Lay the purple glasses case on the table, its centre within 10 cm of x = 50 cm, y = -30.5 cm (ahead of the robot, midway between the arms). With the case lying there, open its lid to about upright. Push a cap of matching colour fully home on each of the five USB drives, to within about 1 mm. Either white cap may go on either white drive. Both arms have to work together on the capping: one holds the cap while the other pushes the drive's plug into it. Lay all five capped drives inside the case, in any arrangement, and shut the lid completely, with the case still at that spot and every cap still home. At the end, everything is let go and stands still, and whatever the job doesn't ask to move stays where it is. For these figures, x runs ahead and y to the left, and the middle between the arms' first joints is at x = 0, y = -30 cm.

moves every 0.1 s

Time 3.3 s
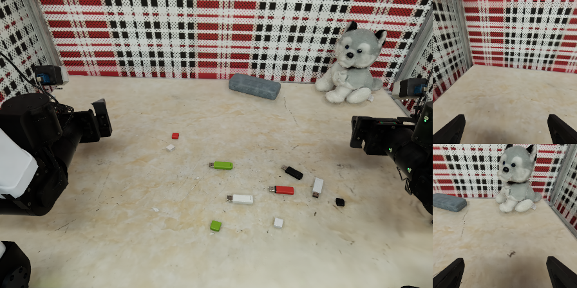C541 R587584370510520597599496491087 L428580370487508599599498513087

R505499496496501495500
R510498491491501491500
R521496481481502481500
R531496472472502473500
R538503465461500469500
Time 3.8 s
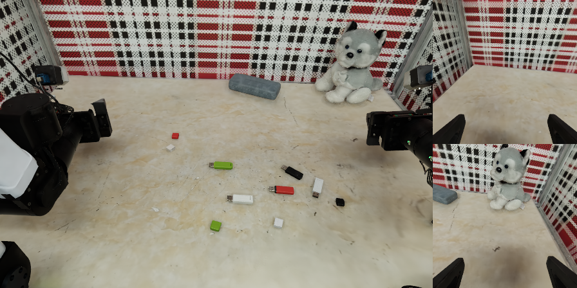C541 R593577365516528595597478490087 L428580370487508599599498513087

R541515458451497468500
R542529448443493472500
R539535440439489476500
R535538432439482484500
R529536429441477492500
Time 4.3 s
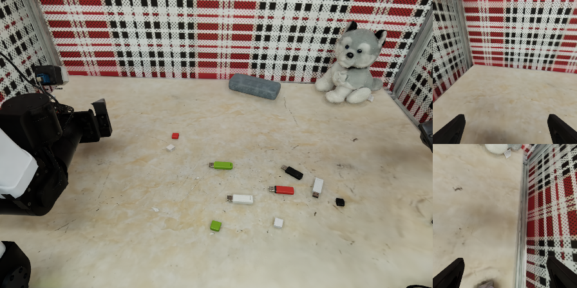C541 R613578350530569565585450514087 L428580370487508599599498513087

R525539426445472502500
R519539424448468510500
R515537423457464520500
R512533426466461528500
R503524440479467527500
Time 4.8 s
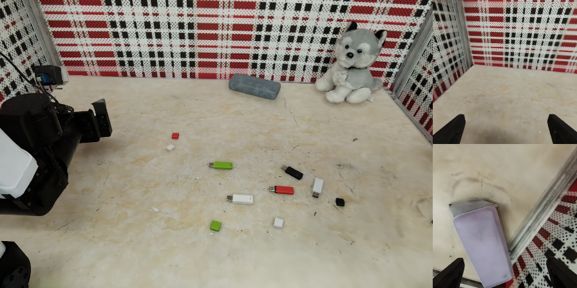C541 R630592322505598521581483556087 L428580370487508599599498513087

R494515456489472523500
R484504476496479516500
R483499489499486511500
R485497496500492508500
R487497496499496507500
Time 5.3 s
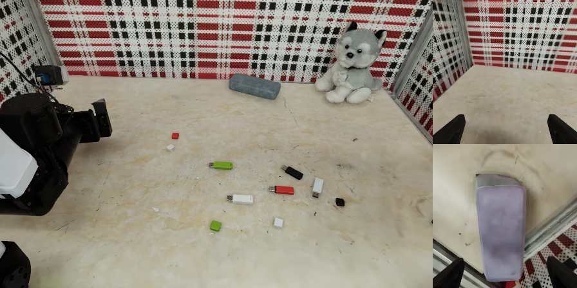C541 R630595315491598515570495571087 L428580370487508599599498513087

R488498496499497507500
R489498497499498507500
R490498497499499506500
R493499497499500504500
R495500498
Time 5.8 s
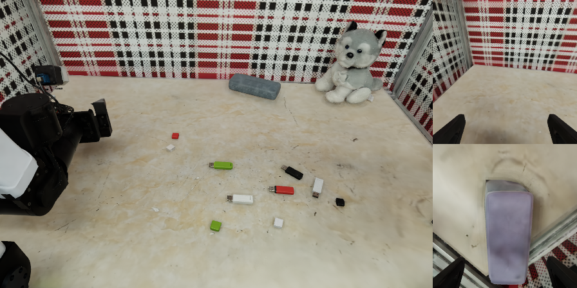C541 R628595314485598515568499573087 L428580370487508599599498513087

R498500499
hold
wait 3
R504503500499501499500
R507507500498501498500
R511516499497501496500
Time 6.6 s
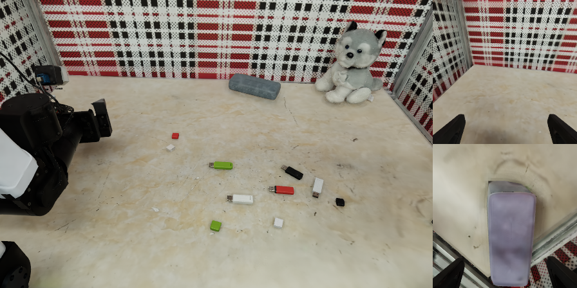C541 R627595314484598514568500573087 L428580370487508599599498513087

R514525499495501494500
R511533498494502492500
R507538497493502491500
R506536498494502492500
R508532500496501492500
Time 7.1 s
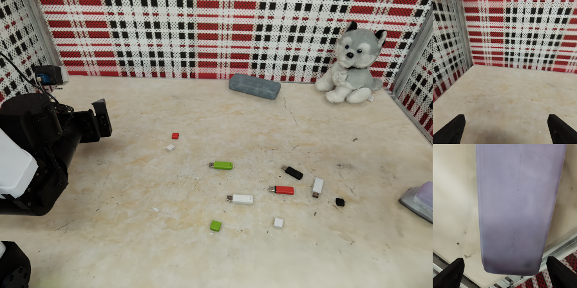C541 R629607313489599508569502572087 L428580370487508599599498513087

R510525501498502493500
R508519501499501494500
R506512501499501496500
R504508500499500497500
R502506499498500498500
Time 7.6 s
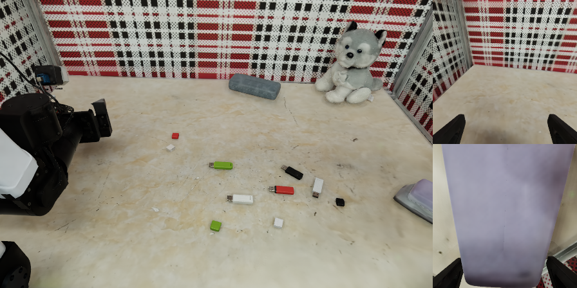C541 R631611314492599508570500572087 L428580370487508599599498513087

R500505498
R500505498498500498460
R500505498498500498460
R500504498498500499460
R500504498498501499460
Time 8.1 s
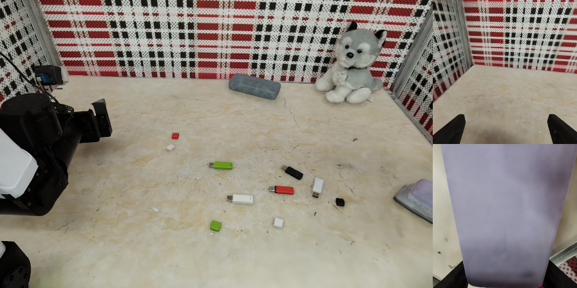C541 R631612314493599508569500572071 L428580370487508599599498513087

R500504498499501499460
R500504498
R499504498
R499504498
R500504498
R500499498
R500493498
R497472500
R495452501500502499490
R481439512502503500490
R467438521503504501490
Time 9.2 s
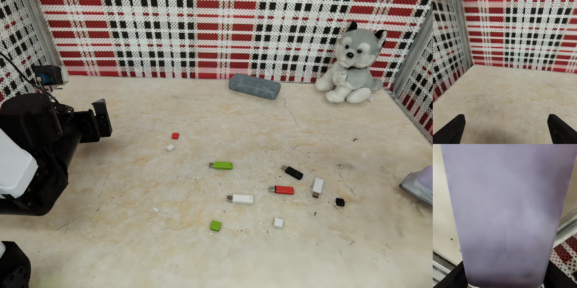C541 R630600317496600508570497572071 L428580370487508599599498513087

R447457528503505505490
R436475530502507507490
R434486532503510508490
R435489536504512507490
R437491538505513506490
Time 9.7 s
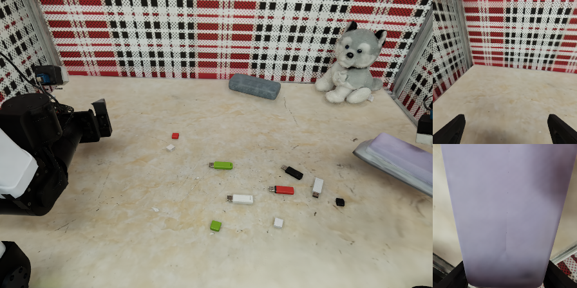C541 R606593331492599508569500572071 L428580370487508599599498513087

R438492540506513506490
R440492545508514505490
R442492549508514506490
R442491553509514506490
R442489556510514505490
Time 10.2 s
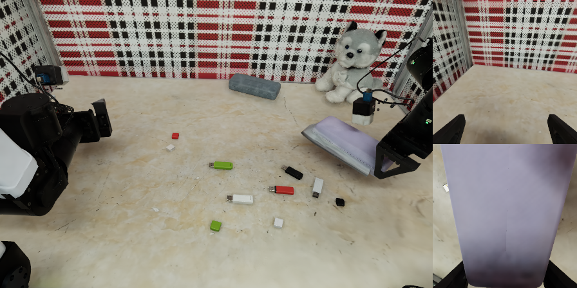C541 R581594344489599510574501567071 L428580370487508599599498513087

R441488556511513505490
R441488556510512505490
R442488556510512505490
R442488556510512505490
R441488555511511505490
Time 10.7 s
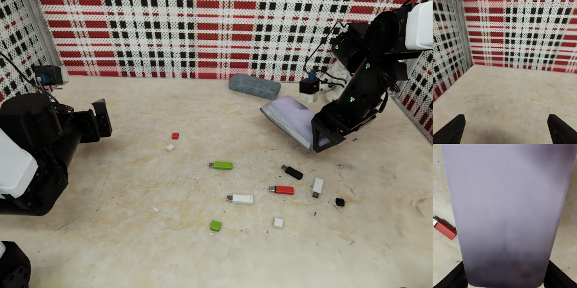C541 R557595362488598515579500561071 L428580370487508599599498513087

R440487554511510505490
R439487555510510506490
R439487555510509506490
R439487554509509506490
R440487550508509505490
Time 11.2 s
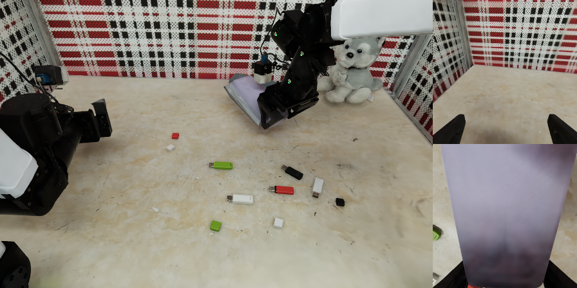C541 R532595381486596523584499555071 L428580370487508599599498513087

R441489548508509505490
R442492546507508504490
R452502539505507503490
R462511533504505502490
R482514518502504501490
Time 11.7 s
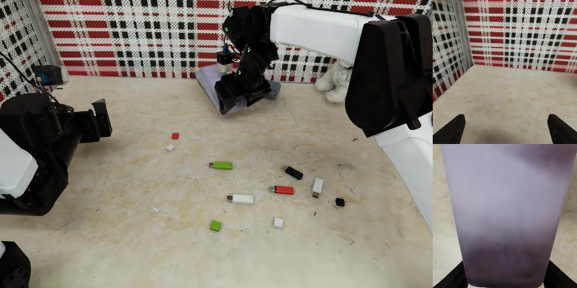C541 R511598396483594529586500550071 L428580370487508599599498513087

R494511511502503501490
R500500508503503501490
R498492510505502502490
R497488513506501503490
R497488512506501503490
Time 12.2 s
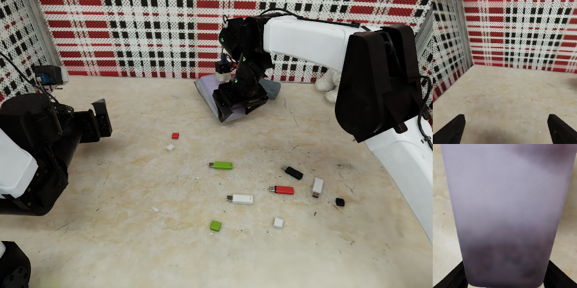C541 R511604396486596526588500548071 L428580370487508599599498513087

R496488512506501503490
R496488512506501503490
R497488512506501503490
R497489510505501502490
R498490507504500502490
R498491505503500501490
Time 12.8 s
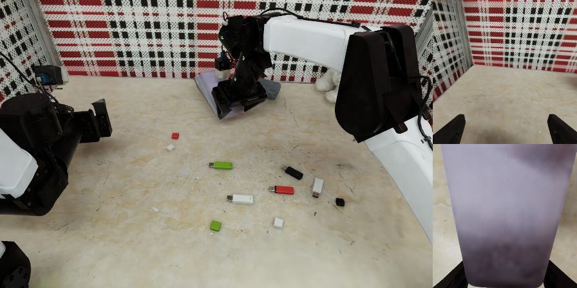C541 R510603398485594529588499548071 L428580370487508599599498513087

R499493503
R499493502
R500495501
R500496500
R501498499
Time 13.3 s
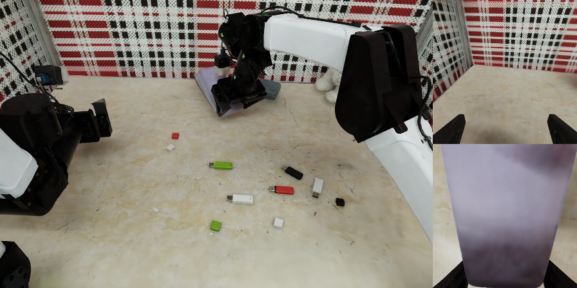C541 R510602399484594531588499548071 L428580370487508599599498513087

R501498499
R501498499
R500498498
R500498499
R501498499
R501498499
R500498499
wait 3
R501506500
R500514500
R500520500
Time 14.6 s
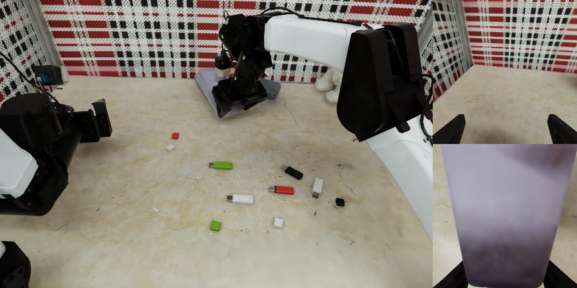C541 R510602398484594530588499548071 L428580370487508599599498513087

R499523502
R498521503
R497518504
R497516504
R498514504
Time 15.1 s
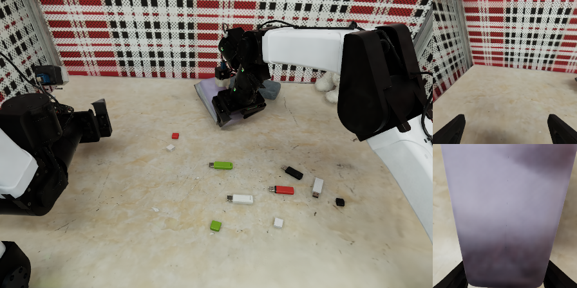C541 R510609398485594530588499548071 L428580370487508599599498513087

R498512503
R499513502
R499511501
R499509501
R499505501500500501514
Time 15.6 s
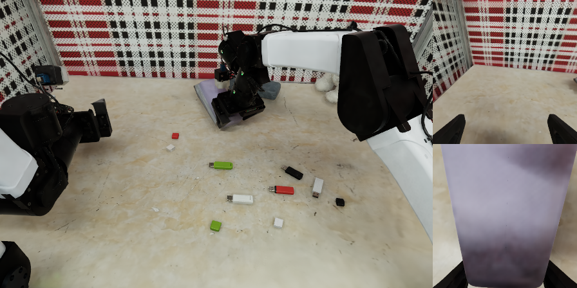C541 R510611399484594531588499548071 L428580370487508599599498513087

R500504501500500501513
R499504500500500500512
R500505498
R500501497502500502500
R501494498506500504500
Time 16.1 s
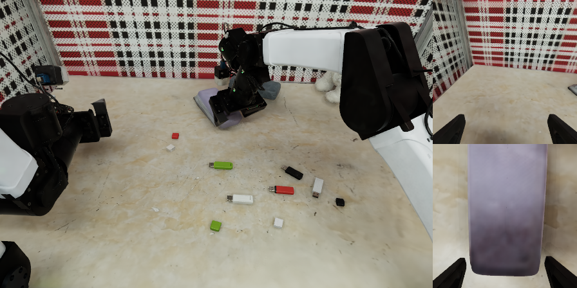C541 R510609399483593533588499548083 L428580370487508599599498513087

R501493498509500506500
R498492503512500507500
R496500505509500506500
R496507505506500503500
R497512504
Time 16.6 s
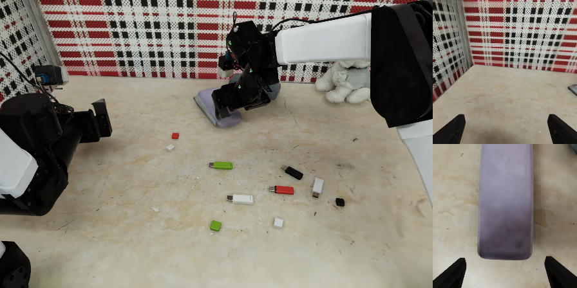C541 R510603399477587544588499548083 L428580370487508599599498513087

R500514500
R501514498
R502515497
R502514497
R501511498
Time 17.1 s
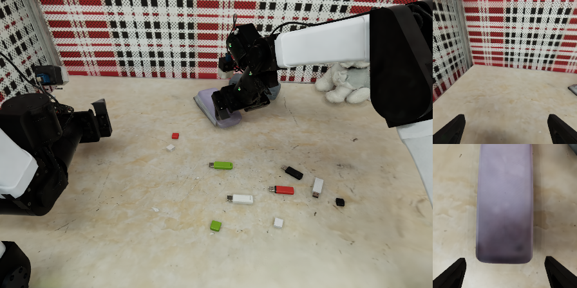C541 R510604400477586545588499547083 L428580370487508599599498513087

R501509498
R501509498
R501509498
R501507499
R500507499
R500507499
R501506499
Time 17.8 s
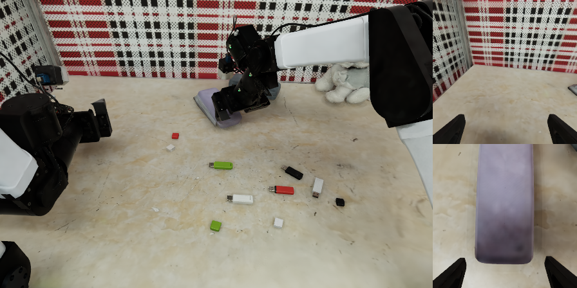C541 R510605400477586545588499547083 L428580370487508599599498513087

R500506499
R500504499
hold
hold
hold
hold
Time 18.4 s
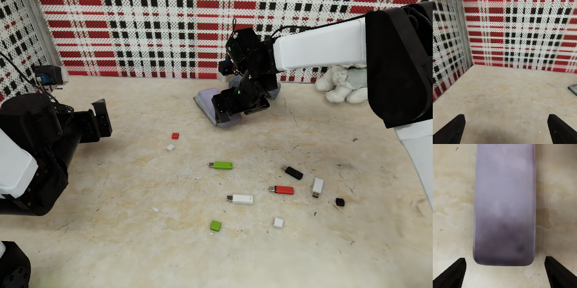C541 R510606399477587544588499547083 L428580370487508599599498513087

R499500500499502501460
R499501499499504501460
R499501499500504501460
R499502499500503500460
R500500499498502504460
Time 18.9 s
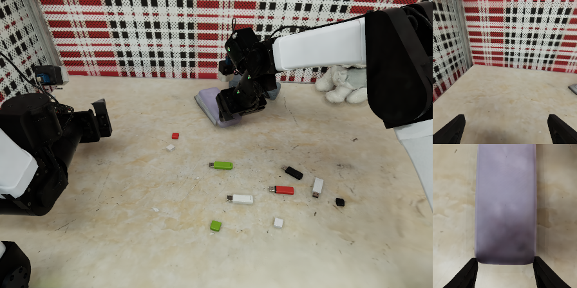C541 R510606399478587545589500545057 L428580370487508599599498513087

R501499499496502507460
R502497500492501514490
R501495499489500520490
R501493499486500525490
R501492498485500527490
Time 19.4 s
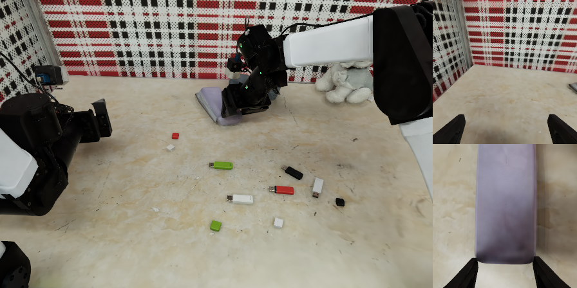C541 R511605400467586539589514544057 L428580370487508599599498513087

R501491497485499528490
R500491497484499529460
R497488498485498530482
R495487498486498530491
R500500500500500500500
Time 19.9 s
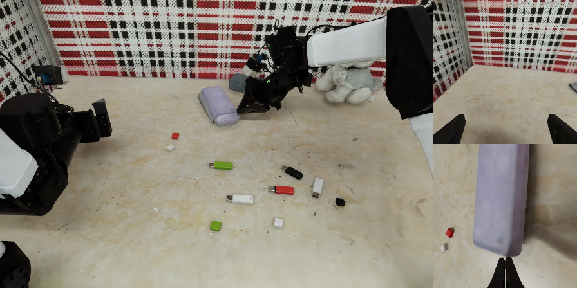C541 R515604402441576527580549535000 L428580370487508599599498513087

R500500500500500500500
hold
R498497497
R499497498
R499497498
R496493502501499499514
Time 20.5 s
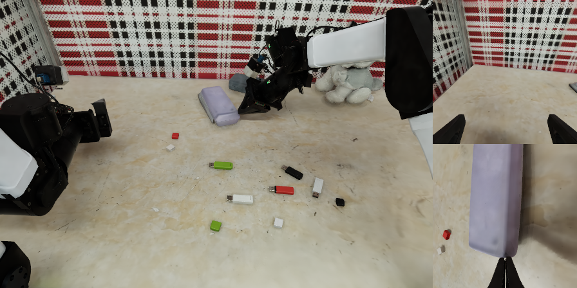C541 R516605402443577528581547534001 L428580370487508599599498513087

R494490505503500496507
R485485515511503487540
R476481522518505478534
R470487528522507473540
R471496530524510470540
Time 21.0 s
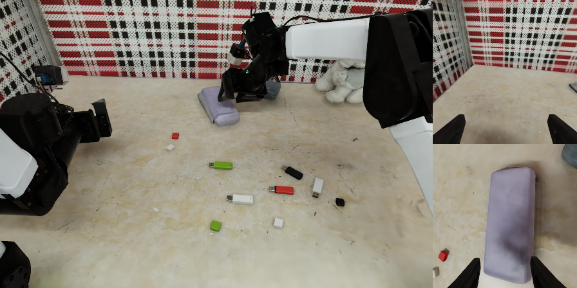C541 R505599410458580544589525538062 L428580370487508599599498513087

R485506526519510474535
R499511522513510479515
R510506514507508486500
R513498511505506492500
R511493507503504496500
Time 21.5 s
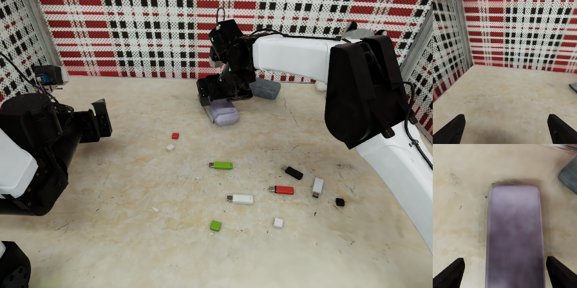C541 R500603414477580555594503534086 L428580370487508599599498513087

R507491506503502498500
R505491505
R504491505
R503492504
R502492503
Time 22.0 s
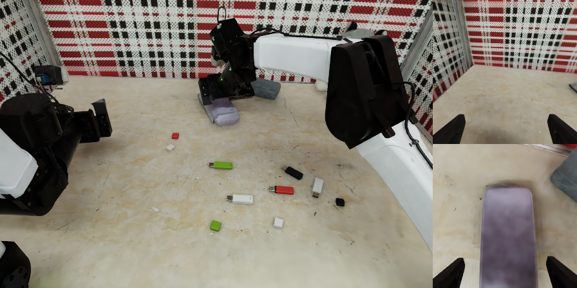C541 R502603415480580557595500533086 L428580370487508599599498513087

R500494502
R499494501
R499494501
R499496500
R499496500
R499496500
R499496500
R499496500
R499497500
R499497500
R499497500
R499497500
R499497500
R499497500
R500497500
R499497500
R500497500
R500503500
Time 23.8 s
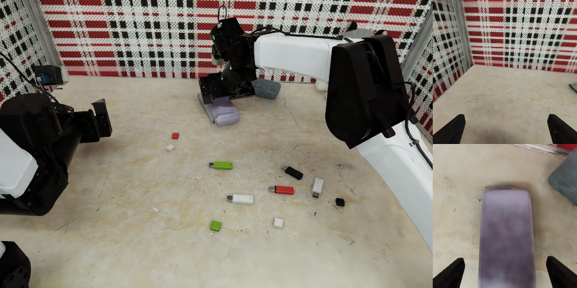C541 R502602416480580557595500533086 L428580370487508599599498513087

R500509500
R500519500
R500529500500501500500
R500528500
R500525501
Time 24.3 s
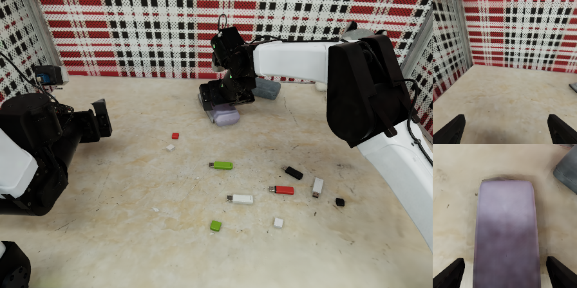C541 R503607415480580557594500533086 L428580370487508599599498513087

R500517503
R500514502
R500513501499501499460
R501514499499501499460
R502515499498501499460
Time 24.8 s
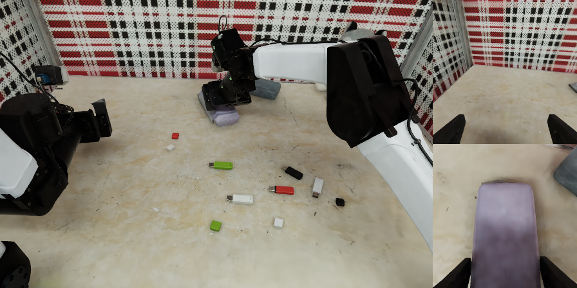C541 R502608416480578559595500532071 L428580370487508599599498513087

R502515499498501499460
R501515499498501499460
R501514499
R501514499
R501514499
R501513499
R501512499
R501512499
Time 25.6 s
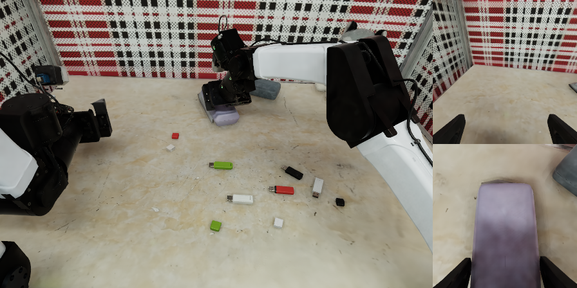C541 R502608416480578559595500532071 L428580370487508599599498513087

R502502496
R503493494
R511491476498494498490
R520489459498489498490
R526490444497484498490
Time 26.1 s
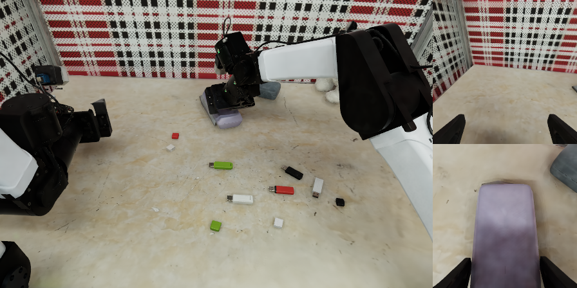C541 R505607411478577560594500534071 L428580370487508599599498513087

R525490441497481498490
R517491454498484499490
R510491467499488499490
R503490479499492499490
R502490485499494499490
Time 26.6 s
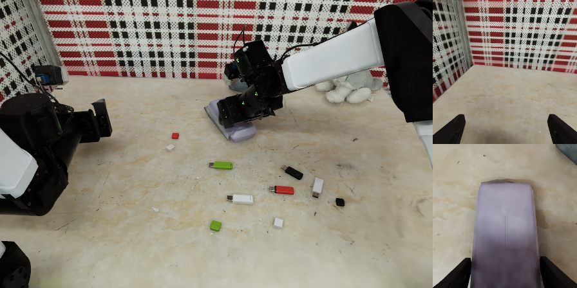C541 R511607399472578557590500544071 L428580370487508599599498513087

R503491486498495498490
R504491486497495498490
R504491486497496498490
R504491486497496498490
R503491488497497499490
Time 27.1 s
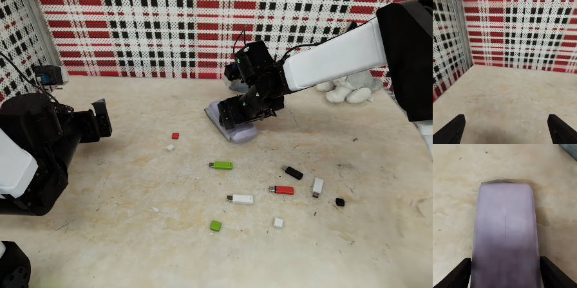C541 R511608398472578556589499546071 L428580370487508599599498513087

R503491491498497499490
R502491493
R500491496
R498492500
R498493503
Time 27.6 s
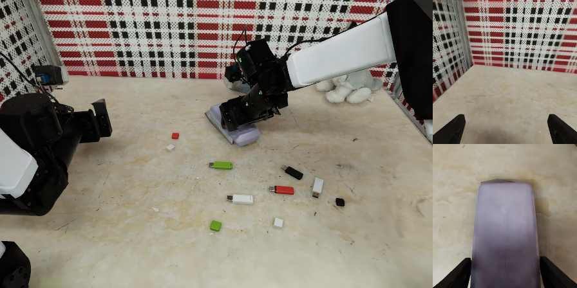C541 R512607394472581552588499548071 L428580370487508599599498513087

R497493505503500502490
R497493505503501502490
R497493505503501502490
R497493505503501502490
R498494505503501502490
R498494505503501502490
R498494505502501502490
R498495505
R499496504
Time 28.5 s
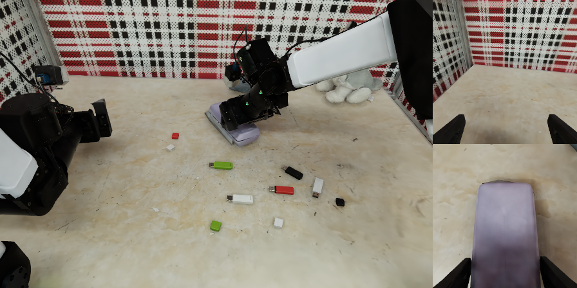C541 R512606395471580553588500548071 L428580370487508599599498513087

R498496503
R498496503
R499497502
R499497502
R499500502
R498503502
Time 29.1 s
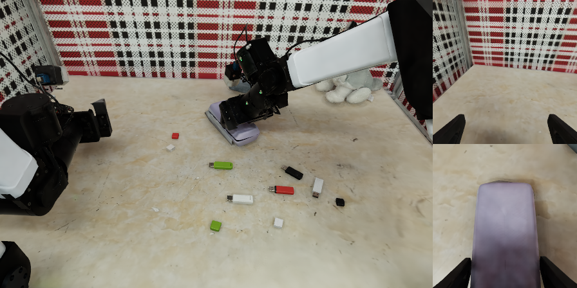C541 R512606395471580553588500548071 L428580370487508599599498513087

R499506502
R499509501
R500510500
R501510499
R501510498499500499514
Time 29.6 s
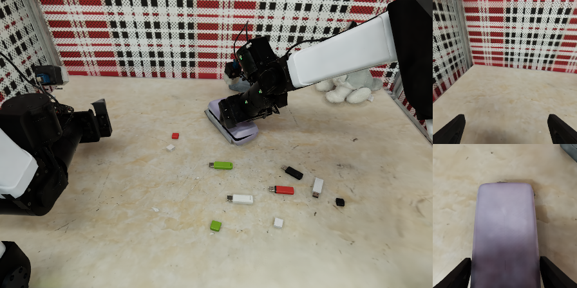C541 R511605396470578555588500548071 L428580370487508599599498513087

R501509498499500498513
R502509498499500498512
R503510497498500498500
R501508499494500496500
R500505502490501493500
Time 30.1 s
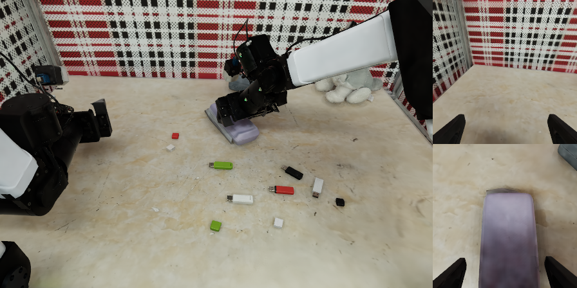C541 R510602398469577556588500548083 L428580370487508599599498513087

R499508504488501492500
R502526498485501490500
R508550488480501487500
R512559482479500487500
R512553481483500488500
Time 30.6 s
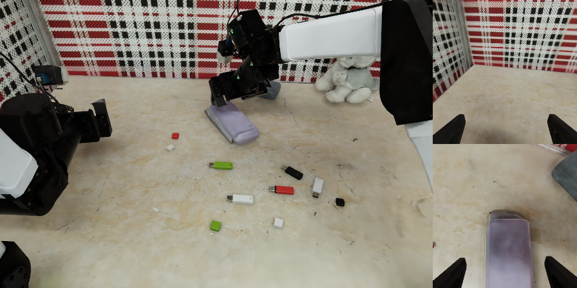C541 R507596403471580553588501547083 L428580370487508599599498513087

R512544482486500491500
R510537486489500492500
R508535488491500493500
R508534489491500494500
R507533490492500494500
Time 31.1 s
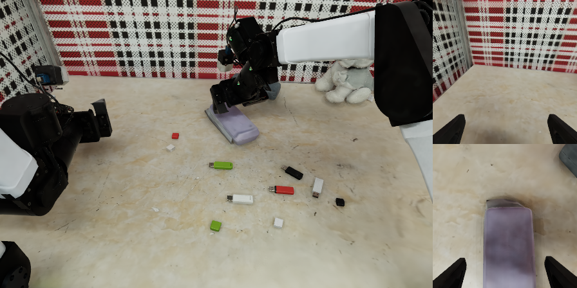C541 R508602401475584547588500547083 L428580370487508599599498513087

R506524492494500496500
R504512495497500498500
R501501498
hold
hold
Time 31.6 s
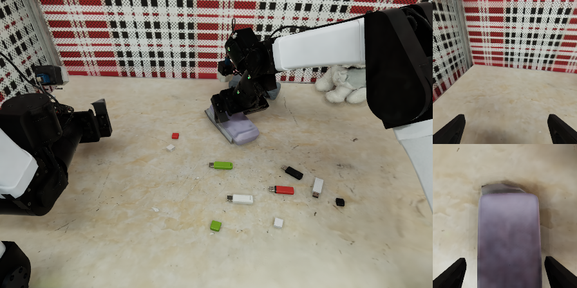C541 R509607399477587544588500547083 L428580370487508599599498513087

R502500501500500500460
R503500503501500500460
R501499503501500501460
R500499502501500501460
R499498501499499504460
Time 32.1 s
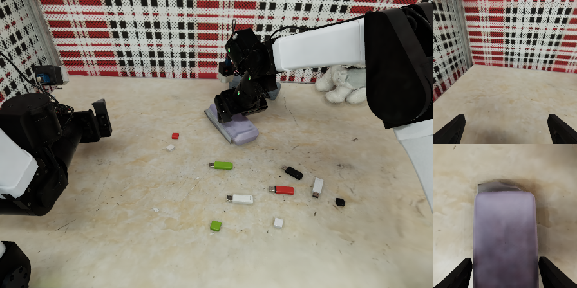C541 R510607399478587544589499547070 L428580370487508599599498513087

R499497502497499508490
R500494502493499514490
R501492502490499520490
R501491502487499524490
R500490502486500526490
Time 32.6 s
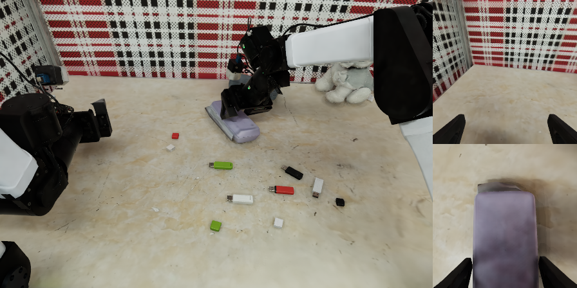C541 R512606400463586536587519545070 L428580370487508599599498513087

R500489501486499527490
R497489501486499528490
R496490500485498528490
R496491501485498529490
R496492501485498529490
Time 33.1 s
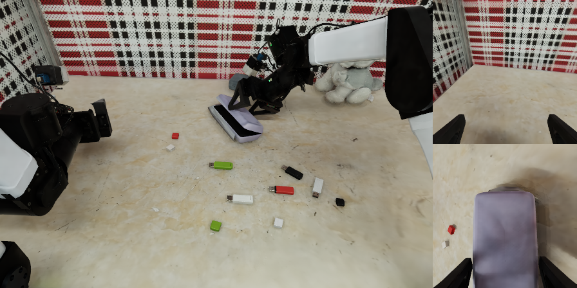C541 R516603402438575524577552537070 L428580370487508599599498513087

R495491501485497529490
R495491501485497529490
R495490501485497530490
R493491499490497523490
R493491500490497522490
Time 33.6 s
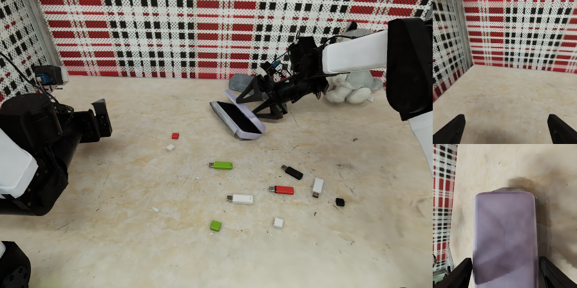C541 R518602404419556515558577526070 L428580370487508599599498513087

R495492500490497522490
R497493501489497524490
R498495501489497523490
R498496500491497520490
R498496499493497517490
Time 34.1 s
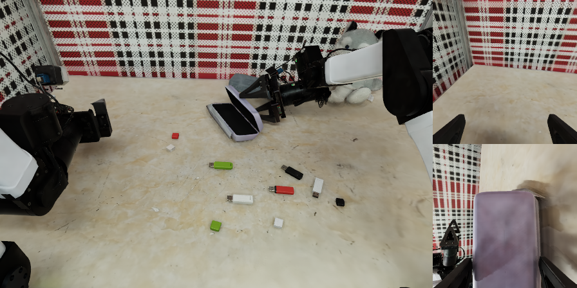C541 R518601404407537509538591517070 L428580370487508599599498513087

R497497498495497512490
R497498498497498508490
R497500498498498504490
R498500498499498504490
R499500498499498503490
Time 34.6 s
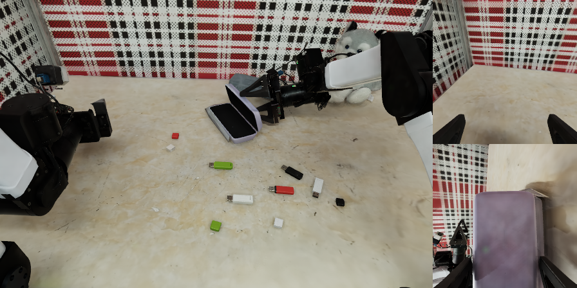C541 R518600405405531508532594514070 L428580370487508599599498513087

R498500498499498503490
R498500498500498503490
R499500498
hold
hold
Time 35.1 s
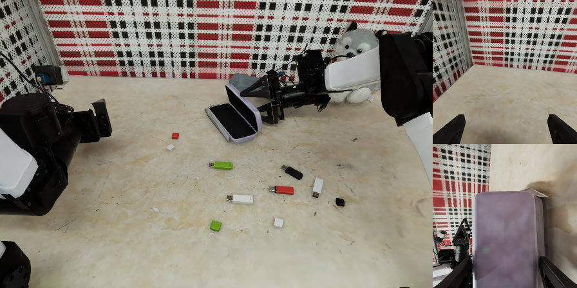C541 R518600404404529507529595514070 L428580370487508599599498513087

hold
hold
hold
R500500500501500499517 L508502495499501499500
R500500500500500499517 L516504490498502498500
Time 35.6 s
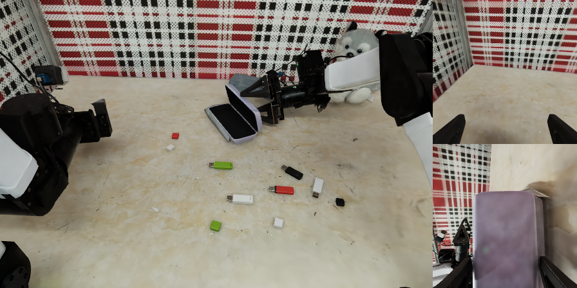C541 R518600404404528507529595514077 L429580369488509599599498512087

R505498500500500499516 L526507482493505495500
R511497500 L531509477488508493500
R518494499 L535512473483509491500
R524491499 L538524470477511491500
R531485496 L547541463467513492490
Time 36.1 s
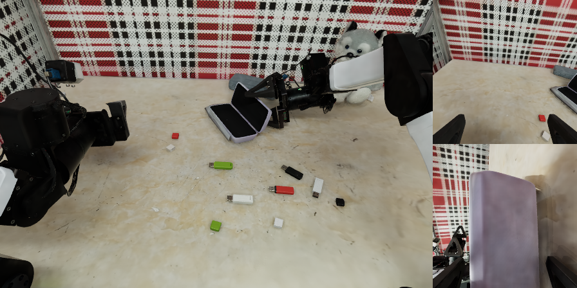C541 R523602403405529506530595512086 L444576360504516599599490497085

R535479491 L553548458461514493490
R531473484 L558547453458513497481
R526466479503499500500 L557544450458511500486
R519460460509494491500 L553544448459508506479
R515458445515490482500 L548542447462506510485
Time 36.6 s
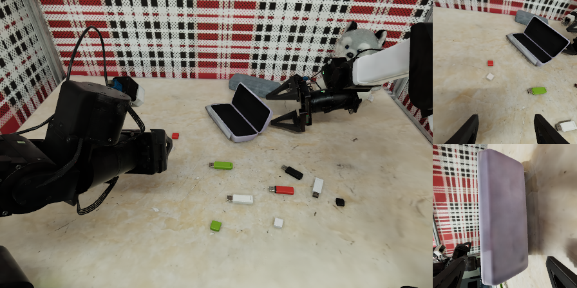C541 R534598395405532506532594513086 L473586343529555578596481477055

R504464433522483471490 L546538448466504514479
R495474427526478464490 L544533449470503516486
R483486429527472460481 L542530454476501518488
R479497431526469457486 L541530458481501520495
R474503447525467457480 L525537472487499519500
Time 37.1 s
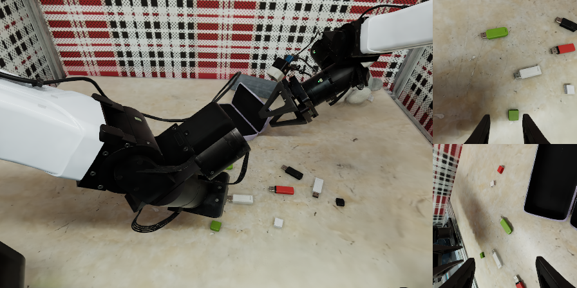C541 R525589369425566493554566552060 L498598323524583551595492468033

R471506460525466457487 L512541485491499516500
R467507479525465459481 L496533497496497511500
R465508492526464460487 L494522503499497506500
R471524499523463459488 L497507504501497502500
R481538498520463458494 L497503504502498501500
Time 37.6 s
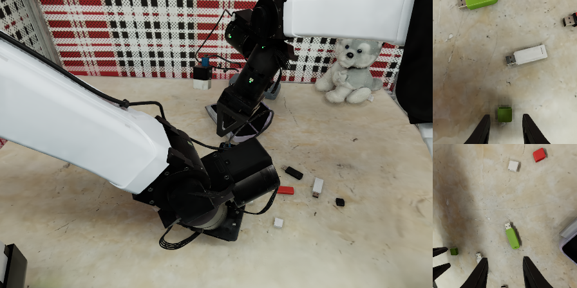C541 R500593363464593493535521591034 L500608320516587546595499468033

R500547497517466460500 L494503503501498502500
R515548498515470465500 L493504502501498503500
R524534500510480474500 L492504502501498503500
R521520505507489483500 L492504502500498504500
R518508506505496490500 L492504501500498504500
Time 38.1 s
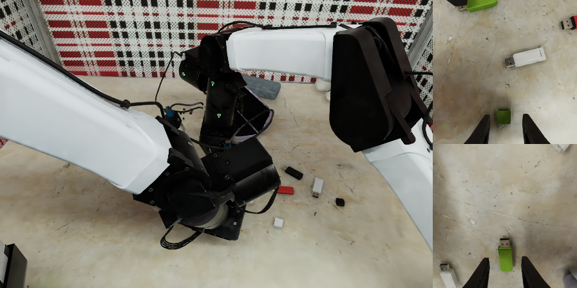C541 R498609361494600498508502600033 L500608321516587547595499469033

R514503504503498493500 L493504501500498503500
R512501502502499494500 L494502500
R510497503503500495500 L496501500
R510497503502500495500 L497501499
R510497502502501495500 L498501499
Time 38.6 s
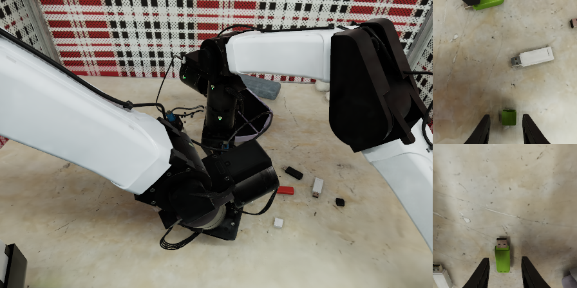C541 R500610361496600500507500600033 L499609321513587547596501471033

R509497501501501496500
R507497500501501497500
R505497499
R503497499
R501496499
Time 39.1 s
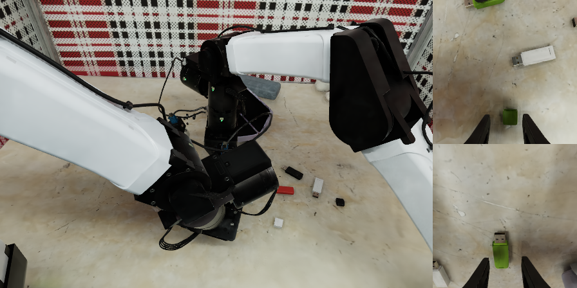C541 R502611362500600500507500600033 L499609321513587547596502471033

R500496500
R499496500
R499496500
R499496500
R498495501
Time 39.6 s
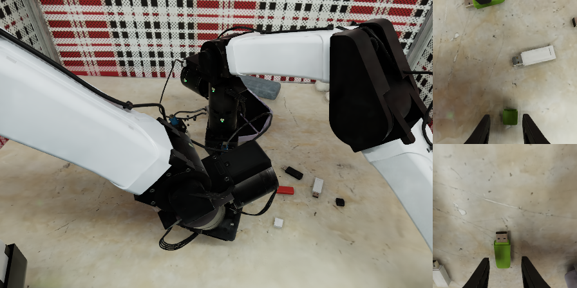C541 R502611361501600500507500600033 L499609321513587547596502471033

R498494502
R497495502
R497496502
R498497501
R498498501
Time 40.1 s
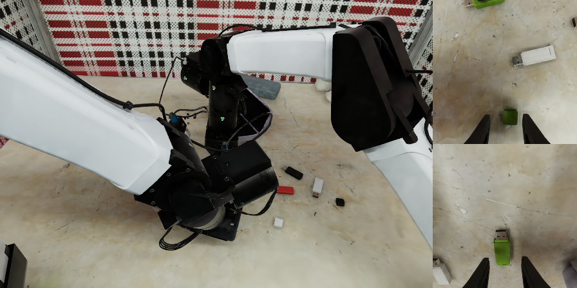C541 R502610361500600500507500600033 L499609321513587547596502471033

R498499501
R498499501
R498499501
R498499501
R500504499500499501500 L501502495
R501510497500498501500 L502505490
R502510496 L501504492
R502513496 L502506495
R500514498 L502508499
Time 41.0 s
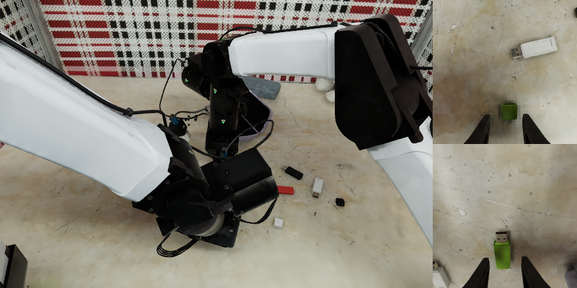C541 R502611361499600501507499600033 L498611319513588546596502471033

R500515497 L502510500
R501516497 L503510501
R502516496 L504507501
R502514496 L505506501
R502512496498498498500 L504507501
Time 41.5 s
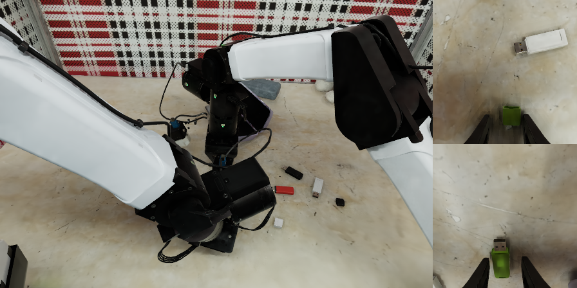C541 R502614361499600502507498600033 L498614319512588546596502471033

R502510496498498498500 L504507501
R502509496498498498500 L502506500
R502510496498498498500 L500506498
R502509496498498498500 L498506497
R502509496 L498506497
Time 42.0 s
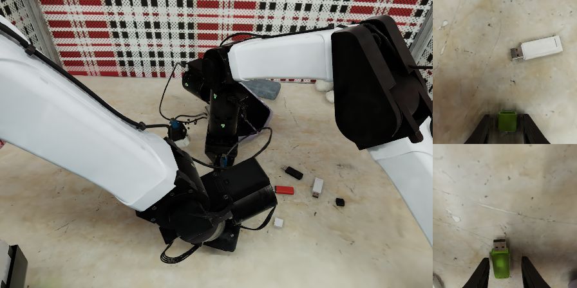C541 R502614361499600502507498600033 L499614320514587548596500472033

R503509497 L498507497
R503509497 L498506497
R503509497 L498506496
R503509497 L497506496
R502508497 L497506496
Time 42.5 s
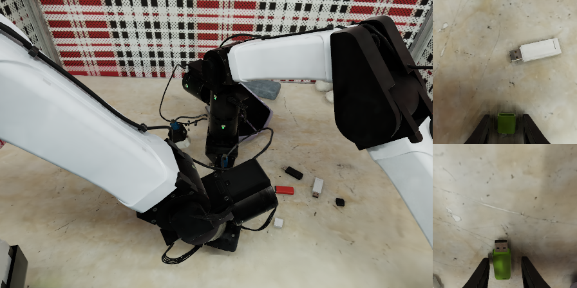C541 R502615361499600501506499600033 L500614320514586549596501472033

R502506498 L497506496498500502500
R501503499 L497506496498500502500
L497506496497501502500
L496506495497501502500
L496506495497501502500
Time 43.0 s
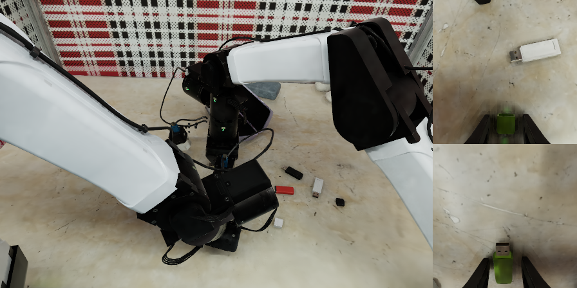C541 R503616361500600501506499600033 L500614320514586550596501472033

R500501500500500500467 L496497494497502502500
R500501500500500500467 L496488493497503502500
R500501500500500500484 L497491493497503502500
R501501500500501500484 L498495494497503501500
R500501500500500500484 L501499497
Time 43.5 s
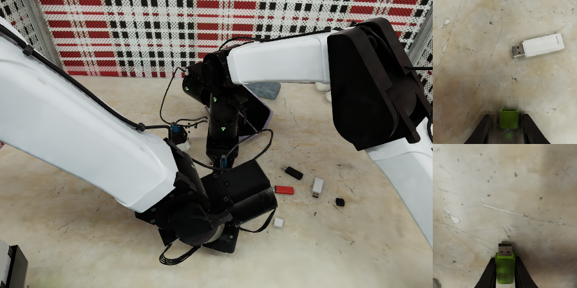C541 R502616361500600501506499600017 L499614319513587548596502472033

L501503497
R500497500 L501503497
R500494500 L500503496
R500481500501500508490 L499503496
R500467500503499515490 L498503496498502502500
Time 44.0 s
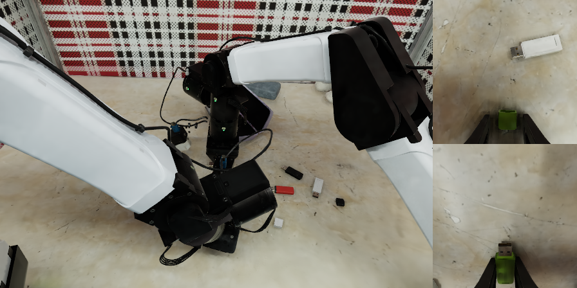C541 R503615360498600500505500600017 L499614319514586549596501472033

R502456500507496528490 L498503496498502502500
R500444506513493539490 L498503496498502502500
R498436515522490547490 L498503496498502502500
R492432524529487552490 L498503496498502502500
R492437527535484551490 L498503496498502502500
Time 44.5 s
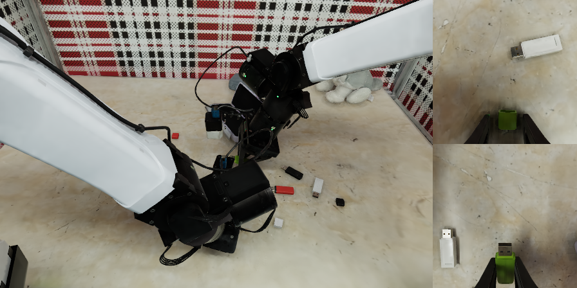C541 R514605356461592509502491600017 L499614319514586549596501472033

R495440527539482548490 L498503496498502502500
R499440526545479544490 L498503496498502502500
R502436526550478542490 L498503496498502502500
R505432526556477538490 L498503496498502502500
R508429523560476535490 L498503496498502502500
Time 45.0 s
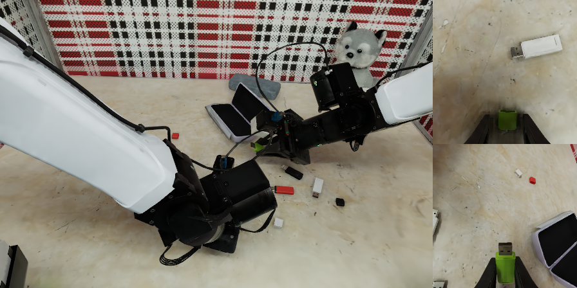C541 R523598360424558530498452588017 L499614319514586549596501472033

R511427520565476530490 L498503496498502502500
R514426517568475526490 L498503496498502502500
R517431512570476519490 L498503496498502502500
R520439507570477514490 L498503496498502502500
R516447501560480509490 L498503496498502502500
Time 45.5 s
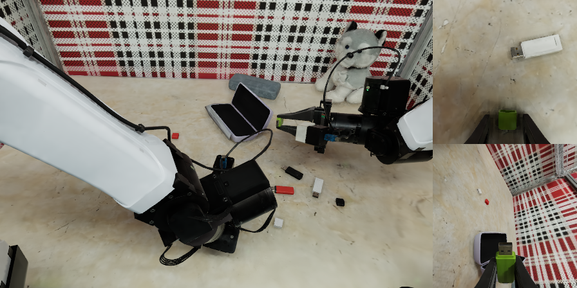C541 R533584366408514536500407537017 L499614319514586549596501472033

R511455498550484505490 L498503496498502502500
R504463496536488503490 L498503496498502502500
R500470498525493502490 L498503496498502502500
R498477500516496501490 L498503496498502502500
R499482502511498501490 L498503496498502502500
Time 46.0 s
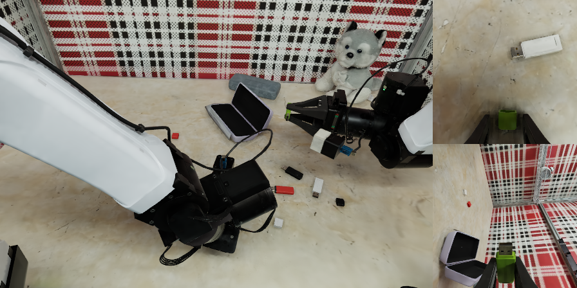C541 R534577364404502528500400507017 L499614319514586549596501472033

R500484503508499500490 L498503496498502502500
R500485504508499501490 L498503496498502502500
R500487504506500501490 L498503496498502502500
R500489503504500500490 L498503496498502502500
R501494502 L498503496498502502500
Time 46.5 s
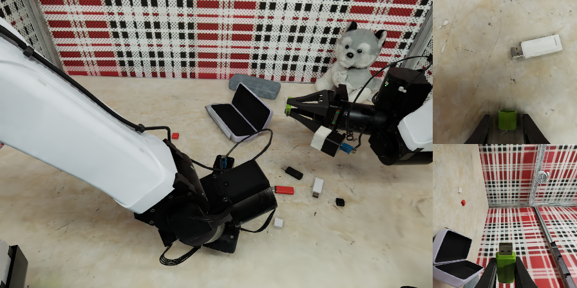C541 R534575365404500526500400501017 L499614319514586549596501472033

R501496501 L498503496498502502500
R501497500 L498503496498502502500
L498503496498502502500
L498503496498502502500
L498503496498502502500
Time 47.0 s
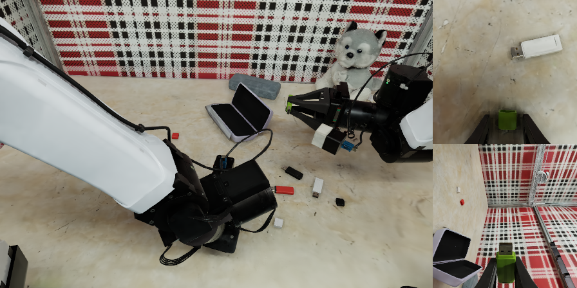C541 R534574365404500526500400501017 L499614319514586549596501472033

L498503496498502502500
L498503496498502502500
L498503496498502502500
L498503496498502502500
R496500500 L498503496498502502467
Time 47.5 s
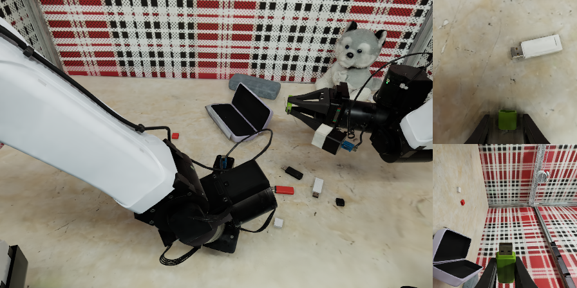C541 R534574365404500526500400501017 L499614319514586549596501472033

R492500500 L498503496498502502467
R476500500 L498502496498502502485
R461500500 L498502496498502502485
R451500501 L498502496498502502485
R451502504 L498502496498502502490
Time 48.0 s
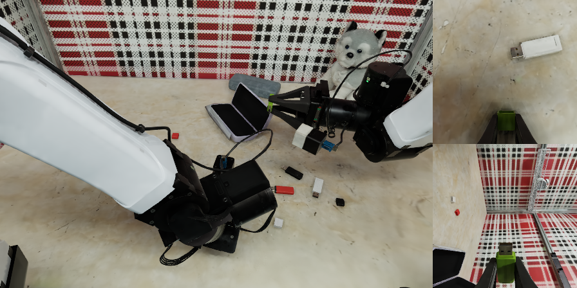C541 R522572363403499522500400498017 L499614320514586549596501472016

R466505508499505500490 L498499495498502502490
R478509509497505500490 L498495495498502502490
R490513509496505500490 L498482494495499494490
R495513508496504500490 L499468493493495487490
R497511506496503500490 L499455499489489472490
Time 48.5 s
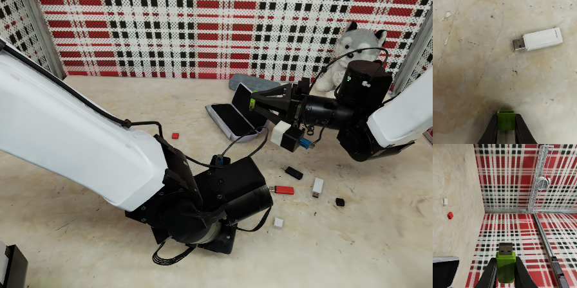C541 R516572364403499525500400498017 L498611317517588544596495473016

R497509504497502500490 L503447508487484460490
R496508503497501500490 L502449518486483453490
R496508503 L508452523486485449490
R497507502 L513453529488490446490
R498504501 L518450535492493443490
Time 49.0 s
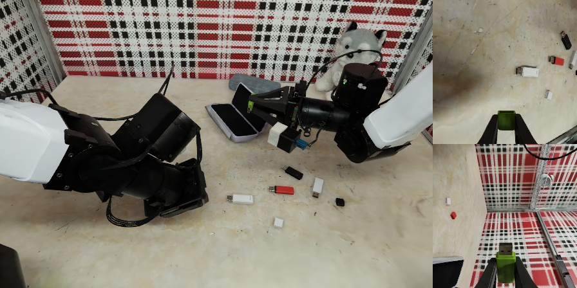C541 R515574365404500527500400501017 L492600326549579536584445506016

L520445540497498441490
L521438543501502440490
L521432546507507442490
L520428546512511444490
L523425542518514450490
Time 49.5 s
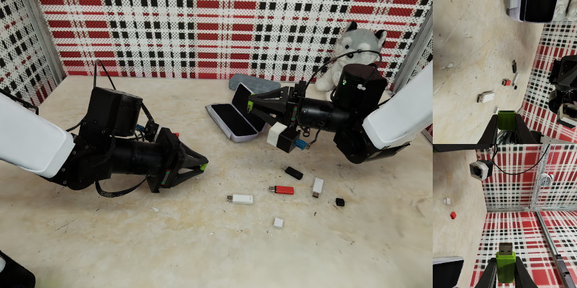C541 R515574365404500527500400501017 L494594343583543536536410524016

L525423538522516455490
L535425528524515465490
L542427523525512473490
L536437512522508482490
L529451505517505488490
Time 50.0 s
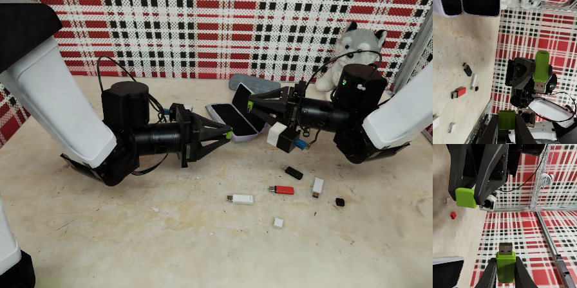C541 R515574365404500527500400501017 L506583352595511528508401512016

L514465503513502492490
L506472506511500494490
L503475507510499495490
L503475507510500495490
L503475507510500495490
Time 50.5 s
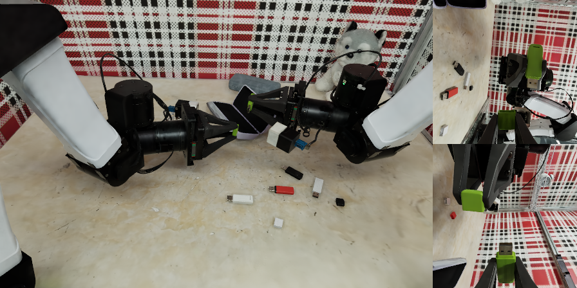C541 R515574365404500527500400501017 L508581351596508527505401510016

L503476506510500495490
L502479505508500496490
L501486503506500497490
L500491501503500498490
L500494501
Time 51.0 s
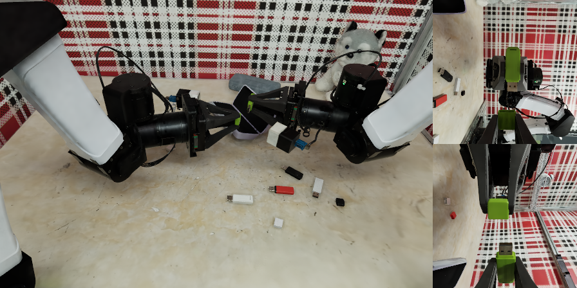C541 R515574365404500527500400501017 L509576353596502527501400503016

L500497500
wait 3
R497501497
R495501495500501500490
R494501493
R495502493
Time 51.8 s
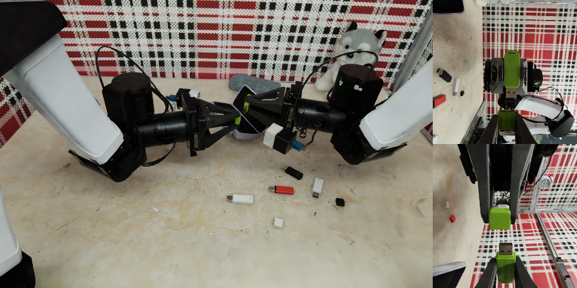C541 R513574364403500526500400500017 L509575353596501527501400503016

R498502493
R499502494
R499500495
R499499496
R500499496
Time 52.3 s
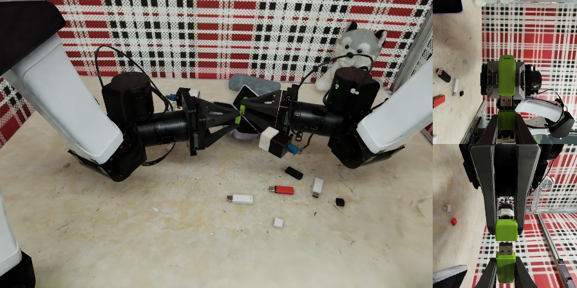C541 R511575363404500526500400501017 L509575353596501527501400502016

R501499496
R502499497
R502498497
R503498497
R503498497
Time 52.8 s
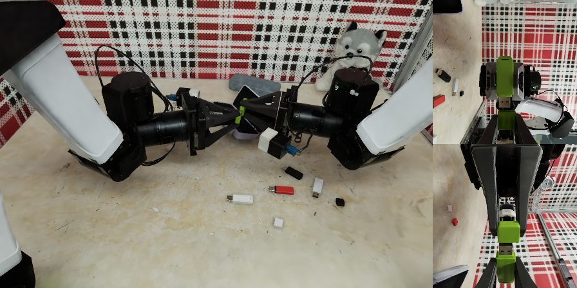C541 R511575362404501527500400502017 L509575353596501527500400502016

R502497497
R501495499
R501494500
R501494500
R500497500
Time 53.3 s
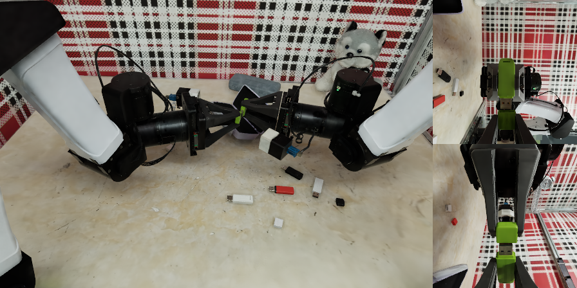C541 R511575362404500527500400501017 L509575353596501527501400502016

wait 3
R498501498500498500490
R495501496
R493500494500497500490
R493500494
R494501494
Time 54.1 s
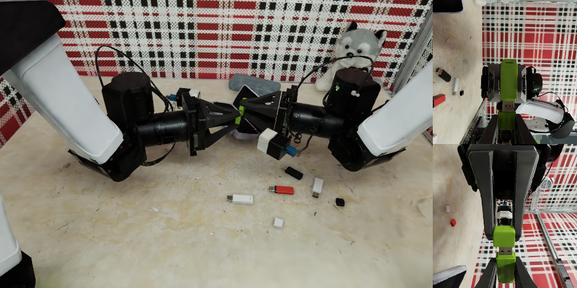C541 R510574362404500527500400500017 L509575353596501527501400502016

R493501493500497500490
R495501494500497500490
R495501494500497500490
R496501495 L499501501
R497501496 L498501502500499501490
R497501496 L498501502
R496501495 L498501502
R496501495 L498501502
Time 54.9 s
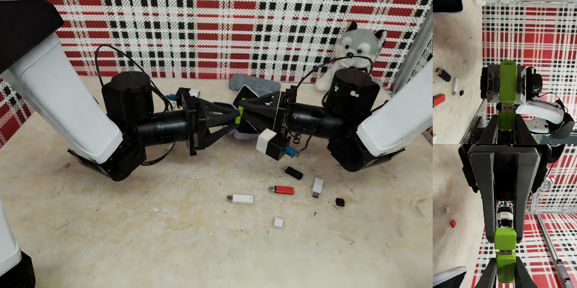C541 R510574361404500527500400500017 L509575353596501527501400503016

R497501496 L498501502
R497501496
R497501496
R497501496
R497500496
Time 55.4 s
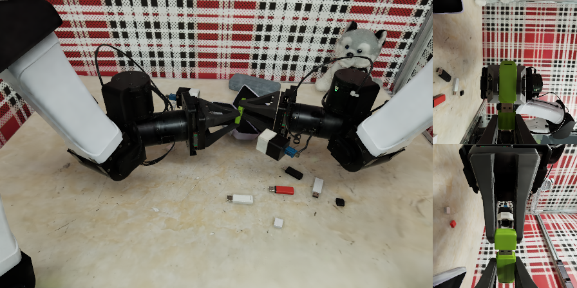C541 R510574361404500527500400500017 L509575353596502527501400502016

R497500497
R498501498
R498500498
R498500498
R498500498
R498500498
R498500498
R498500498
R499500498
R499500498
R499501498
R499500498
hold
R498503493499497499490 L496498509501495499490
R498506487498495499490 L492495517502490499490
R494506477498491499490 L488494524502486498490
R491507468498487499490 L486493529503483498490
R490507464498485499490 L484492532503482498490
R489508458497483499490 L483491535503480498490
R488508454497481499490 L481490537503479498490
R487508450497480499490 L480490540503477498490
R487508450497480499490 L480489540504477498490
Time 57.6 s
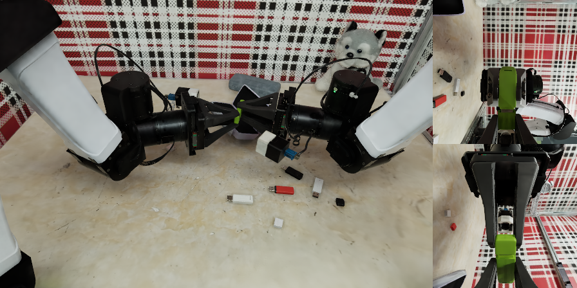C541 R509575360403500525501400500017 L508575353596502527501400502016

R487507450497479498490 L479489541504477498490
R487507448497478498490 L478488542504476497490
R486507447497477498490 L477487544504475497490
R486507444497476498490 L477487545505474497490
R486507443497476498490 L476486546505474497490
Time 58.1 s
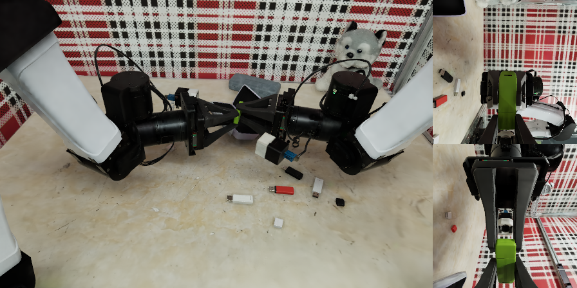C541 R509575359403500524500400500017 L508575353596502528502400503016

R487507444497476498490 L476486546505474497490
R487507444497476498490 L476486546505474497490
R487507444497476499490 L476486546505474497490
R487507444497476499490 L476486546505474497490
R487507444497476498490 L477486546505474497490
R487507444497476498490 L476486546505474497490
R487507444497476498490 L476486546505474497490
R487507444497476498490 L476486546505474497490
R487507444497476498490 L476486546505474497490
R487507444497476498490 L476486546505474497490
R494504460497484499490 L480489534503480497490
R502502476498492500490 L484492521502486498490
R509500489499499500490 L487494510501492498490
R516498502499506500490 L490494501501497498490
R522496512500511500490 L491494495501501498490
R528494522500516501490 L492494489500504498490
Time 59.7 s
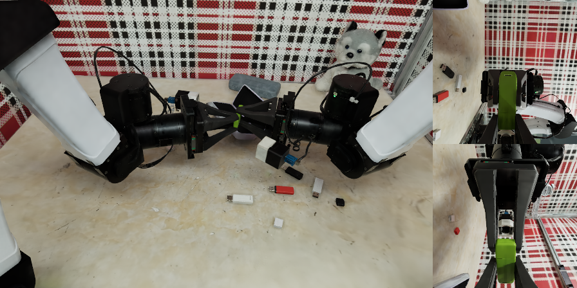C541 R508576357403500524500400501017 L508576351597503526502400504016

R526495522500515501518 L492494491500503498490
R525495522500515501518 L492495493500502498490
R525496524500515500515 L493496495
R520495520500514500500 L499494493501504498490
R529497514500513500500 L501494491502504498490
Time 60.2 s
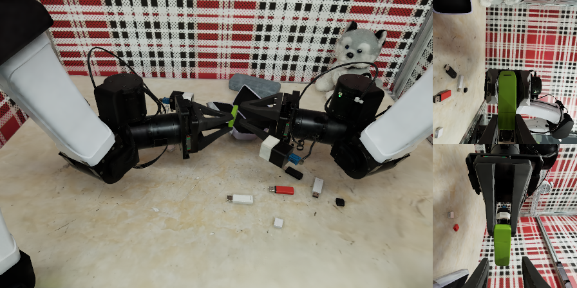C541 R511575357403500526501400501033 L506576352596504528502400505016

R540498509499513500500 L501493491502504498490
R542505497484514498500 L501493492502504498490
R537510487469514496500 L501493494502503498490
R527516480455517493500 L499497505502500500490
R522525481444520489500 L498502516502497503490
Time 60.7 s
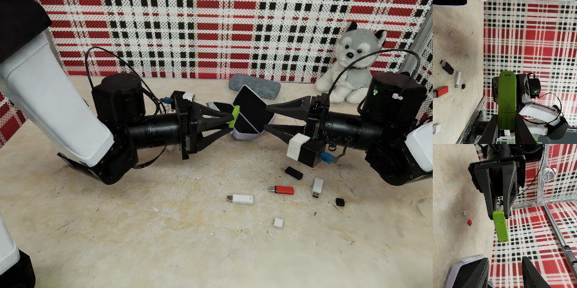C541 R522572350406508533500402522033 L506575350597502525501400505016

R520540482437524484500 L494510535502488516490
R519552479433526479500 L492516552503481528490
R520557478434529474500 L489522559503479541490
R523555477437531470500 L486532560502480549490
R526553473442533466500 L483546555498485557490
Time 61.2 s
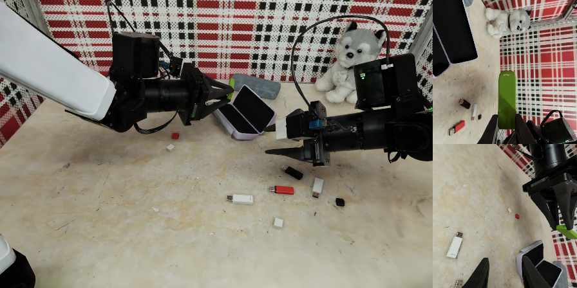C541 R521578341415543532495434575033 L506571368588521542525403496016

R530552470446534462500 L479556547494489561490
R533550468452535458500 L479561538491495562490
R536548469457536454500 L478567529488499563490
R538551471464536450500 L476566521487504560490
R540550472469535447500 L476559516487507558490
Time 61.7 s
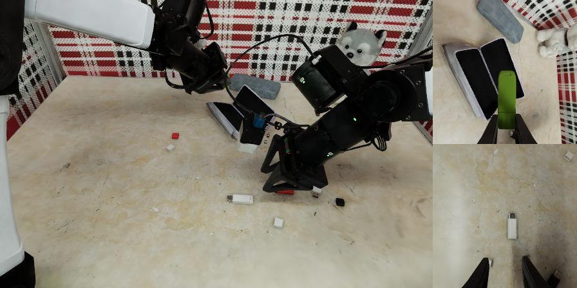C541 R521593328454588512507491599033 L504579392553568551580440497016

R540550479478531449500 L477553510487510553490
R540547487486528452500 L479549507486512550490
R538538495493520465500 L482547501486512545490
R533527502499514476500 L483545497485512542490
R527512506502509485500 L488548493486510535490
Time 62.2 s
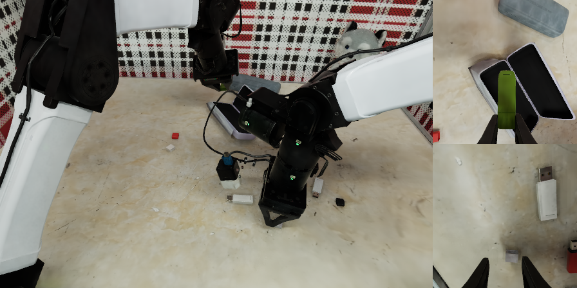C541 R525608322490599499527504596033 L504588402522588543597481488016

R523507507503506488500 L493550494487509528490
R522506506502504489500 L493548490488506521490
R521506505502504490500 L494542490490504516490
R521506504502503490500 L491531488492502513490
R521506504501503490500 L492521490494501510490
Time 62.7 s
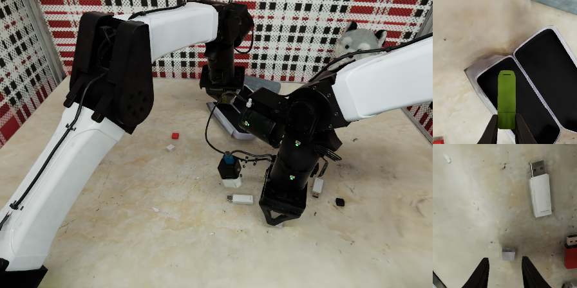C541 R526608323493600501530501595033 L505597403511592536599494484016

R519506503501502491500 L493517491495501508490
R515505501500501493500 L494517491496501508490
R510503501500501496500 L494518491496501508490
R506501500 L494518491495501508490
R502501500 L494518491495502507490
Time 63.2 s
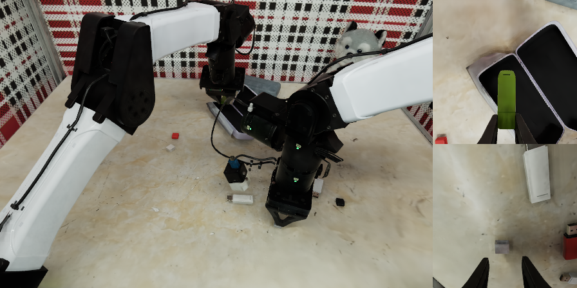C541 R530610323500600501531499595033 L505598402508593535599498483016

L495515493496501505490
L496507496498501503490
L498501499
hold
hold
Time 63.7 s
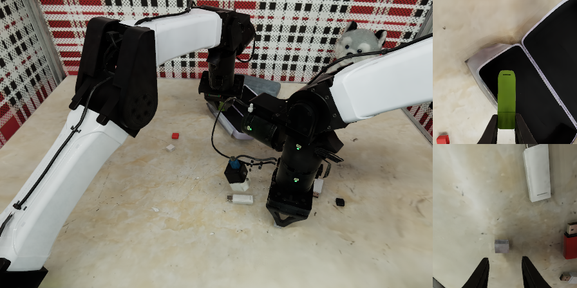C541 R531610323500600501531499595033 L503601400504594533598501482016

hold
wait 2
R500505498500501500500 L506499505505501498490
R500511495500503500500 L512499509510503497490
R500514496 L511503508510503497490
R499513498 L512492511511502496490
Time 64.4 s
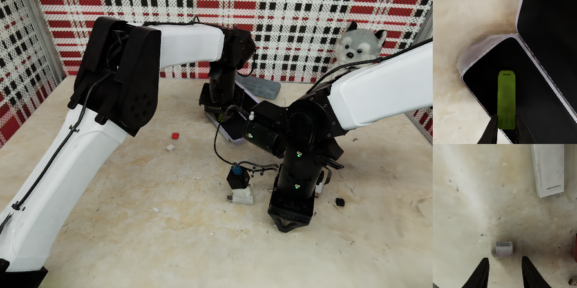C541 R532613322502600500533500594033 L503609399503594533598504480016

R496508502 L511481514511501494490
R495505503502501502500 L508486512508500495490
R495503502 L505490508506500496490
R497504501 L504489508506500496490
R498504501 L504491507505500497490
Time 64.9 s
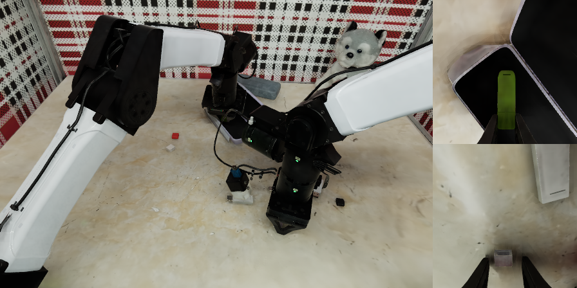C541 R532615322501600500534499594033 L505611401506593537598502480016

R498504501 L503491505504500497490
R497504501 L501492504504500498490
R497503500 L501492504504500498490
R497503500 L501491503503500498490
R498503500 L500490502
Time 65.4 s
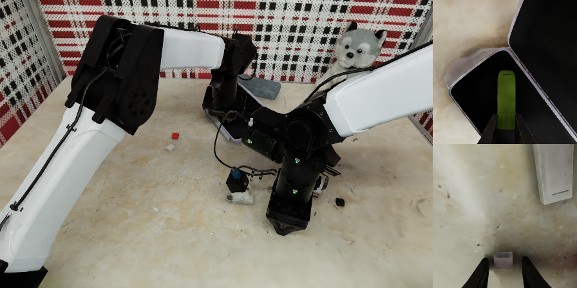C541 R532616322501600500534499594033 L506612402506592539598502480016

R499503500 L500490502
R499503500 L500490502
R499503500 L500490502
R498503500 L500490502
R498503499 L500490502
R498503499 L500490502
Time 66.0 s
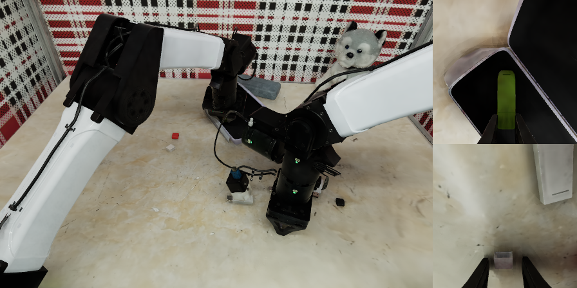C541 R532616322501600500534499594033 L506612402507592539598501480016

R499503500 L501491502
R499503500 L501492502
R499503500 L501494501
R499503499 L501496501
R498503499 L501498500
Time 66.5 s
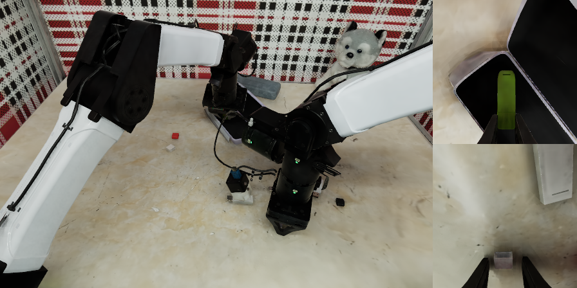C541 R532616322501600500534499594033 L506609402508591541598501480016

R498503500
R499503500
R499503500500500501466 L501500500500500500514
R499503500500500501466 L501500500500500500510
R499503499500500500486 L500500500500500500508
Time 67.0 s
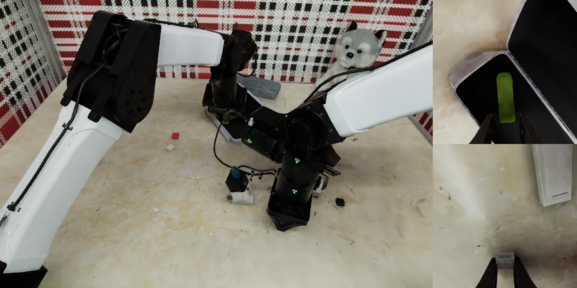C541 R531616322500600501534500594015 L506609402508591540598501479027

R499503499500500500485
R500503499500500500485
R500503499
R500503499
R500503499
R500503499
R500503499
R500499499
R500496499
R500484500500507505490
R499472501501515509490
R500462502501528519490
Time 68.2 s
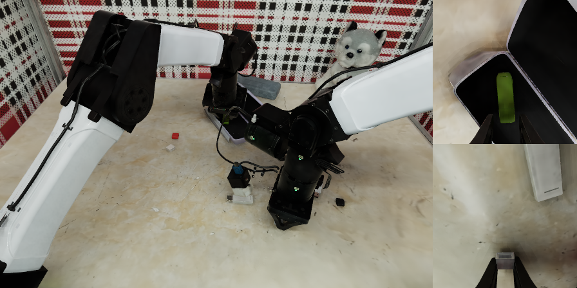C541 R531613322496600501541501591015 L506609402508591540598501479026

R502457504501538526490
R506460507499544531490 L500489500
R505463511499545534490 L500478500
R506466517498545536490 L498453493
R507467521499544538490 L496433485502501499500
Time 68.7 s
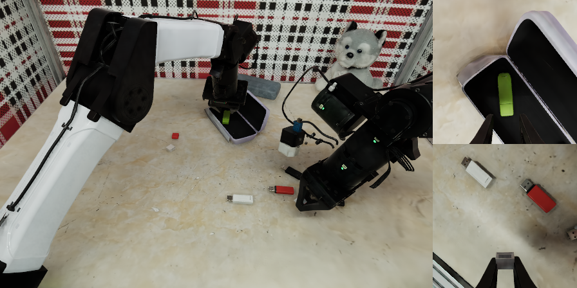C541 R540601325466593512580522555015 L506602402508591541598501480026

R509468525500541541490 L512445463503504499500
R510469527501539542490 L532462447505506499500
R511467530502536544490 L551493436505508499500
R512464532504533546490 L564515438506507499500
R515460535506530548490 L562524444508505498500
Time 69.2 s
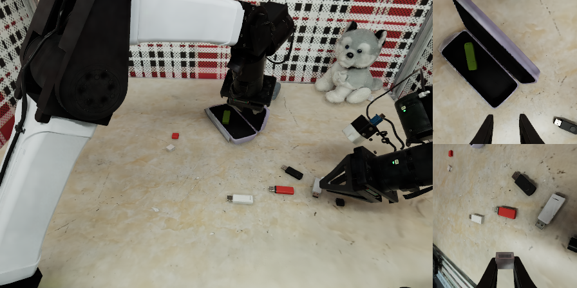C541 R551596332441571538578563505015 L521591378515589543594501466026

R518456536508527548490 L558519452510502497500
R522450539511522549490 L556510455512501495505
R526446541513519549490 L558502457513501493505
R528446540515513545490 L559504455513501493500
R528444536517507539490 L558509454512501494500
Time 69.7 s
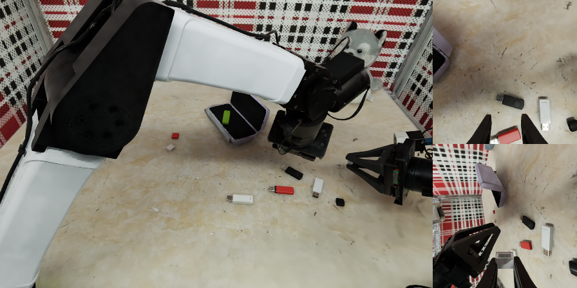C541 R565591345432533565528594481015 L544595353523583550590501456030

R527441534519502530490 L546525470510499495500
R529441531520500524490 L534544486507498497500
R523447523518498516490 L517551503504496500500
R515451517518497509490 L505548513503495501500
R506457510517496502490 L500532511502495501500
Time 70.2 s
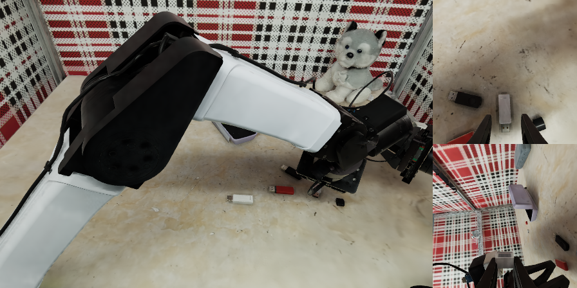C541 R575582354430508571498599487015 L556603344529579554588500453030

R502469504514497499490 L498522510502495501500
R501478502511498498490 L497520508502496501500
R501483502509499497490 L496521507501496502500
R501486503508499497490 L496522507501496502500
R501487503508500497490 L494523506500496503500
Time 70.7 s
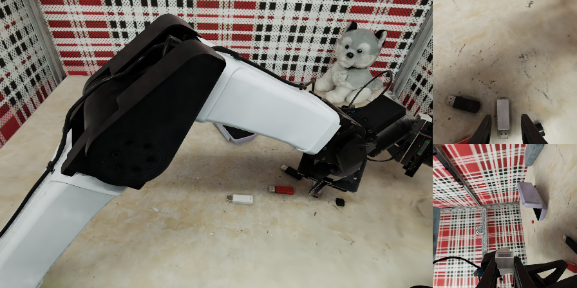C541 R575577354428502570497600494015 L557604346530577556589499454030

R502488503507500497490 L495521505500497503500
R501492502505500498490 L496515503500498503500
R501495501 L498506501
R500498500
R500499500
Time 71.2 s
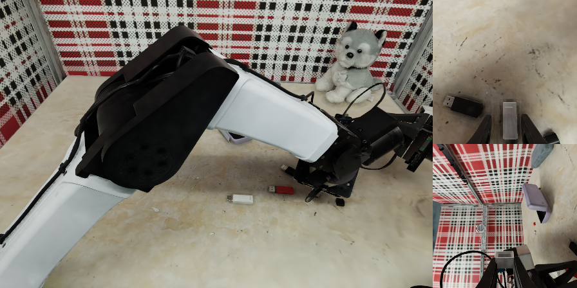C541 R575574355428500570499600499015 L555609347526578557590502456030

hold
hold
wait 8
L501504499
L502509498
L503511498500499500500
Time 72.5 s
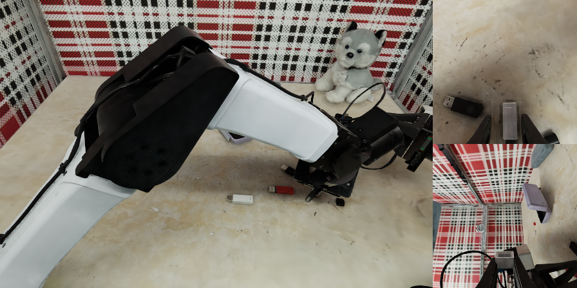C541 R575574355428500570499600499015 L555609347526578557590502457030

L502514499
L501516499
L501513499
L501511499
L501513499
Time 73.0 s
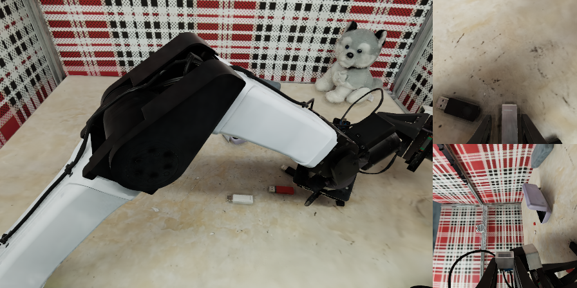C541 R575574355428500570499600499015 L556612347526578557590502457030

L500514498
L500514498
L500511498
L500508498
L500507498
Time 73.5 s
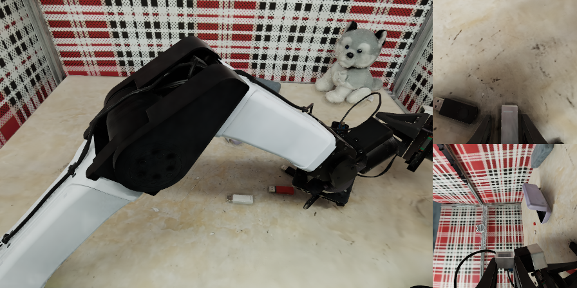C541 R575574355428500570499600499015 L556614347526578557590502457030

L500507498
L500507498
L500506498
L500505498
L500503498
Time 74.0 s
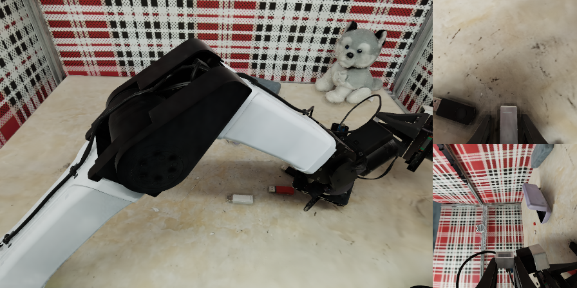C541 R575574355428500570499600499015 L556614347526577558591502458030

L499503499
L499503499
L499503499
L499503499
L499503499
L499503499
L499503499
L499503499
L499503499
L499503499
L499503499
L499503499
L499503499
L499503499499500501470
L499502499499500500470
L498502499499500501485
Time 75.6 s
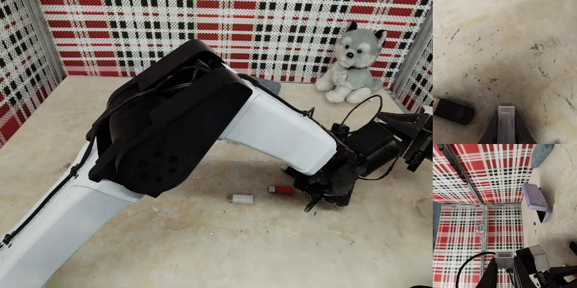C541 R575574355428500570499600499015 L556614347526577558591501458016

L498502499499500501485
L498502499499500501485
L498502499
L498502499
L498502499
L498502499
L498498498
L497493498
R496500500 L493475496497496492490
R492500500 L490455495494491482490
R473500499500494500490 L473441501491484467490
R454501499499489500490 L463428511490479454490
R435502498499479500490 L455420529493475441490
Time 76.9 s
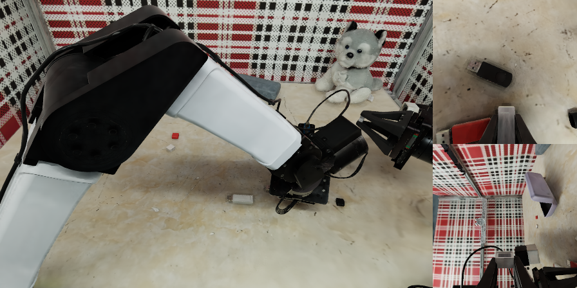C541 R564573354421500561499600499016 L541612343530580551595481473016

R427502499499473500490 L458415541497474432490
R424503501500469499490 L461415544500477428490
R422508500498468499490 L463415542503481427490
R421510497497467499490 L463411542506487428490
R421511495496465499490 L460406542510490429490
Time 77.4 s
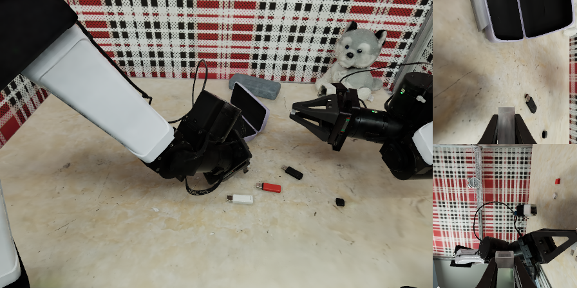C541 R534571356404499526499600503016 L515605355553563557571430510016

R430511495496472498490 L458401541515495432490
R439512495495480498490 L455398539519499436490
R459513495495490498490 L482402531521503448490
R474515498495496498490 L507413522521506462490
R489515501495500498490 L527429508518508475490
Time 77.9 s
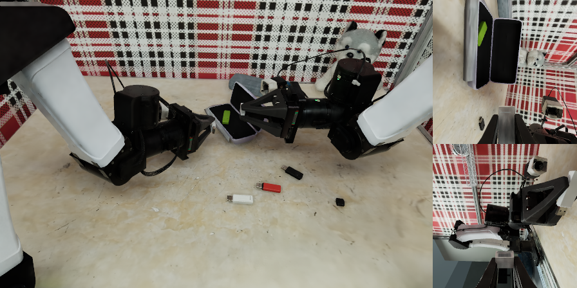C541 R510571353400499497499600502016 L498590371571521567514402516016

R495512503496501498490 L528437505517507483490
R498511505497502498490 L518447504515504488490
R498510504497501499490 L510455504513502491490
R498510504 L505460504512501492490
R498509503 L504460504512500493490
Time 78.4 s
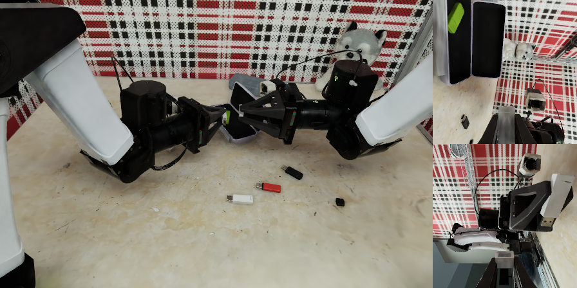C541 R509573354400500498500600500016 L503585371575514565508401513016

R499507502 L504460504512500493490
R499503501 L504460504513500493490
L503463504512500494490
L501469503510500495490
L500477501507500496490
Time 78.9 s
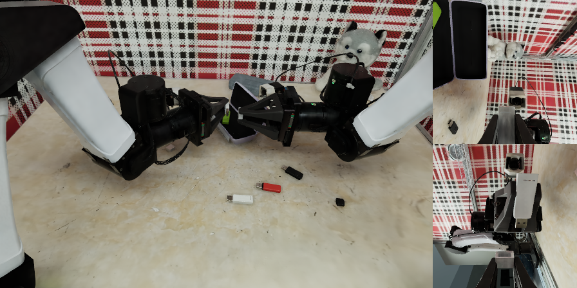C541 R509574355400500499500600499016 L504579372575505565503400505016

L500485500504500498490
L500493500
hold
L500502500
L500504500
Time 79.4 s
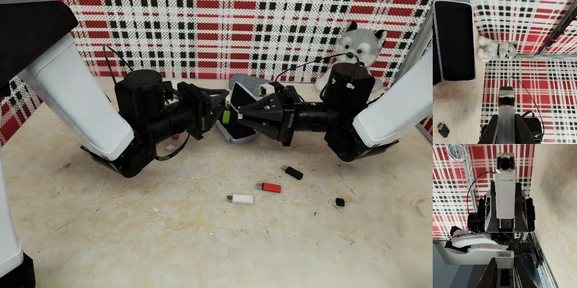C541 R509574355400500499500600499016 L504575372575502566501400502016

L500504500
L500504500
L500504500
L500504500
L500503500
L500502500
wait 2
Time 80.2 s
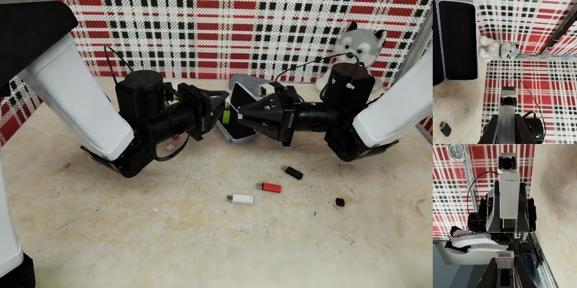C541 R509574355400500499500600499015 L504576372575503566501400503016

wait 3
L503498497
L505498495
L506497494
L506498494500498500490
L503500495
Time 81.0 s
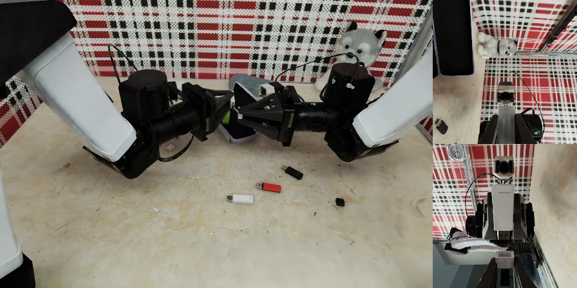C541 R509574355400500499500600499015 L507574370576502564501400502016

L502502496
L501504497499499501490
L499505497
L500505497
L499505497
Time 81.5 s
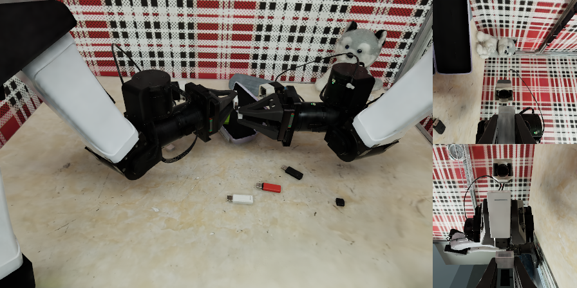C541 R509574355400500499500600499015 L508574369576502565501400502016

L499505497
L498504498
L498504498
L498505498
L498504498
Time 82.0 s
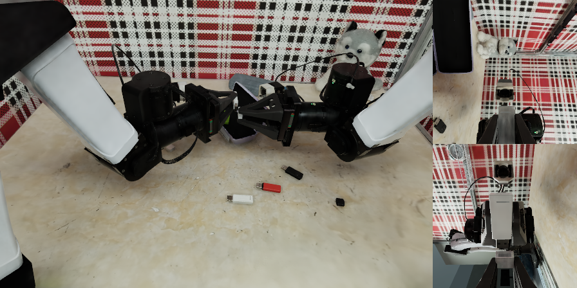C541 R509574355400500499500600499015 L508574368576502565501400502016

L499503499
hold
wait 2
L504500497500501500490
L506500495500502500490
L508500494
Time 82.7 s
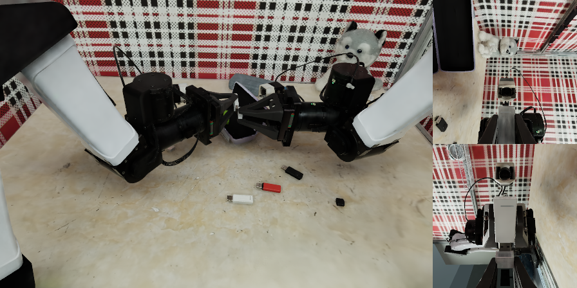C541 R509574355400500499500600499015 L508575368576503565502400503016

L507500494500503500490
L509500493500504500490
L510500491500504500490
L509500492500504500490
L508500493500504500490
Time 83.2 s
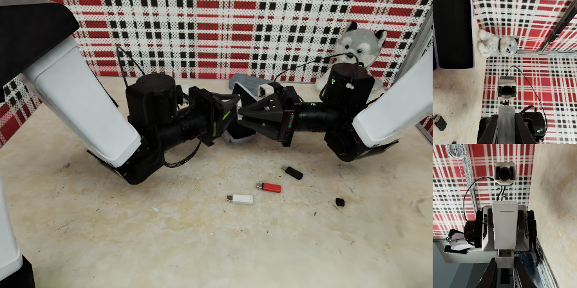C541 R509574354400500497500600499015 L510575367576503565502400503016

R502500503 L504500496500503500490
R503500504500502500490 L503500497
R503500504 L503500497
R502500503 L503500497
R501500502 L503500497
R501500502 L503500497
R501500502 L503500497
R501500502 L503500497
R501500502 L503500497
R501500502 L503500498
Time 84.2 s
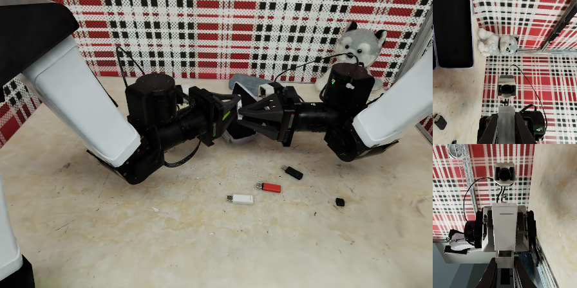C541 R509574354400500498500600499015 L510575367577503564502400503016

L502500498
L502500498
L502500498
L502500498
L502500499
L502500499
L502500499
L502500499
L502500499
L502500499
R502500507501505500490 L503501496
R504499513501509500490 L503502492
R506498521501514500490 L508504485499504500490
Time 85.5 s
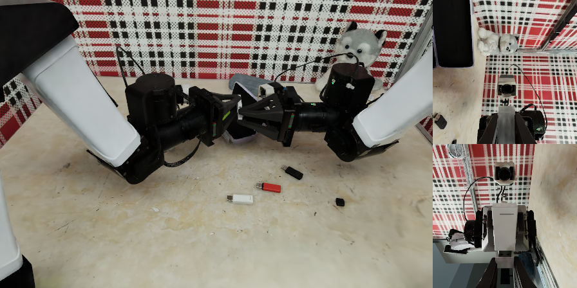C541 R509574354400500498500600499015 L510575367577503564502400503016

R508498528501518500490 L512505478499507500490
R508497532501519500490 L514505476499508500490
R509496537501521500490 L515505472499510500490
R510494541502523500490 L517504469499511500490
R511494543502524500490 L518505466499513500490
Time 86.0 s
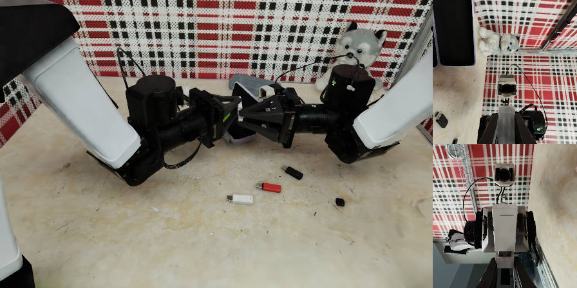C541 R509575354400500498500600498015 L510575366577503564502400503016

R512494546502526500490 L520505465498514500490
R512494546502526500490 L520505465498514500490
R513493548502527500490 L521506463498515500490
R514493551502528500490 L522506461498516500490
R515493553502530500490 L524506459498517500490
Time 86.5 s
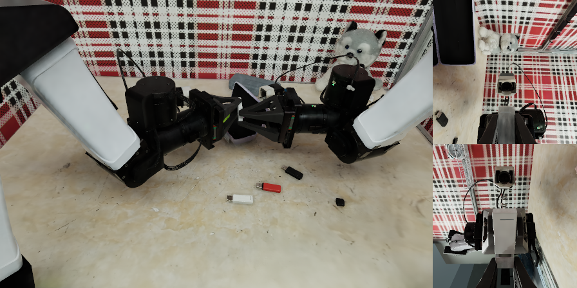C541 R509575354400500498500600498015 L510575365577503564502400503016

R515493554502530500490 L524507459498518500490
R515493554502530500490 L524506460498518500490
R515492553502529500490 L524506460498518501490
R515492553502529500490 L524506460498517501490
R515493552502529500490 L524506460498517501490
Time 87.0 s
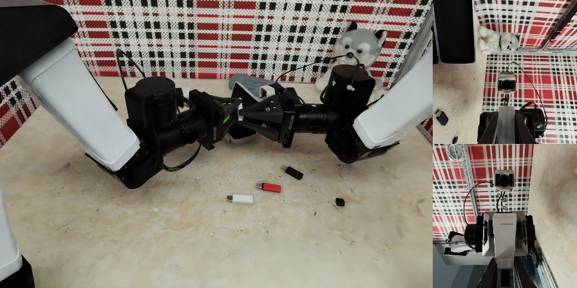C541 R509575354400500499500600498015 L510575364577503564502400503016

R515493552502529500490 L524506461498517501490
R515493552502528500490 L523506462498517501490
R515492552502528500490 L523506462498517500490
R515493552502528500490 L523506462498517500490
R515492552502529500490 L524506462498517501490
R515492552502528500490 L524506462498517501490
R514493540502522500490 L515506472498511500490
R512494528502516500490 L506505482499505500490
R511495517502511500490 L499503489499501500490
R511495507501505500490 L492501496500496500490
R511495500501502500490 L487499501500493500490
R510494494501498501490 L482496507501490499490
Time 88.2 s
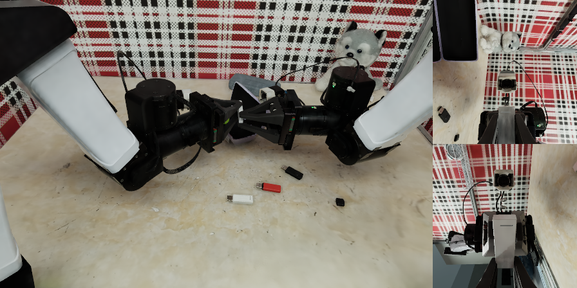C541 R510576353400500498500600497015 L510576363577505564503400504016

R510494495502498501516 L482496509501490499490
R510494497501499501516 L481496510501489499490
R509495497501499500517 L482497510501489499490
R502495489501496500500 L483496511502490499490
R497496484501493500500 L483497512502489499490
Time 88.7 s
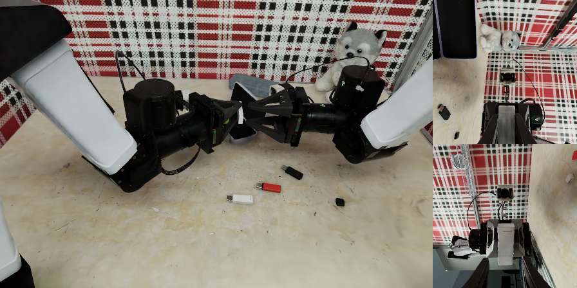C541 R514575357400500505500600498033 L510576362577505563503400504016

R496496483501492500500 L483497512501489499490
R497495484501493500500 L485496512502490499490
R498495487501494500500 L488494511502492499490
R507497492501496500500 L491495508502494499490
R515500497 L495497504501496499490
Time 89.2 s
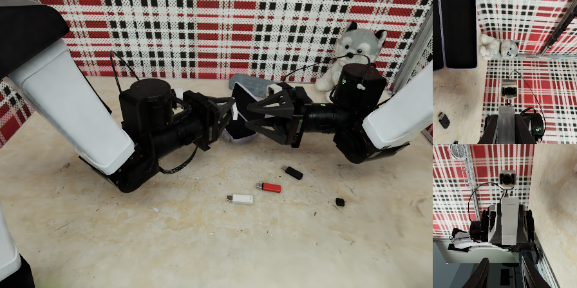C541 R513574353400500499500600499033 L507575365573504569502400503016

R530507496505504497500 L498499502
R542512494510510494500
R538514492520515485500 L501505505499500502490
R528516492528517476500 L502509510499500504490
R519521494531513466500 L503516520500497519490
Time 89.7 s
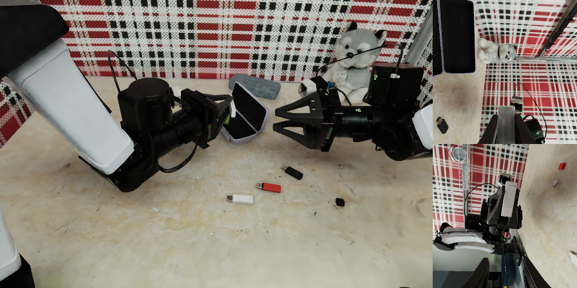C541 R526572349402511514514597521033 L506574367570503571503400501016

R518533493528510458500 L504524528500495534490
R518542492524503452500 L504533532498495548490
R519541492522497448500 L501537531497496557490
R521536491521490446500 L499542529495500562490
R523533489519484446500 L496549525493503565490
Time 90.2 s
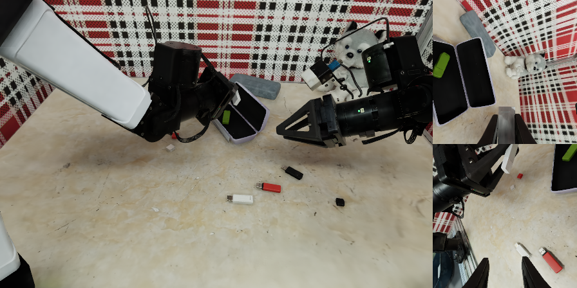C541 R529578347419553526558563551033 L508575382557529577551414495016

R525531487516478447500 L497556520490507567490
R526529487514474448500 L497567516487510569490
R526528487510470449500 L497573510484514569490
R527528487507467450500 L496571506483517569490
R528526486503463452500 L499568502484516558490
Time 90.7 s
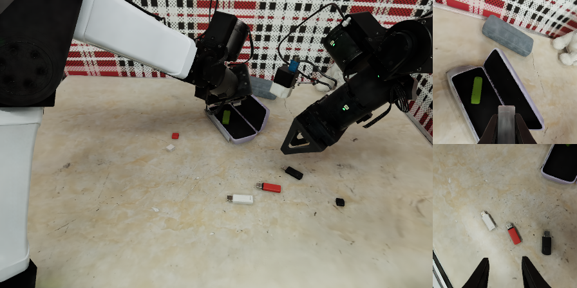C541 R532584343454587517556514581033 L512586394530563571594469487016

R529523487501461453500 L502567500485514547490
R529520486498458456500 L500560493487509533490
R529517486495457457500 L498550492489505522490
R529515486494470468500 L496534490492503513490
R528514486495483479500 L498520493494501508490
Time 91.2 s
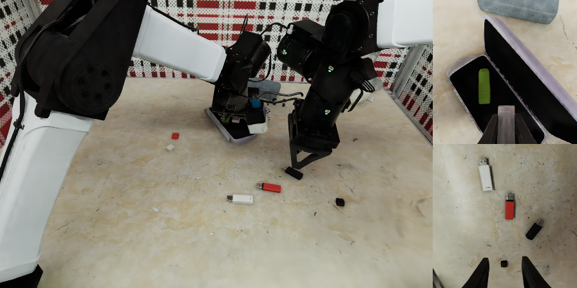C541 R537589340491599505514496599033 L513600395516576563598497479016

R524511488495493487500 L499515495496501505490
R517508491496497492500 L500514495496500505490
R512504495497499494500 L500515494496500505490
R510503495497500495500 L500515494496500504490
R509503495497501496500 L500515494496501504490
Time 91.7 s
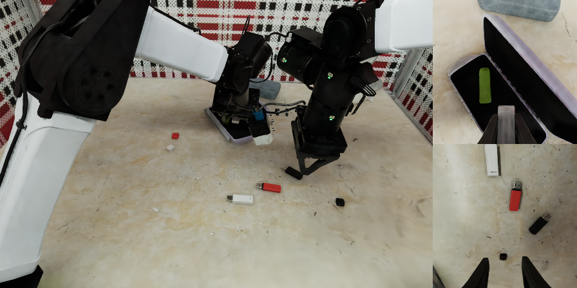C541 R540591338496600504508497600033 L513601394514577562598500479016

R509503495497502496500 L500512495496500503490
R507503495497502496500 L500507498
R505503496497501497500
R503502498
R501502500
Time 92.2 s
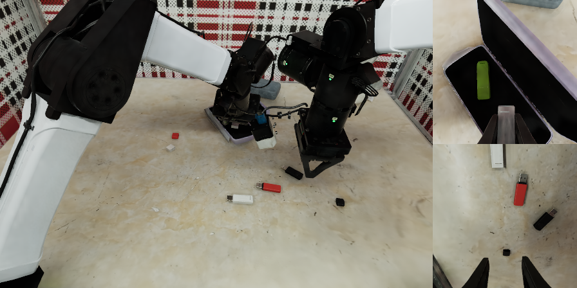C541 R541591336499600501508499600033 L513604393512579560598502479016

R500502501
R500502502
R499502502
R499500502
R498499502
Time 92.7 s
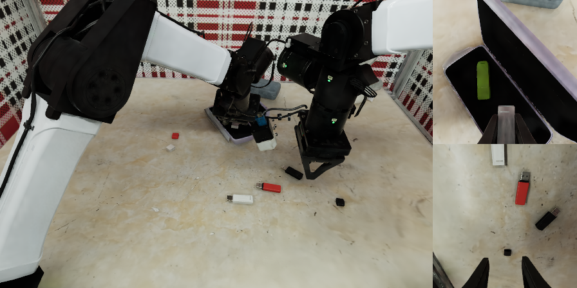C541 R542592336500600500508500600033 L513604393512579560598502479016

R498499502
R498499502
R499499501
R499499501
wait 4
L504499499
L509499499
L508507498
L505516497
L500521497
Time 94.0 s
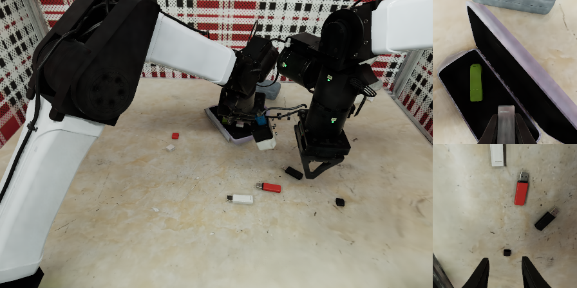C541 R542592337500600500508500600033 L516603393513578561598501478016

L497523499
L497521499
L497520498
L496521498
L496521498
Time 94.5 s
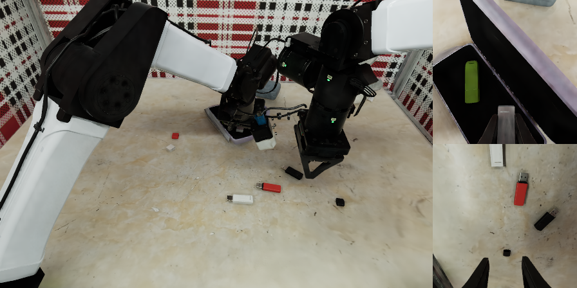C541 R542592337500600500508500600033 L517607393513578561598501479016

L496521498
L496519498
L496516498
L496514498
L496512498
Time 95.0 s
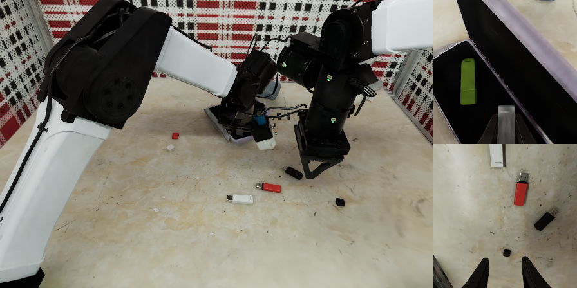C541 R542592337500600500508500600033 L517609394513578561598500479016

L496512497
L495513497
L495513497
L496511497
L497506499
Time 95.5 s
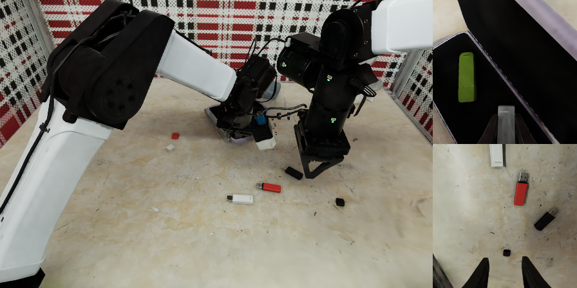C541 R542592337500600500508500600033 L516612393512579560598501479016

hold
L499498501
hold
hold
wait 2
L500498500501500500514
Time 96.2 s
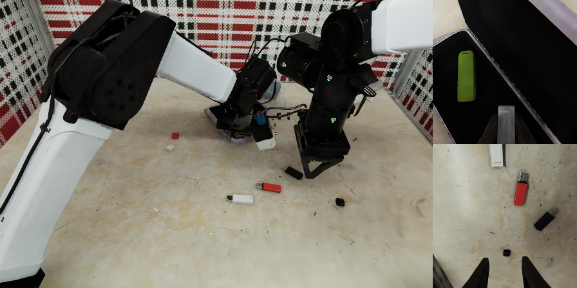C541 R542592337500600500508500600033 L516613393512579560598501479016

L500498500501500500510
L500498500500500500508
hold
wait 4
L500489499
L500479499
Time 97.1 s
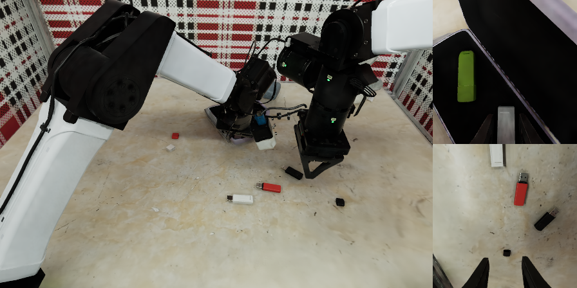C541 R542592337500600500508500600033 L516613393512579560598502479026

L495455492498496499500
L491431486497491497500
L469430478494475495500
L450441471492461493500
L430474464489450495504
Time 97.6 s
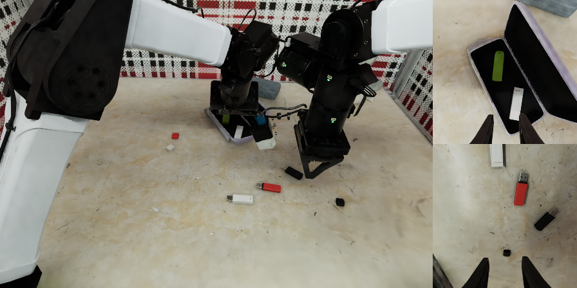C541 R542592337500600500508500600033 L508594387502583556600497501026

L418503460487445498500
L409521461489441500505
L407526461492440502500
L426527471497449503500
L446528482501459503500
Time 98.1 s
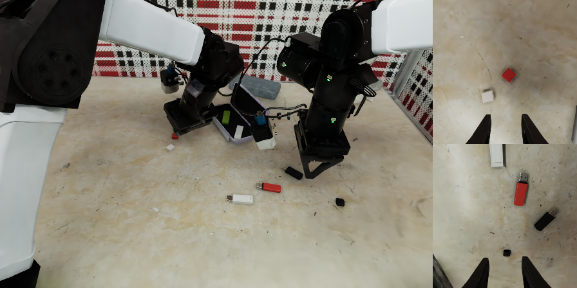C541 R542592337500600500508500600033 L478602376469588535578502563031

L468522492503474502500
L481522496502485502500
L489518497500492503500
L493514498500495503500
L493510498499497503500
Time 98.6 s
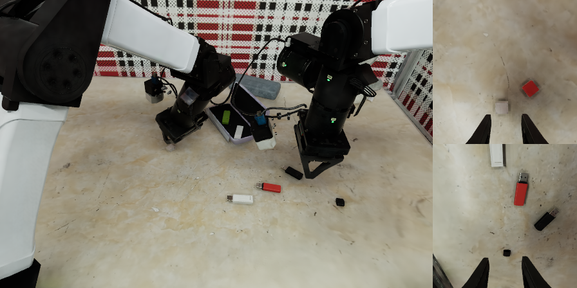C541 R542592337500600500508500600033 L473606375464587533566500575031

L494509498499498503500
L494509498499499503500
L493509498499499503500
L494508497498499502500
L496505498
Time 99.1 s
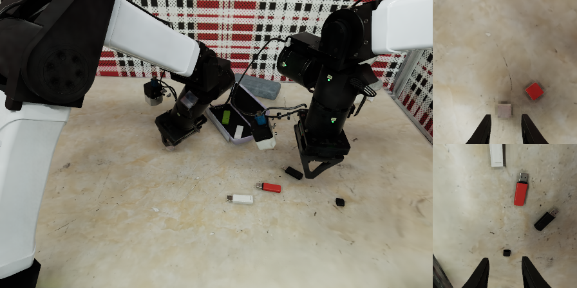C541 R542592337500600500508500600033 L472608375462587532566501575031

L497502499
hold
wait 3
R491502500500500501500 L497501501
R483504500500500502500 L495503502500501501500
R469507500501500507500 L495506502
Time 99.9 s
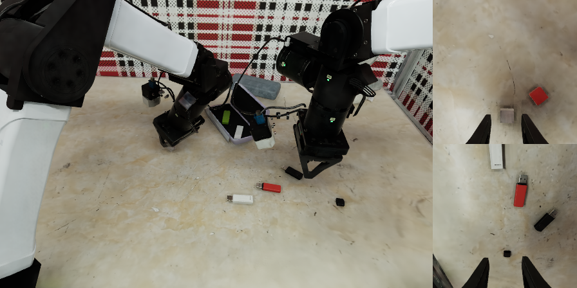C541 R540591337498600501509499600033 L470609375461587531565502576031

R457511501501500512500 L498507502
R450515501500500515500 L501507503
R461515502499501511500 L503506504
R462520501499501512500 L502507503
R461524500499501513500 L502507502
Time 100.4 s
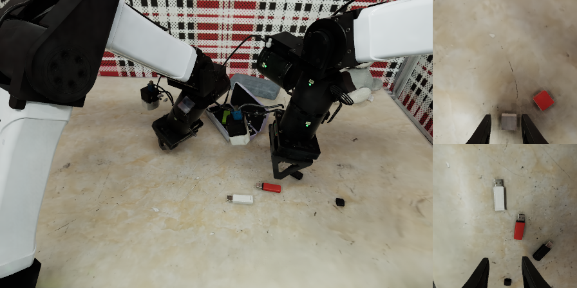C541 R526593337483598504509498600033 L470611375461587531564502576031

R459527499499501514500 L502507502
R463527499499500512500 L502506502
R470527500499500510500 L502507503
R478526501499500508500 L502507502
R483526500499500506500 L502506502
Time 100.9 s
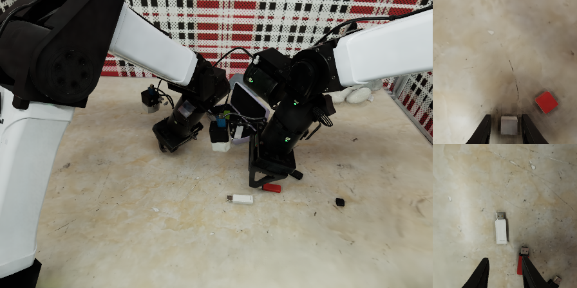C541 R516600338470595504509498600033 L470613375461587531564502576031

R487524499499500504500 L502506502
R488522499499500503500 L502505502
R489520498499500503500 L502504502
R491519498 L501504502
R493519497 L502503502
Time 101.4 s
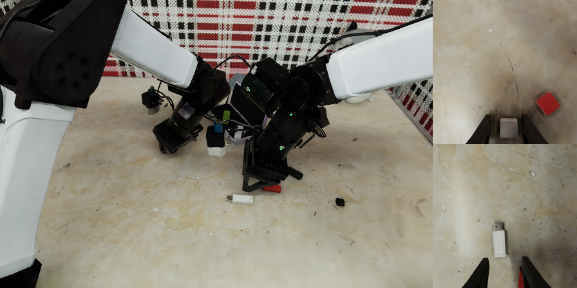C541 R514604338466594506510498599033 L470614375461587531564501576031

R494520497 L502503501
R495520496 L501503501
R496518495 L501503501
R497516495 L501503501
R497514495 L501503500
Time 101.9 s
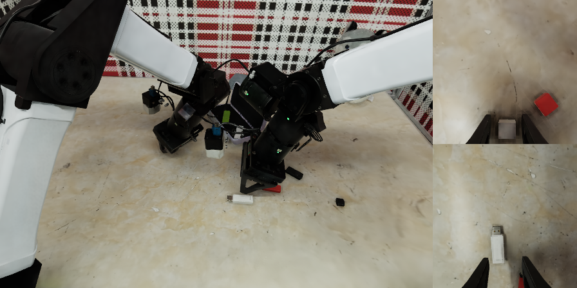C541 R513605339466594506510497599033 L470614376461586532565501576031

R498514495 L501503499
R498514495 L501503499
R498514494497499499500 L501503499
R499512495 L501503498
R499506497 L501503498
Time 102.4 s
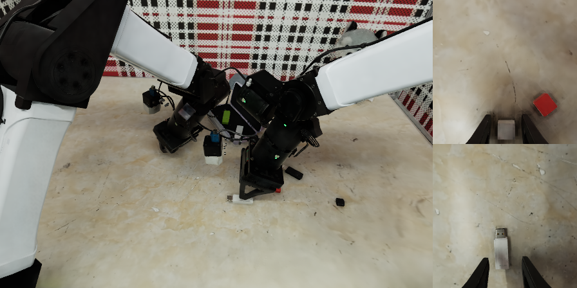C541 R513609337466594503510500600033 L470614376461586533566501575031

L501503498
L501503498
L501503498
L501502499
L501502499
R500506497500499500500 L501502499499500499469
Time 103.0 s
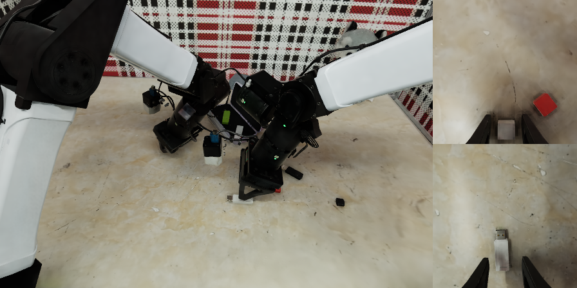C541 R512609337466594503510500600033 L470614376461586533566501575023

R500512495500498500500 L501503498499500499469
R501515495 L501503497498500499486
R501515497 L501502498498500499486
R500512501 L501502498498500499486
R499511502 L501502498
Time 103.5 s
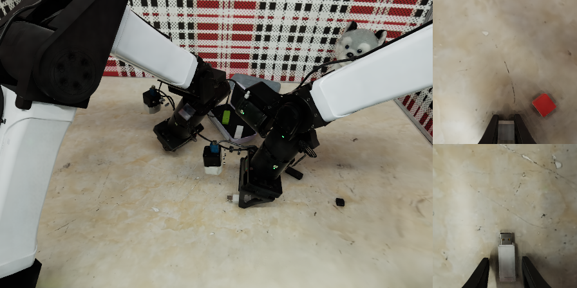C541 R513614336466594502509501600033 L470614376461586533566501575015

R499508502 L501498497
R500505501 L501494497
R500503501 L504482496502499490490
R501503500 L506470495505498481490
R501503499 L509460494511498467490
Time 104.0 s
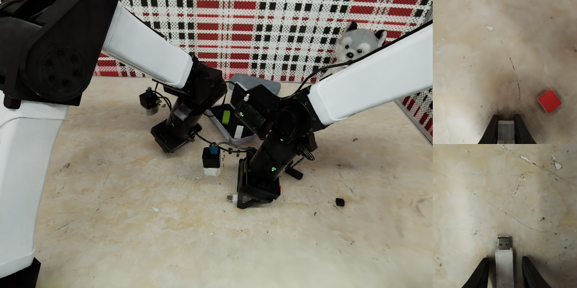C541 R512615337465594503509500600033 L469614373467589532565497576015

R502503499 L514450499517498457490
R502503499 L523442507525500451490
R502502499 L531439513529502449490
R503502499 L537441514531506449490
R503502499 L539440514532509449490
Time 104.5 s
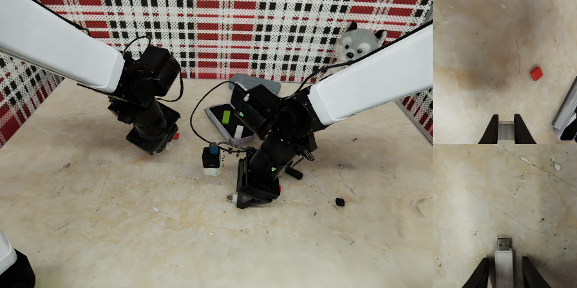C541 R512615337465594503508500600033 L471605367513588546551454573015

R502502499 L541436513535513450490
R502502499 L542430513537515451490
R503502499 L543424512541519454490
R502502499 L542418511544521456490
R502502498 L540412509548525459490
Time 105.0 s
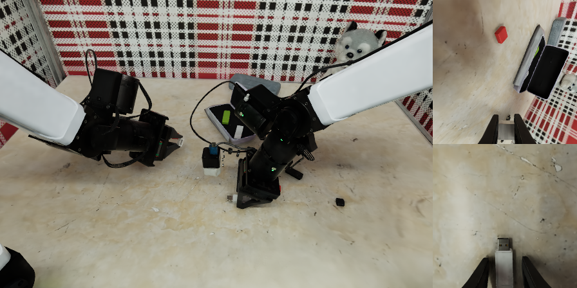C541 R512615337465594503508499600033 L480598364558554561526417549015

R502502498 L539411506550527462490
R502502499 L532418502545524470490
R502502499 L526422498541521477490
R502502499 L517429497533515483490
R502502499 L510441498525510488490
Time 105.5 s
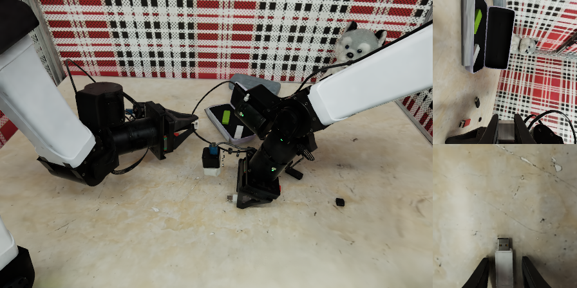C541 R512615337465594503508499600033 L488585365581515557507401516015

R502502499 L506454499518506492490
R502502498 L504464500513504494490
R502502499 L503469500511503495490
R502502499 L502471501510502496490
R502502499 L501474502509501496490
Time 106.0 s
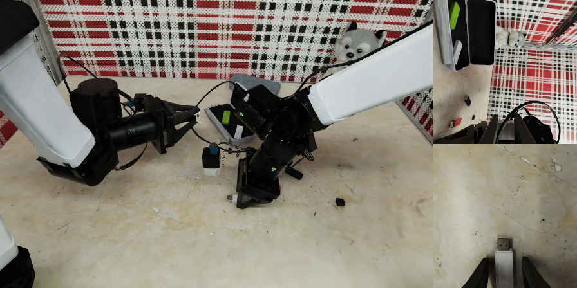C541 R512615337465594503508499600033 L489580364584507554503400508015

R502502498 L501478502507501497490
R502502498 L501482502506500498490
R502502499 L500488501504500499490
R502502499 L500494500
R502502499
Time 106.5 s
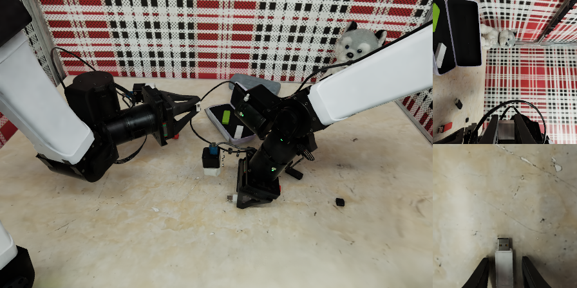C541 R512615337465594503508499600033 L490575365584501554500400502015

R502502499
R502502499 L500502500
R502502499 L500502500
R502502498 L500502500
R502502498 L500502500
R502502499 L500502500
R502502499 L500502500
R502502499 L500502500
R502502499 L500502500
R502502499
R502502499
R502502498
R502502498
R502502499
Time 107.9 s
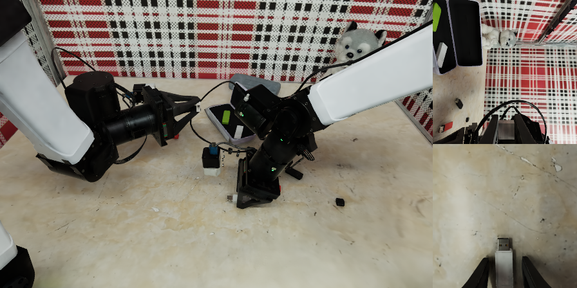C541 R512615337465594503508499600033 L490575365584502554500400502015

R502502499500500499466
R502502499500500499466
R503502499500500498485
R503502499500500498485
R503502499500500498485
R503502499
R503502499
R503502499
R503502499
R503497498 L502500500
R503492498 L505500500
R504480499498511506490 L520500501
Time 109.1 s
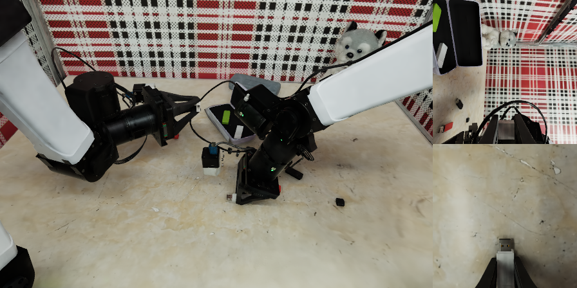C541 R512615337465593504508499600016 L490575365584502554501400502015

R504469499496521512490 L534500501
R504460502493534522490 L547501502
R495451510492542532490 L550505505
R487444520491546541490 L536511507497496501490
R480439526491547547490 L522513508496495502490
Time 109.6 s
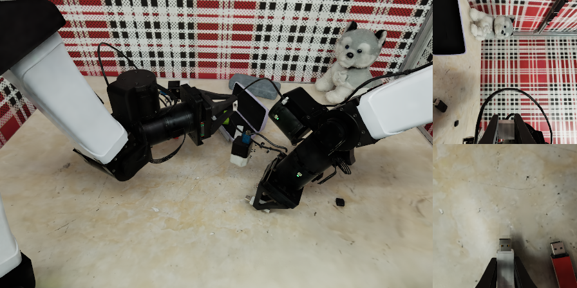C541 R520611332456589508543514589016 L508572362586499550500400499015

R480436529489544551490 L507513508496495502490
R481433531487541553490 L502512509497496501490
R483429534485537556490 L501512507497498501490
R485425535484533558490 L501511505497499501490
R488422535482527559490 L502509504
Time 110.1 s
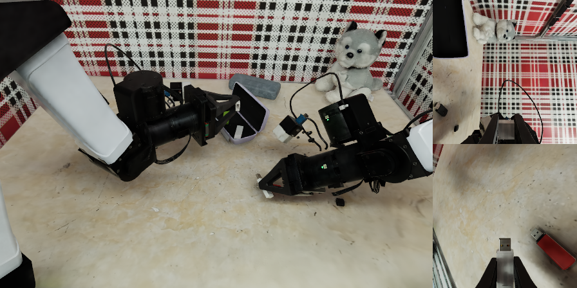C541 R523603338426562526567563539016 L509573364584501554500400500015

R492417534482522560490 L502509504
R492413535481514561490 L501508503
R493414532479508560490 L501506501
R478419525485501551490 L500502500
R465421518492497542490
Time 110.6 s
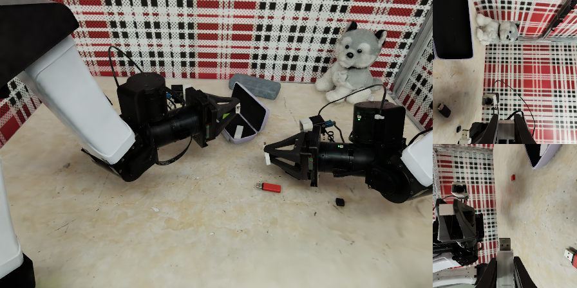C541 R523591349410524536523597493016 L509575365584502554501400502015

R463429510502495530490
R469437508509495522490
R484448508512498515490
R492458508512500511490
R495462508512500509490
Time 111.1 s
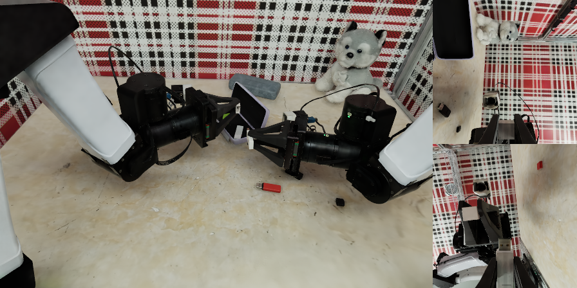C541 R515583349406510532507599488016 L509575365584502554501400502015

R495464507512499508490
R495465506512499507490
R495465506513499507490
R496468505512499506490
R498474502510499505490
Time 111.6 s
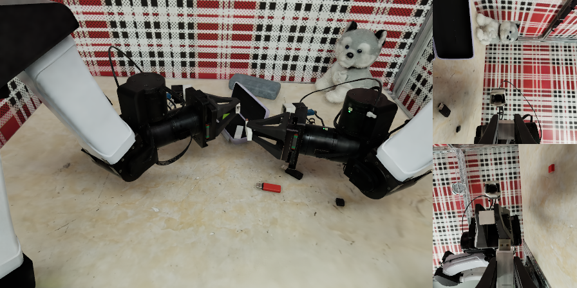C541 R514579351406505533503600493016 L509575365584502554501400503016

R499481500508499504490
R500487500505500503490
R500493500503500501490
R500497499
hold
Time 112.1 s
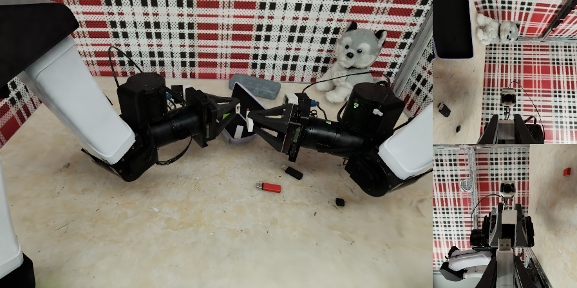C541 R514574352406500533500600500016 L509575365584502554501400503016

R500502500
R500504500
R500504500
R500504500
R500504500
R500503500
R500503500
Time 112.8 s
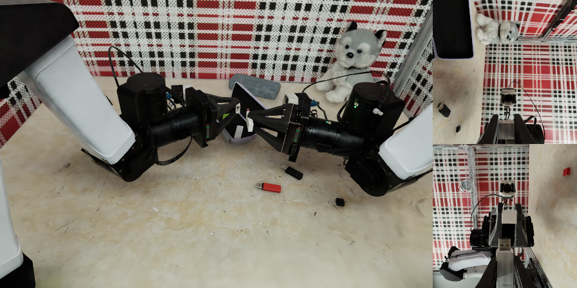C541 R514574352406501533501600499016 L509575365584502554501400503016

hold
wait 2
L502499497
L504498495500499500490
L505497493
L506496492
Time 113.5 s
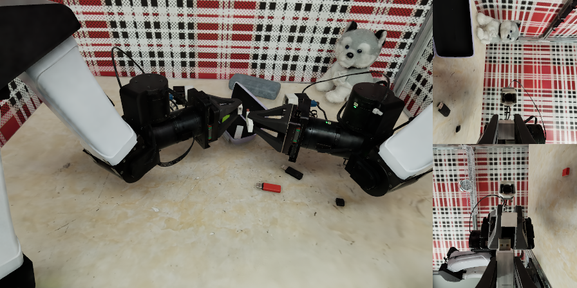C541 R514574352406501533501600499016 L511576364584503554501400503016

L504496493
L503495494
L502495494
L501494494
L500494495
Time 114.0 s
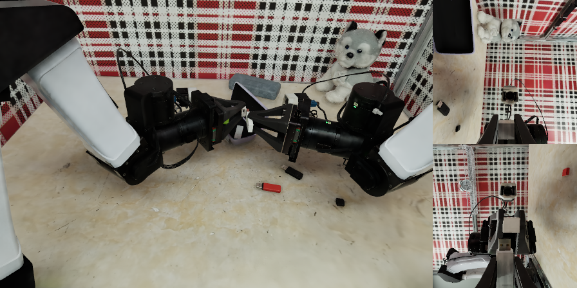C541 R514574352406501533501600499016 L512576363584503555502400503016

L499494495
L499494495
L499494495
L499494496
L499496497
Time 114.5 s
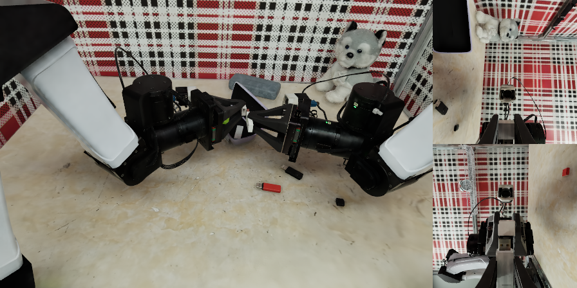C541 R514574352406501533501600499016 L512575362584503555501400503016

hold
hold
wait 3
L504500497500502500490
L507500495
L508500493500503500490
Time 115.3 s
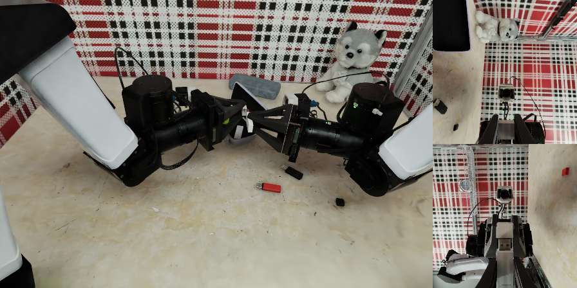C541 R514574352406501533501600499016 L512575362584502555501400503016

L509500493500504500490
L510500491500505500490
L510500491500505500490
L508500493500504500490
L507500493500504500490
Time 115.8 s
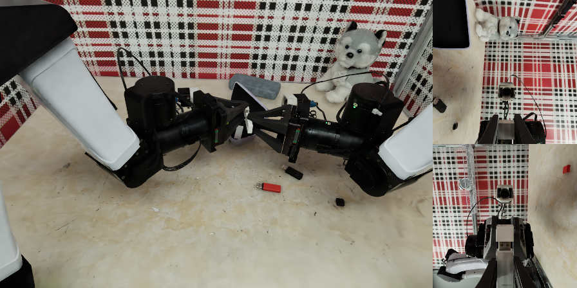C541 R513574351405501531501600499016 L513575361584503555501400503016

R502500503 L506500494500504500490
R503500504 L505500495500504500490
R503500503 L505500495500504500490
R502499502 L505500495501504500490
R501499501 L505499495501504500490
R501499501 L505499495501504500490
R501499501 L505499495501503500490
R501499501 L505499495501503500490
L505499496501503500490
R501499501 L504499496501503500490
L504499496
L504499496
R500499502 L504499497
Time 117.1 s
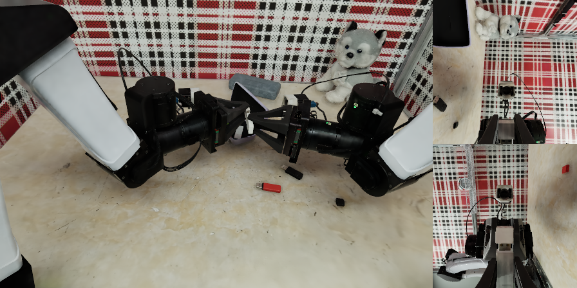C541 R514575351405501531501600499016 L514575360584503554502400503016

R500499502 L503499497
R500499502 L503499497
R500499502 L503500497
R500499502 L503500497
R500499502 L503500497
R500499502 L503500497
L503499497
R500499503 L501500499
R500499504 L500500500500500500490
R500500505
R500500507
R500500507
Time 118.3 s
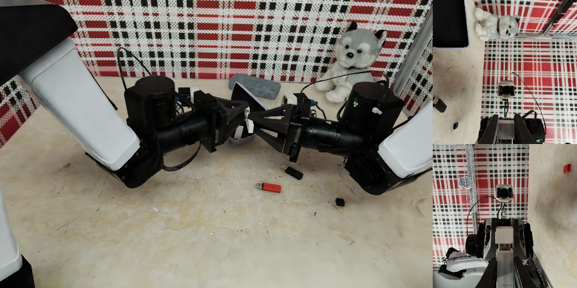C541 R513574351404501530501600499016 L513575360584502554502400502016

R501500506
R501500505
R501500505 L501501498
R501500505 L501501498
R501500505 L501501498
R501500505 L501501498
R501500506 L501501498
R501500502 L501501501
R501500498 L500501504
R501501495 L500501506499500500490
R501501492 L500502508
R502502490 L499503510499499500490
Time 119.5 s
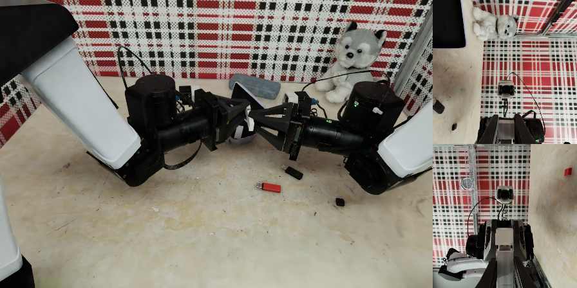C541 R514574352405500532500600501016 L514574361585502553501400501016

R501502488 L498503510
R500502488 L496502510499497500490
R499501488 L495502511499496500490
R498501489 L494502510499496500490
R498501490 L494502509499495500490
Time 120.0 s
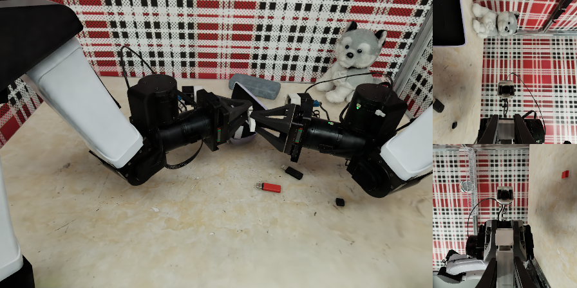C541 R515574352406500534500600500016 L515574361586502552501400501016

R498501490 L494502509499495500490
R498501490 L494502509499496500490
R498501490 L494502509499496500490
R498501490 L494502509499495500490
R498501490 L494502509499495500490
R498501492 L494502509499495500490
R498501493499497500490 L494501509499495500490
R498501493499497500490 L493501509499495500490
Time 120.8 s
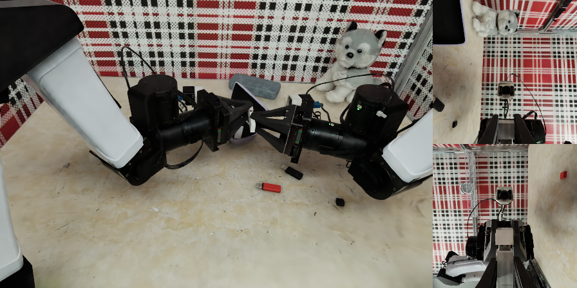C541 R515574351407501536501600499016 L515574360586502551501400501016

R498501493499497500490 L494501508499495500490
R498501494499497500490 L495501507499496500490
R498501494500497500490 L495501507499496500490
R498501495500497500490 L496501506499496500490
R498501495500497500490 L496501506499496500490
L498501502
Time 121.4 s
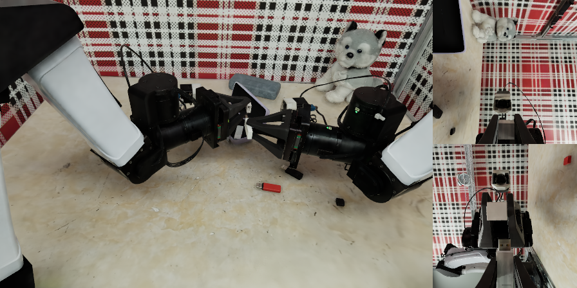C541 R513575347404501529501600499016 L514574363583501555500400501016

R505498510500504501490 L499504497
R505498511500505501490 L501504496499503501490
R504498510501504500490 L501504495499503501490
R504498509501504500490 L501503495
R503498507501503500490 L502503495
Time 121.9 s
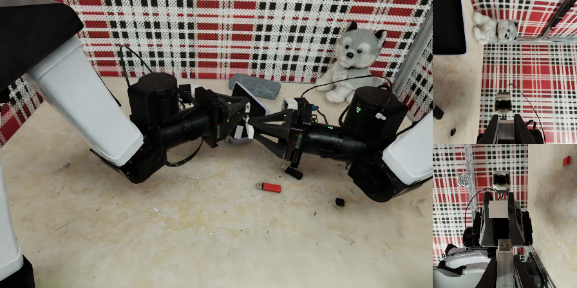C541 R513575348405501530501600498016 L514574363583502555501400502016

R501498505 L501502496
R500498504 L501502496
R500498503 L500501497
R500499502
hold
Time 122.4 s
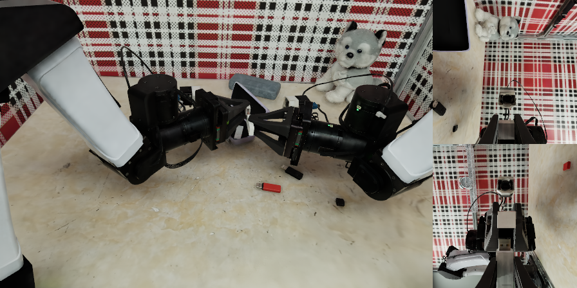C541 R514574349405501531501600499016 L514575362584503554501400503016

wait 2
L495498498500499500490
L492498497
L489496496501498500490
L489491498502498499490
L492488499503498498490
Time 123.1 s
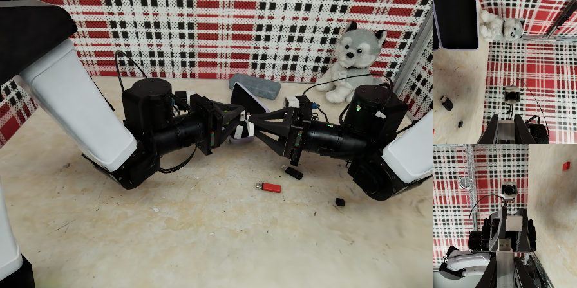C541 R514574349405501531501600499016 L511577361583505555503400505016

L496489500503498498490
L498489500503499498490
L500489499503500498490
L502488498503500498490
L504488497503501498490
L505488496503501498490
L504489497503501498490
L504489497503501498490
L503489498503500498490
L503489498503500498490
L502489498503500498490
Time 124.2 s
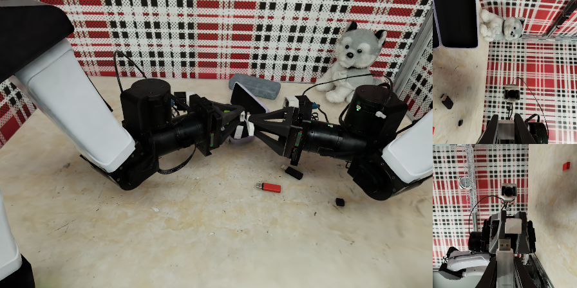C541 R514574349405501531501600499016 L511577360584505554503400505016

L501490499503500498490
L500492500503500499490
L500494500
L500496501
L500497501
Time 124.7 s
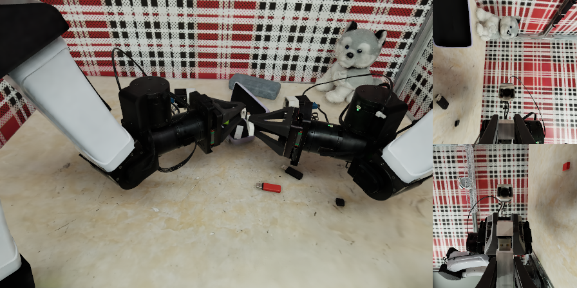C541 R514574349405501531501600499016 L512575359584503554502400503016

hold
hold
hold
L504500497
L506500495500502500490
L508500493
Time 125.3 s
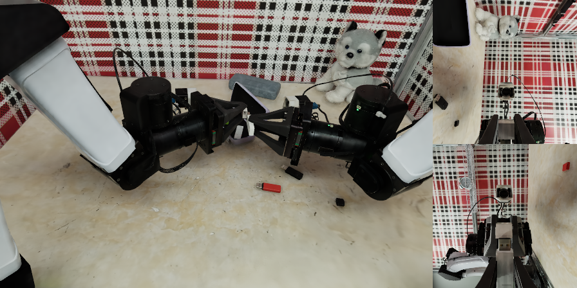C541 R514574349405501531501600499016 L512574359584503554502400502016

R500500500 L507500494
L509500492500503500490
L510500490500505500490
L510500490500505500490
L510500490500505500490
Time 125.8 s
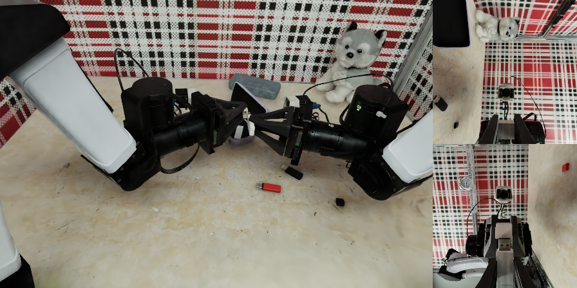C541 R514574349405501532501600499016 L512574359583503555502400502016

R501500501500501500490 L509500491500505500490
R503500503 L507500492500505500490
R503500502 L507500492499505500490
L507500491499505500490
L507500492499505500490
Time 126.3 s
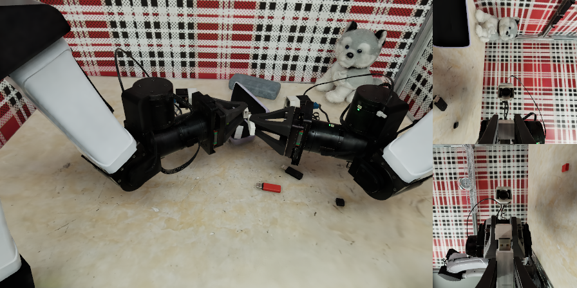C541 R514574349405501532501600499016 L513574359583503556502400502016

L507501492499505500490
L507501492499505500490
L507501492499505500490
L506501493499505500490
L506501493499504500490
L506501493499504500490
R500500499 L504500497500503500490
R500500496 L503500501
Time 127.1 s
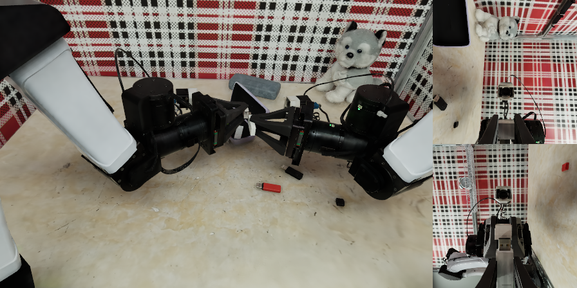C541 R514574349405501531501600499016 L513574359583503555502400502016

R501500494 L502500504500502500490
R501500493 L501500507500501499490
R501499493 L498500510
R500500492 L496501512500498499490
R499501493 L495503512499497500490
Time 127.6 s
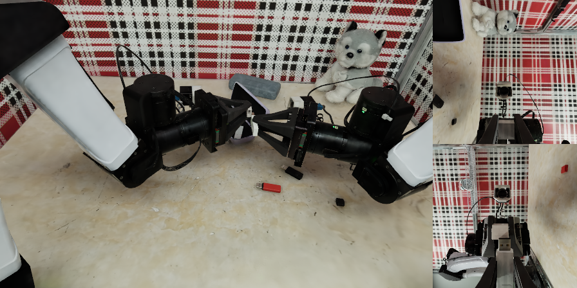C541 R516574349406501534501600500016 L514573358586502551501400501016

R498501493 L494505513499496500490
R497501495 L494506512499495500490
R497501495 L494506511499495500490
R497501495 L493506511499495500490
R497501495 L493506511499495500490
R497501495 L493507511498495500490
R497501495 L493507511498495500490
R498501495 L494507511498495500490
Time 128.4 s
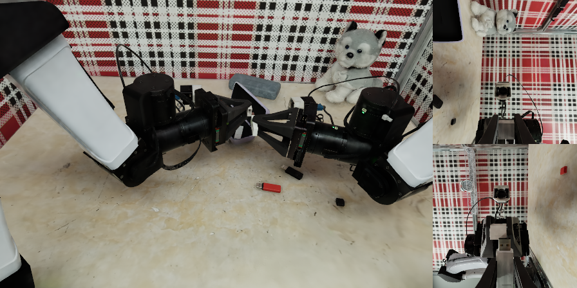C541 R515574349406501535501600499016 L514573358586501551501400501016

R499501496 L494506510499495500490
R499500496 L494505509499495501490
R499499496500497501490 L494503509499495500490
R499498497 L496501507500496500490
R501498500 L496502506500497500490
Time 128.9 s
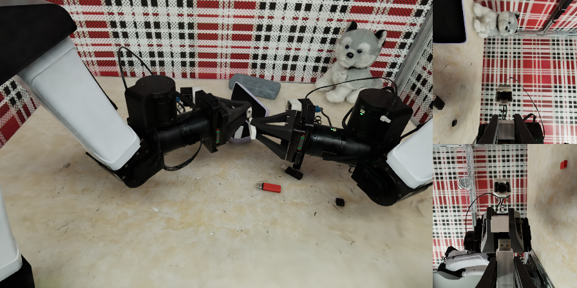C541 R514575347405502532501600498016 L514574359585502552501400502016

R502499502 L496501504
R502499503 L497499503
R502499503 L498498501
hold
R501501502
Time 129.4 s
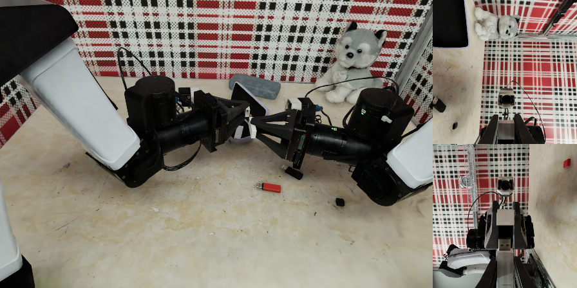C541 R514574347405500532500600499016 L513574360584502554501400502016

R501502502
R501502502
R500502501
R500502501
R500502501
R500502501
hold
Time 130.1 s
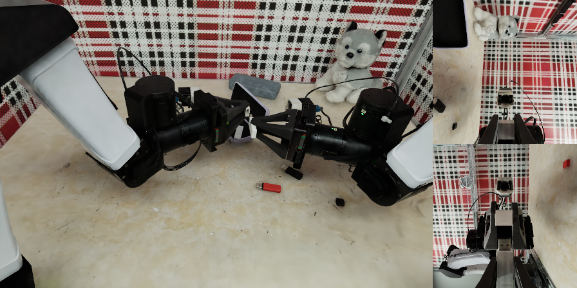C541 R515574347405500532500600499016 L513574361584502554501400502016

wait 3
L497501497500499501490
L494501495
L492500494500498500490
L494496496
L497494498
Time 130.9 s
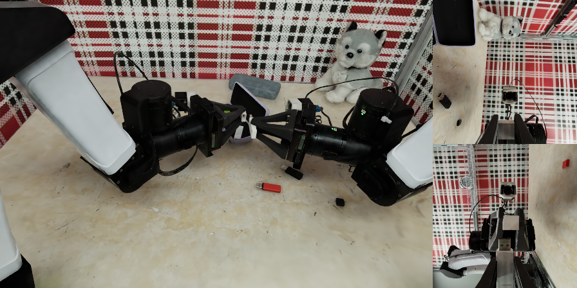C541 R515574347405501532500600499016 L512576359584504555502400504016

L498493500
L501494498
L503495496501500500490
L504495495501501500490
L505495494
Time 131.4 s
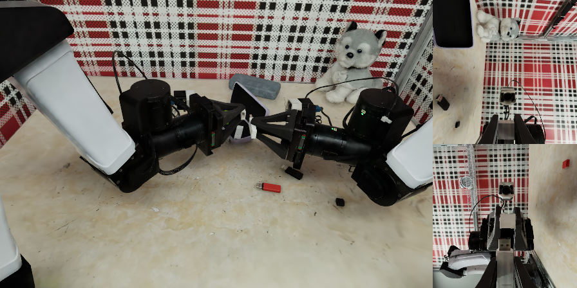C541 R515574347405501532500600499016 L511575359583503555502400503016

L505497494
L504498494
L503498495
L503498496
L503497496
L503497496
L502498496
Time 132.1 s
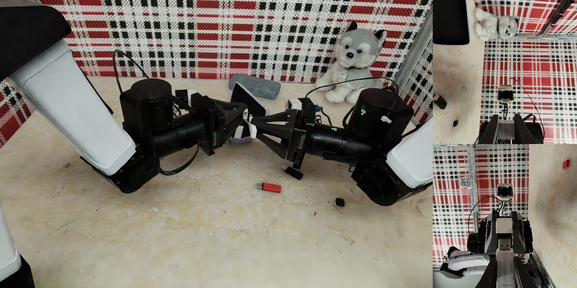C541 R515574347405500532500600499016 L512574358584502555501400502016

L501501498
L500503499
L500503500
L500503500
L500502500
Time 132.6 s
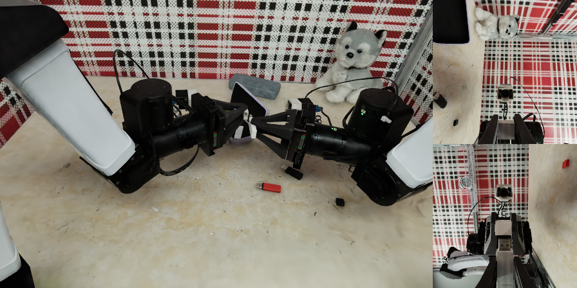C541 R515574347405501532500600499016 L512574358584502555501400502016

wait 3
L504501496500502500490
L507500494
L508500492500503500490
L508500493500503500490
L510500490500505500490
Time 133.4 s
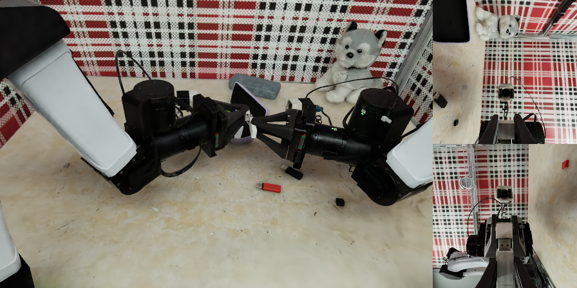C541 R515574347405501532500600499016 L513575357583503555502400502016

L511500488500506500490
L511500488500506500490
L511500488500506500490
R501500500 L509500489500506500490
R502500502501501500490 L508500491500506500490
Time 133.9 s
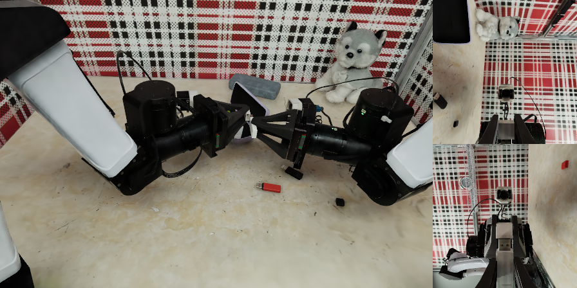C541 R515574347405501532500600498016 L513575357583503556502400502016

R502500502 L508500490500506499490
L509500490500506499490
L508500490500506499490
L508499490500506499490
L508499490500506499490
L508499491500506499490
L508499491500506499490
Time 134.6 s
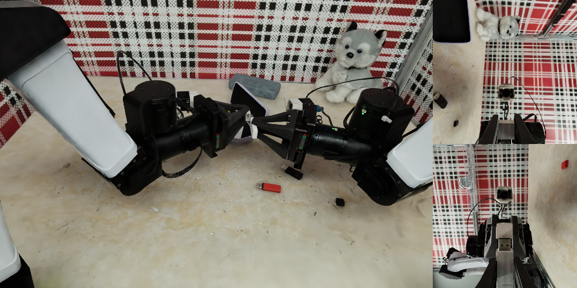C541 R515575347405501532500600499016 L513575357583503556502400502016

L507499492500505499490
R500499498 L505499496500504500490
R500499496 L503500500500503500490
R501500495 L502500503
R501500495500501500490 L501500506500501500490
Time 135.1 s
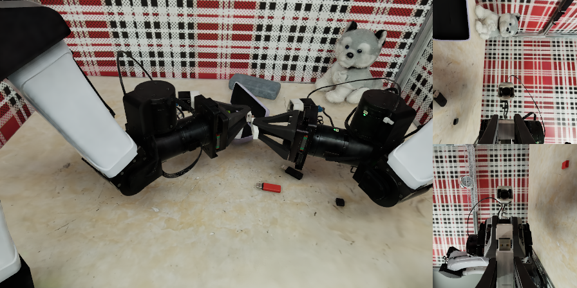C541 R515575347405500532500600500016 L514575357584503555502400502016

R501499494 L499500510
R500499493 L498499514500498500490
R500498494 L497498515
R499497494 L496498514500497499490
R498497494 L495498514501496499490
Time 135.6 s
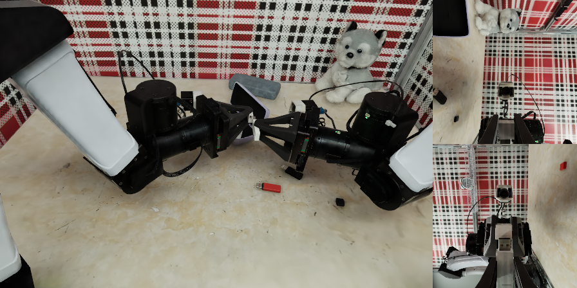C541 R516575347406500533500600500016 L515575356585503552502400502016

R498498495 L495498513500496499490
R498497496 L495498512500495499490
R498497496 L495498512500495500490
R498498495 L495498512500496500490
R498498495 L495499511500496500490
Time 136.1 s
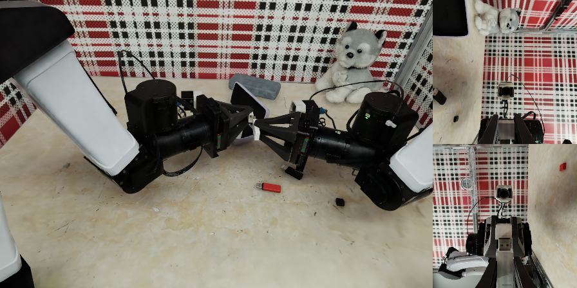C541 R516575347406500534500600500016 L515575356586503551502400502016

R498498495 L495499511500495500490
R498498495 L495499511500495500490
R498499495 L495500510500495500490
R498500495499497499490 L494501509500496500490
R498501495499497499490 L494502509499496500490
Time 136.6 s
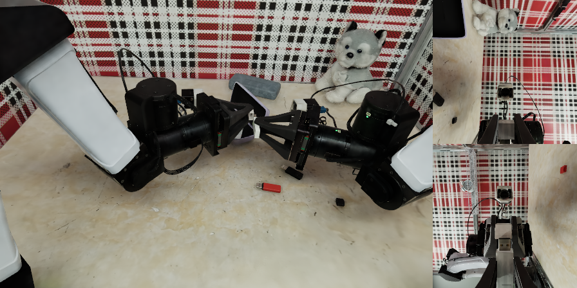C541 R516574347406501535500600500016 L515574357586502552501400502016

R498501495499497499490 L495502507499496500490
R500501497 L496502506500496500490
R503500502 L495503504499497501490
R503500503 L496503503
R503499503 L497501502
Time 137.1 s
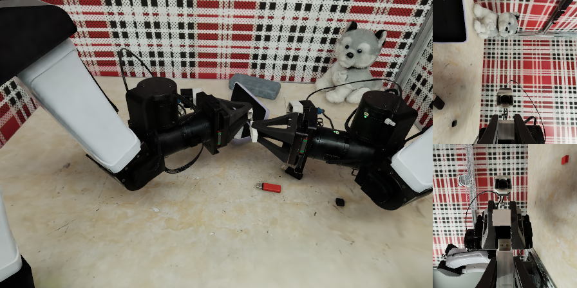C541 R515575345405501531501600499016 L515574359584502553501400502016

R502500502 L498501500
R502499502
R502500502
R501500502
hold
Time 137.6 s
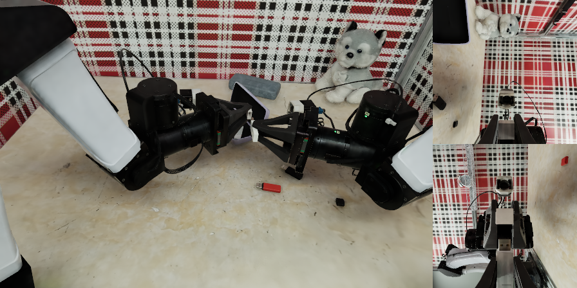C541 R515574345405501532501600499016 L514575359584503554502400503016

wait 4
L500498499
L500498499
L500497500
hold
hold
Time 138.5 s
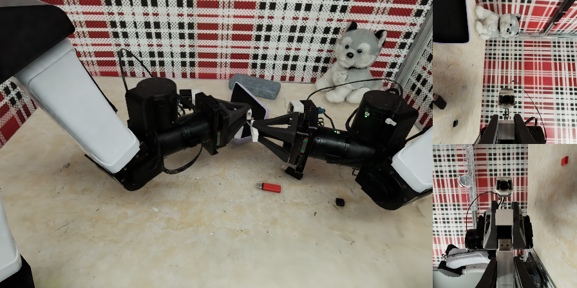C541 R515574345405501532501600499016 L514575359584503554502400503016

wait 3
L497500498
L494500497500498500490
L492500495
L494498496
L496498499
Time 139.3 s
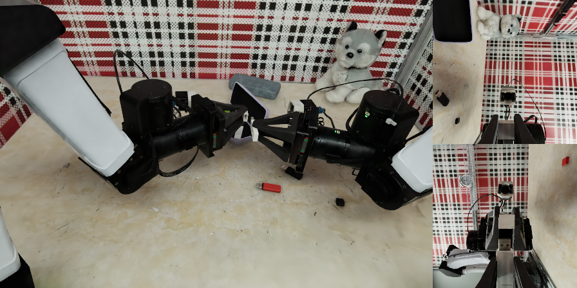C541 R515574345405501532501600499016 L512575357584504555502400503016

L498498500
L501499499
L503499497501500499490
L505499495
L505499495501502499490
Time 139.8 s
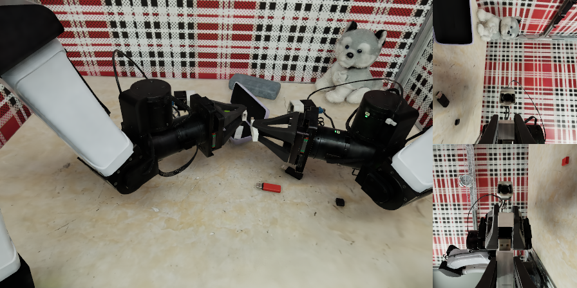C541 R515574345405501532501600499016 L512575357583504556502400503016

L505499494
L505498495
L504498496
L504498496
L504498496
L504498496
L504498496
L503499497
L501501498
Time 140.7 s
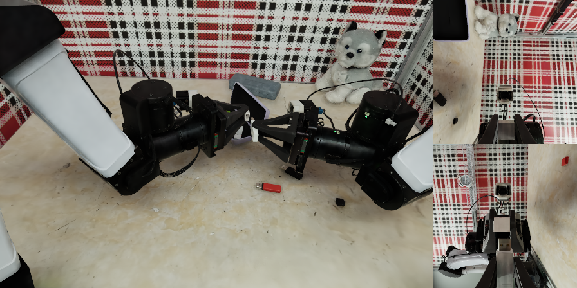C541 R515574345405501532501600499016 L513574356584502555501400502016

hold
L500503500
L500503500
L500503500
L500503500
L500503500
L500503501
L500503501
L500503501
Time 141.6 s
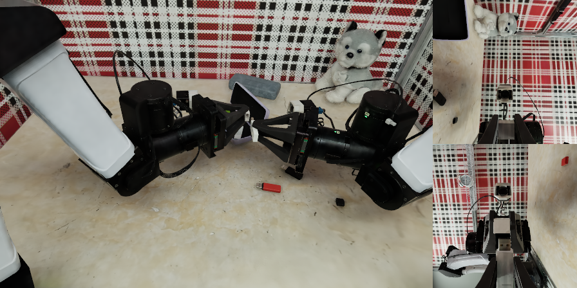C541 R515574345405501532501600499016 L513574356584502554501400502016

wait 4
L501500500
L502501499
hold
hold
hold
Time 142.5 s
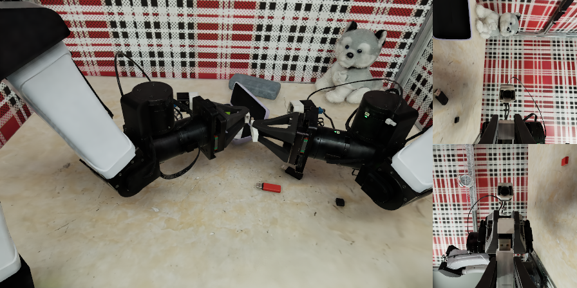C541 R515574345405501532501600499016 L513575356584503554502400502016

L501498499
hold
hold
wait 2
L497498503501498500490
L495498505
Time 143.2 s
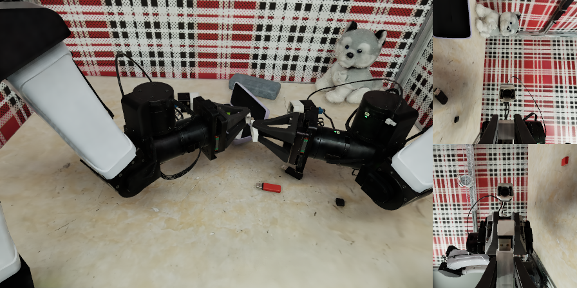C541 R515574345405501532501600499016 L513575356584503554502400503016

L493498507501497500490
L494498506
L495498505
L497498503501499500490
L500498501
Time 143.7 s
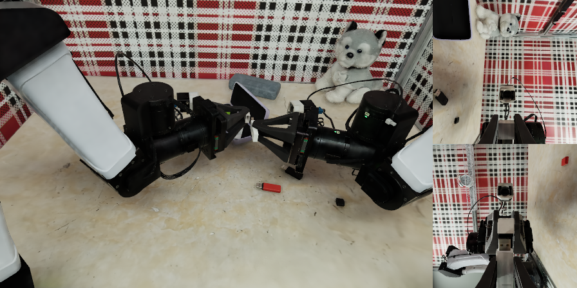C541 R515574345405501532501600499016 L513575356584503555502400503016

L502498499500501500490
L503498497
L502498498
L502498498
L502498498
L502498498
L502498498
L502498498
L502498499
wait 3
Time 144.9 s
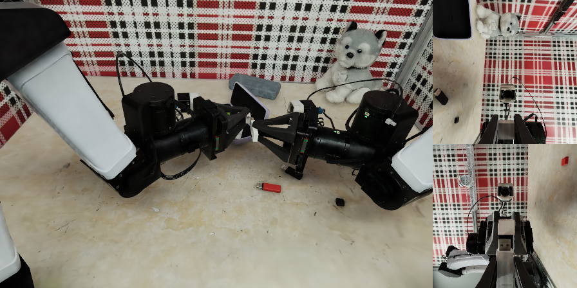C541 R515574345405501532501600499016 L513575356584503554502400503016

hold
L500497500
L500497500
L500498500
hold
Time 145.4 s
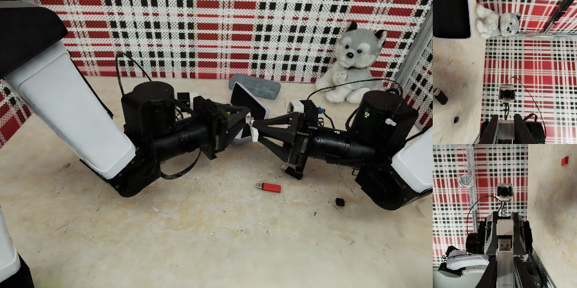C541 R515574345405501532501600499016 L513575356584503554502400503016

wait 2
L503500498501501500490
L505499495501502500490
R500499499 L507499493
R500500499 L506499494501502500490
R500500500 L507500493
L508499492501504500490
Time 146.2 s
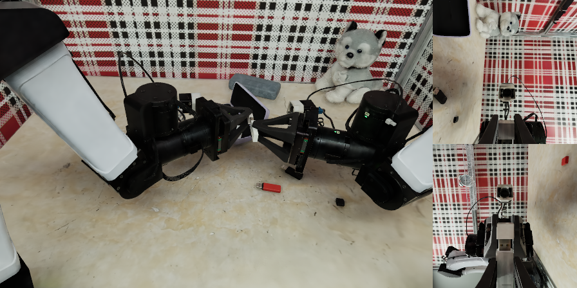C541 R515574345405501531501600499016 L515575355584503555502400503016

L508499492501504500490
L507500492501504500490
R501500501 L504500495501503500490
R502499502 L502500497501503500490
R502499501 L503500496501503500490
L503500496501503500490
L503500496501503500490
L503500496501503500490
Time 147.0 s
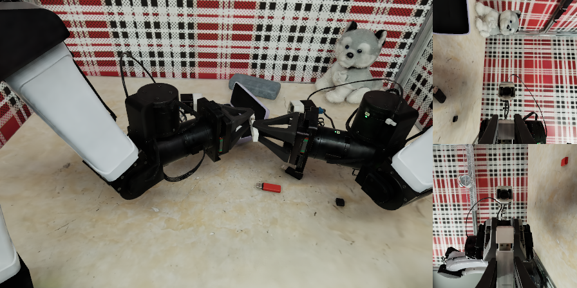C541 R515574345405501532501600499016 L515575354584503554502400503016

L503500496501503500490
L502500497
L502500497
R501500502 L502500497
R500500502 L502500498
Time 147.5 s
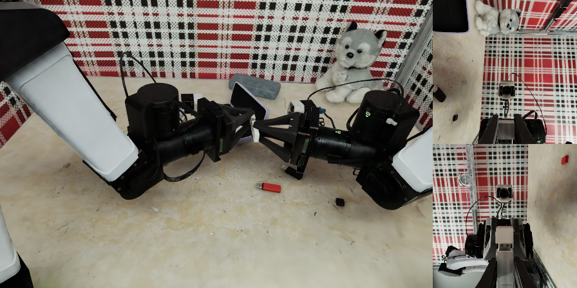C541 R515574345405501531501600499016 L515575354584503554502400503016

R500500502 L502500498
R500499502 L501500498
R500499502 L501500498
R500500502 L502500498
R500500503 L501500498
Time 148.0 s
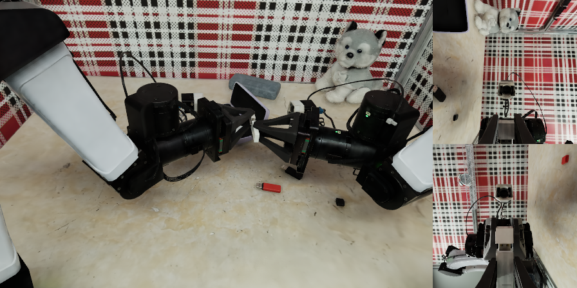C541 R515574345405501531501600499016 L515575354585503553502400502016

R500500503 L501500498
R500500502
R500500502
R500500502
R500500502
R500500502
R500500502
R500500502
R500500502
R500500502
R503496509501505501490 L501506497498501501490
R505493515503509502490 L501511495497501502490
R509492524503513502490 L505512487496505503490
R511492531503517502490 L509512481496508503490
R513491534503518502490 L511513478496509503490
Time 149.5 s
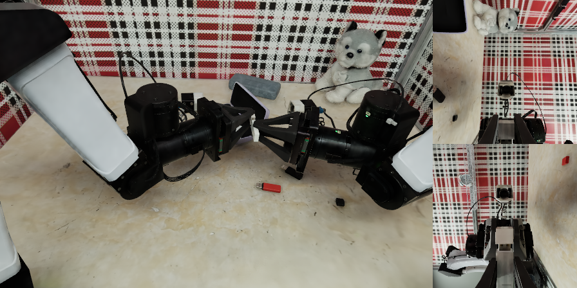C541 R515574345405501531501600499016 L515574354585502553501400501016

R515491539503520502490 L513514474495511503490
R516491541503521502490 L514515471495513503490
R518491543503522502490 L515516469495514504490
R519492545502523502490 L516517466494515504490
R519492544502523502490 L516518466494516504490
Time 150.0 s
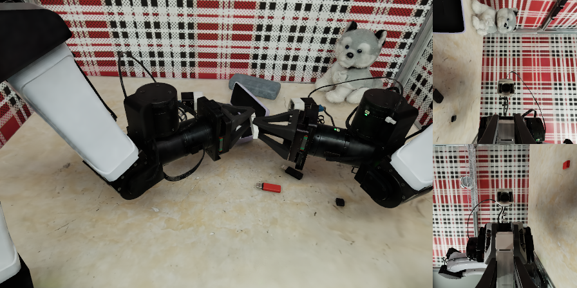C541 R515574346406500533500600500016 L515574354585501553501400501016

R520492546502523502490 L517518464494517504490
R522491548503524502490 L518518461494518504490
R523491549503525502490 L519519460494519504490
R523491549503525502490 L519519459494519504490
R523491549502525502490 L519519459494519504490
R523491549503525502490 L519518459494519504490
R523491549503525502490 L519518459494519504490
R523491549503525502490 L519518459494519504490
R523490549503525502490 L519518459494519504490
R523490549503525502490 L519518459494519504490
R523490548503525502490 L519518459494519504490
R523490548503525502490 L519518459494519504490
R523491548503525502490 L519518459494519504490
R523491548503525502490 L519518459494519504490
R520490537503519502490 L510519472493512504490
R516490525503513503490 L500520485493504504490
R513492513503507502490 L492519494493499504490
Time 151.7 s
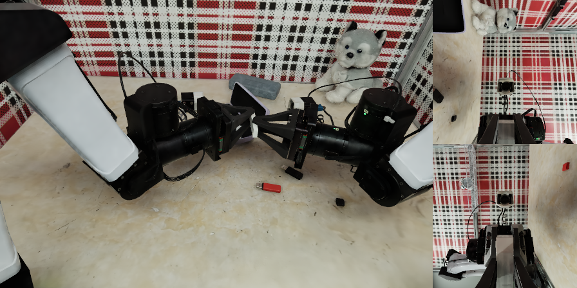C541 R515574347406500533500600500016 L515574354585501553501400500016

R510493502503501502490 L485517503493493504490
R509494495502498502490 L480516510493489503490
R508495488502494502490 L474515517493485503490
R508495489502495502519 L474514518493484503490
R508495491503497502519 L474514519494484503490
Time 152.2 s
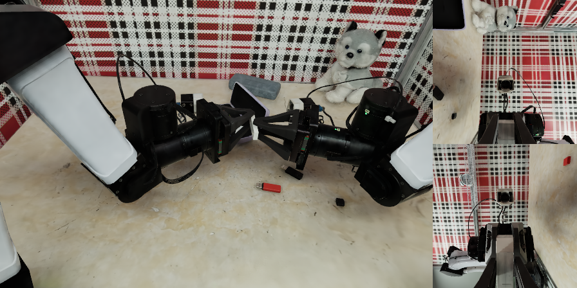C541 R516574347405500532500600500026 L515575353585501553501400501016

R508494492503497502516 L474514519494484503490
R502496486502494502500 L477509520495485502490
R512499480501493501500 L479507519495486502490
R524501477501492501500 L480507519496486502490
R534510484511498490500 L480507519496486502490
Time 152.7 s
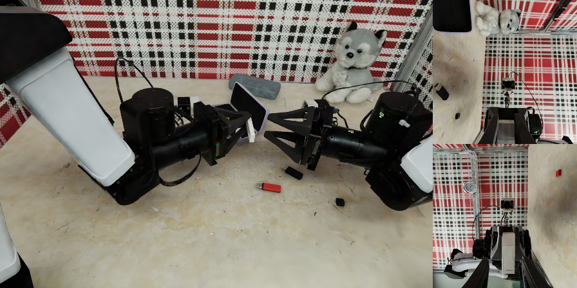C541 R524575348407500537500600500034 L513576353584503554502400502016

R534515489522503480500 L480507519496487502490
R528523494531503467500 L482507520496488502490
R524536498532503458500 L486506520497490501490
R522549503529500451500 L490509531501490514490
R521553507527497446500 L491511543504489526490
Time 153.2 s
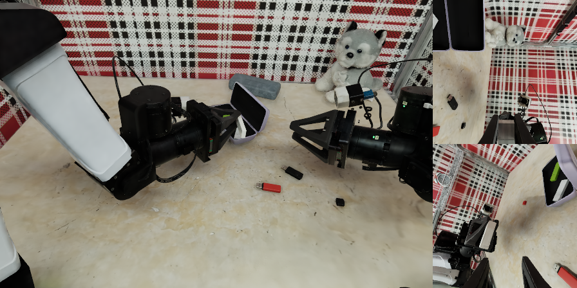C541 R536580351417522551543584533034 L509578360578509562508400505016

R521551508525491444500 L491514555507489540490
R521549505523486442500 L489518558508491550490
R519549502519479442500 L486528557506494558490
R516549500516474442500 L483537555503497562490
R509553497510471448500 L481546552500502565490
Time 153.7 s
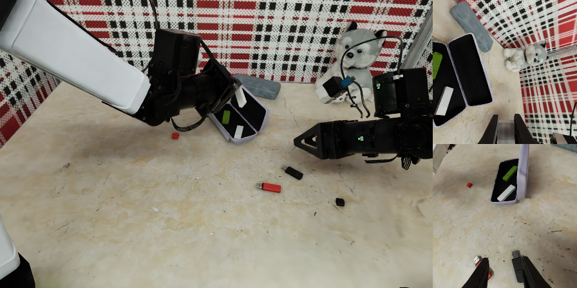C541 R544592358439556556578531554034 L510574381565530570549413492016

R504555494505470454500 L479557549496504568490
R500546491501477470500 L481564543492509568490
R497533491499484484500 L483563538491512568490
R495518491499490494500 L489565528490512556490
R493508493499493499500 L494567517490510545490
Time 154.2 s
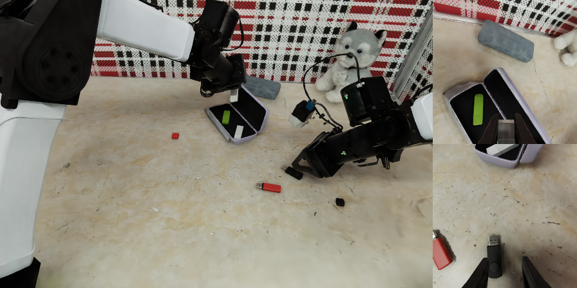C541 R546608359457577546571497571034 L511587405536567565593468481016

R491503493498494502500 L494560504491506531490
R490502493498494503500 L497547499494503521490
R490502493497494504500 L497529496497501514490
R490502493497495504500 L498514500500500509490
R490501493497495504500 L498508503501500507490
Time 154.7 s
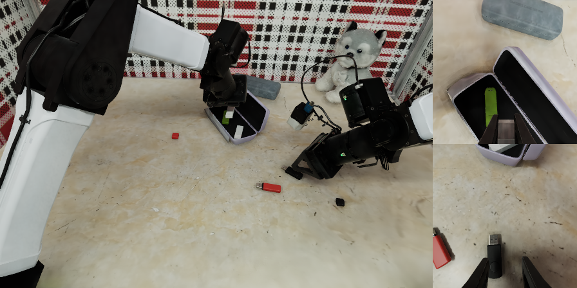C541 R546609358456578545569497572034 L510599404526576559596484478016

R491499494498496504500 L498508503501499506490
R494499496499497503500 L498507503500499506490
R497500497 L498508503500499505490
R499501498 L499509502500499505490
L499509499499499504490
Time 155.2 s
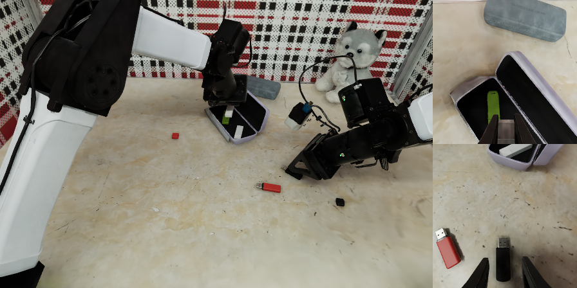C541 R544608357452576543566500575034 L510600405523577560597487479016

L500507498
L500502499
L499498501
L500497502
L500498501
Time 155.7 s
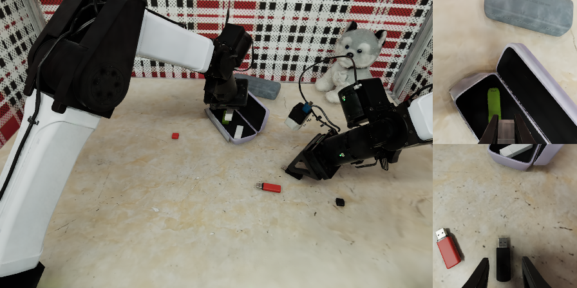C541 R544608357452576543566500575034 L510601405521578559597489479016

L500498501
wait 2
R501507497 L501506502
R501512494 L503513503500501499490
R501512495 L503513503
R501508498 L503517502
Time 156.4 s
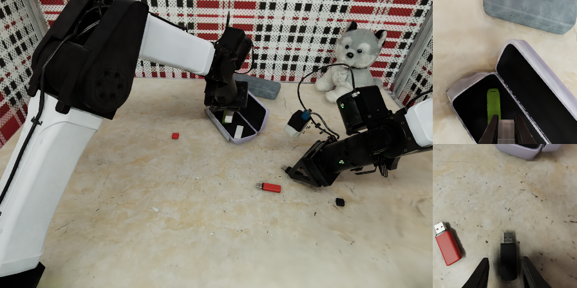C541 R544612355452577541566501575034 L510604405521578559597490479016

R500503503 L503515502
R500502503 L503515501
R501503502 L502517500
R501504501 L501519498
R501503501 L500518498
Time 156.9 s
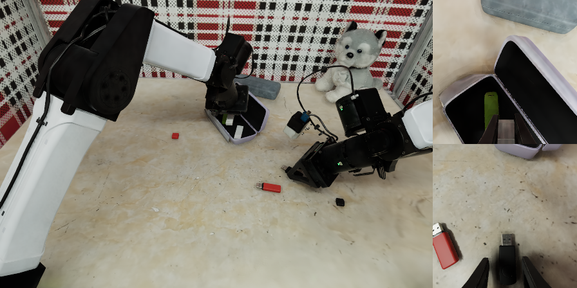C541 R544613356452577542566500575034 L511607406522577560597489479016

R501505501 L500514497
R501507501 L500511498
R501508501 L500510498
R501505501 L500509497
R501503500 L500510497
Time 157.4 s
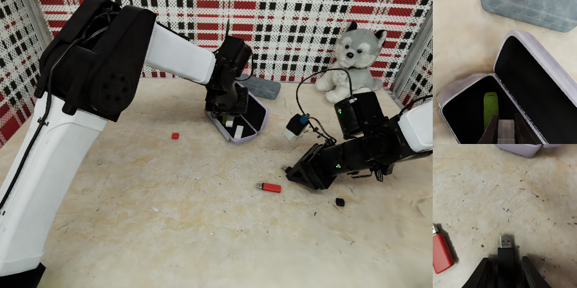C541 R544614356451576543566500575034 L511608406522577560597489479016

R502503499 L500509497
R502503498 L501506498
R502503498 L501502499
R502503498
R502503498
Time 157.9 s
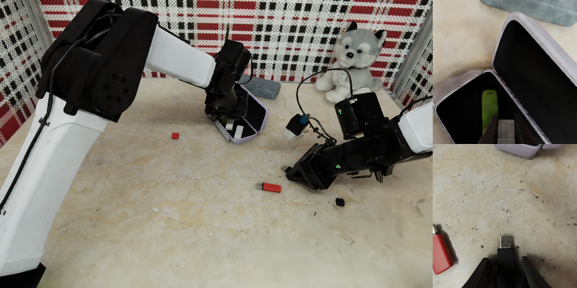C541 R544614356451576543566499575034 L511610405523577559597488478016

R502503498
R502503498
R502503498
R502503498
R502503498
R502503498
R502503498
R501503498
R501502498
R501502498
R501502498
R501502498
R501502498
R501502498
R501502498498499499466 L499500500500500500514
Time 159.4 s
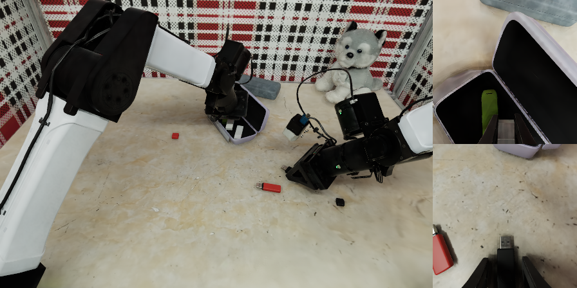C541 R544614356451576544566499575034 L511610405523577559597488478016

R501502498498499499466 L499500500500500500511
R502502499499500499484 L500500500500500500509
R502502500499500499484 L501498501
R502502499499500499484 L501498501
R502502499 L501498501
R502502499 L501498501
R502502499 L501498501
R502502499 L500487501
R502502499 L500476501
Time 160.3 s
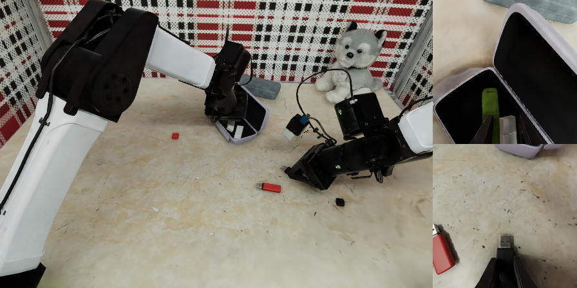C541 R543614356451576543566500575017 L511611405522578559597489478026

R502499499 L497452492500504501500
R503495498 L494428485500508502500
R505481497498506506490 L510426465500521504500
R507466497497513512490 L529433451500531505500
R512455497495523525490 L545461439499539507500
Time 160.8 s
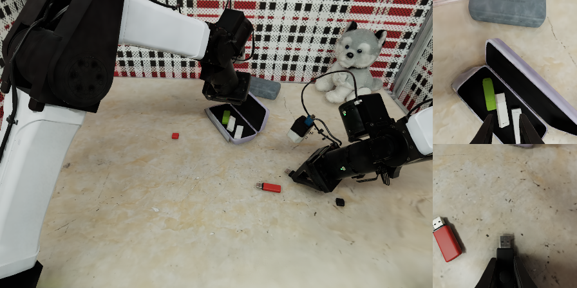C541 R546613353452577542571506570017 L513592397529579554592493461026

R514443506498531537490 L557491427496544510500
R520441511498534546490 L560508423495546511500
R522440514500533550490 L556510424496546511500
R527439518501530554490 L553506429497545508500
R531437519504527555490 L553506432498545507500
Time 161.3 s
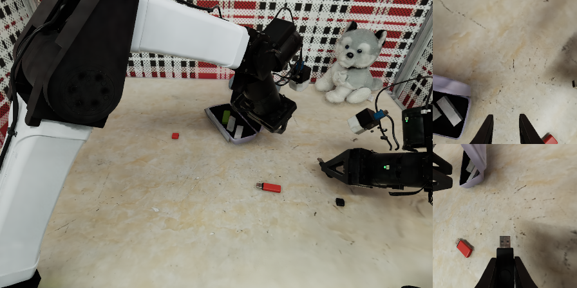C541 R561603351446558561582551524017 L536594368543585529556500417026

R537434518505523557490 L556506434498545505505
R541430517507518557490 L556510432498545505505
R548427515506512557490 L554517430497545504500
R553426511505507556490 L552520430497545504500
R548428506505501547490 L541529445497538503500
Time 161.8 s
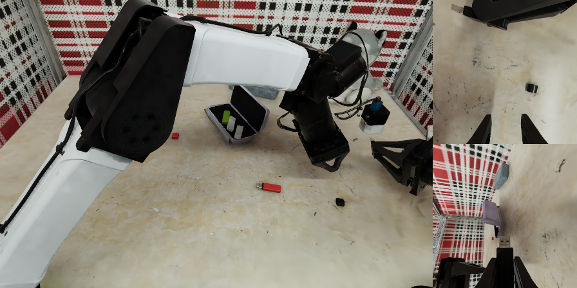C541 R585591354446522581528596492017 L559598344549587503503502400030

R542431504506495538490 L530537459497531502500
R526439503508491523490 L513535475497519502500
R515452500508490512490 L505527487497510501500
R503464497508491503490 L502511494498505500500
R500473497509493498490 L503503496498503499500
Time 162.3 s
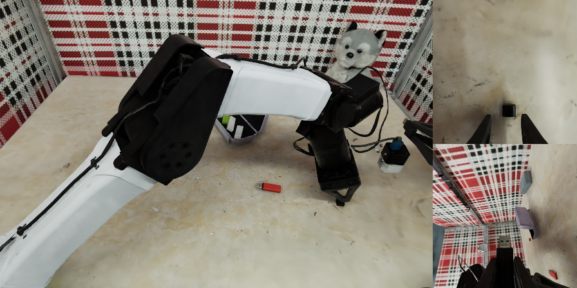C541 R595579355442504581494599491017 L564608336546588492483500401030

R500479499509495496490 L502502496498502499500
R501481500509496494490 L502502496497502499500
R502482500510497493490 L502502496497501499500
R502482500510497492490 L502502496497501499500
R502484501509498493490 L502502497
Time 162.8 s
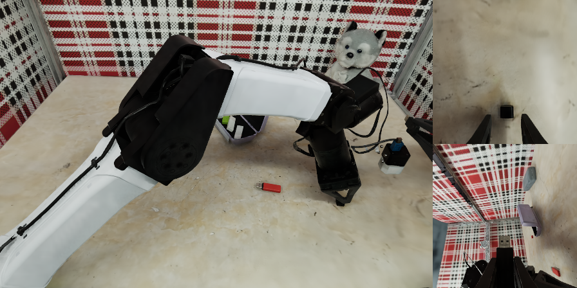C541 R594577355440502580494600493017 L564608336547588491482499402030

R501488501507498494490 L501501498
R500491500505499496490
R500494500503500497490
R500497500 L501498501
L500498501
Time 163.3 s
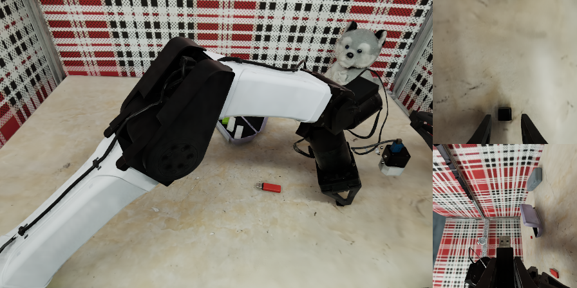C541 R594573355438500579500600500017 L565609335547588489481498402030

R500503500
R501504501
R501503501
R501503501
R500502500
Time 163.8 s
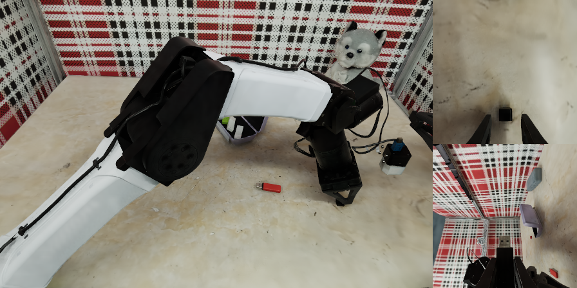C541 R594574355438500579500600500017 L565608335547587489481498402030

hold
hold
L501506500
L502511500500499501500
L503513500
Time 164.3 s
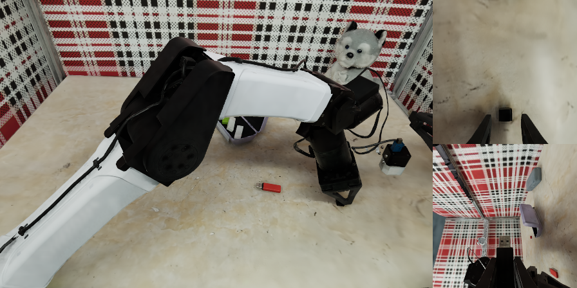C541 R594574355438500579500600499017 L565609335547588489481498402030

L503515500
L503514501
L503510501
L503511501
L501514500
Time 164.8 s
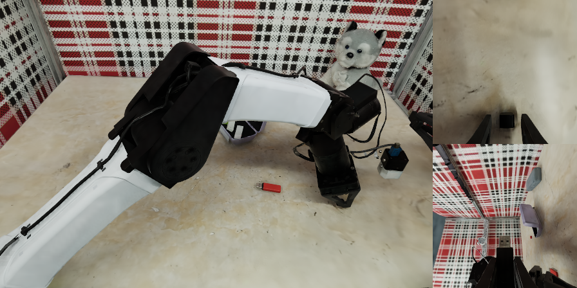C541 R594574355438500579500600499017 L566612335547588489481498402030

L501516500
L500514500
L501511500
L500508500
L500507500
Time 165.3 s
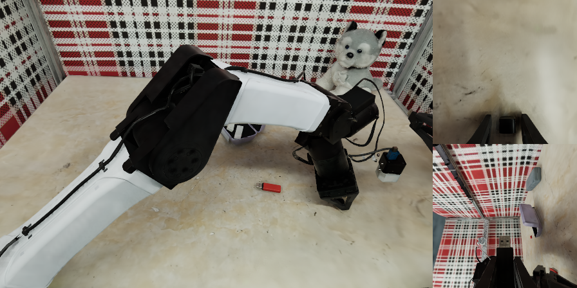C541 R594574355438500579500600499017 L566614335547588489481498402030

L500507499
L501506499
L500505500
L500504501
L499504500
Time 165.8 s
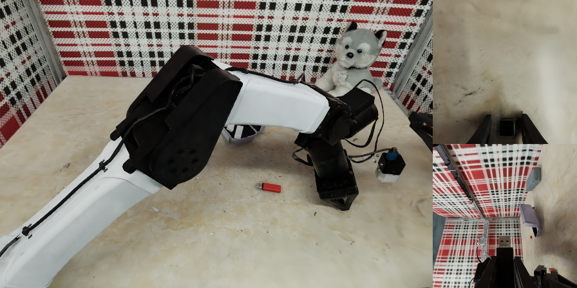C541 R594574355438500579500600499017 L566614336548587490482498402030

L499504500
L498504499
L498504499
L498504499
L497504498
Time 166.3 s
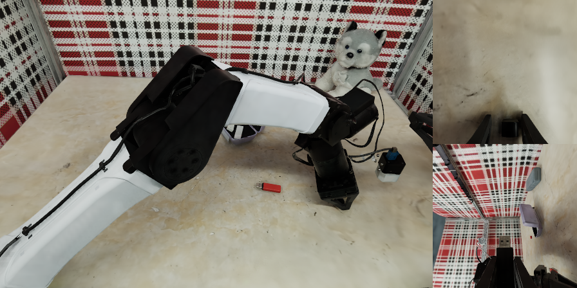C541 R594574355438500579500600499017 L566614336548587490483499402030

L497504499
L498504498
L497504498500499501470
L497504498500499501470
L497503497499500502486
L496504497499500502486
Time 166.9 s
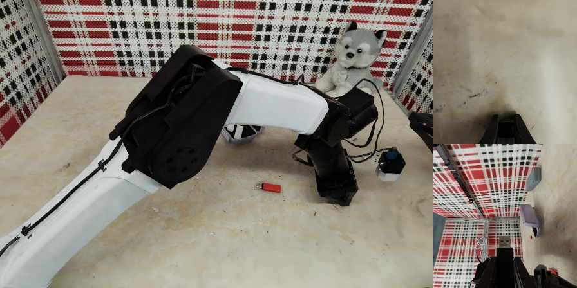C541 R594574355438500579500600499017 L567614336549587492483500401015

L496503497499500502486
L496503496
L496503496
L496504496
L496503497
L495500496
L495497497
L492481498496493499490
L489465499494485496490
R495500500 L479450504490471489490
R491500500 L474436513487460482490
R471500500500498500490 L470430526486453473490
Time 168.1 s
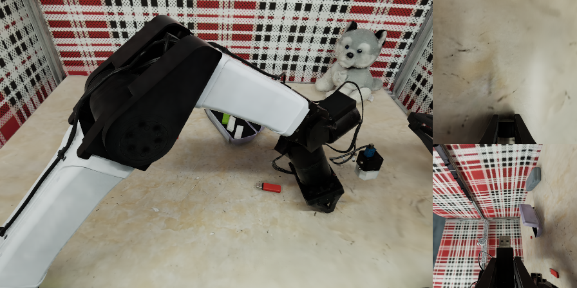C541 R593574355439501579499600499017 L554613332549587493510486401015

R453500501500496500490 L474424542488449464490
R434499500501494500490 L474423550489449458490
R428499502501495499490 L476423550488451455490
R427498503502496499490 L476423548487454452490
R428497506502497499490 L475421546487457450490
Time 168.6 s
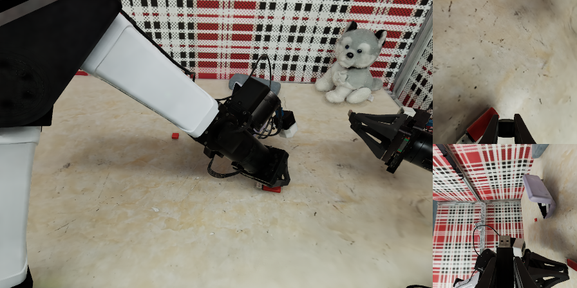C541 R561574353426501567499600498017 L532606343568571516561456434015

R430499508501499500490 L471420545487461447490
R430499509501500500490 L468418546487463445490
R430499511501500500490 L464416545488467443490
R430498515502500500490 L461415544488470442490
R438498516 L457413543490475440490
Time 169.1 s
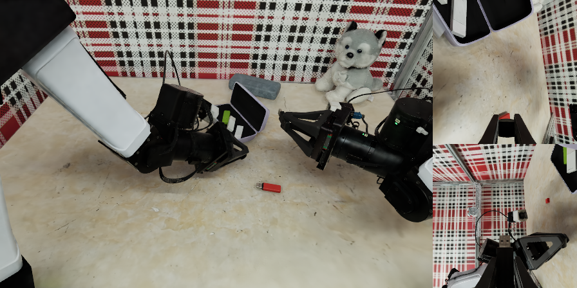C541 R527574353418501557500600499017 L512598357580543542552415489015

R445500515501504500490 L454411542491479438490
R464502513500505499490 L480417535497487448490
R478504513499506499490 L506428526502494460490
R492504511499505499490 L524440512507500474490
R497505510499504499490 L525446509510502483490
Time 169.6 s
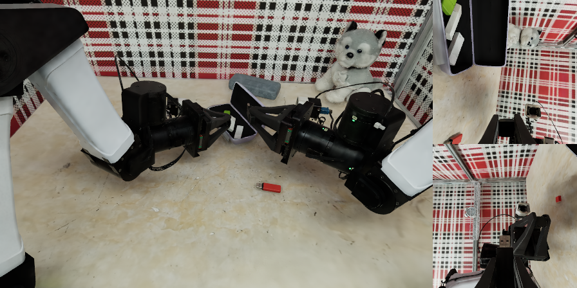C541 R515574355419501559500600499017 L507586367583515554510401511015

R498504507 L515453508511501488490
R497503505 L507461509511500491490
R496503504 L504465507510499493490
R496502504 L503466506511500494490
R496502503 L504465506511500494490
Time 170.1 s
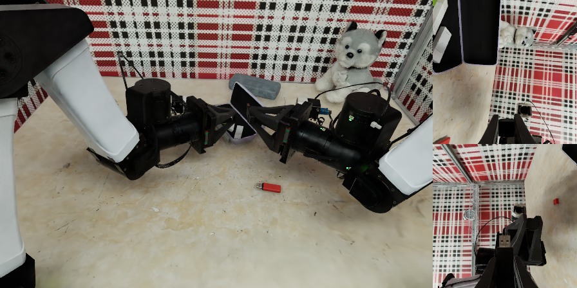C541 R515574357420502560500600498017 L508584368583512555506401512015

R498501501 L504465506511500494490
L503468505510500495490
L502474503508500496490
L501482500506501498490
L501487500504501499490
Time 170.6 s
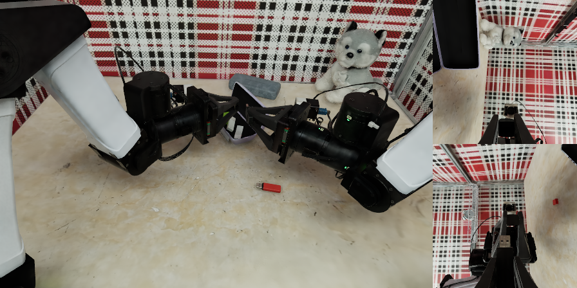C541 R515575357420502560501600498017 L509577370583504556502400504015

L501492499
L500497500
hold
L500502500
L500502500
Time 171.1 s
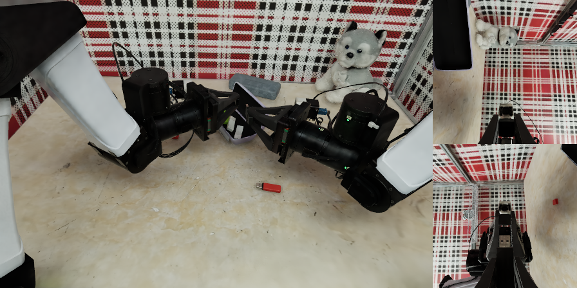C541 R515575357420502560501600498017 L509575370583502556501400502015

L500502500
L500502500
L500502500
L500502500
L500503500
L499502500
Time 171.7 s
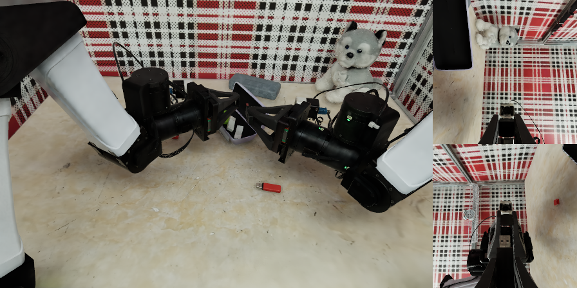C541 R515575357420501560501600499017 L510575370583502555502400502015

hold
hold
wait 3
L502499497
L504498495500499499490
L504498494
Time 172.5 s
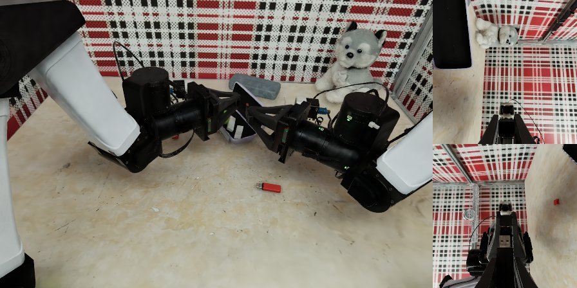C541 R515575357420501560501600499017 L510575369584502555502400502015

L505499493
L503501494
L502503495
L501504495
L500505496
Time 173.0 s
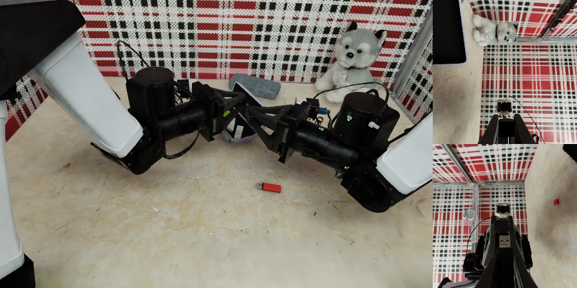C541 R515575357420501560501600499017 L512574367584501554501400501015

L499505497
L498505498
L498505498
L498505497
L499503498
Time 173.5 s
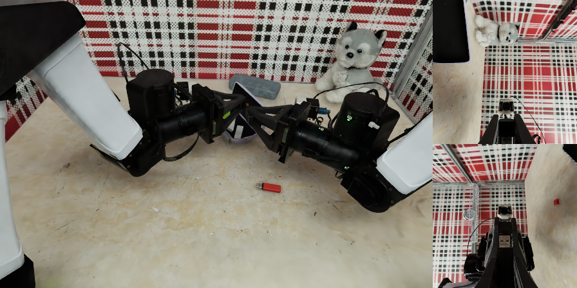C541 R515575357420501560501600499017 L512575367583502555502400502015

hold
hold
hold
hold
hold
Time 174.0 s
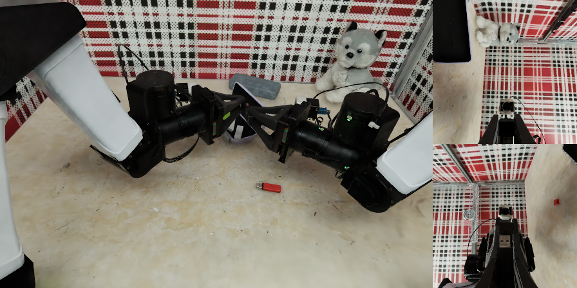C541 R515575357420501560501600499017 L512575367583503556501400502015

hold
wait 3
L504501496500502501490
L507500494
R500500500 L508500492500503500490
R501500501 L508502492500503501490
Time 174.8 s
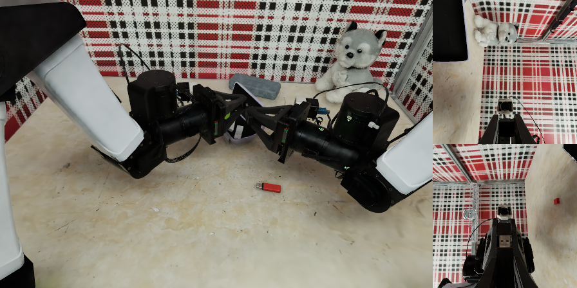C541 R514575357420501560501600499017 L513574366583502556501400502015

L509502491500504501490
R501500502 L511502490499505501490
R501500502 L510502490499505501490
R501501502 L508502491500505501490
R503501503500502500490 L507502493500505501490
R504501504 L506502494500504501490
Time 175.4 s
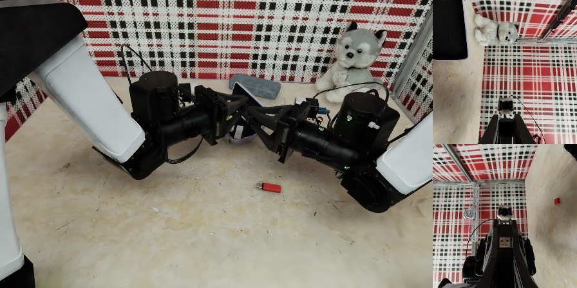C541 R514574357420501560500600499017 L513575366583502556501400502015

R503501503 L506502494500504501490
R502500502 L505502494500504501490
R502500502 L505502494500504501490
R502501502 L505502494500504501490
R502501502 L505502494500504501490
R502501502 L505502495500504501490
R502501502 L505502495500504501490
R502501502 L505502495500503501490
R502500502 L504501495500503500490
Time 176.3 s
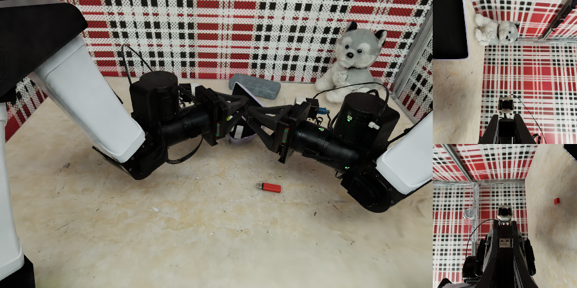C541 R514575357420501560500600499017 L514575365583502556501400502015

R502500502 L504501495500503500490
R502500502 L504501495500503500490
R501500502 L504501496500503500490
R500500503 L502500498500501500490
R499500504500500500490 L500500500500500500490
R499500506
R499499507
R499498507
R498498507 L500498500
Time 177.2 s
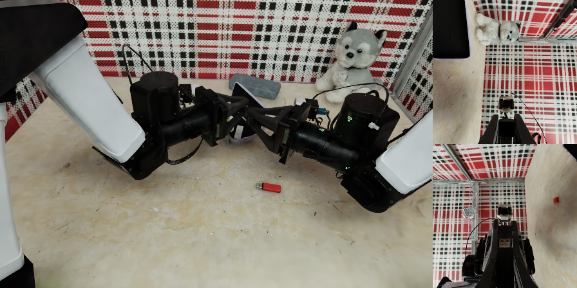C541 R515575356419501559500600499017 L514575365583503555502400502015

R498498507 L500498500
R499498507 L500498500
R499497507 L500497500
R499497507 L500497500
R499497507 L500497500
R499497507 L500497500
R499497503 L500497502
R500497499 L500497505
R500497496 L500497507
R501497494 L499497508
R501497491 L499497510501499499490
R501497491 L497497513501497499490
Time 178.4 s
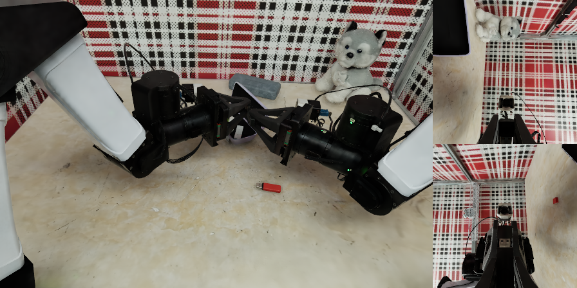C541 R515575356420501560500600499017 L515575365585504552503400503015

R500498493 L495497514501496499490
R499498494 L494498515501494499490
R498499496 L493499514501494499490
R497499497 L493498514501493499490
R497499497 L493498514501493499490
R497499497 L493499514501493499490
R497499497 L493499514501493499490
R497499497 L493499514501493499490
R498499497 L493498513501494499490
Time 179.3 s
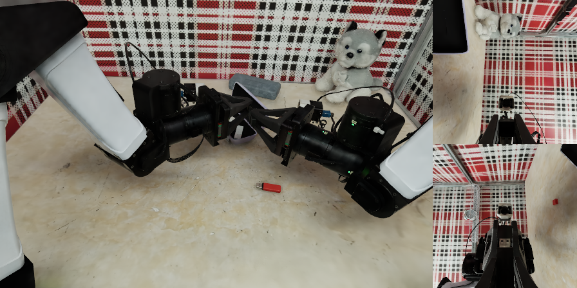C541 R516575356421501561500600499017 L515575365586504551503400503015

R498499496 L493498512501494499490
R497498496 L493498511501494499490
R497499496 L493498510501495499490
R498499496 L494499507500496499490
R499498498 L496502504
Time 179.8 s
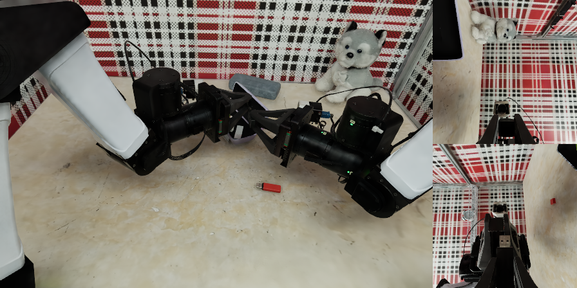C541 R516576355421502561501600497017 L515573367584501554501400500015

R500496498 L497504502
R500496498 L498505501
R500496499 L499505500
R500497499 L499505500
R500498500 L500504499
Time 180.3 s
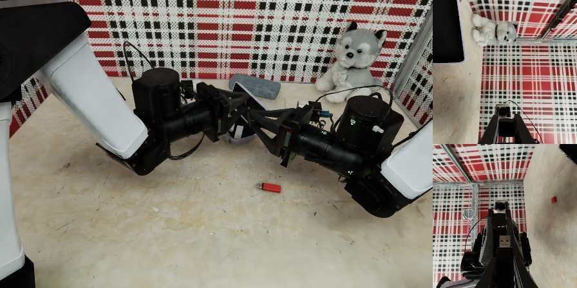C541 R515575355420502561501600498017 L514574367583501555501400501015

L500503499
R501498500 L500503498
L500503499
L500503499
L500503499
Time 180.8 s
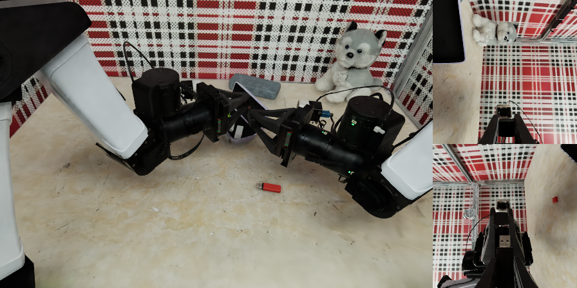C541 R515575355420501561501600499017 L514574367583501555501400501015

L500502499
L500502499
L500502499
hold
hold
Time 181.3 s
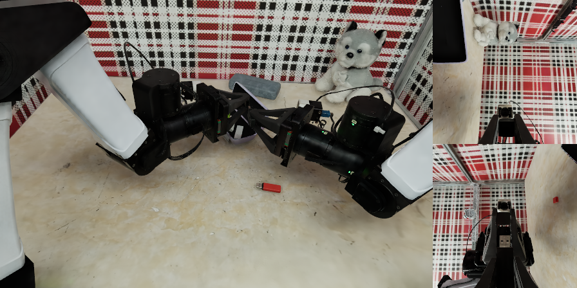C541 R515575355420501561500600499017 L514575367583502555501400502015

hold
L496500497500499500490
L493500496
L491498495501498500490
L492492497502498499490
L495487499503498498490
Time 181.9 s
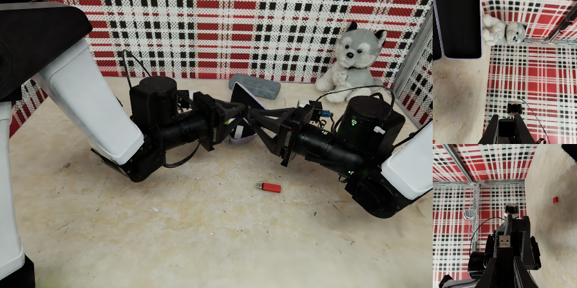C541 R515575355420501561500600499017 L512579365583507555504400506015

L497482500505499498490
L500481499505500497490
L502482498505500497490
L503483497505501498490
L504483495505501498490
L503483496505501498490
L503483497504501498490
L503483497505501498490
L503483497505501498490
L503484497504500498490
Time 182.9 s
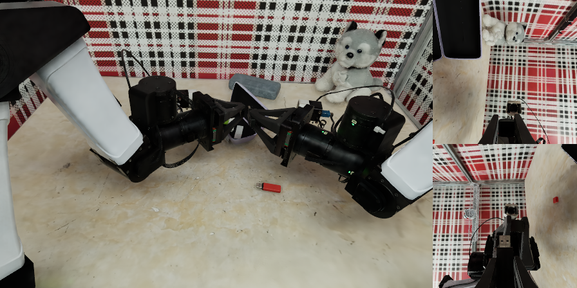C541 R515575355420501561500600499017 L512579365583506555504400506015

L503484497504500498490
L503485498504500498490
L501491499503500499490
L500497500
L500498501
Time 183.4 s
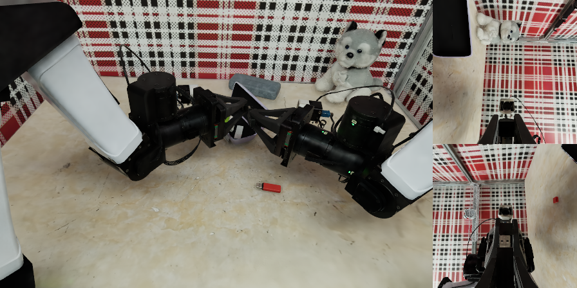C541 R515575355420501561500600499017 L513575364583504555502400503015

L500498500
hold
hold
hold
hold
hold
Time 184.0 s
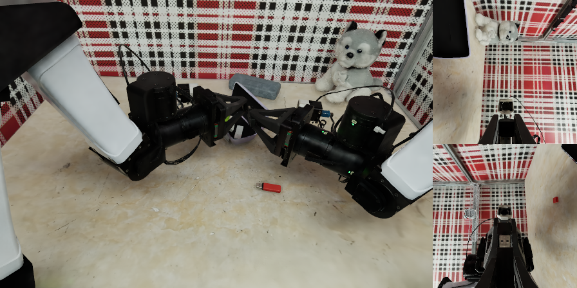C541 R515575355420501561500600499017 L513575365583503555502400502015

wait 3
L504501497499502500490
R500500501 L507501494
L509501493500503500490
L509501492500503500490
L509501491500504500490
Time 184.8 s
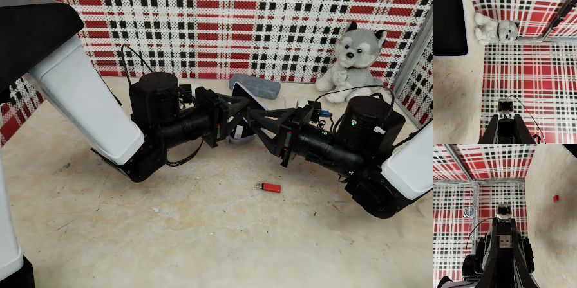C541 R515575354420501559500600499017 L514574364583502556502400502015

L510501490499505500490
R501501502 L509501491499505500490
R501501502 L509501491499505500490
R502501503500502499490 L507501492499504500490
R503501504 L506501494499504500490
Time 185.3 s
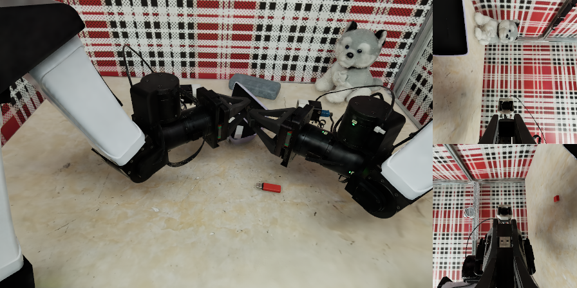C541 R515574354420501560500600499017 L514575364583502556502400502015

R503501503 L506501494499504500490
R503501503 L506501493499504500490
R502501503 L506501493499504500490
R502501503 L506501494499504500490
R502501502 L505501494499504500490
R502501502 L505501494499504500490
R502501502 L505501494499504500490
R502501502 L505501494499504500490
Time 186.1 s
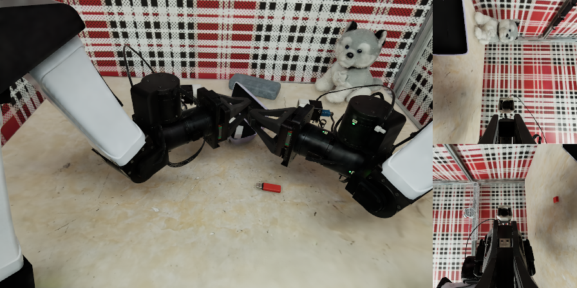C541 R515574354420501560501600499017 L515575363583502556502400502015

R502501502 L505501495499504500490
R501501502 L504501495499504500490
R501501502 L504501495500504500490
R501500502 L504500495500503500490
R501500502 L504500495500503499490
R500500503 L502500498500502500490
R499500504500500500490 L500500500500500500490
R499500506
R499500507
R499500507
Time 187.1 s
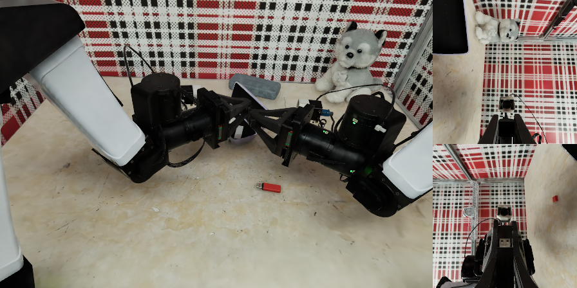C541 R515575354419502559501600499017 L515575363583503556502400502015

R499500507
R499500507
R499500507
R499499507
R499500507
R499500507
R499499507
R499500503 L500500503
R500500499 L500500505
R500500497 L500499506
R501500494 L499499508
R501500491 L499500510
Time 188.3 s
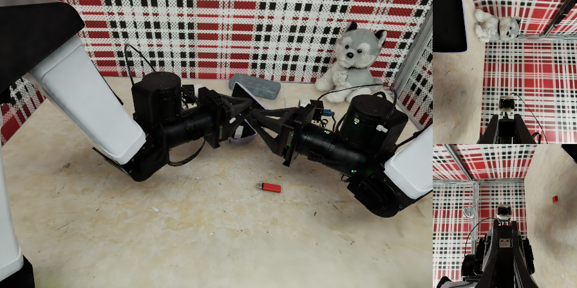C541 R516574354420501560501600499017 L515575363584503553502400502015

R501501490 L497500512
R500501492 L495501513500496499490
R498502493 L493502514500494499490
R497503495 L492502514500493499490
R497502497 L492502513500493500490
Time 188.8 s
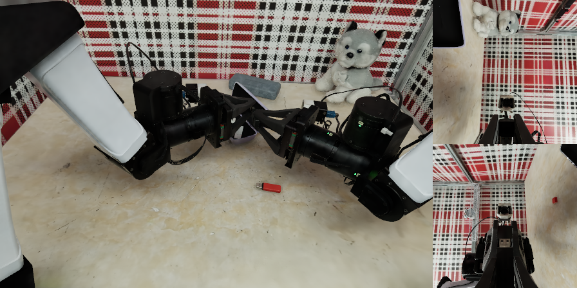C541 R517574353421501561501600500017 L517574362586503551502400502015

R497502496 L492502513500493500490
R497502496 L492502513500493500490
R497502496 L492502513500493500490
R497502496 L492502513500493500490
R497502496 L492502512500493500490
R497502496 L494502510500494500490
R497502496 L494502509500495500490
R497502496 L494501509500495500490
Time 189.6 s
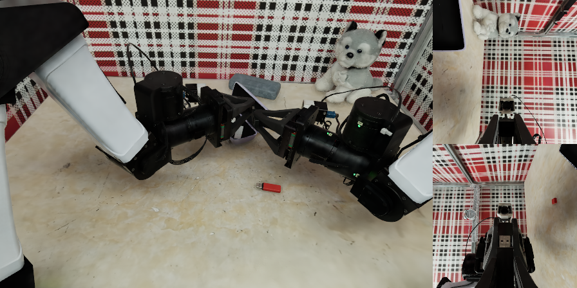C541 R517574353421501562501600499017 L516575364585503553502400502015

R497502496 L495501506500496500490
R498502497 L498500502
R499501498
L501500498
R499498499 L501500497
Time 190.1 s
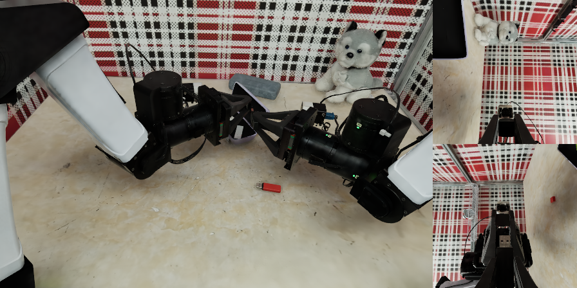C541 R517575353421502561502600499017 L515575365583502556502400502015

R499498499 L501500498
L501501498
L501500498
hold
hold
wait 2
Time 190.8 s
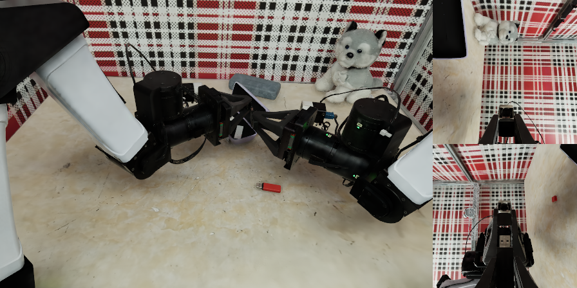C541 R516574353421501561501600499017 L515574365583502556502400502015

L497500497
L494500496500499500490
L491500495
L491499496
L493495498
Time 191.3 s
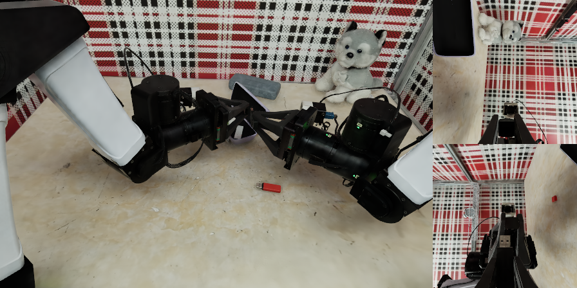C541 R516574353421501561501600499017 L514577364583504556503400504015

L496491499
L499491497
L500491495
L502492494501501499490
L503493494
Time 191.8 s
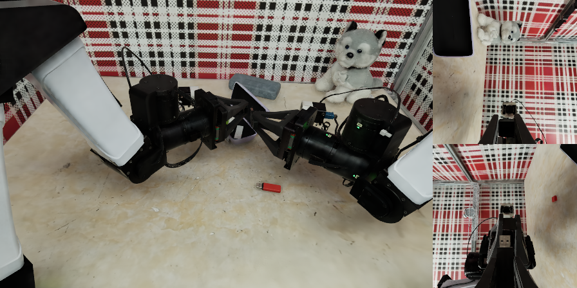C541 R516574353421501561501600499017 L513576364583504556502400503015

L502494495
L502495495
L502495496
L502495496
L502495496
L501497497
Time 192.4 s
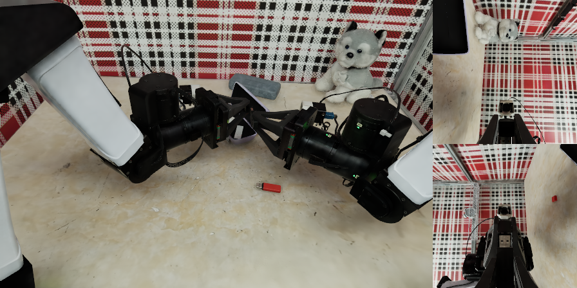C541 R516574353421501561501600499017 L514574363583502555501400502015

hold
L499502500
hold
hold
hold
L500501500
L501502500
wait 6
L504501497500501500490
L506501494500502500490
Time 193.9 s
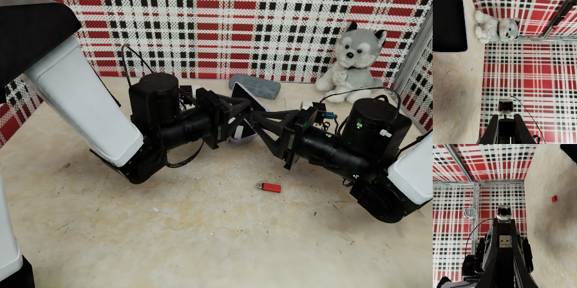C541 R516574353421501561501600499017 L514574362583503555502400502015

L508501493
L507501493500503500490
L508501492500504500490
L508501491500505500490
L508500492500504500490
L507500492500504500490
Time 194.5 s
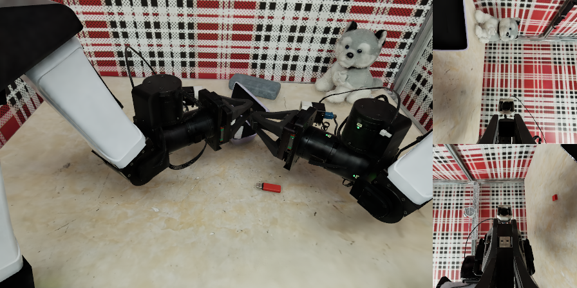C541 R516574352420501560501600499017 L515574362583503556502400502015

R502501502 L506500493500504500490
R503501503 L505500494501504500490
R503501503 L505500494501504500490
R502500502 L505500494501504500490
R502500502 L505500494501504500490
R502500502 L505500494501504500490
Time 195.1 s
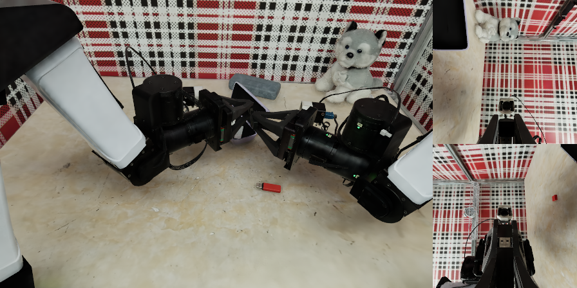C541 R516574352420501560501600499017 L516575362583503556502400503015

R501500502 L504500495501504500490
L504500495501503500490
L504500495501503500490
L504500496
L503500496
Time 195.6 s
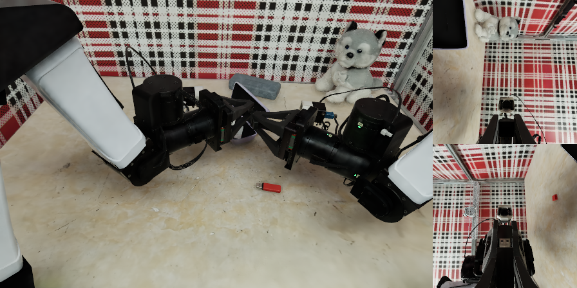C541 R516574352420501560501600499017 L516575361583503555502400502015

L503500496
L503500496
R499501502 L502500498500501500490
R499501504 L500500500
R499500506
R499500507
R499500506
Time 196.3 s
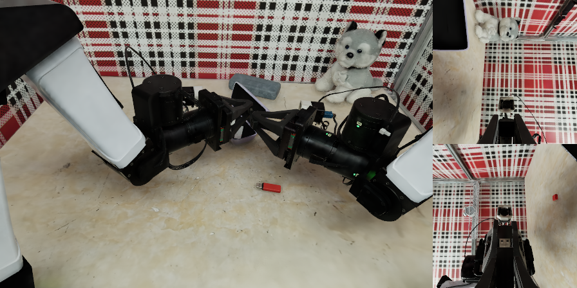C541 R516574353419501559501600499017 L515575362583503556502400502015

R500500505 L501500498
R500500505 L502499498
R501500505 L502499498
R501500505 L502499498
R501500505 L502500498
R501500504 L502499498
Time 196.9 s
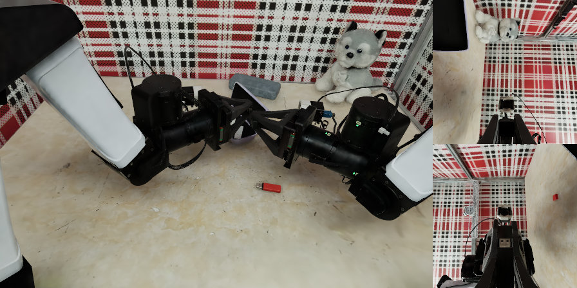C541 R516575353419501559501600499017 L515575362583503556502400502015

R501500504 L502500498
R501500501 L501500501500500500490
R501500498 L501499503
R501500495 L500499506
R502500492 L500499508
R503500491 L499499511
R503498491 L498497512
R501497492 L497496512501497499490
R500496492 L496495513501496499490
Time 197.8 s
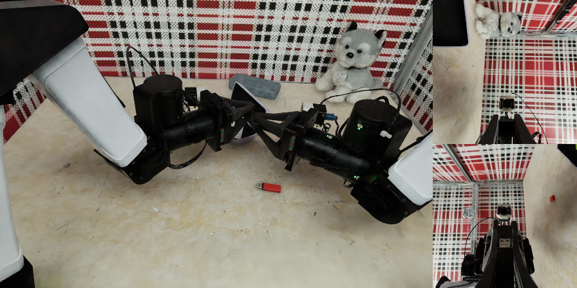C541 R517575353421502561502600499017 L516576361585503552502400503015

R500497493 L495496512501495499490
R500497494 L495496511501495499490
R499497494 L495495511501495499490
R499497494 L494496511501495499490
R499497494 L495496511501495499490
R499497495 L494496511501495499490
R499497494 L494496511501495499490
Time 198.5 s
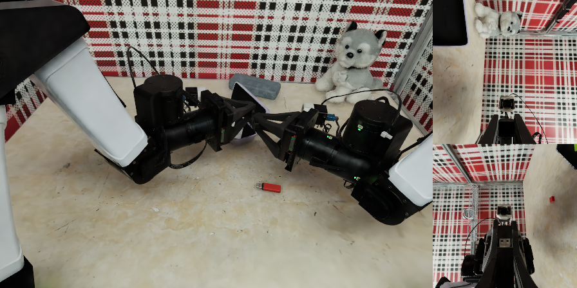C541 R517575353421502562502600499017 L517575361586503552502400502015

R499497495 L494496510500495499490
R499498495 L494497509500495500490
R499499496 L495499508500495500490
R498500497 L495499508500495500490
L496501505499496500490
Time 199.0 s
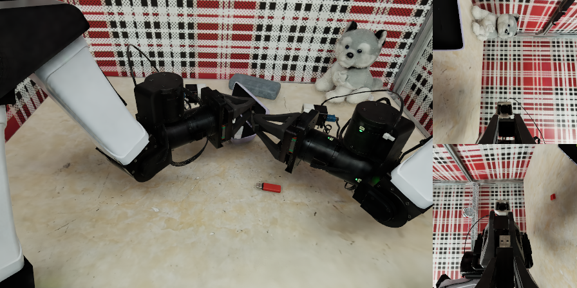C541 R517575351421502561501600499017 L517574363584502553501400501015

L496502503
L497502501
R501499501 L498502500
R501499501 L500502499
R501499501 L500502498
R501499501 L500502498
L500502498
L500502498
L500502498
L500502498
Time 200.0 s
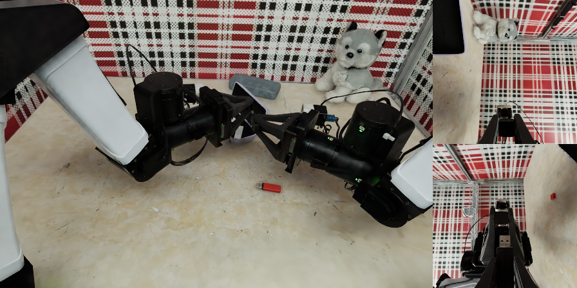C541 R517575351420502561501600499017 L516574364583502555501400502015

L500502499
hold
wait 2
L496501498
L493502497500499501490
L491501497
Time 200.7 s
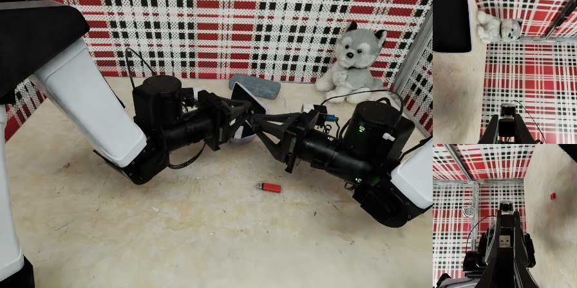C541 R517575351420502561501600499017 L515577363583504556503400504015

L492496498
L494491500503499499490
L497489500503499498490
L501489498503500498490
L503489497503501498490
L504489496503501498490
L505489495503502498490
L504489496503502498490
L504489496503501498490
L504489497504501498490
L504489496503501498490
L503489497503501498490
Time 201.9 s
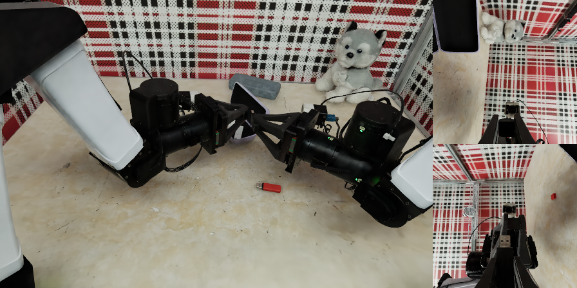C541 R517575351420502561501600499017 L513578362583506556503400505015

L503489497503501498490
L502490498503501498490
L502491498503501499490
L501494499
L501497500
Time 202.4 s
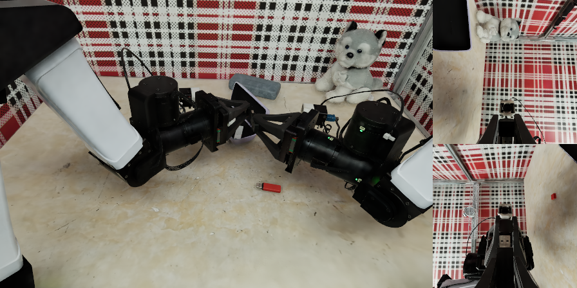C541 R517575351420502561501600499017 L514575362583503555502400503015

hold
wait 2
L504501497
L507500494500502500490
L508501493
L506501494500502500490
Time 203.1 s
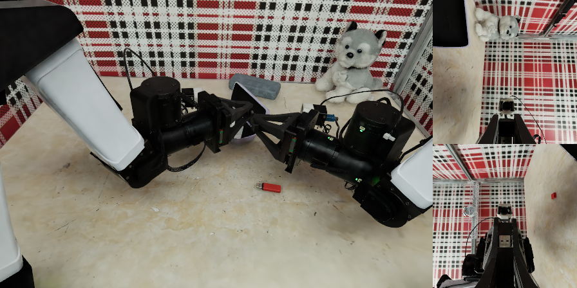C541 R516575351420502560501600499017 L515575360584503555502400502015

L507501493
L509501491500504500490
L507501493500503500490
L507501493500504500490
L507501493500504500490
R501500502 L505501494500504500490
R503500503499501500490 L504501495500503500490
R502500503 L504502495500503500490
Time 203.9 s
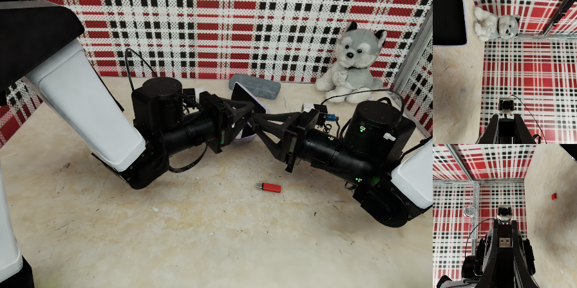C541 R517574351420501560501600499017 L516575360584502555501400502015

R502501502 L504502495500503500490
R501502502 L504503496
R501502502 L504503496499503501490
R501502502 L504503496499503501490
R501502502 L504503496
R501502501 L503503496
R501502501 L503503496
R501502502 L503503496
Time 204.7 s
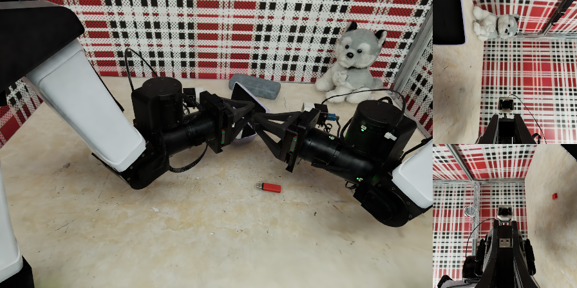C541 R517574351420501560501600499017 L516574360584502555501400501015

R501502502 L503503496
R500502502 L503503497
R500501502 L503502497
L503501497
L503501497
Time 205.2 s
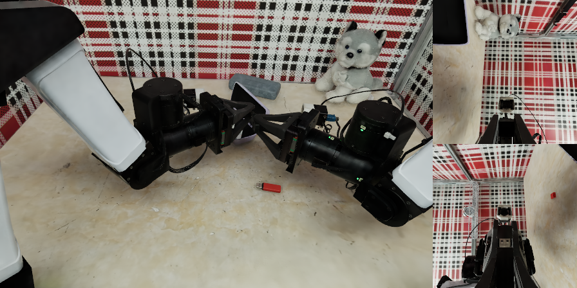C541 R517575351420502560501600498017 L516575360584503555502400502015

L503500497
L503500497
L502500497
R505499507501504501490 L502501496
R509498513501507501490 L503503494500503500490
R512497520501511501490 L507503487499507500490
R515496525502513501490 L511504481499510500490
R517495529502515501490 L513505477499512501490
R519495532502517501490 L515505473499514501490
R521494535502518501490 L517506470499516501490
R522494538502519501490 L518506467498517501490
R524494540502520501490 L519507465498518501490
R524494539502520501490 L519507464498519501490
R525495540502521501490 L520509461498520501490
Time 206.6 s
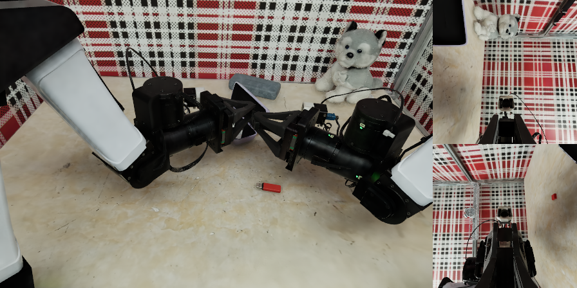C541 R517574352420502561500600498017 L516575360584502555502400502015

R526495541502522501490 L522509458497521501490
R528495543503523501490 L523509456497522501490
R528495541503523501490 L522509456497522501490
R528495540503523500490 L522509457497522501490
R528495539503522500490 L522510457497522501490
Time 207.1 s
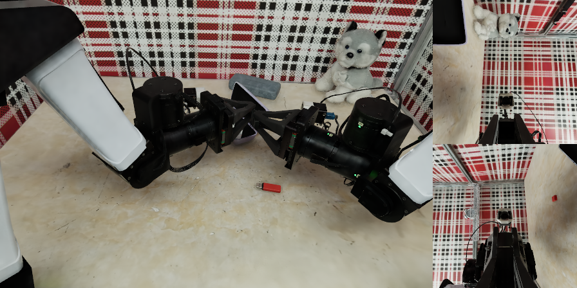C541 R517574353421501561500600498017 L516575360584502554502400502015

R528494539503522500490 L522509457497522501490
R528495539503522500490 L522509457497522501490
R528495539503522500490 L522509457497522501490
R527494539503522500490 L522509457497521501490
R528495539503522500490 L522509458497521501490
R527494539503522500490 L522509458497521501490
R527494538503522500490 L522509458497521501490
R522495530503517500490 L513509469497515501490
R517494521503512501490 L504509481497508501490
R513496513503508500490 L497508489498503501490
R509497505503504500490 L490506498498498501490
R507498500502501500490 L485505504498494500490
R504498495503498500490 L480503510499491500490
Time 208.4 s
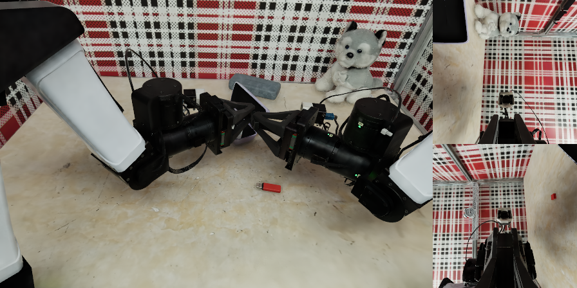C541 R517575352420502559500600497017 L516575359584503554502400502015

R505498495503499500517 L481502511499491500490
R505497497503500500517 L481502511499491500490
R505497497503501500516 L483501511499491500490
R501497494503499500500 L482499514499489500490
R500497493503498500500 L482497516500488499490
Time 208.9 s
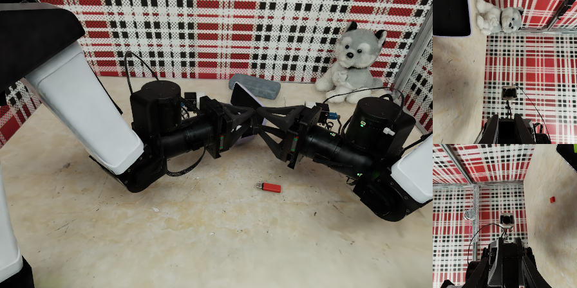C541 R518575353421502561500600497034 L516576357586504551503400503015

R499498492503497500500 L482497517500488499490
R499497493503497500500 L483497516500489499490
R507498489502498500500 L486497514500490499490
R515499485 L491497510500492499490
R521509483504499488500 L495499506500495499490
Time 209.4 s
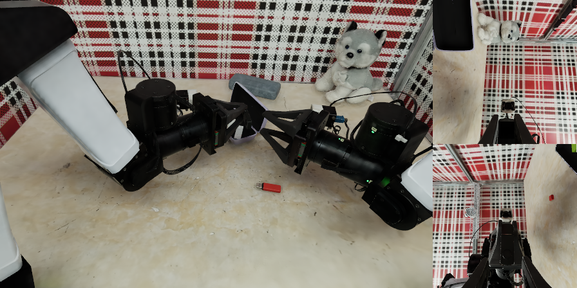C541 R522575350421502561501600499034 L512576361581504558502400503015

R521518486507500475500 L497500504
R513526490509498461500 L497503510500498503490
R508539493507496450500 L496506518501498506490
R505551497504492442500 L493512535503494522490
R505556499503489438500 L492517547505492536490
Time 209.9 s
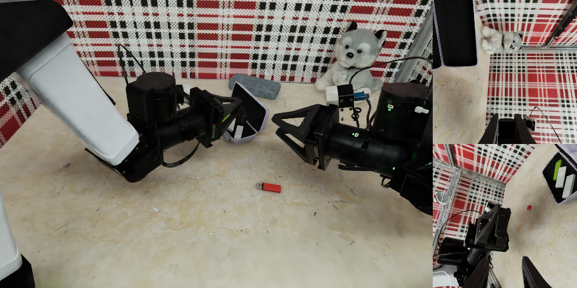C541 R526574348425524562543588518034 L510576368577509564510401501015

R506558496501484436500 L490524553504493550490
R509558492500480436500 L486530553503495557490
R511555490499474438500 L483540550499499562490
R513554488498470440500 L480548547495502566490
R515551485496466443500 L480560542490505566490
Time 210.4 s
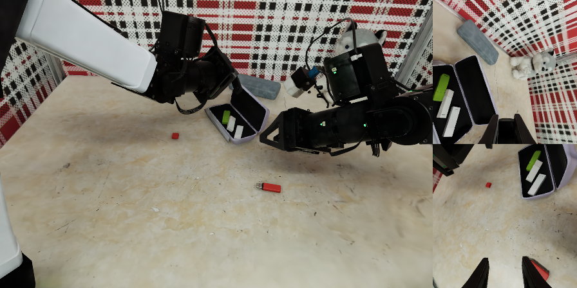C541 R525586351444567548582540540034 L508573393556539573564424492015

R515546484495462445500 L478567535487508565490
R516541484493459449500 L478567526484511560490
R516537483491456451500 L479561522484513556490
R518535482488453454500 L483555516483514550490
R518533480485451456500 L486552511483515546490
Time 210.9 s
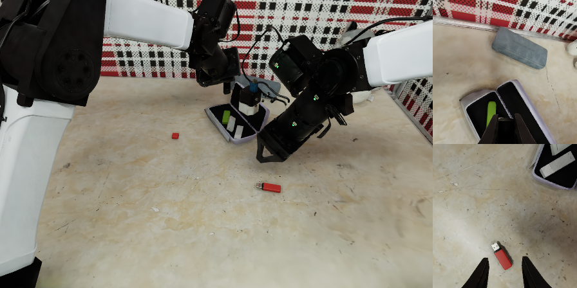C541 R524597351472593524562498578034 L506585411528570566596474487015

R519535479483455462500 L493556504484512537490
R520536478482458466500 L500560500485510529490
R520532478484472475500 L501557494487507520490
R518527480487483483500 L506548491489506514490
R514516483491492490500 L504533488492504509490
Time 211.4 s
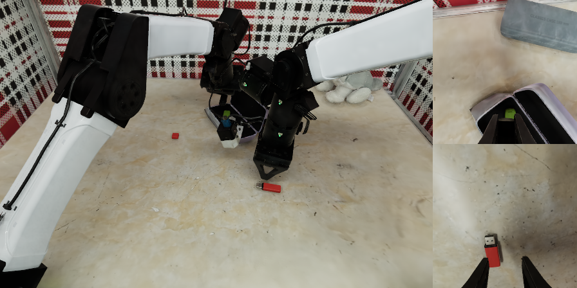C541 R526607350494600507526494596034 L506599415513581557598497481015

R511510486492496493500 L504520492495503506490
R510509486493498493500 L502515493496503504490
R509509486492499494500 L502515494496503504490
R509509486492500494500 L502515494496502504490
R509509485492500494500 L502515494496502503490
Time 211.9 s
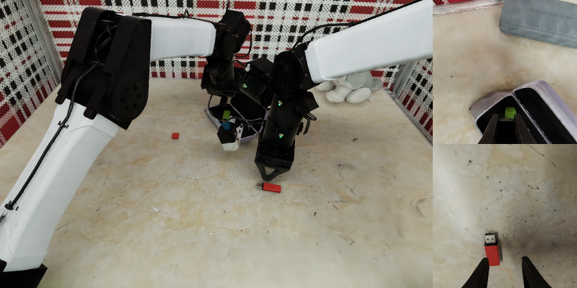C541 R527608349496600506524495597034 L506599414512582556598499480015

R508508487493500495500 L503514494496502503490
R505505490495500496500 L502513495497502502490
R503502494497501498500 L502508496498501502490
R501500497 L501503499
hold
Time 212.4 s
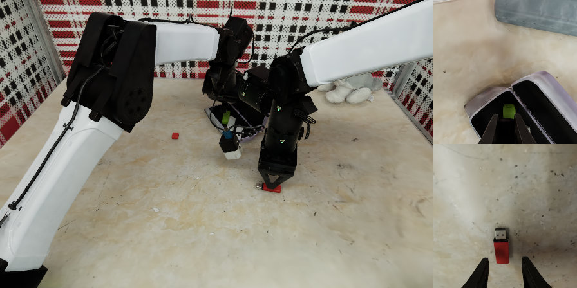C541 R529610345500600500523500597034 L507603412511584553598501478015

R499499501
R498499502
R498499502
R499499501
R499500501
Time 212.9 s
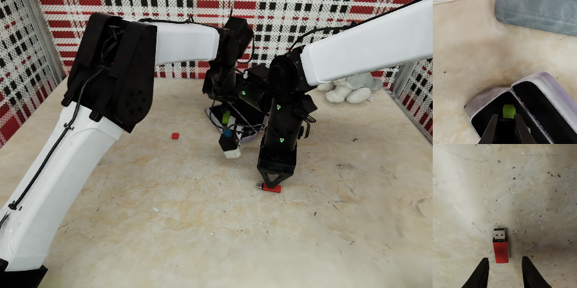C541 R529610346500600500524500597034 L507603413511584553598501478015

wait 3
R501502497500498500500 L502505501
R502505494500496500500 L504510502
R502508494500496500500 L504515502
R502510494500496500500 L503516502
R501508497501497501500 L503513501
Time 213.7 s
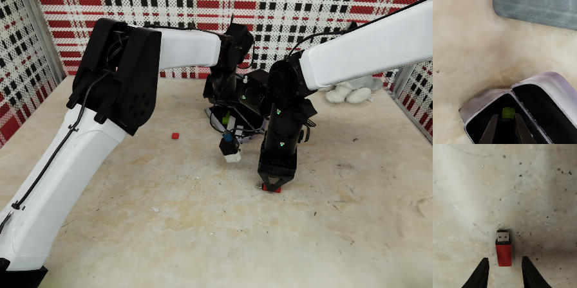C541 R529611345500600500523500597034 L507607413510584553598502478015

R500506499501497501500 L503509501
R501508498 L502507500
R501509498 L502504500
R501510497 L502504499
R501511497 L501505499
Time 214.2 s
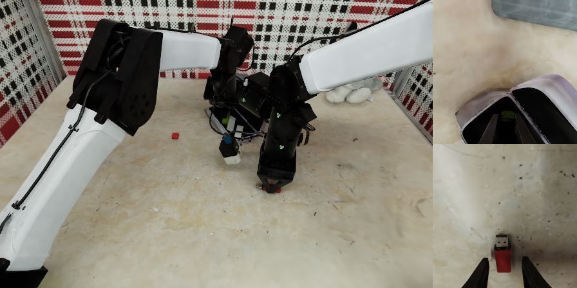C541 R529613345499600501523499597034 L507608413511584554598502478015

R501512498 L501504499
R502513497
R502510497
R502507497
R502505497
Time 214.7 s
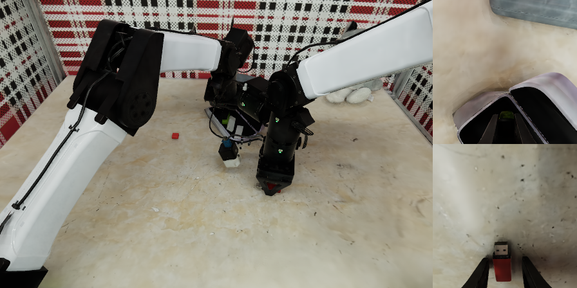C541 R529615345499600501522499597034 L508609413511584554597502478015

R502505497
R502505496
R502504497
R502504497
R502504497
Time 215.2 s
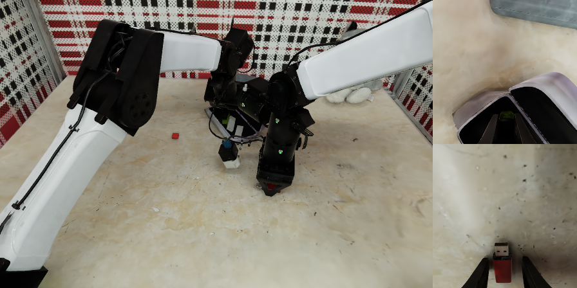C541 R529616345499600501521499598034 L508609413511584554598501478015

R502504497499499499466 L500500499499500499514
R502504497499499499466 L499500499499501500511
R502504497500499499485 L499500499499501500509
R502503498500499499485
R503503497499500499485
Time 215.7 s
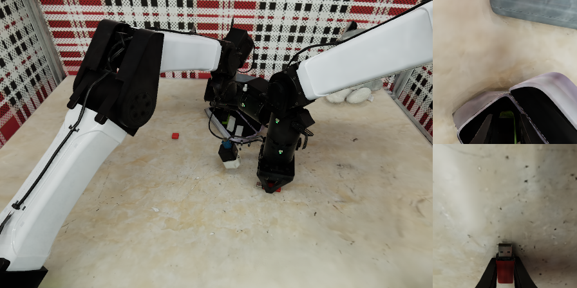C541 R529616345499600501521499598016 L508609413511584554598501478026

R503504497
R503503497
R503503497
R502503497 L499491499
R502503498 L500481499
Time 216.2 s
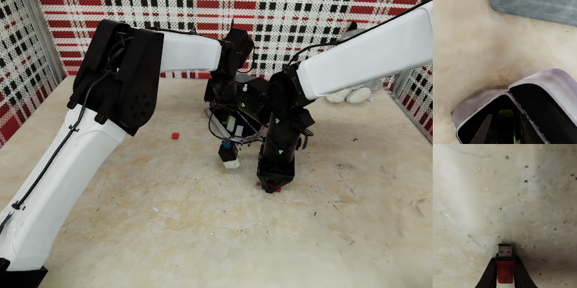C541 R529616345499600501521499598016 L508609412511585552597501478026

R503500498 L497458495499504502500
R502496498 L494435492499508503500
R502483498502498507490 L480438481494524508500
R501471499504497515490 L467447470489538512500
R500462501509493527490 L451467463487549512500
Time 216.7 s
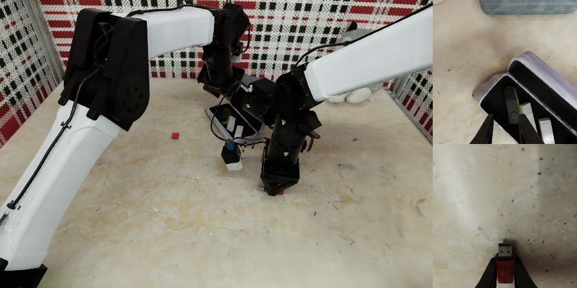C541 R530614342494600501518501598016 L502597407515590541589506456026

R495453510516491538490 L444481462487555510500
R491451518523487543490 L445493459490560504504
R486452522528484545490 L451498459492564498500
R483452528534480543490 L457502457497565490500
R483450530539478542490 L460502459502565483500
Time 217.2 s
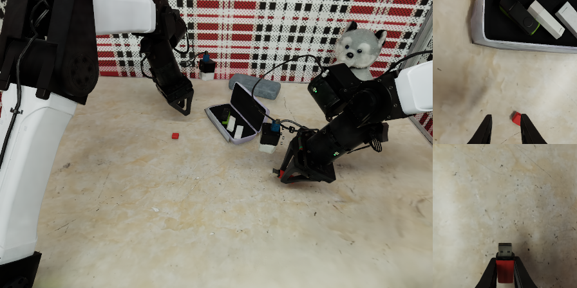C541 R534603344451585519511484598016 L476602394529595508543495410029

R484447533545476539490 L475509466506557480500
R486443535549475537490 L491514477510548479500
R488441535555474533490 L506509487511533483500
R490438535559474530490 L516504495509522488500
R493441531562474524490 L515497501507512491500
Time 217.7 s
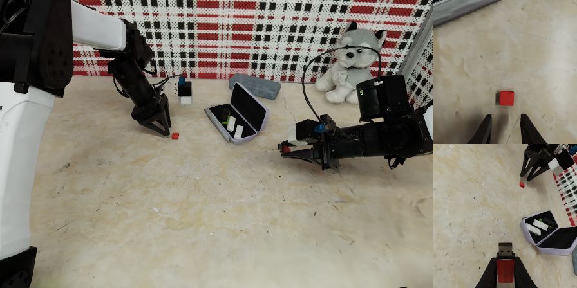C541 R534594353421550536503444583016 L468610387544589495501494400029

R496443529564475521490 L512494503505507494500
R498441526567475516490 L510495500502504495500
R500442523569476512490 L508496499501503496500
R501445517561480508490 L508496498500502496500
R501449514553484505490 L508496498500502496500
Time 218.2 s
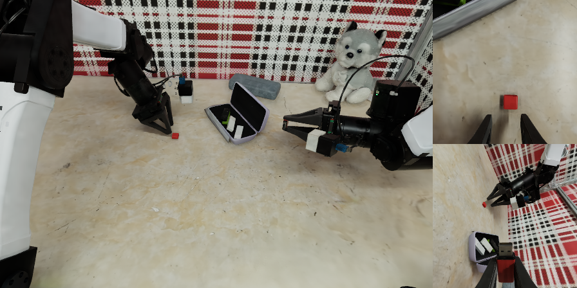C541 R534582363406509532500404527016 L470609388547588496496498400029

R501460506537489503490 L506497498500501497500
R500472502524493502490 L504497498
R501482501514497501490 L502498499
R502487503509499501490
R502489504507500501490
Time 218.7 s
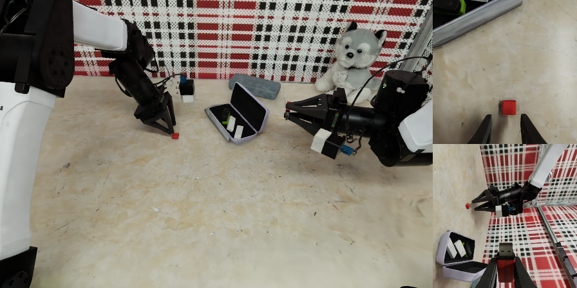C541 R534576363403501525500400505016 L471609388549587496495498400029

R502490505505500501490
R502491505504501501490
R502494504
R501497502
hold
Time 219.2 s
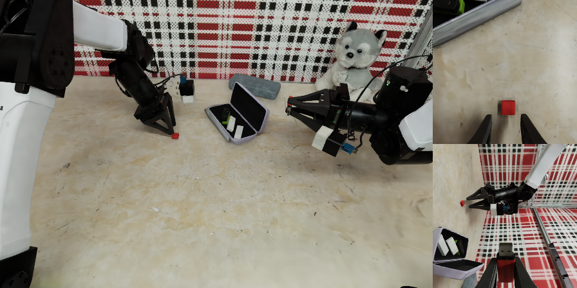C541 R534574364403499525500400499016 L471609387549587495495498400029

hold
hold
hold
hold
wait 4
L501504499
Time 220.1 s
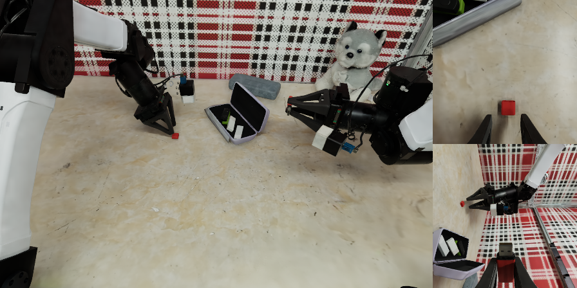C541 R534574364403499525501400500016 L471609387549587495495498400029

L503508498
L503510497500501500500
L502508500
L501507503
L500507502
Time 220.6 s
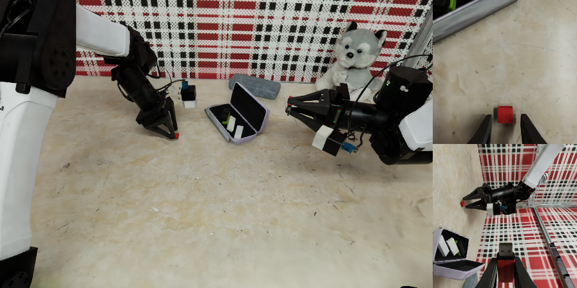C541 R534574364403499525501400500016 L472612386549587495494498400029

L499510501
L499512500
L499513500
L499511500
L499510500
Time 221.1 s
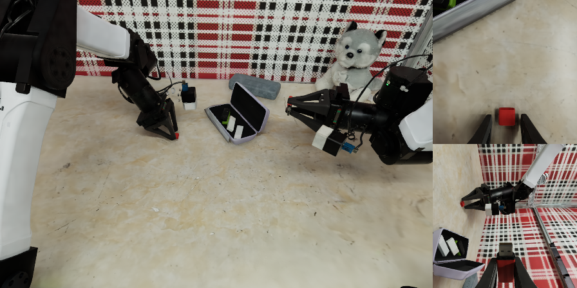C541 R534574364403499525501400500016 L472613387549587496494499400029

L499510499
L499510499
L499509498
L499509498
L499508498
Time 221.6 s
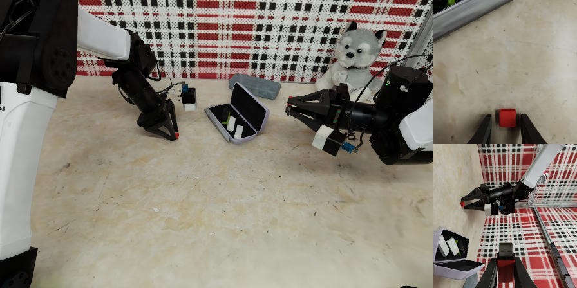C541 R534574364403499526501400501016 L472614387549587496494499400029

L499506499
L499504499
L499504499
L499504499
L499504499
R496500500 L499504499499500500471
R492500500 L499504499499500501471
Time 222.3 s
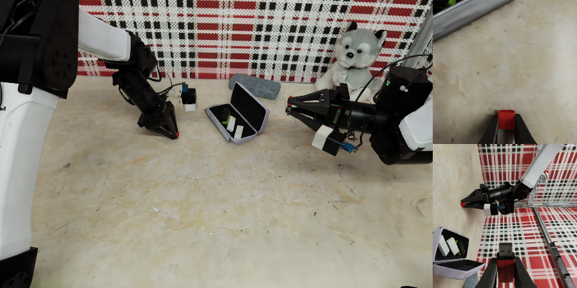C541 R534574364403499526501400501016 L472614387550586497494500400016

R477500500 L498504497499500501486
R462500500 L498504497498500501486
R452501500 L498504497498500501486
R452503502 L498504497
R467506505498503499490 L498498497
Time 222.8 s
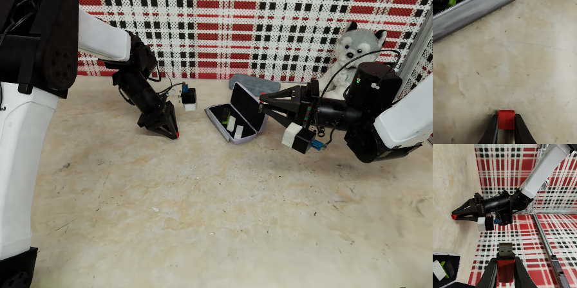C541 R518572363403499523501400499016 L472614387550586496494499400016

R480507506498503499490 L497493497
R492507506498503499490 L497477496498487498490
R497507504 L496461495497475494490
R499506502 L503447488495461486490
R499505501 L509434491496452479490
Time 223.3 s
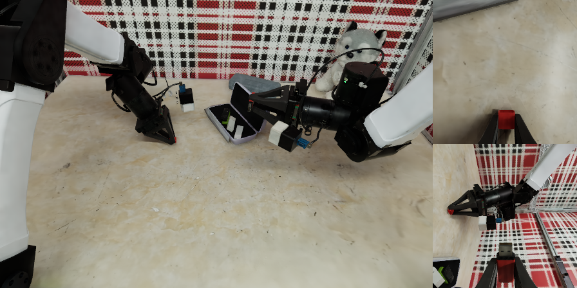C541 R515573365403500526501400500016 L471612379553585498517488402016

R499505500 L519427494496448471490
R499505500 L527426497496448465490
R499504500 L533432495492452459490
R499503499 L536437491489456454490
L540435489485463450490
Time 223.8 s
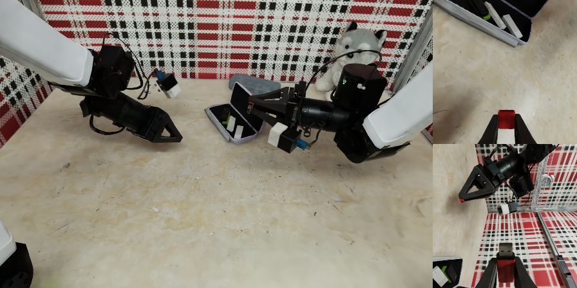C541 R515574365403500526500400501016 L478601366571566522562455435016

L540432488483469447490
L539427490481476446490
L538425487479481445490
L541424486476489445490
L543424484474495446490
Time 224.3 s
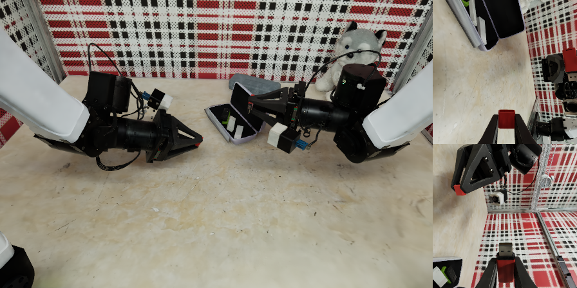C541 R515574365403500526500400501016 L492591356590533529538409485016

L548430490480500454490
L550441491485502463490
L540449496495501474490
L527453503502499482490
L512456510508496487490
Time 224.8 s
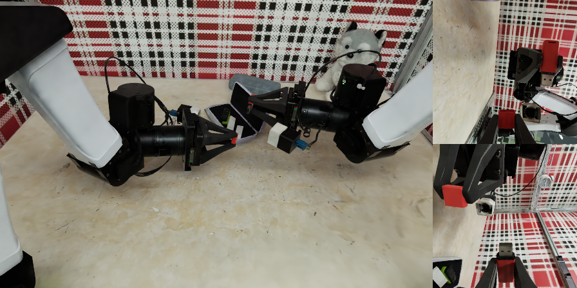C541 R515574365403500526500400501016 L508584350597511522509401510016

L504461511510496491490
L501468509510496493490
L501471507509498494490
L501471506510498494490
L501472506510498495490
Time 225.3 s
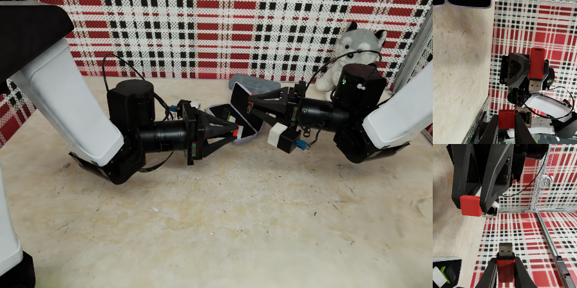C541 R515574365403500526500400501016 L508581352597507524505401509016

L501474505509498495490
L501479503507499496490
L501483501505500497490
L500489499504500498490
L500495499
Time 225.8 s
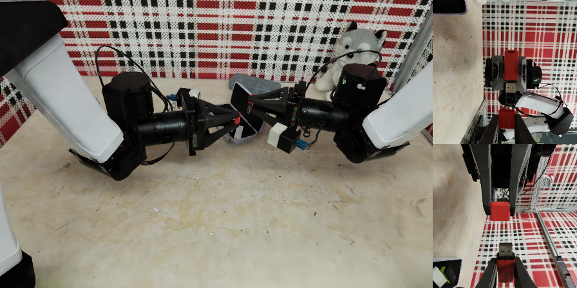C541 R515574365403500526500400501016 L509575353597501526501400502016

hold
L500503499
L500503499
L500503499
L500503499
L500503499
L500503499
L500503499
L500503499
L500503499
L499503499
L499503500
L499502500
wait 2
R498500498
R495501496
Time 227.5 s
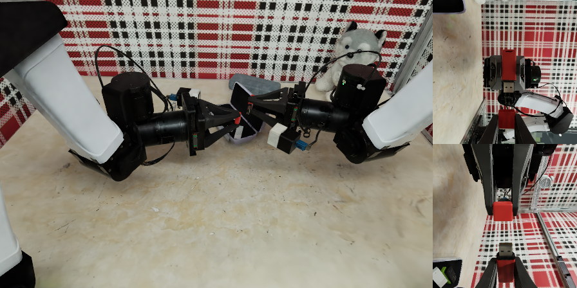C541 R515574365403500525500400501016 L509575353597501526501400502016

R493501495500501500490
R493500495
R495499497
R497497499
R498495501
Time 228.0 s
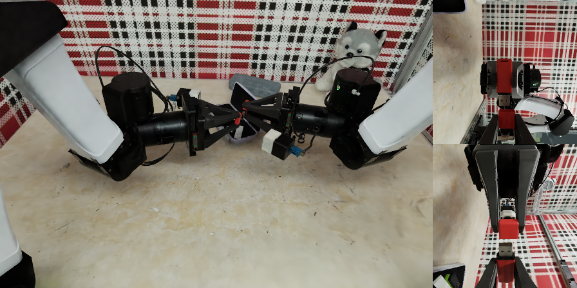C541 R512576362403501525500400502016 L509575353597501526501400502016

R498495501
R499495501
R500495501
R501495501
R501495501
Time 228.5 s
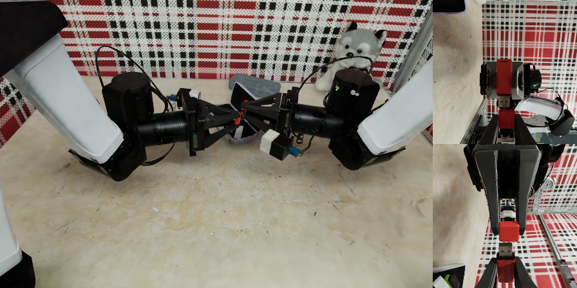C541 R511576362403501526500400502016 L509575353597501526501400502016

R501495501
R500495501
R500495501
R500495500
R500495500
R500495500
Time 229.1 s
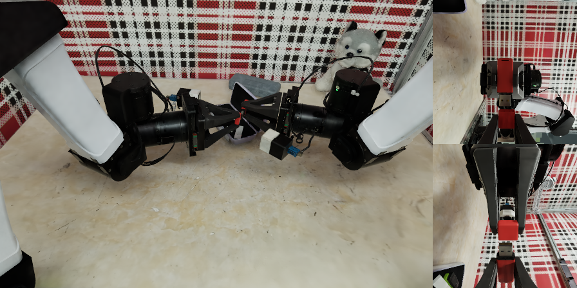C541 R511576362404501526500400502016 L509575353597501526501400502016

R500496500
R500498500
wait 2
R497500498500498500490
R495500496
R493500494500497500490
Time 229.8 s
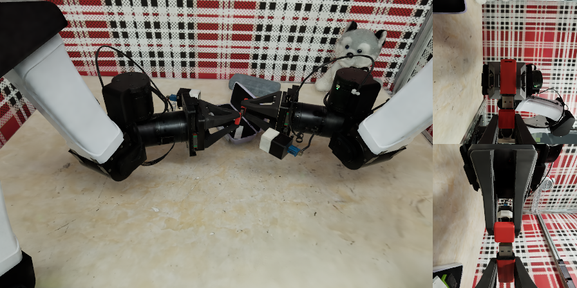C541 R511575362403500526500400501016 L509575353597501525501400502016

R493499494
R494500495500497500490
R494500495
R495500495
R496499496
R496499496 L499500501
R496499497 L497500503500499500490
R497499497 L498500502
R497499497 L498500502
R496499497 L498500502
R496499496 L498500502
R497499497 L498500502
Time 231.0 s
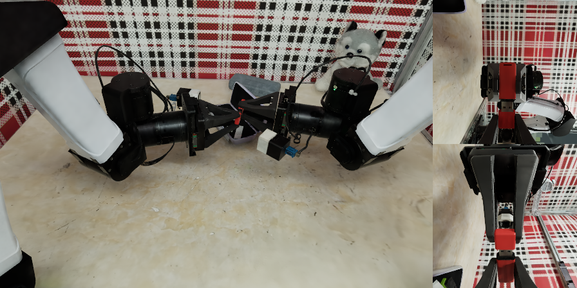C541 R510575361403501525500400501016 L509575353597501525501400502016

R497499497 L499500502
R498499498
R498499498
R498499498
R498499498
R499499498
R499499498
R499500498
R499500498
R499500498
R499500498
R499500498
R499500498
R499500498
R499500498
R499500498
R500500498
R498504491499496500490 L496497508501495500490
R496508484498494499490 L493493516502491499490
R493508474497489499490 L489491523503487499490
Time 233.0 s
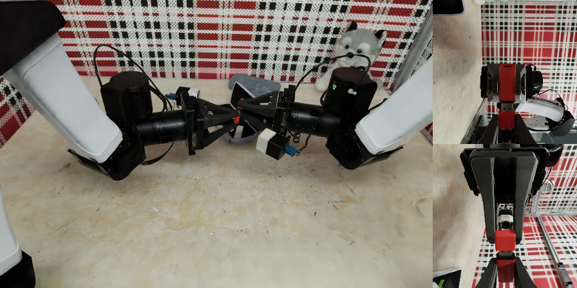C541 R509574361403500525500400501016 L508575353597501526501400501016

R491509465497486499490 L487491528503484498490
R489510461497484499490 L486490531503483498490
R488510455496482499490 L484490535503481498490
R487511451496480498490 L482489537503479498490
R486511448496478498490 L481488540503478498490
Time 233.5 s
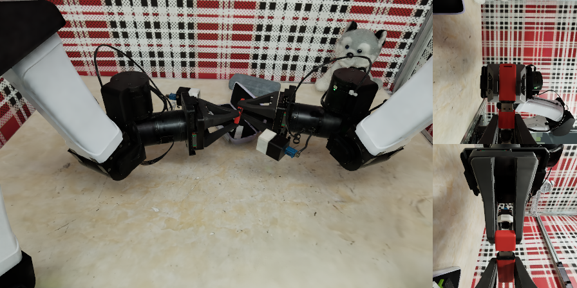C541 R509574361403500525500400500016 L508575353597501525501400501016

R485511445495477498490 L480488542504477498490
R485510445495477498490 L480487542504477498490
R485510443495476498490 L479487543504476497490
R484510441495475498490 L478486545505475497490
R484510439495474498490 L477485547505474497490
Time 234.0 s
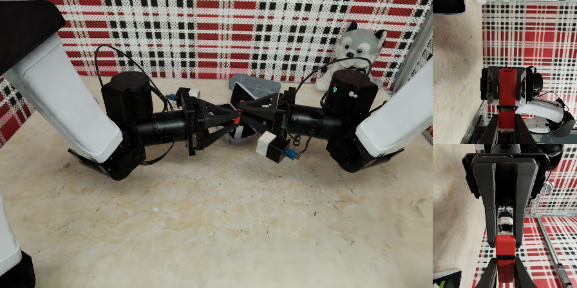C541 R509575360403500524500400500016 L508575353597501526501400502016

R483510438495473499490 L476485548505473497490
R484510439495473499490 L476485548505473497490
R484510440495473498490 L476485548505473497490
R484510440495473498490 L476485548505473497490
R485510441495474498490 L476485547505474497490
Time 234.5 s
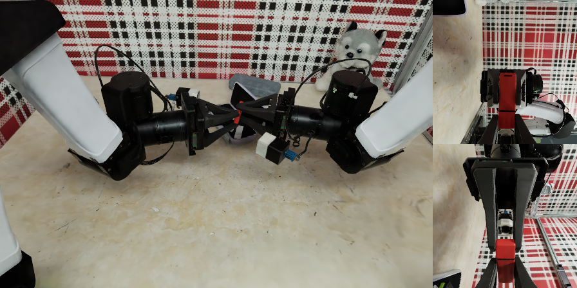C541 R509575359403500524500400500016 L508575353596501526501400502016

R485510441495474498490 L476485547505474497490
R485510442495474498490 L476485546505474497490
R485510442495474498490 L476485546505474497490
R485510442495474498490 L476485546505474497490
R485510442495474498490 L476485546505474497490
R485510442495474498490 L476485546505474497490
R492509455495481499490 L478486538504478497490
R500509469495488499490 L480488530504483497490
R505508480495494499490 L483489521503487498490
R511507491495500499490 L485491512502492498490
R515506499495504499490 L486492506502495498490
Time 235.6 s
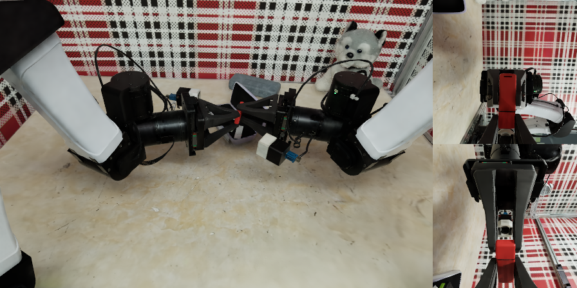C541 R509574358403499524501400500016 L509575352597501525501400502016

R519506507496508499490 L487494500502498498490
R519507509496508499514 L487494501501497498490
R518506510496508499513 L488494502501497498490
R518505511496508499516 L488494503502497498490
R516504514496510499506 L495493497
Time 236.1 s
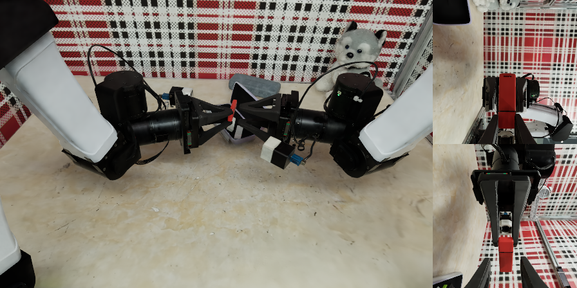C541 R510575356402499521501400500032 L505575355595502530501400502016

R514504515496510499500 L499493493502502498490
R514506515496511499500 L499493492502503498490
R514506516496511499500 L499493492502503498490
R515506516496511499500 L499493493502503498490
R519505513496510499500 L500493494502502498490
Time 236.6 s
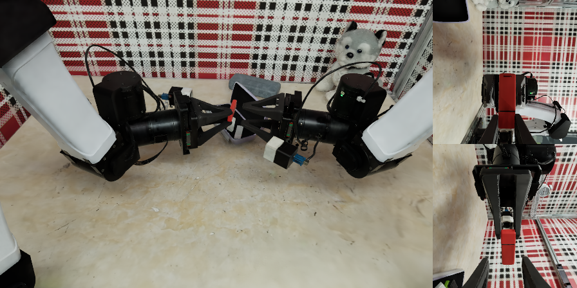C541 R512575357403500523501400501034 L505574354596501529500400502016

R521503508497508499500 L500495496
R530505514491508500500 L500498498
R538507522486509500500
R534511531470515501500 L500503504
R525513535458519502500 L500506509
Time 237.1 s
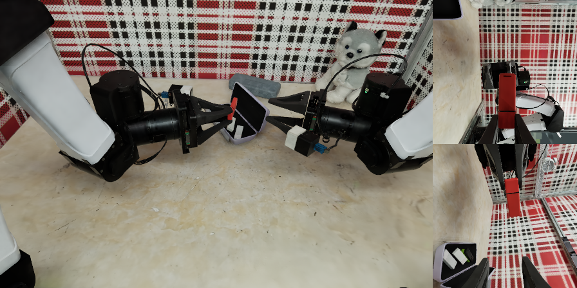C541 R526576364407504537503401517034 L505573353596499528499400500016

R514513538450523503493 L500513522500492511490
R512515544446527504493 L501521534500485522490
R514521547443531504490 L500528541500481535490
R516526546441534505494 L498532543501480544490
R517528544442536505490 L497541539499484551490
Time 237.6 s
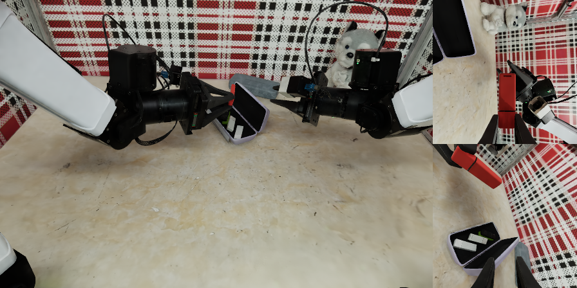C541 R530577381421524556524428565020 L507572366588519544524403495016

R517528541444538505493 L494552535497487557490
R518528540446541505491 L489557529495492561490
R519533539447543504494 L487560524494497563490
R520540538447545503494 L485565519492502565490
R522545536448547502500 L483567513491506566490
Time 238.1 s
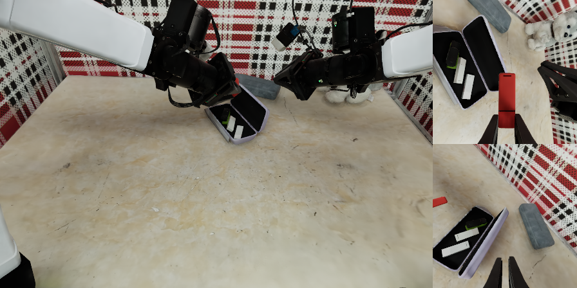C541 R535577400445551567564474572004 L510579382559562552575434493016

R523544531453546501494 L483564508490511567490
R523541527458545499500 L483559504490515566490
R520537516469532498500 L487559501489514556490
R517534508479521497500 L489560497489512547490
R513530498486511496500 L488554492490508534490
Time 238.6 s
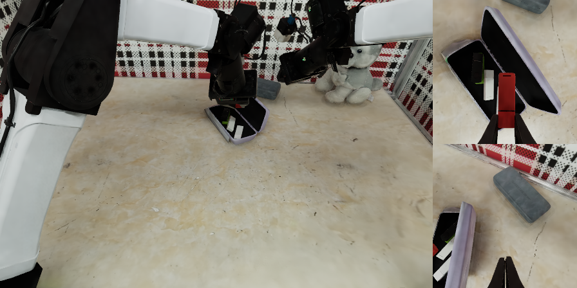C541 R540584411468572561589500546000 L513594390522587545597485482016

R509524498491506496500 L488544491492505524490
R506517501495504496500 L488528490494503516490
R504512503497502497500 L491516493496502511490
R504511504498502497500 L493512495497502509490
R503511504498501497500 L494513494497501508490
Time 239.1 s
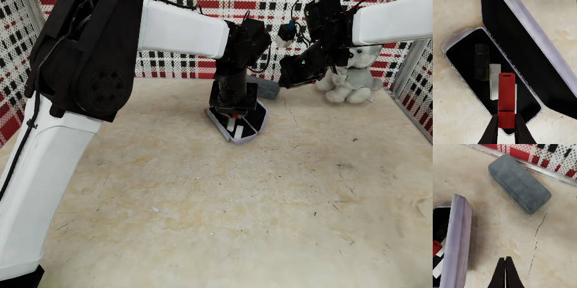C541 R542587410471575559590501543000 L512599389514590542598495479016

R502511502498501497500 L494514494496501508490
R502508501 L494514494496501508490
R501503500 L495514494497501507490
L496512494497501505490
R500498501 L497507495498501503490
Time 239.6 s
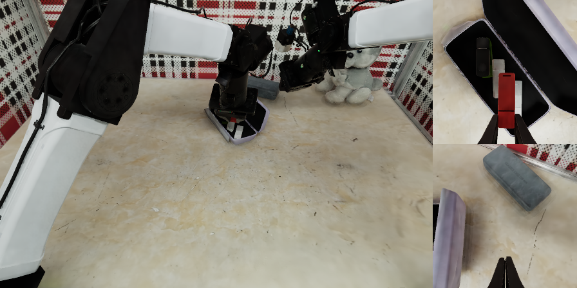C541 R543590410474578557591499542000 L511602388509591540598500478016

R499498501 L498503498
L499502499
hold
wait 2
L503501500
L506501500
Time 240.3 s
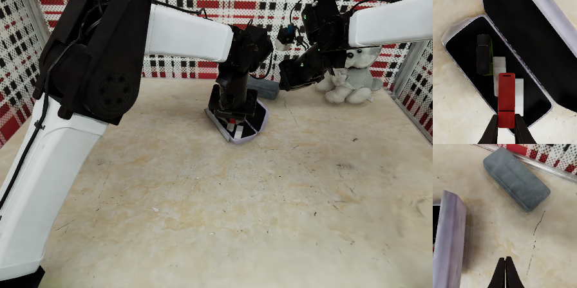C541 R543589411474577558591499542000 L510603387508592539598501478016

L506506500
L505508500
L504505502
L503505503
L502507502
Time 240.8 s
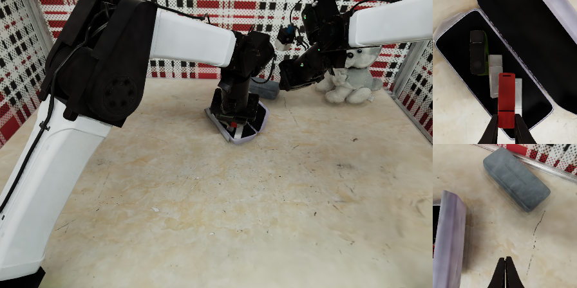C541 R543589411474577558591499542000 L511605387507592538597502477016

L502510502
L501511501
L502511502
L502507502
L502504503
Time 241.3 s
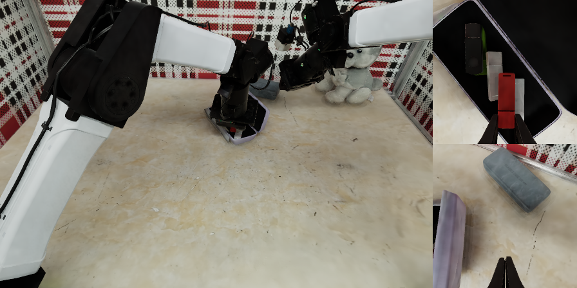C541 R543589411474577558591499542000 L511608387507592538597502477016

L502502503
L502501502
L502502501
L501502501
hold
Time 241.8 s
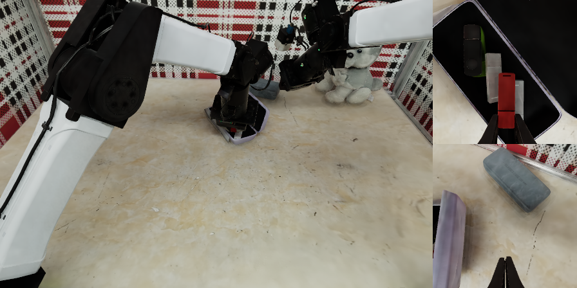C541 R543589411474577558591499542000 L511609387508592539597501477016

hold
hold
hold
hold
L500500500500500500514
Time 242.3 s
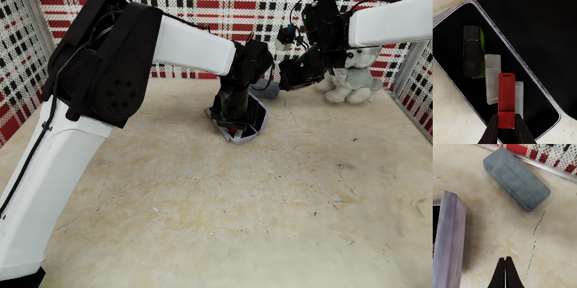C541 R543589411474577558591499542000 L511609387508592539597501478016

L500499500500500500510
L500499500500500500508
hold
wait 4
L500491499
L500482499
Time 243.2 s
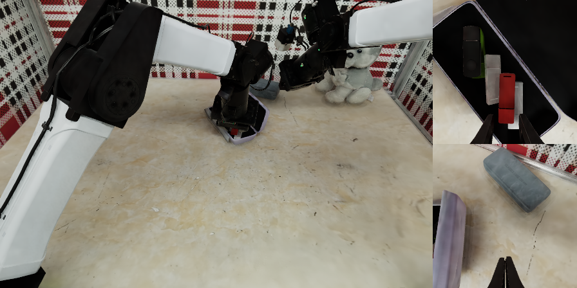C541 R543589411474577558591499542000 L511609387508592539597501478026

L497459495500503498500
L494437491501505496500
R499501499 L486434487504512491500
R497503499 L480433486508518485500
R487512499 L472452487512523483500
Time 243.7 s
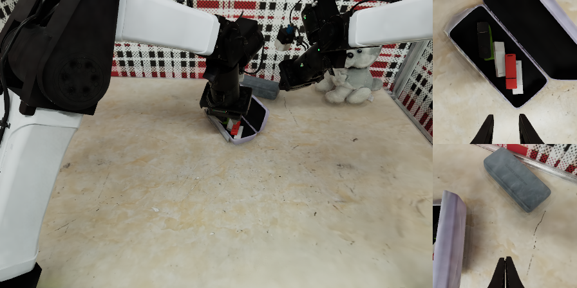C541 R542589411473577558591499542000 L505596380516592537595496469026

R477521499 L471470494515525482500
R472526499 L475483497521529481509
R473526500 L478485498526532481509
R483519502501504501500 L478480499535535481511
R491512504502505501500 L477472502543537481506
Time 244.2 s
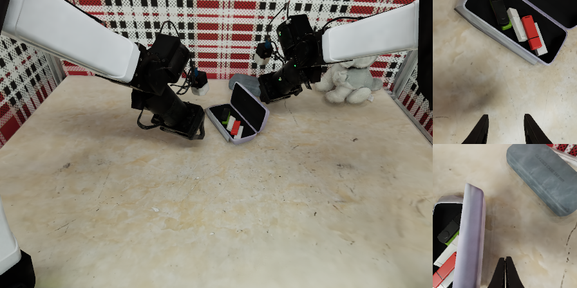C541 R531598409471578555589500546000 L487602373537585538584487447036

R498506505502505501500 L483467506541532484500
R502503504502504500500 L490464509536526487500
R503502503502504500500 L504460513529520491500
R503502502501503500500 L510462510522515493500
R503503501501503500500 L511466508516510494500
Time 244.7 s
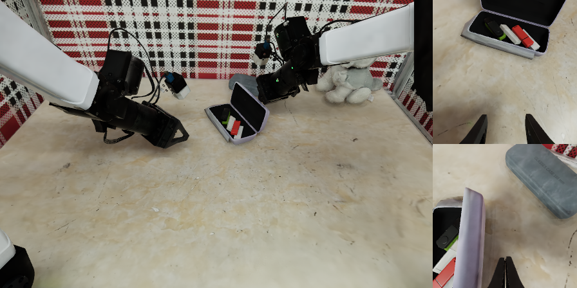C541 R530599410471577557589500545000 L479601373558566547567494426039

R503503501500503500500 L509472505512507495500
R502503500 L507475504510506496500
R502501501 L506477503509505496500
L504480503507504497500
L502488502504502498500
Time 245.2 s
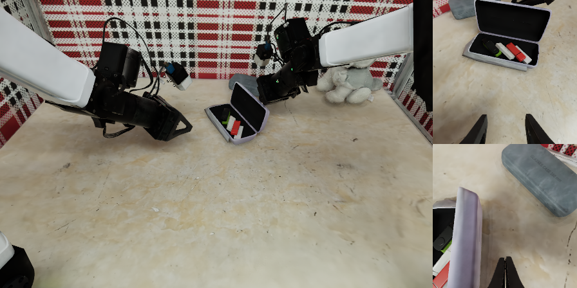C541 R531599411473577558591500542000 L481595374563560550563498422039

L500496501
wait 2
L499501501
L499502500
hold
R496499498
R491497496
R482493493
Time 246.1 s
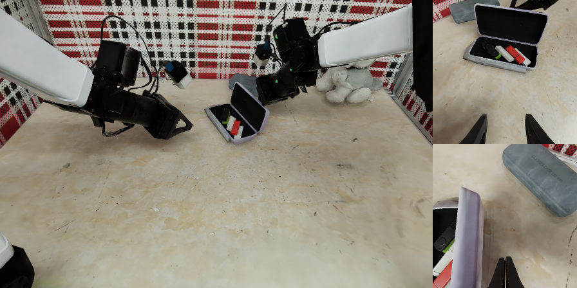C541 R530599410473577558591500542000 L481594374564559550562499422039

R475489490
R471487487
R470486486
R470489485
R471492486
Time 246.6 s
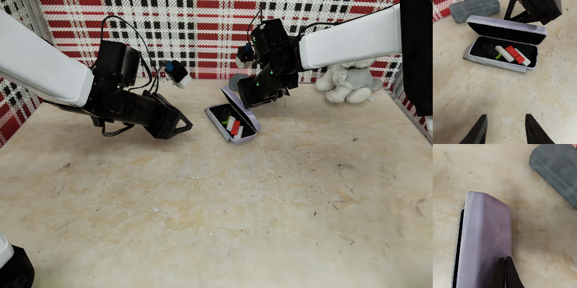C541 R517599404472578556590500544000 L481594374564559550562499422039

R475497489
R479501492
R485503495
R490506499502503500500
R493507501502503500500
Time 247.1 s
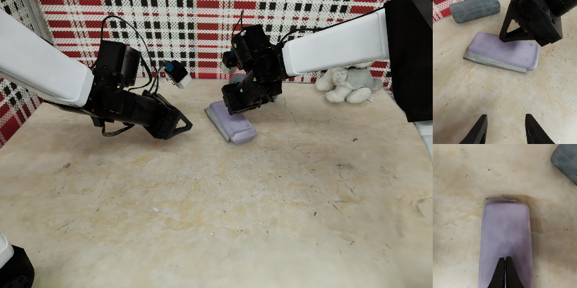C541 R509601400473578557590500544000 L481594374563559550563499422039

R495507501
R496507500
R497506500
R496506500
R496506500
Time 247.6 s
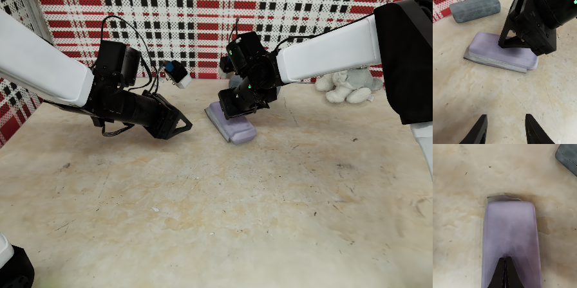C541 R508603400473577558591500542000 L481594374563559550563499422039

R497506500
R498506500
R499506499
R500506498
R500506498
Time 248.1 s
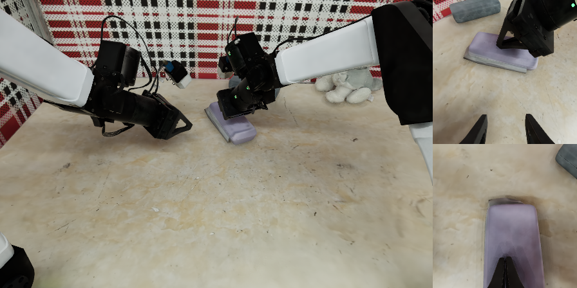C541 R507603401473576559591500542000 L481594374563559550563499422039

R501506498
R501506498
R501506498
R501506498
R501506498
R501506498
R501506498
R501505498
R501505498
R501506498
R501506498
R501496498
R501486497
R509467486498499499514
R516448474498499499507
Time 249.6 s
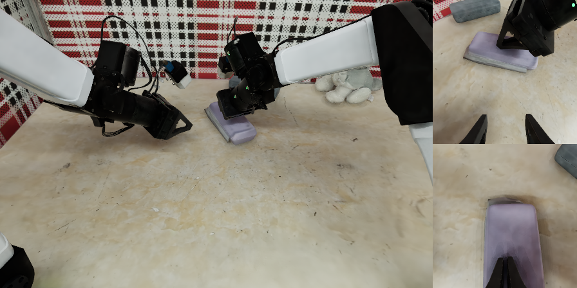C541 R507603400474576559591499542002 L481594374563559550563499422039

R528440456499499500520
R535432446502499502513
R535430444505499504527
R533432448507500505518
R524443461507500505510
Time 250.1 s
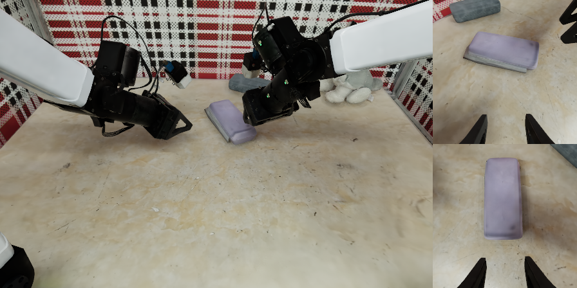C541 R522590376477581554591498542039 L481594374563559550563499422039

R518454471507500505500
R508465487506500505500
R504472494505500504500
R499473501505500504500
R499472502506500504500
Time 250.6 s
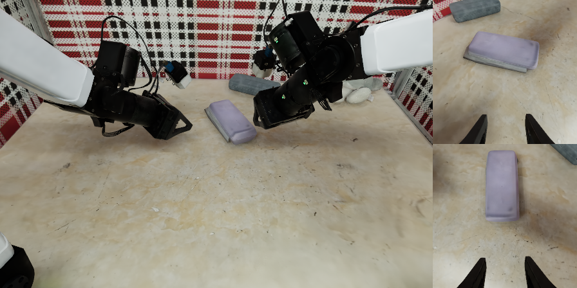C541 R525587370477581554591498542040 L481594374563559550563499422039

R499472502506500505500
R498471503506500505500
R498473503506500504500
R498480502505500503500
R498488502503500502500
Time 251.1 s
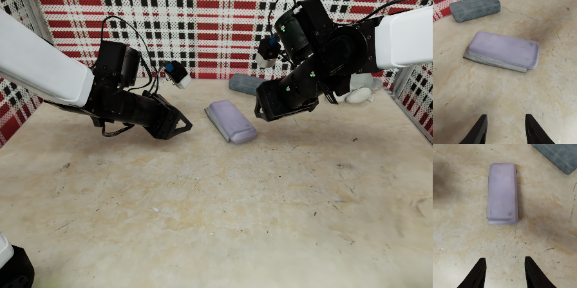C541 R525581370474578557591499542040 L481594374563559550563499422039

R498494502
R499497503
R499497503
R499497503
R499497502
R499499502
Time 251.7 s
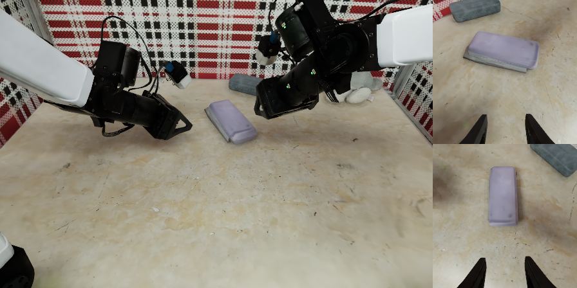C541 R525580370474577558591499542040 L481594374563559550563499422039

hold
hold
hold
hold
hold
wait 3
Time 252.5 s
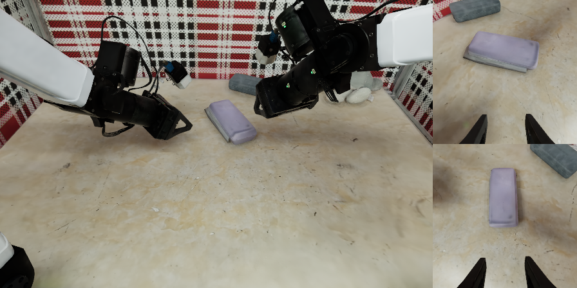C541 R525579370473577558591499542040 L481594374563559550563499422039

hold
hold
hold
hold
hold
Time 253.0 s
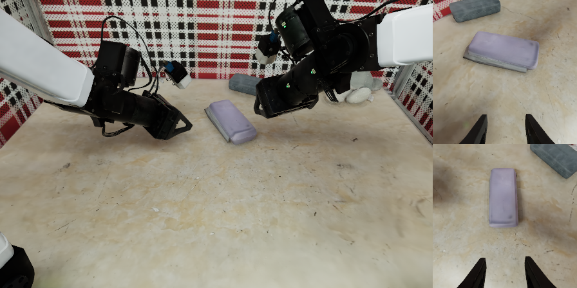C541 R525579370473577558591499542040 L481594374563559550563499422039

done
